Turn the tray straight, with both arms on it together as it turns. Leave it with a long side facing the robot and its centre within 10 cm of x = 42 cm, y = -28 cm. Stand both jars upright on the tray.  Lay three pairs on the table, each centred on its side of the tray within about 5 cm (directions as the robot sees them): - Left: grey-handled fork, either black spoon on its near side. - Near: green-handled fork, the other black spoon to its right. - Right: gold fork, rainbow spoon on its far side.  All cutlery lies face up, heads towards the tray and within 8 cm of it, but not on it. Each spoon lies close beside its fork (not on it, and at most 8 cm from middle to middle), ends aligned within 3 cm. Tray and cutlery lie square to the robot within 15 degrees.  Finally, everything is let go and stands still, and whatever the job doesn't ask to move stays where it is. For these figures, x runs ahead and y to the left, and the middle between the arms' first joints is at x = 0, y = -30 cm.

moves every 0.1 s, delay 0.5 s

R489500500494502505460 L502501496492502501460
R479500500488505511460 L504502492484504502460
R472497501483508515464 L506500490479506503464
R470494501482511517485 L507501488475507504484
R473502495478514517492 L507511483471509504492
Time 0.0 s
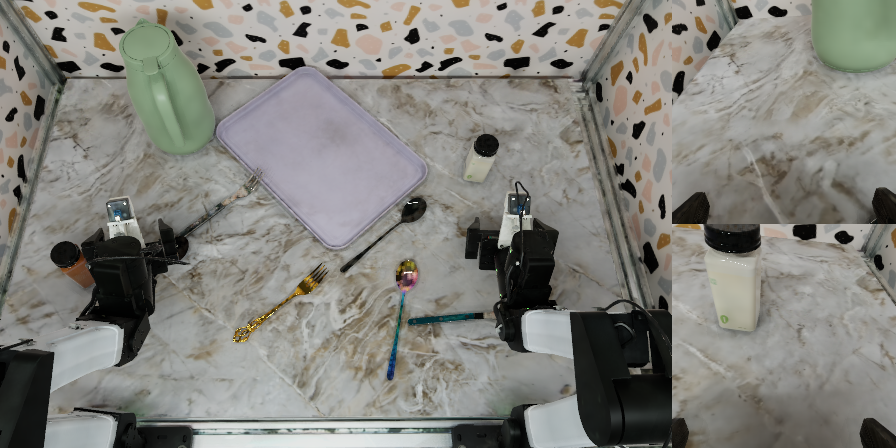C564 R577713353515543589599486490094 L413708348472542586596512526095

R475510489474516516500 L507517478468510504500
R476511487473517515500 L507516476468511503500
R477512487472517514500 L508512476469511503500
R477513486472518513500 L507510477470512502500
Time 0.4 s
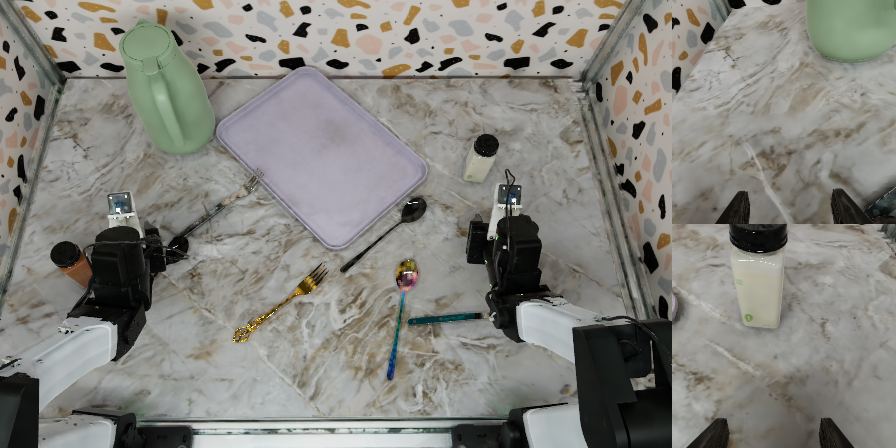C564 R570711355511553584599495490046 L414706347473550582596516521045

R476513484472518512500 L506512477469512501500
R474511484472518511500 L505514475469513501500
R472509484473518511500 L505513474469513500500
R472507483472519510500 L506510474470513499500
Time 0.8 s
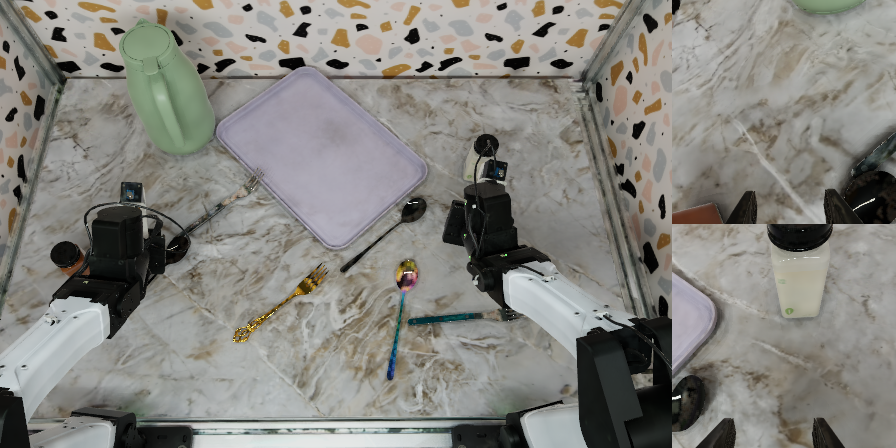C564 R559709357508569572598509480042 L416707344478570568597523507040

R472506482472519509500 L506508475471514498500
R472505481472519508500 L506507475471514497500
R475505480473518507500 L506507474473513496500
R483505479477514504500 L505506477478511496500
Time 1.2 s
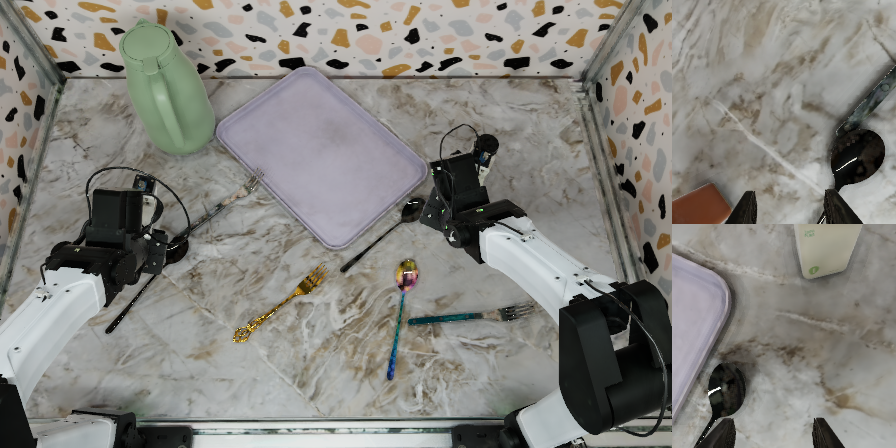C564 R550710357507585553592515463042 L418709340484585551597524490040

R487505479479512502500 L504505478481509496500
R489504480481511501500 L503503481483508496500
R488502484484510501500 L503502485485507497500
R490502485486508500500 L503501486487506497500
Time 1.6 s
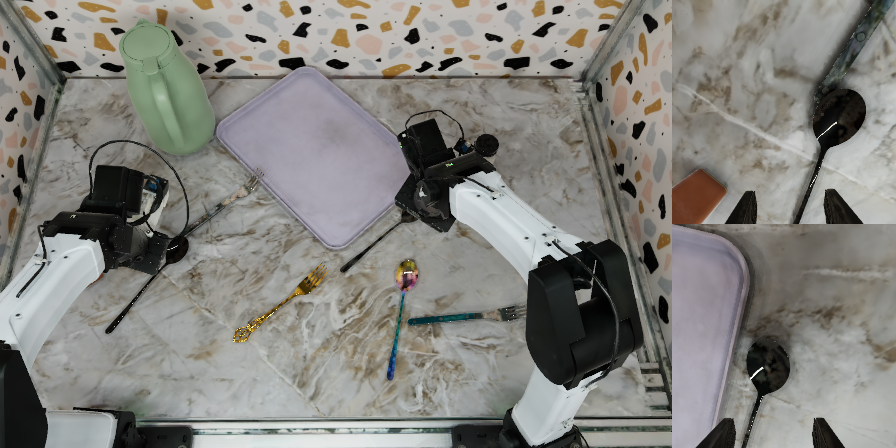C564 R540710358504594535584515448042 L420710337489594532595520475040

R492502485487507500500 L502501486488506497500
R496502486489505499500 L501501488490504497500
R496502487489504499500 L501501490491503497500
R495501488489504499500 L501501489491503497500
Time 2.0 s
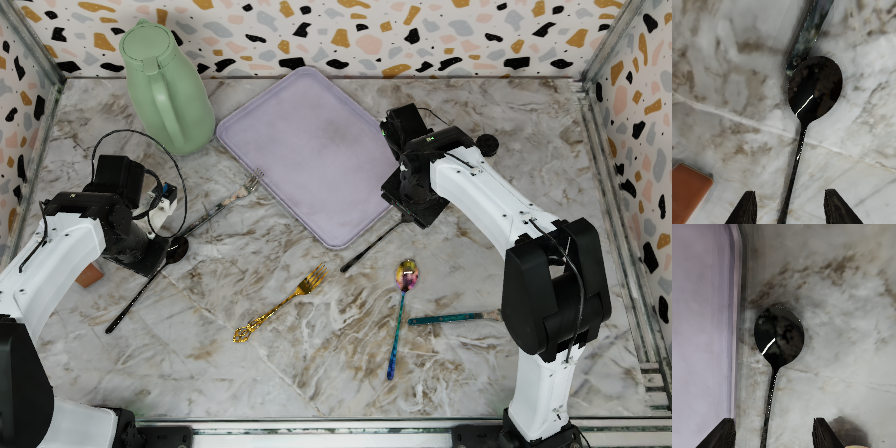C564 R534711357502599517575510435042 L421711333495599515592511462040

R493501489489505499500 L502500490490504497500
R495502489490504498500 L501500490491503498500
R498502487492502498500 L501500492493502498500
R501502487493501497500 L500500491494501498500
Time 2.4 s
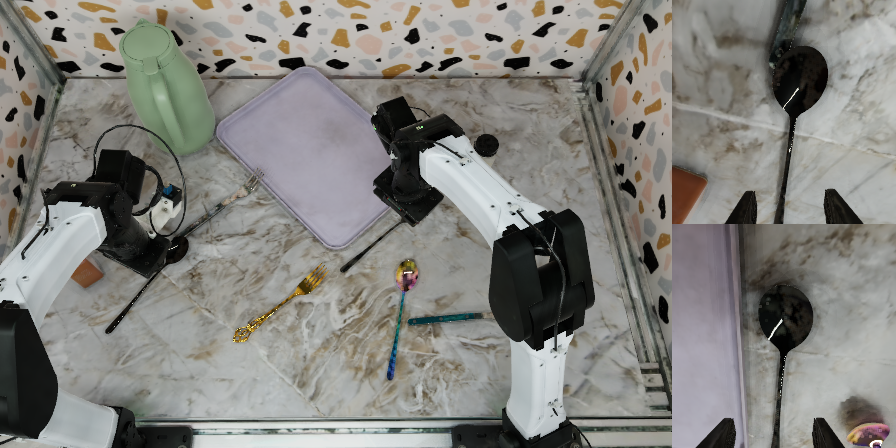C564 R530711356500600509571506429042 L422711332497600508590506456040

R502501488494501497500 L500500492495500498500
R502501490495501498500 L500500493496500499500
R501501491496500498500 L500500494496500499500
R501501493496500498500 L500500495497500499500
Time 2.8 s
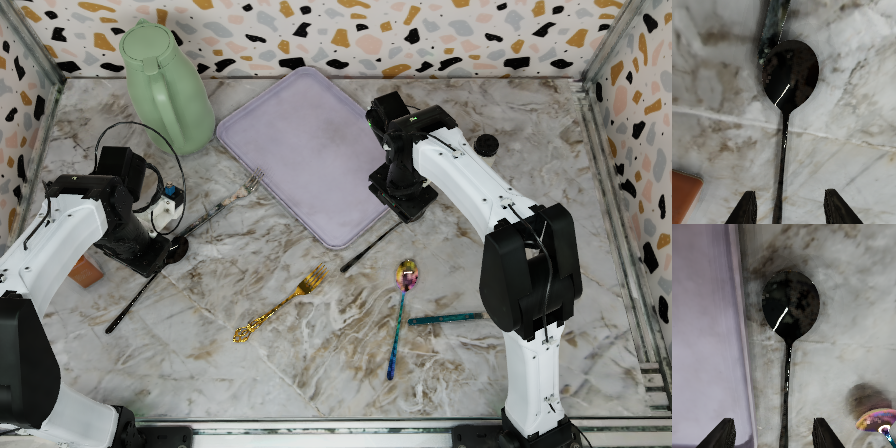C564 R528711356499600504568504427042 L423711331498600503588503453040

R501501495497500498500 L500500497
R501501497 L500500498
R501501498
hold
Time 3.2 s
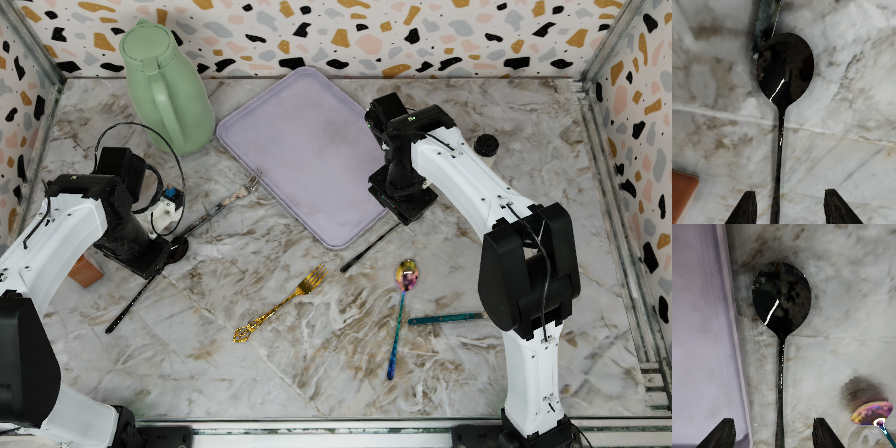C564 R528711355500600501567501426042 L423711330499600501588501453040

hold
hold
hold
R498512500501500500478 L496512499500502500500
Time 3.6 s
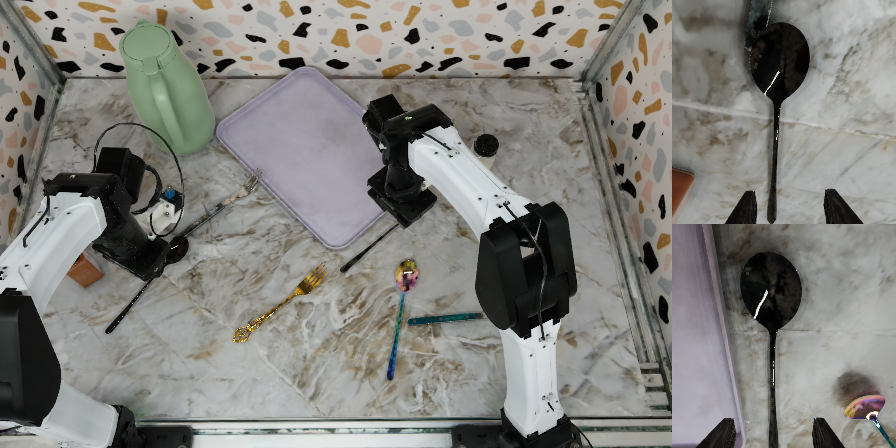C564 R528711353501600498567498426042 L423711329500600499588500453040

R495521499501501500478 L494521498500504500500
R494528498501501500488 L492528497500505500500
R495521500 L495522497500504500500
R495518502 L496518500501505500500
R496516503 L496516501502504500500
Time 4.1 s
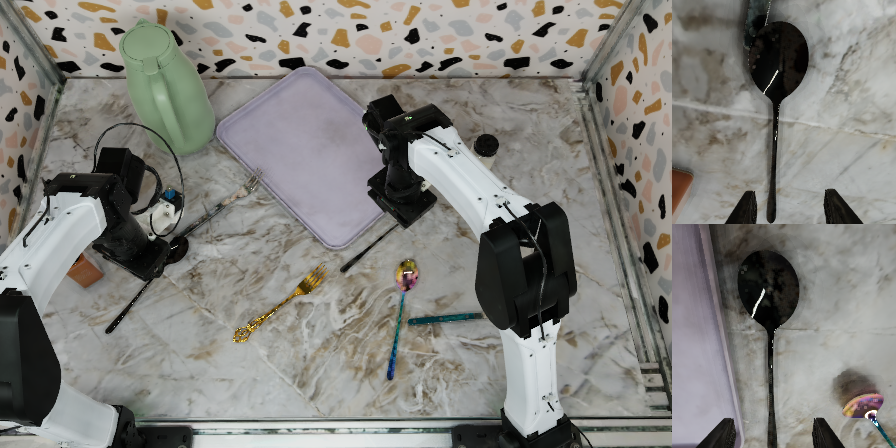C564 R528711353501600498567498426037 L423711329500600499588499453040

R496517501 L496518498501504500500
R497517500 L496518497500503500500
R497515500 L497515498500503500500
R498514501 L497513498
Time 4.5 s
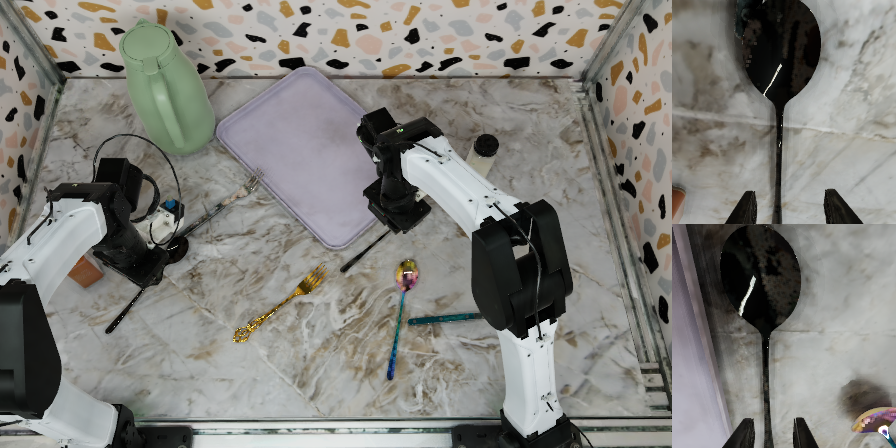C564 R527717351502600497567497426021 L421717328500600497586499450040

R498513501 L497513497501503500500
R499514500501501500500 L497513496
R499511499 L498511497
R500509499 L499509497
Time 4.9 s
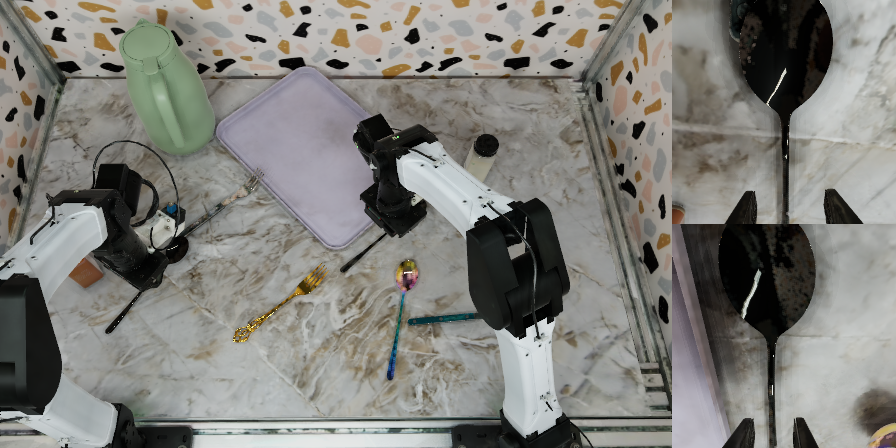C564 R525721351501600498567498425021 L420721328500600498585499447040

R500506500 L500507497
R501506500 L500506496
R502505500 L500505496
R502505499 L500505496
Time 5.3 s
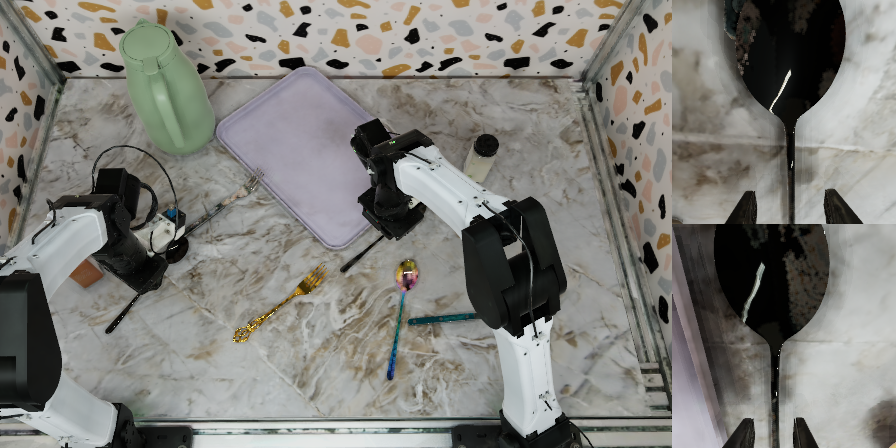C564 R525724351501600499566498425021 L419724328500600499584499445040

R501504499 L500504496
R501503500 L500503498
hold
hold
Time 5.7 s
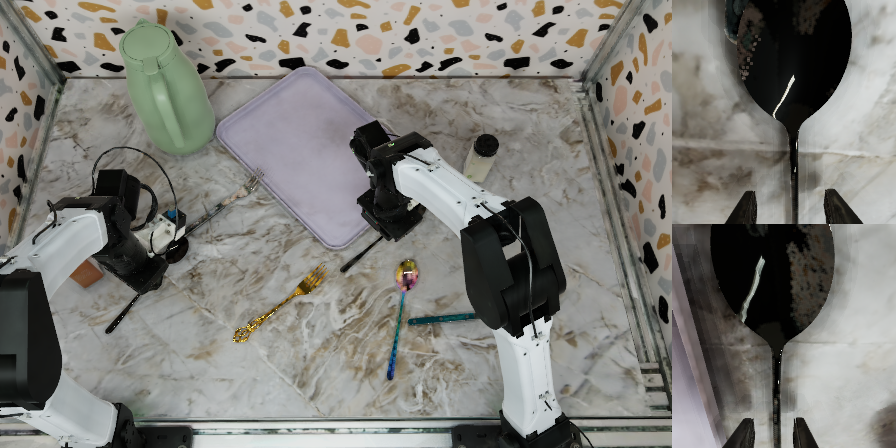C564 R524724351501600499566499425021 L418725328500600500583500444040

hold
hold
hold
R501500500500500500480 L500500499499500500460
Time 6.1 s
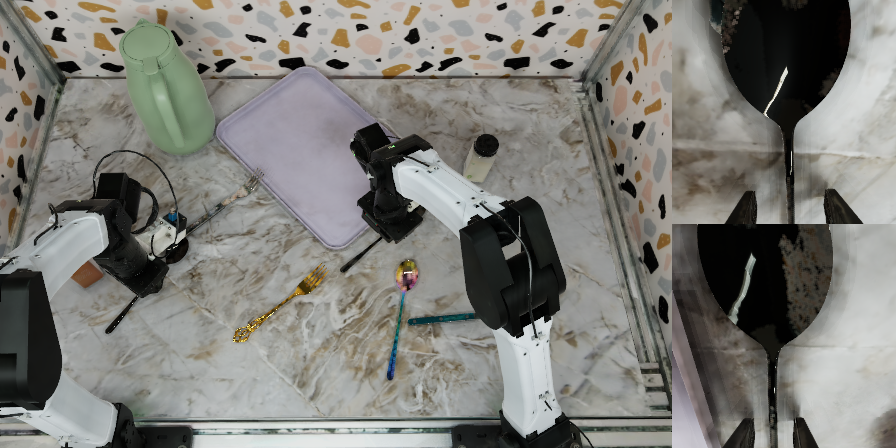C564 R524725351501600499566499425021 L419726327500600499583500444040

R501500500500500500480 L500500499499500500460
R500500500500500500494 L500499499499500500482
hold
hold
hold
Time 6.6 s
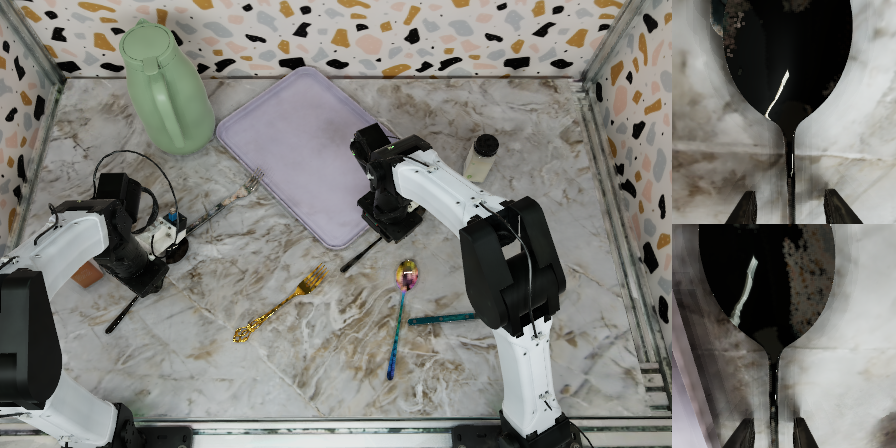C564 R524726351501600499566499425014 L419726327500600499583500444029

hold
hold
hold
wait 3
R500490500 L500485502
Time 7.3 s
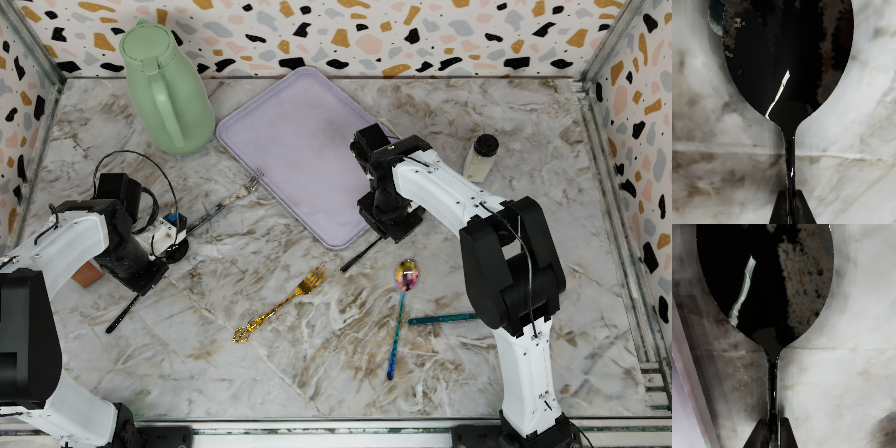C564 R525726351501600499566499425004 L419726327500600499583499444004

R500481500 L500470502
R499472497500499500497 L499457503
R498465496500498500497 L499450502503501500497
R495464490501494501497 L499447500503502500497
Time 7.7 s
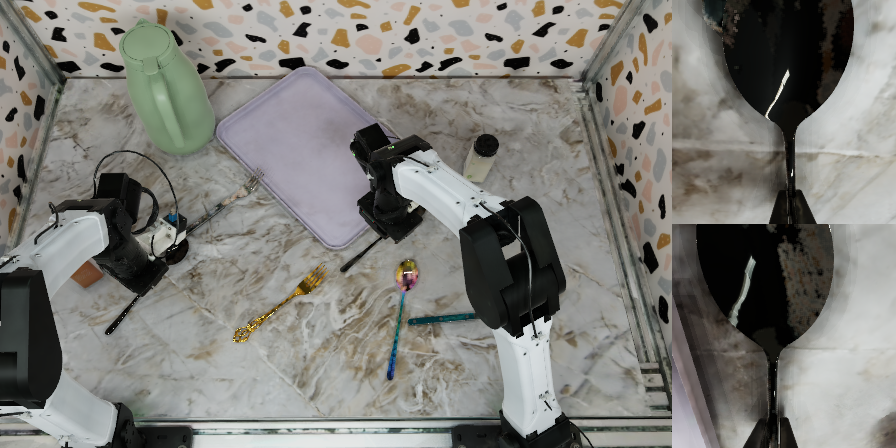C564 R525726351501600499566499425004 L419726327500600498583499444004

R493463484502491501497 L499447498502503500497
R490465478503487502497 L499448499501504500497
R490468474503485502497 L499449500500505500497
R491475471502484501498 L498450503500509500497
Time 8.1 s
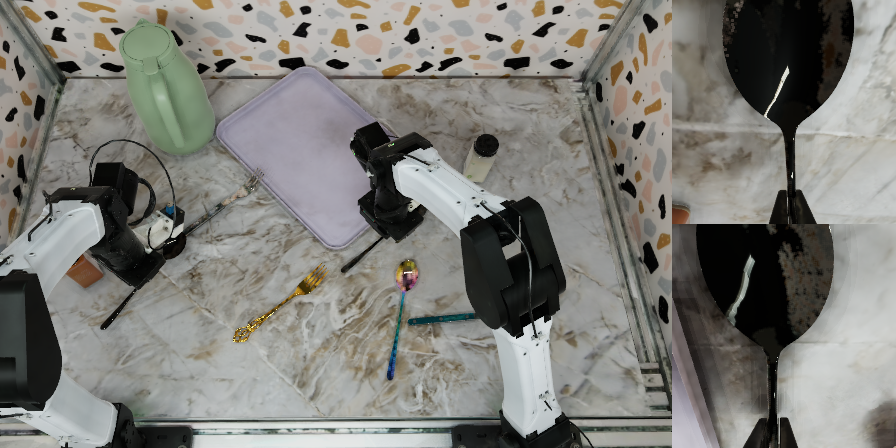C564 R525724350502600497566497425004 L418719328500600497583498444004

R491481472502483501497 L496452506500512500497
R491484473502483502497 L494466512498518500497
R490484474503483502498 L493480517497523501497
R489483477504483504497 L492493521496528501497
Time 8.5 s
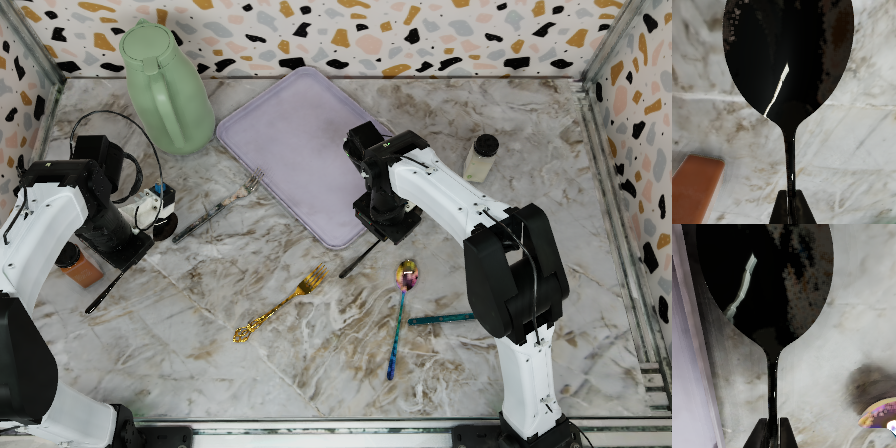C564 R522719346502600497571496430004 L418704330500600499582499442004

R487482478505483504497 L492498524498530501497
R487483478505483504498 L491498528500531500497
R486484478505483504497 L490498529501531500497
R487485478504483504497 L490497530501532500497
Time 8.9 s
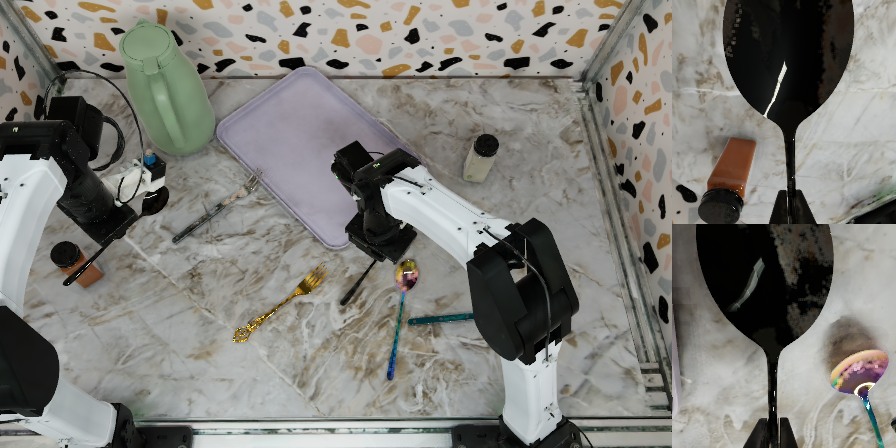C564 R520718336504600495581493442004 L417689336500600501574501433004

R487485478504483504498 L491498530500532500497
R488485478504484504498 L492505528500531500497
R488485478504484505497 L493512526500530500497
R488485478504484505498 L494525519499525500497
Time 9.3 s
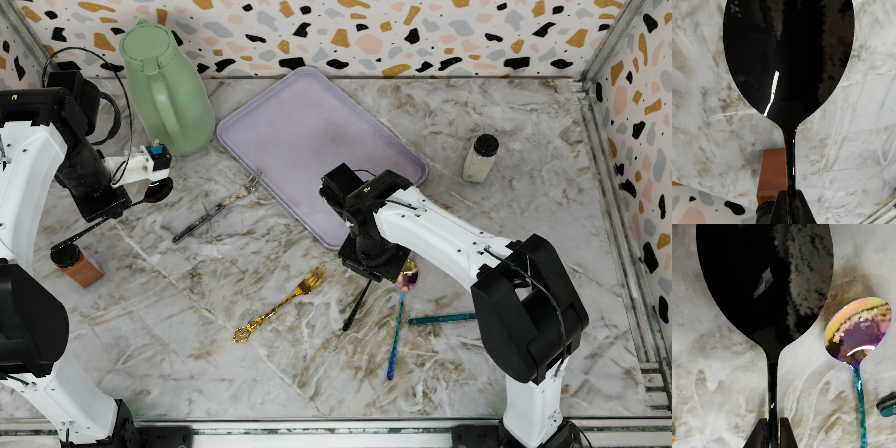C564 R517717327505600495589494456004 L414689344500600498554498416004

R487486478504484505498 L495533517500521500497
R486489477503484504498 L496540514502515500497
R487492477503484504498 L497545513503512500497
R488498480503485504498 L498547512503508501497
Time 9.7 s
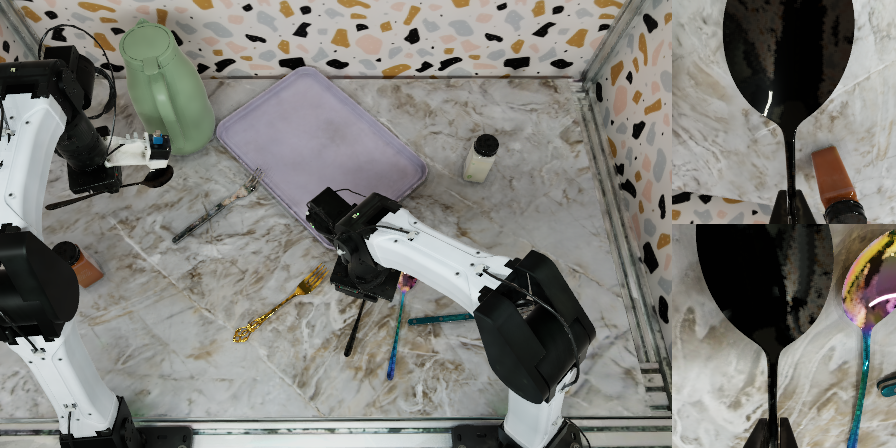C564 R514717318505600496595494470004 L411690355500600499527499404004

R490501484503487505498 L498544514505506501497
R491499492503491505498 L498532513505504501497
R491499498504494506497 L498528512505502501497
R491499502504496506497 L498524511505501501497
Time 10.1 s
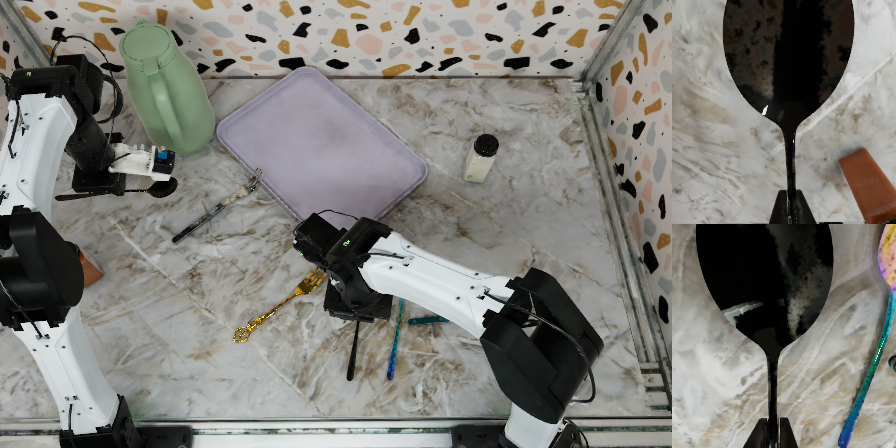C564 R511717310505600497599494486004 L410700358500600495508495400004

R493501502503497505498 L499525508503501501497
R493500502503497505498 L499523506
R493499502503497504498 L499518506
R494499501502497504498 L499515504
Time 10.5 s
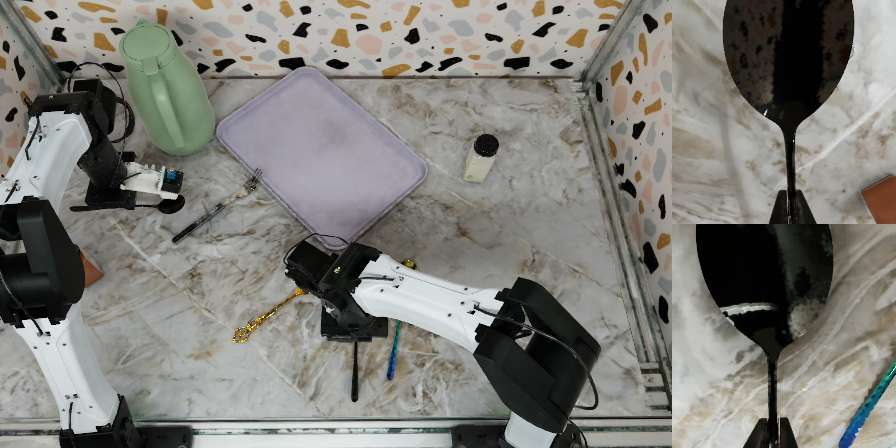C564 R510721303506600497600494497004 L410712359500600495502495400004

R494499502502498503498 L499513503
R495500502502498503498 L499514502
R496501501501498503498 L499514501
R497501501501498502498 L499513501
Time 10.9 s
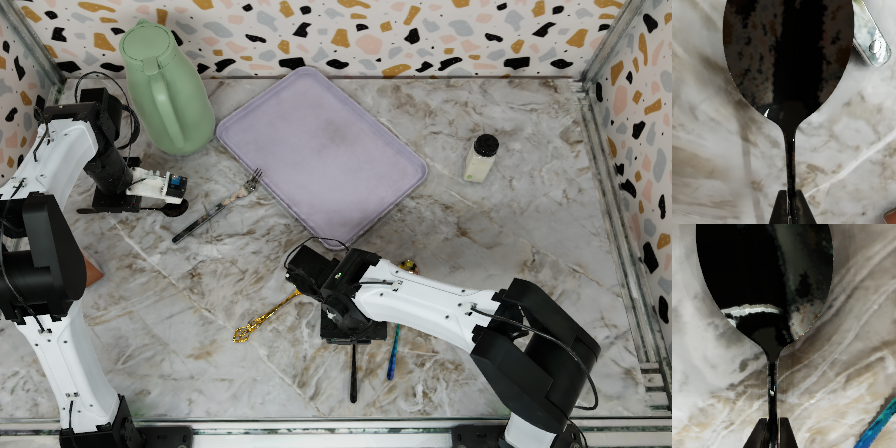C564 R509723303505600498600495498004 L410719360500600497502497400004

R496501501 L499512501
R496500501 L499511501
R496500501 L499509501
R497499500 L500507500
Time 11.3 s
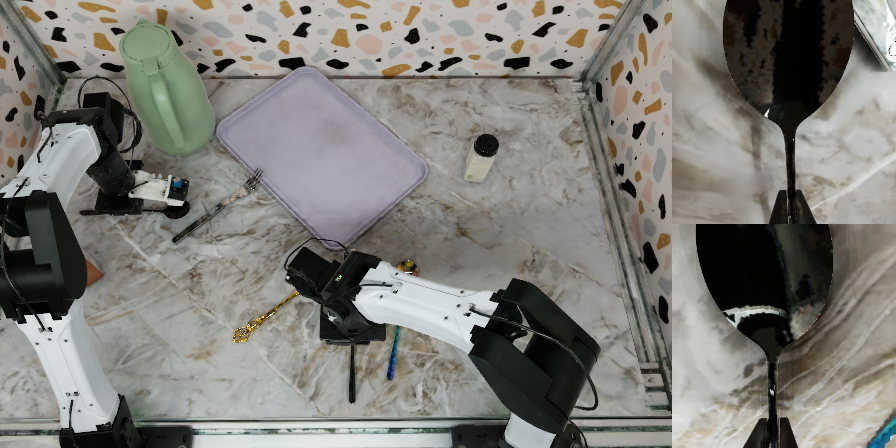C564 R509724303503600499600497498004 L410721361500600498502498400004

R497498500 L500506500
R497498500 L500506500
R498498500 L500505500
R498498500 L499504500
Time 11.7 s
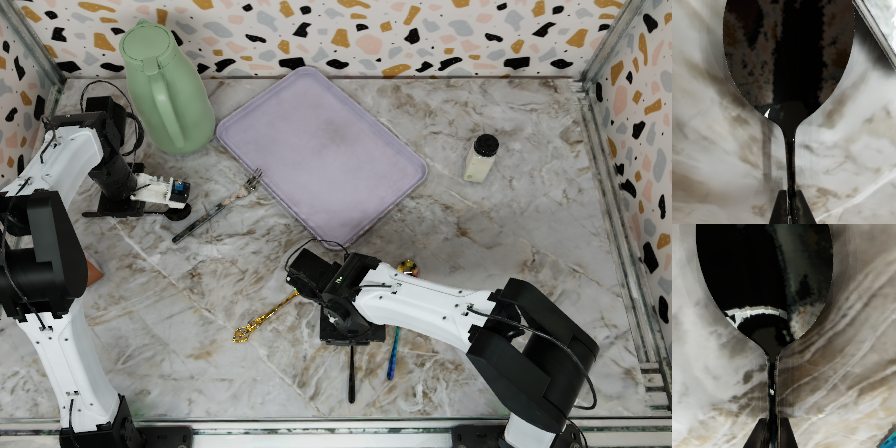C564 R509725304503600499600497498004 L410724361500600498502498400004

R498498500 L499503500
R498498500
R499498500
R499498501
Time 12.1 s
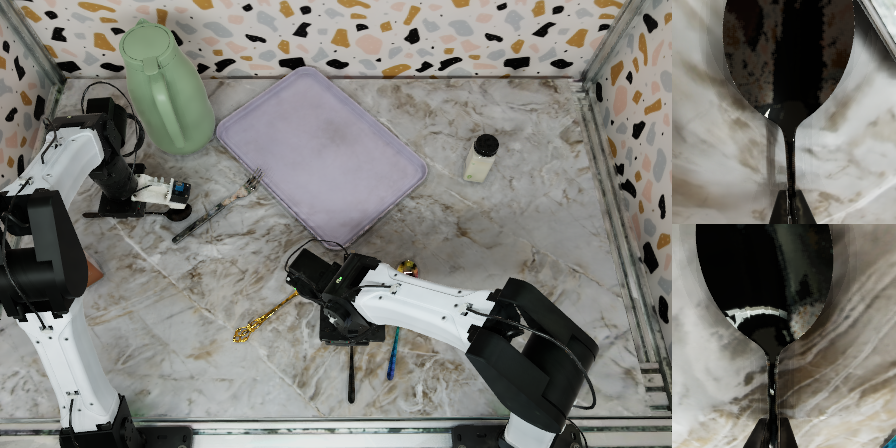C564 R508725304503600500600497499004 L410724361500600498502498400004

R499498501
R499498501
R499498501
R499498501
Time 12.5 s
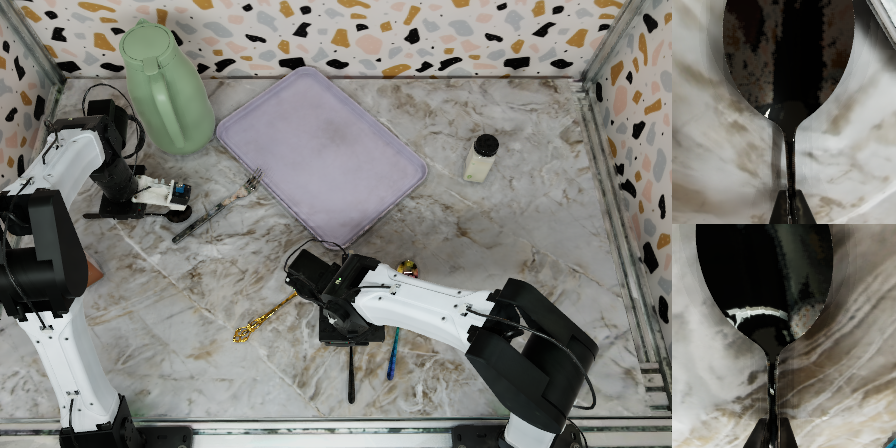C564 R508725304502600500600498500004 L410725361499600498502498400004

R499498501
hold
R499498500500500501538 L501499500500500500537
R499498500500500501538 L501500500500500500537
R499498501500500501525 L500500500500500500525
L501499499
L500500500
L501500500
R499488500 L502485500
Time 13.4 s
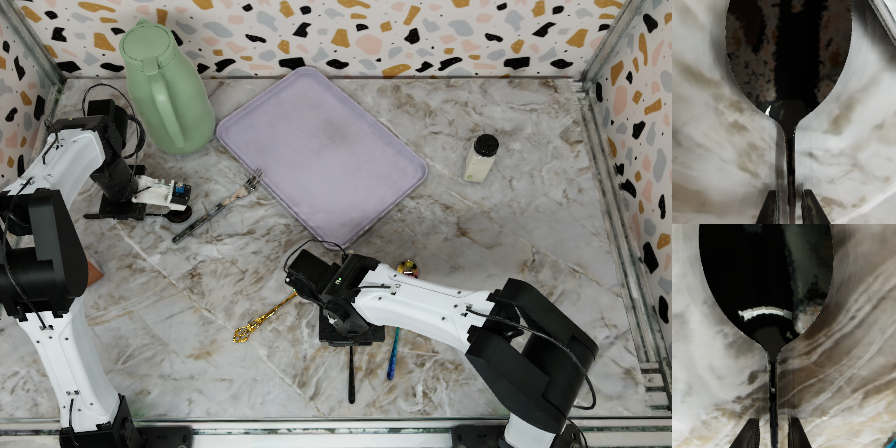C564 R508725303502600500600498500027 L409725361499600498501498400027

R499478500 L503470500501499499500
R504469500504502499500 L514461501504492495500
R509465499507503497500 L524456504508486492500
R519473499510505494500 L535462503511480488500
R524482499514507491500 L541467505513477485500
R528492500516509490500 L546476505513476483500
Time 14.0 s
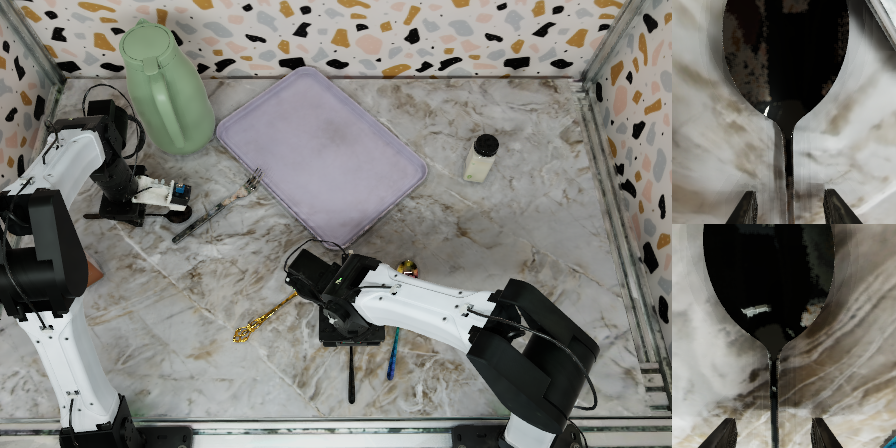C564 R508724304502600500600498501040 L409725360499600498501498400040

R531500500517510489500 L545482510513474481500
R532503502518510489500 L545483513514474480500
R530502505520510490500 L544481515514474480500
R527500507521510492500 L544478517514475480500
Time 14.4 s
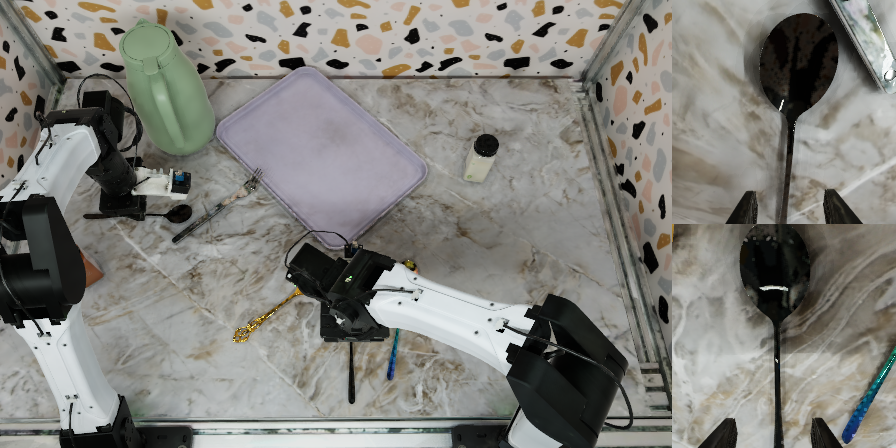C564 R508714304500600507600500499040 L414718360504600501513501401040

R524499508520510494500 L541476519514477480500
R519499509518509495500 L534476519513481483500
R516499508516508496500 L529477517511484484500
R514500507514506496500 L525477516510486486500
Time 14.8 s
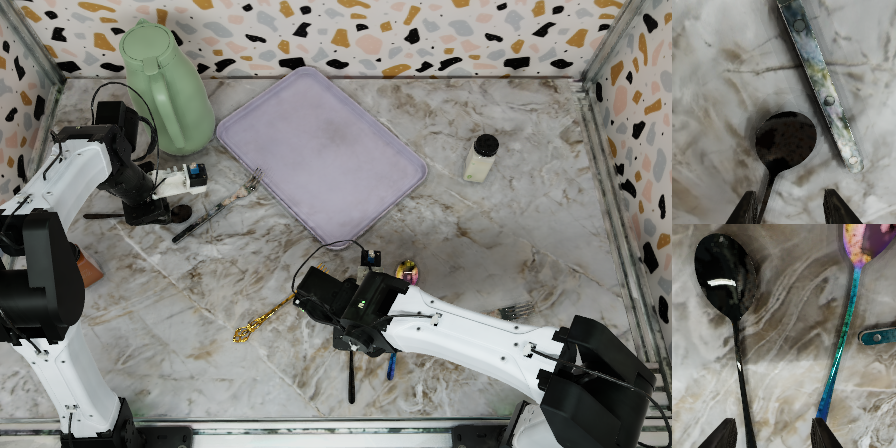C564 R516712302508597521600493493040 L425718358516598509536503407040

R513500506512505497500 L524477514510489487500
R512500506511505497500 L522477513509491489500
R511500506510505497500 L521477513509492489500
R511500505509504497500 L519477512509493490500
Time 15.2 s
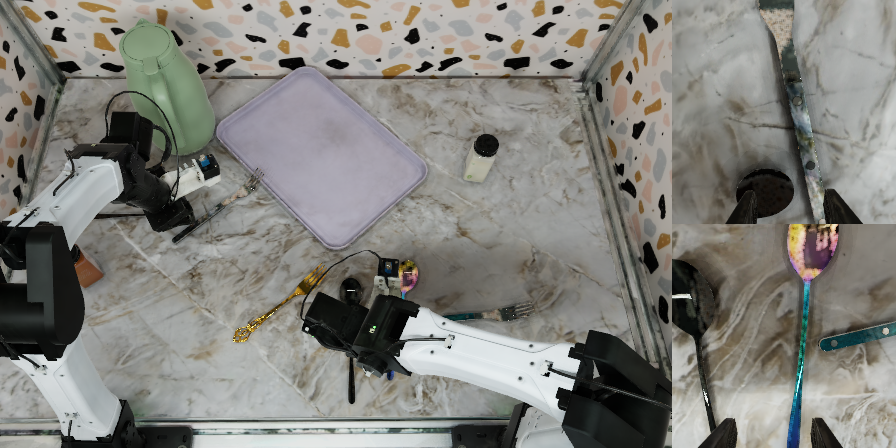C564 R522712302515592535598490486040 L434718359526595519554502416040

R509500504508504497500 L516478511509495492500
R509500504508503498500 L515477510509496492500
R509500504508503498500 L515477511509496492500
R509500504506503497500 L514477510508497493500
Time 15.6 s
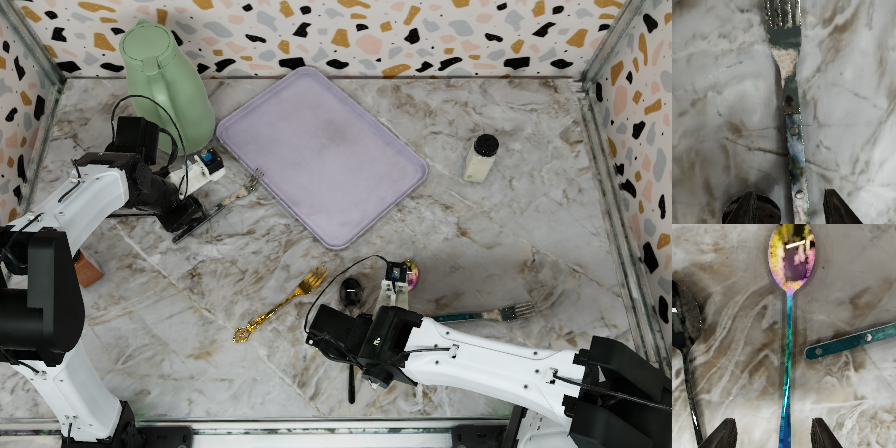C564 R524712303517589542598490482040 L439718360531592524563499422040

R507500504505502497500 L512477510508498494500
R505500503504502497500 L511477510508499495500
R505501503504502497500 L510478509508500496500
R505501503504502497500 L509478508508500496500
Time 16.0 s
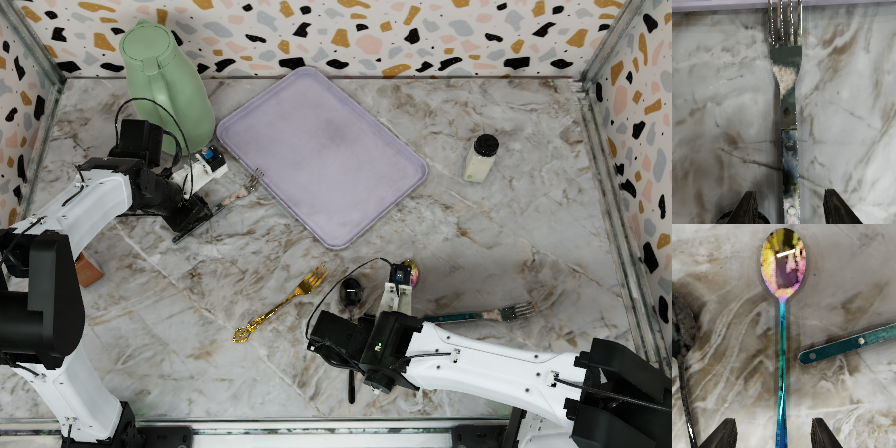C564 R526712303519587546597490479040 L441718361534590527567497426040

R505501503504501497500 L509478508507500496500
R505501502503501497500 L508481507507500497500
R504502501502501498500 L505488506504500498500
R504503500 L503495503
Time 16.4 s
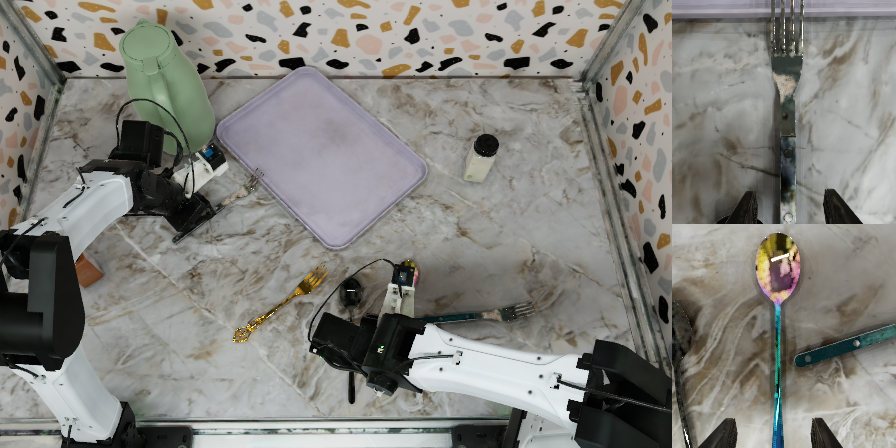C564 R526711303519586547597490478040 L442717361535589528569496428040

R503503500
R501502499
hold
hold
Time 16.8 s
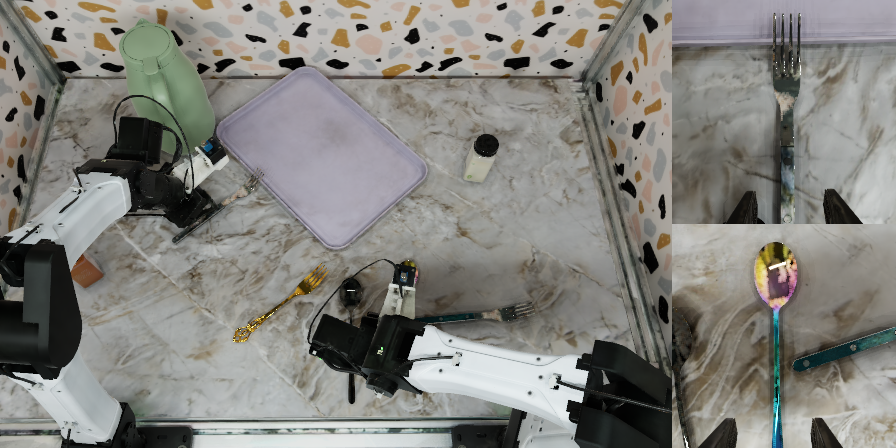C564 R527711304520584550597490477040 L444712363537586533569498428040

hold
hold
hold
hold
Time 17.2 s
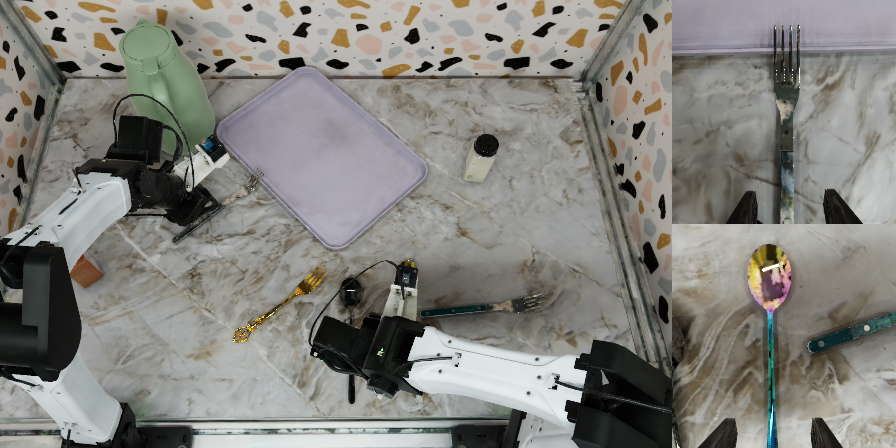C564 R528711304522584550597489476040 L445712363538586534569498428040

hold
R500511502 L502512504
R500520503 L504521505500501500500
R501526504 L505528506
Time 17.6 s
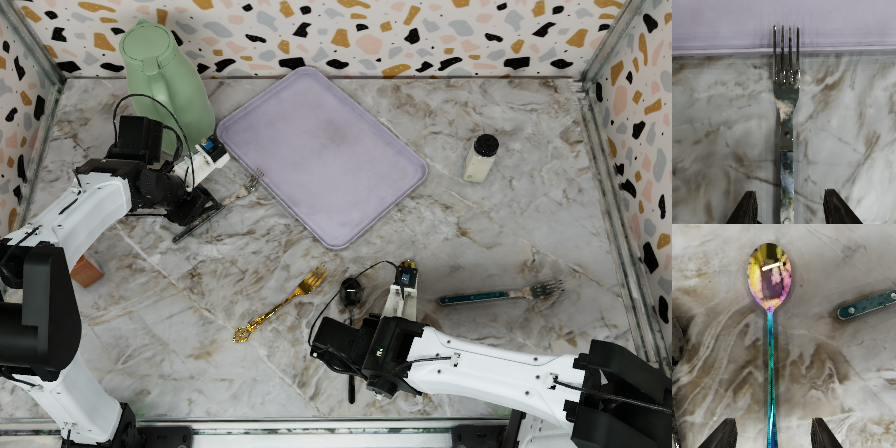C564 R528711304522584550597489476040 L445712363538586534569498428040

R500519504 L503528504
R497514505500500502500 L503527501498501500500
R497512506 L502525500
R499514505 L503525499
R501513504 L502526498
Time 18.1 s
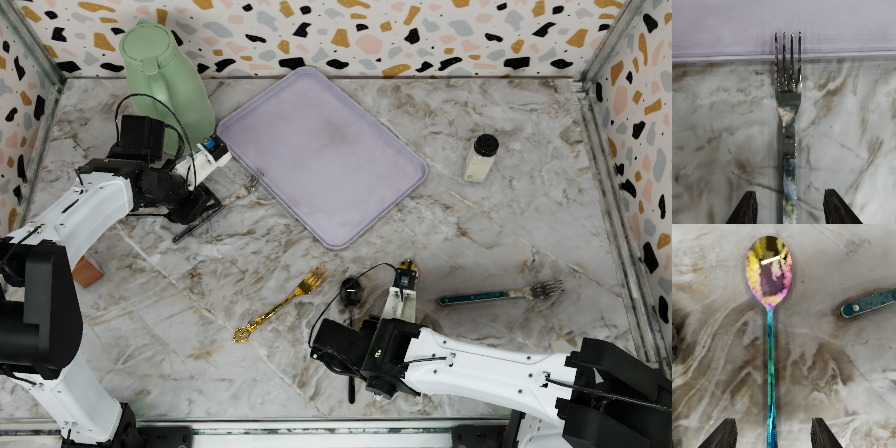C564 R528715304522584550596488476040 L446713365538585535569499427040

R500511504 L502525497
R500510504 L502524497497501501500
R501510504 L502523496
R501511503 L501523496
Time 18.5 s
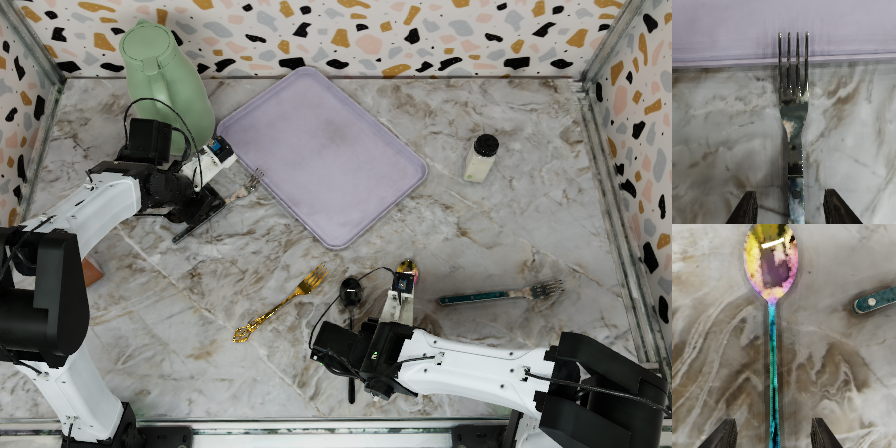C564 R528720305522584550596489476040 L447717367539585536568500427040

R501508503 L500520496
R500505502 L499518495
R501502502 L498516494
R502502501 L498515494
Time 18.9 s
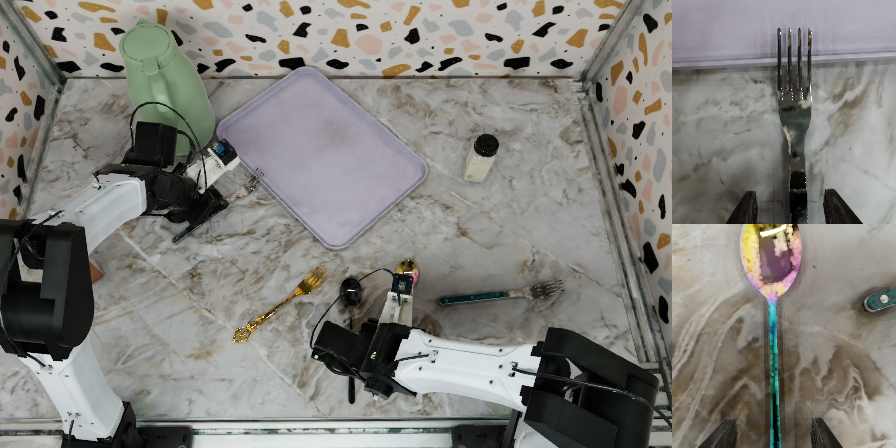C564 R528723305522584550596489476040 L448720368539585536567500426040

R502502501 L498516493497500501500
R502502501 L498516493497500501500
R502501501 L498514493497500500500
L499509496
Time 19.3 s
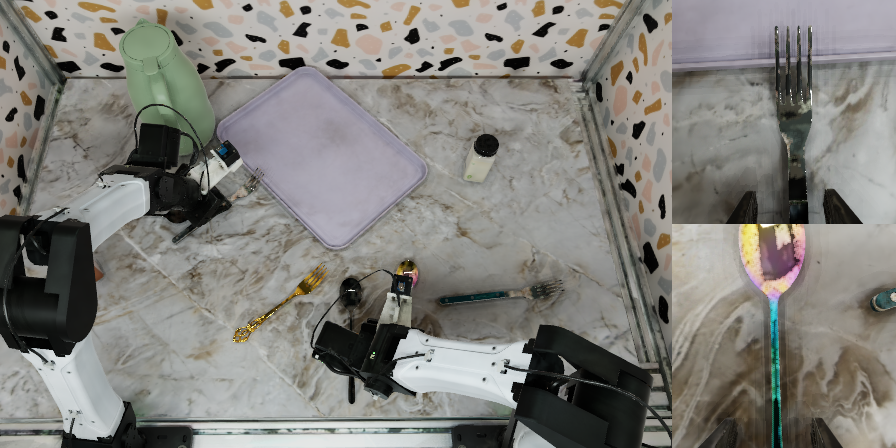C564 R528725306522584550597489476040 L448722368539585536567500426040

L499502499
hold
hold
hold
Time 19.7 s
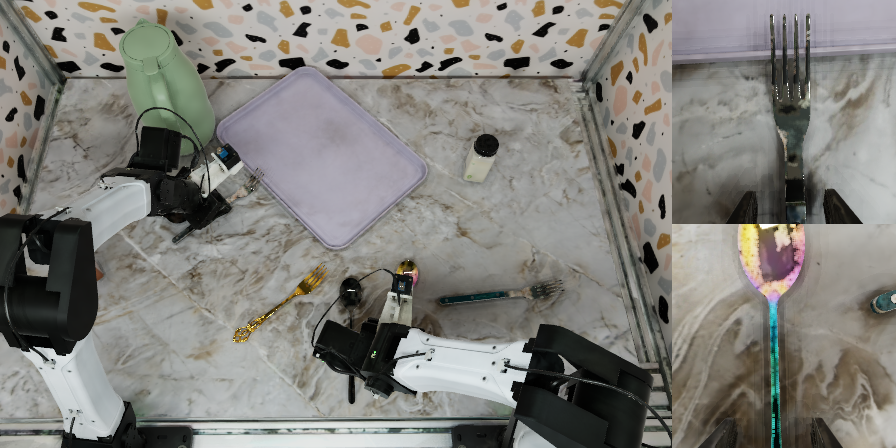C564 R528725306522584550597489476040 L448724367539585534567499426040

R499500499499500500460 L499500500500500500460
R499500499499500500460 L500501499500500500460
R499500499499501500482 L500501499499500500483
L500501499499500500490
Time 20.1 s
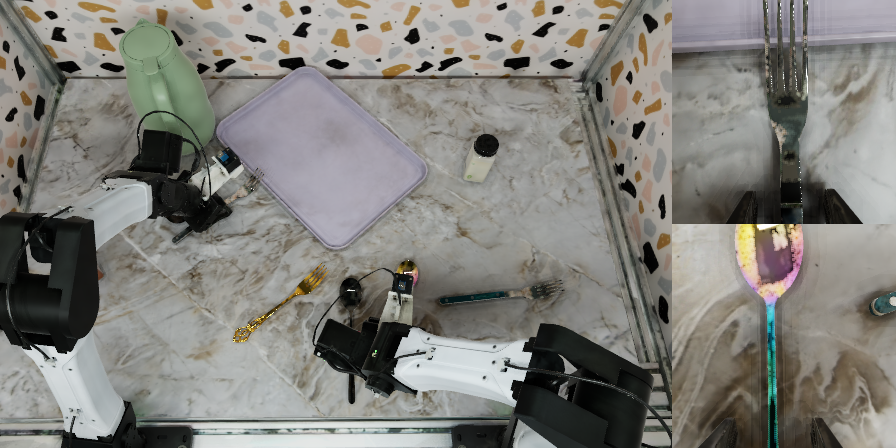C564 R528725306522584550597489476040 L448726367539586534567499426040

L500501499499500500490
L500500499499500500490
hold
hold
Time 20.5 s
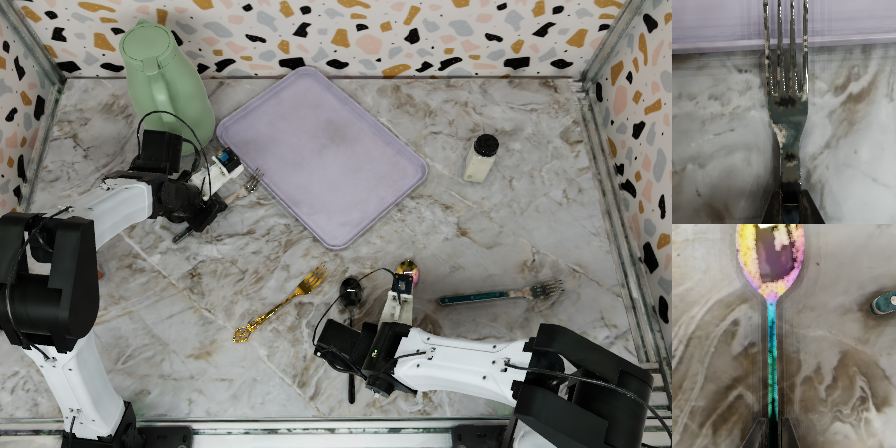C564 R528725306522584550597489477005 L448726367539586534567499426011

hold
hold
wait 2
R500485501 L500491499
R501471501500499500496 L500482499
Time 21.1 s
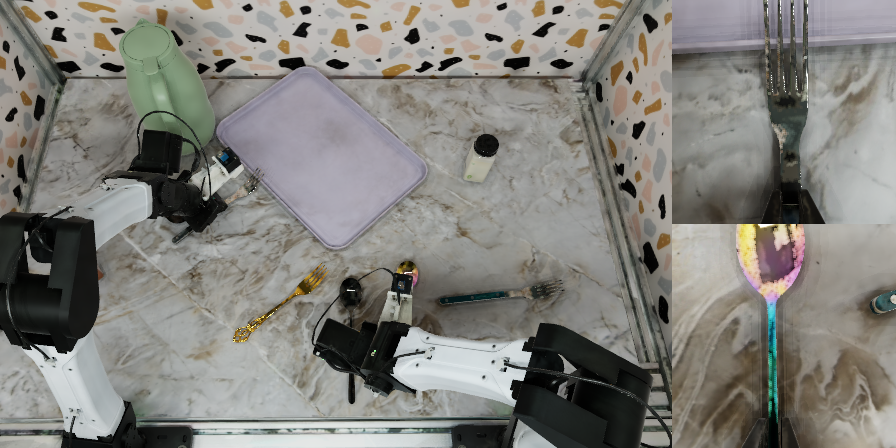C564 R528725306522584549597488477005 L448726367539586534567499426011

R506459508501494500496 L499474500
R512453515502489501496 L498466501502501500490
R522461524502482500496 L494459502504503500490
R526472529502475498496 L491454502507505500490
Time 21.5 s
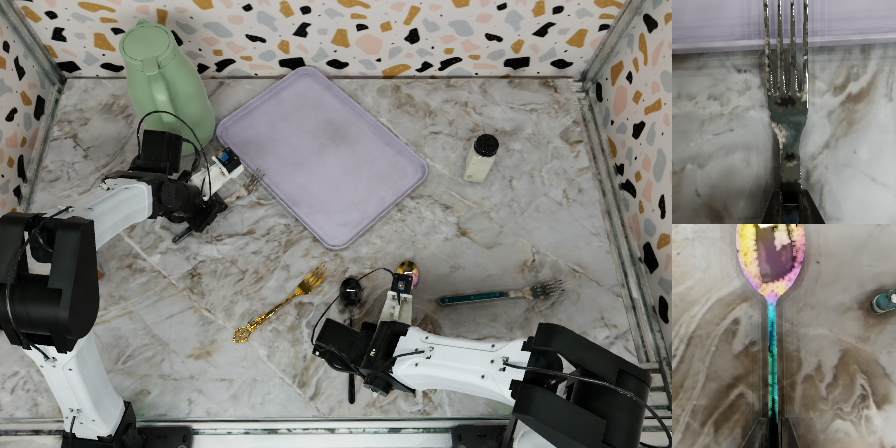C564 R528725306522584549596488476005 L448725367539586533567498426011

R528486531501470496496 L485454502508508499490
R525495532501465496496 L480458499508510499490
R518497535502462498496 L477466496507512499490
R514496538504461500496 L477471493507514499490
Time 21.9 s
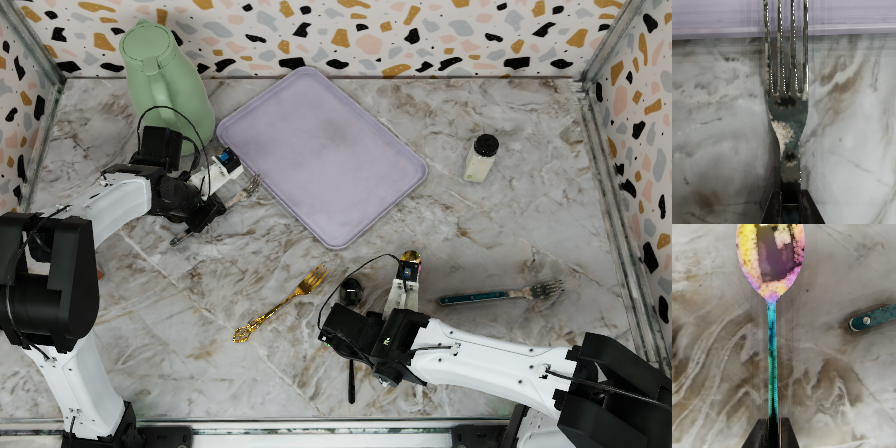C564 R530715309519585549597491479005 L448724364539588527567494426011

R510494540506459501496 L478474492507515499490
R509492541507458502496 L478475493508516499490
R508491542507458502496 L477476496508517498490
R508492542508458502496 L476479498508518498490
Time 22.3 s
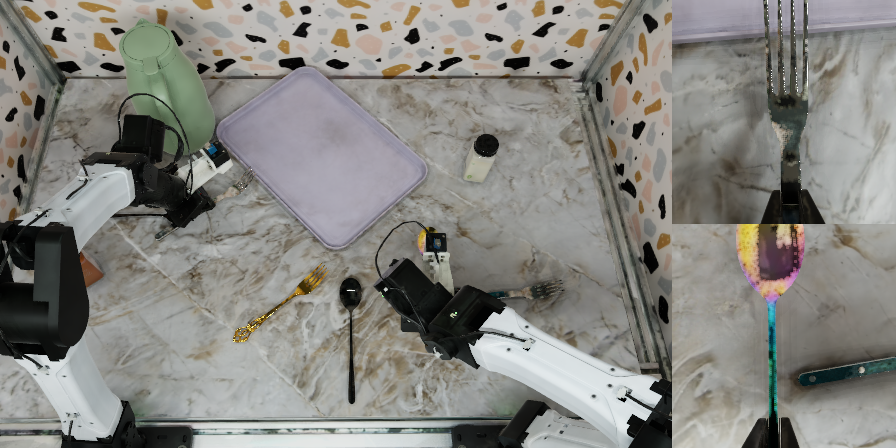C564 R543711317511587549599489497005 L443717363540588525562494422011

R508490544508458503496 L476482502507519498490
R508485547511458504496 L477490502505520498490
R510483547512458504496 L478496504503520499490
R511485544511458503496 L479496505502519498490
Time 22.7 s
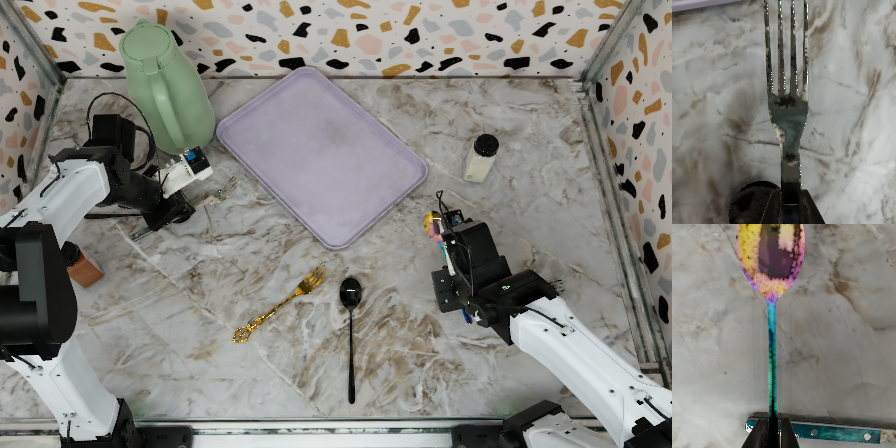C564 R553712327497589546596490525005 L435715359544588520553493415011

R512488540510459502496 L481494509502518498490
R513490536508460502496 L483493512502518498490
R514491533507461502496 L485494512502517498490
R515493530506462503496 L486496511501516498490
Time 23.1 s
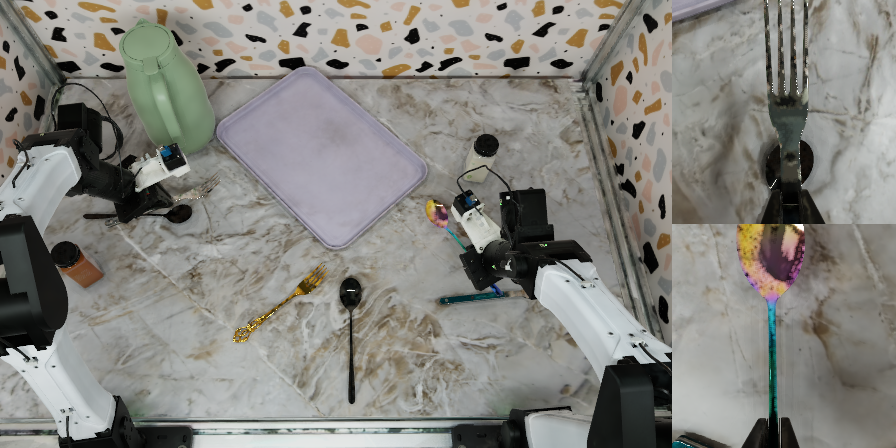C564 R561714338481589541585494552005 L426711361547586517539497408011

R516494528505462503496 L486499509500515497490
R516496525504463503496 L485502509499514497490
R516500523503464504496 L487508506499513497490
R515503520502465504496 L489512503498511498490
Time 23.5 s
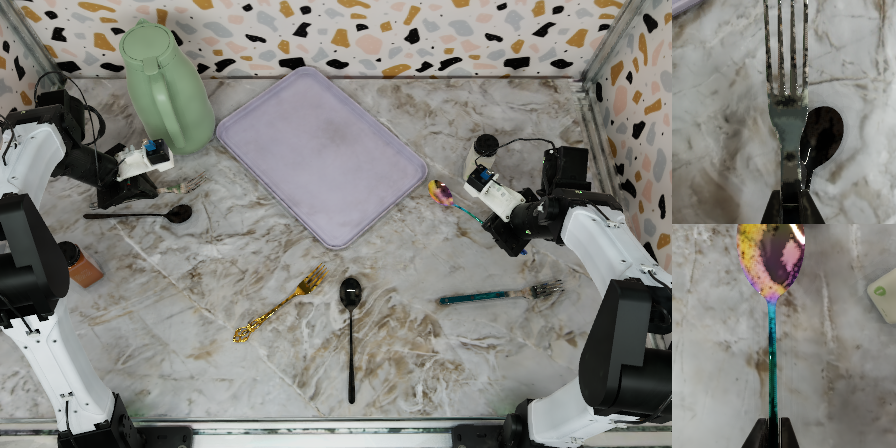C564 R568712351468588536567494574005 L420712366549587511526498403011

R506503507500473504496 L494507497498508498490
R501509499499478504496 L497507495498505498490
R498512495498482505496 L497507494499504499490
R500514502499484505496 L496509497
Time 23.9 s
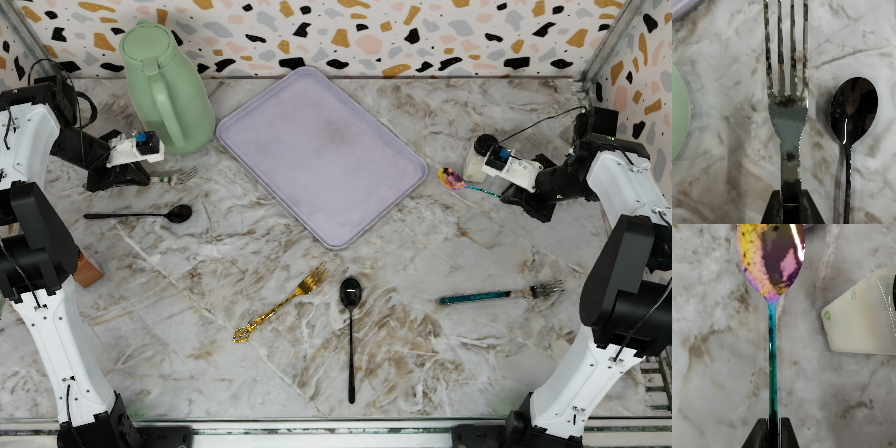C564 R579712366457587526538491592005 L414714374550586505510500401011

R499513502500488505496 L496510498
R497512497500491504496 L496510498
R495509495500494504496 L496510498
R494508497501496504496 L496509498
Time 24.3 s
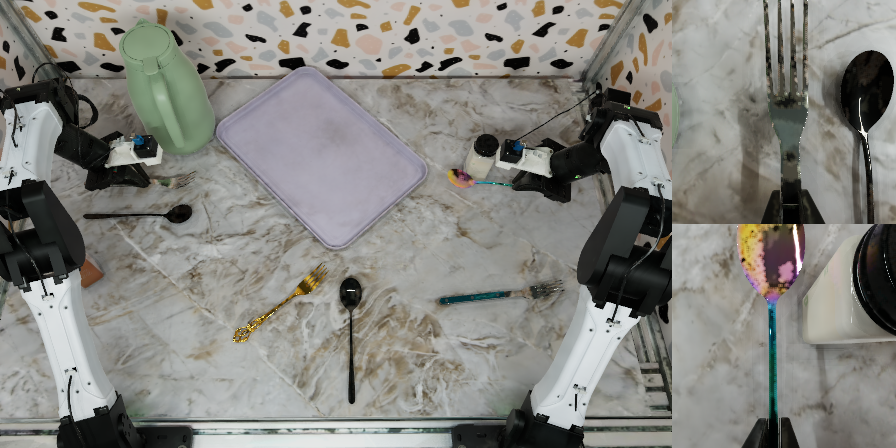C564 R584714372453587517517490598005 L412718375552586500503498400011

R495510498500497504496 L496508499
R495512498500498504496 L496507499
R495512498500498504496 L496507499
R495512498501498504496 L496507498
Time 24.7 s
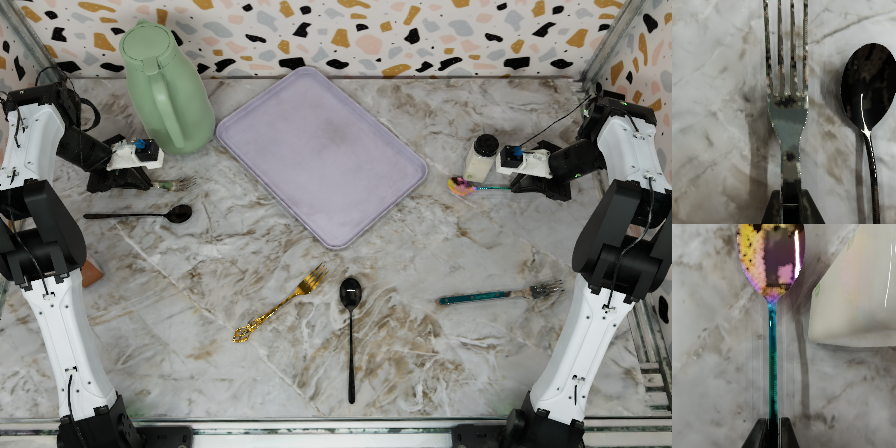C564 R586720373450586510505492600005 L412721374552585499501498400011

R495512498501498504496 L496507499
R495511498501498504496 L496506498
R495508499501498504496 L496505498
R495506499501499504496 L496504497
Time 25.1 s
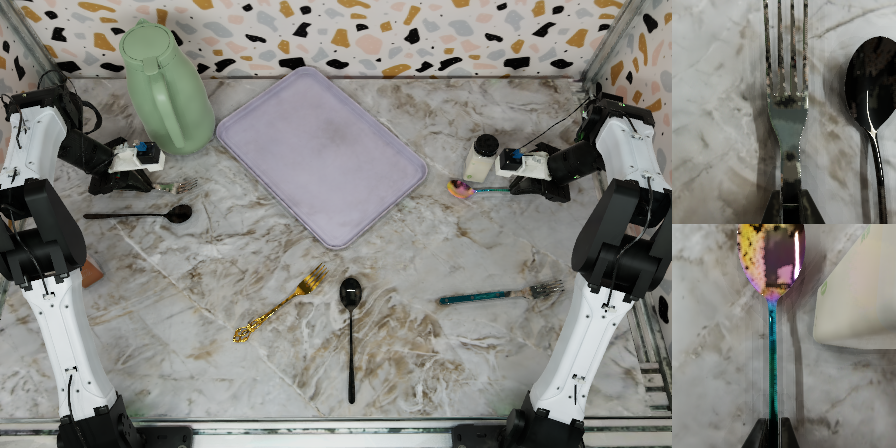C564 R586721373450586509504492600005 L412723374552585499501498400011

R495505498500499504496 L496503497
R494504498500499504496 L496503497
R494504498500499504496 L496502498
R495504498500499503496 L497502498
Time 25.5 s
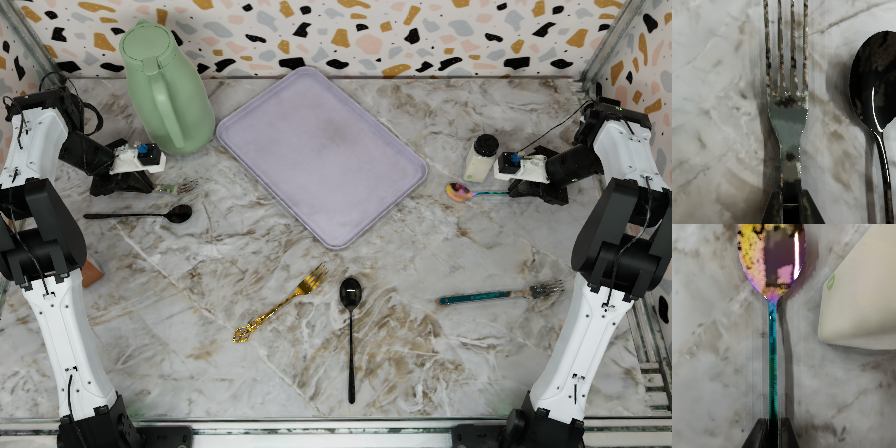C564 R586724373450586509503492600005 L412724375552585499501499400011

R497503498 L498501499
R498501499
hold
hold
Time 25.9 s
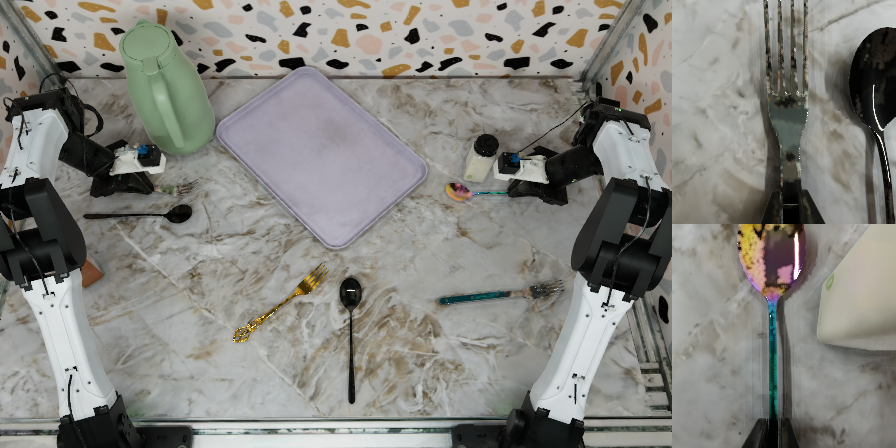C564 R585724373449586509503491600005 L412725374552585499501498400011

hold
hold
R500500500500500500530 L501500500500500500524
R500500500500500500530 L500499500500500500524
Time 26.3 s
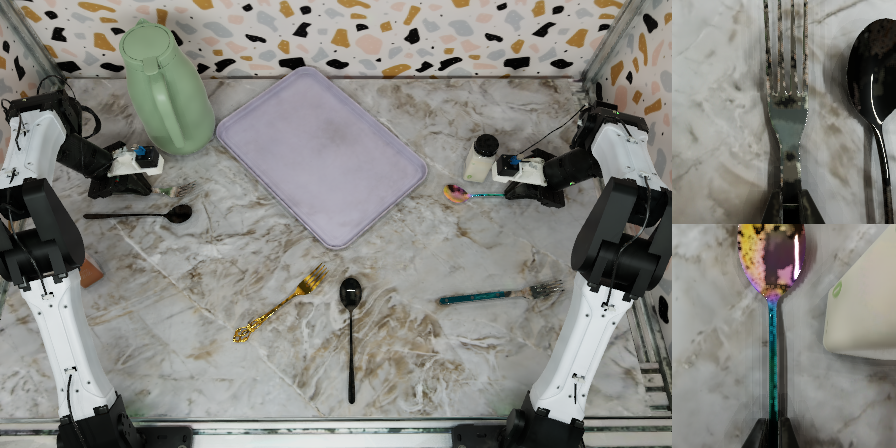C564 R584725373447584509503491600005 L411725374552585499501498400011

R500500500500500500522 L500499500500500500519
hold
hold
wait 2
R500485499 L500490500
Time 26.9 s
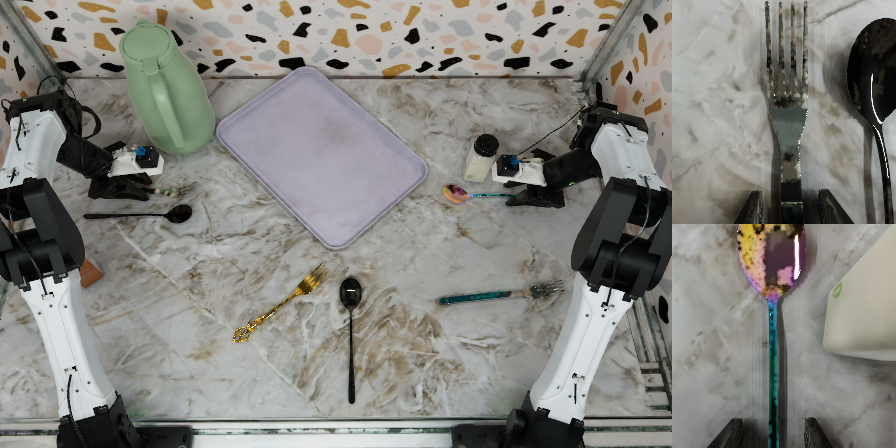C564 R584725373447584509503491600033 L411725374552585499501498400034

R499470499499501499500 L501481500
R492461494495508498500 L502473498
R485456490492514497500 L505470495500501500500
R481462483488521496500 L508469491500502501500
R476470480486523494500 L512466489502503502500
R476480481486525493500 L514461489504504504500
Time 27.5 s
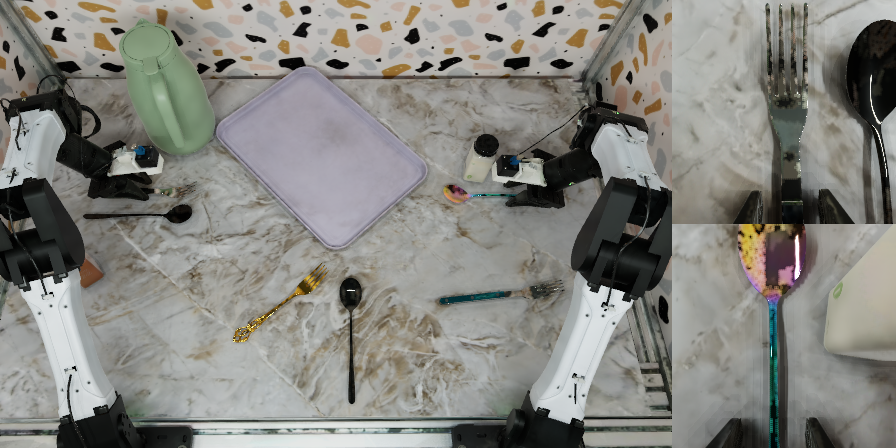C564 R584725373447584509503491600034 L411725374552585499501498400034

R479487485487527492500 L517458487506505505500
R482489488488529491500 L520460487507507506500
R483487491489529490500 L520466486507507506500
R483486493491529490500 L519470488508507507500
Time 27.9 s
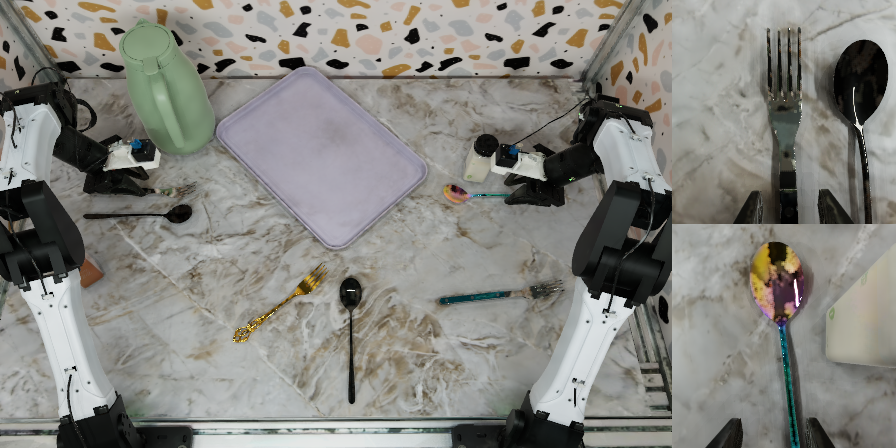C564 R582718370447585508512498599034 L411720373553585498501497400034

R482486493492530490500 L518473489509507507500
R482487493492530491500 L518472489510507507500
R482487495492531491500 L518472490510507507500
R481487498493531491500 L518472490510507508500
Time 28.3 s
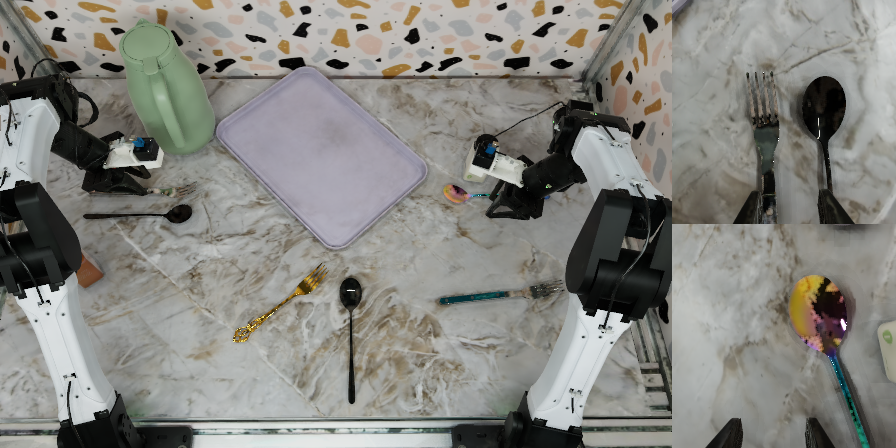C564 R571716361453588502536517592034 L416711369550586497496499400034

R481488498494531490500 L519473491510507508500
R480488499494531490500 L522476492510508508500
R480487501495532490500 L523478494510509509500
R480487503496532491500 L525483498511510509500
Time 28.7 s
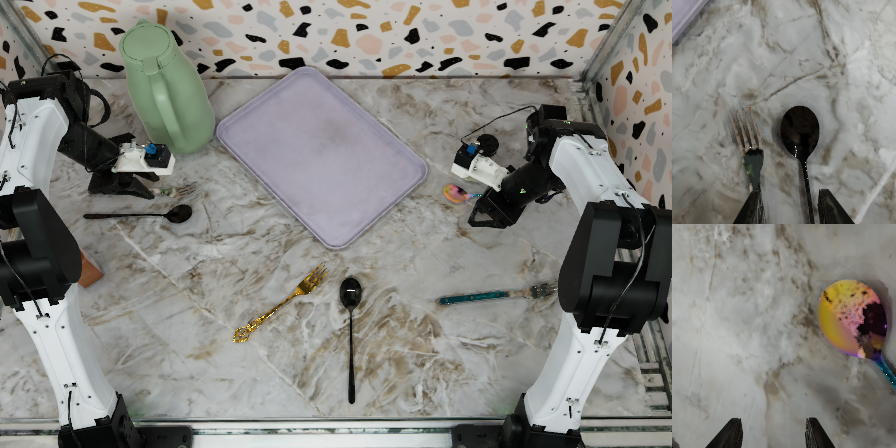C564 R564716356459591501559526577034 L422705364547588497490502401034

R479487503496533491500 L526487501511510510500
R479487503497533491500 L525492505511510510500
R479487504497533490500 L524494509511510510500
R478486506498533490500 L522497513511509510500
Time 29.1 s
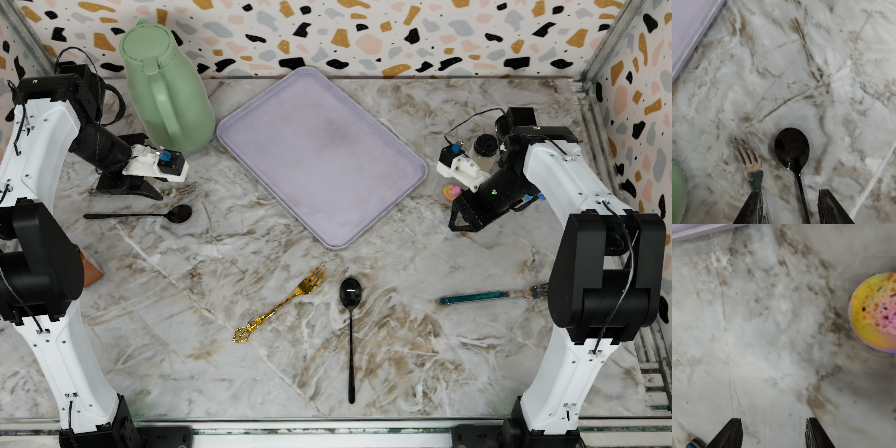C564 R556716353466594499578528555034 L428700360541591498482507402034

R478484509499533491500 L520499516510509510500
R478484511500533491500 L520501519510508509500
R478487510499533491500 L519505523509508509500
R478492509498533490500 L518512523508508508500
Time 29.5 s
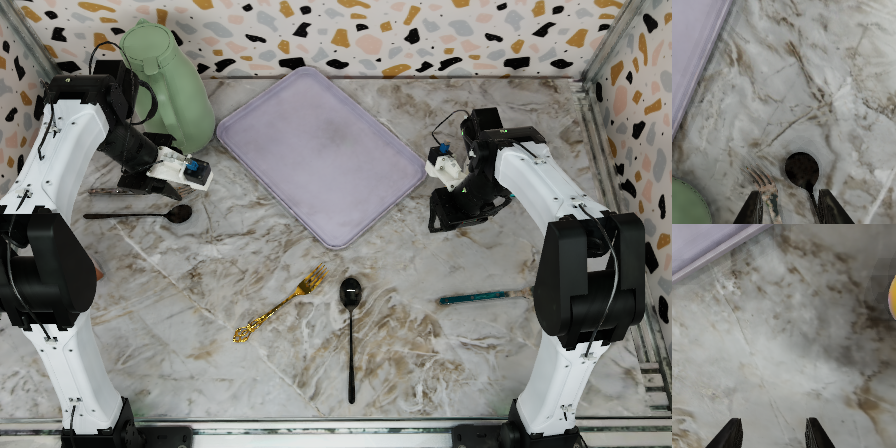C564 R547716350473596497592526529034 L437699360534594499469510405034

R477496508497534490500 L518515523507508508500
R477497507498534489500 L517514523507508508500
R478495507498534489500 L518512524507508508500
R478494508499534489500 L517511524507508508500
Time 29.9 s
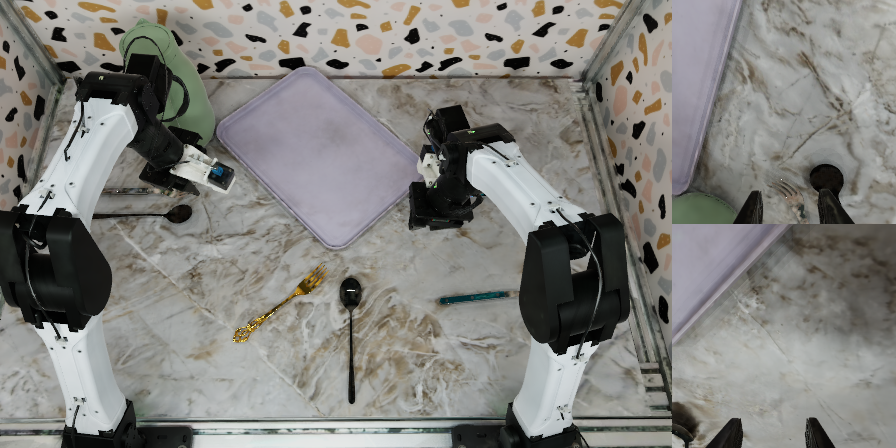C564 R538714350479598499598521502034 L445699363527596503459514410034

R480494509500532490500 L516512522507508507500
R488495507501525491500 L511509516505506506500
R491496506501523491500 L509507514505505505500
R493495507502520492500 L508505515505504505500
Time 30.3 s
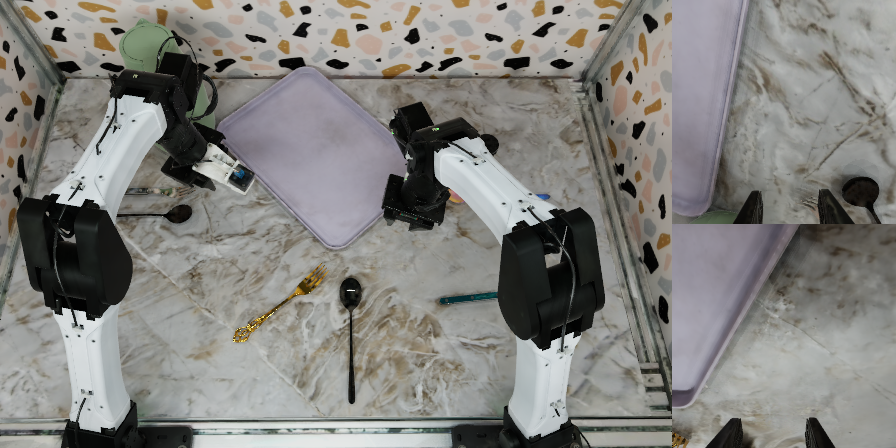C564 R529713350486599497595513473034 L450704368521598504451514414034

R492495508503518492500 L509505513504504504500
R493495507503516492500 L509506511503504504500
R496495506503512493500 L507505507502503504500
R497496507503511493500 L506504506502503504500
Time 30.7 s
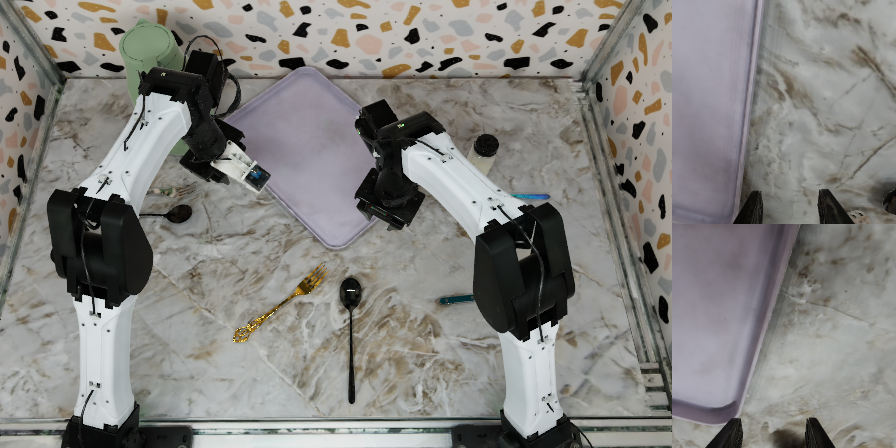C564 R521713351491600497586506450034 L455708373516599506444514418034

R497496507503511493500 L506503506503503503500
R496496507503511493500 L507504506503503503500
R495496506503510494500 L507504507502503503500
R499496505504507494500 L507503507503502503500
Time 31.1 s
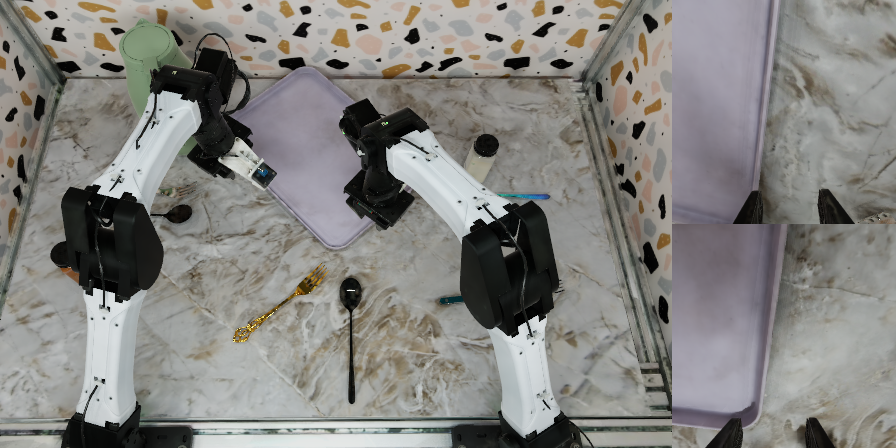C564 R517713352495600496578502437034 L457710377514599508441514420034

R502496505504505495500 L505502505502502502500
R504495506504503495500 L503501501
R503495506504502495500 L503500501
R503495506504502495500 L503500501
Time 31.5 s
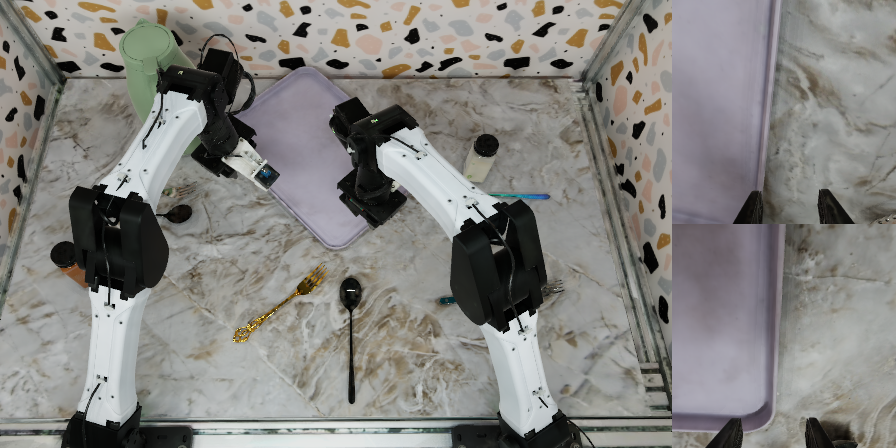C564 R515713352497600495572499430034 L458711378512599508440513421034

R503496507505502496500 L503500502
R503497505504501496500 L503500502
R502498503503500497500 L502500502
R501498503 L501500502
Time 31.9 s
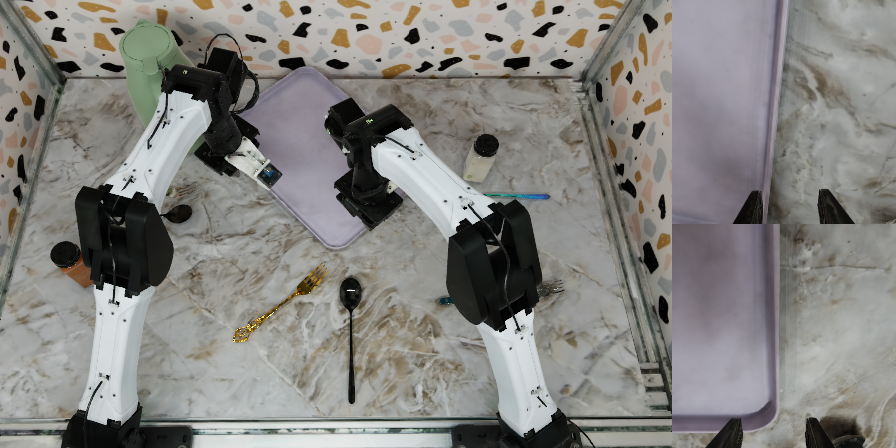C564 R514713352497600495569498427034 L458712379511599508439513422034

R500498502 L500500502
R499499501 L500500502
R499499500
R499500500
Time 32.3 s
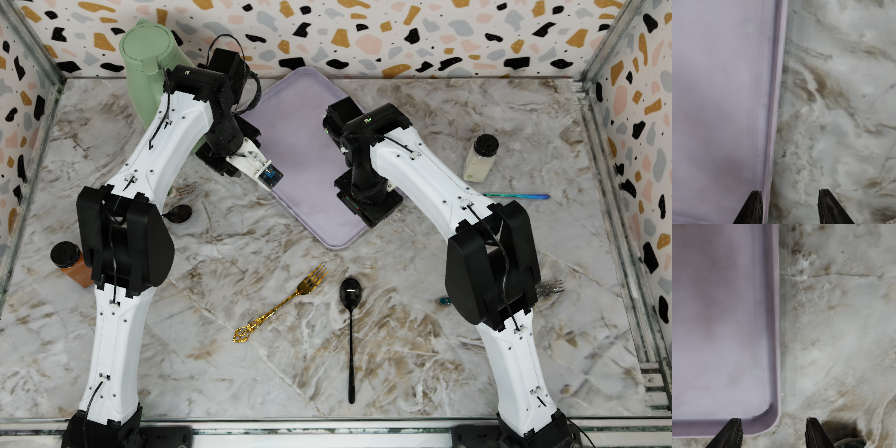C564 R515712353501600497568498426034 L459712378510599508438513423034

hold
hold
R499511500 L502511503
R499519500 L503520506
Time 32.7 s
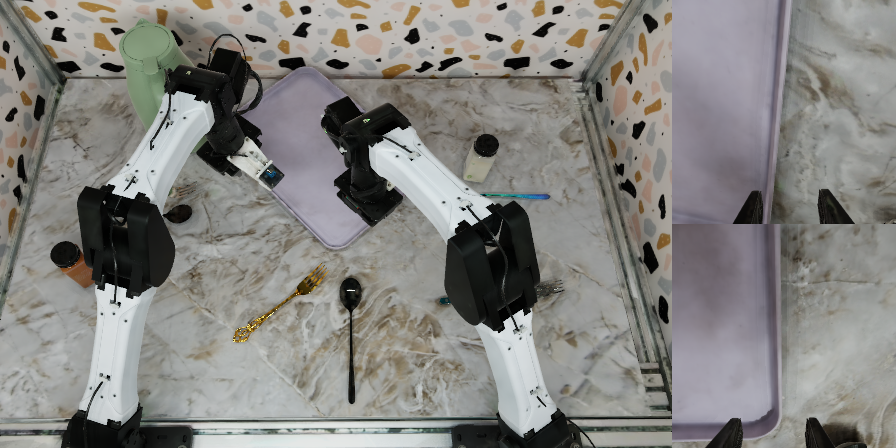C564 R515712354502600499568498427034 L459712379510599509438514423034

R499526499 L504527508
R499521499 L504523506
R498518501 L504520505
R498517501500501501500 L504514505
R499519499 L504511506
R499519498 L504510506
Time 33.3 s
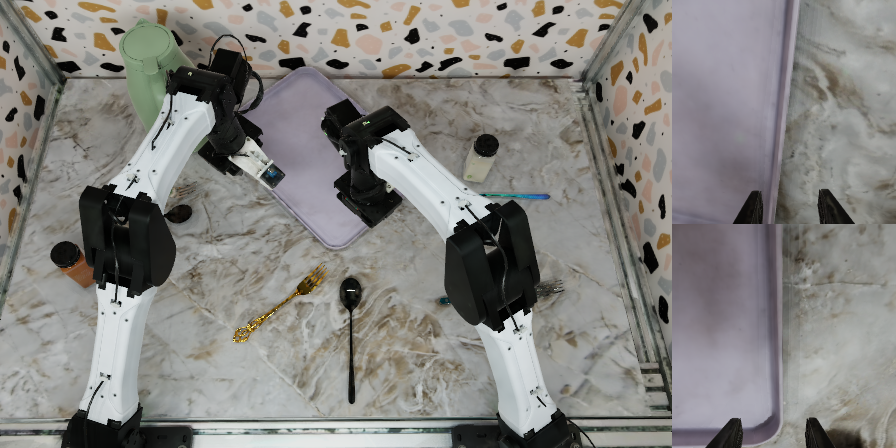C564 R515714354502600499568498427034 L460714381510599510438515423034

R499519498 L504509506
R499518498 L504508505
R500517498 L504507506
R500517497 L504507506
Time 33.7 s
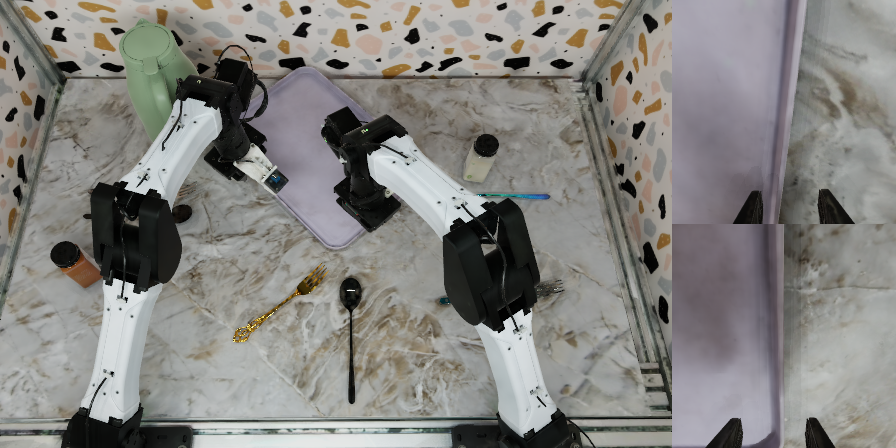C564 R515718354502600500568499426034 L460721382510599508437513423034

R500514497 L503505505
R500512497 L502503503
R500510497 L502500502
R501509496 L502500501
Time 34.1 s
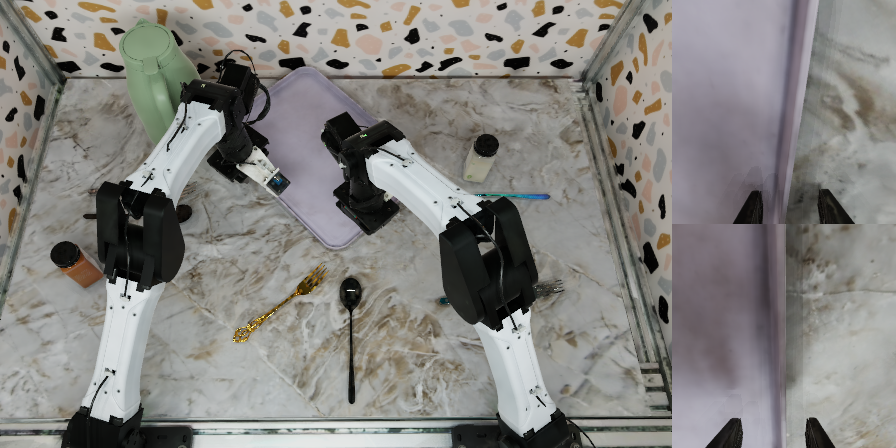C564 R514722354502600500567499426034 L461724383510599508437513423034

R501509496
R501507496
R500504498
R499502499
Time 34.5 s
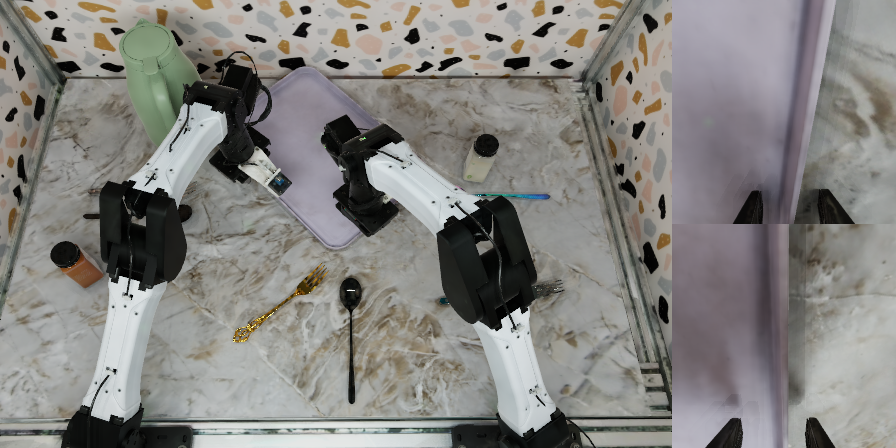C564 R514723354501600500567499426034 L461726384510599509437513423034

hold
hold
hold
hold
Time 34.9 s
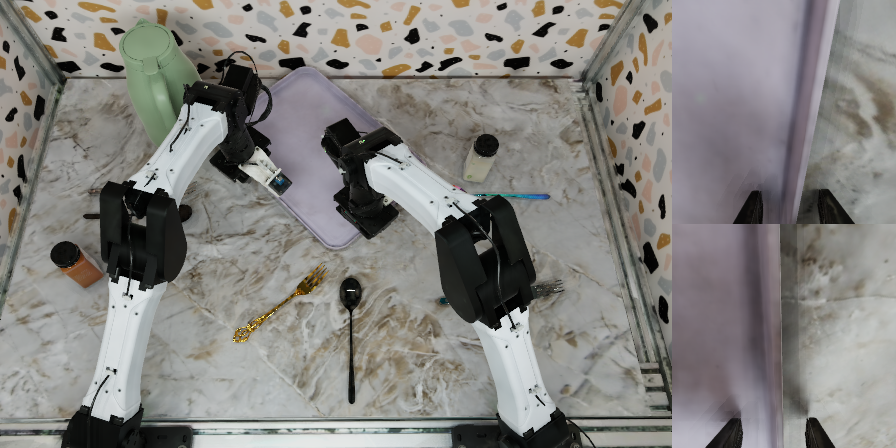C564 R515725354502600499567498426034 L461726384510599509437514423034

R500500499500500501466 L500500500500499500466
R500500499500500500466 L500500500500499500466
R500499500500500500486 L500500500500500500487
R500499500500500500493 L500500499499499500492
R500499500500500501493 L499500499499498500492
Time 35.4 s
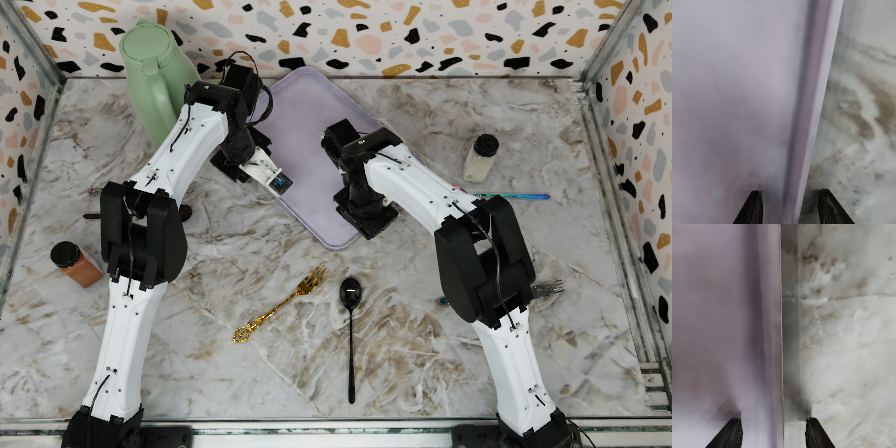C564 R514725354502600499567498426034 L462726384510599509437514423034

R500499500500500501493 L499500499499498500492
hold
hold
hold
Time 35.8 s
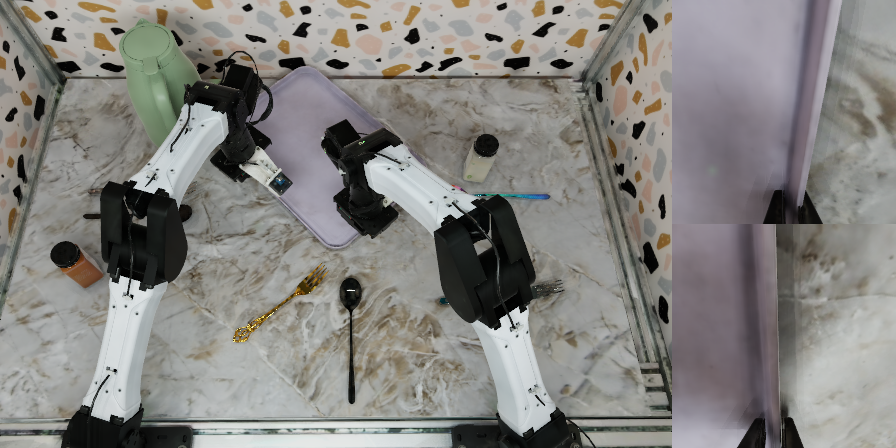C564 R514726353502600498568498426009 L462726384510599510436514424009

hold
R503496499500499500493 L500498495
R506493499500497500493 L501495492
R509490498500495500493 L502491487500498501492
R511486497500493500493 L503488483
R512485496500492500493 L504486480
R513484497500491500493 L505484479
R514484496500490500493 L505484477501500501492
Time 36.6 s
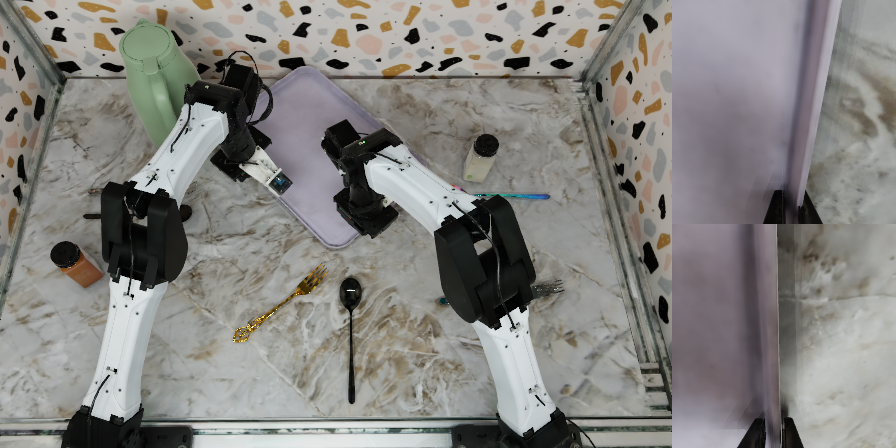C564 R514726353502600499568498427009 L462726384510599510436514424009

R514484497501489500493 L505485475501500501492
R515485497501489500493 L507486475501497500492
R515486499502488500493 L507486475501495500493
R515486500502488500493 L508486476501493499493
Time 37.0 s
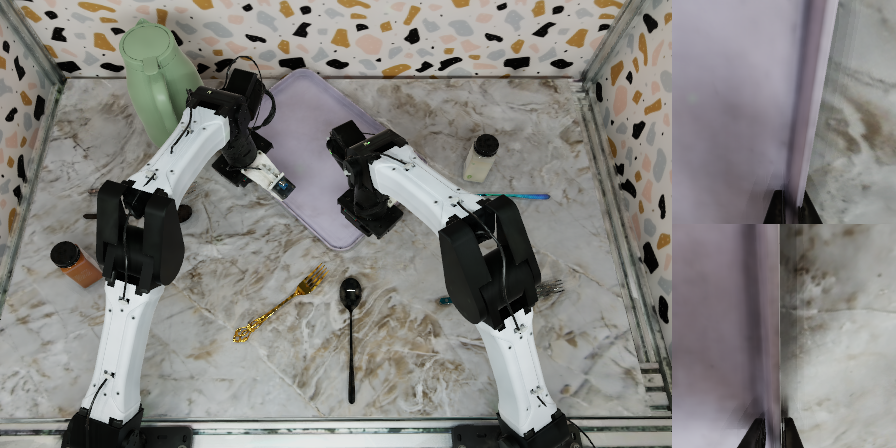C564 R517726353502600498572498430009 L463726381509599510439514422009

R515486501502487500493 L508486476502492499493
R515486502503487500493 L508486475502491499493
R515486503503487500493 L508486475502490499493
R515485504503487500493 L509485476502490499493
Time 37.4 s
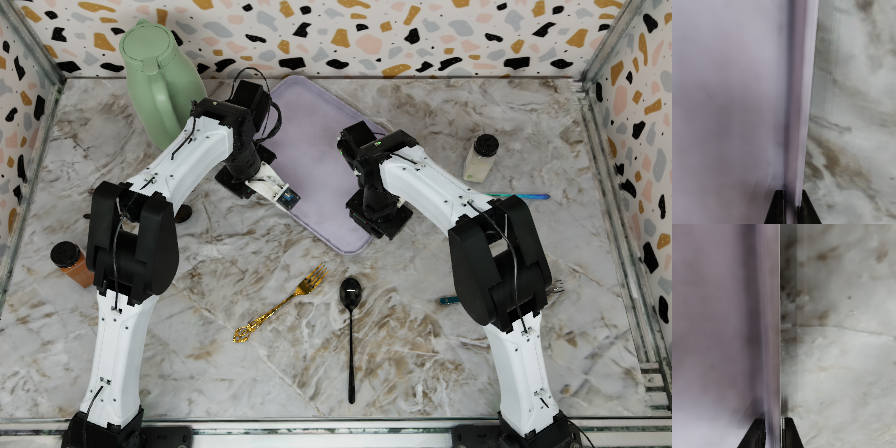C564 R521725351501600497578497437009 L464725374507599510441512420008

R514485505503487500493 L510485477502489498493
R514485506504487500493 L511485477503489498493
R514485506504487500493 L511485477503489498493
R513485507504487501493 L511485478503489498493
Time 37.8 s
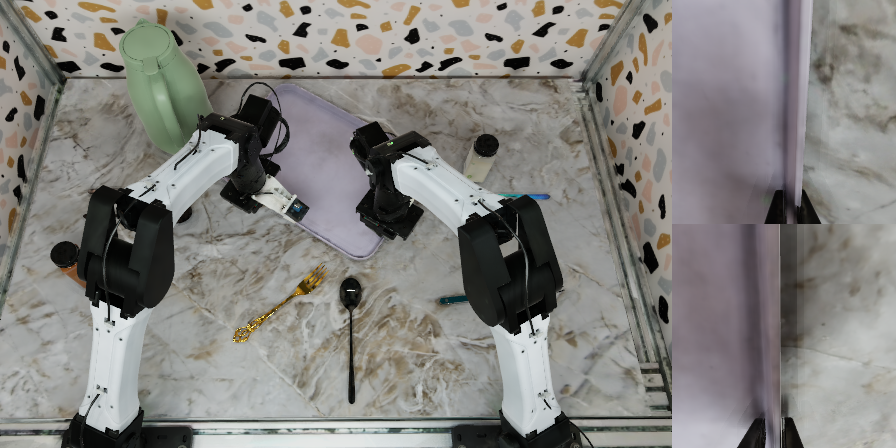C564 R525725350501600496584497446009 L466725367505599510449512415008

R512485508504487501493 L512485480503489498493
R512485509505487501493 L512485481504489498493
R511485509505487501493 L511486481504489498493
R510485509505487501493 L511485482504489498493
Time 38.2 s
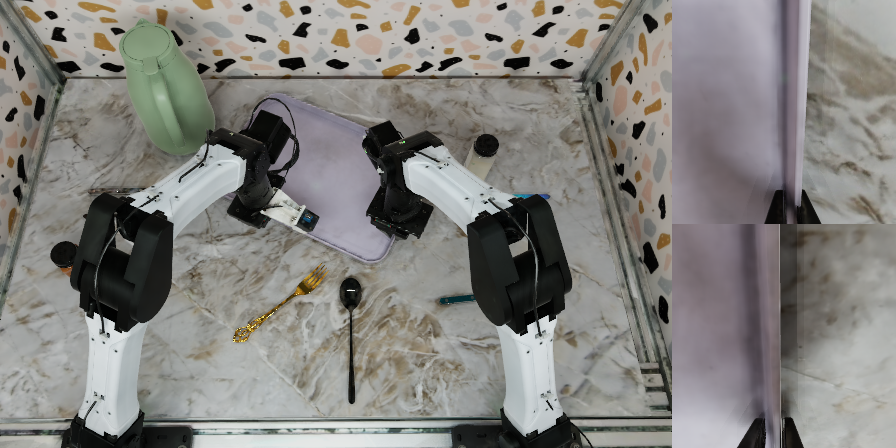C564 R530725350501600495590497457009 L469725360503599510459511409008

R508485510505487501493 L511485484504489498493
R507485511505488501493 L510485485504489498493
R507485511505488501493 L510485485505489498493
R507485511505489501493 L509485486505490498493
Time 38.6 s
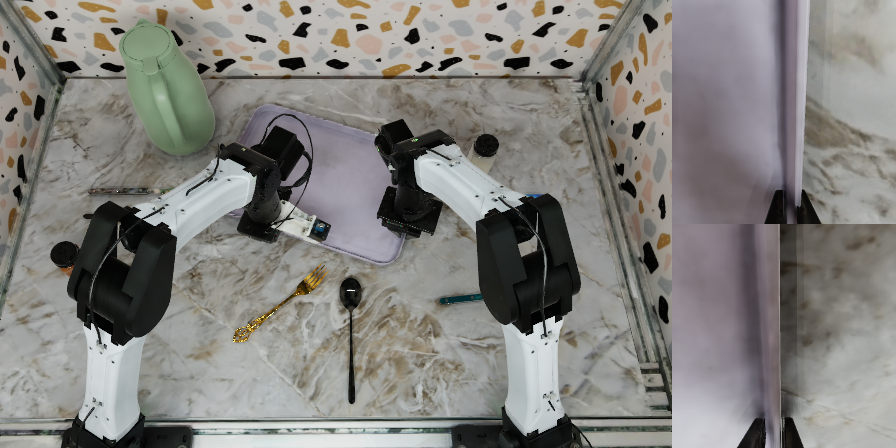C564 R534725351502600495595497468009 L473725353501599510470510405008

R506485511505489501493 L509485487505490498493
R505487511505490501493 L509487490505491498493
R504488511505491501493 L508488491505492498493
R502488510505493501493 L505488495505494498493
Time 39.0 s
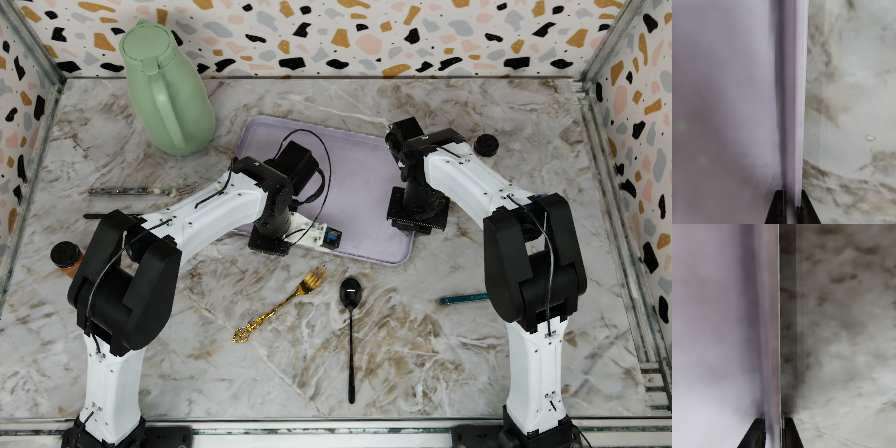C564 R537725352502600495598497479009 L476725347499599510481510402008

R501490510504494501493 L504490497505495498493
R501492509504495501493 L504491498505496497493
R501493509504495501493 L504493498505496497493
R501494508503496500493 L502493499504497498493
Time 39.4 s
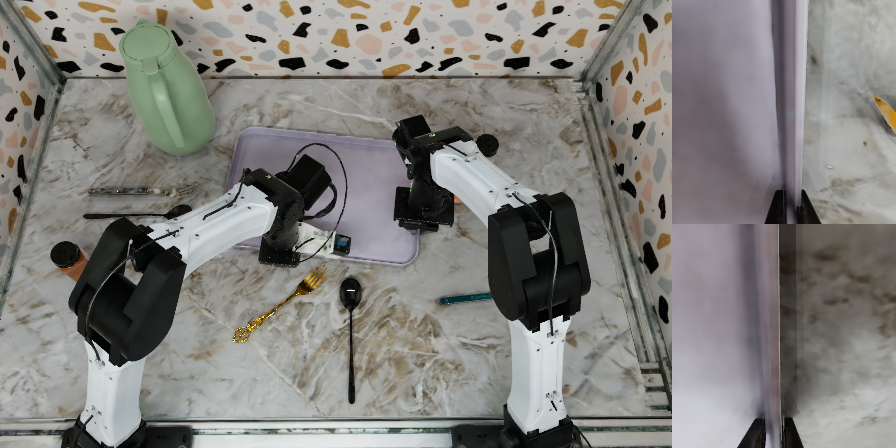C564 R540725353502600495599498489008 L480725342498599510491510401008

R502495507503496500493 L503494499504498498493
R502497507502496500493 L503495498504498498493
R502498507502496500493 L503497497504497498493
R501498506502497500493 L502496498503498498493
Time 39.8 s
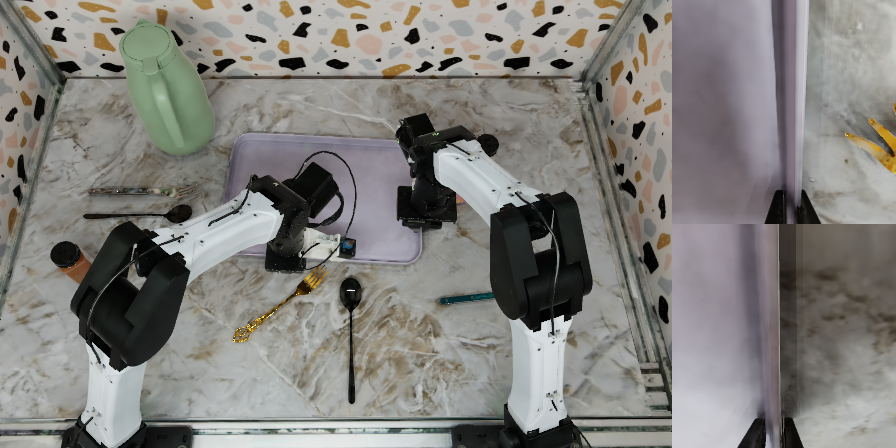C564 R541725354501600497600498495008 L481726339497599511497511401008

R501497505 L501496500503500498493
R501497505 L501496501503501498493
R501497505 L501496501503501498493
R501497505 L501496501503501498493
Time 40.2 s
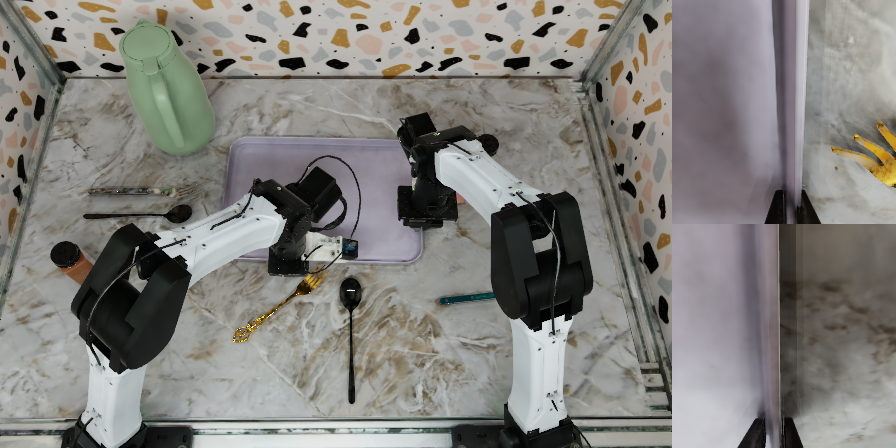C564 R541725355501600497600499498008 L482726338496599512500512401008

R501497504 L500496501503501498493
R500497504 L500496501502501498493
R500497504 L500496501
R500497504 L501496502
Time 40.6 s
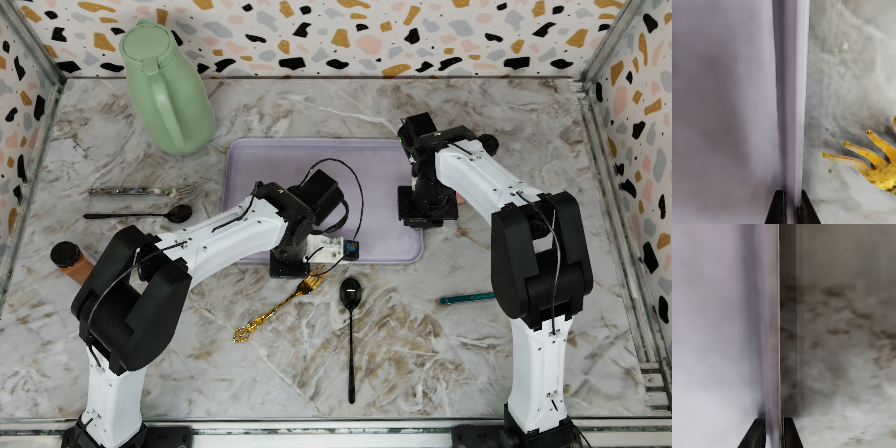C564 R541726355501600498600499500008 L482726337496599512502512401008

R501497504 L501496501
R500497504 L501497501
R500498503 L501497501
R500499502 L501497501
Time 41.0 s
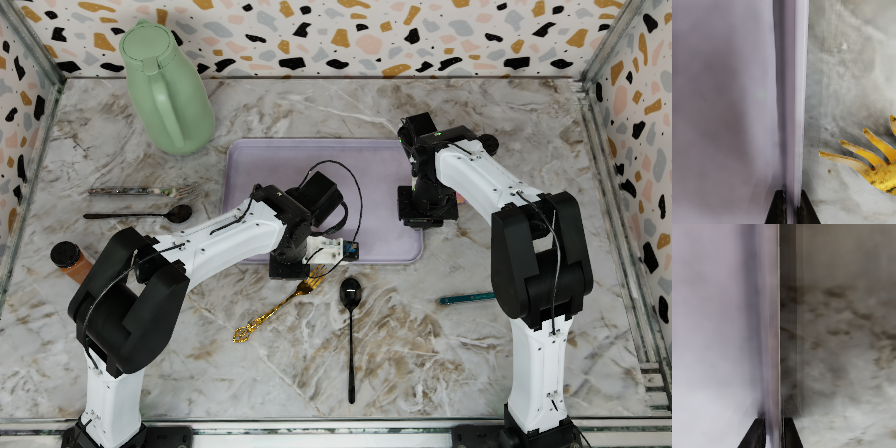C564 R541726355500600498600500500008 L482726337497599513502513401007

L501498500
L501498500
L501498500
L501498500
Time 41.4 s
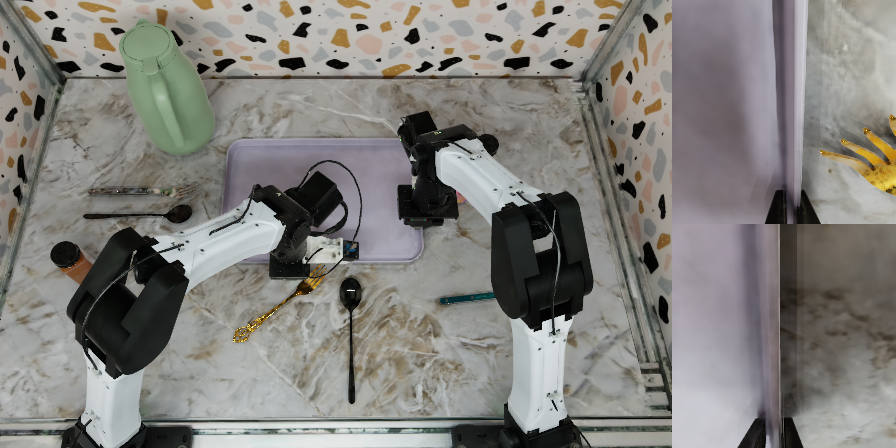C564 R541725356501600498600499501008 L482725337497599514502514401007

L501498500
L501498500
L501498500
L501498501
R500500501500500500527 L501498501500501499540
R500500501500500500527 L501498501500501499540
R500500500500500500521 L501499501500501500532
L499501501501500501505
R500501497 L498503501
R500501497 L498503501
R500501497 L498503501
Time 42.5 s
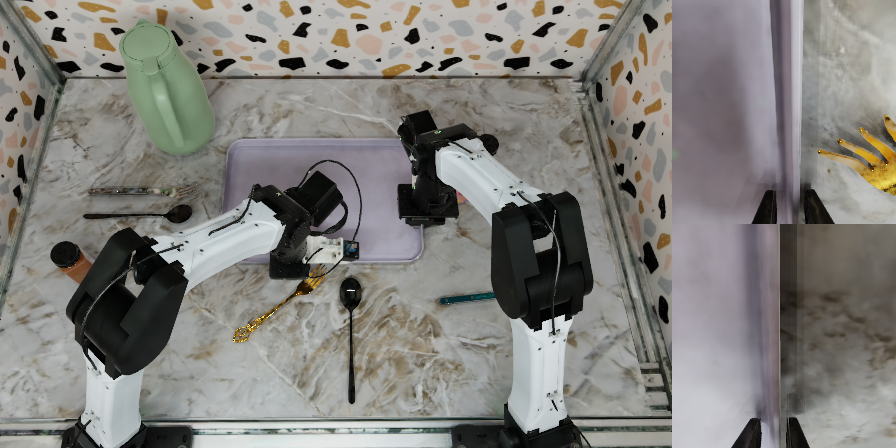C564 R541725356501600499600499501023 L483725337498599514501514401032

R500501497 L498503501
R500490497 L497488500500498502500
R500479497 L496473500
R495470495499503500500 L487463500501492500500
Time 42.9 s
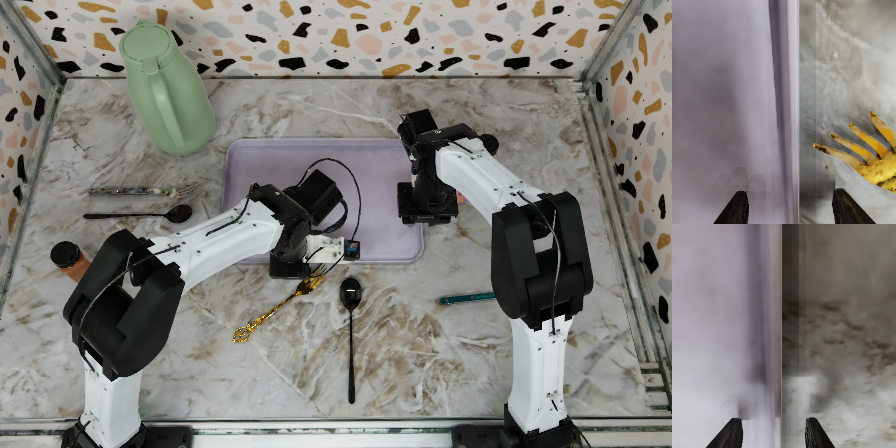C564 R541725357501600500600499501034 L483724337500599514500514401050

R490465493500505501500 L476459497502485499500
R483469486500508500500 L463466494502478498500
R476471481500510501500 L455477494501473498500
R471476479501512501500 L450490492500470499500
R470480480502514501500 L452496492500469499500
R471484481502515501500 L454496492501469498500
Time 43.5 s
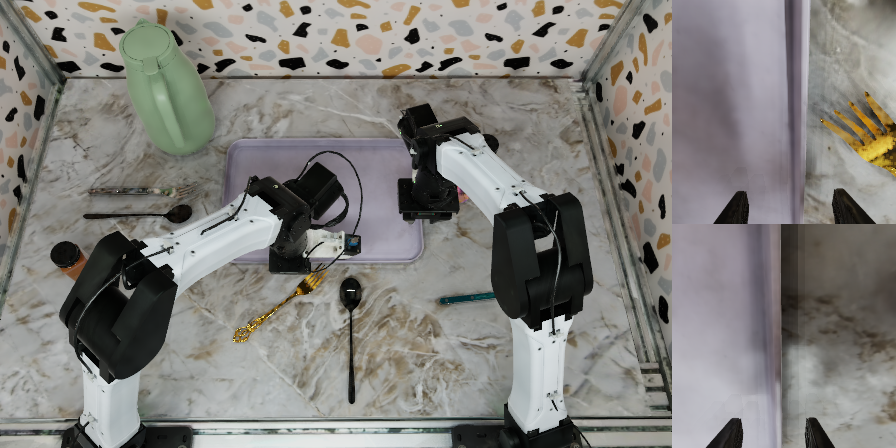C564 R541721357501600499600499499034 L483718338499599515503515401050

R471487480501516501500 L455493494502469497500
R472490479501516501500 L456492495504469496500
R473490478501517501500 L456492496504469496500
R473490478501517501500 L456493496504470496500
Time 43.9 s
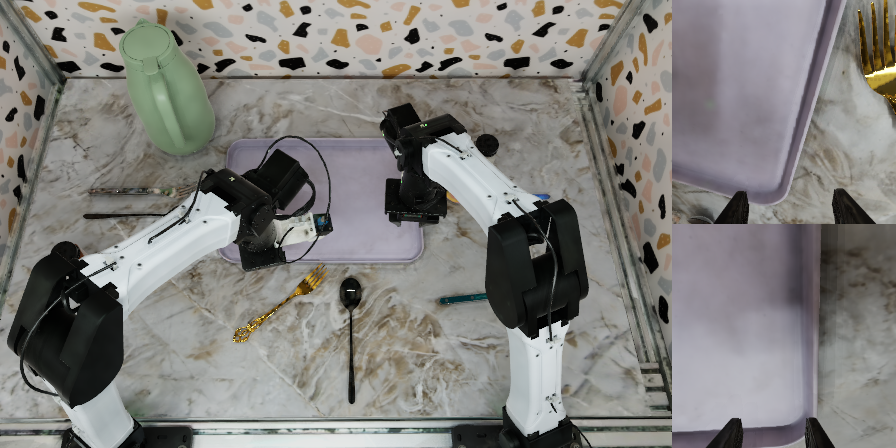C564 R534716352502600498600498491034 L470709337498598517526517405050

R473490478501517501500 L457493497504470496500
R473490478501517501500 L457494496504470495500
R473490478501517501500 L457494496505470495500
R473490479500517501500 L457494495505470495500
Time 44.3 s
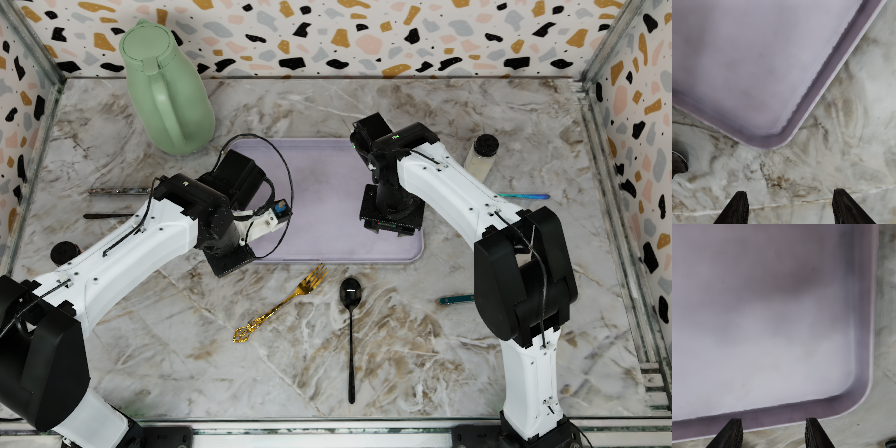C564 R524715347502600498598498479034 L456707334496598518553518417050

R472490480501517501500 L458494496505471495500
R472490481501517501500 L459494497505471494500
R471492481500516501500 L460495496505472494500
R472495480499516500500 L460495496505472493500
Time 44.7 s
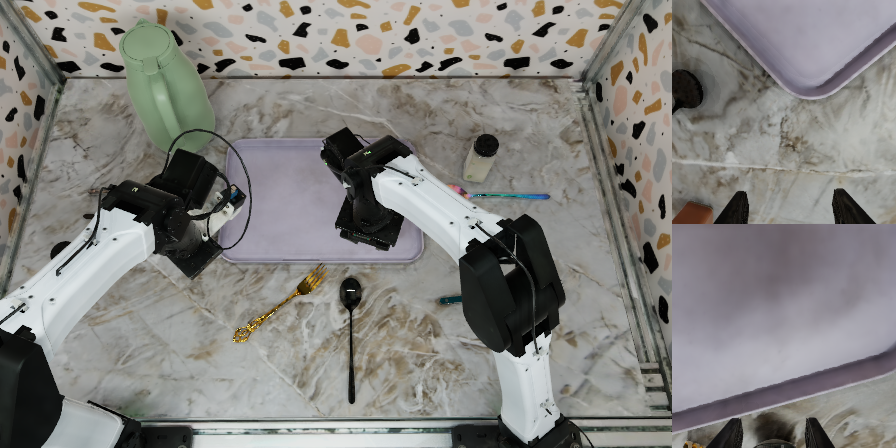C564 R515715341502600499594497465034 L441704333494598521576518437050

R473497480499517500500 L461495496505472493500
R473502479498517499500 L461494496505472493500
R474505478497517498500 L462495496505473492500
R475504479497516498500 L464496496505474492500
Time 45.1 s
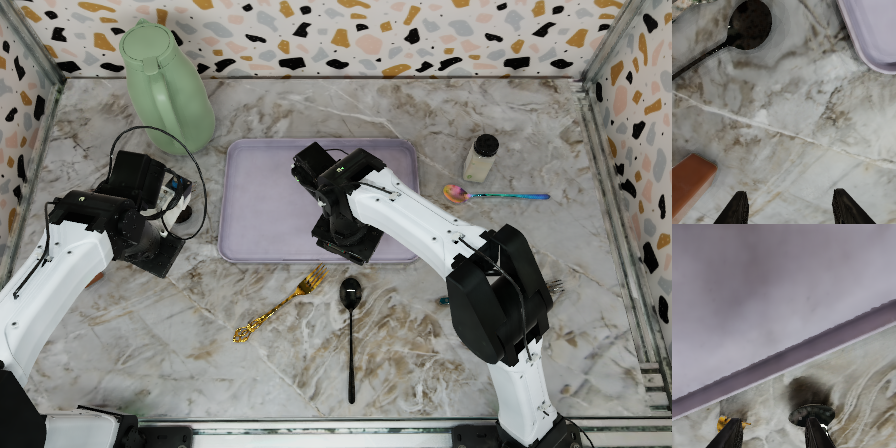C564 R505713335502600500588499452034 L427701332491597524591517463050

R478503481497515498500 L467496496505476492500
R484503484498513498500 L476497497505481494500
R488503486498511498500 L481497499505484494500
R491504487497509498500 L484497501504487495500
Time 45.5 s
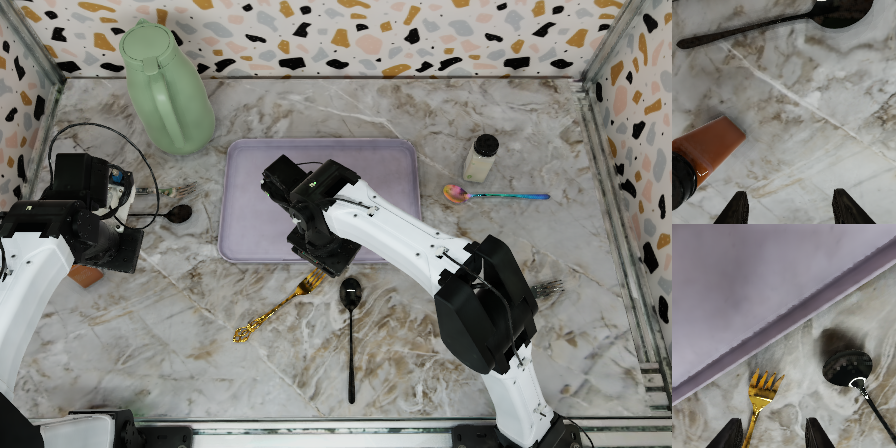C564 R495711330500600501580501441034 L413698331489596526599513492050

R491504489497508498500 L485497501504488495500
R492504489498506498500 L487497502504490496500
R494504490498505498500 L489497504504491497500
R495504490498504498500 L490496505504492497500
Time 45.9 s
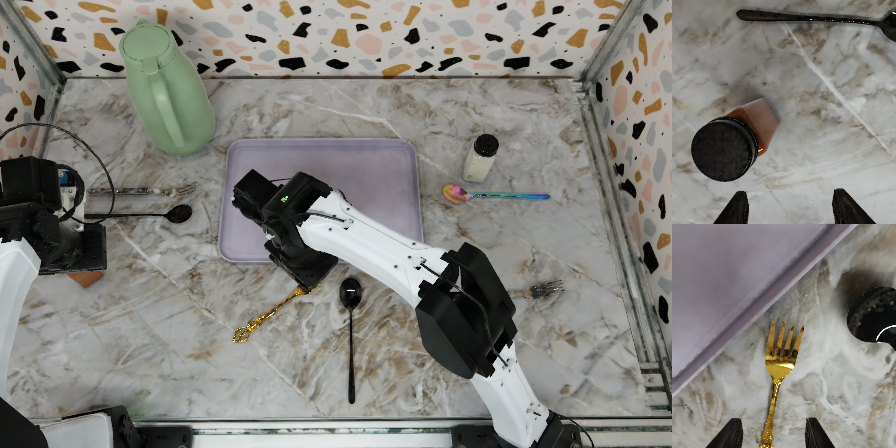C564 R488711326500600501572501431034 L402696329488596527598508516050

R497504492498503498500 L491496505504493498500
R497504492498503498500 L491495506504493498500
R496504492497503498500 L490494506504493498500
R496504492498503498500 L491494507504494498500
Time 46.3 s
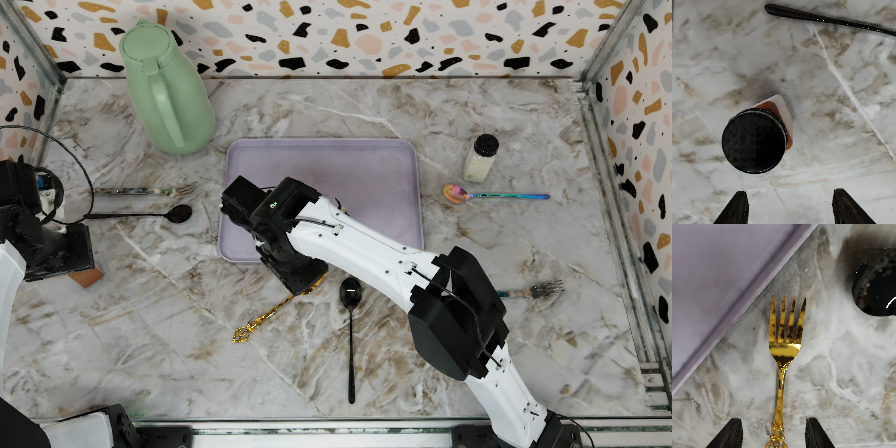C564 R484711324500600501567501426034 L397696327488595527596504527050

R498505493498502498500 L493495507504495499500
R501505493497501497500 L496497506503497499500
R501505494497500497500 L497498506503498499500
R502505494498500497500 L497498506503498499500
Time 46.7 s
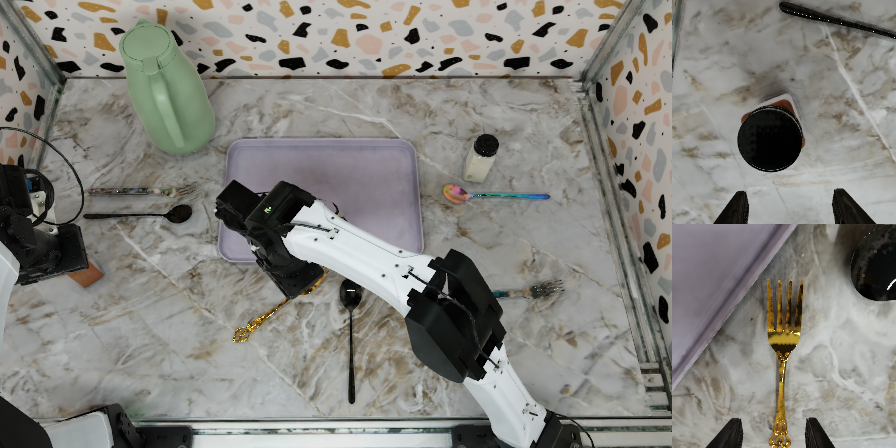C564 R483710322499600501565501424034 L395696326488595527595502532050

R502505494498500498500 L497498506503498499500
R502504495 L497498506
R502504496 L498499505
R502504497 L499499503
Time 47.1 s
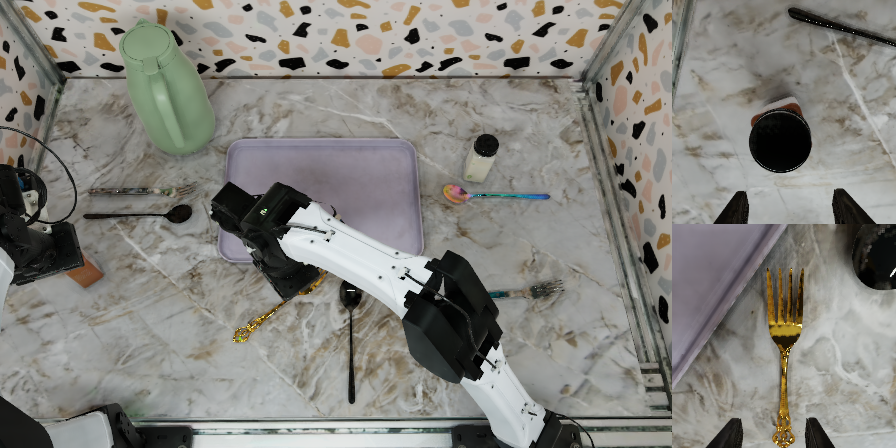C564 R481710322499600501563501423034 L393695327488595528594501535050

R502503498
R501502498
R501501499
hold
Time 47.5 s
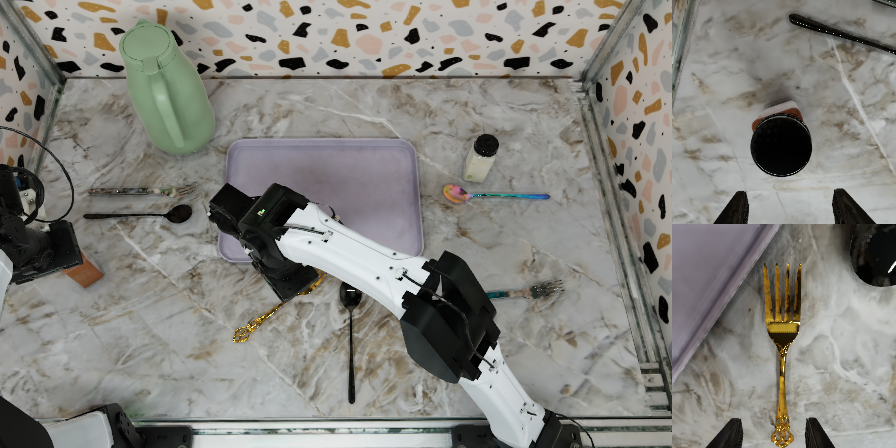C564 R481711321500600500563500422034 L393695328488595530593500536050

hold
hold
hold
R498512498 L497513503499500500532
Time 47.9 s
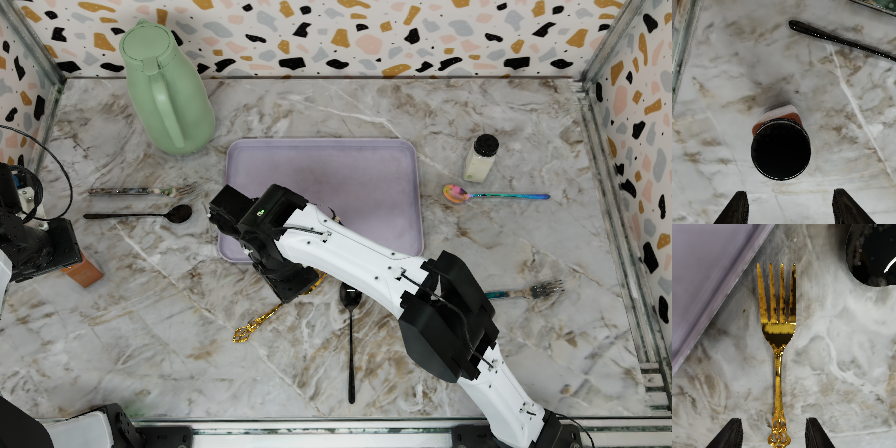C564 R482711321501600499563499422034 L393694328488594531593499537050

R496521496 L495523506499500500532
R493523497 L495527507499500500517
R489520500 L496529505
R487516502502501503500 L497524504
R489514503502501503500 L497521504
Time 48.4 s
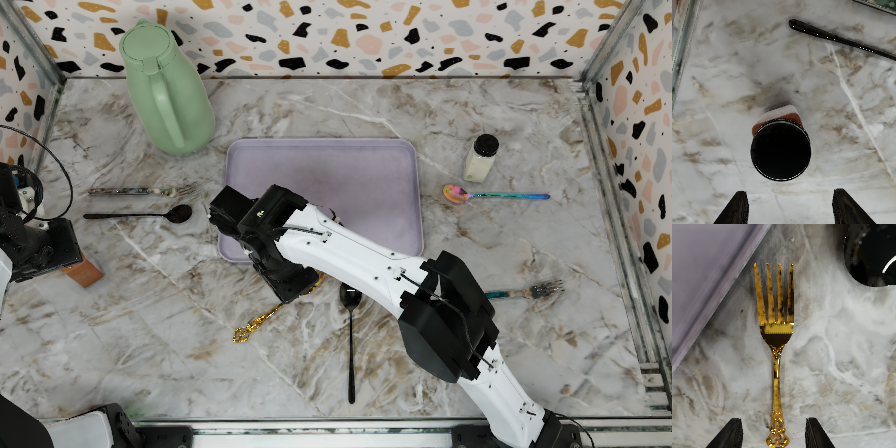C564 R482711321501600499563499422034 L393695328488594531593499537050

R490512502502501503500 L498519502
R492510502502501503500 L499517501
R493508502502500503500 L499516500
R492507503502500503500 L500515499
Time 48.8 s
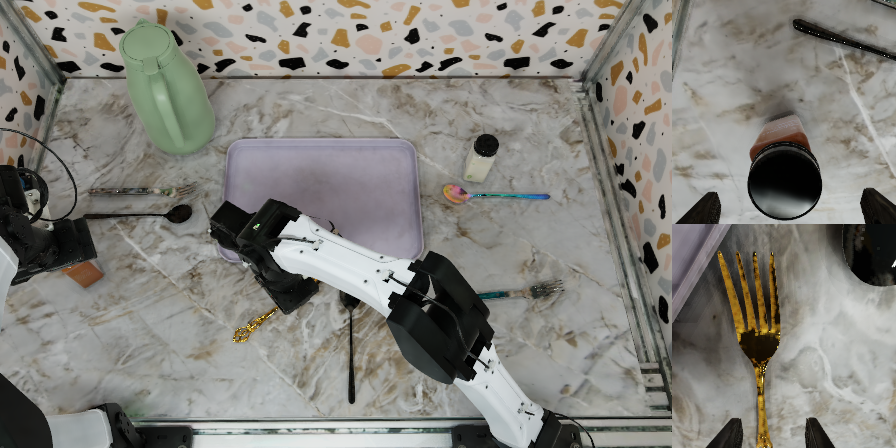C564 R482719318504600497563495423034 L391701331488595530593499538082

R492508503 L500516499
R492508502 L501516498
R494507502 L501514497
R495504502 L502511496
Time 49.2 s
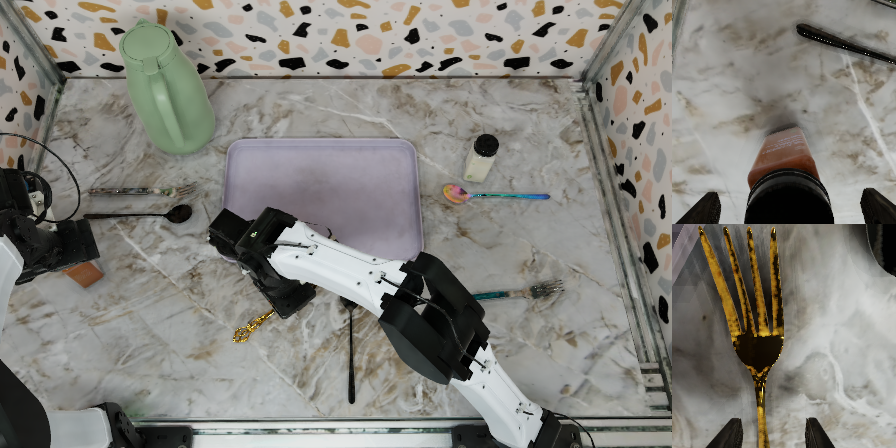C564 R481723317504600498563496422034 L390705333488594531592499538082

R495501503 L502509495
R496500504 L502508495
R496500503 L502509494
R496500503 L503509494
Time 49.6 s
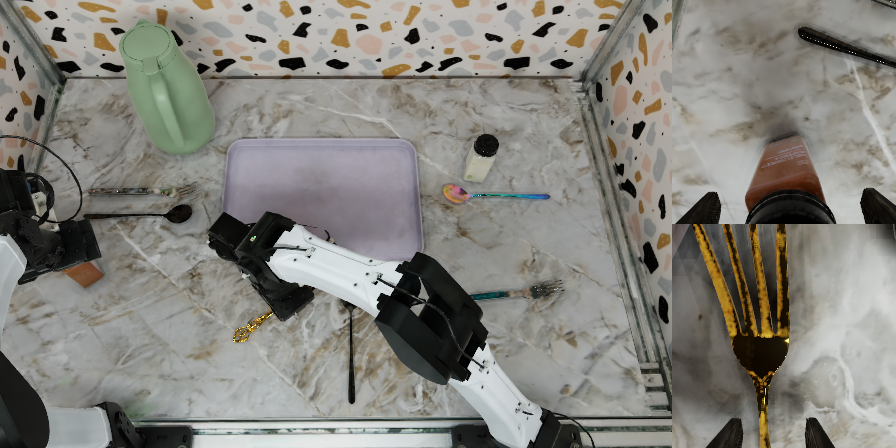C564 R480725317503600498563497423034 L389708334488594531592499538082

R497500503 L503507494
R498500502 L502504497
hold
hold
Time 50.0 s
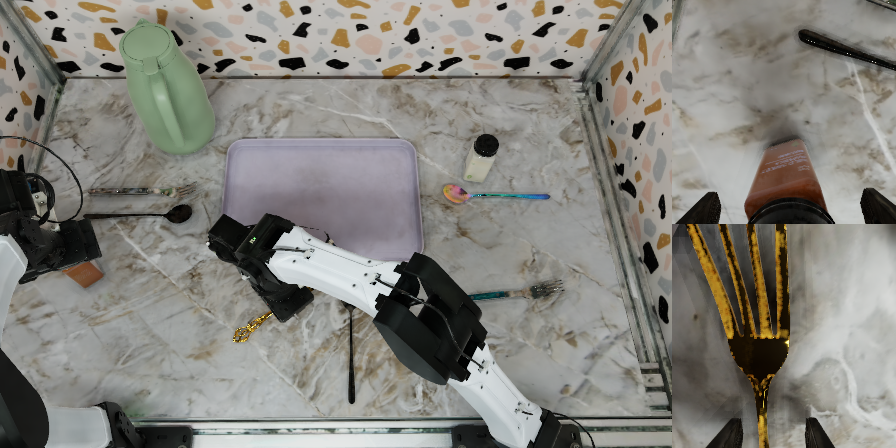C564 R480726317503600498563497423034 L389708334488594532592499538082

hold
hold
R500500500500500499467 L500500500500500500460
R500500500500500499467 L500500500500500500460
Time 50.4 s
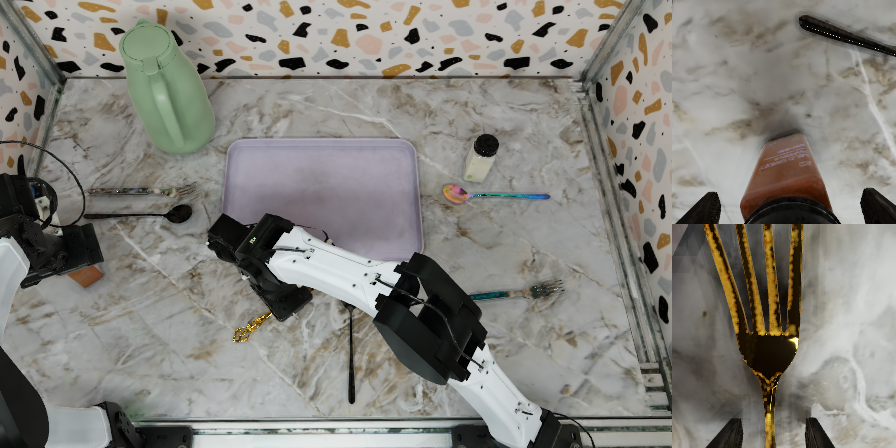C564 R479726318501600499563499422034 L390710333488595530593499538082

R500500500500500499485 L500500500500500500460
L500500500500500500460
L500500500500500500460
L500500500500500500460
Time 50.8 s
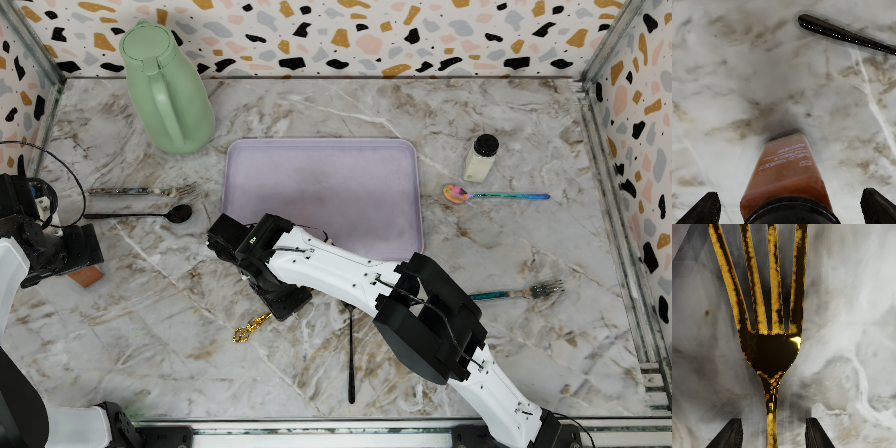C564 R479726318501600499563499422034 L390710333488595530593500537082

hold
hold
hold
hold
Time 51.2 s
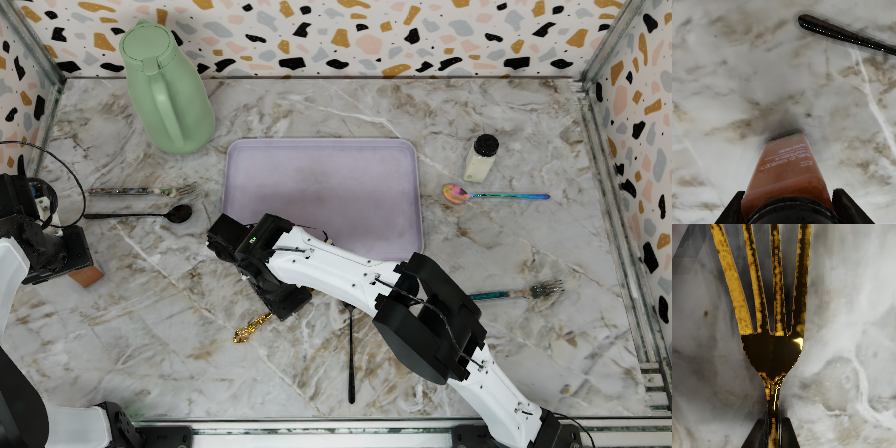C564 R479726318501600499563498422006 L390710333488595530593500537049

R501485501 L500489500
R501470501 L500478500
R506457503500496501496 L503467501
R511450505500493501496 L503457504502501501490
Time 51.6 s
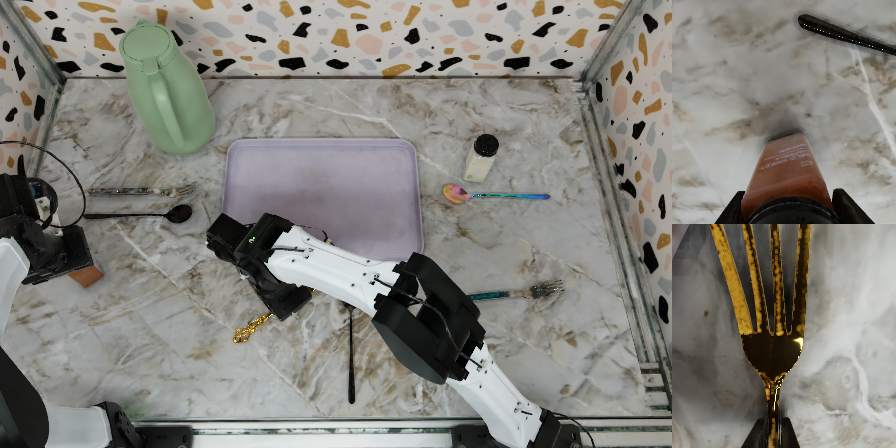C564 R479726318502600499563498422006 L390710333488595530593500537049

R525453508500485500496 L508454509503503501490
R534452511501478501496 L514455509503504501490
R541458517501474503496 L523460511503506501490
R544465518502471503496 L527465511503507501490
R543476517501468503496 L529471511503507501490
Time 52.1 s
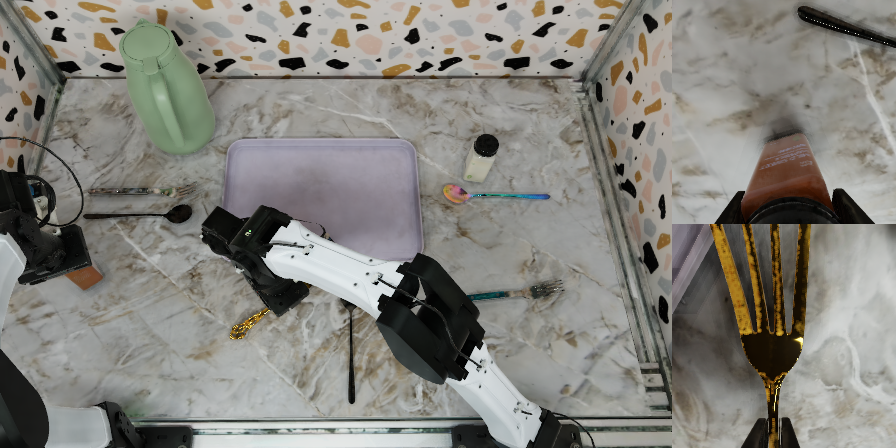C564 R478721318502600499563498422006 L390708331489596527593500537049

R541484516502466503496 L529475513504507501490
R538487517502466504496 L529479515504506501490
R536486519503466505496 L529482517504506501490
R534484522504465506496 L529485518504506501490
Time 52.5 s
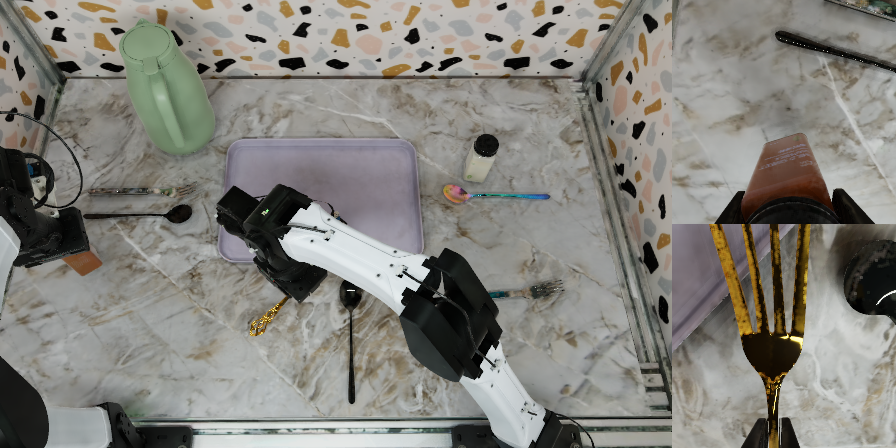C564 R487712321504600497576495435006 L394698335491596528595500531049

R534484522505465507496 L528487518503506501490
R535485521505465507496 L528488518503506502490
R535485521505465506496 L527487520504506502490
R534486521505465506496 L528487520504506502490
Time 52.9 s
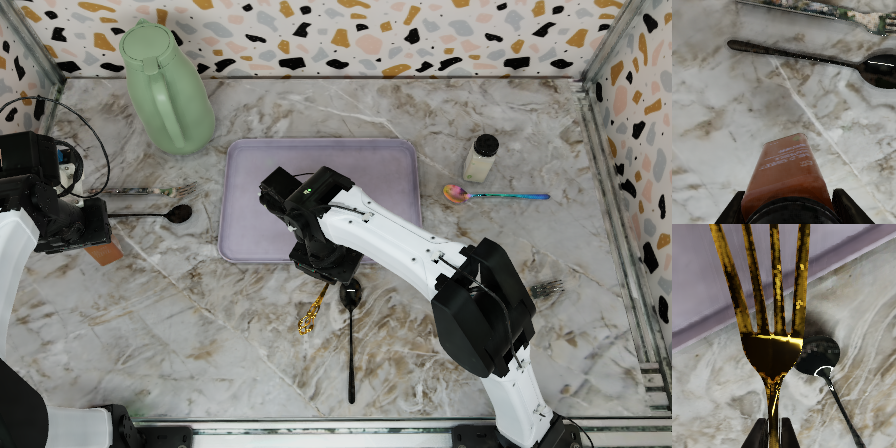C564 R501711325507600494591492458006 L405695338495596529598499521049

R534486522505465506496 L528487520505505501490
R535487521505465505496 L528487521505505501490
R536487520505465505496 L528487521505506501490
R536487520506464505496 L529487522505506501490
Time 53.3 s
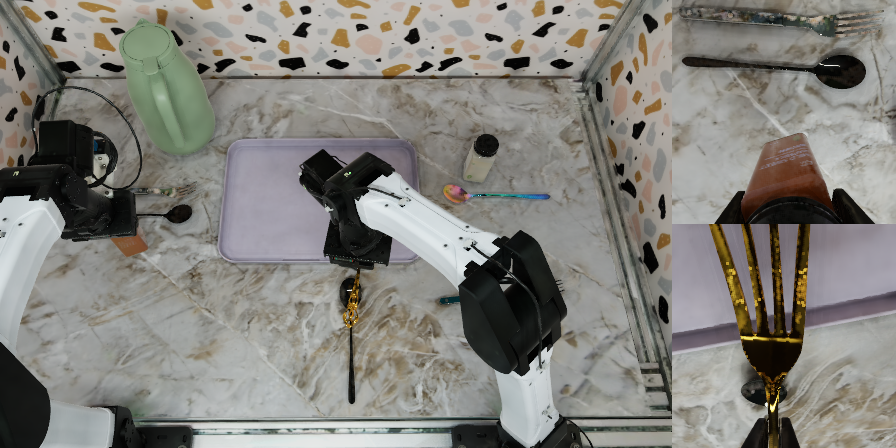C564 R513711330506600494599494486006 L415695342499596528599498510049

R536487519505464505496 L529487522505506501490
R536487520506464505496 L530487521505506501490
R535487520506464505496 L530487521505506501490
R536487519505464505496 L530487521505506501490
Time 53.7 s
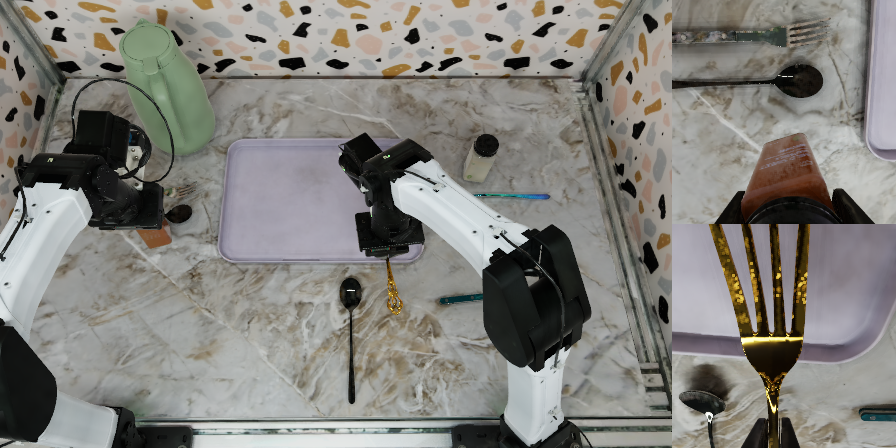C564 R525711336505600494599496515006 L425695346501596528600498501049

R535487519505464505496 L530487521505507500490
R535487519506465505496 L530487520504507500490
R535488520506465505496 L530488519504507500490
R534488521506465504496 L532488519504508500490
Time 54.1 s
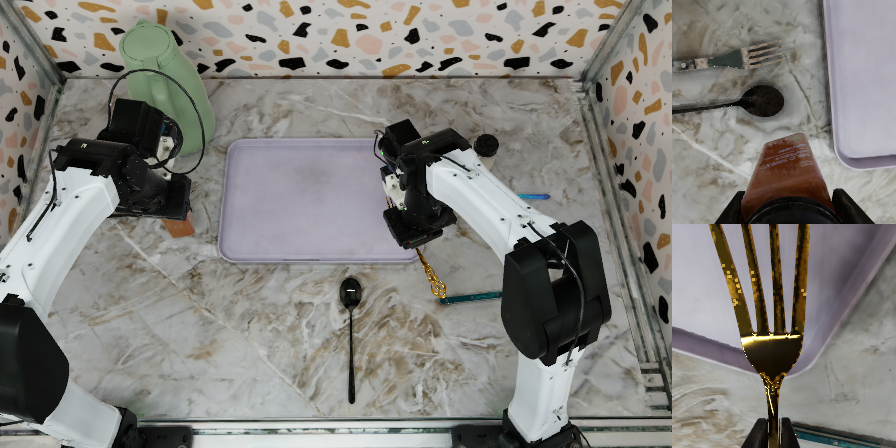C564 R537711341504600494590499543006 L435695351504596528600499491049

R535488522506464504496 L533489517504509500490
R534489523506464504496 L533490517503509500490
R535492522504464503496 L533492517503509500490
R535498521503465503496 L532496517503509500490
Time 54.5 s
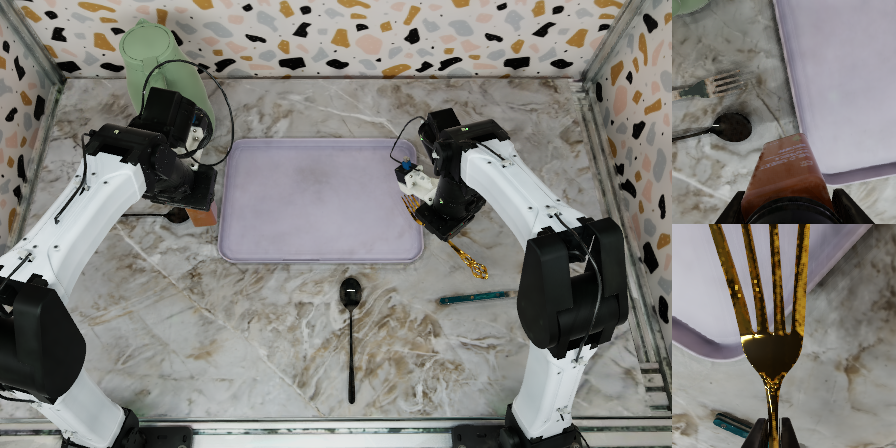C564 R549711346503600494574502568006 L445695356506596528598499482049

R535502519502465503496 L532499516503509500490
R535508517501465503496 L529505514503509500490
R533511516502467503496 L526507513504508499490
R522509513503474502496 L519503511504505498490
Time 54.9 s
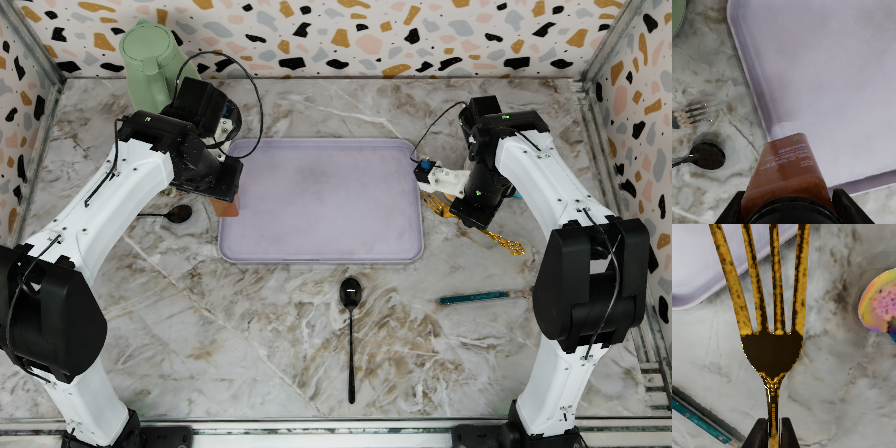C564 R560710350502600497554502584006 L453696360508596528597499475049

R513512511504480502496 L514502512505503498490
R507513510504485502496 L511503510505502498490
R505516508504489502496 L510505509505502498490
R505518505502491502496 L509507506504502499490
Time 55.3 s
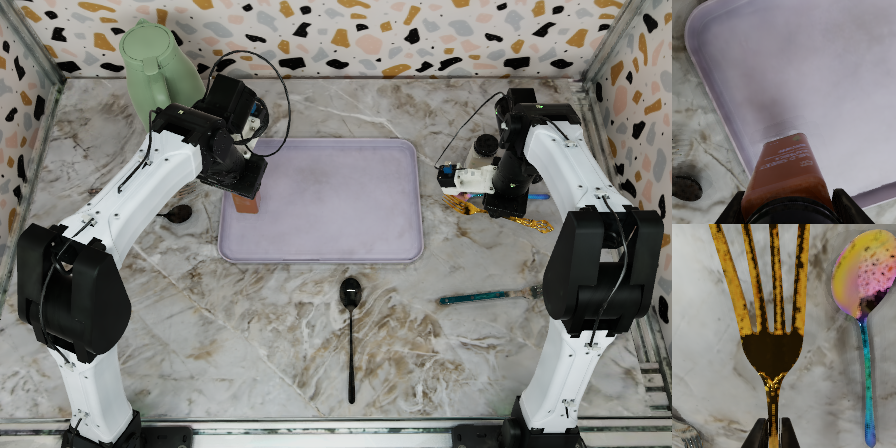C564 R573712356502600496524503597006 L463700364510596526594500465049

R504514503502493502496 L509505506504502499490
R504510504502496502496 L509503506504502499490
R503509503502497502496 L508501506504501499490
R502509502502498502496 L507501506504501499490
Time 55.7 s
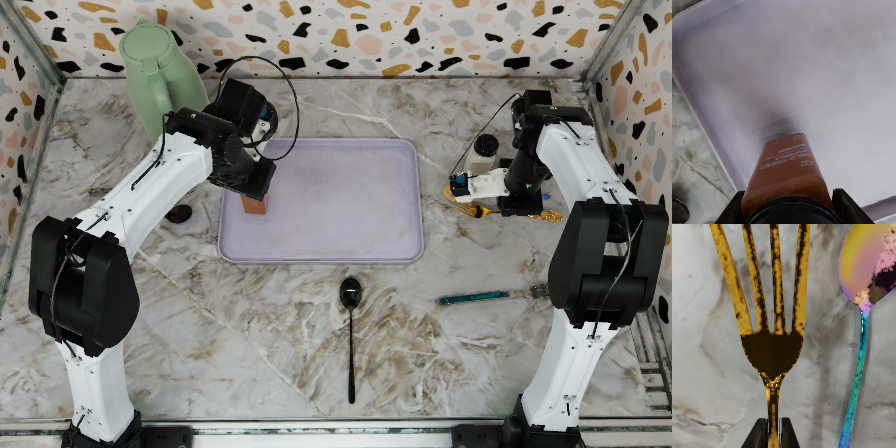C564 R579716359502600498506502600006 L465704366511596526593499463049

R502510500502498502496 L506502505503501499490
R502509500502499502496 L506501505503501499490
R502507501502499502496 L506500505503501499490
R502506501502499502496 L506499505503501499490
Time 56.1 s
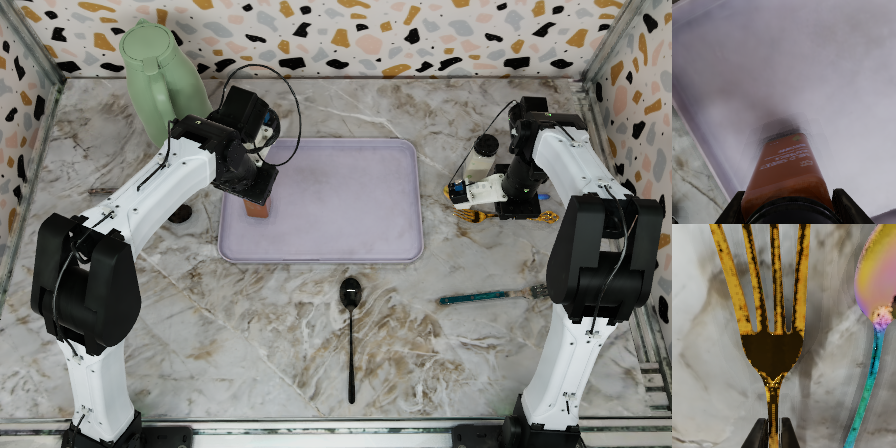C564 R579721360502600498501502600006 L466707366511596527593500462049

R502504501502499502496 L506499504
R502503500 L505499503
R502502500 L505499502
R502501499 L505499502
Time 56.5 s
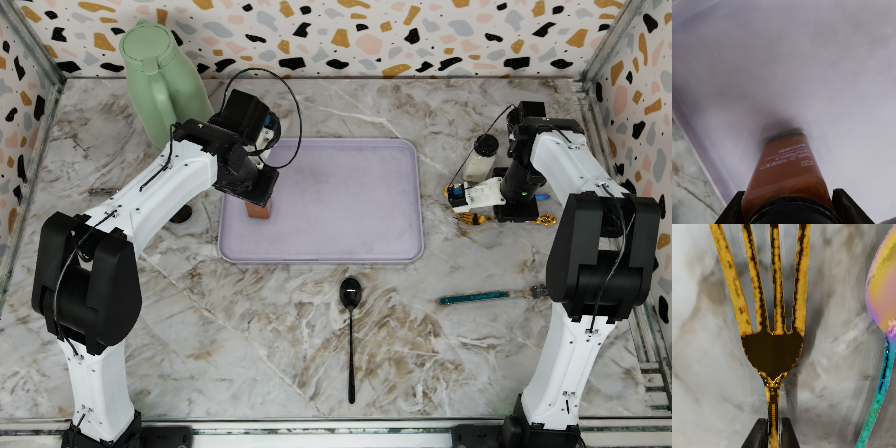C564 R579724359502600498500502600006 L466709366512596527592500462049

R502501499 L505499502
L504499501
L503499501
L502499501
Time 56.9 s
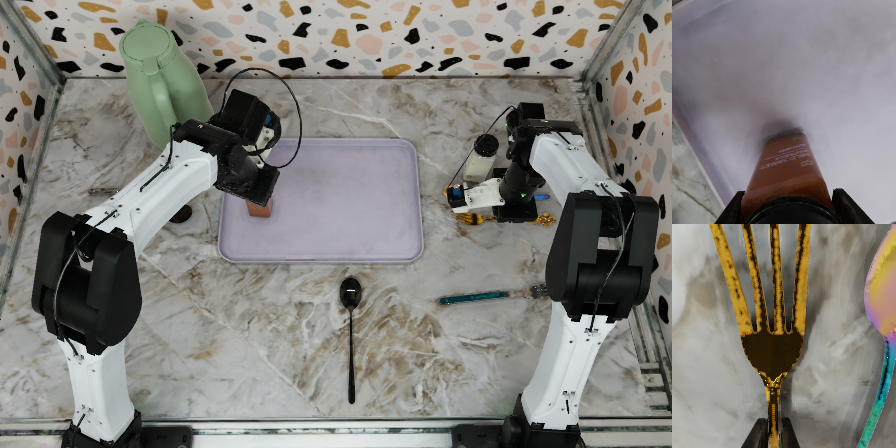C564 R579725360502600499500501600006 L466709367512595528592500462049

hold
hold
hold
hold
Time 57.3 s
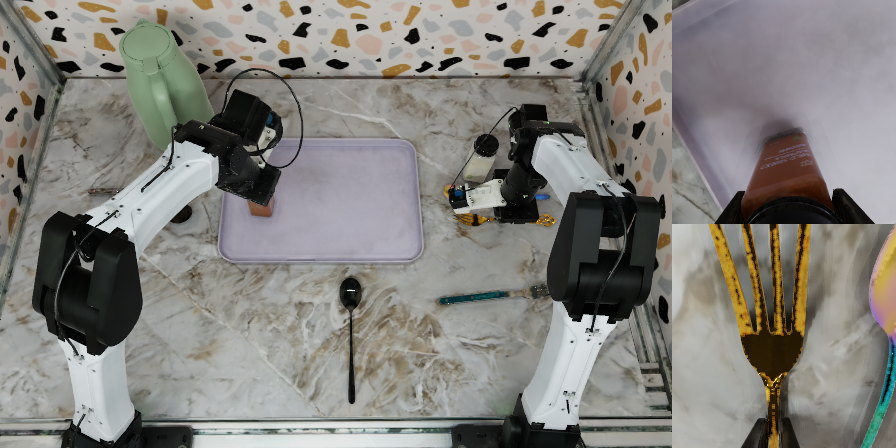C564 R579725360501600499500501600006 L467709367513595529592500461049

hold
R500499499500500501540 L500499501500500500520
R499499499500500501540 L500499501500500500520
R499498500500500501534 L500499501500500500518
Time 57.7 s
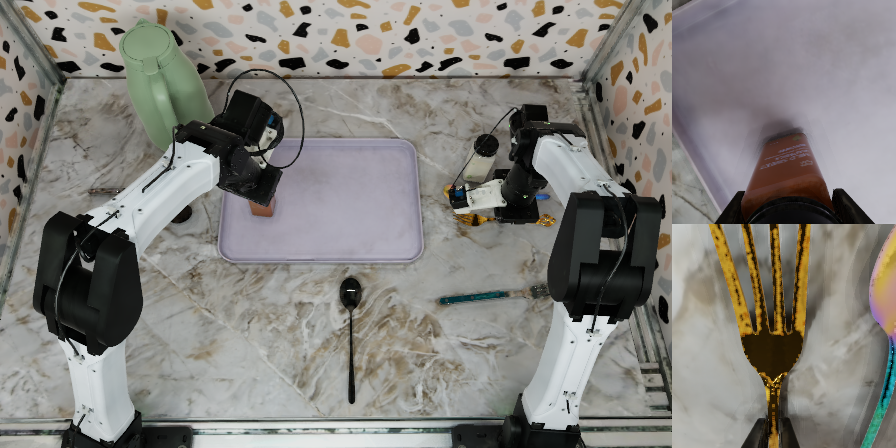C564 R579725360500600499499501600006 L468709367513595529592500461049

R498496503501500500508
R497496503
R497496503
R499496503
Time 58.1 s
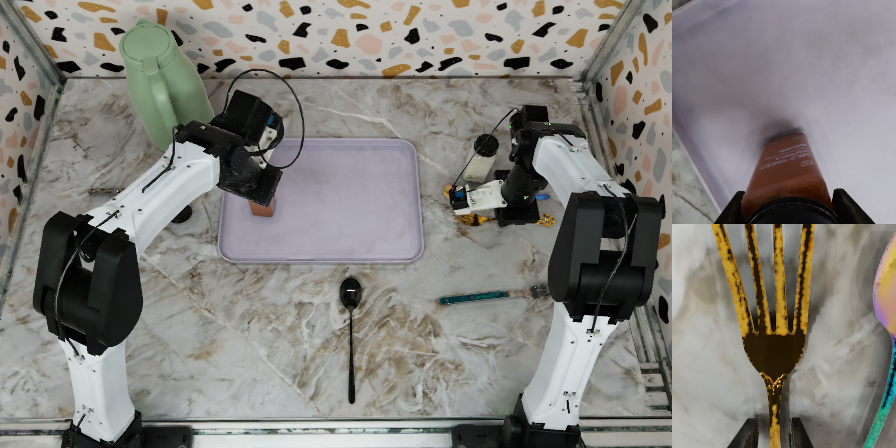C564 R580726359500600499499501600030 L468709367513595529592500461058

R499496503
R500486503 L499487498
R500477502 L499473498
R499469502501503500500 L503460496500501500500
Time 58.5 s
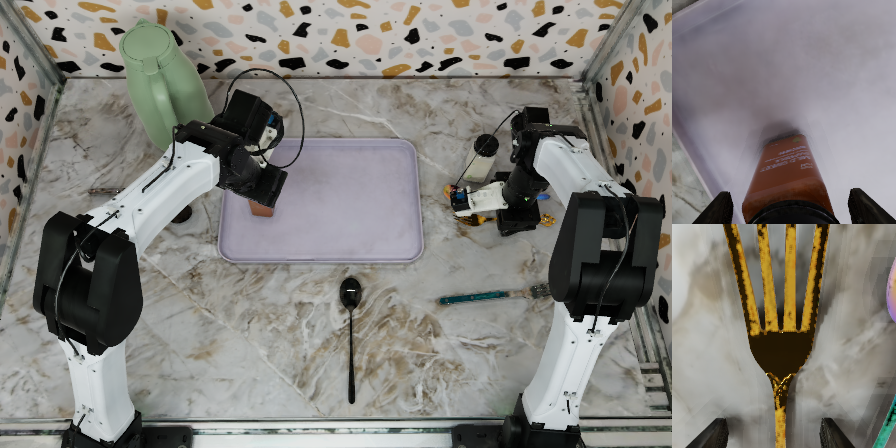C564 R580726359500600498499502600050 L468709367513595530592500461068

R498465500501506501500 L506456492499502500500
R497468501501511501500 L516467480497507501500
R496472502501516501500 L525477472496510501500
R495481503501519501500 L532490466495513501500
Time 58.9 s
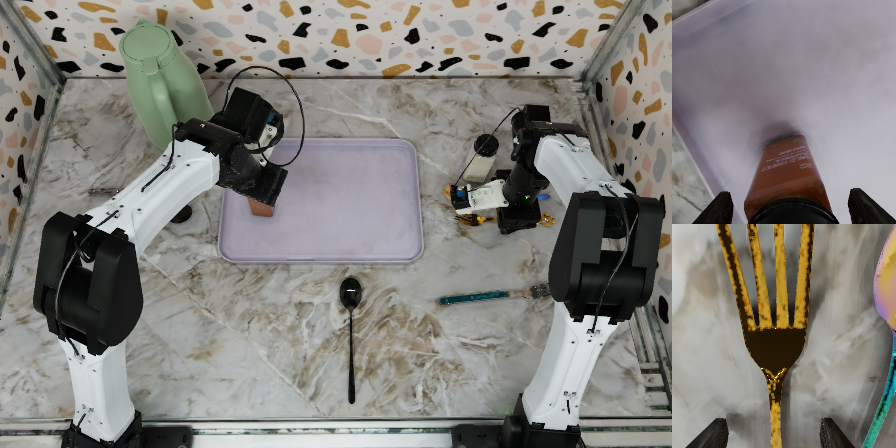C564 R580725360500600499499501600050 L468707368513595530592500461068

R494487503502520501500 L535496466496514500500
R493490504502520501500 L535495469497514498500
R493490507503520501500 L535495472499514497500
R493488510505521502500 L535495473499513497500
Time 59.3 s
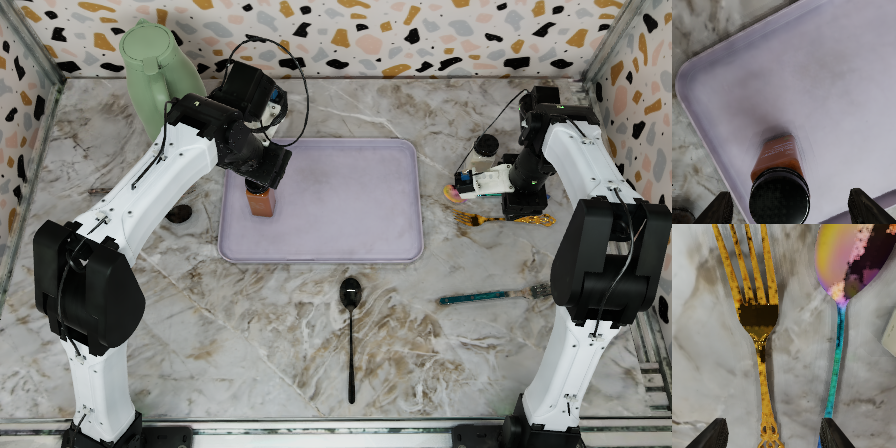C564 R580715362500600503505497600050 L472694368515594532591500458068

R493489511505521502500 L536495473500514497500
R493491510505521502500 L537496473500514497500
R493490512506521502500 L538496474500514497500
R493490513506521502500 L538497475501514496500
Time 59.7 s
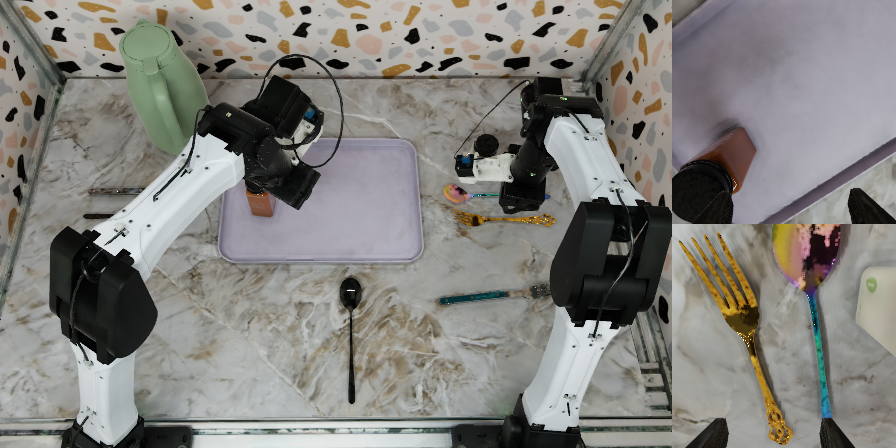C564 R579711364500600504523496597050 L484694359519595525583499445068

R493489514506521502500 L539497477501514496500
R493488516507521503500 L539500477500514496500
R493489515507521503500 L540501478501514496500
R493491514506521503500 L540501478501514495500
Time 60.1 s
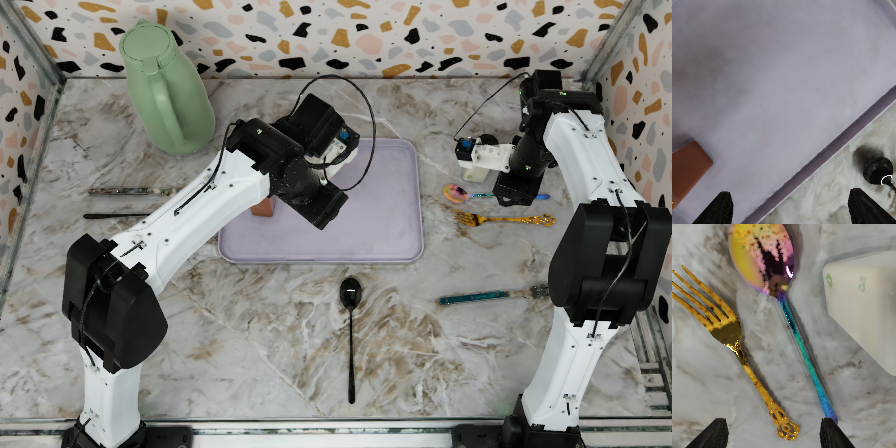C564 R578709366500600507541493591050 L496694350523595521574497433068

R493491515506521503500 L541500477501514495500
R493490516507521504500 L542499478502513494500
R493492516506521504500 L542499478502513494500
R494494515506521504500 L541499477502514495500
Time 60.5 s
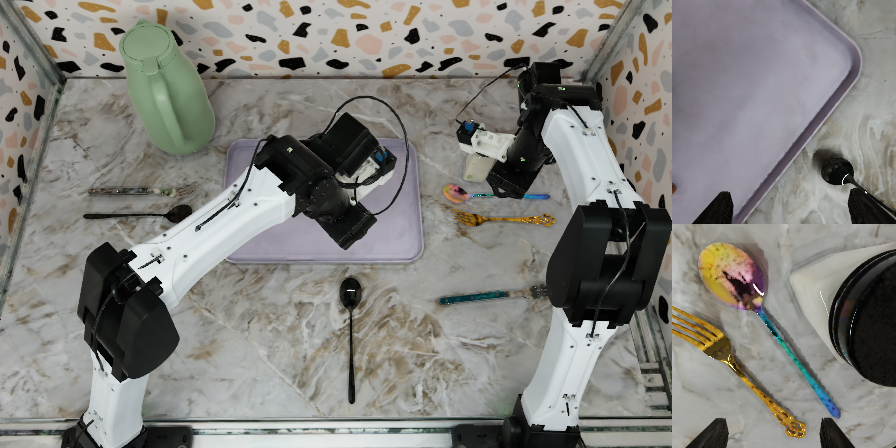C564 R577706369500599511558491581050 L508693342529594518563496422068

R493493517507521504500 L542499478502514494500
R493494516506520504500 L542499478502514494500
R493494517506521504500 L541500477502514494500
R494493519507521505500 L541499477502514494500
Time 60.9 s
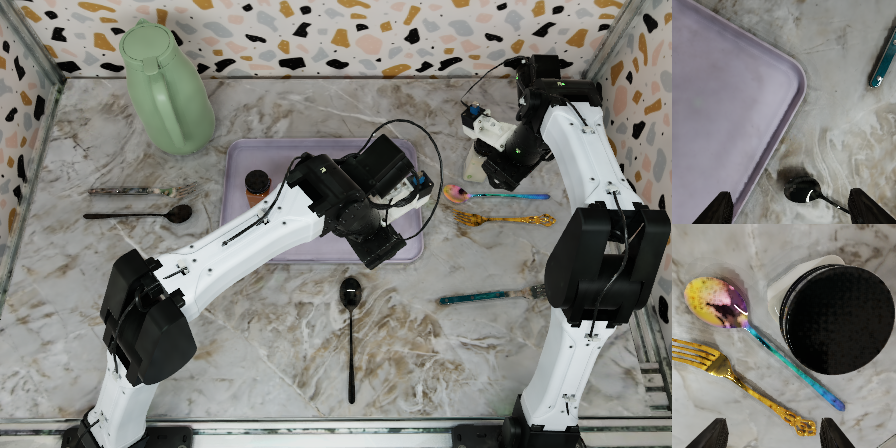C564 R576703371500599515572489568050 L521694334534593514551495414068

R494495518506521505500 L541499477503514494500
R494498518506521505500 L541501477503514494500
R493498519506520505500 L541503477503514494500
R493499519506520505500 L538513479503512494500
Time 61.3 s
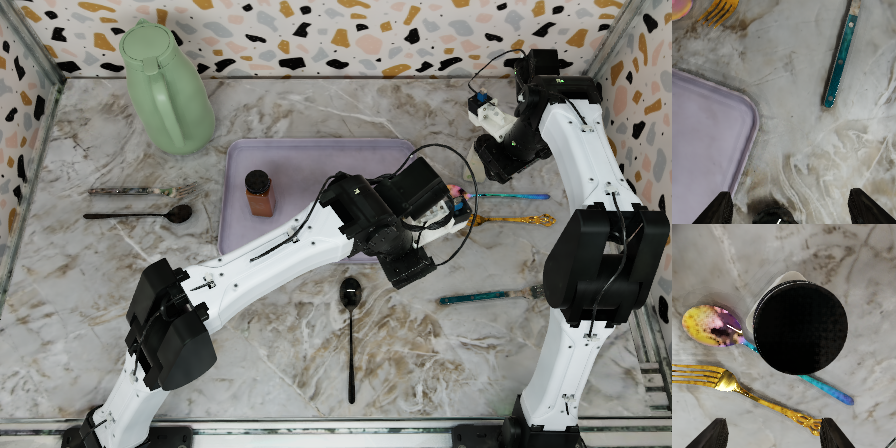C564 R574701374500598519584490553050 L534694326539591511537495407068

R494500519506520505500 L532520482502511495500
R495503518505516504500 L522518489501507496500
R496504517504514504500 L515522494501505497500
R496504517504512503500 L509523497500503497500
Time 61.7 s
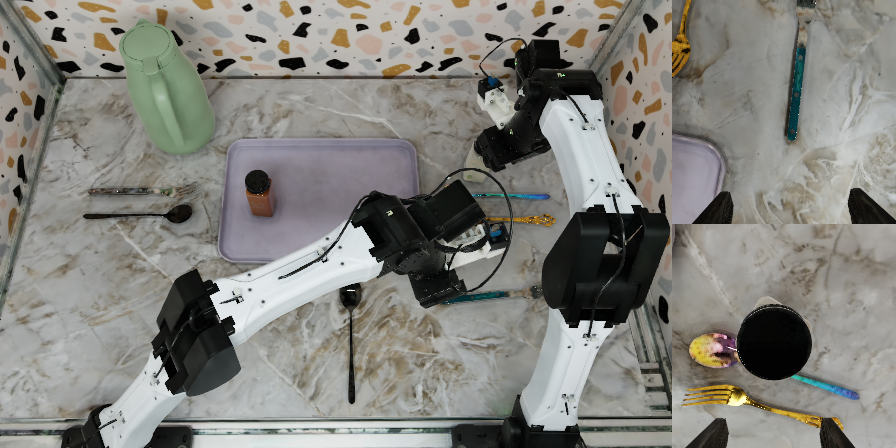C564 R573697377500597524593491535050 L546695319545589508523497403068

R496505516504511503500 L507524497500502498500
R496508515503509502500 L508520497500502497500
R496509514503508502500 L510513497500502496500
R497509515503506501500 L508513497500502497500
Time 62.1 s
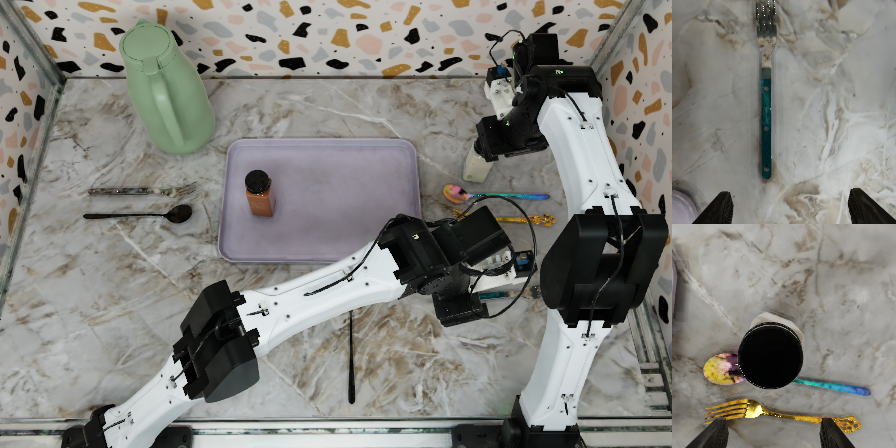C564 R572695379500596527598495519050 L555699313548587505513499401068

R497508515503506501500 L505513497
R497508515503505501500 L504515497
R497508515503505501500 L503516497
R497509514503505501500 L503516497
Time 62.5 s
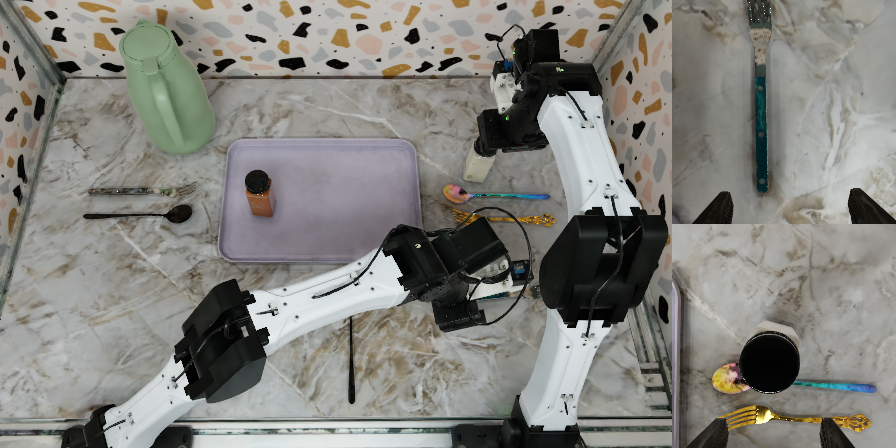C564 R572693380500596529600497509050 L556706313549587505512499401068

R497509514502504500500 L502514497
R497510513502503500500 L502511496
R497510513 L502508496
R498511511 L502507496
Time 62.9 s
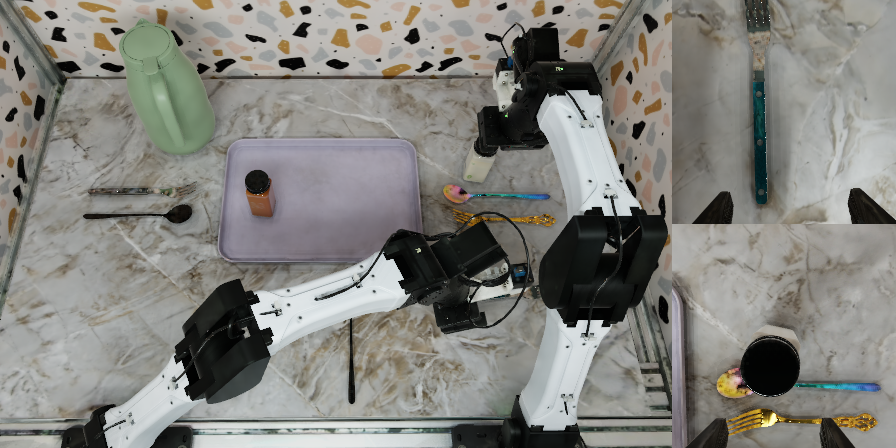C564 R571693381500595530600499505050 L557708313550587506511500401068

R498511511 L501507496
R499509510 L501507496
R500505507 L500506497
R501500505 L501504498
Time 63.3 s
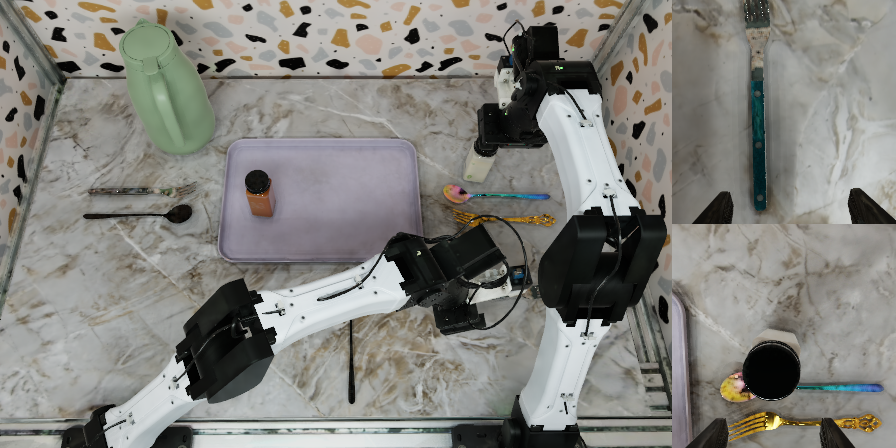C564 R571692382500595531600500502050 L557710313550586506511500401068

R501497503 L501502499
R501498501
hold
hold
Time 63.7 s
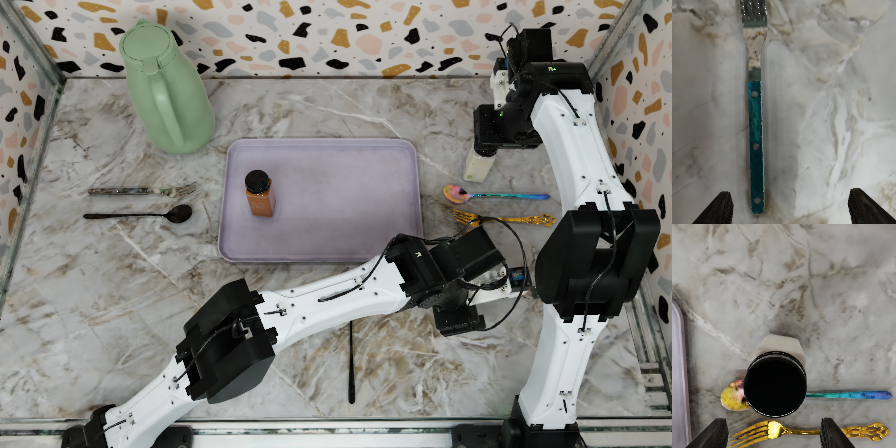C564 R570695383500595531600500501050 L558711312550586505511499401068

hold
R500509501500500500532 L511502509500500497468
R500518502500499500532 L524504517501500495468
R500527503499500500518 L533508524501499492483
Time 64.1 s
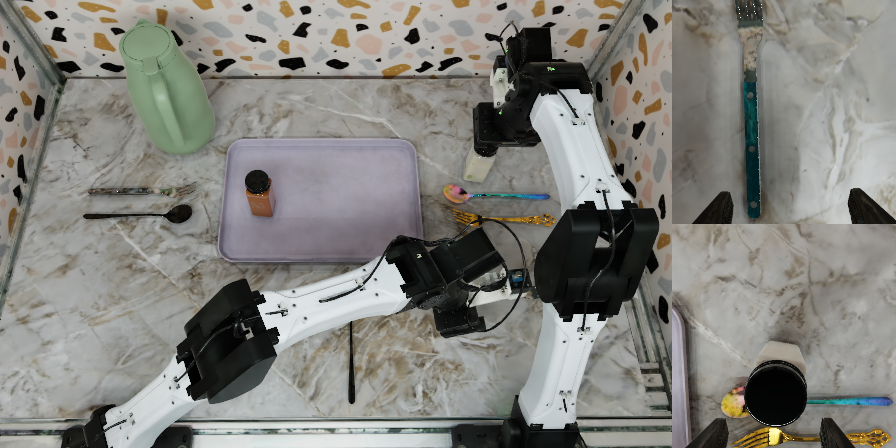C564 R570695385500595533600500501050 L558712312551586504510499401068

R499530502 L531508525501499492500
R499525503 L521504520501499493500
R499524502 L514503518501499494500
R499522501 L508503516501498495500
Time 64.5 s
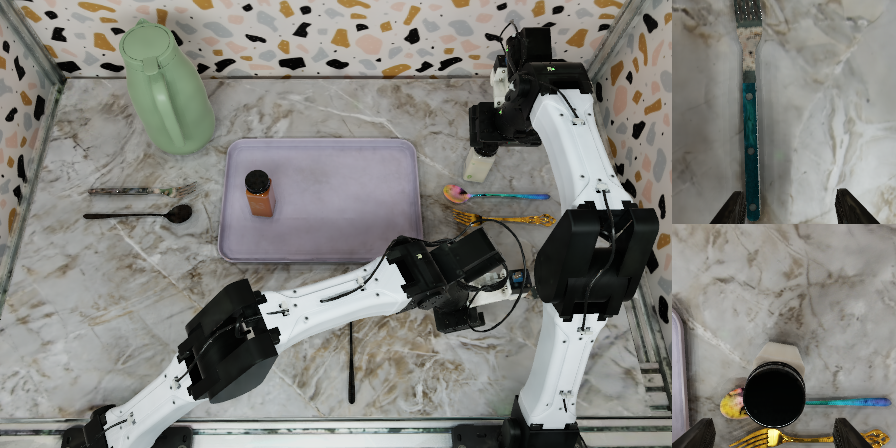C564 R570695385500594533600500500073 L559713312551586504510499400045

R500521500 L507503515501498495500
R500520500 L506503514502498496500
R500519499 L504503513501498496500
R500517498 L503504513501498497500
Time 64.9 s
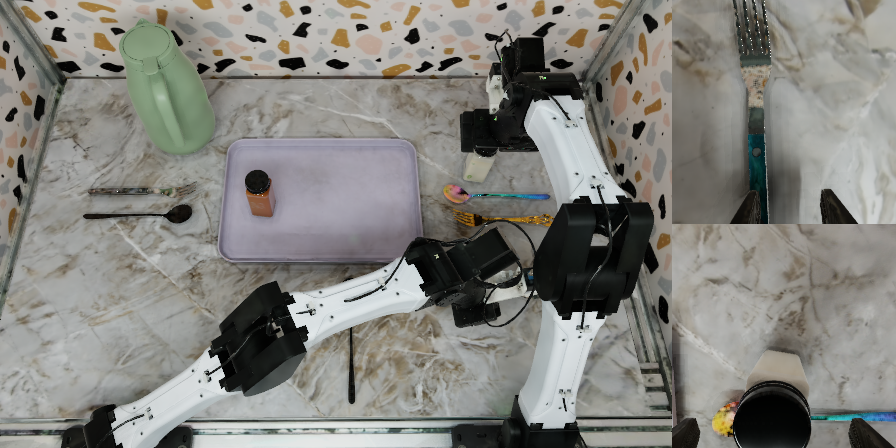C564 R570701386500594533600500500082 L568720316555583503509498400036

R500515497 L501505512
R500516496 L499507511
R500516496 L497511510
R500517496 L496513509
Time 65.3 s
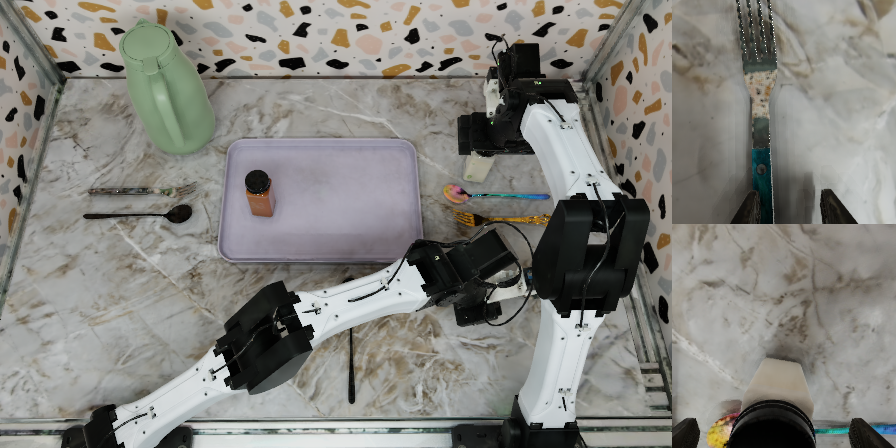C564 R570705387500594534600500500082 L571722317558582504509498400036

R500515496 L495513509
R500514495 L493513508499498502500
R500512495 L491513508499498503500
R500512494 L491513508498498503500
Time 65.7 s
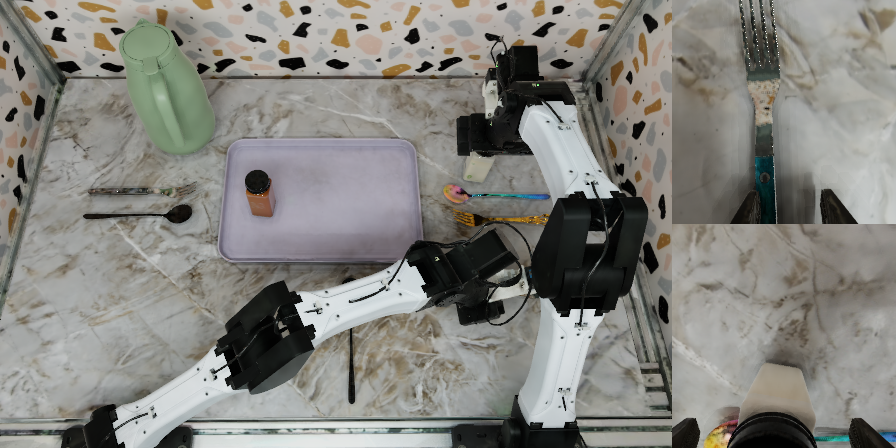C564 R570706388500594535600500500082 L572722318560580504508499400036

R500511495 L490513507498498504500
R500511495 L489513507498498505500
R500510495 L490513506498498505500
R500507496 L490513506499498505500
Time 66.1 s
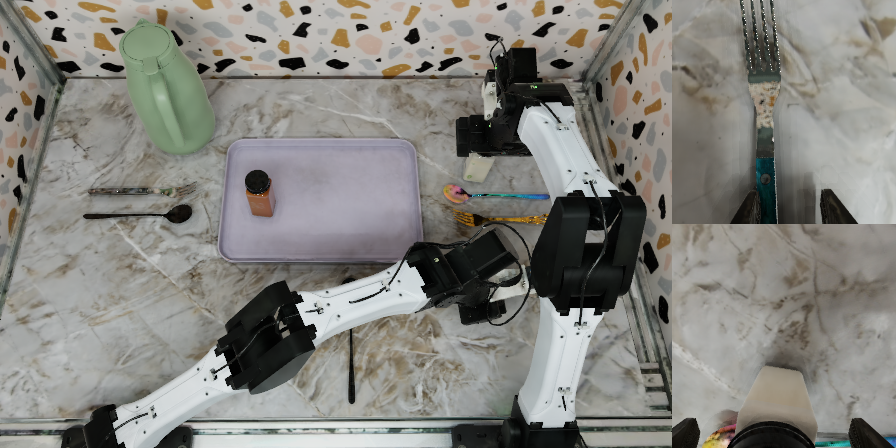C564 R570707388500594535600500500082 L573722318562578505508500400036

R500503498 L491512504499498505500
L492512503499498505500
L493511503499498504500
L493510503500498504500
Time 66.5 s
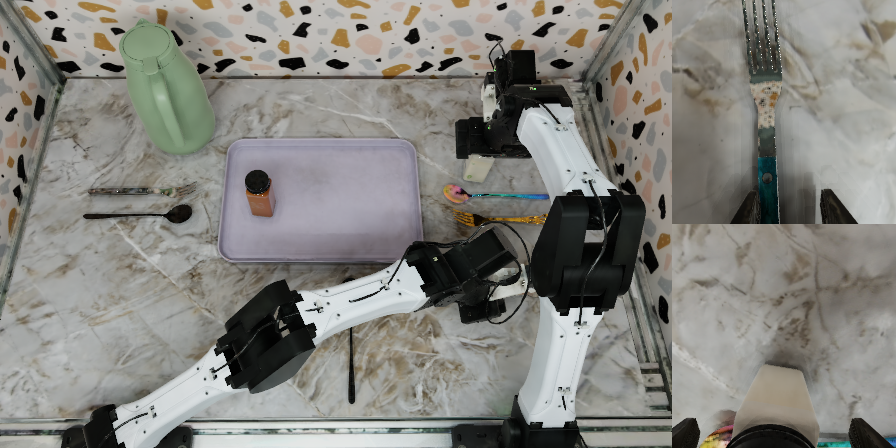C564 R570709388500594534600500500082 L574722319563578504508499400036

L494510502500498503500
L494510502500498503500
L494510502500498503500
L494510501500499503500
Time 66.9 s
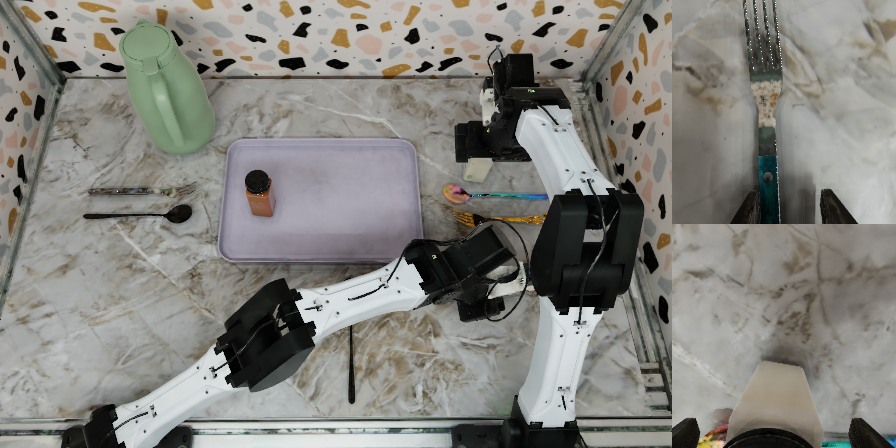C564 R570711387500595532600500500082 L573723319563578504508499400036

L494510501500499503500
L494510501500499503500
L494510501500499503500
L494510501500498503500
L494510501500498503500
L494508501500499504500
L495504500500499503500
L501492499
L502489499
L502486500
L503482501
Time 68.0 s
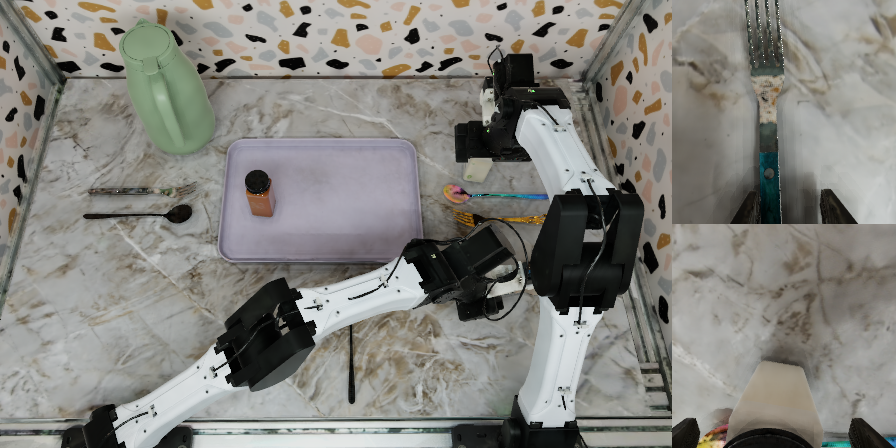C564 R570711387500595532600500500082 L572724320561579505509499400036

L505482504
L506483506500499497500
L508487506501499496500
L508490505501500495500
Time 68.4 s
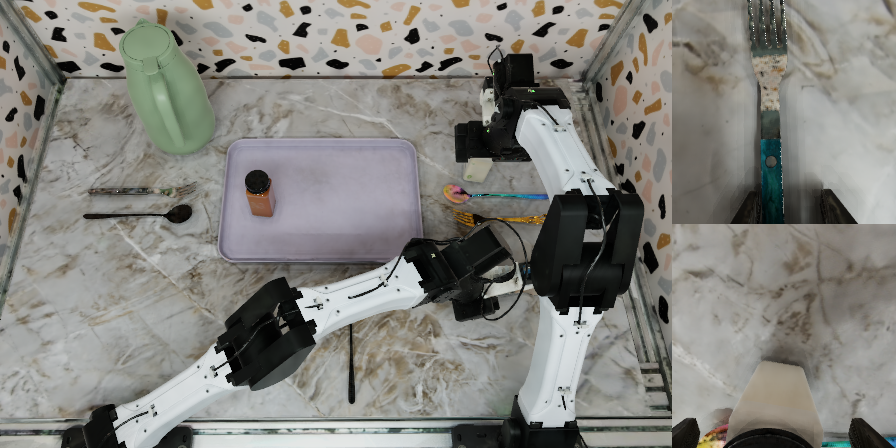C564 R570711387500595532600500500082 L571725320559581505510499400036

L509490503501500495500
L509493502501500495500
L509496502501501495500
L509496501501501495500
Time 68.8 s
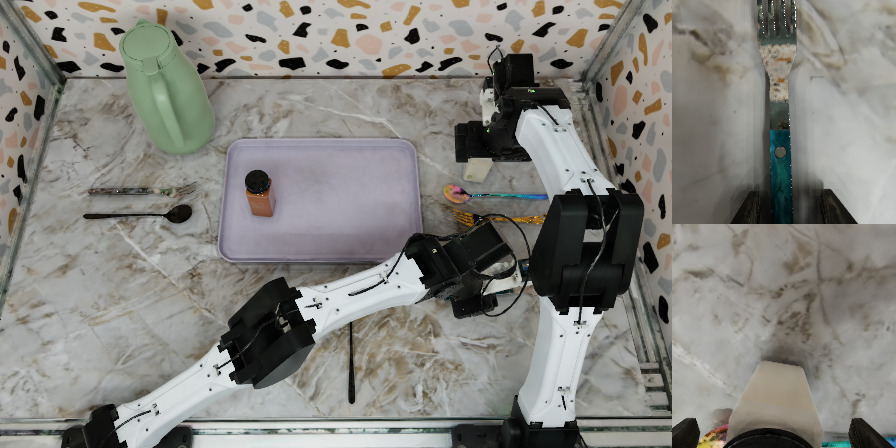C564 R570711387500595532600500500082 L570725321556583505511498401036

L509499500501501495500
L509501500501501495500
L508501499501501496500
L507500497500501497500
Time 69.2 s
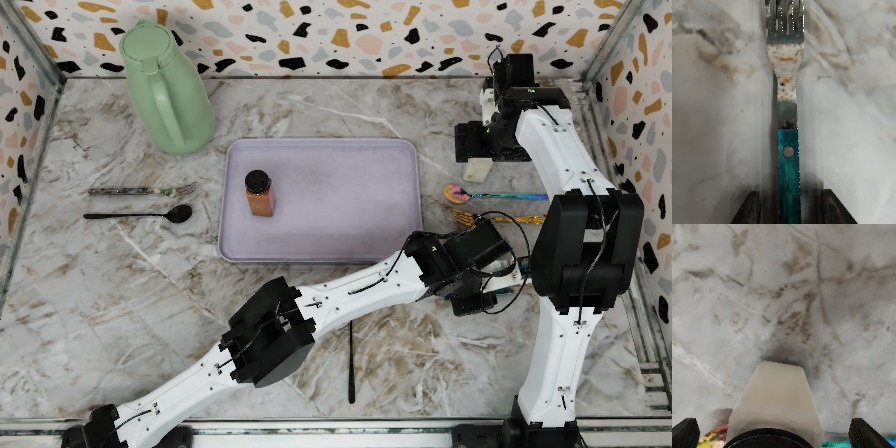C564 R570711387500595532600500500082 L570725322556583505512498401036

L506501496
L506501496
L506500496
L506500496
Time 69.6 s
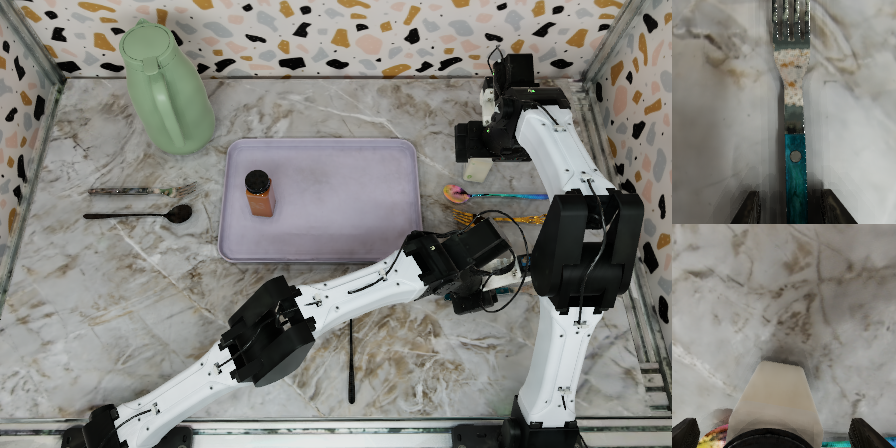C564 R570711387500595532600500500082 L570725323558581506512499401036

L505501496
L504501496
L504500496
L503501496
L502501495
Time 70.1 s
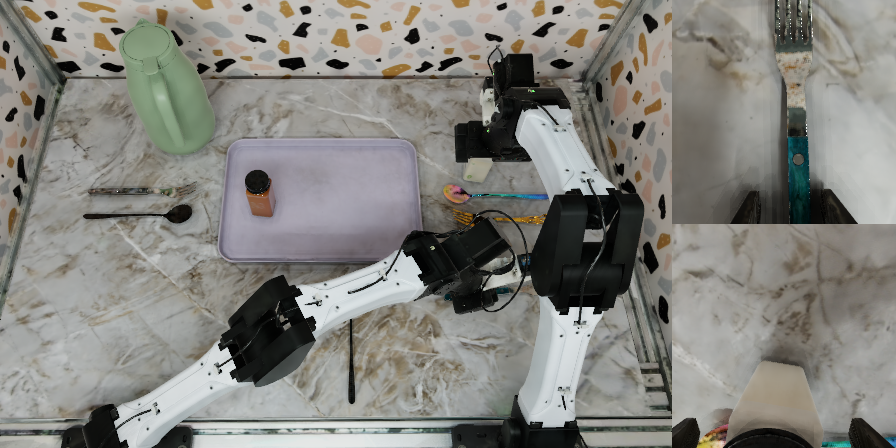C564 R570711387500595532600500500082 L571725324558581506512499401036

L502501495
L502501495
L501501496
L501501497
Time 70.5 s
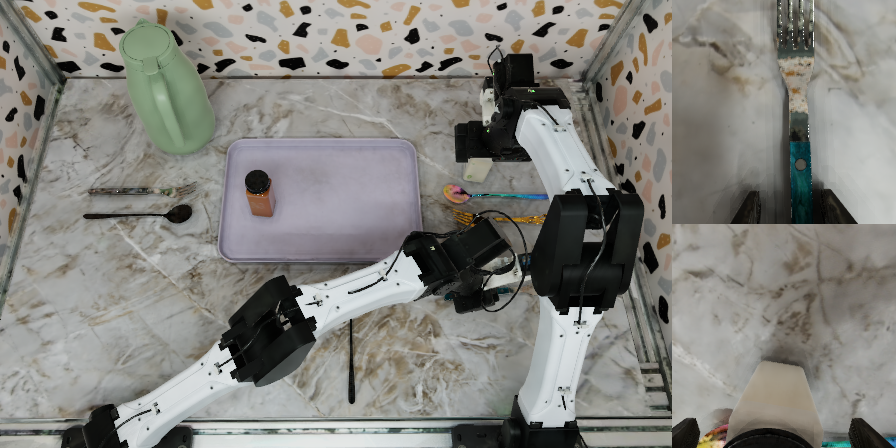C564 R570711387500595532600500500082 L571725324559580507512500401036

L500501498
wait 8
L500501498
R500500500501500500460 L500501498499500500464
R500500500501500500460 L500501498499500500464
R500500500500500500460 L499501497499501501485
R500500500500500500460 L499501497499501501490
R500500500500500500460 L499501497499501501490
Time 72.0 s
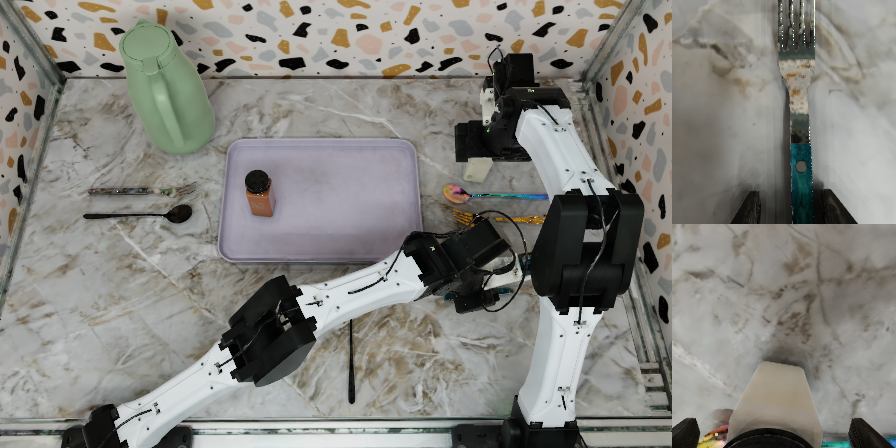C564 R570710387500595532600500500082 L571725324559580507512500401036

R500500500500500500460 L499500497499501501490
L499500497
L500500497
L500500498
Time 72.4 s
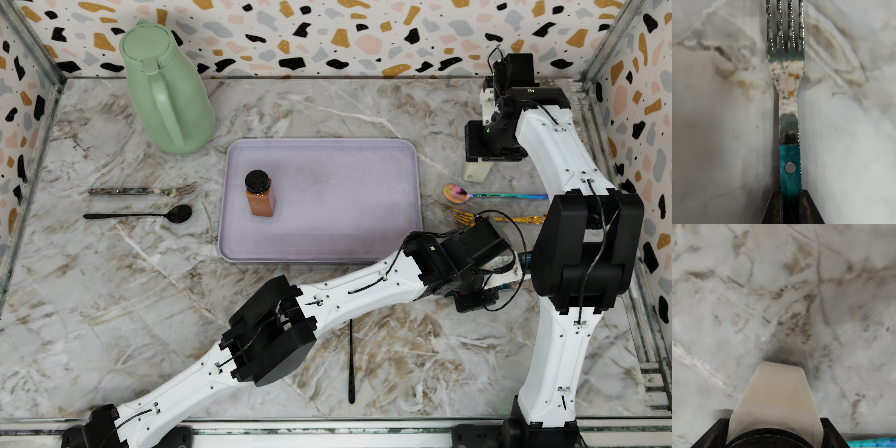C564 R570710387500595532600500500046 L572725325560580507513500401011

L500500498
L500500498
L500500498
L500500498
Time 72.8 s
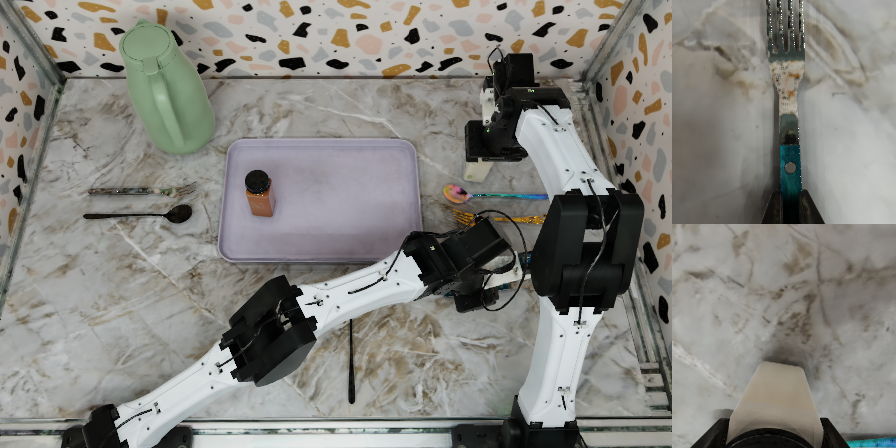C564 R570710387500595532600500500046 L572725325560580507513499401011

L500500498
L500499498
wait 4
R500489500 L499485498
R500479500 L499470498
R498468499501499500490 L493457498501496500490
R496461501 L489446499502493498490
R490462497501497500490 L480441497504486497490
R485462493501496500490 L473434497506480495490
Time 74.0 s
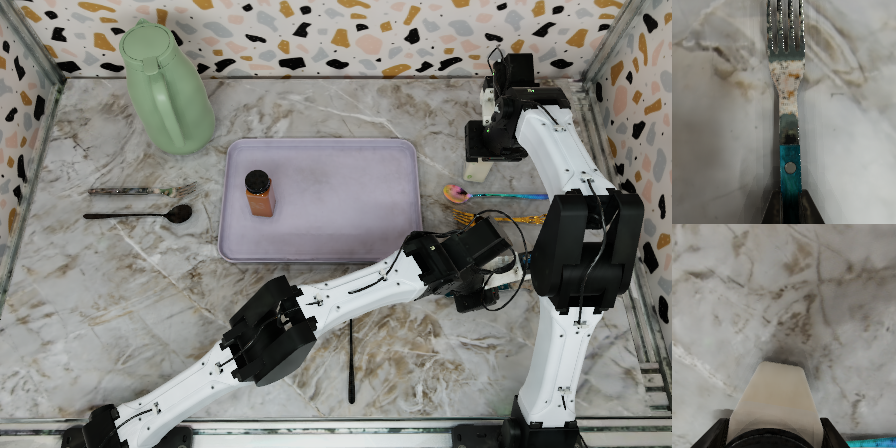C564 R570710387500595532600500500046 L572725324560580507512499401011

R478467490500494500490 L470433500509475493490
R474471487500493500490 L473434505511471489490
R471473486501492500490 L477437511513469486490
R471473487503492500490 L479438514514467484490
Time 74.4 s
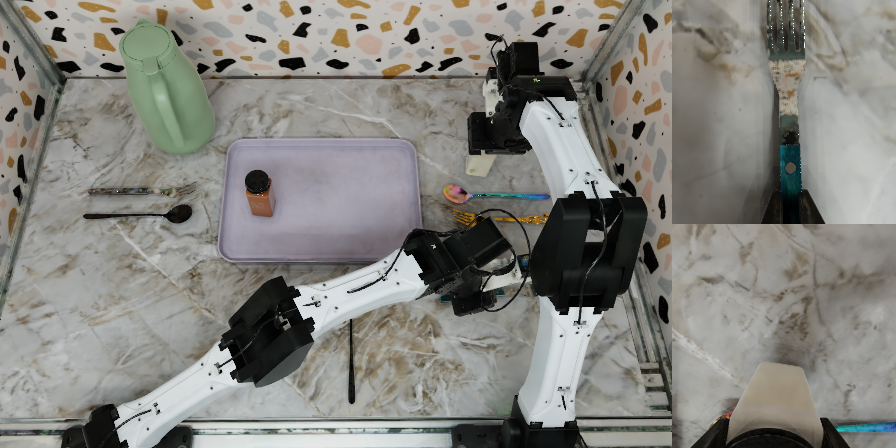C564 R570704387500595532600500501046 L568724321555583502513494401011

R470473487504492500490 L480438515515466483490
R471473486505492500490 L480439515515466482490
R471477485505492500490 L480439515515466481490
R471481485504492501490 L480439514515466481490
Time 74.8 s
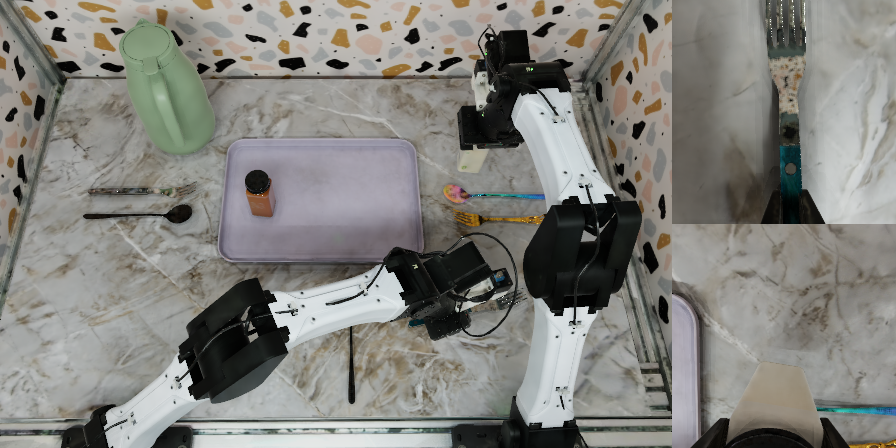C564 R563699385498596529600500506046 L552723312543590508530494405011

R471483487505492501490 L480439514516466481490
R471483489505492501490 L480440513516466481490
R471481490506491501490 L479441512516466480490
R470480491507491502490 L477442512516466480490
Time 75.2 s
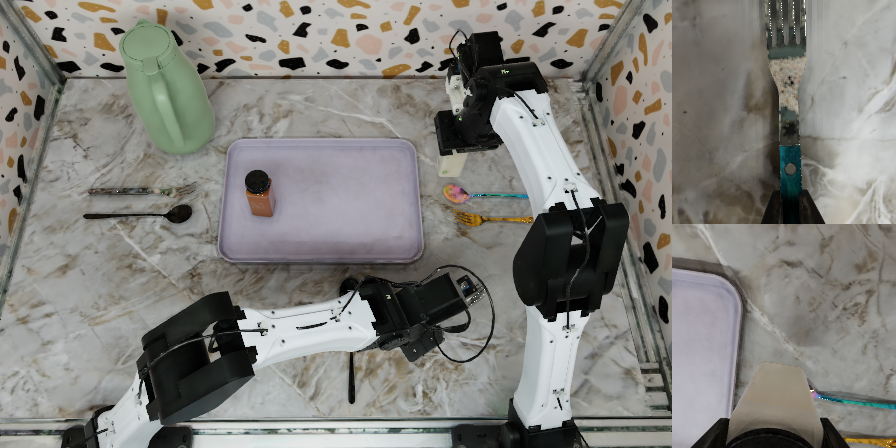C564 R554697382496596529599500513046 L539723308536591521551500414011

R470482490507491502490 L475444511515466481490
R470483490506492502490 L474447510515466482490
R470486491506492502490 L473451508515466482490
R470489492506492502490 L470455507515466483490
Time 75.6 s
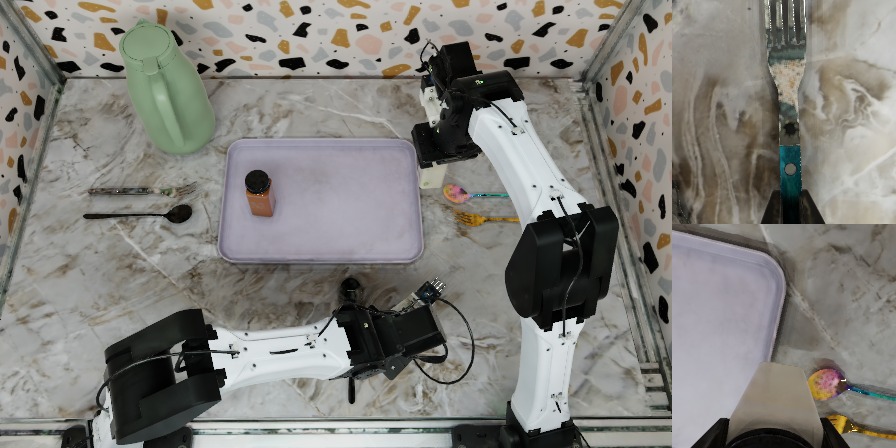C564 R543698376494596526597500523046 L524722303524590535573507432011

R473495492506492502490 L469462506514467483490
R475498493506493502490 L470467506514467483490
R481501497506495503490 L477476507514472483490
R486500501507496503490 L486481509514477484490
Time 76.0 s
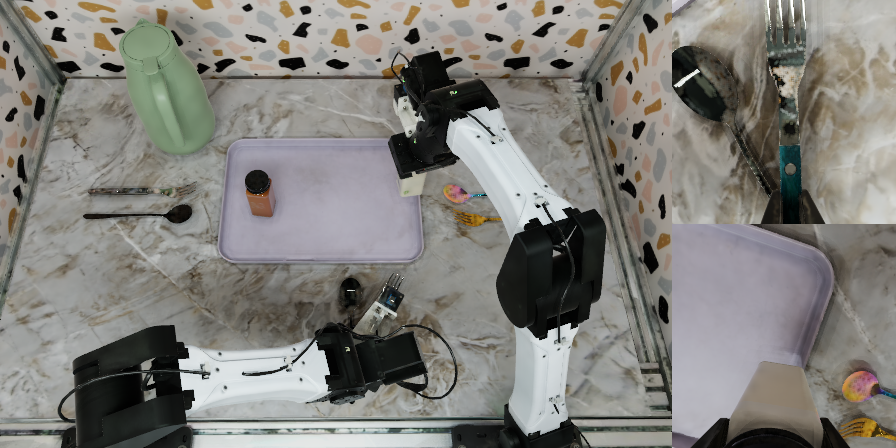C564 R533698372492596526595500531046 L511720300513588545588511454011

R490498504507497503490 L495483511514481483490
R494492505507498503490 L505477514513486483490
R494490506507499503490 L511480516513491483490
R495491505507499503490 L515483516512494485490
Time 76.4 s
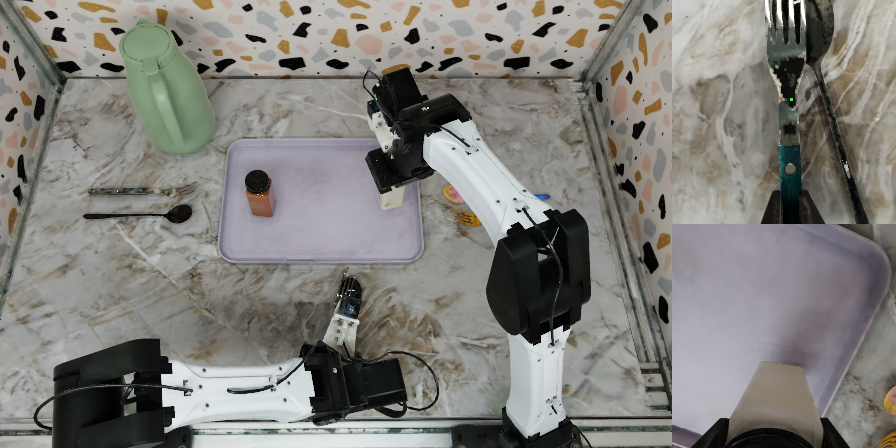C564 R525703368490597524592499539046 L498720296499586551597513480011

R496493504506499503490 L516486516512496486490
R497492504506499503490 L519485516512496485490
R497491505506499503490 L519485515511497485490
R497491503505499502490 L518485514510497486490
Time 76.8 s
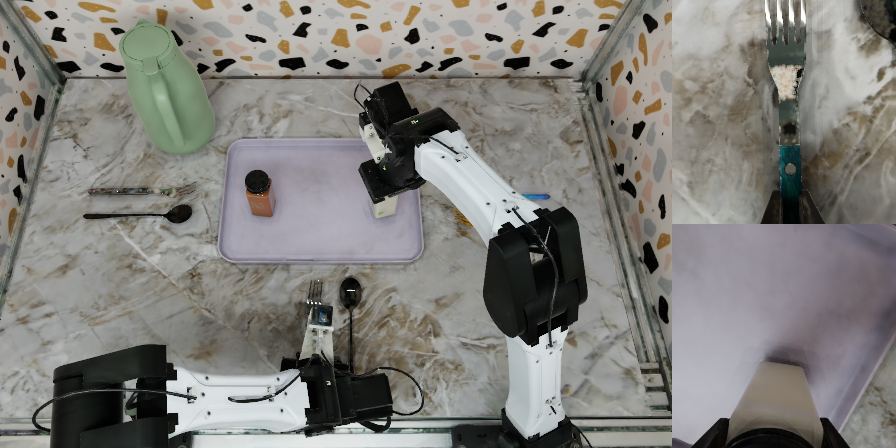C564 R523708367490596524591499541046 L491724294491585553599513496011

R498493502504499502490 L518488514509497486490
R498495502503499501490 L517491514509497487490
R499497501503499501490 L517494513508497487490
R499496501503499501490 L517493513508497487490
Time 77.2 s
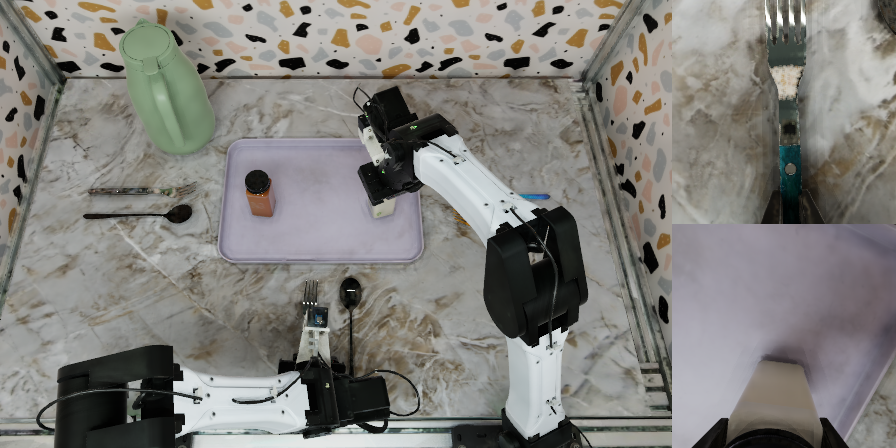C564 R522710367489596526591499541045 L490725294491583555599512498011

R499496500 L516493513508497487490
R499496499 L517493513508497487490
R499496499 L517493513507497487490
R499496499 L517493512507497487490
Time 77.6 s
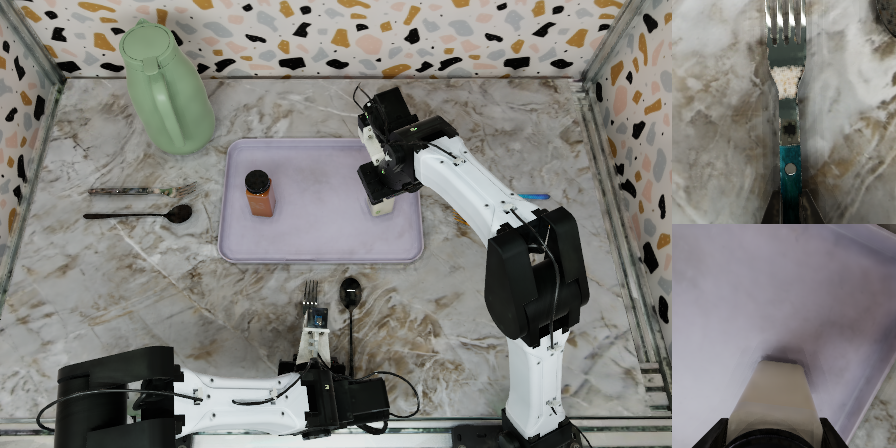C564 R522710368488595528591499541045 L490725295491583555599512498011

R499496500 L517493512507497487490
R499497500 L517493512507497487490
R499497500 L517493512506497487490
R499497500 L517493512506497487490
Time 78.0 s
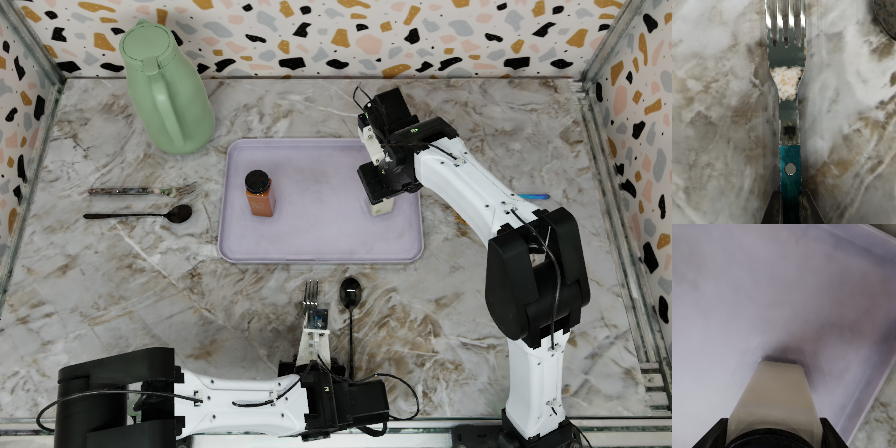C564 R522710368488595529591499541045 L490725295491582557599512498011

R499497500 L517493512506497487490
R499497500 L517493512506497487490
R499497500 L517493512506497487490
R500497500 L517493512506497487490
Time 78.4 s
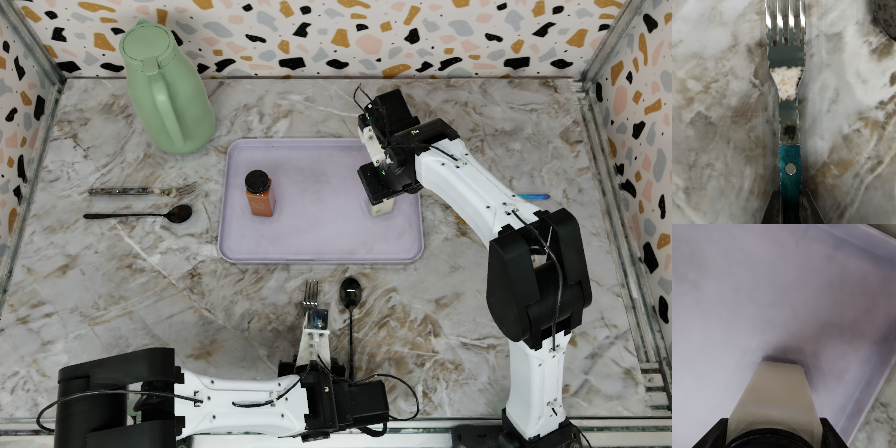C564 R522710368487595529591500541045 L490725295492582557599512498011

R500500500 L500500500500500500490
hold
L502500501
L501499503
L501499503501499497490
L501499503501499497490
L501497503501499497490
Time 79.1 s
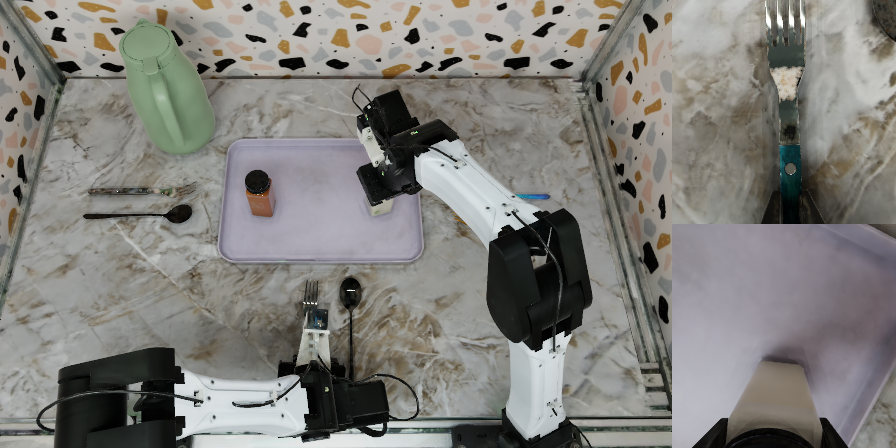C564 R521710368487595530591499542045 L490725295491582557599512498011

L501494503501499497490
L502490503501499496490
L503486504501499495490
L506485506502499492490
L510485508502499489490
L513485509503499487490
L517485510503499484490
L517485510503499485490
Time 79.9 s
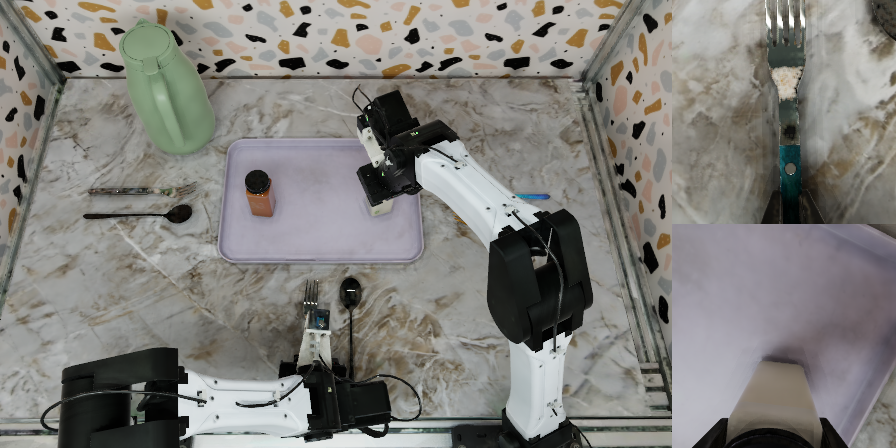C564 R521710368487595530591499542045 L490725295490582557599514498011

L518487511503499484490
L520490512504498484490
L520490512504498483490
L519493512503498485490
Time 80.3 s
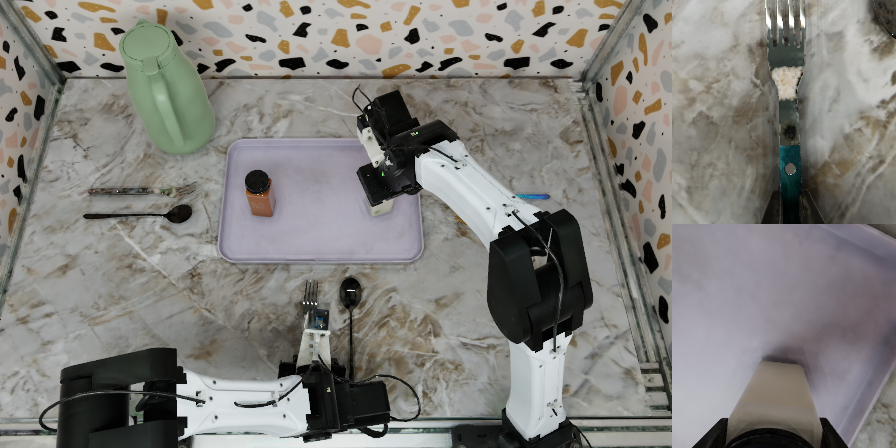C564 R521710368487595530591499542045 L490725294491582557599513497011

L519496511503498485490
L519496511503498486490
L519496512503498486490
L519496512503498486490
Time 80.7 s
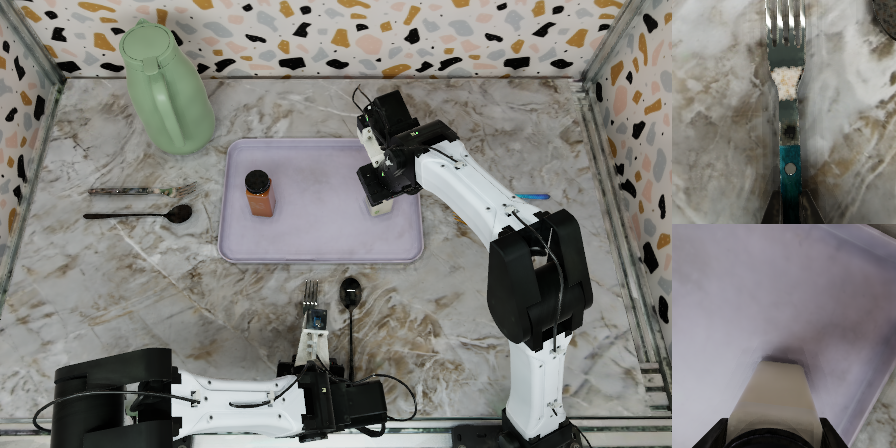C564 R521710368487595530591499542045 L490725294493582557599511497011

L519496512503498486490
L519496511503498486490
L519496511503498486490
L519496511503497486490
L519496511503497486490
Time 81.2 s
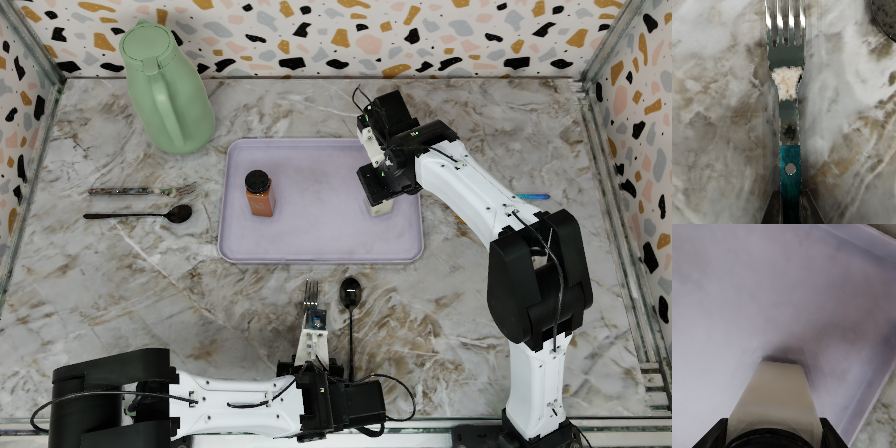C564 R521710368487595530591499542045 L490725295493582557599510497011

L518496511503497486490
L518496511503498486490
L518496511503498486490
L518496511503497486490
L518496511503497486490
L500500500500500500490
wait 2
L501500502
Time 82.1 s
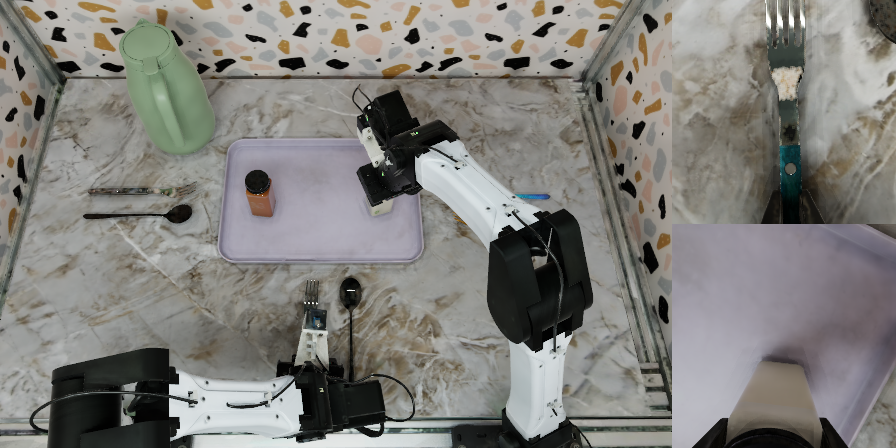C564 R521710368487595530591499542045 L490725295494582557599510496011

L501500502500499497490
L501500502500498498490
L501500502500497499490
L501497502
L501494502499498497490
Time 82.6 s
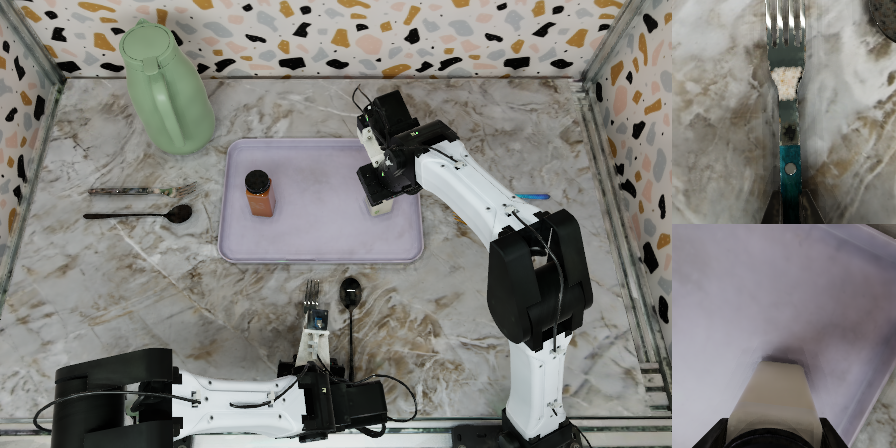C564 R521710368487595530591499542045 L490725295493582557599512496011

L502490502499498495490
L503486503500498494490
L507486504500498492490
L510485506501498489490
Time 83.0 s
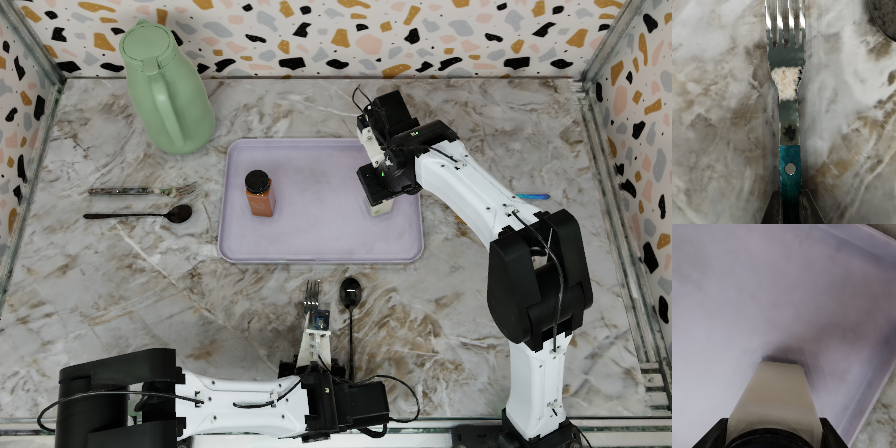C564 R521710368487595530591499542045 L490725295491581557599514496011

L514485507501498486490
L517486509502498483490
L517486509502498483490
L518488510502497483490
L520490511502497483490
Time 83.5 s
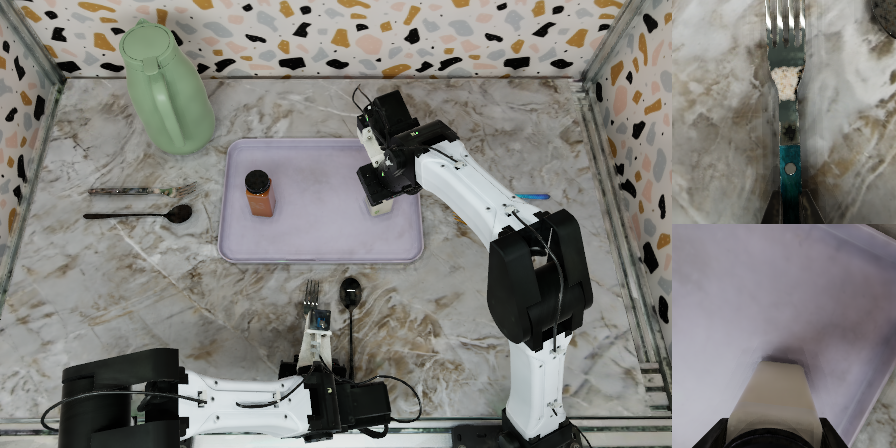C564 R521710368487595530591499542045 L490725295490581557599515496011

L520491511502497483490
L519494511502497484490
L519497511502497485490
L519496511502498485490
L519496511502498485490
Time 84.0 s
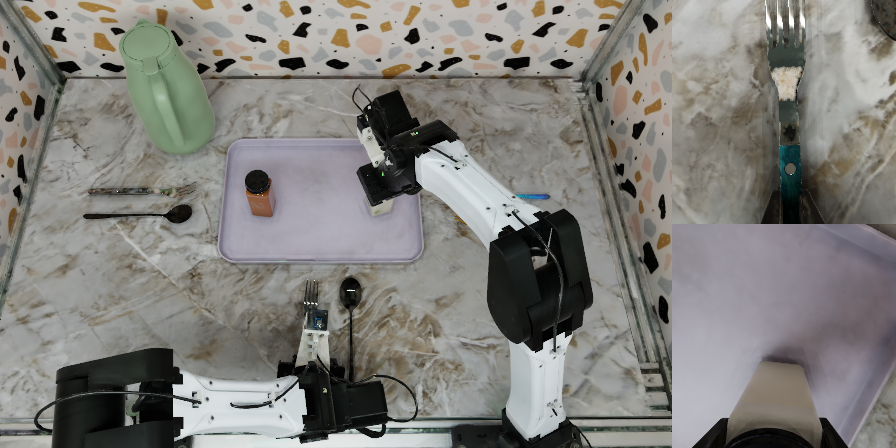C564 R521710368487595530591499542045 L490725295492582557599512497011

L519496511502497485490
L519496511502497486490
L519496511502497486490
L519496511502497486490
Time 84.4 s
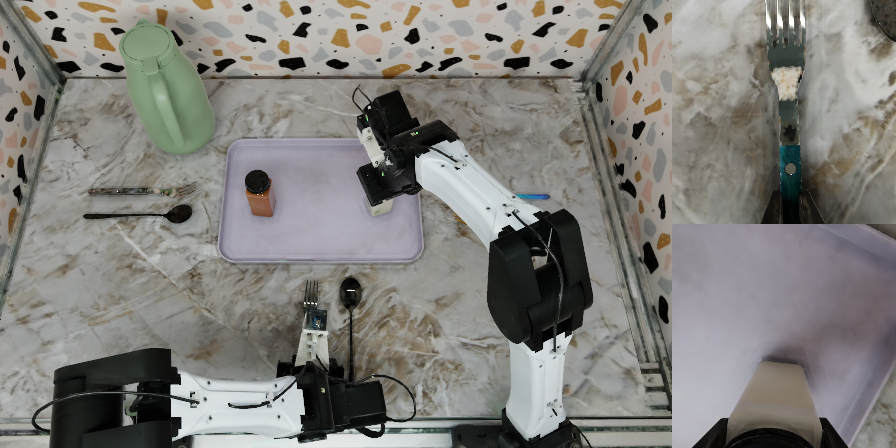C564 R521710368487595530591499542045 L490725295493582557599511497011

L519496511502497486490
L519496511502497486490
L519496510502497486490
L519496510502497486490
L519496510502497486490
L519496510502497486490
L519496511502497486490
L500500500500500500490
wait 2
L501500502
L501500502500499497490
L501500502500499497490
R500500500499500500525 L501500502500499497530
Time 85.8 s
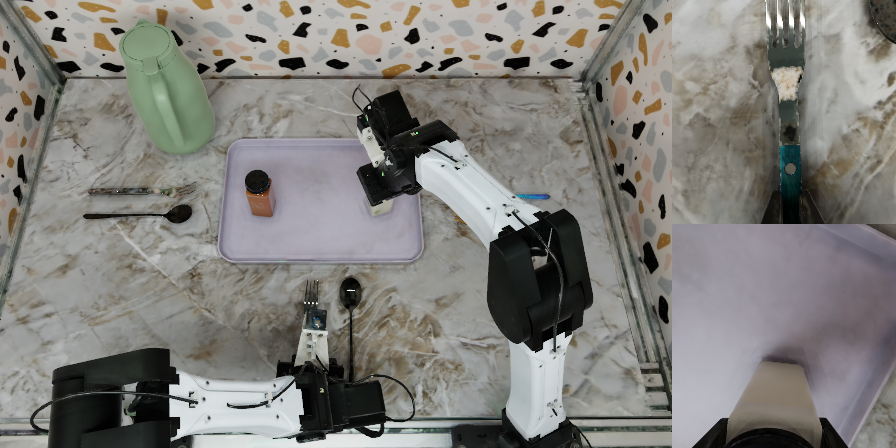C564 R521710368487595530591499542045 L490725295493582557599511496011

R500500500499500500525 L501500502500499497530
R499500500499500500523 L503500502500499496523
L512503501498499491500
L513503501498499490500
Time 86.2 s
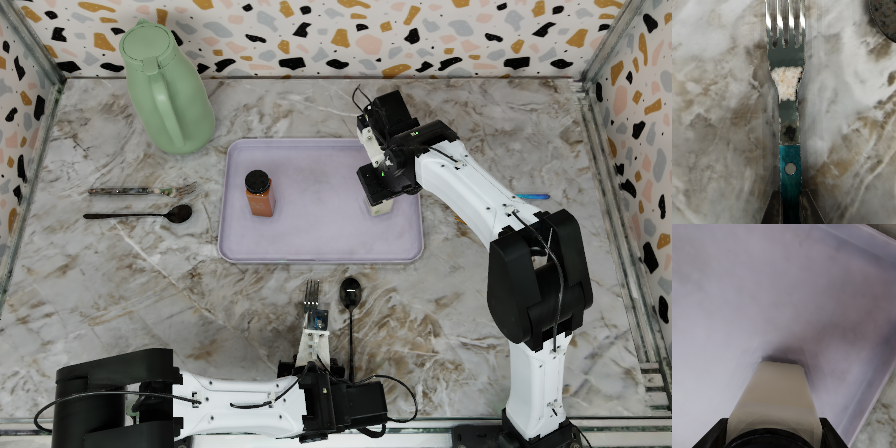C564 R521710368487595530591499542045 L490725295492581558599512496011

L514503501498499490500
R501502498 L514503500498499490500
R501489497 L514491499498499490500
R501474497 L514479499498499490500
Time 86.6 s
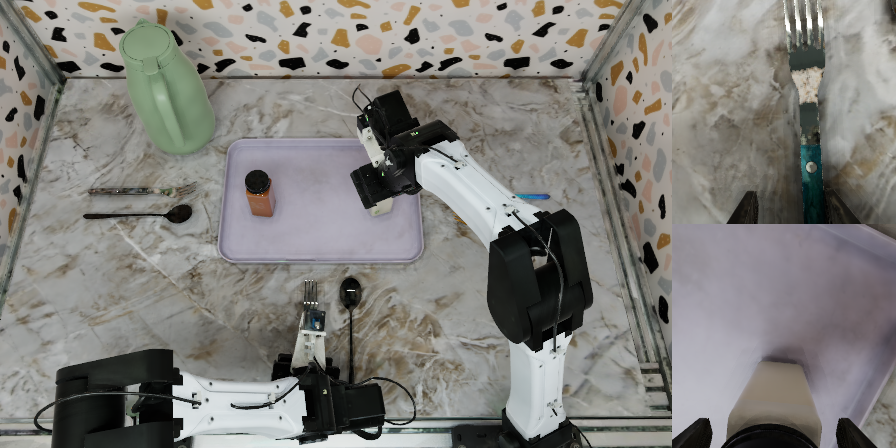C564 R521710368487594530591499542068 L486725295488580559598518496039

R504462497 L513467498498499490500
R509459493 L513455499499499490500
R518471485496501498500 L513449502501499488500
R521480480495502497500 L516446505505499486500
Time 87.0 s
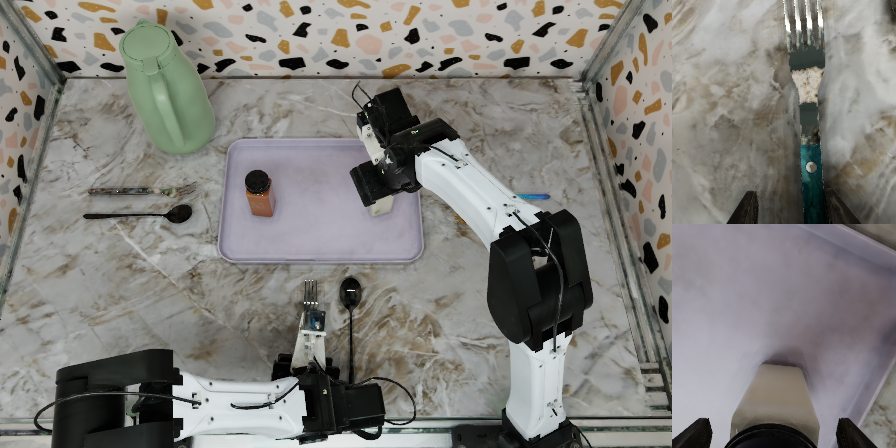C564 R521709369487594531591499542068 L486725295488580559598518496039

R523487482496502498500 L516450507506499486500
R520491485497502498500 L515456508506499487500
R516496487497501499500 L515460509507498487500
R514501488497500498500 L515461509507498486500
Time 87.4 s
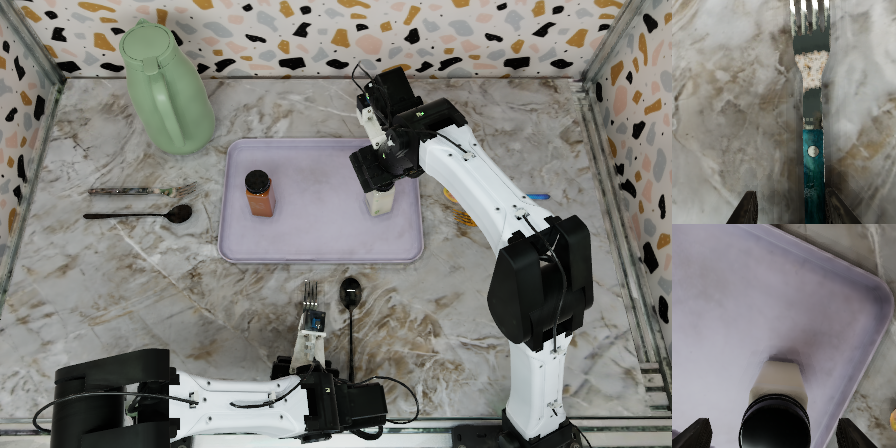C564 R521698369486594532591499541068 L485723292484583553598521495039

R513503489497500498500 L517461509507498485500
R512503489497500499500 L517461509507499484500
R512502489 L518461509507499484500
R512501490 L518461510508499484500
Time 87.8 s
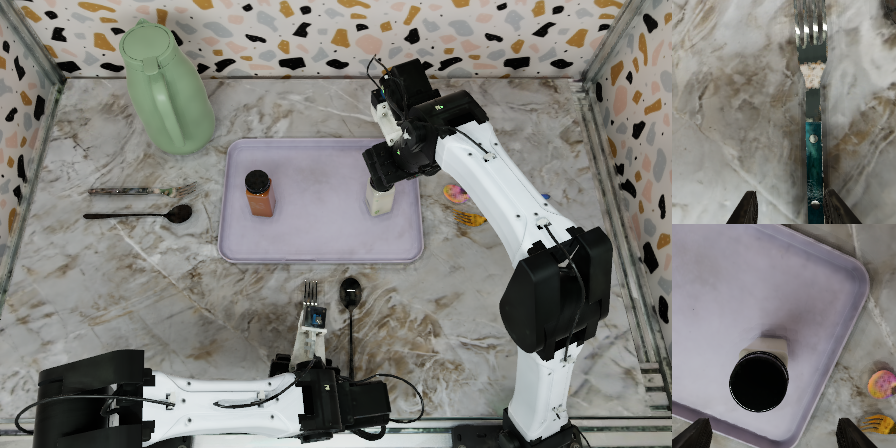C564 R526692366488594530592499539068 L485717291484584552597522495039

R509501491 L518463510508499484500
R506501494 L518466510508499484500
R503502494 L517467510508499483500
R502503495 L518468511508498483500
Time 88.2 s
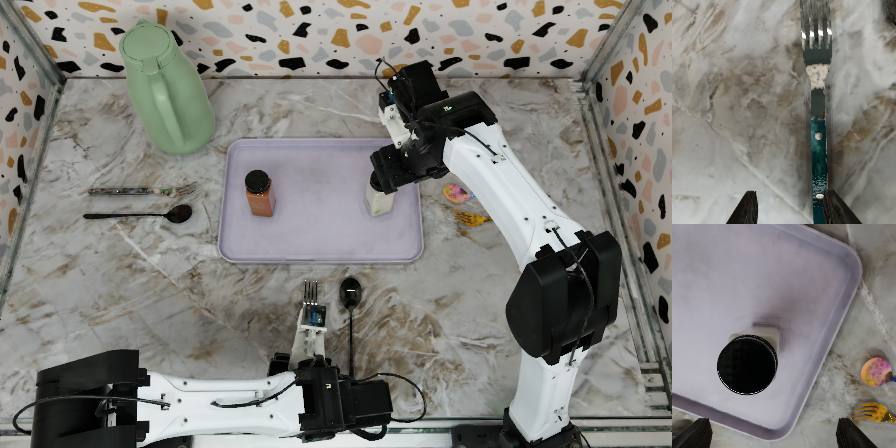C564 R529692364489595529593499538068 L485714291482584551597523495039

R502503495 L518468511508498483500
R502503495 L518469511508498484500
R502502496 L517471510507499485500
R502500498 L513478509506499488500
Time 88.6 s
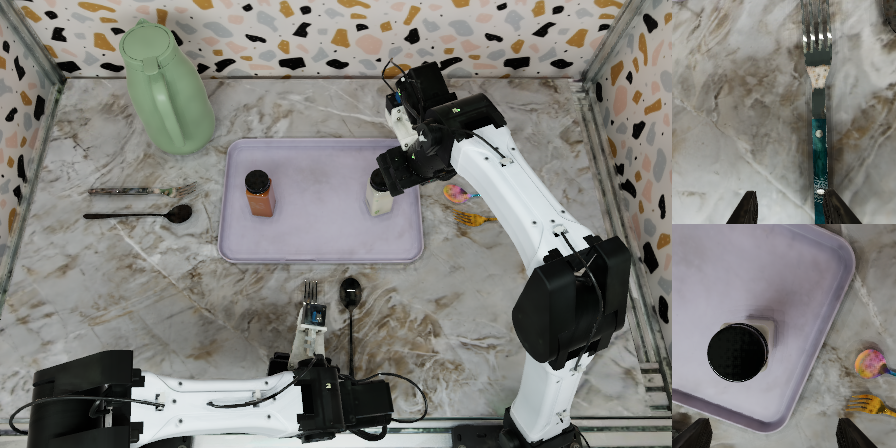C564 R531691363489595529593499538068 L485713291482584551597524495039

L507487507505499493500
L504494504503500497500
L502499502
hold
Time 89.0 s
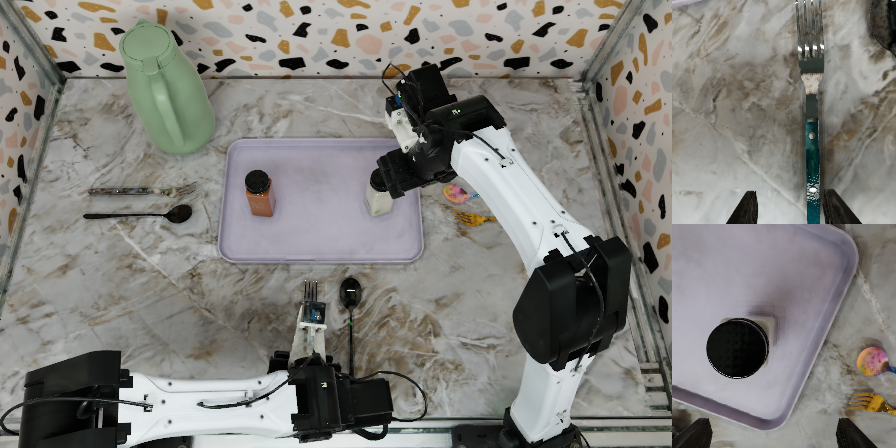C564 R531692362489596527592499538068 L487709291487584553598518496039

hold
hold
hold
L499505502498500500500
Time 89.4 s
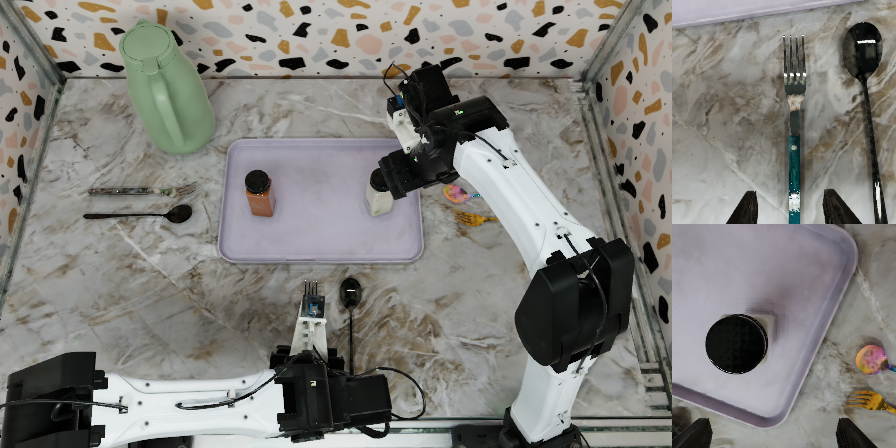C564 R532692362489596528592500538068 L489705293494582557599510497039

L499510503496501499500
L499518505493501498500
L497525506490501499500
L497529506488502498500
L499531504487503497500
L500533503486504497500
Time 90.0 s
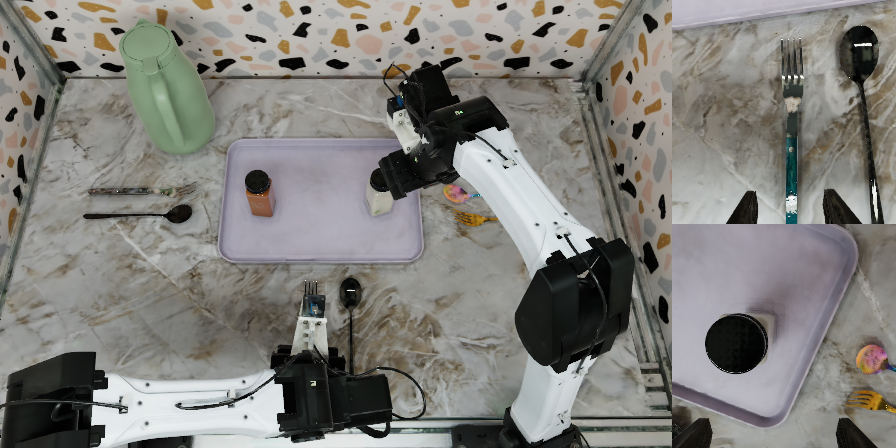C564 R532692362489596527592500539068 L490704294495582557600508497039

L502532502486504497500
L503526500489504498500
L502526499490504499500
L500527497490504500500
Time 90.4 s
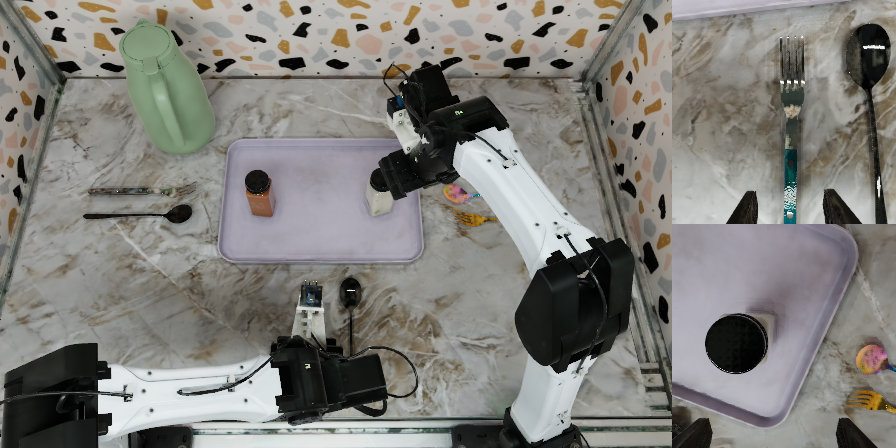C564 R532692362489596527592500539068 L489710297496585553600506498039

L498527498490503500500
L497524498491503501500
L498523497491503501500
L498522497492503501500
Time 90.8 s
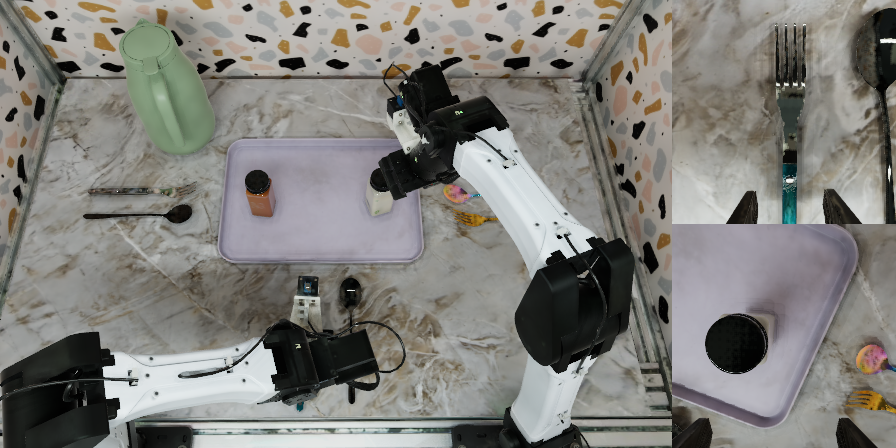C564 R532692362489596527592500539068 L489715300499589546600502497039

L496523497492503501500
L495522496492502501500
L496519495493502501500
L496516494494502502500
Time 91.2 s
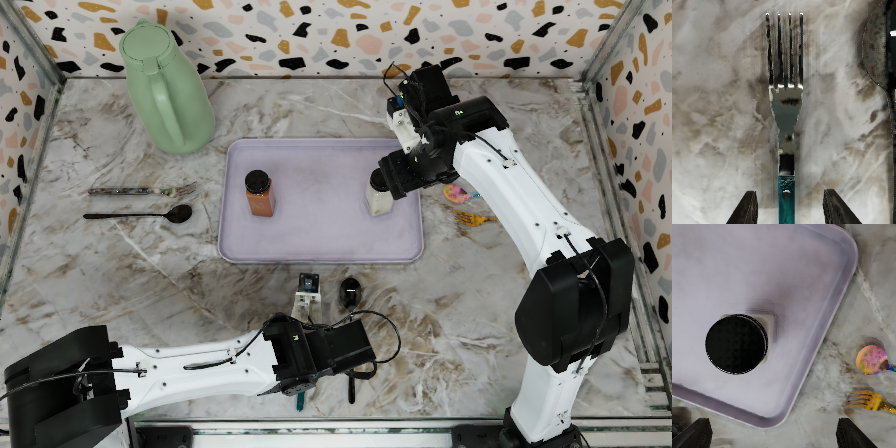C564 R532692362489595528592500539068 L490719301502591541600500495039

L496515494495502502500
L495514494495502503500
L495514494495501503500
L495512495496501502500
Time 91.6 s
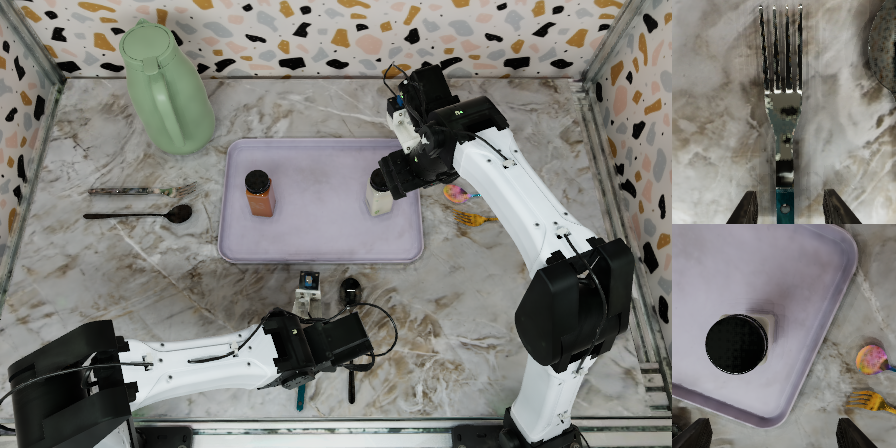C564 R532692362489595528592500539068 L490722302503593538600499495039

L496507497497501501500
L498503499
L501500500
hold
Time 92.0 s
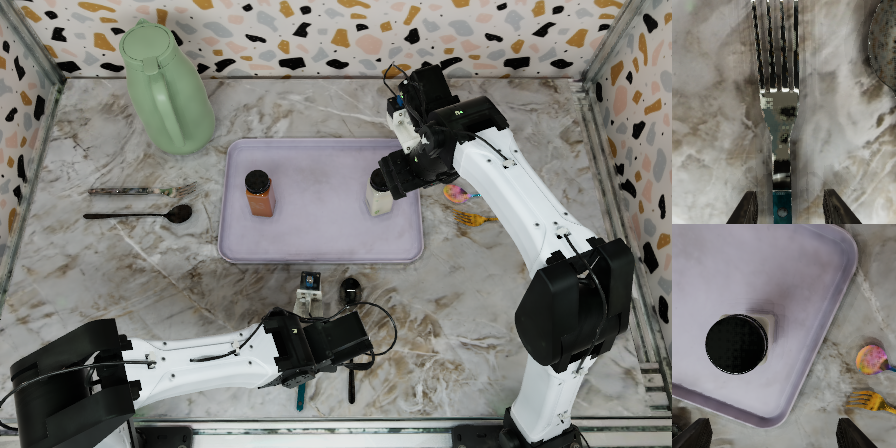C564 R532692362489595528592500539068 L490723301504593536600499494039

hold
hold
L501499500501500500460
L500499500500499500460
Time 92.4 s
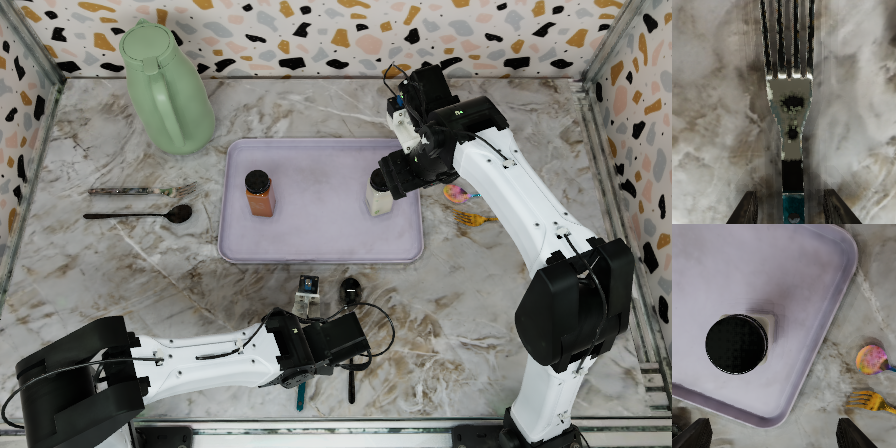C564 R532692362489595528592500539068 L489726300502595533600500493039

L500499500500499500483
L500499500500499500490
L500499500500500500490
L501499500500500500490
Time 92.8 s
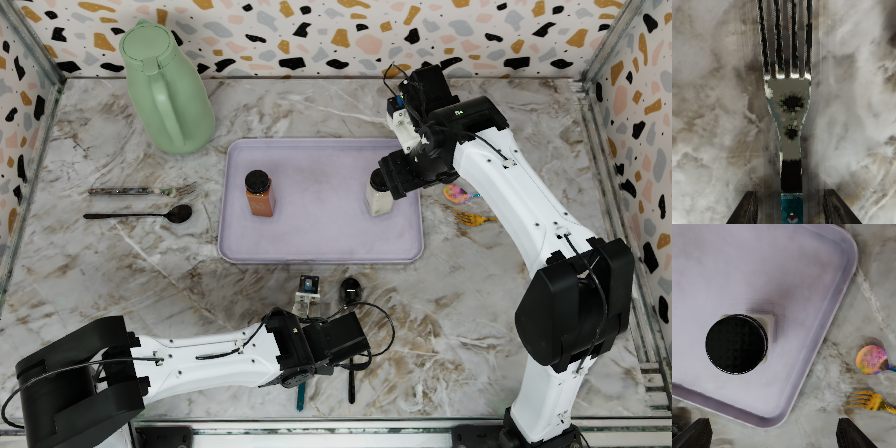C564 R532692362489595528592500539068 L489726300502595532600500493028

hold
hold
hold
L502499501
L502499501
L502499501
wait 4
L500485500
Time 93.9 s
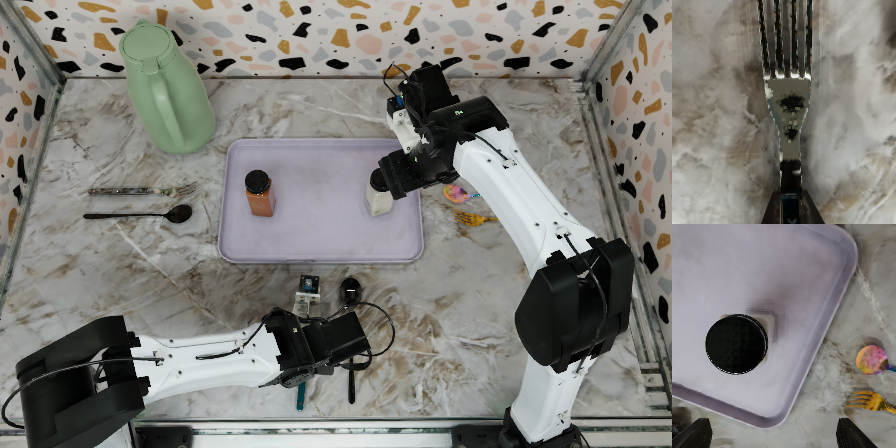C564 R532692362489595528592500539068 L489726300503595533600500493011

L500470500
L506461504501497500490
L510458506501494499490
L509479506501493500490
L503501504500494502490
L496520501499495504490
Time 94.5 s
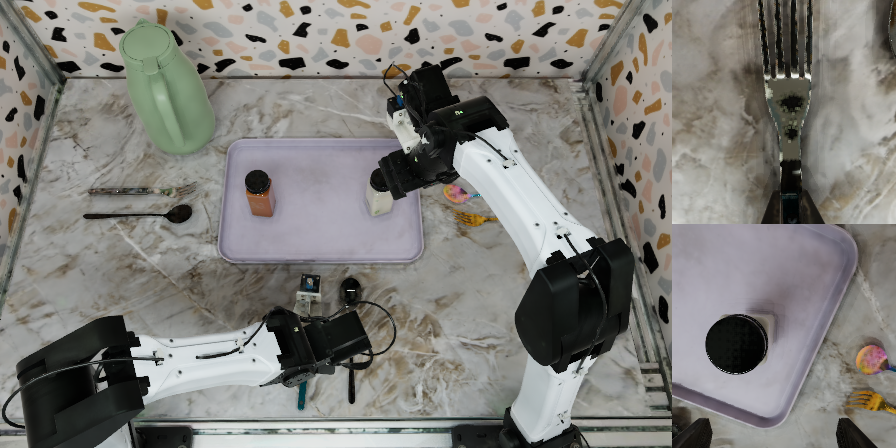C564 R532692362489595528592500539068 L490724301503595532600500493011

L496523501499495504490
L498514502501496502490
L498511502501497501490
L497511502
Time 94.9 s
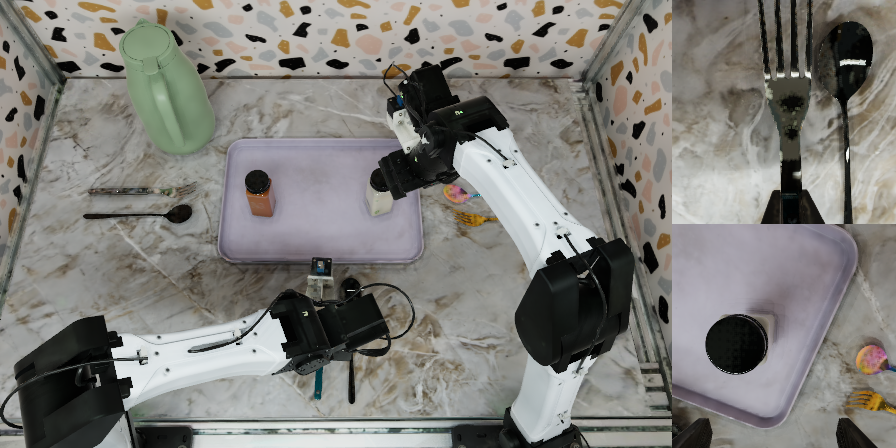C564 R532692362489595528592500539068 L496714303505594534600496496011

L496512501
L495513501
L494512501
L495512501
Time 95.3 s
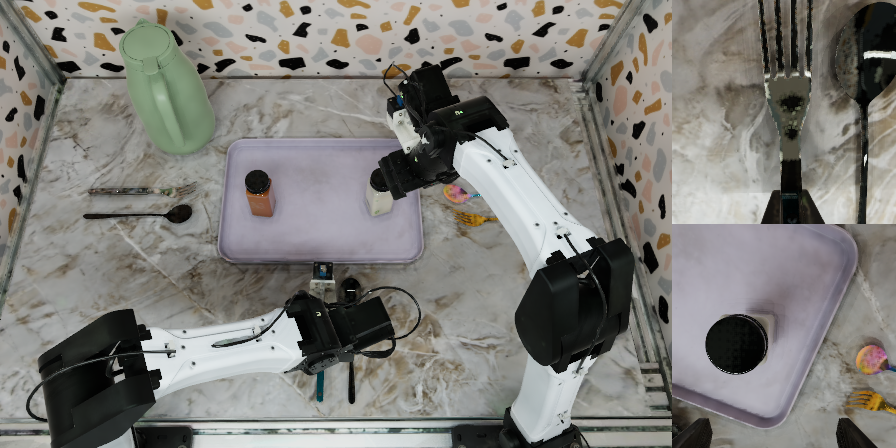C564 R532692362489595528592500539068 L496719303500595532600500499011

L495512501
L495510501
L494508500
L494505500
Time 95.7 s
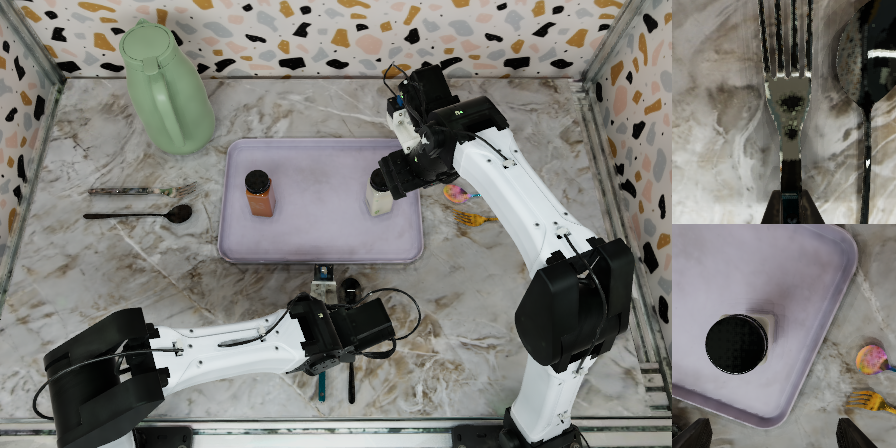C564 R532692362489595528592500539068 L496722303501595532600499500011

L493505500
L493505500
L493504500
L494503501
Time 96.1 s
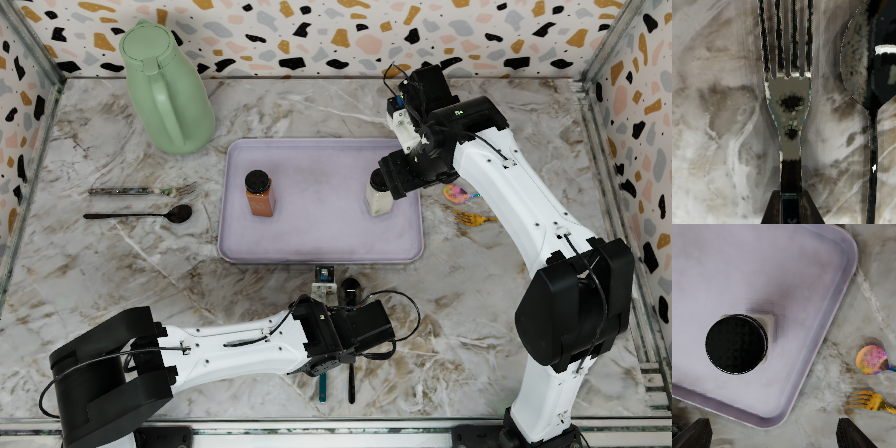C564 R532692362489595528592500539068 L496724303501595532600499500011

L497501501
hold
hold
hold
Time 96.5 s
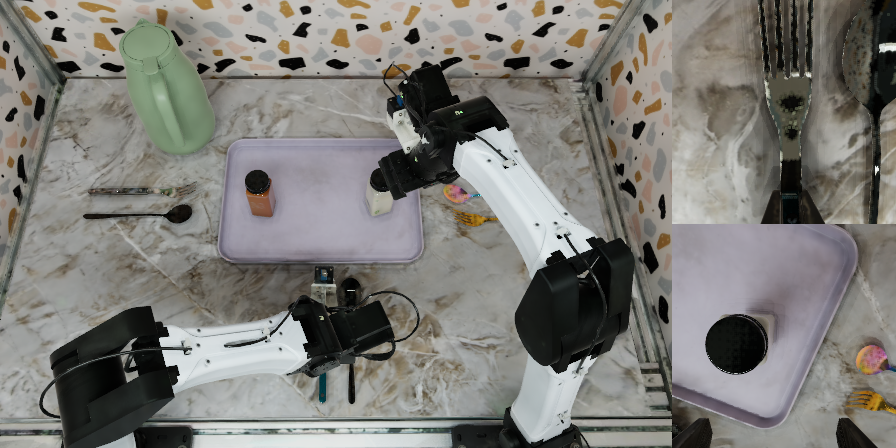C564 R532692362489595528592500539068 L496724303500595532600499500011

hold
hold
L500500500500500500530
L500500500500500500530
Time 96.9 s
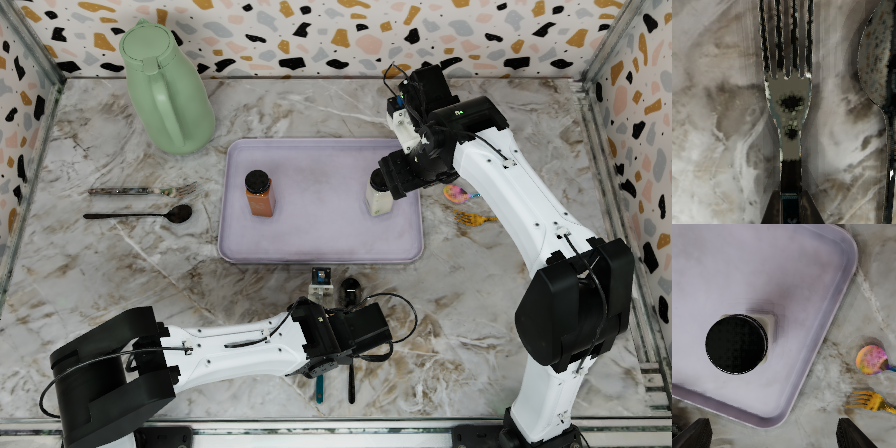C564 R532692362489595528592500539068 L495725303499595533600501501011

L500500500500500500523
hold
hold
hold
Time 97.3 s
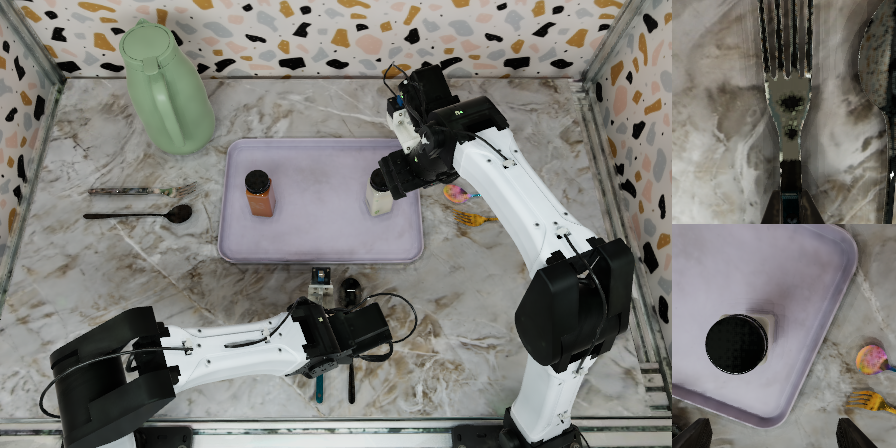C564 R532692362489595528592500539068 L495725303499594533600501501014

L499485500
L498470500
L491458503500501499500
L485449507
L477456509499502498500
L475468508498503500500
L478479505497504501500
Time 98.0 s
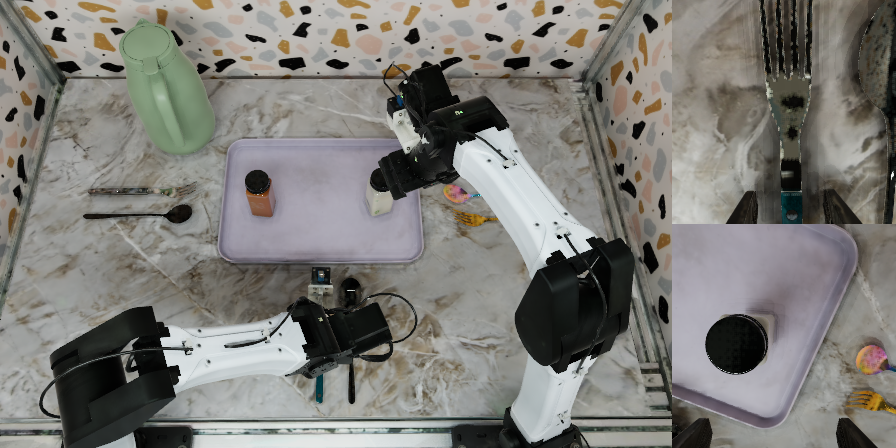C564 R532692362489595528592500539068 L494725303498595533600501501040

L482485501496505501500
L488490498496504501500
L489492497497504500500
L491493497497504500500
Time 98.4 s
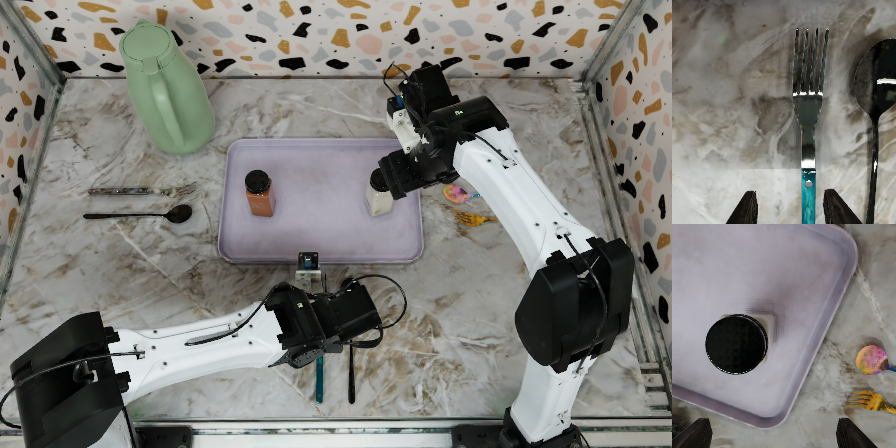C564 R532692362489595528592500539068 L490713306500594534600499503040

L490492498497503499500
L491490499497503499500
L491491499497503499500
L491492498497503499500
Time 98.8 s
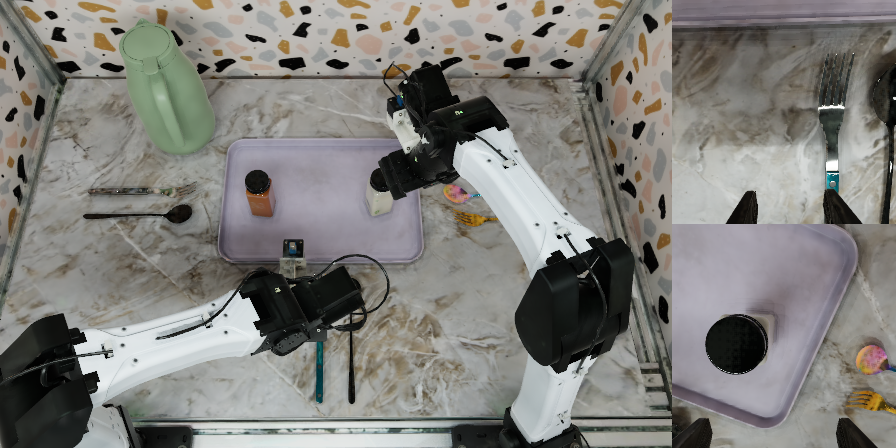C564 R532692362489595528592500539068 L485709308499594533600501502040

L493493498498503499500
L495494497498503498500
L498495496498503498500
L499495497498503498500
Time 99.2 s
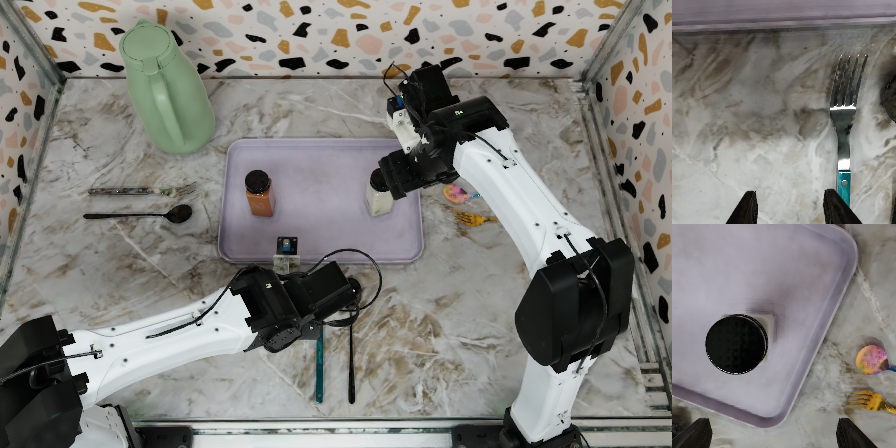C564 R532692362489595528592500539068 L482708309498595532600502501040

L500495497498502498500
L500495497498502498500
L500495498
L500497498
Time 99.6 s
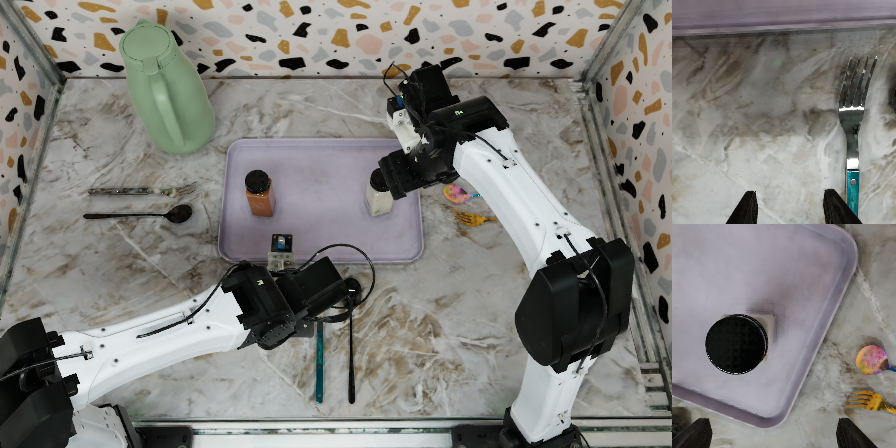C564 R532692362489595528592500539068 L480707309498595532600502500040

hold
hold
hold
hold
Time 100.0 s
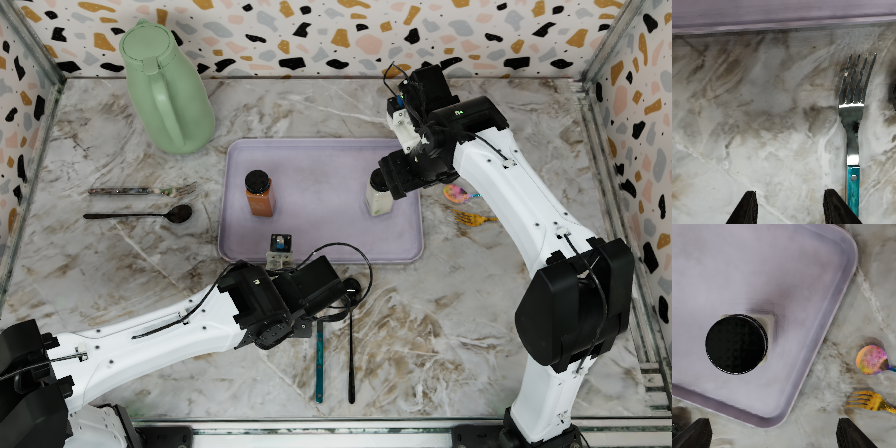C564 R532692362489595528592500539068 L480706309499595531600501499040

hold
hold
hold
hold
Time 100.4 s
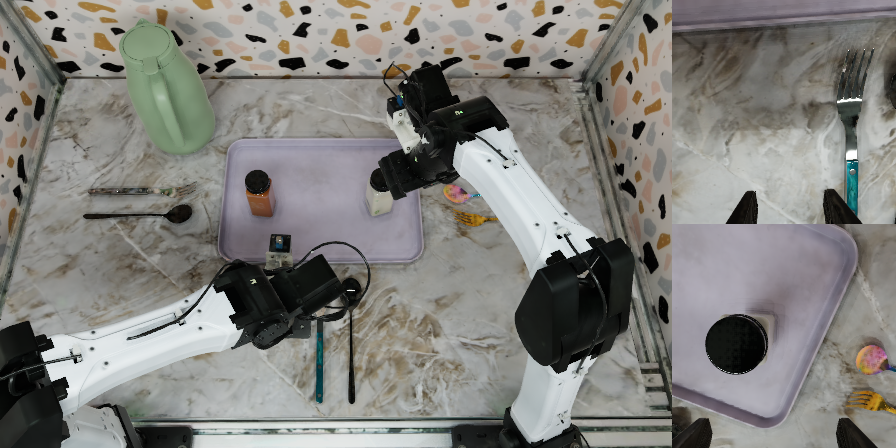C564 R532692362489595528592500539068 L480706308500595530600501498040

hold
hold
hold
hold
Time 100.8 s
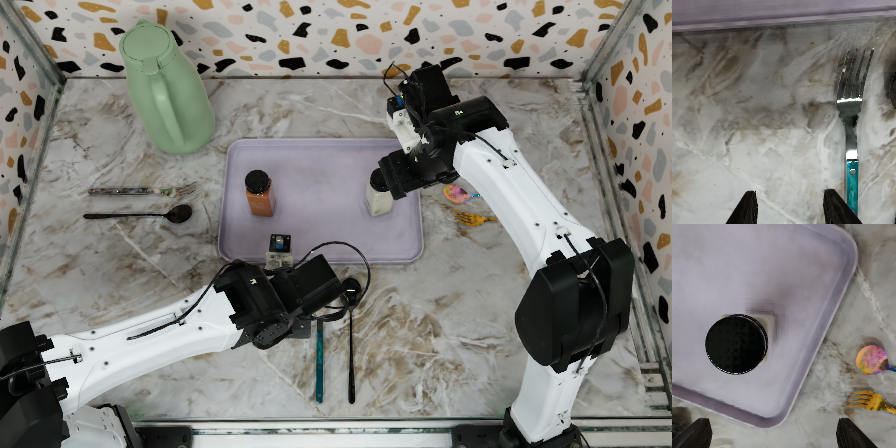C564 R532692362489595528592500539068 L480706308500595530600501498040

hold
hold
hold
hold
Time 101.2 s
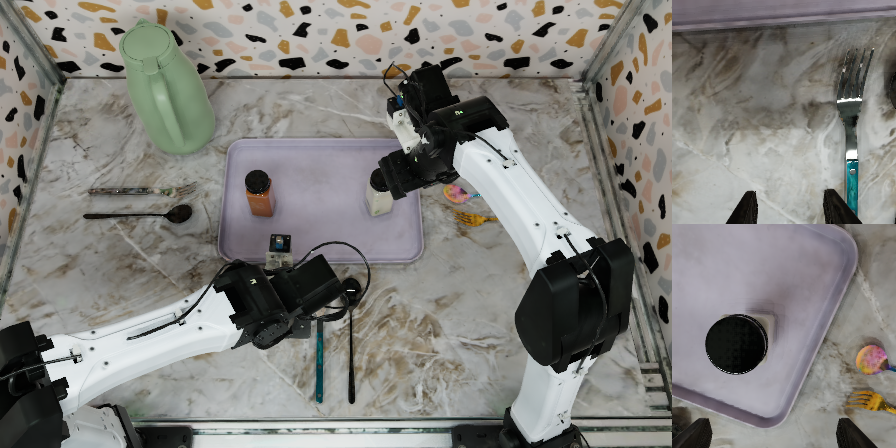C564 R532692362489595528592500539068 L480706308500595530600501498040

done
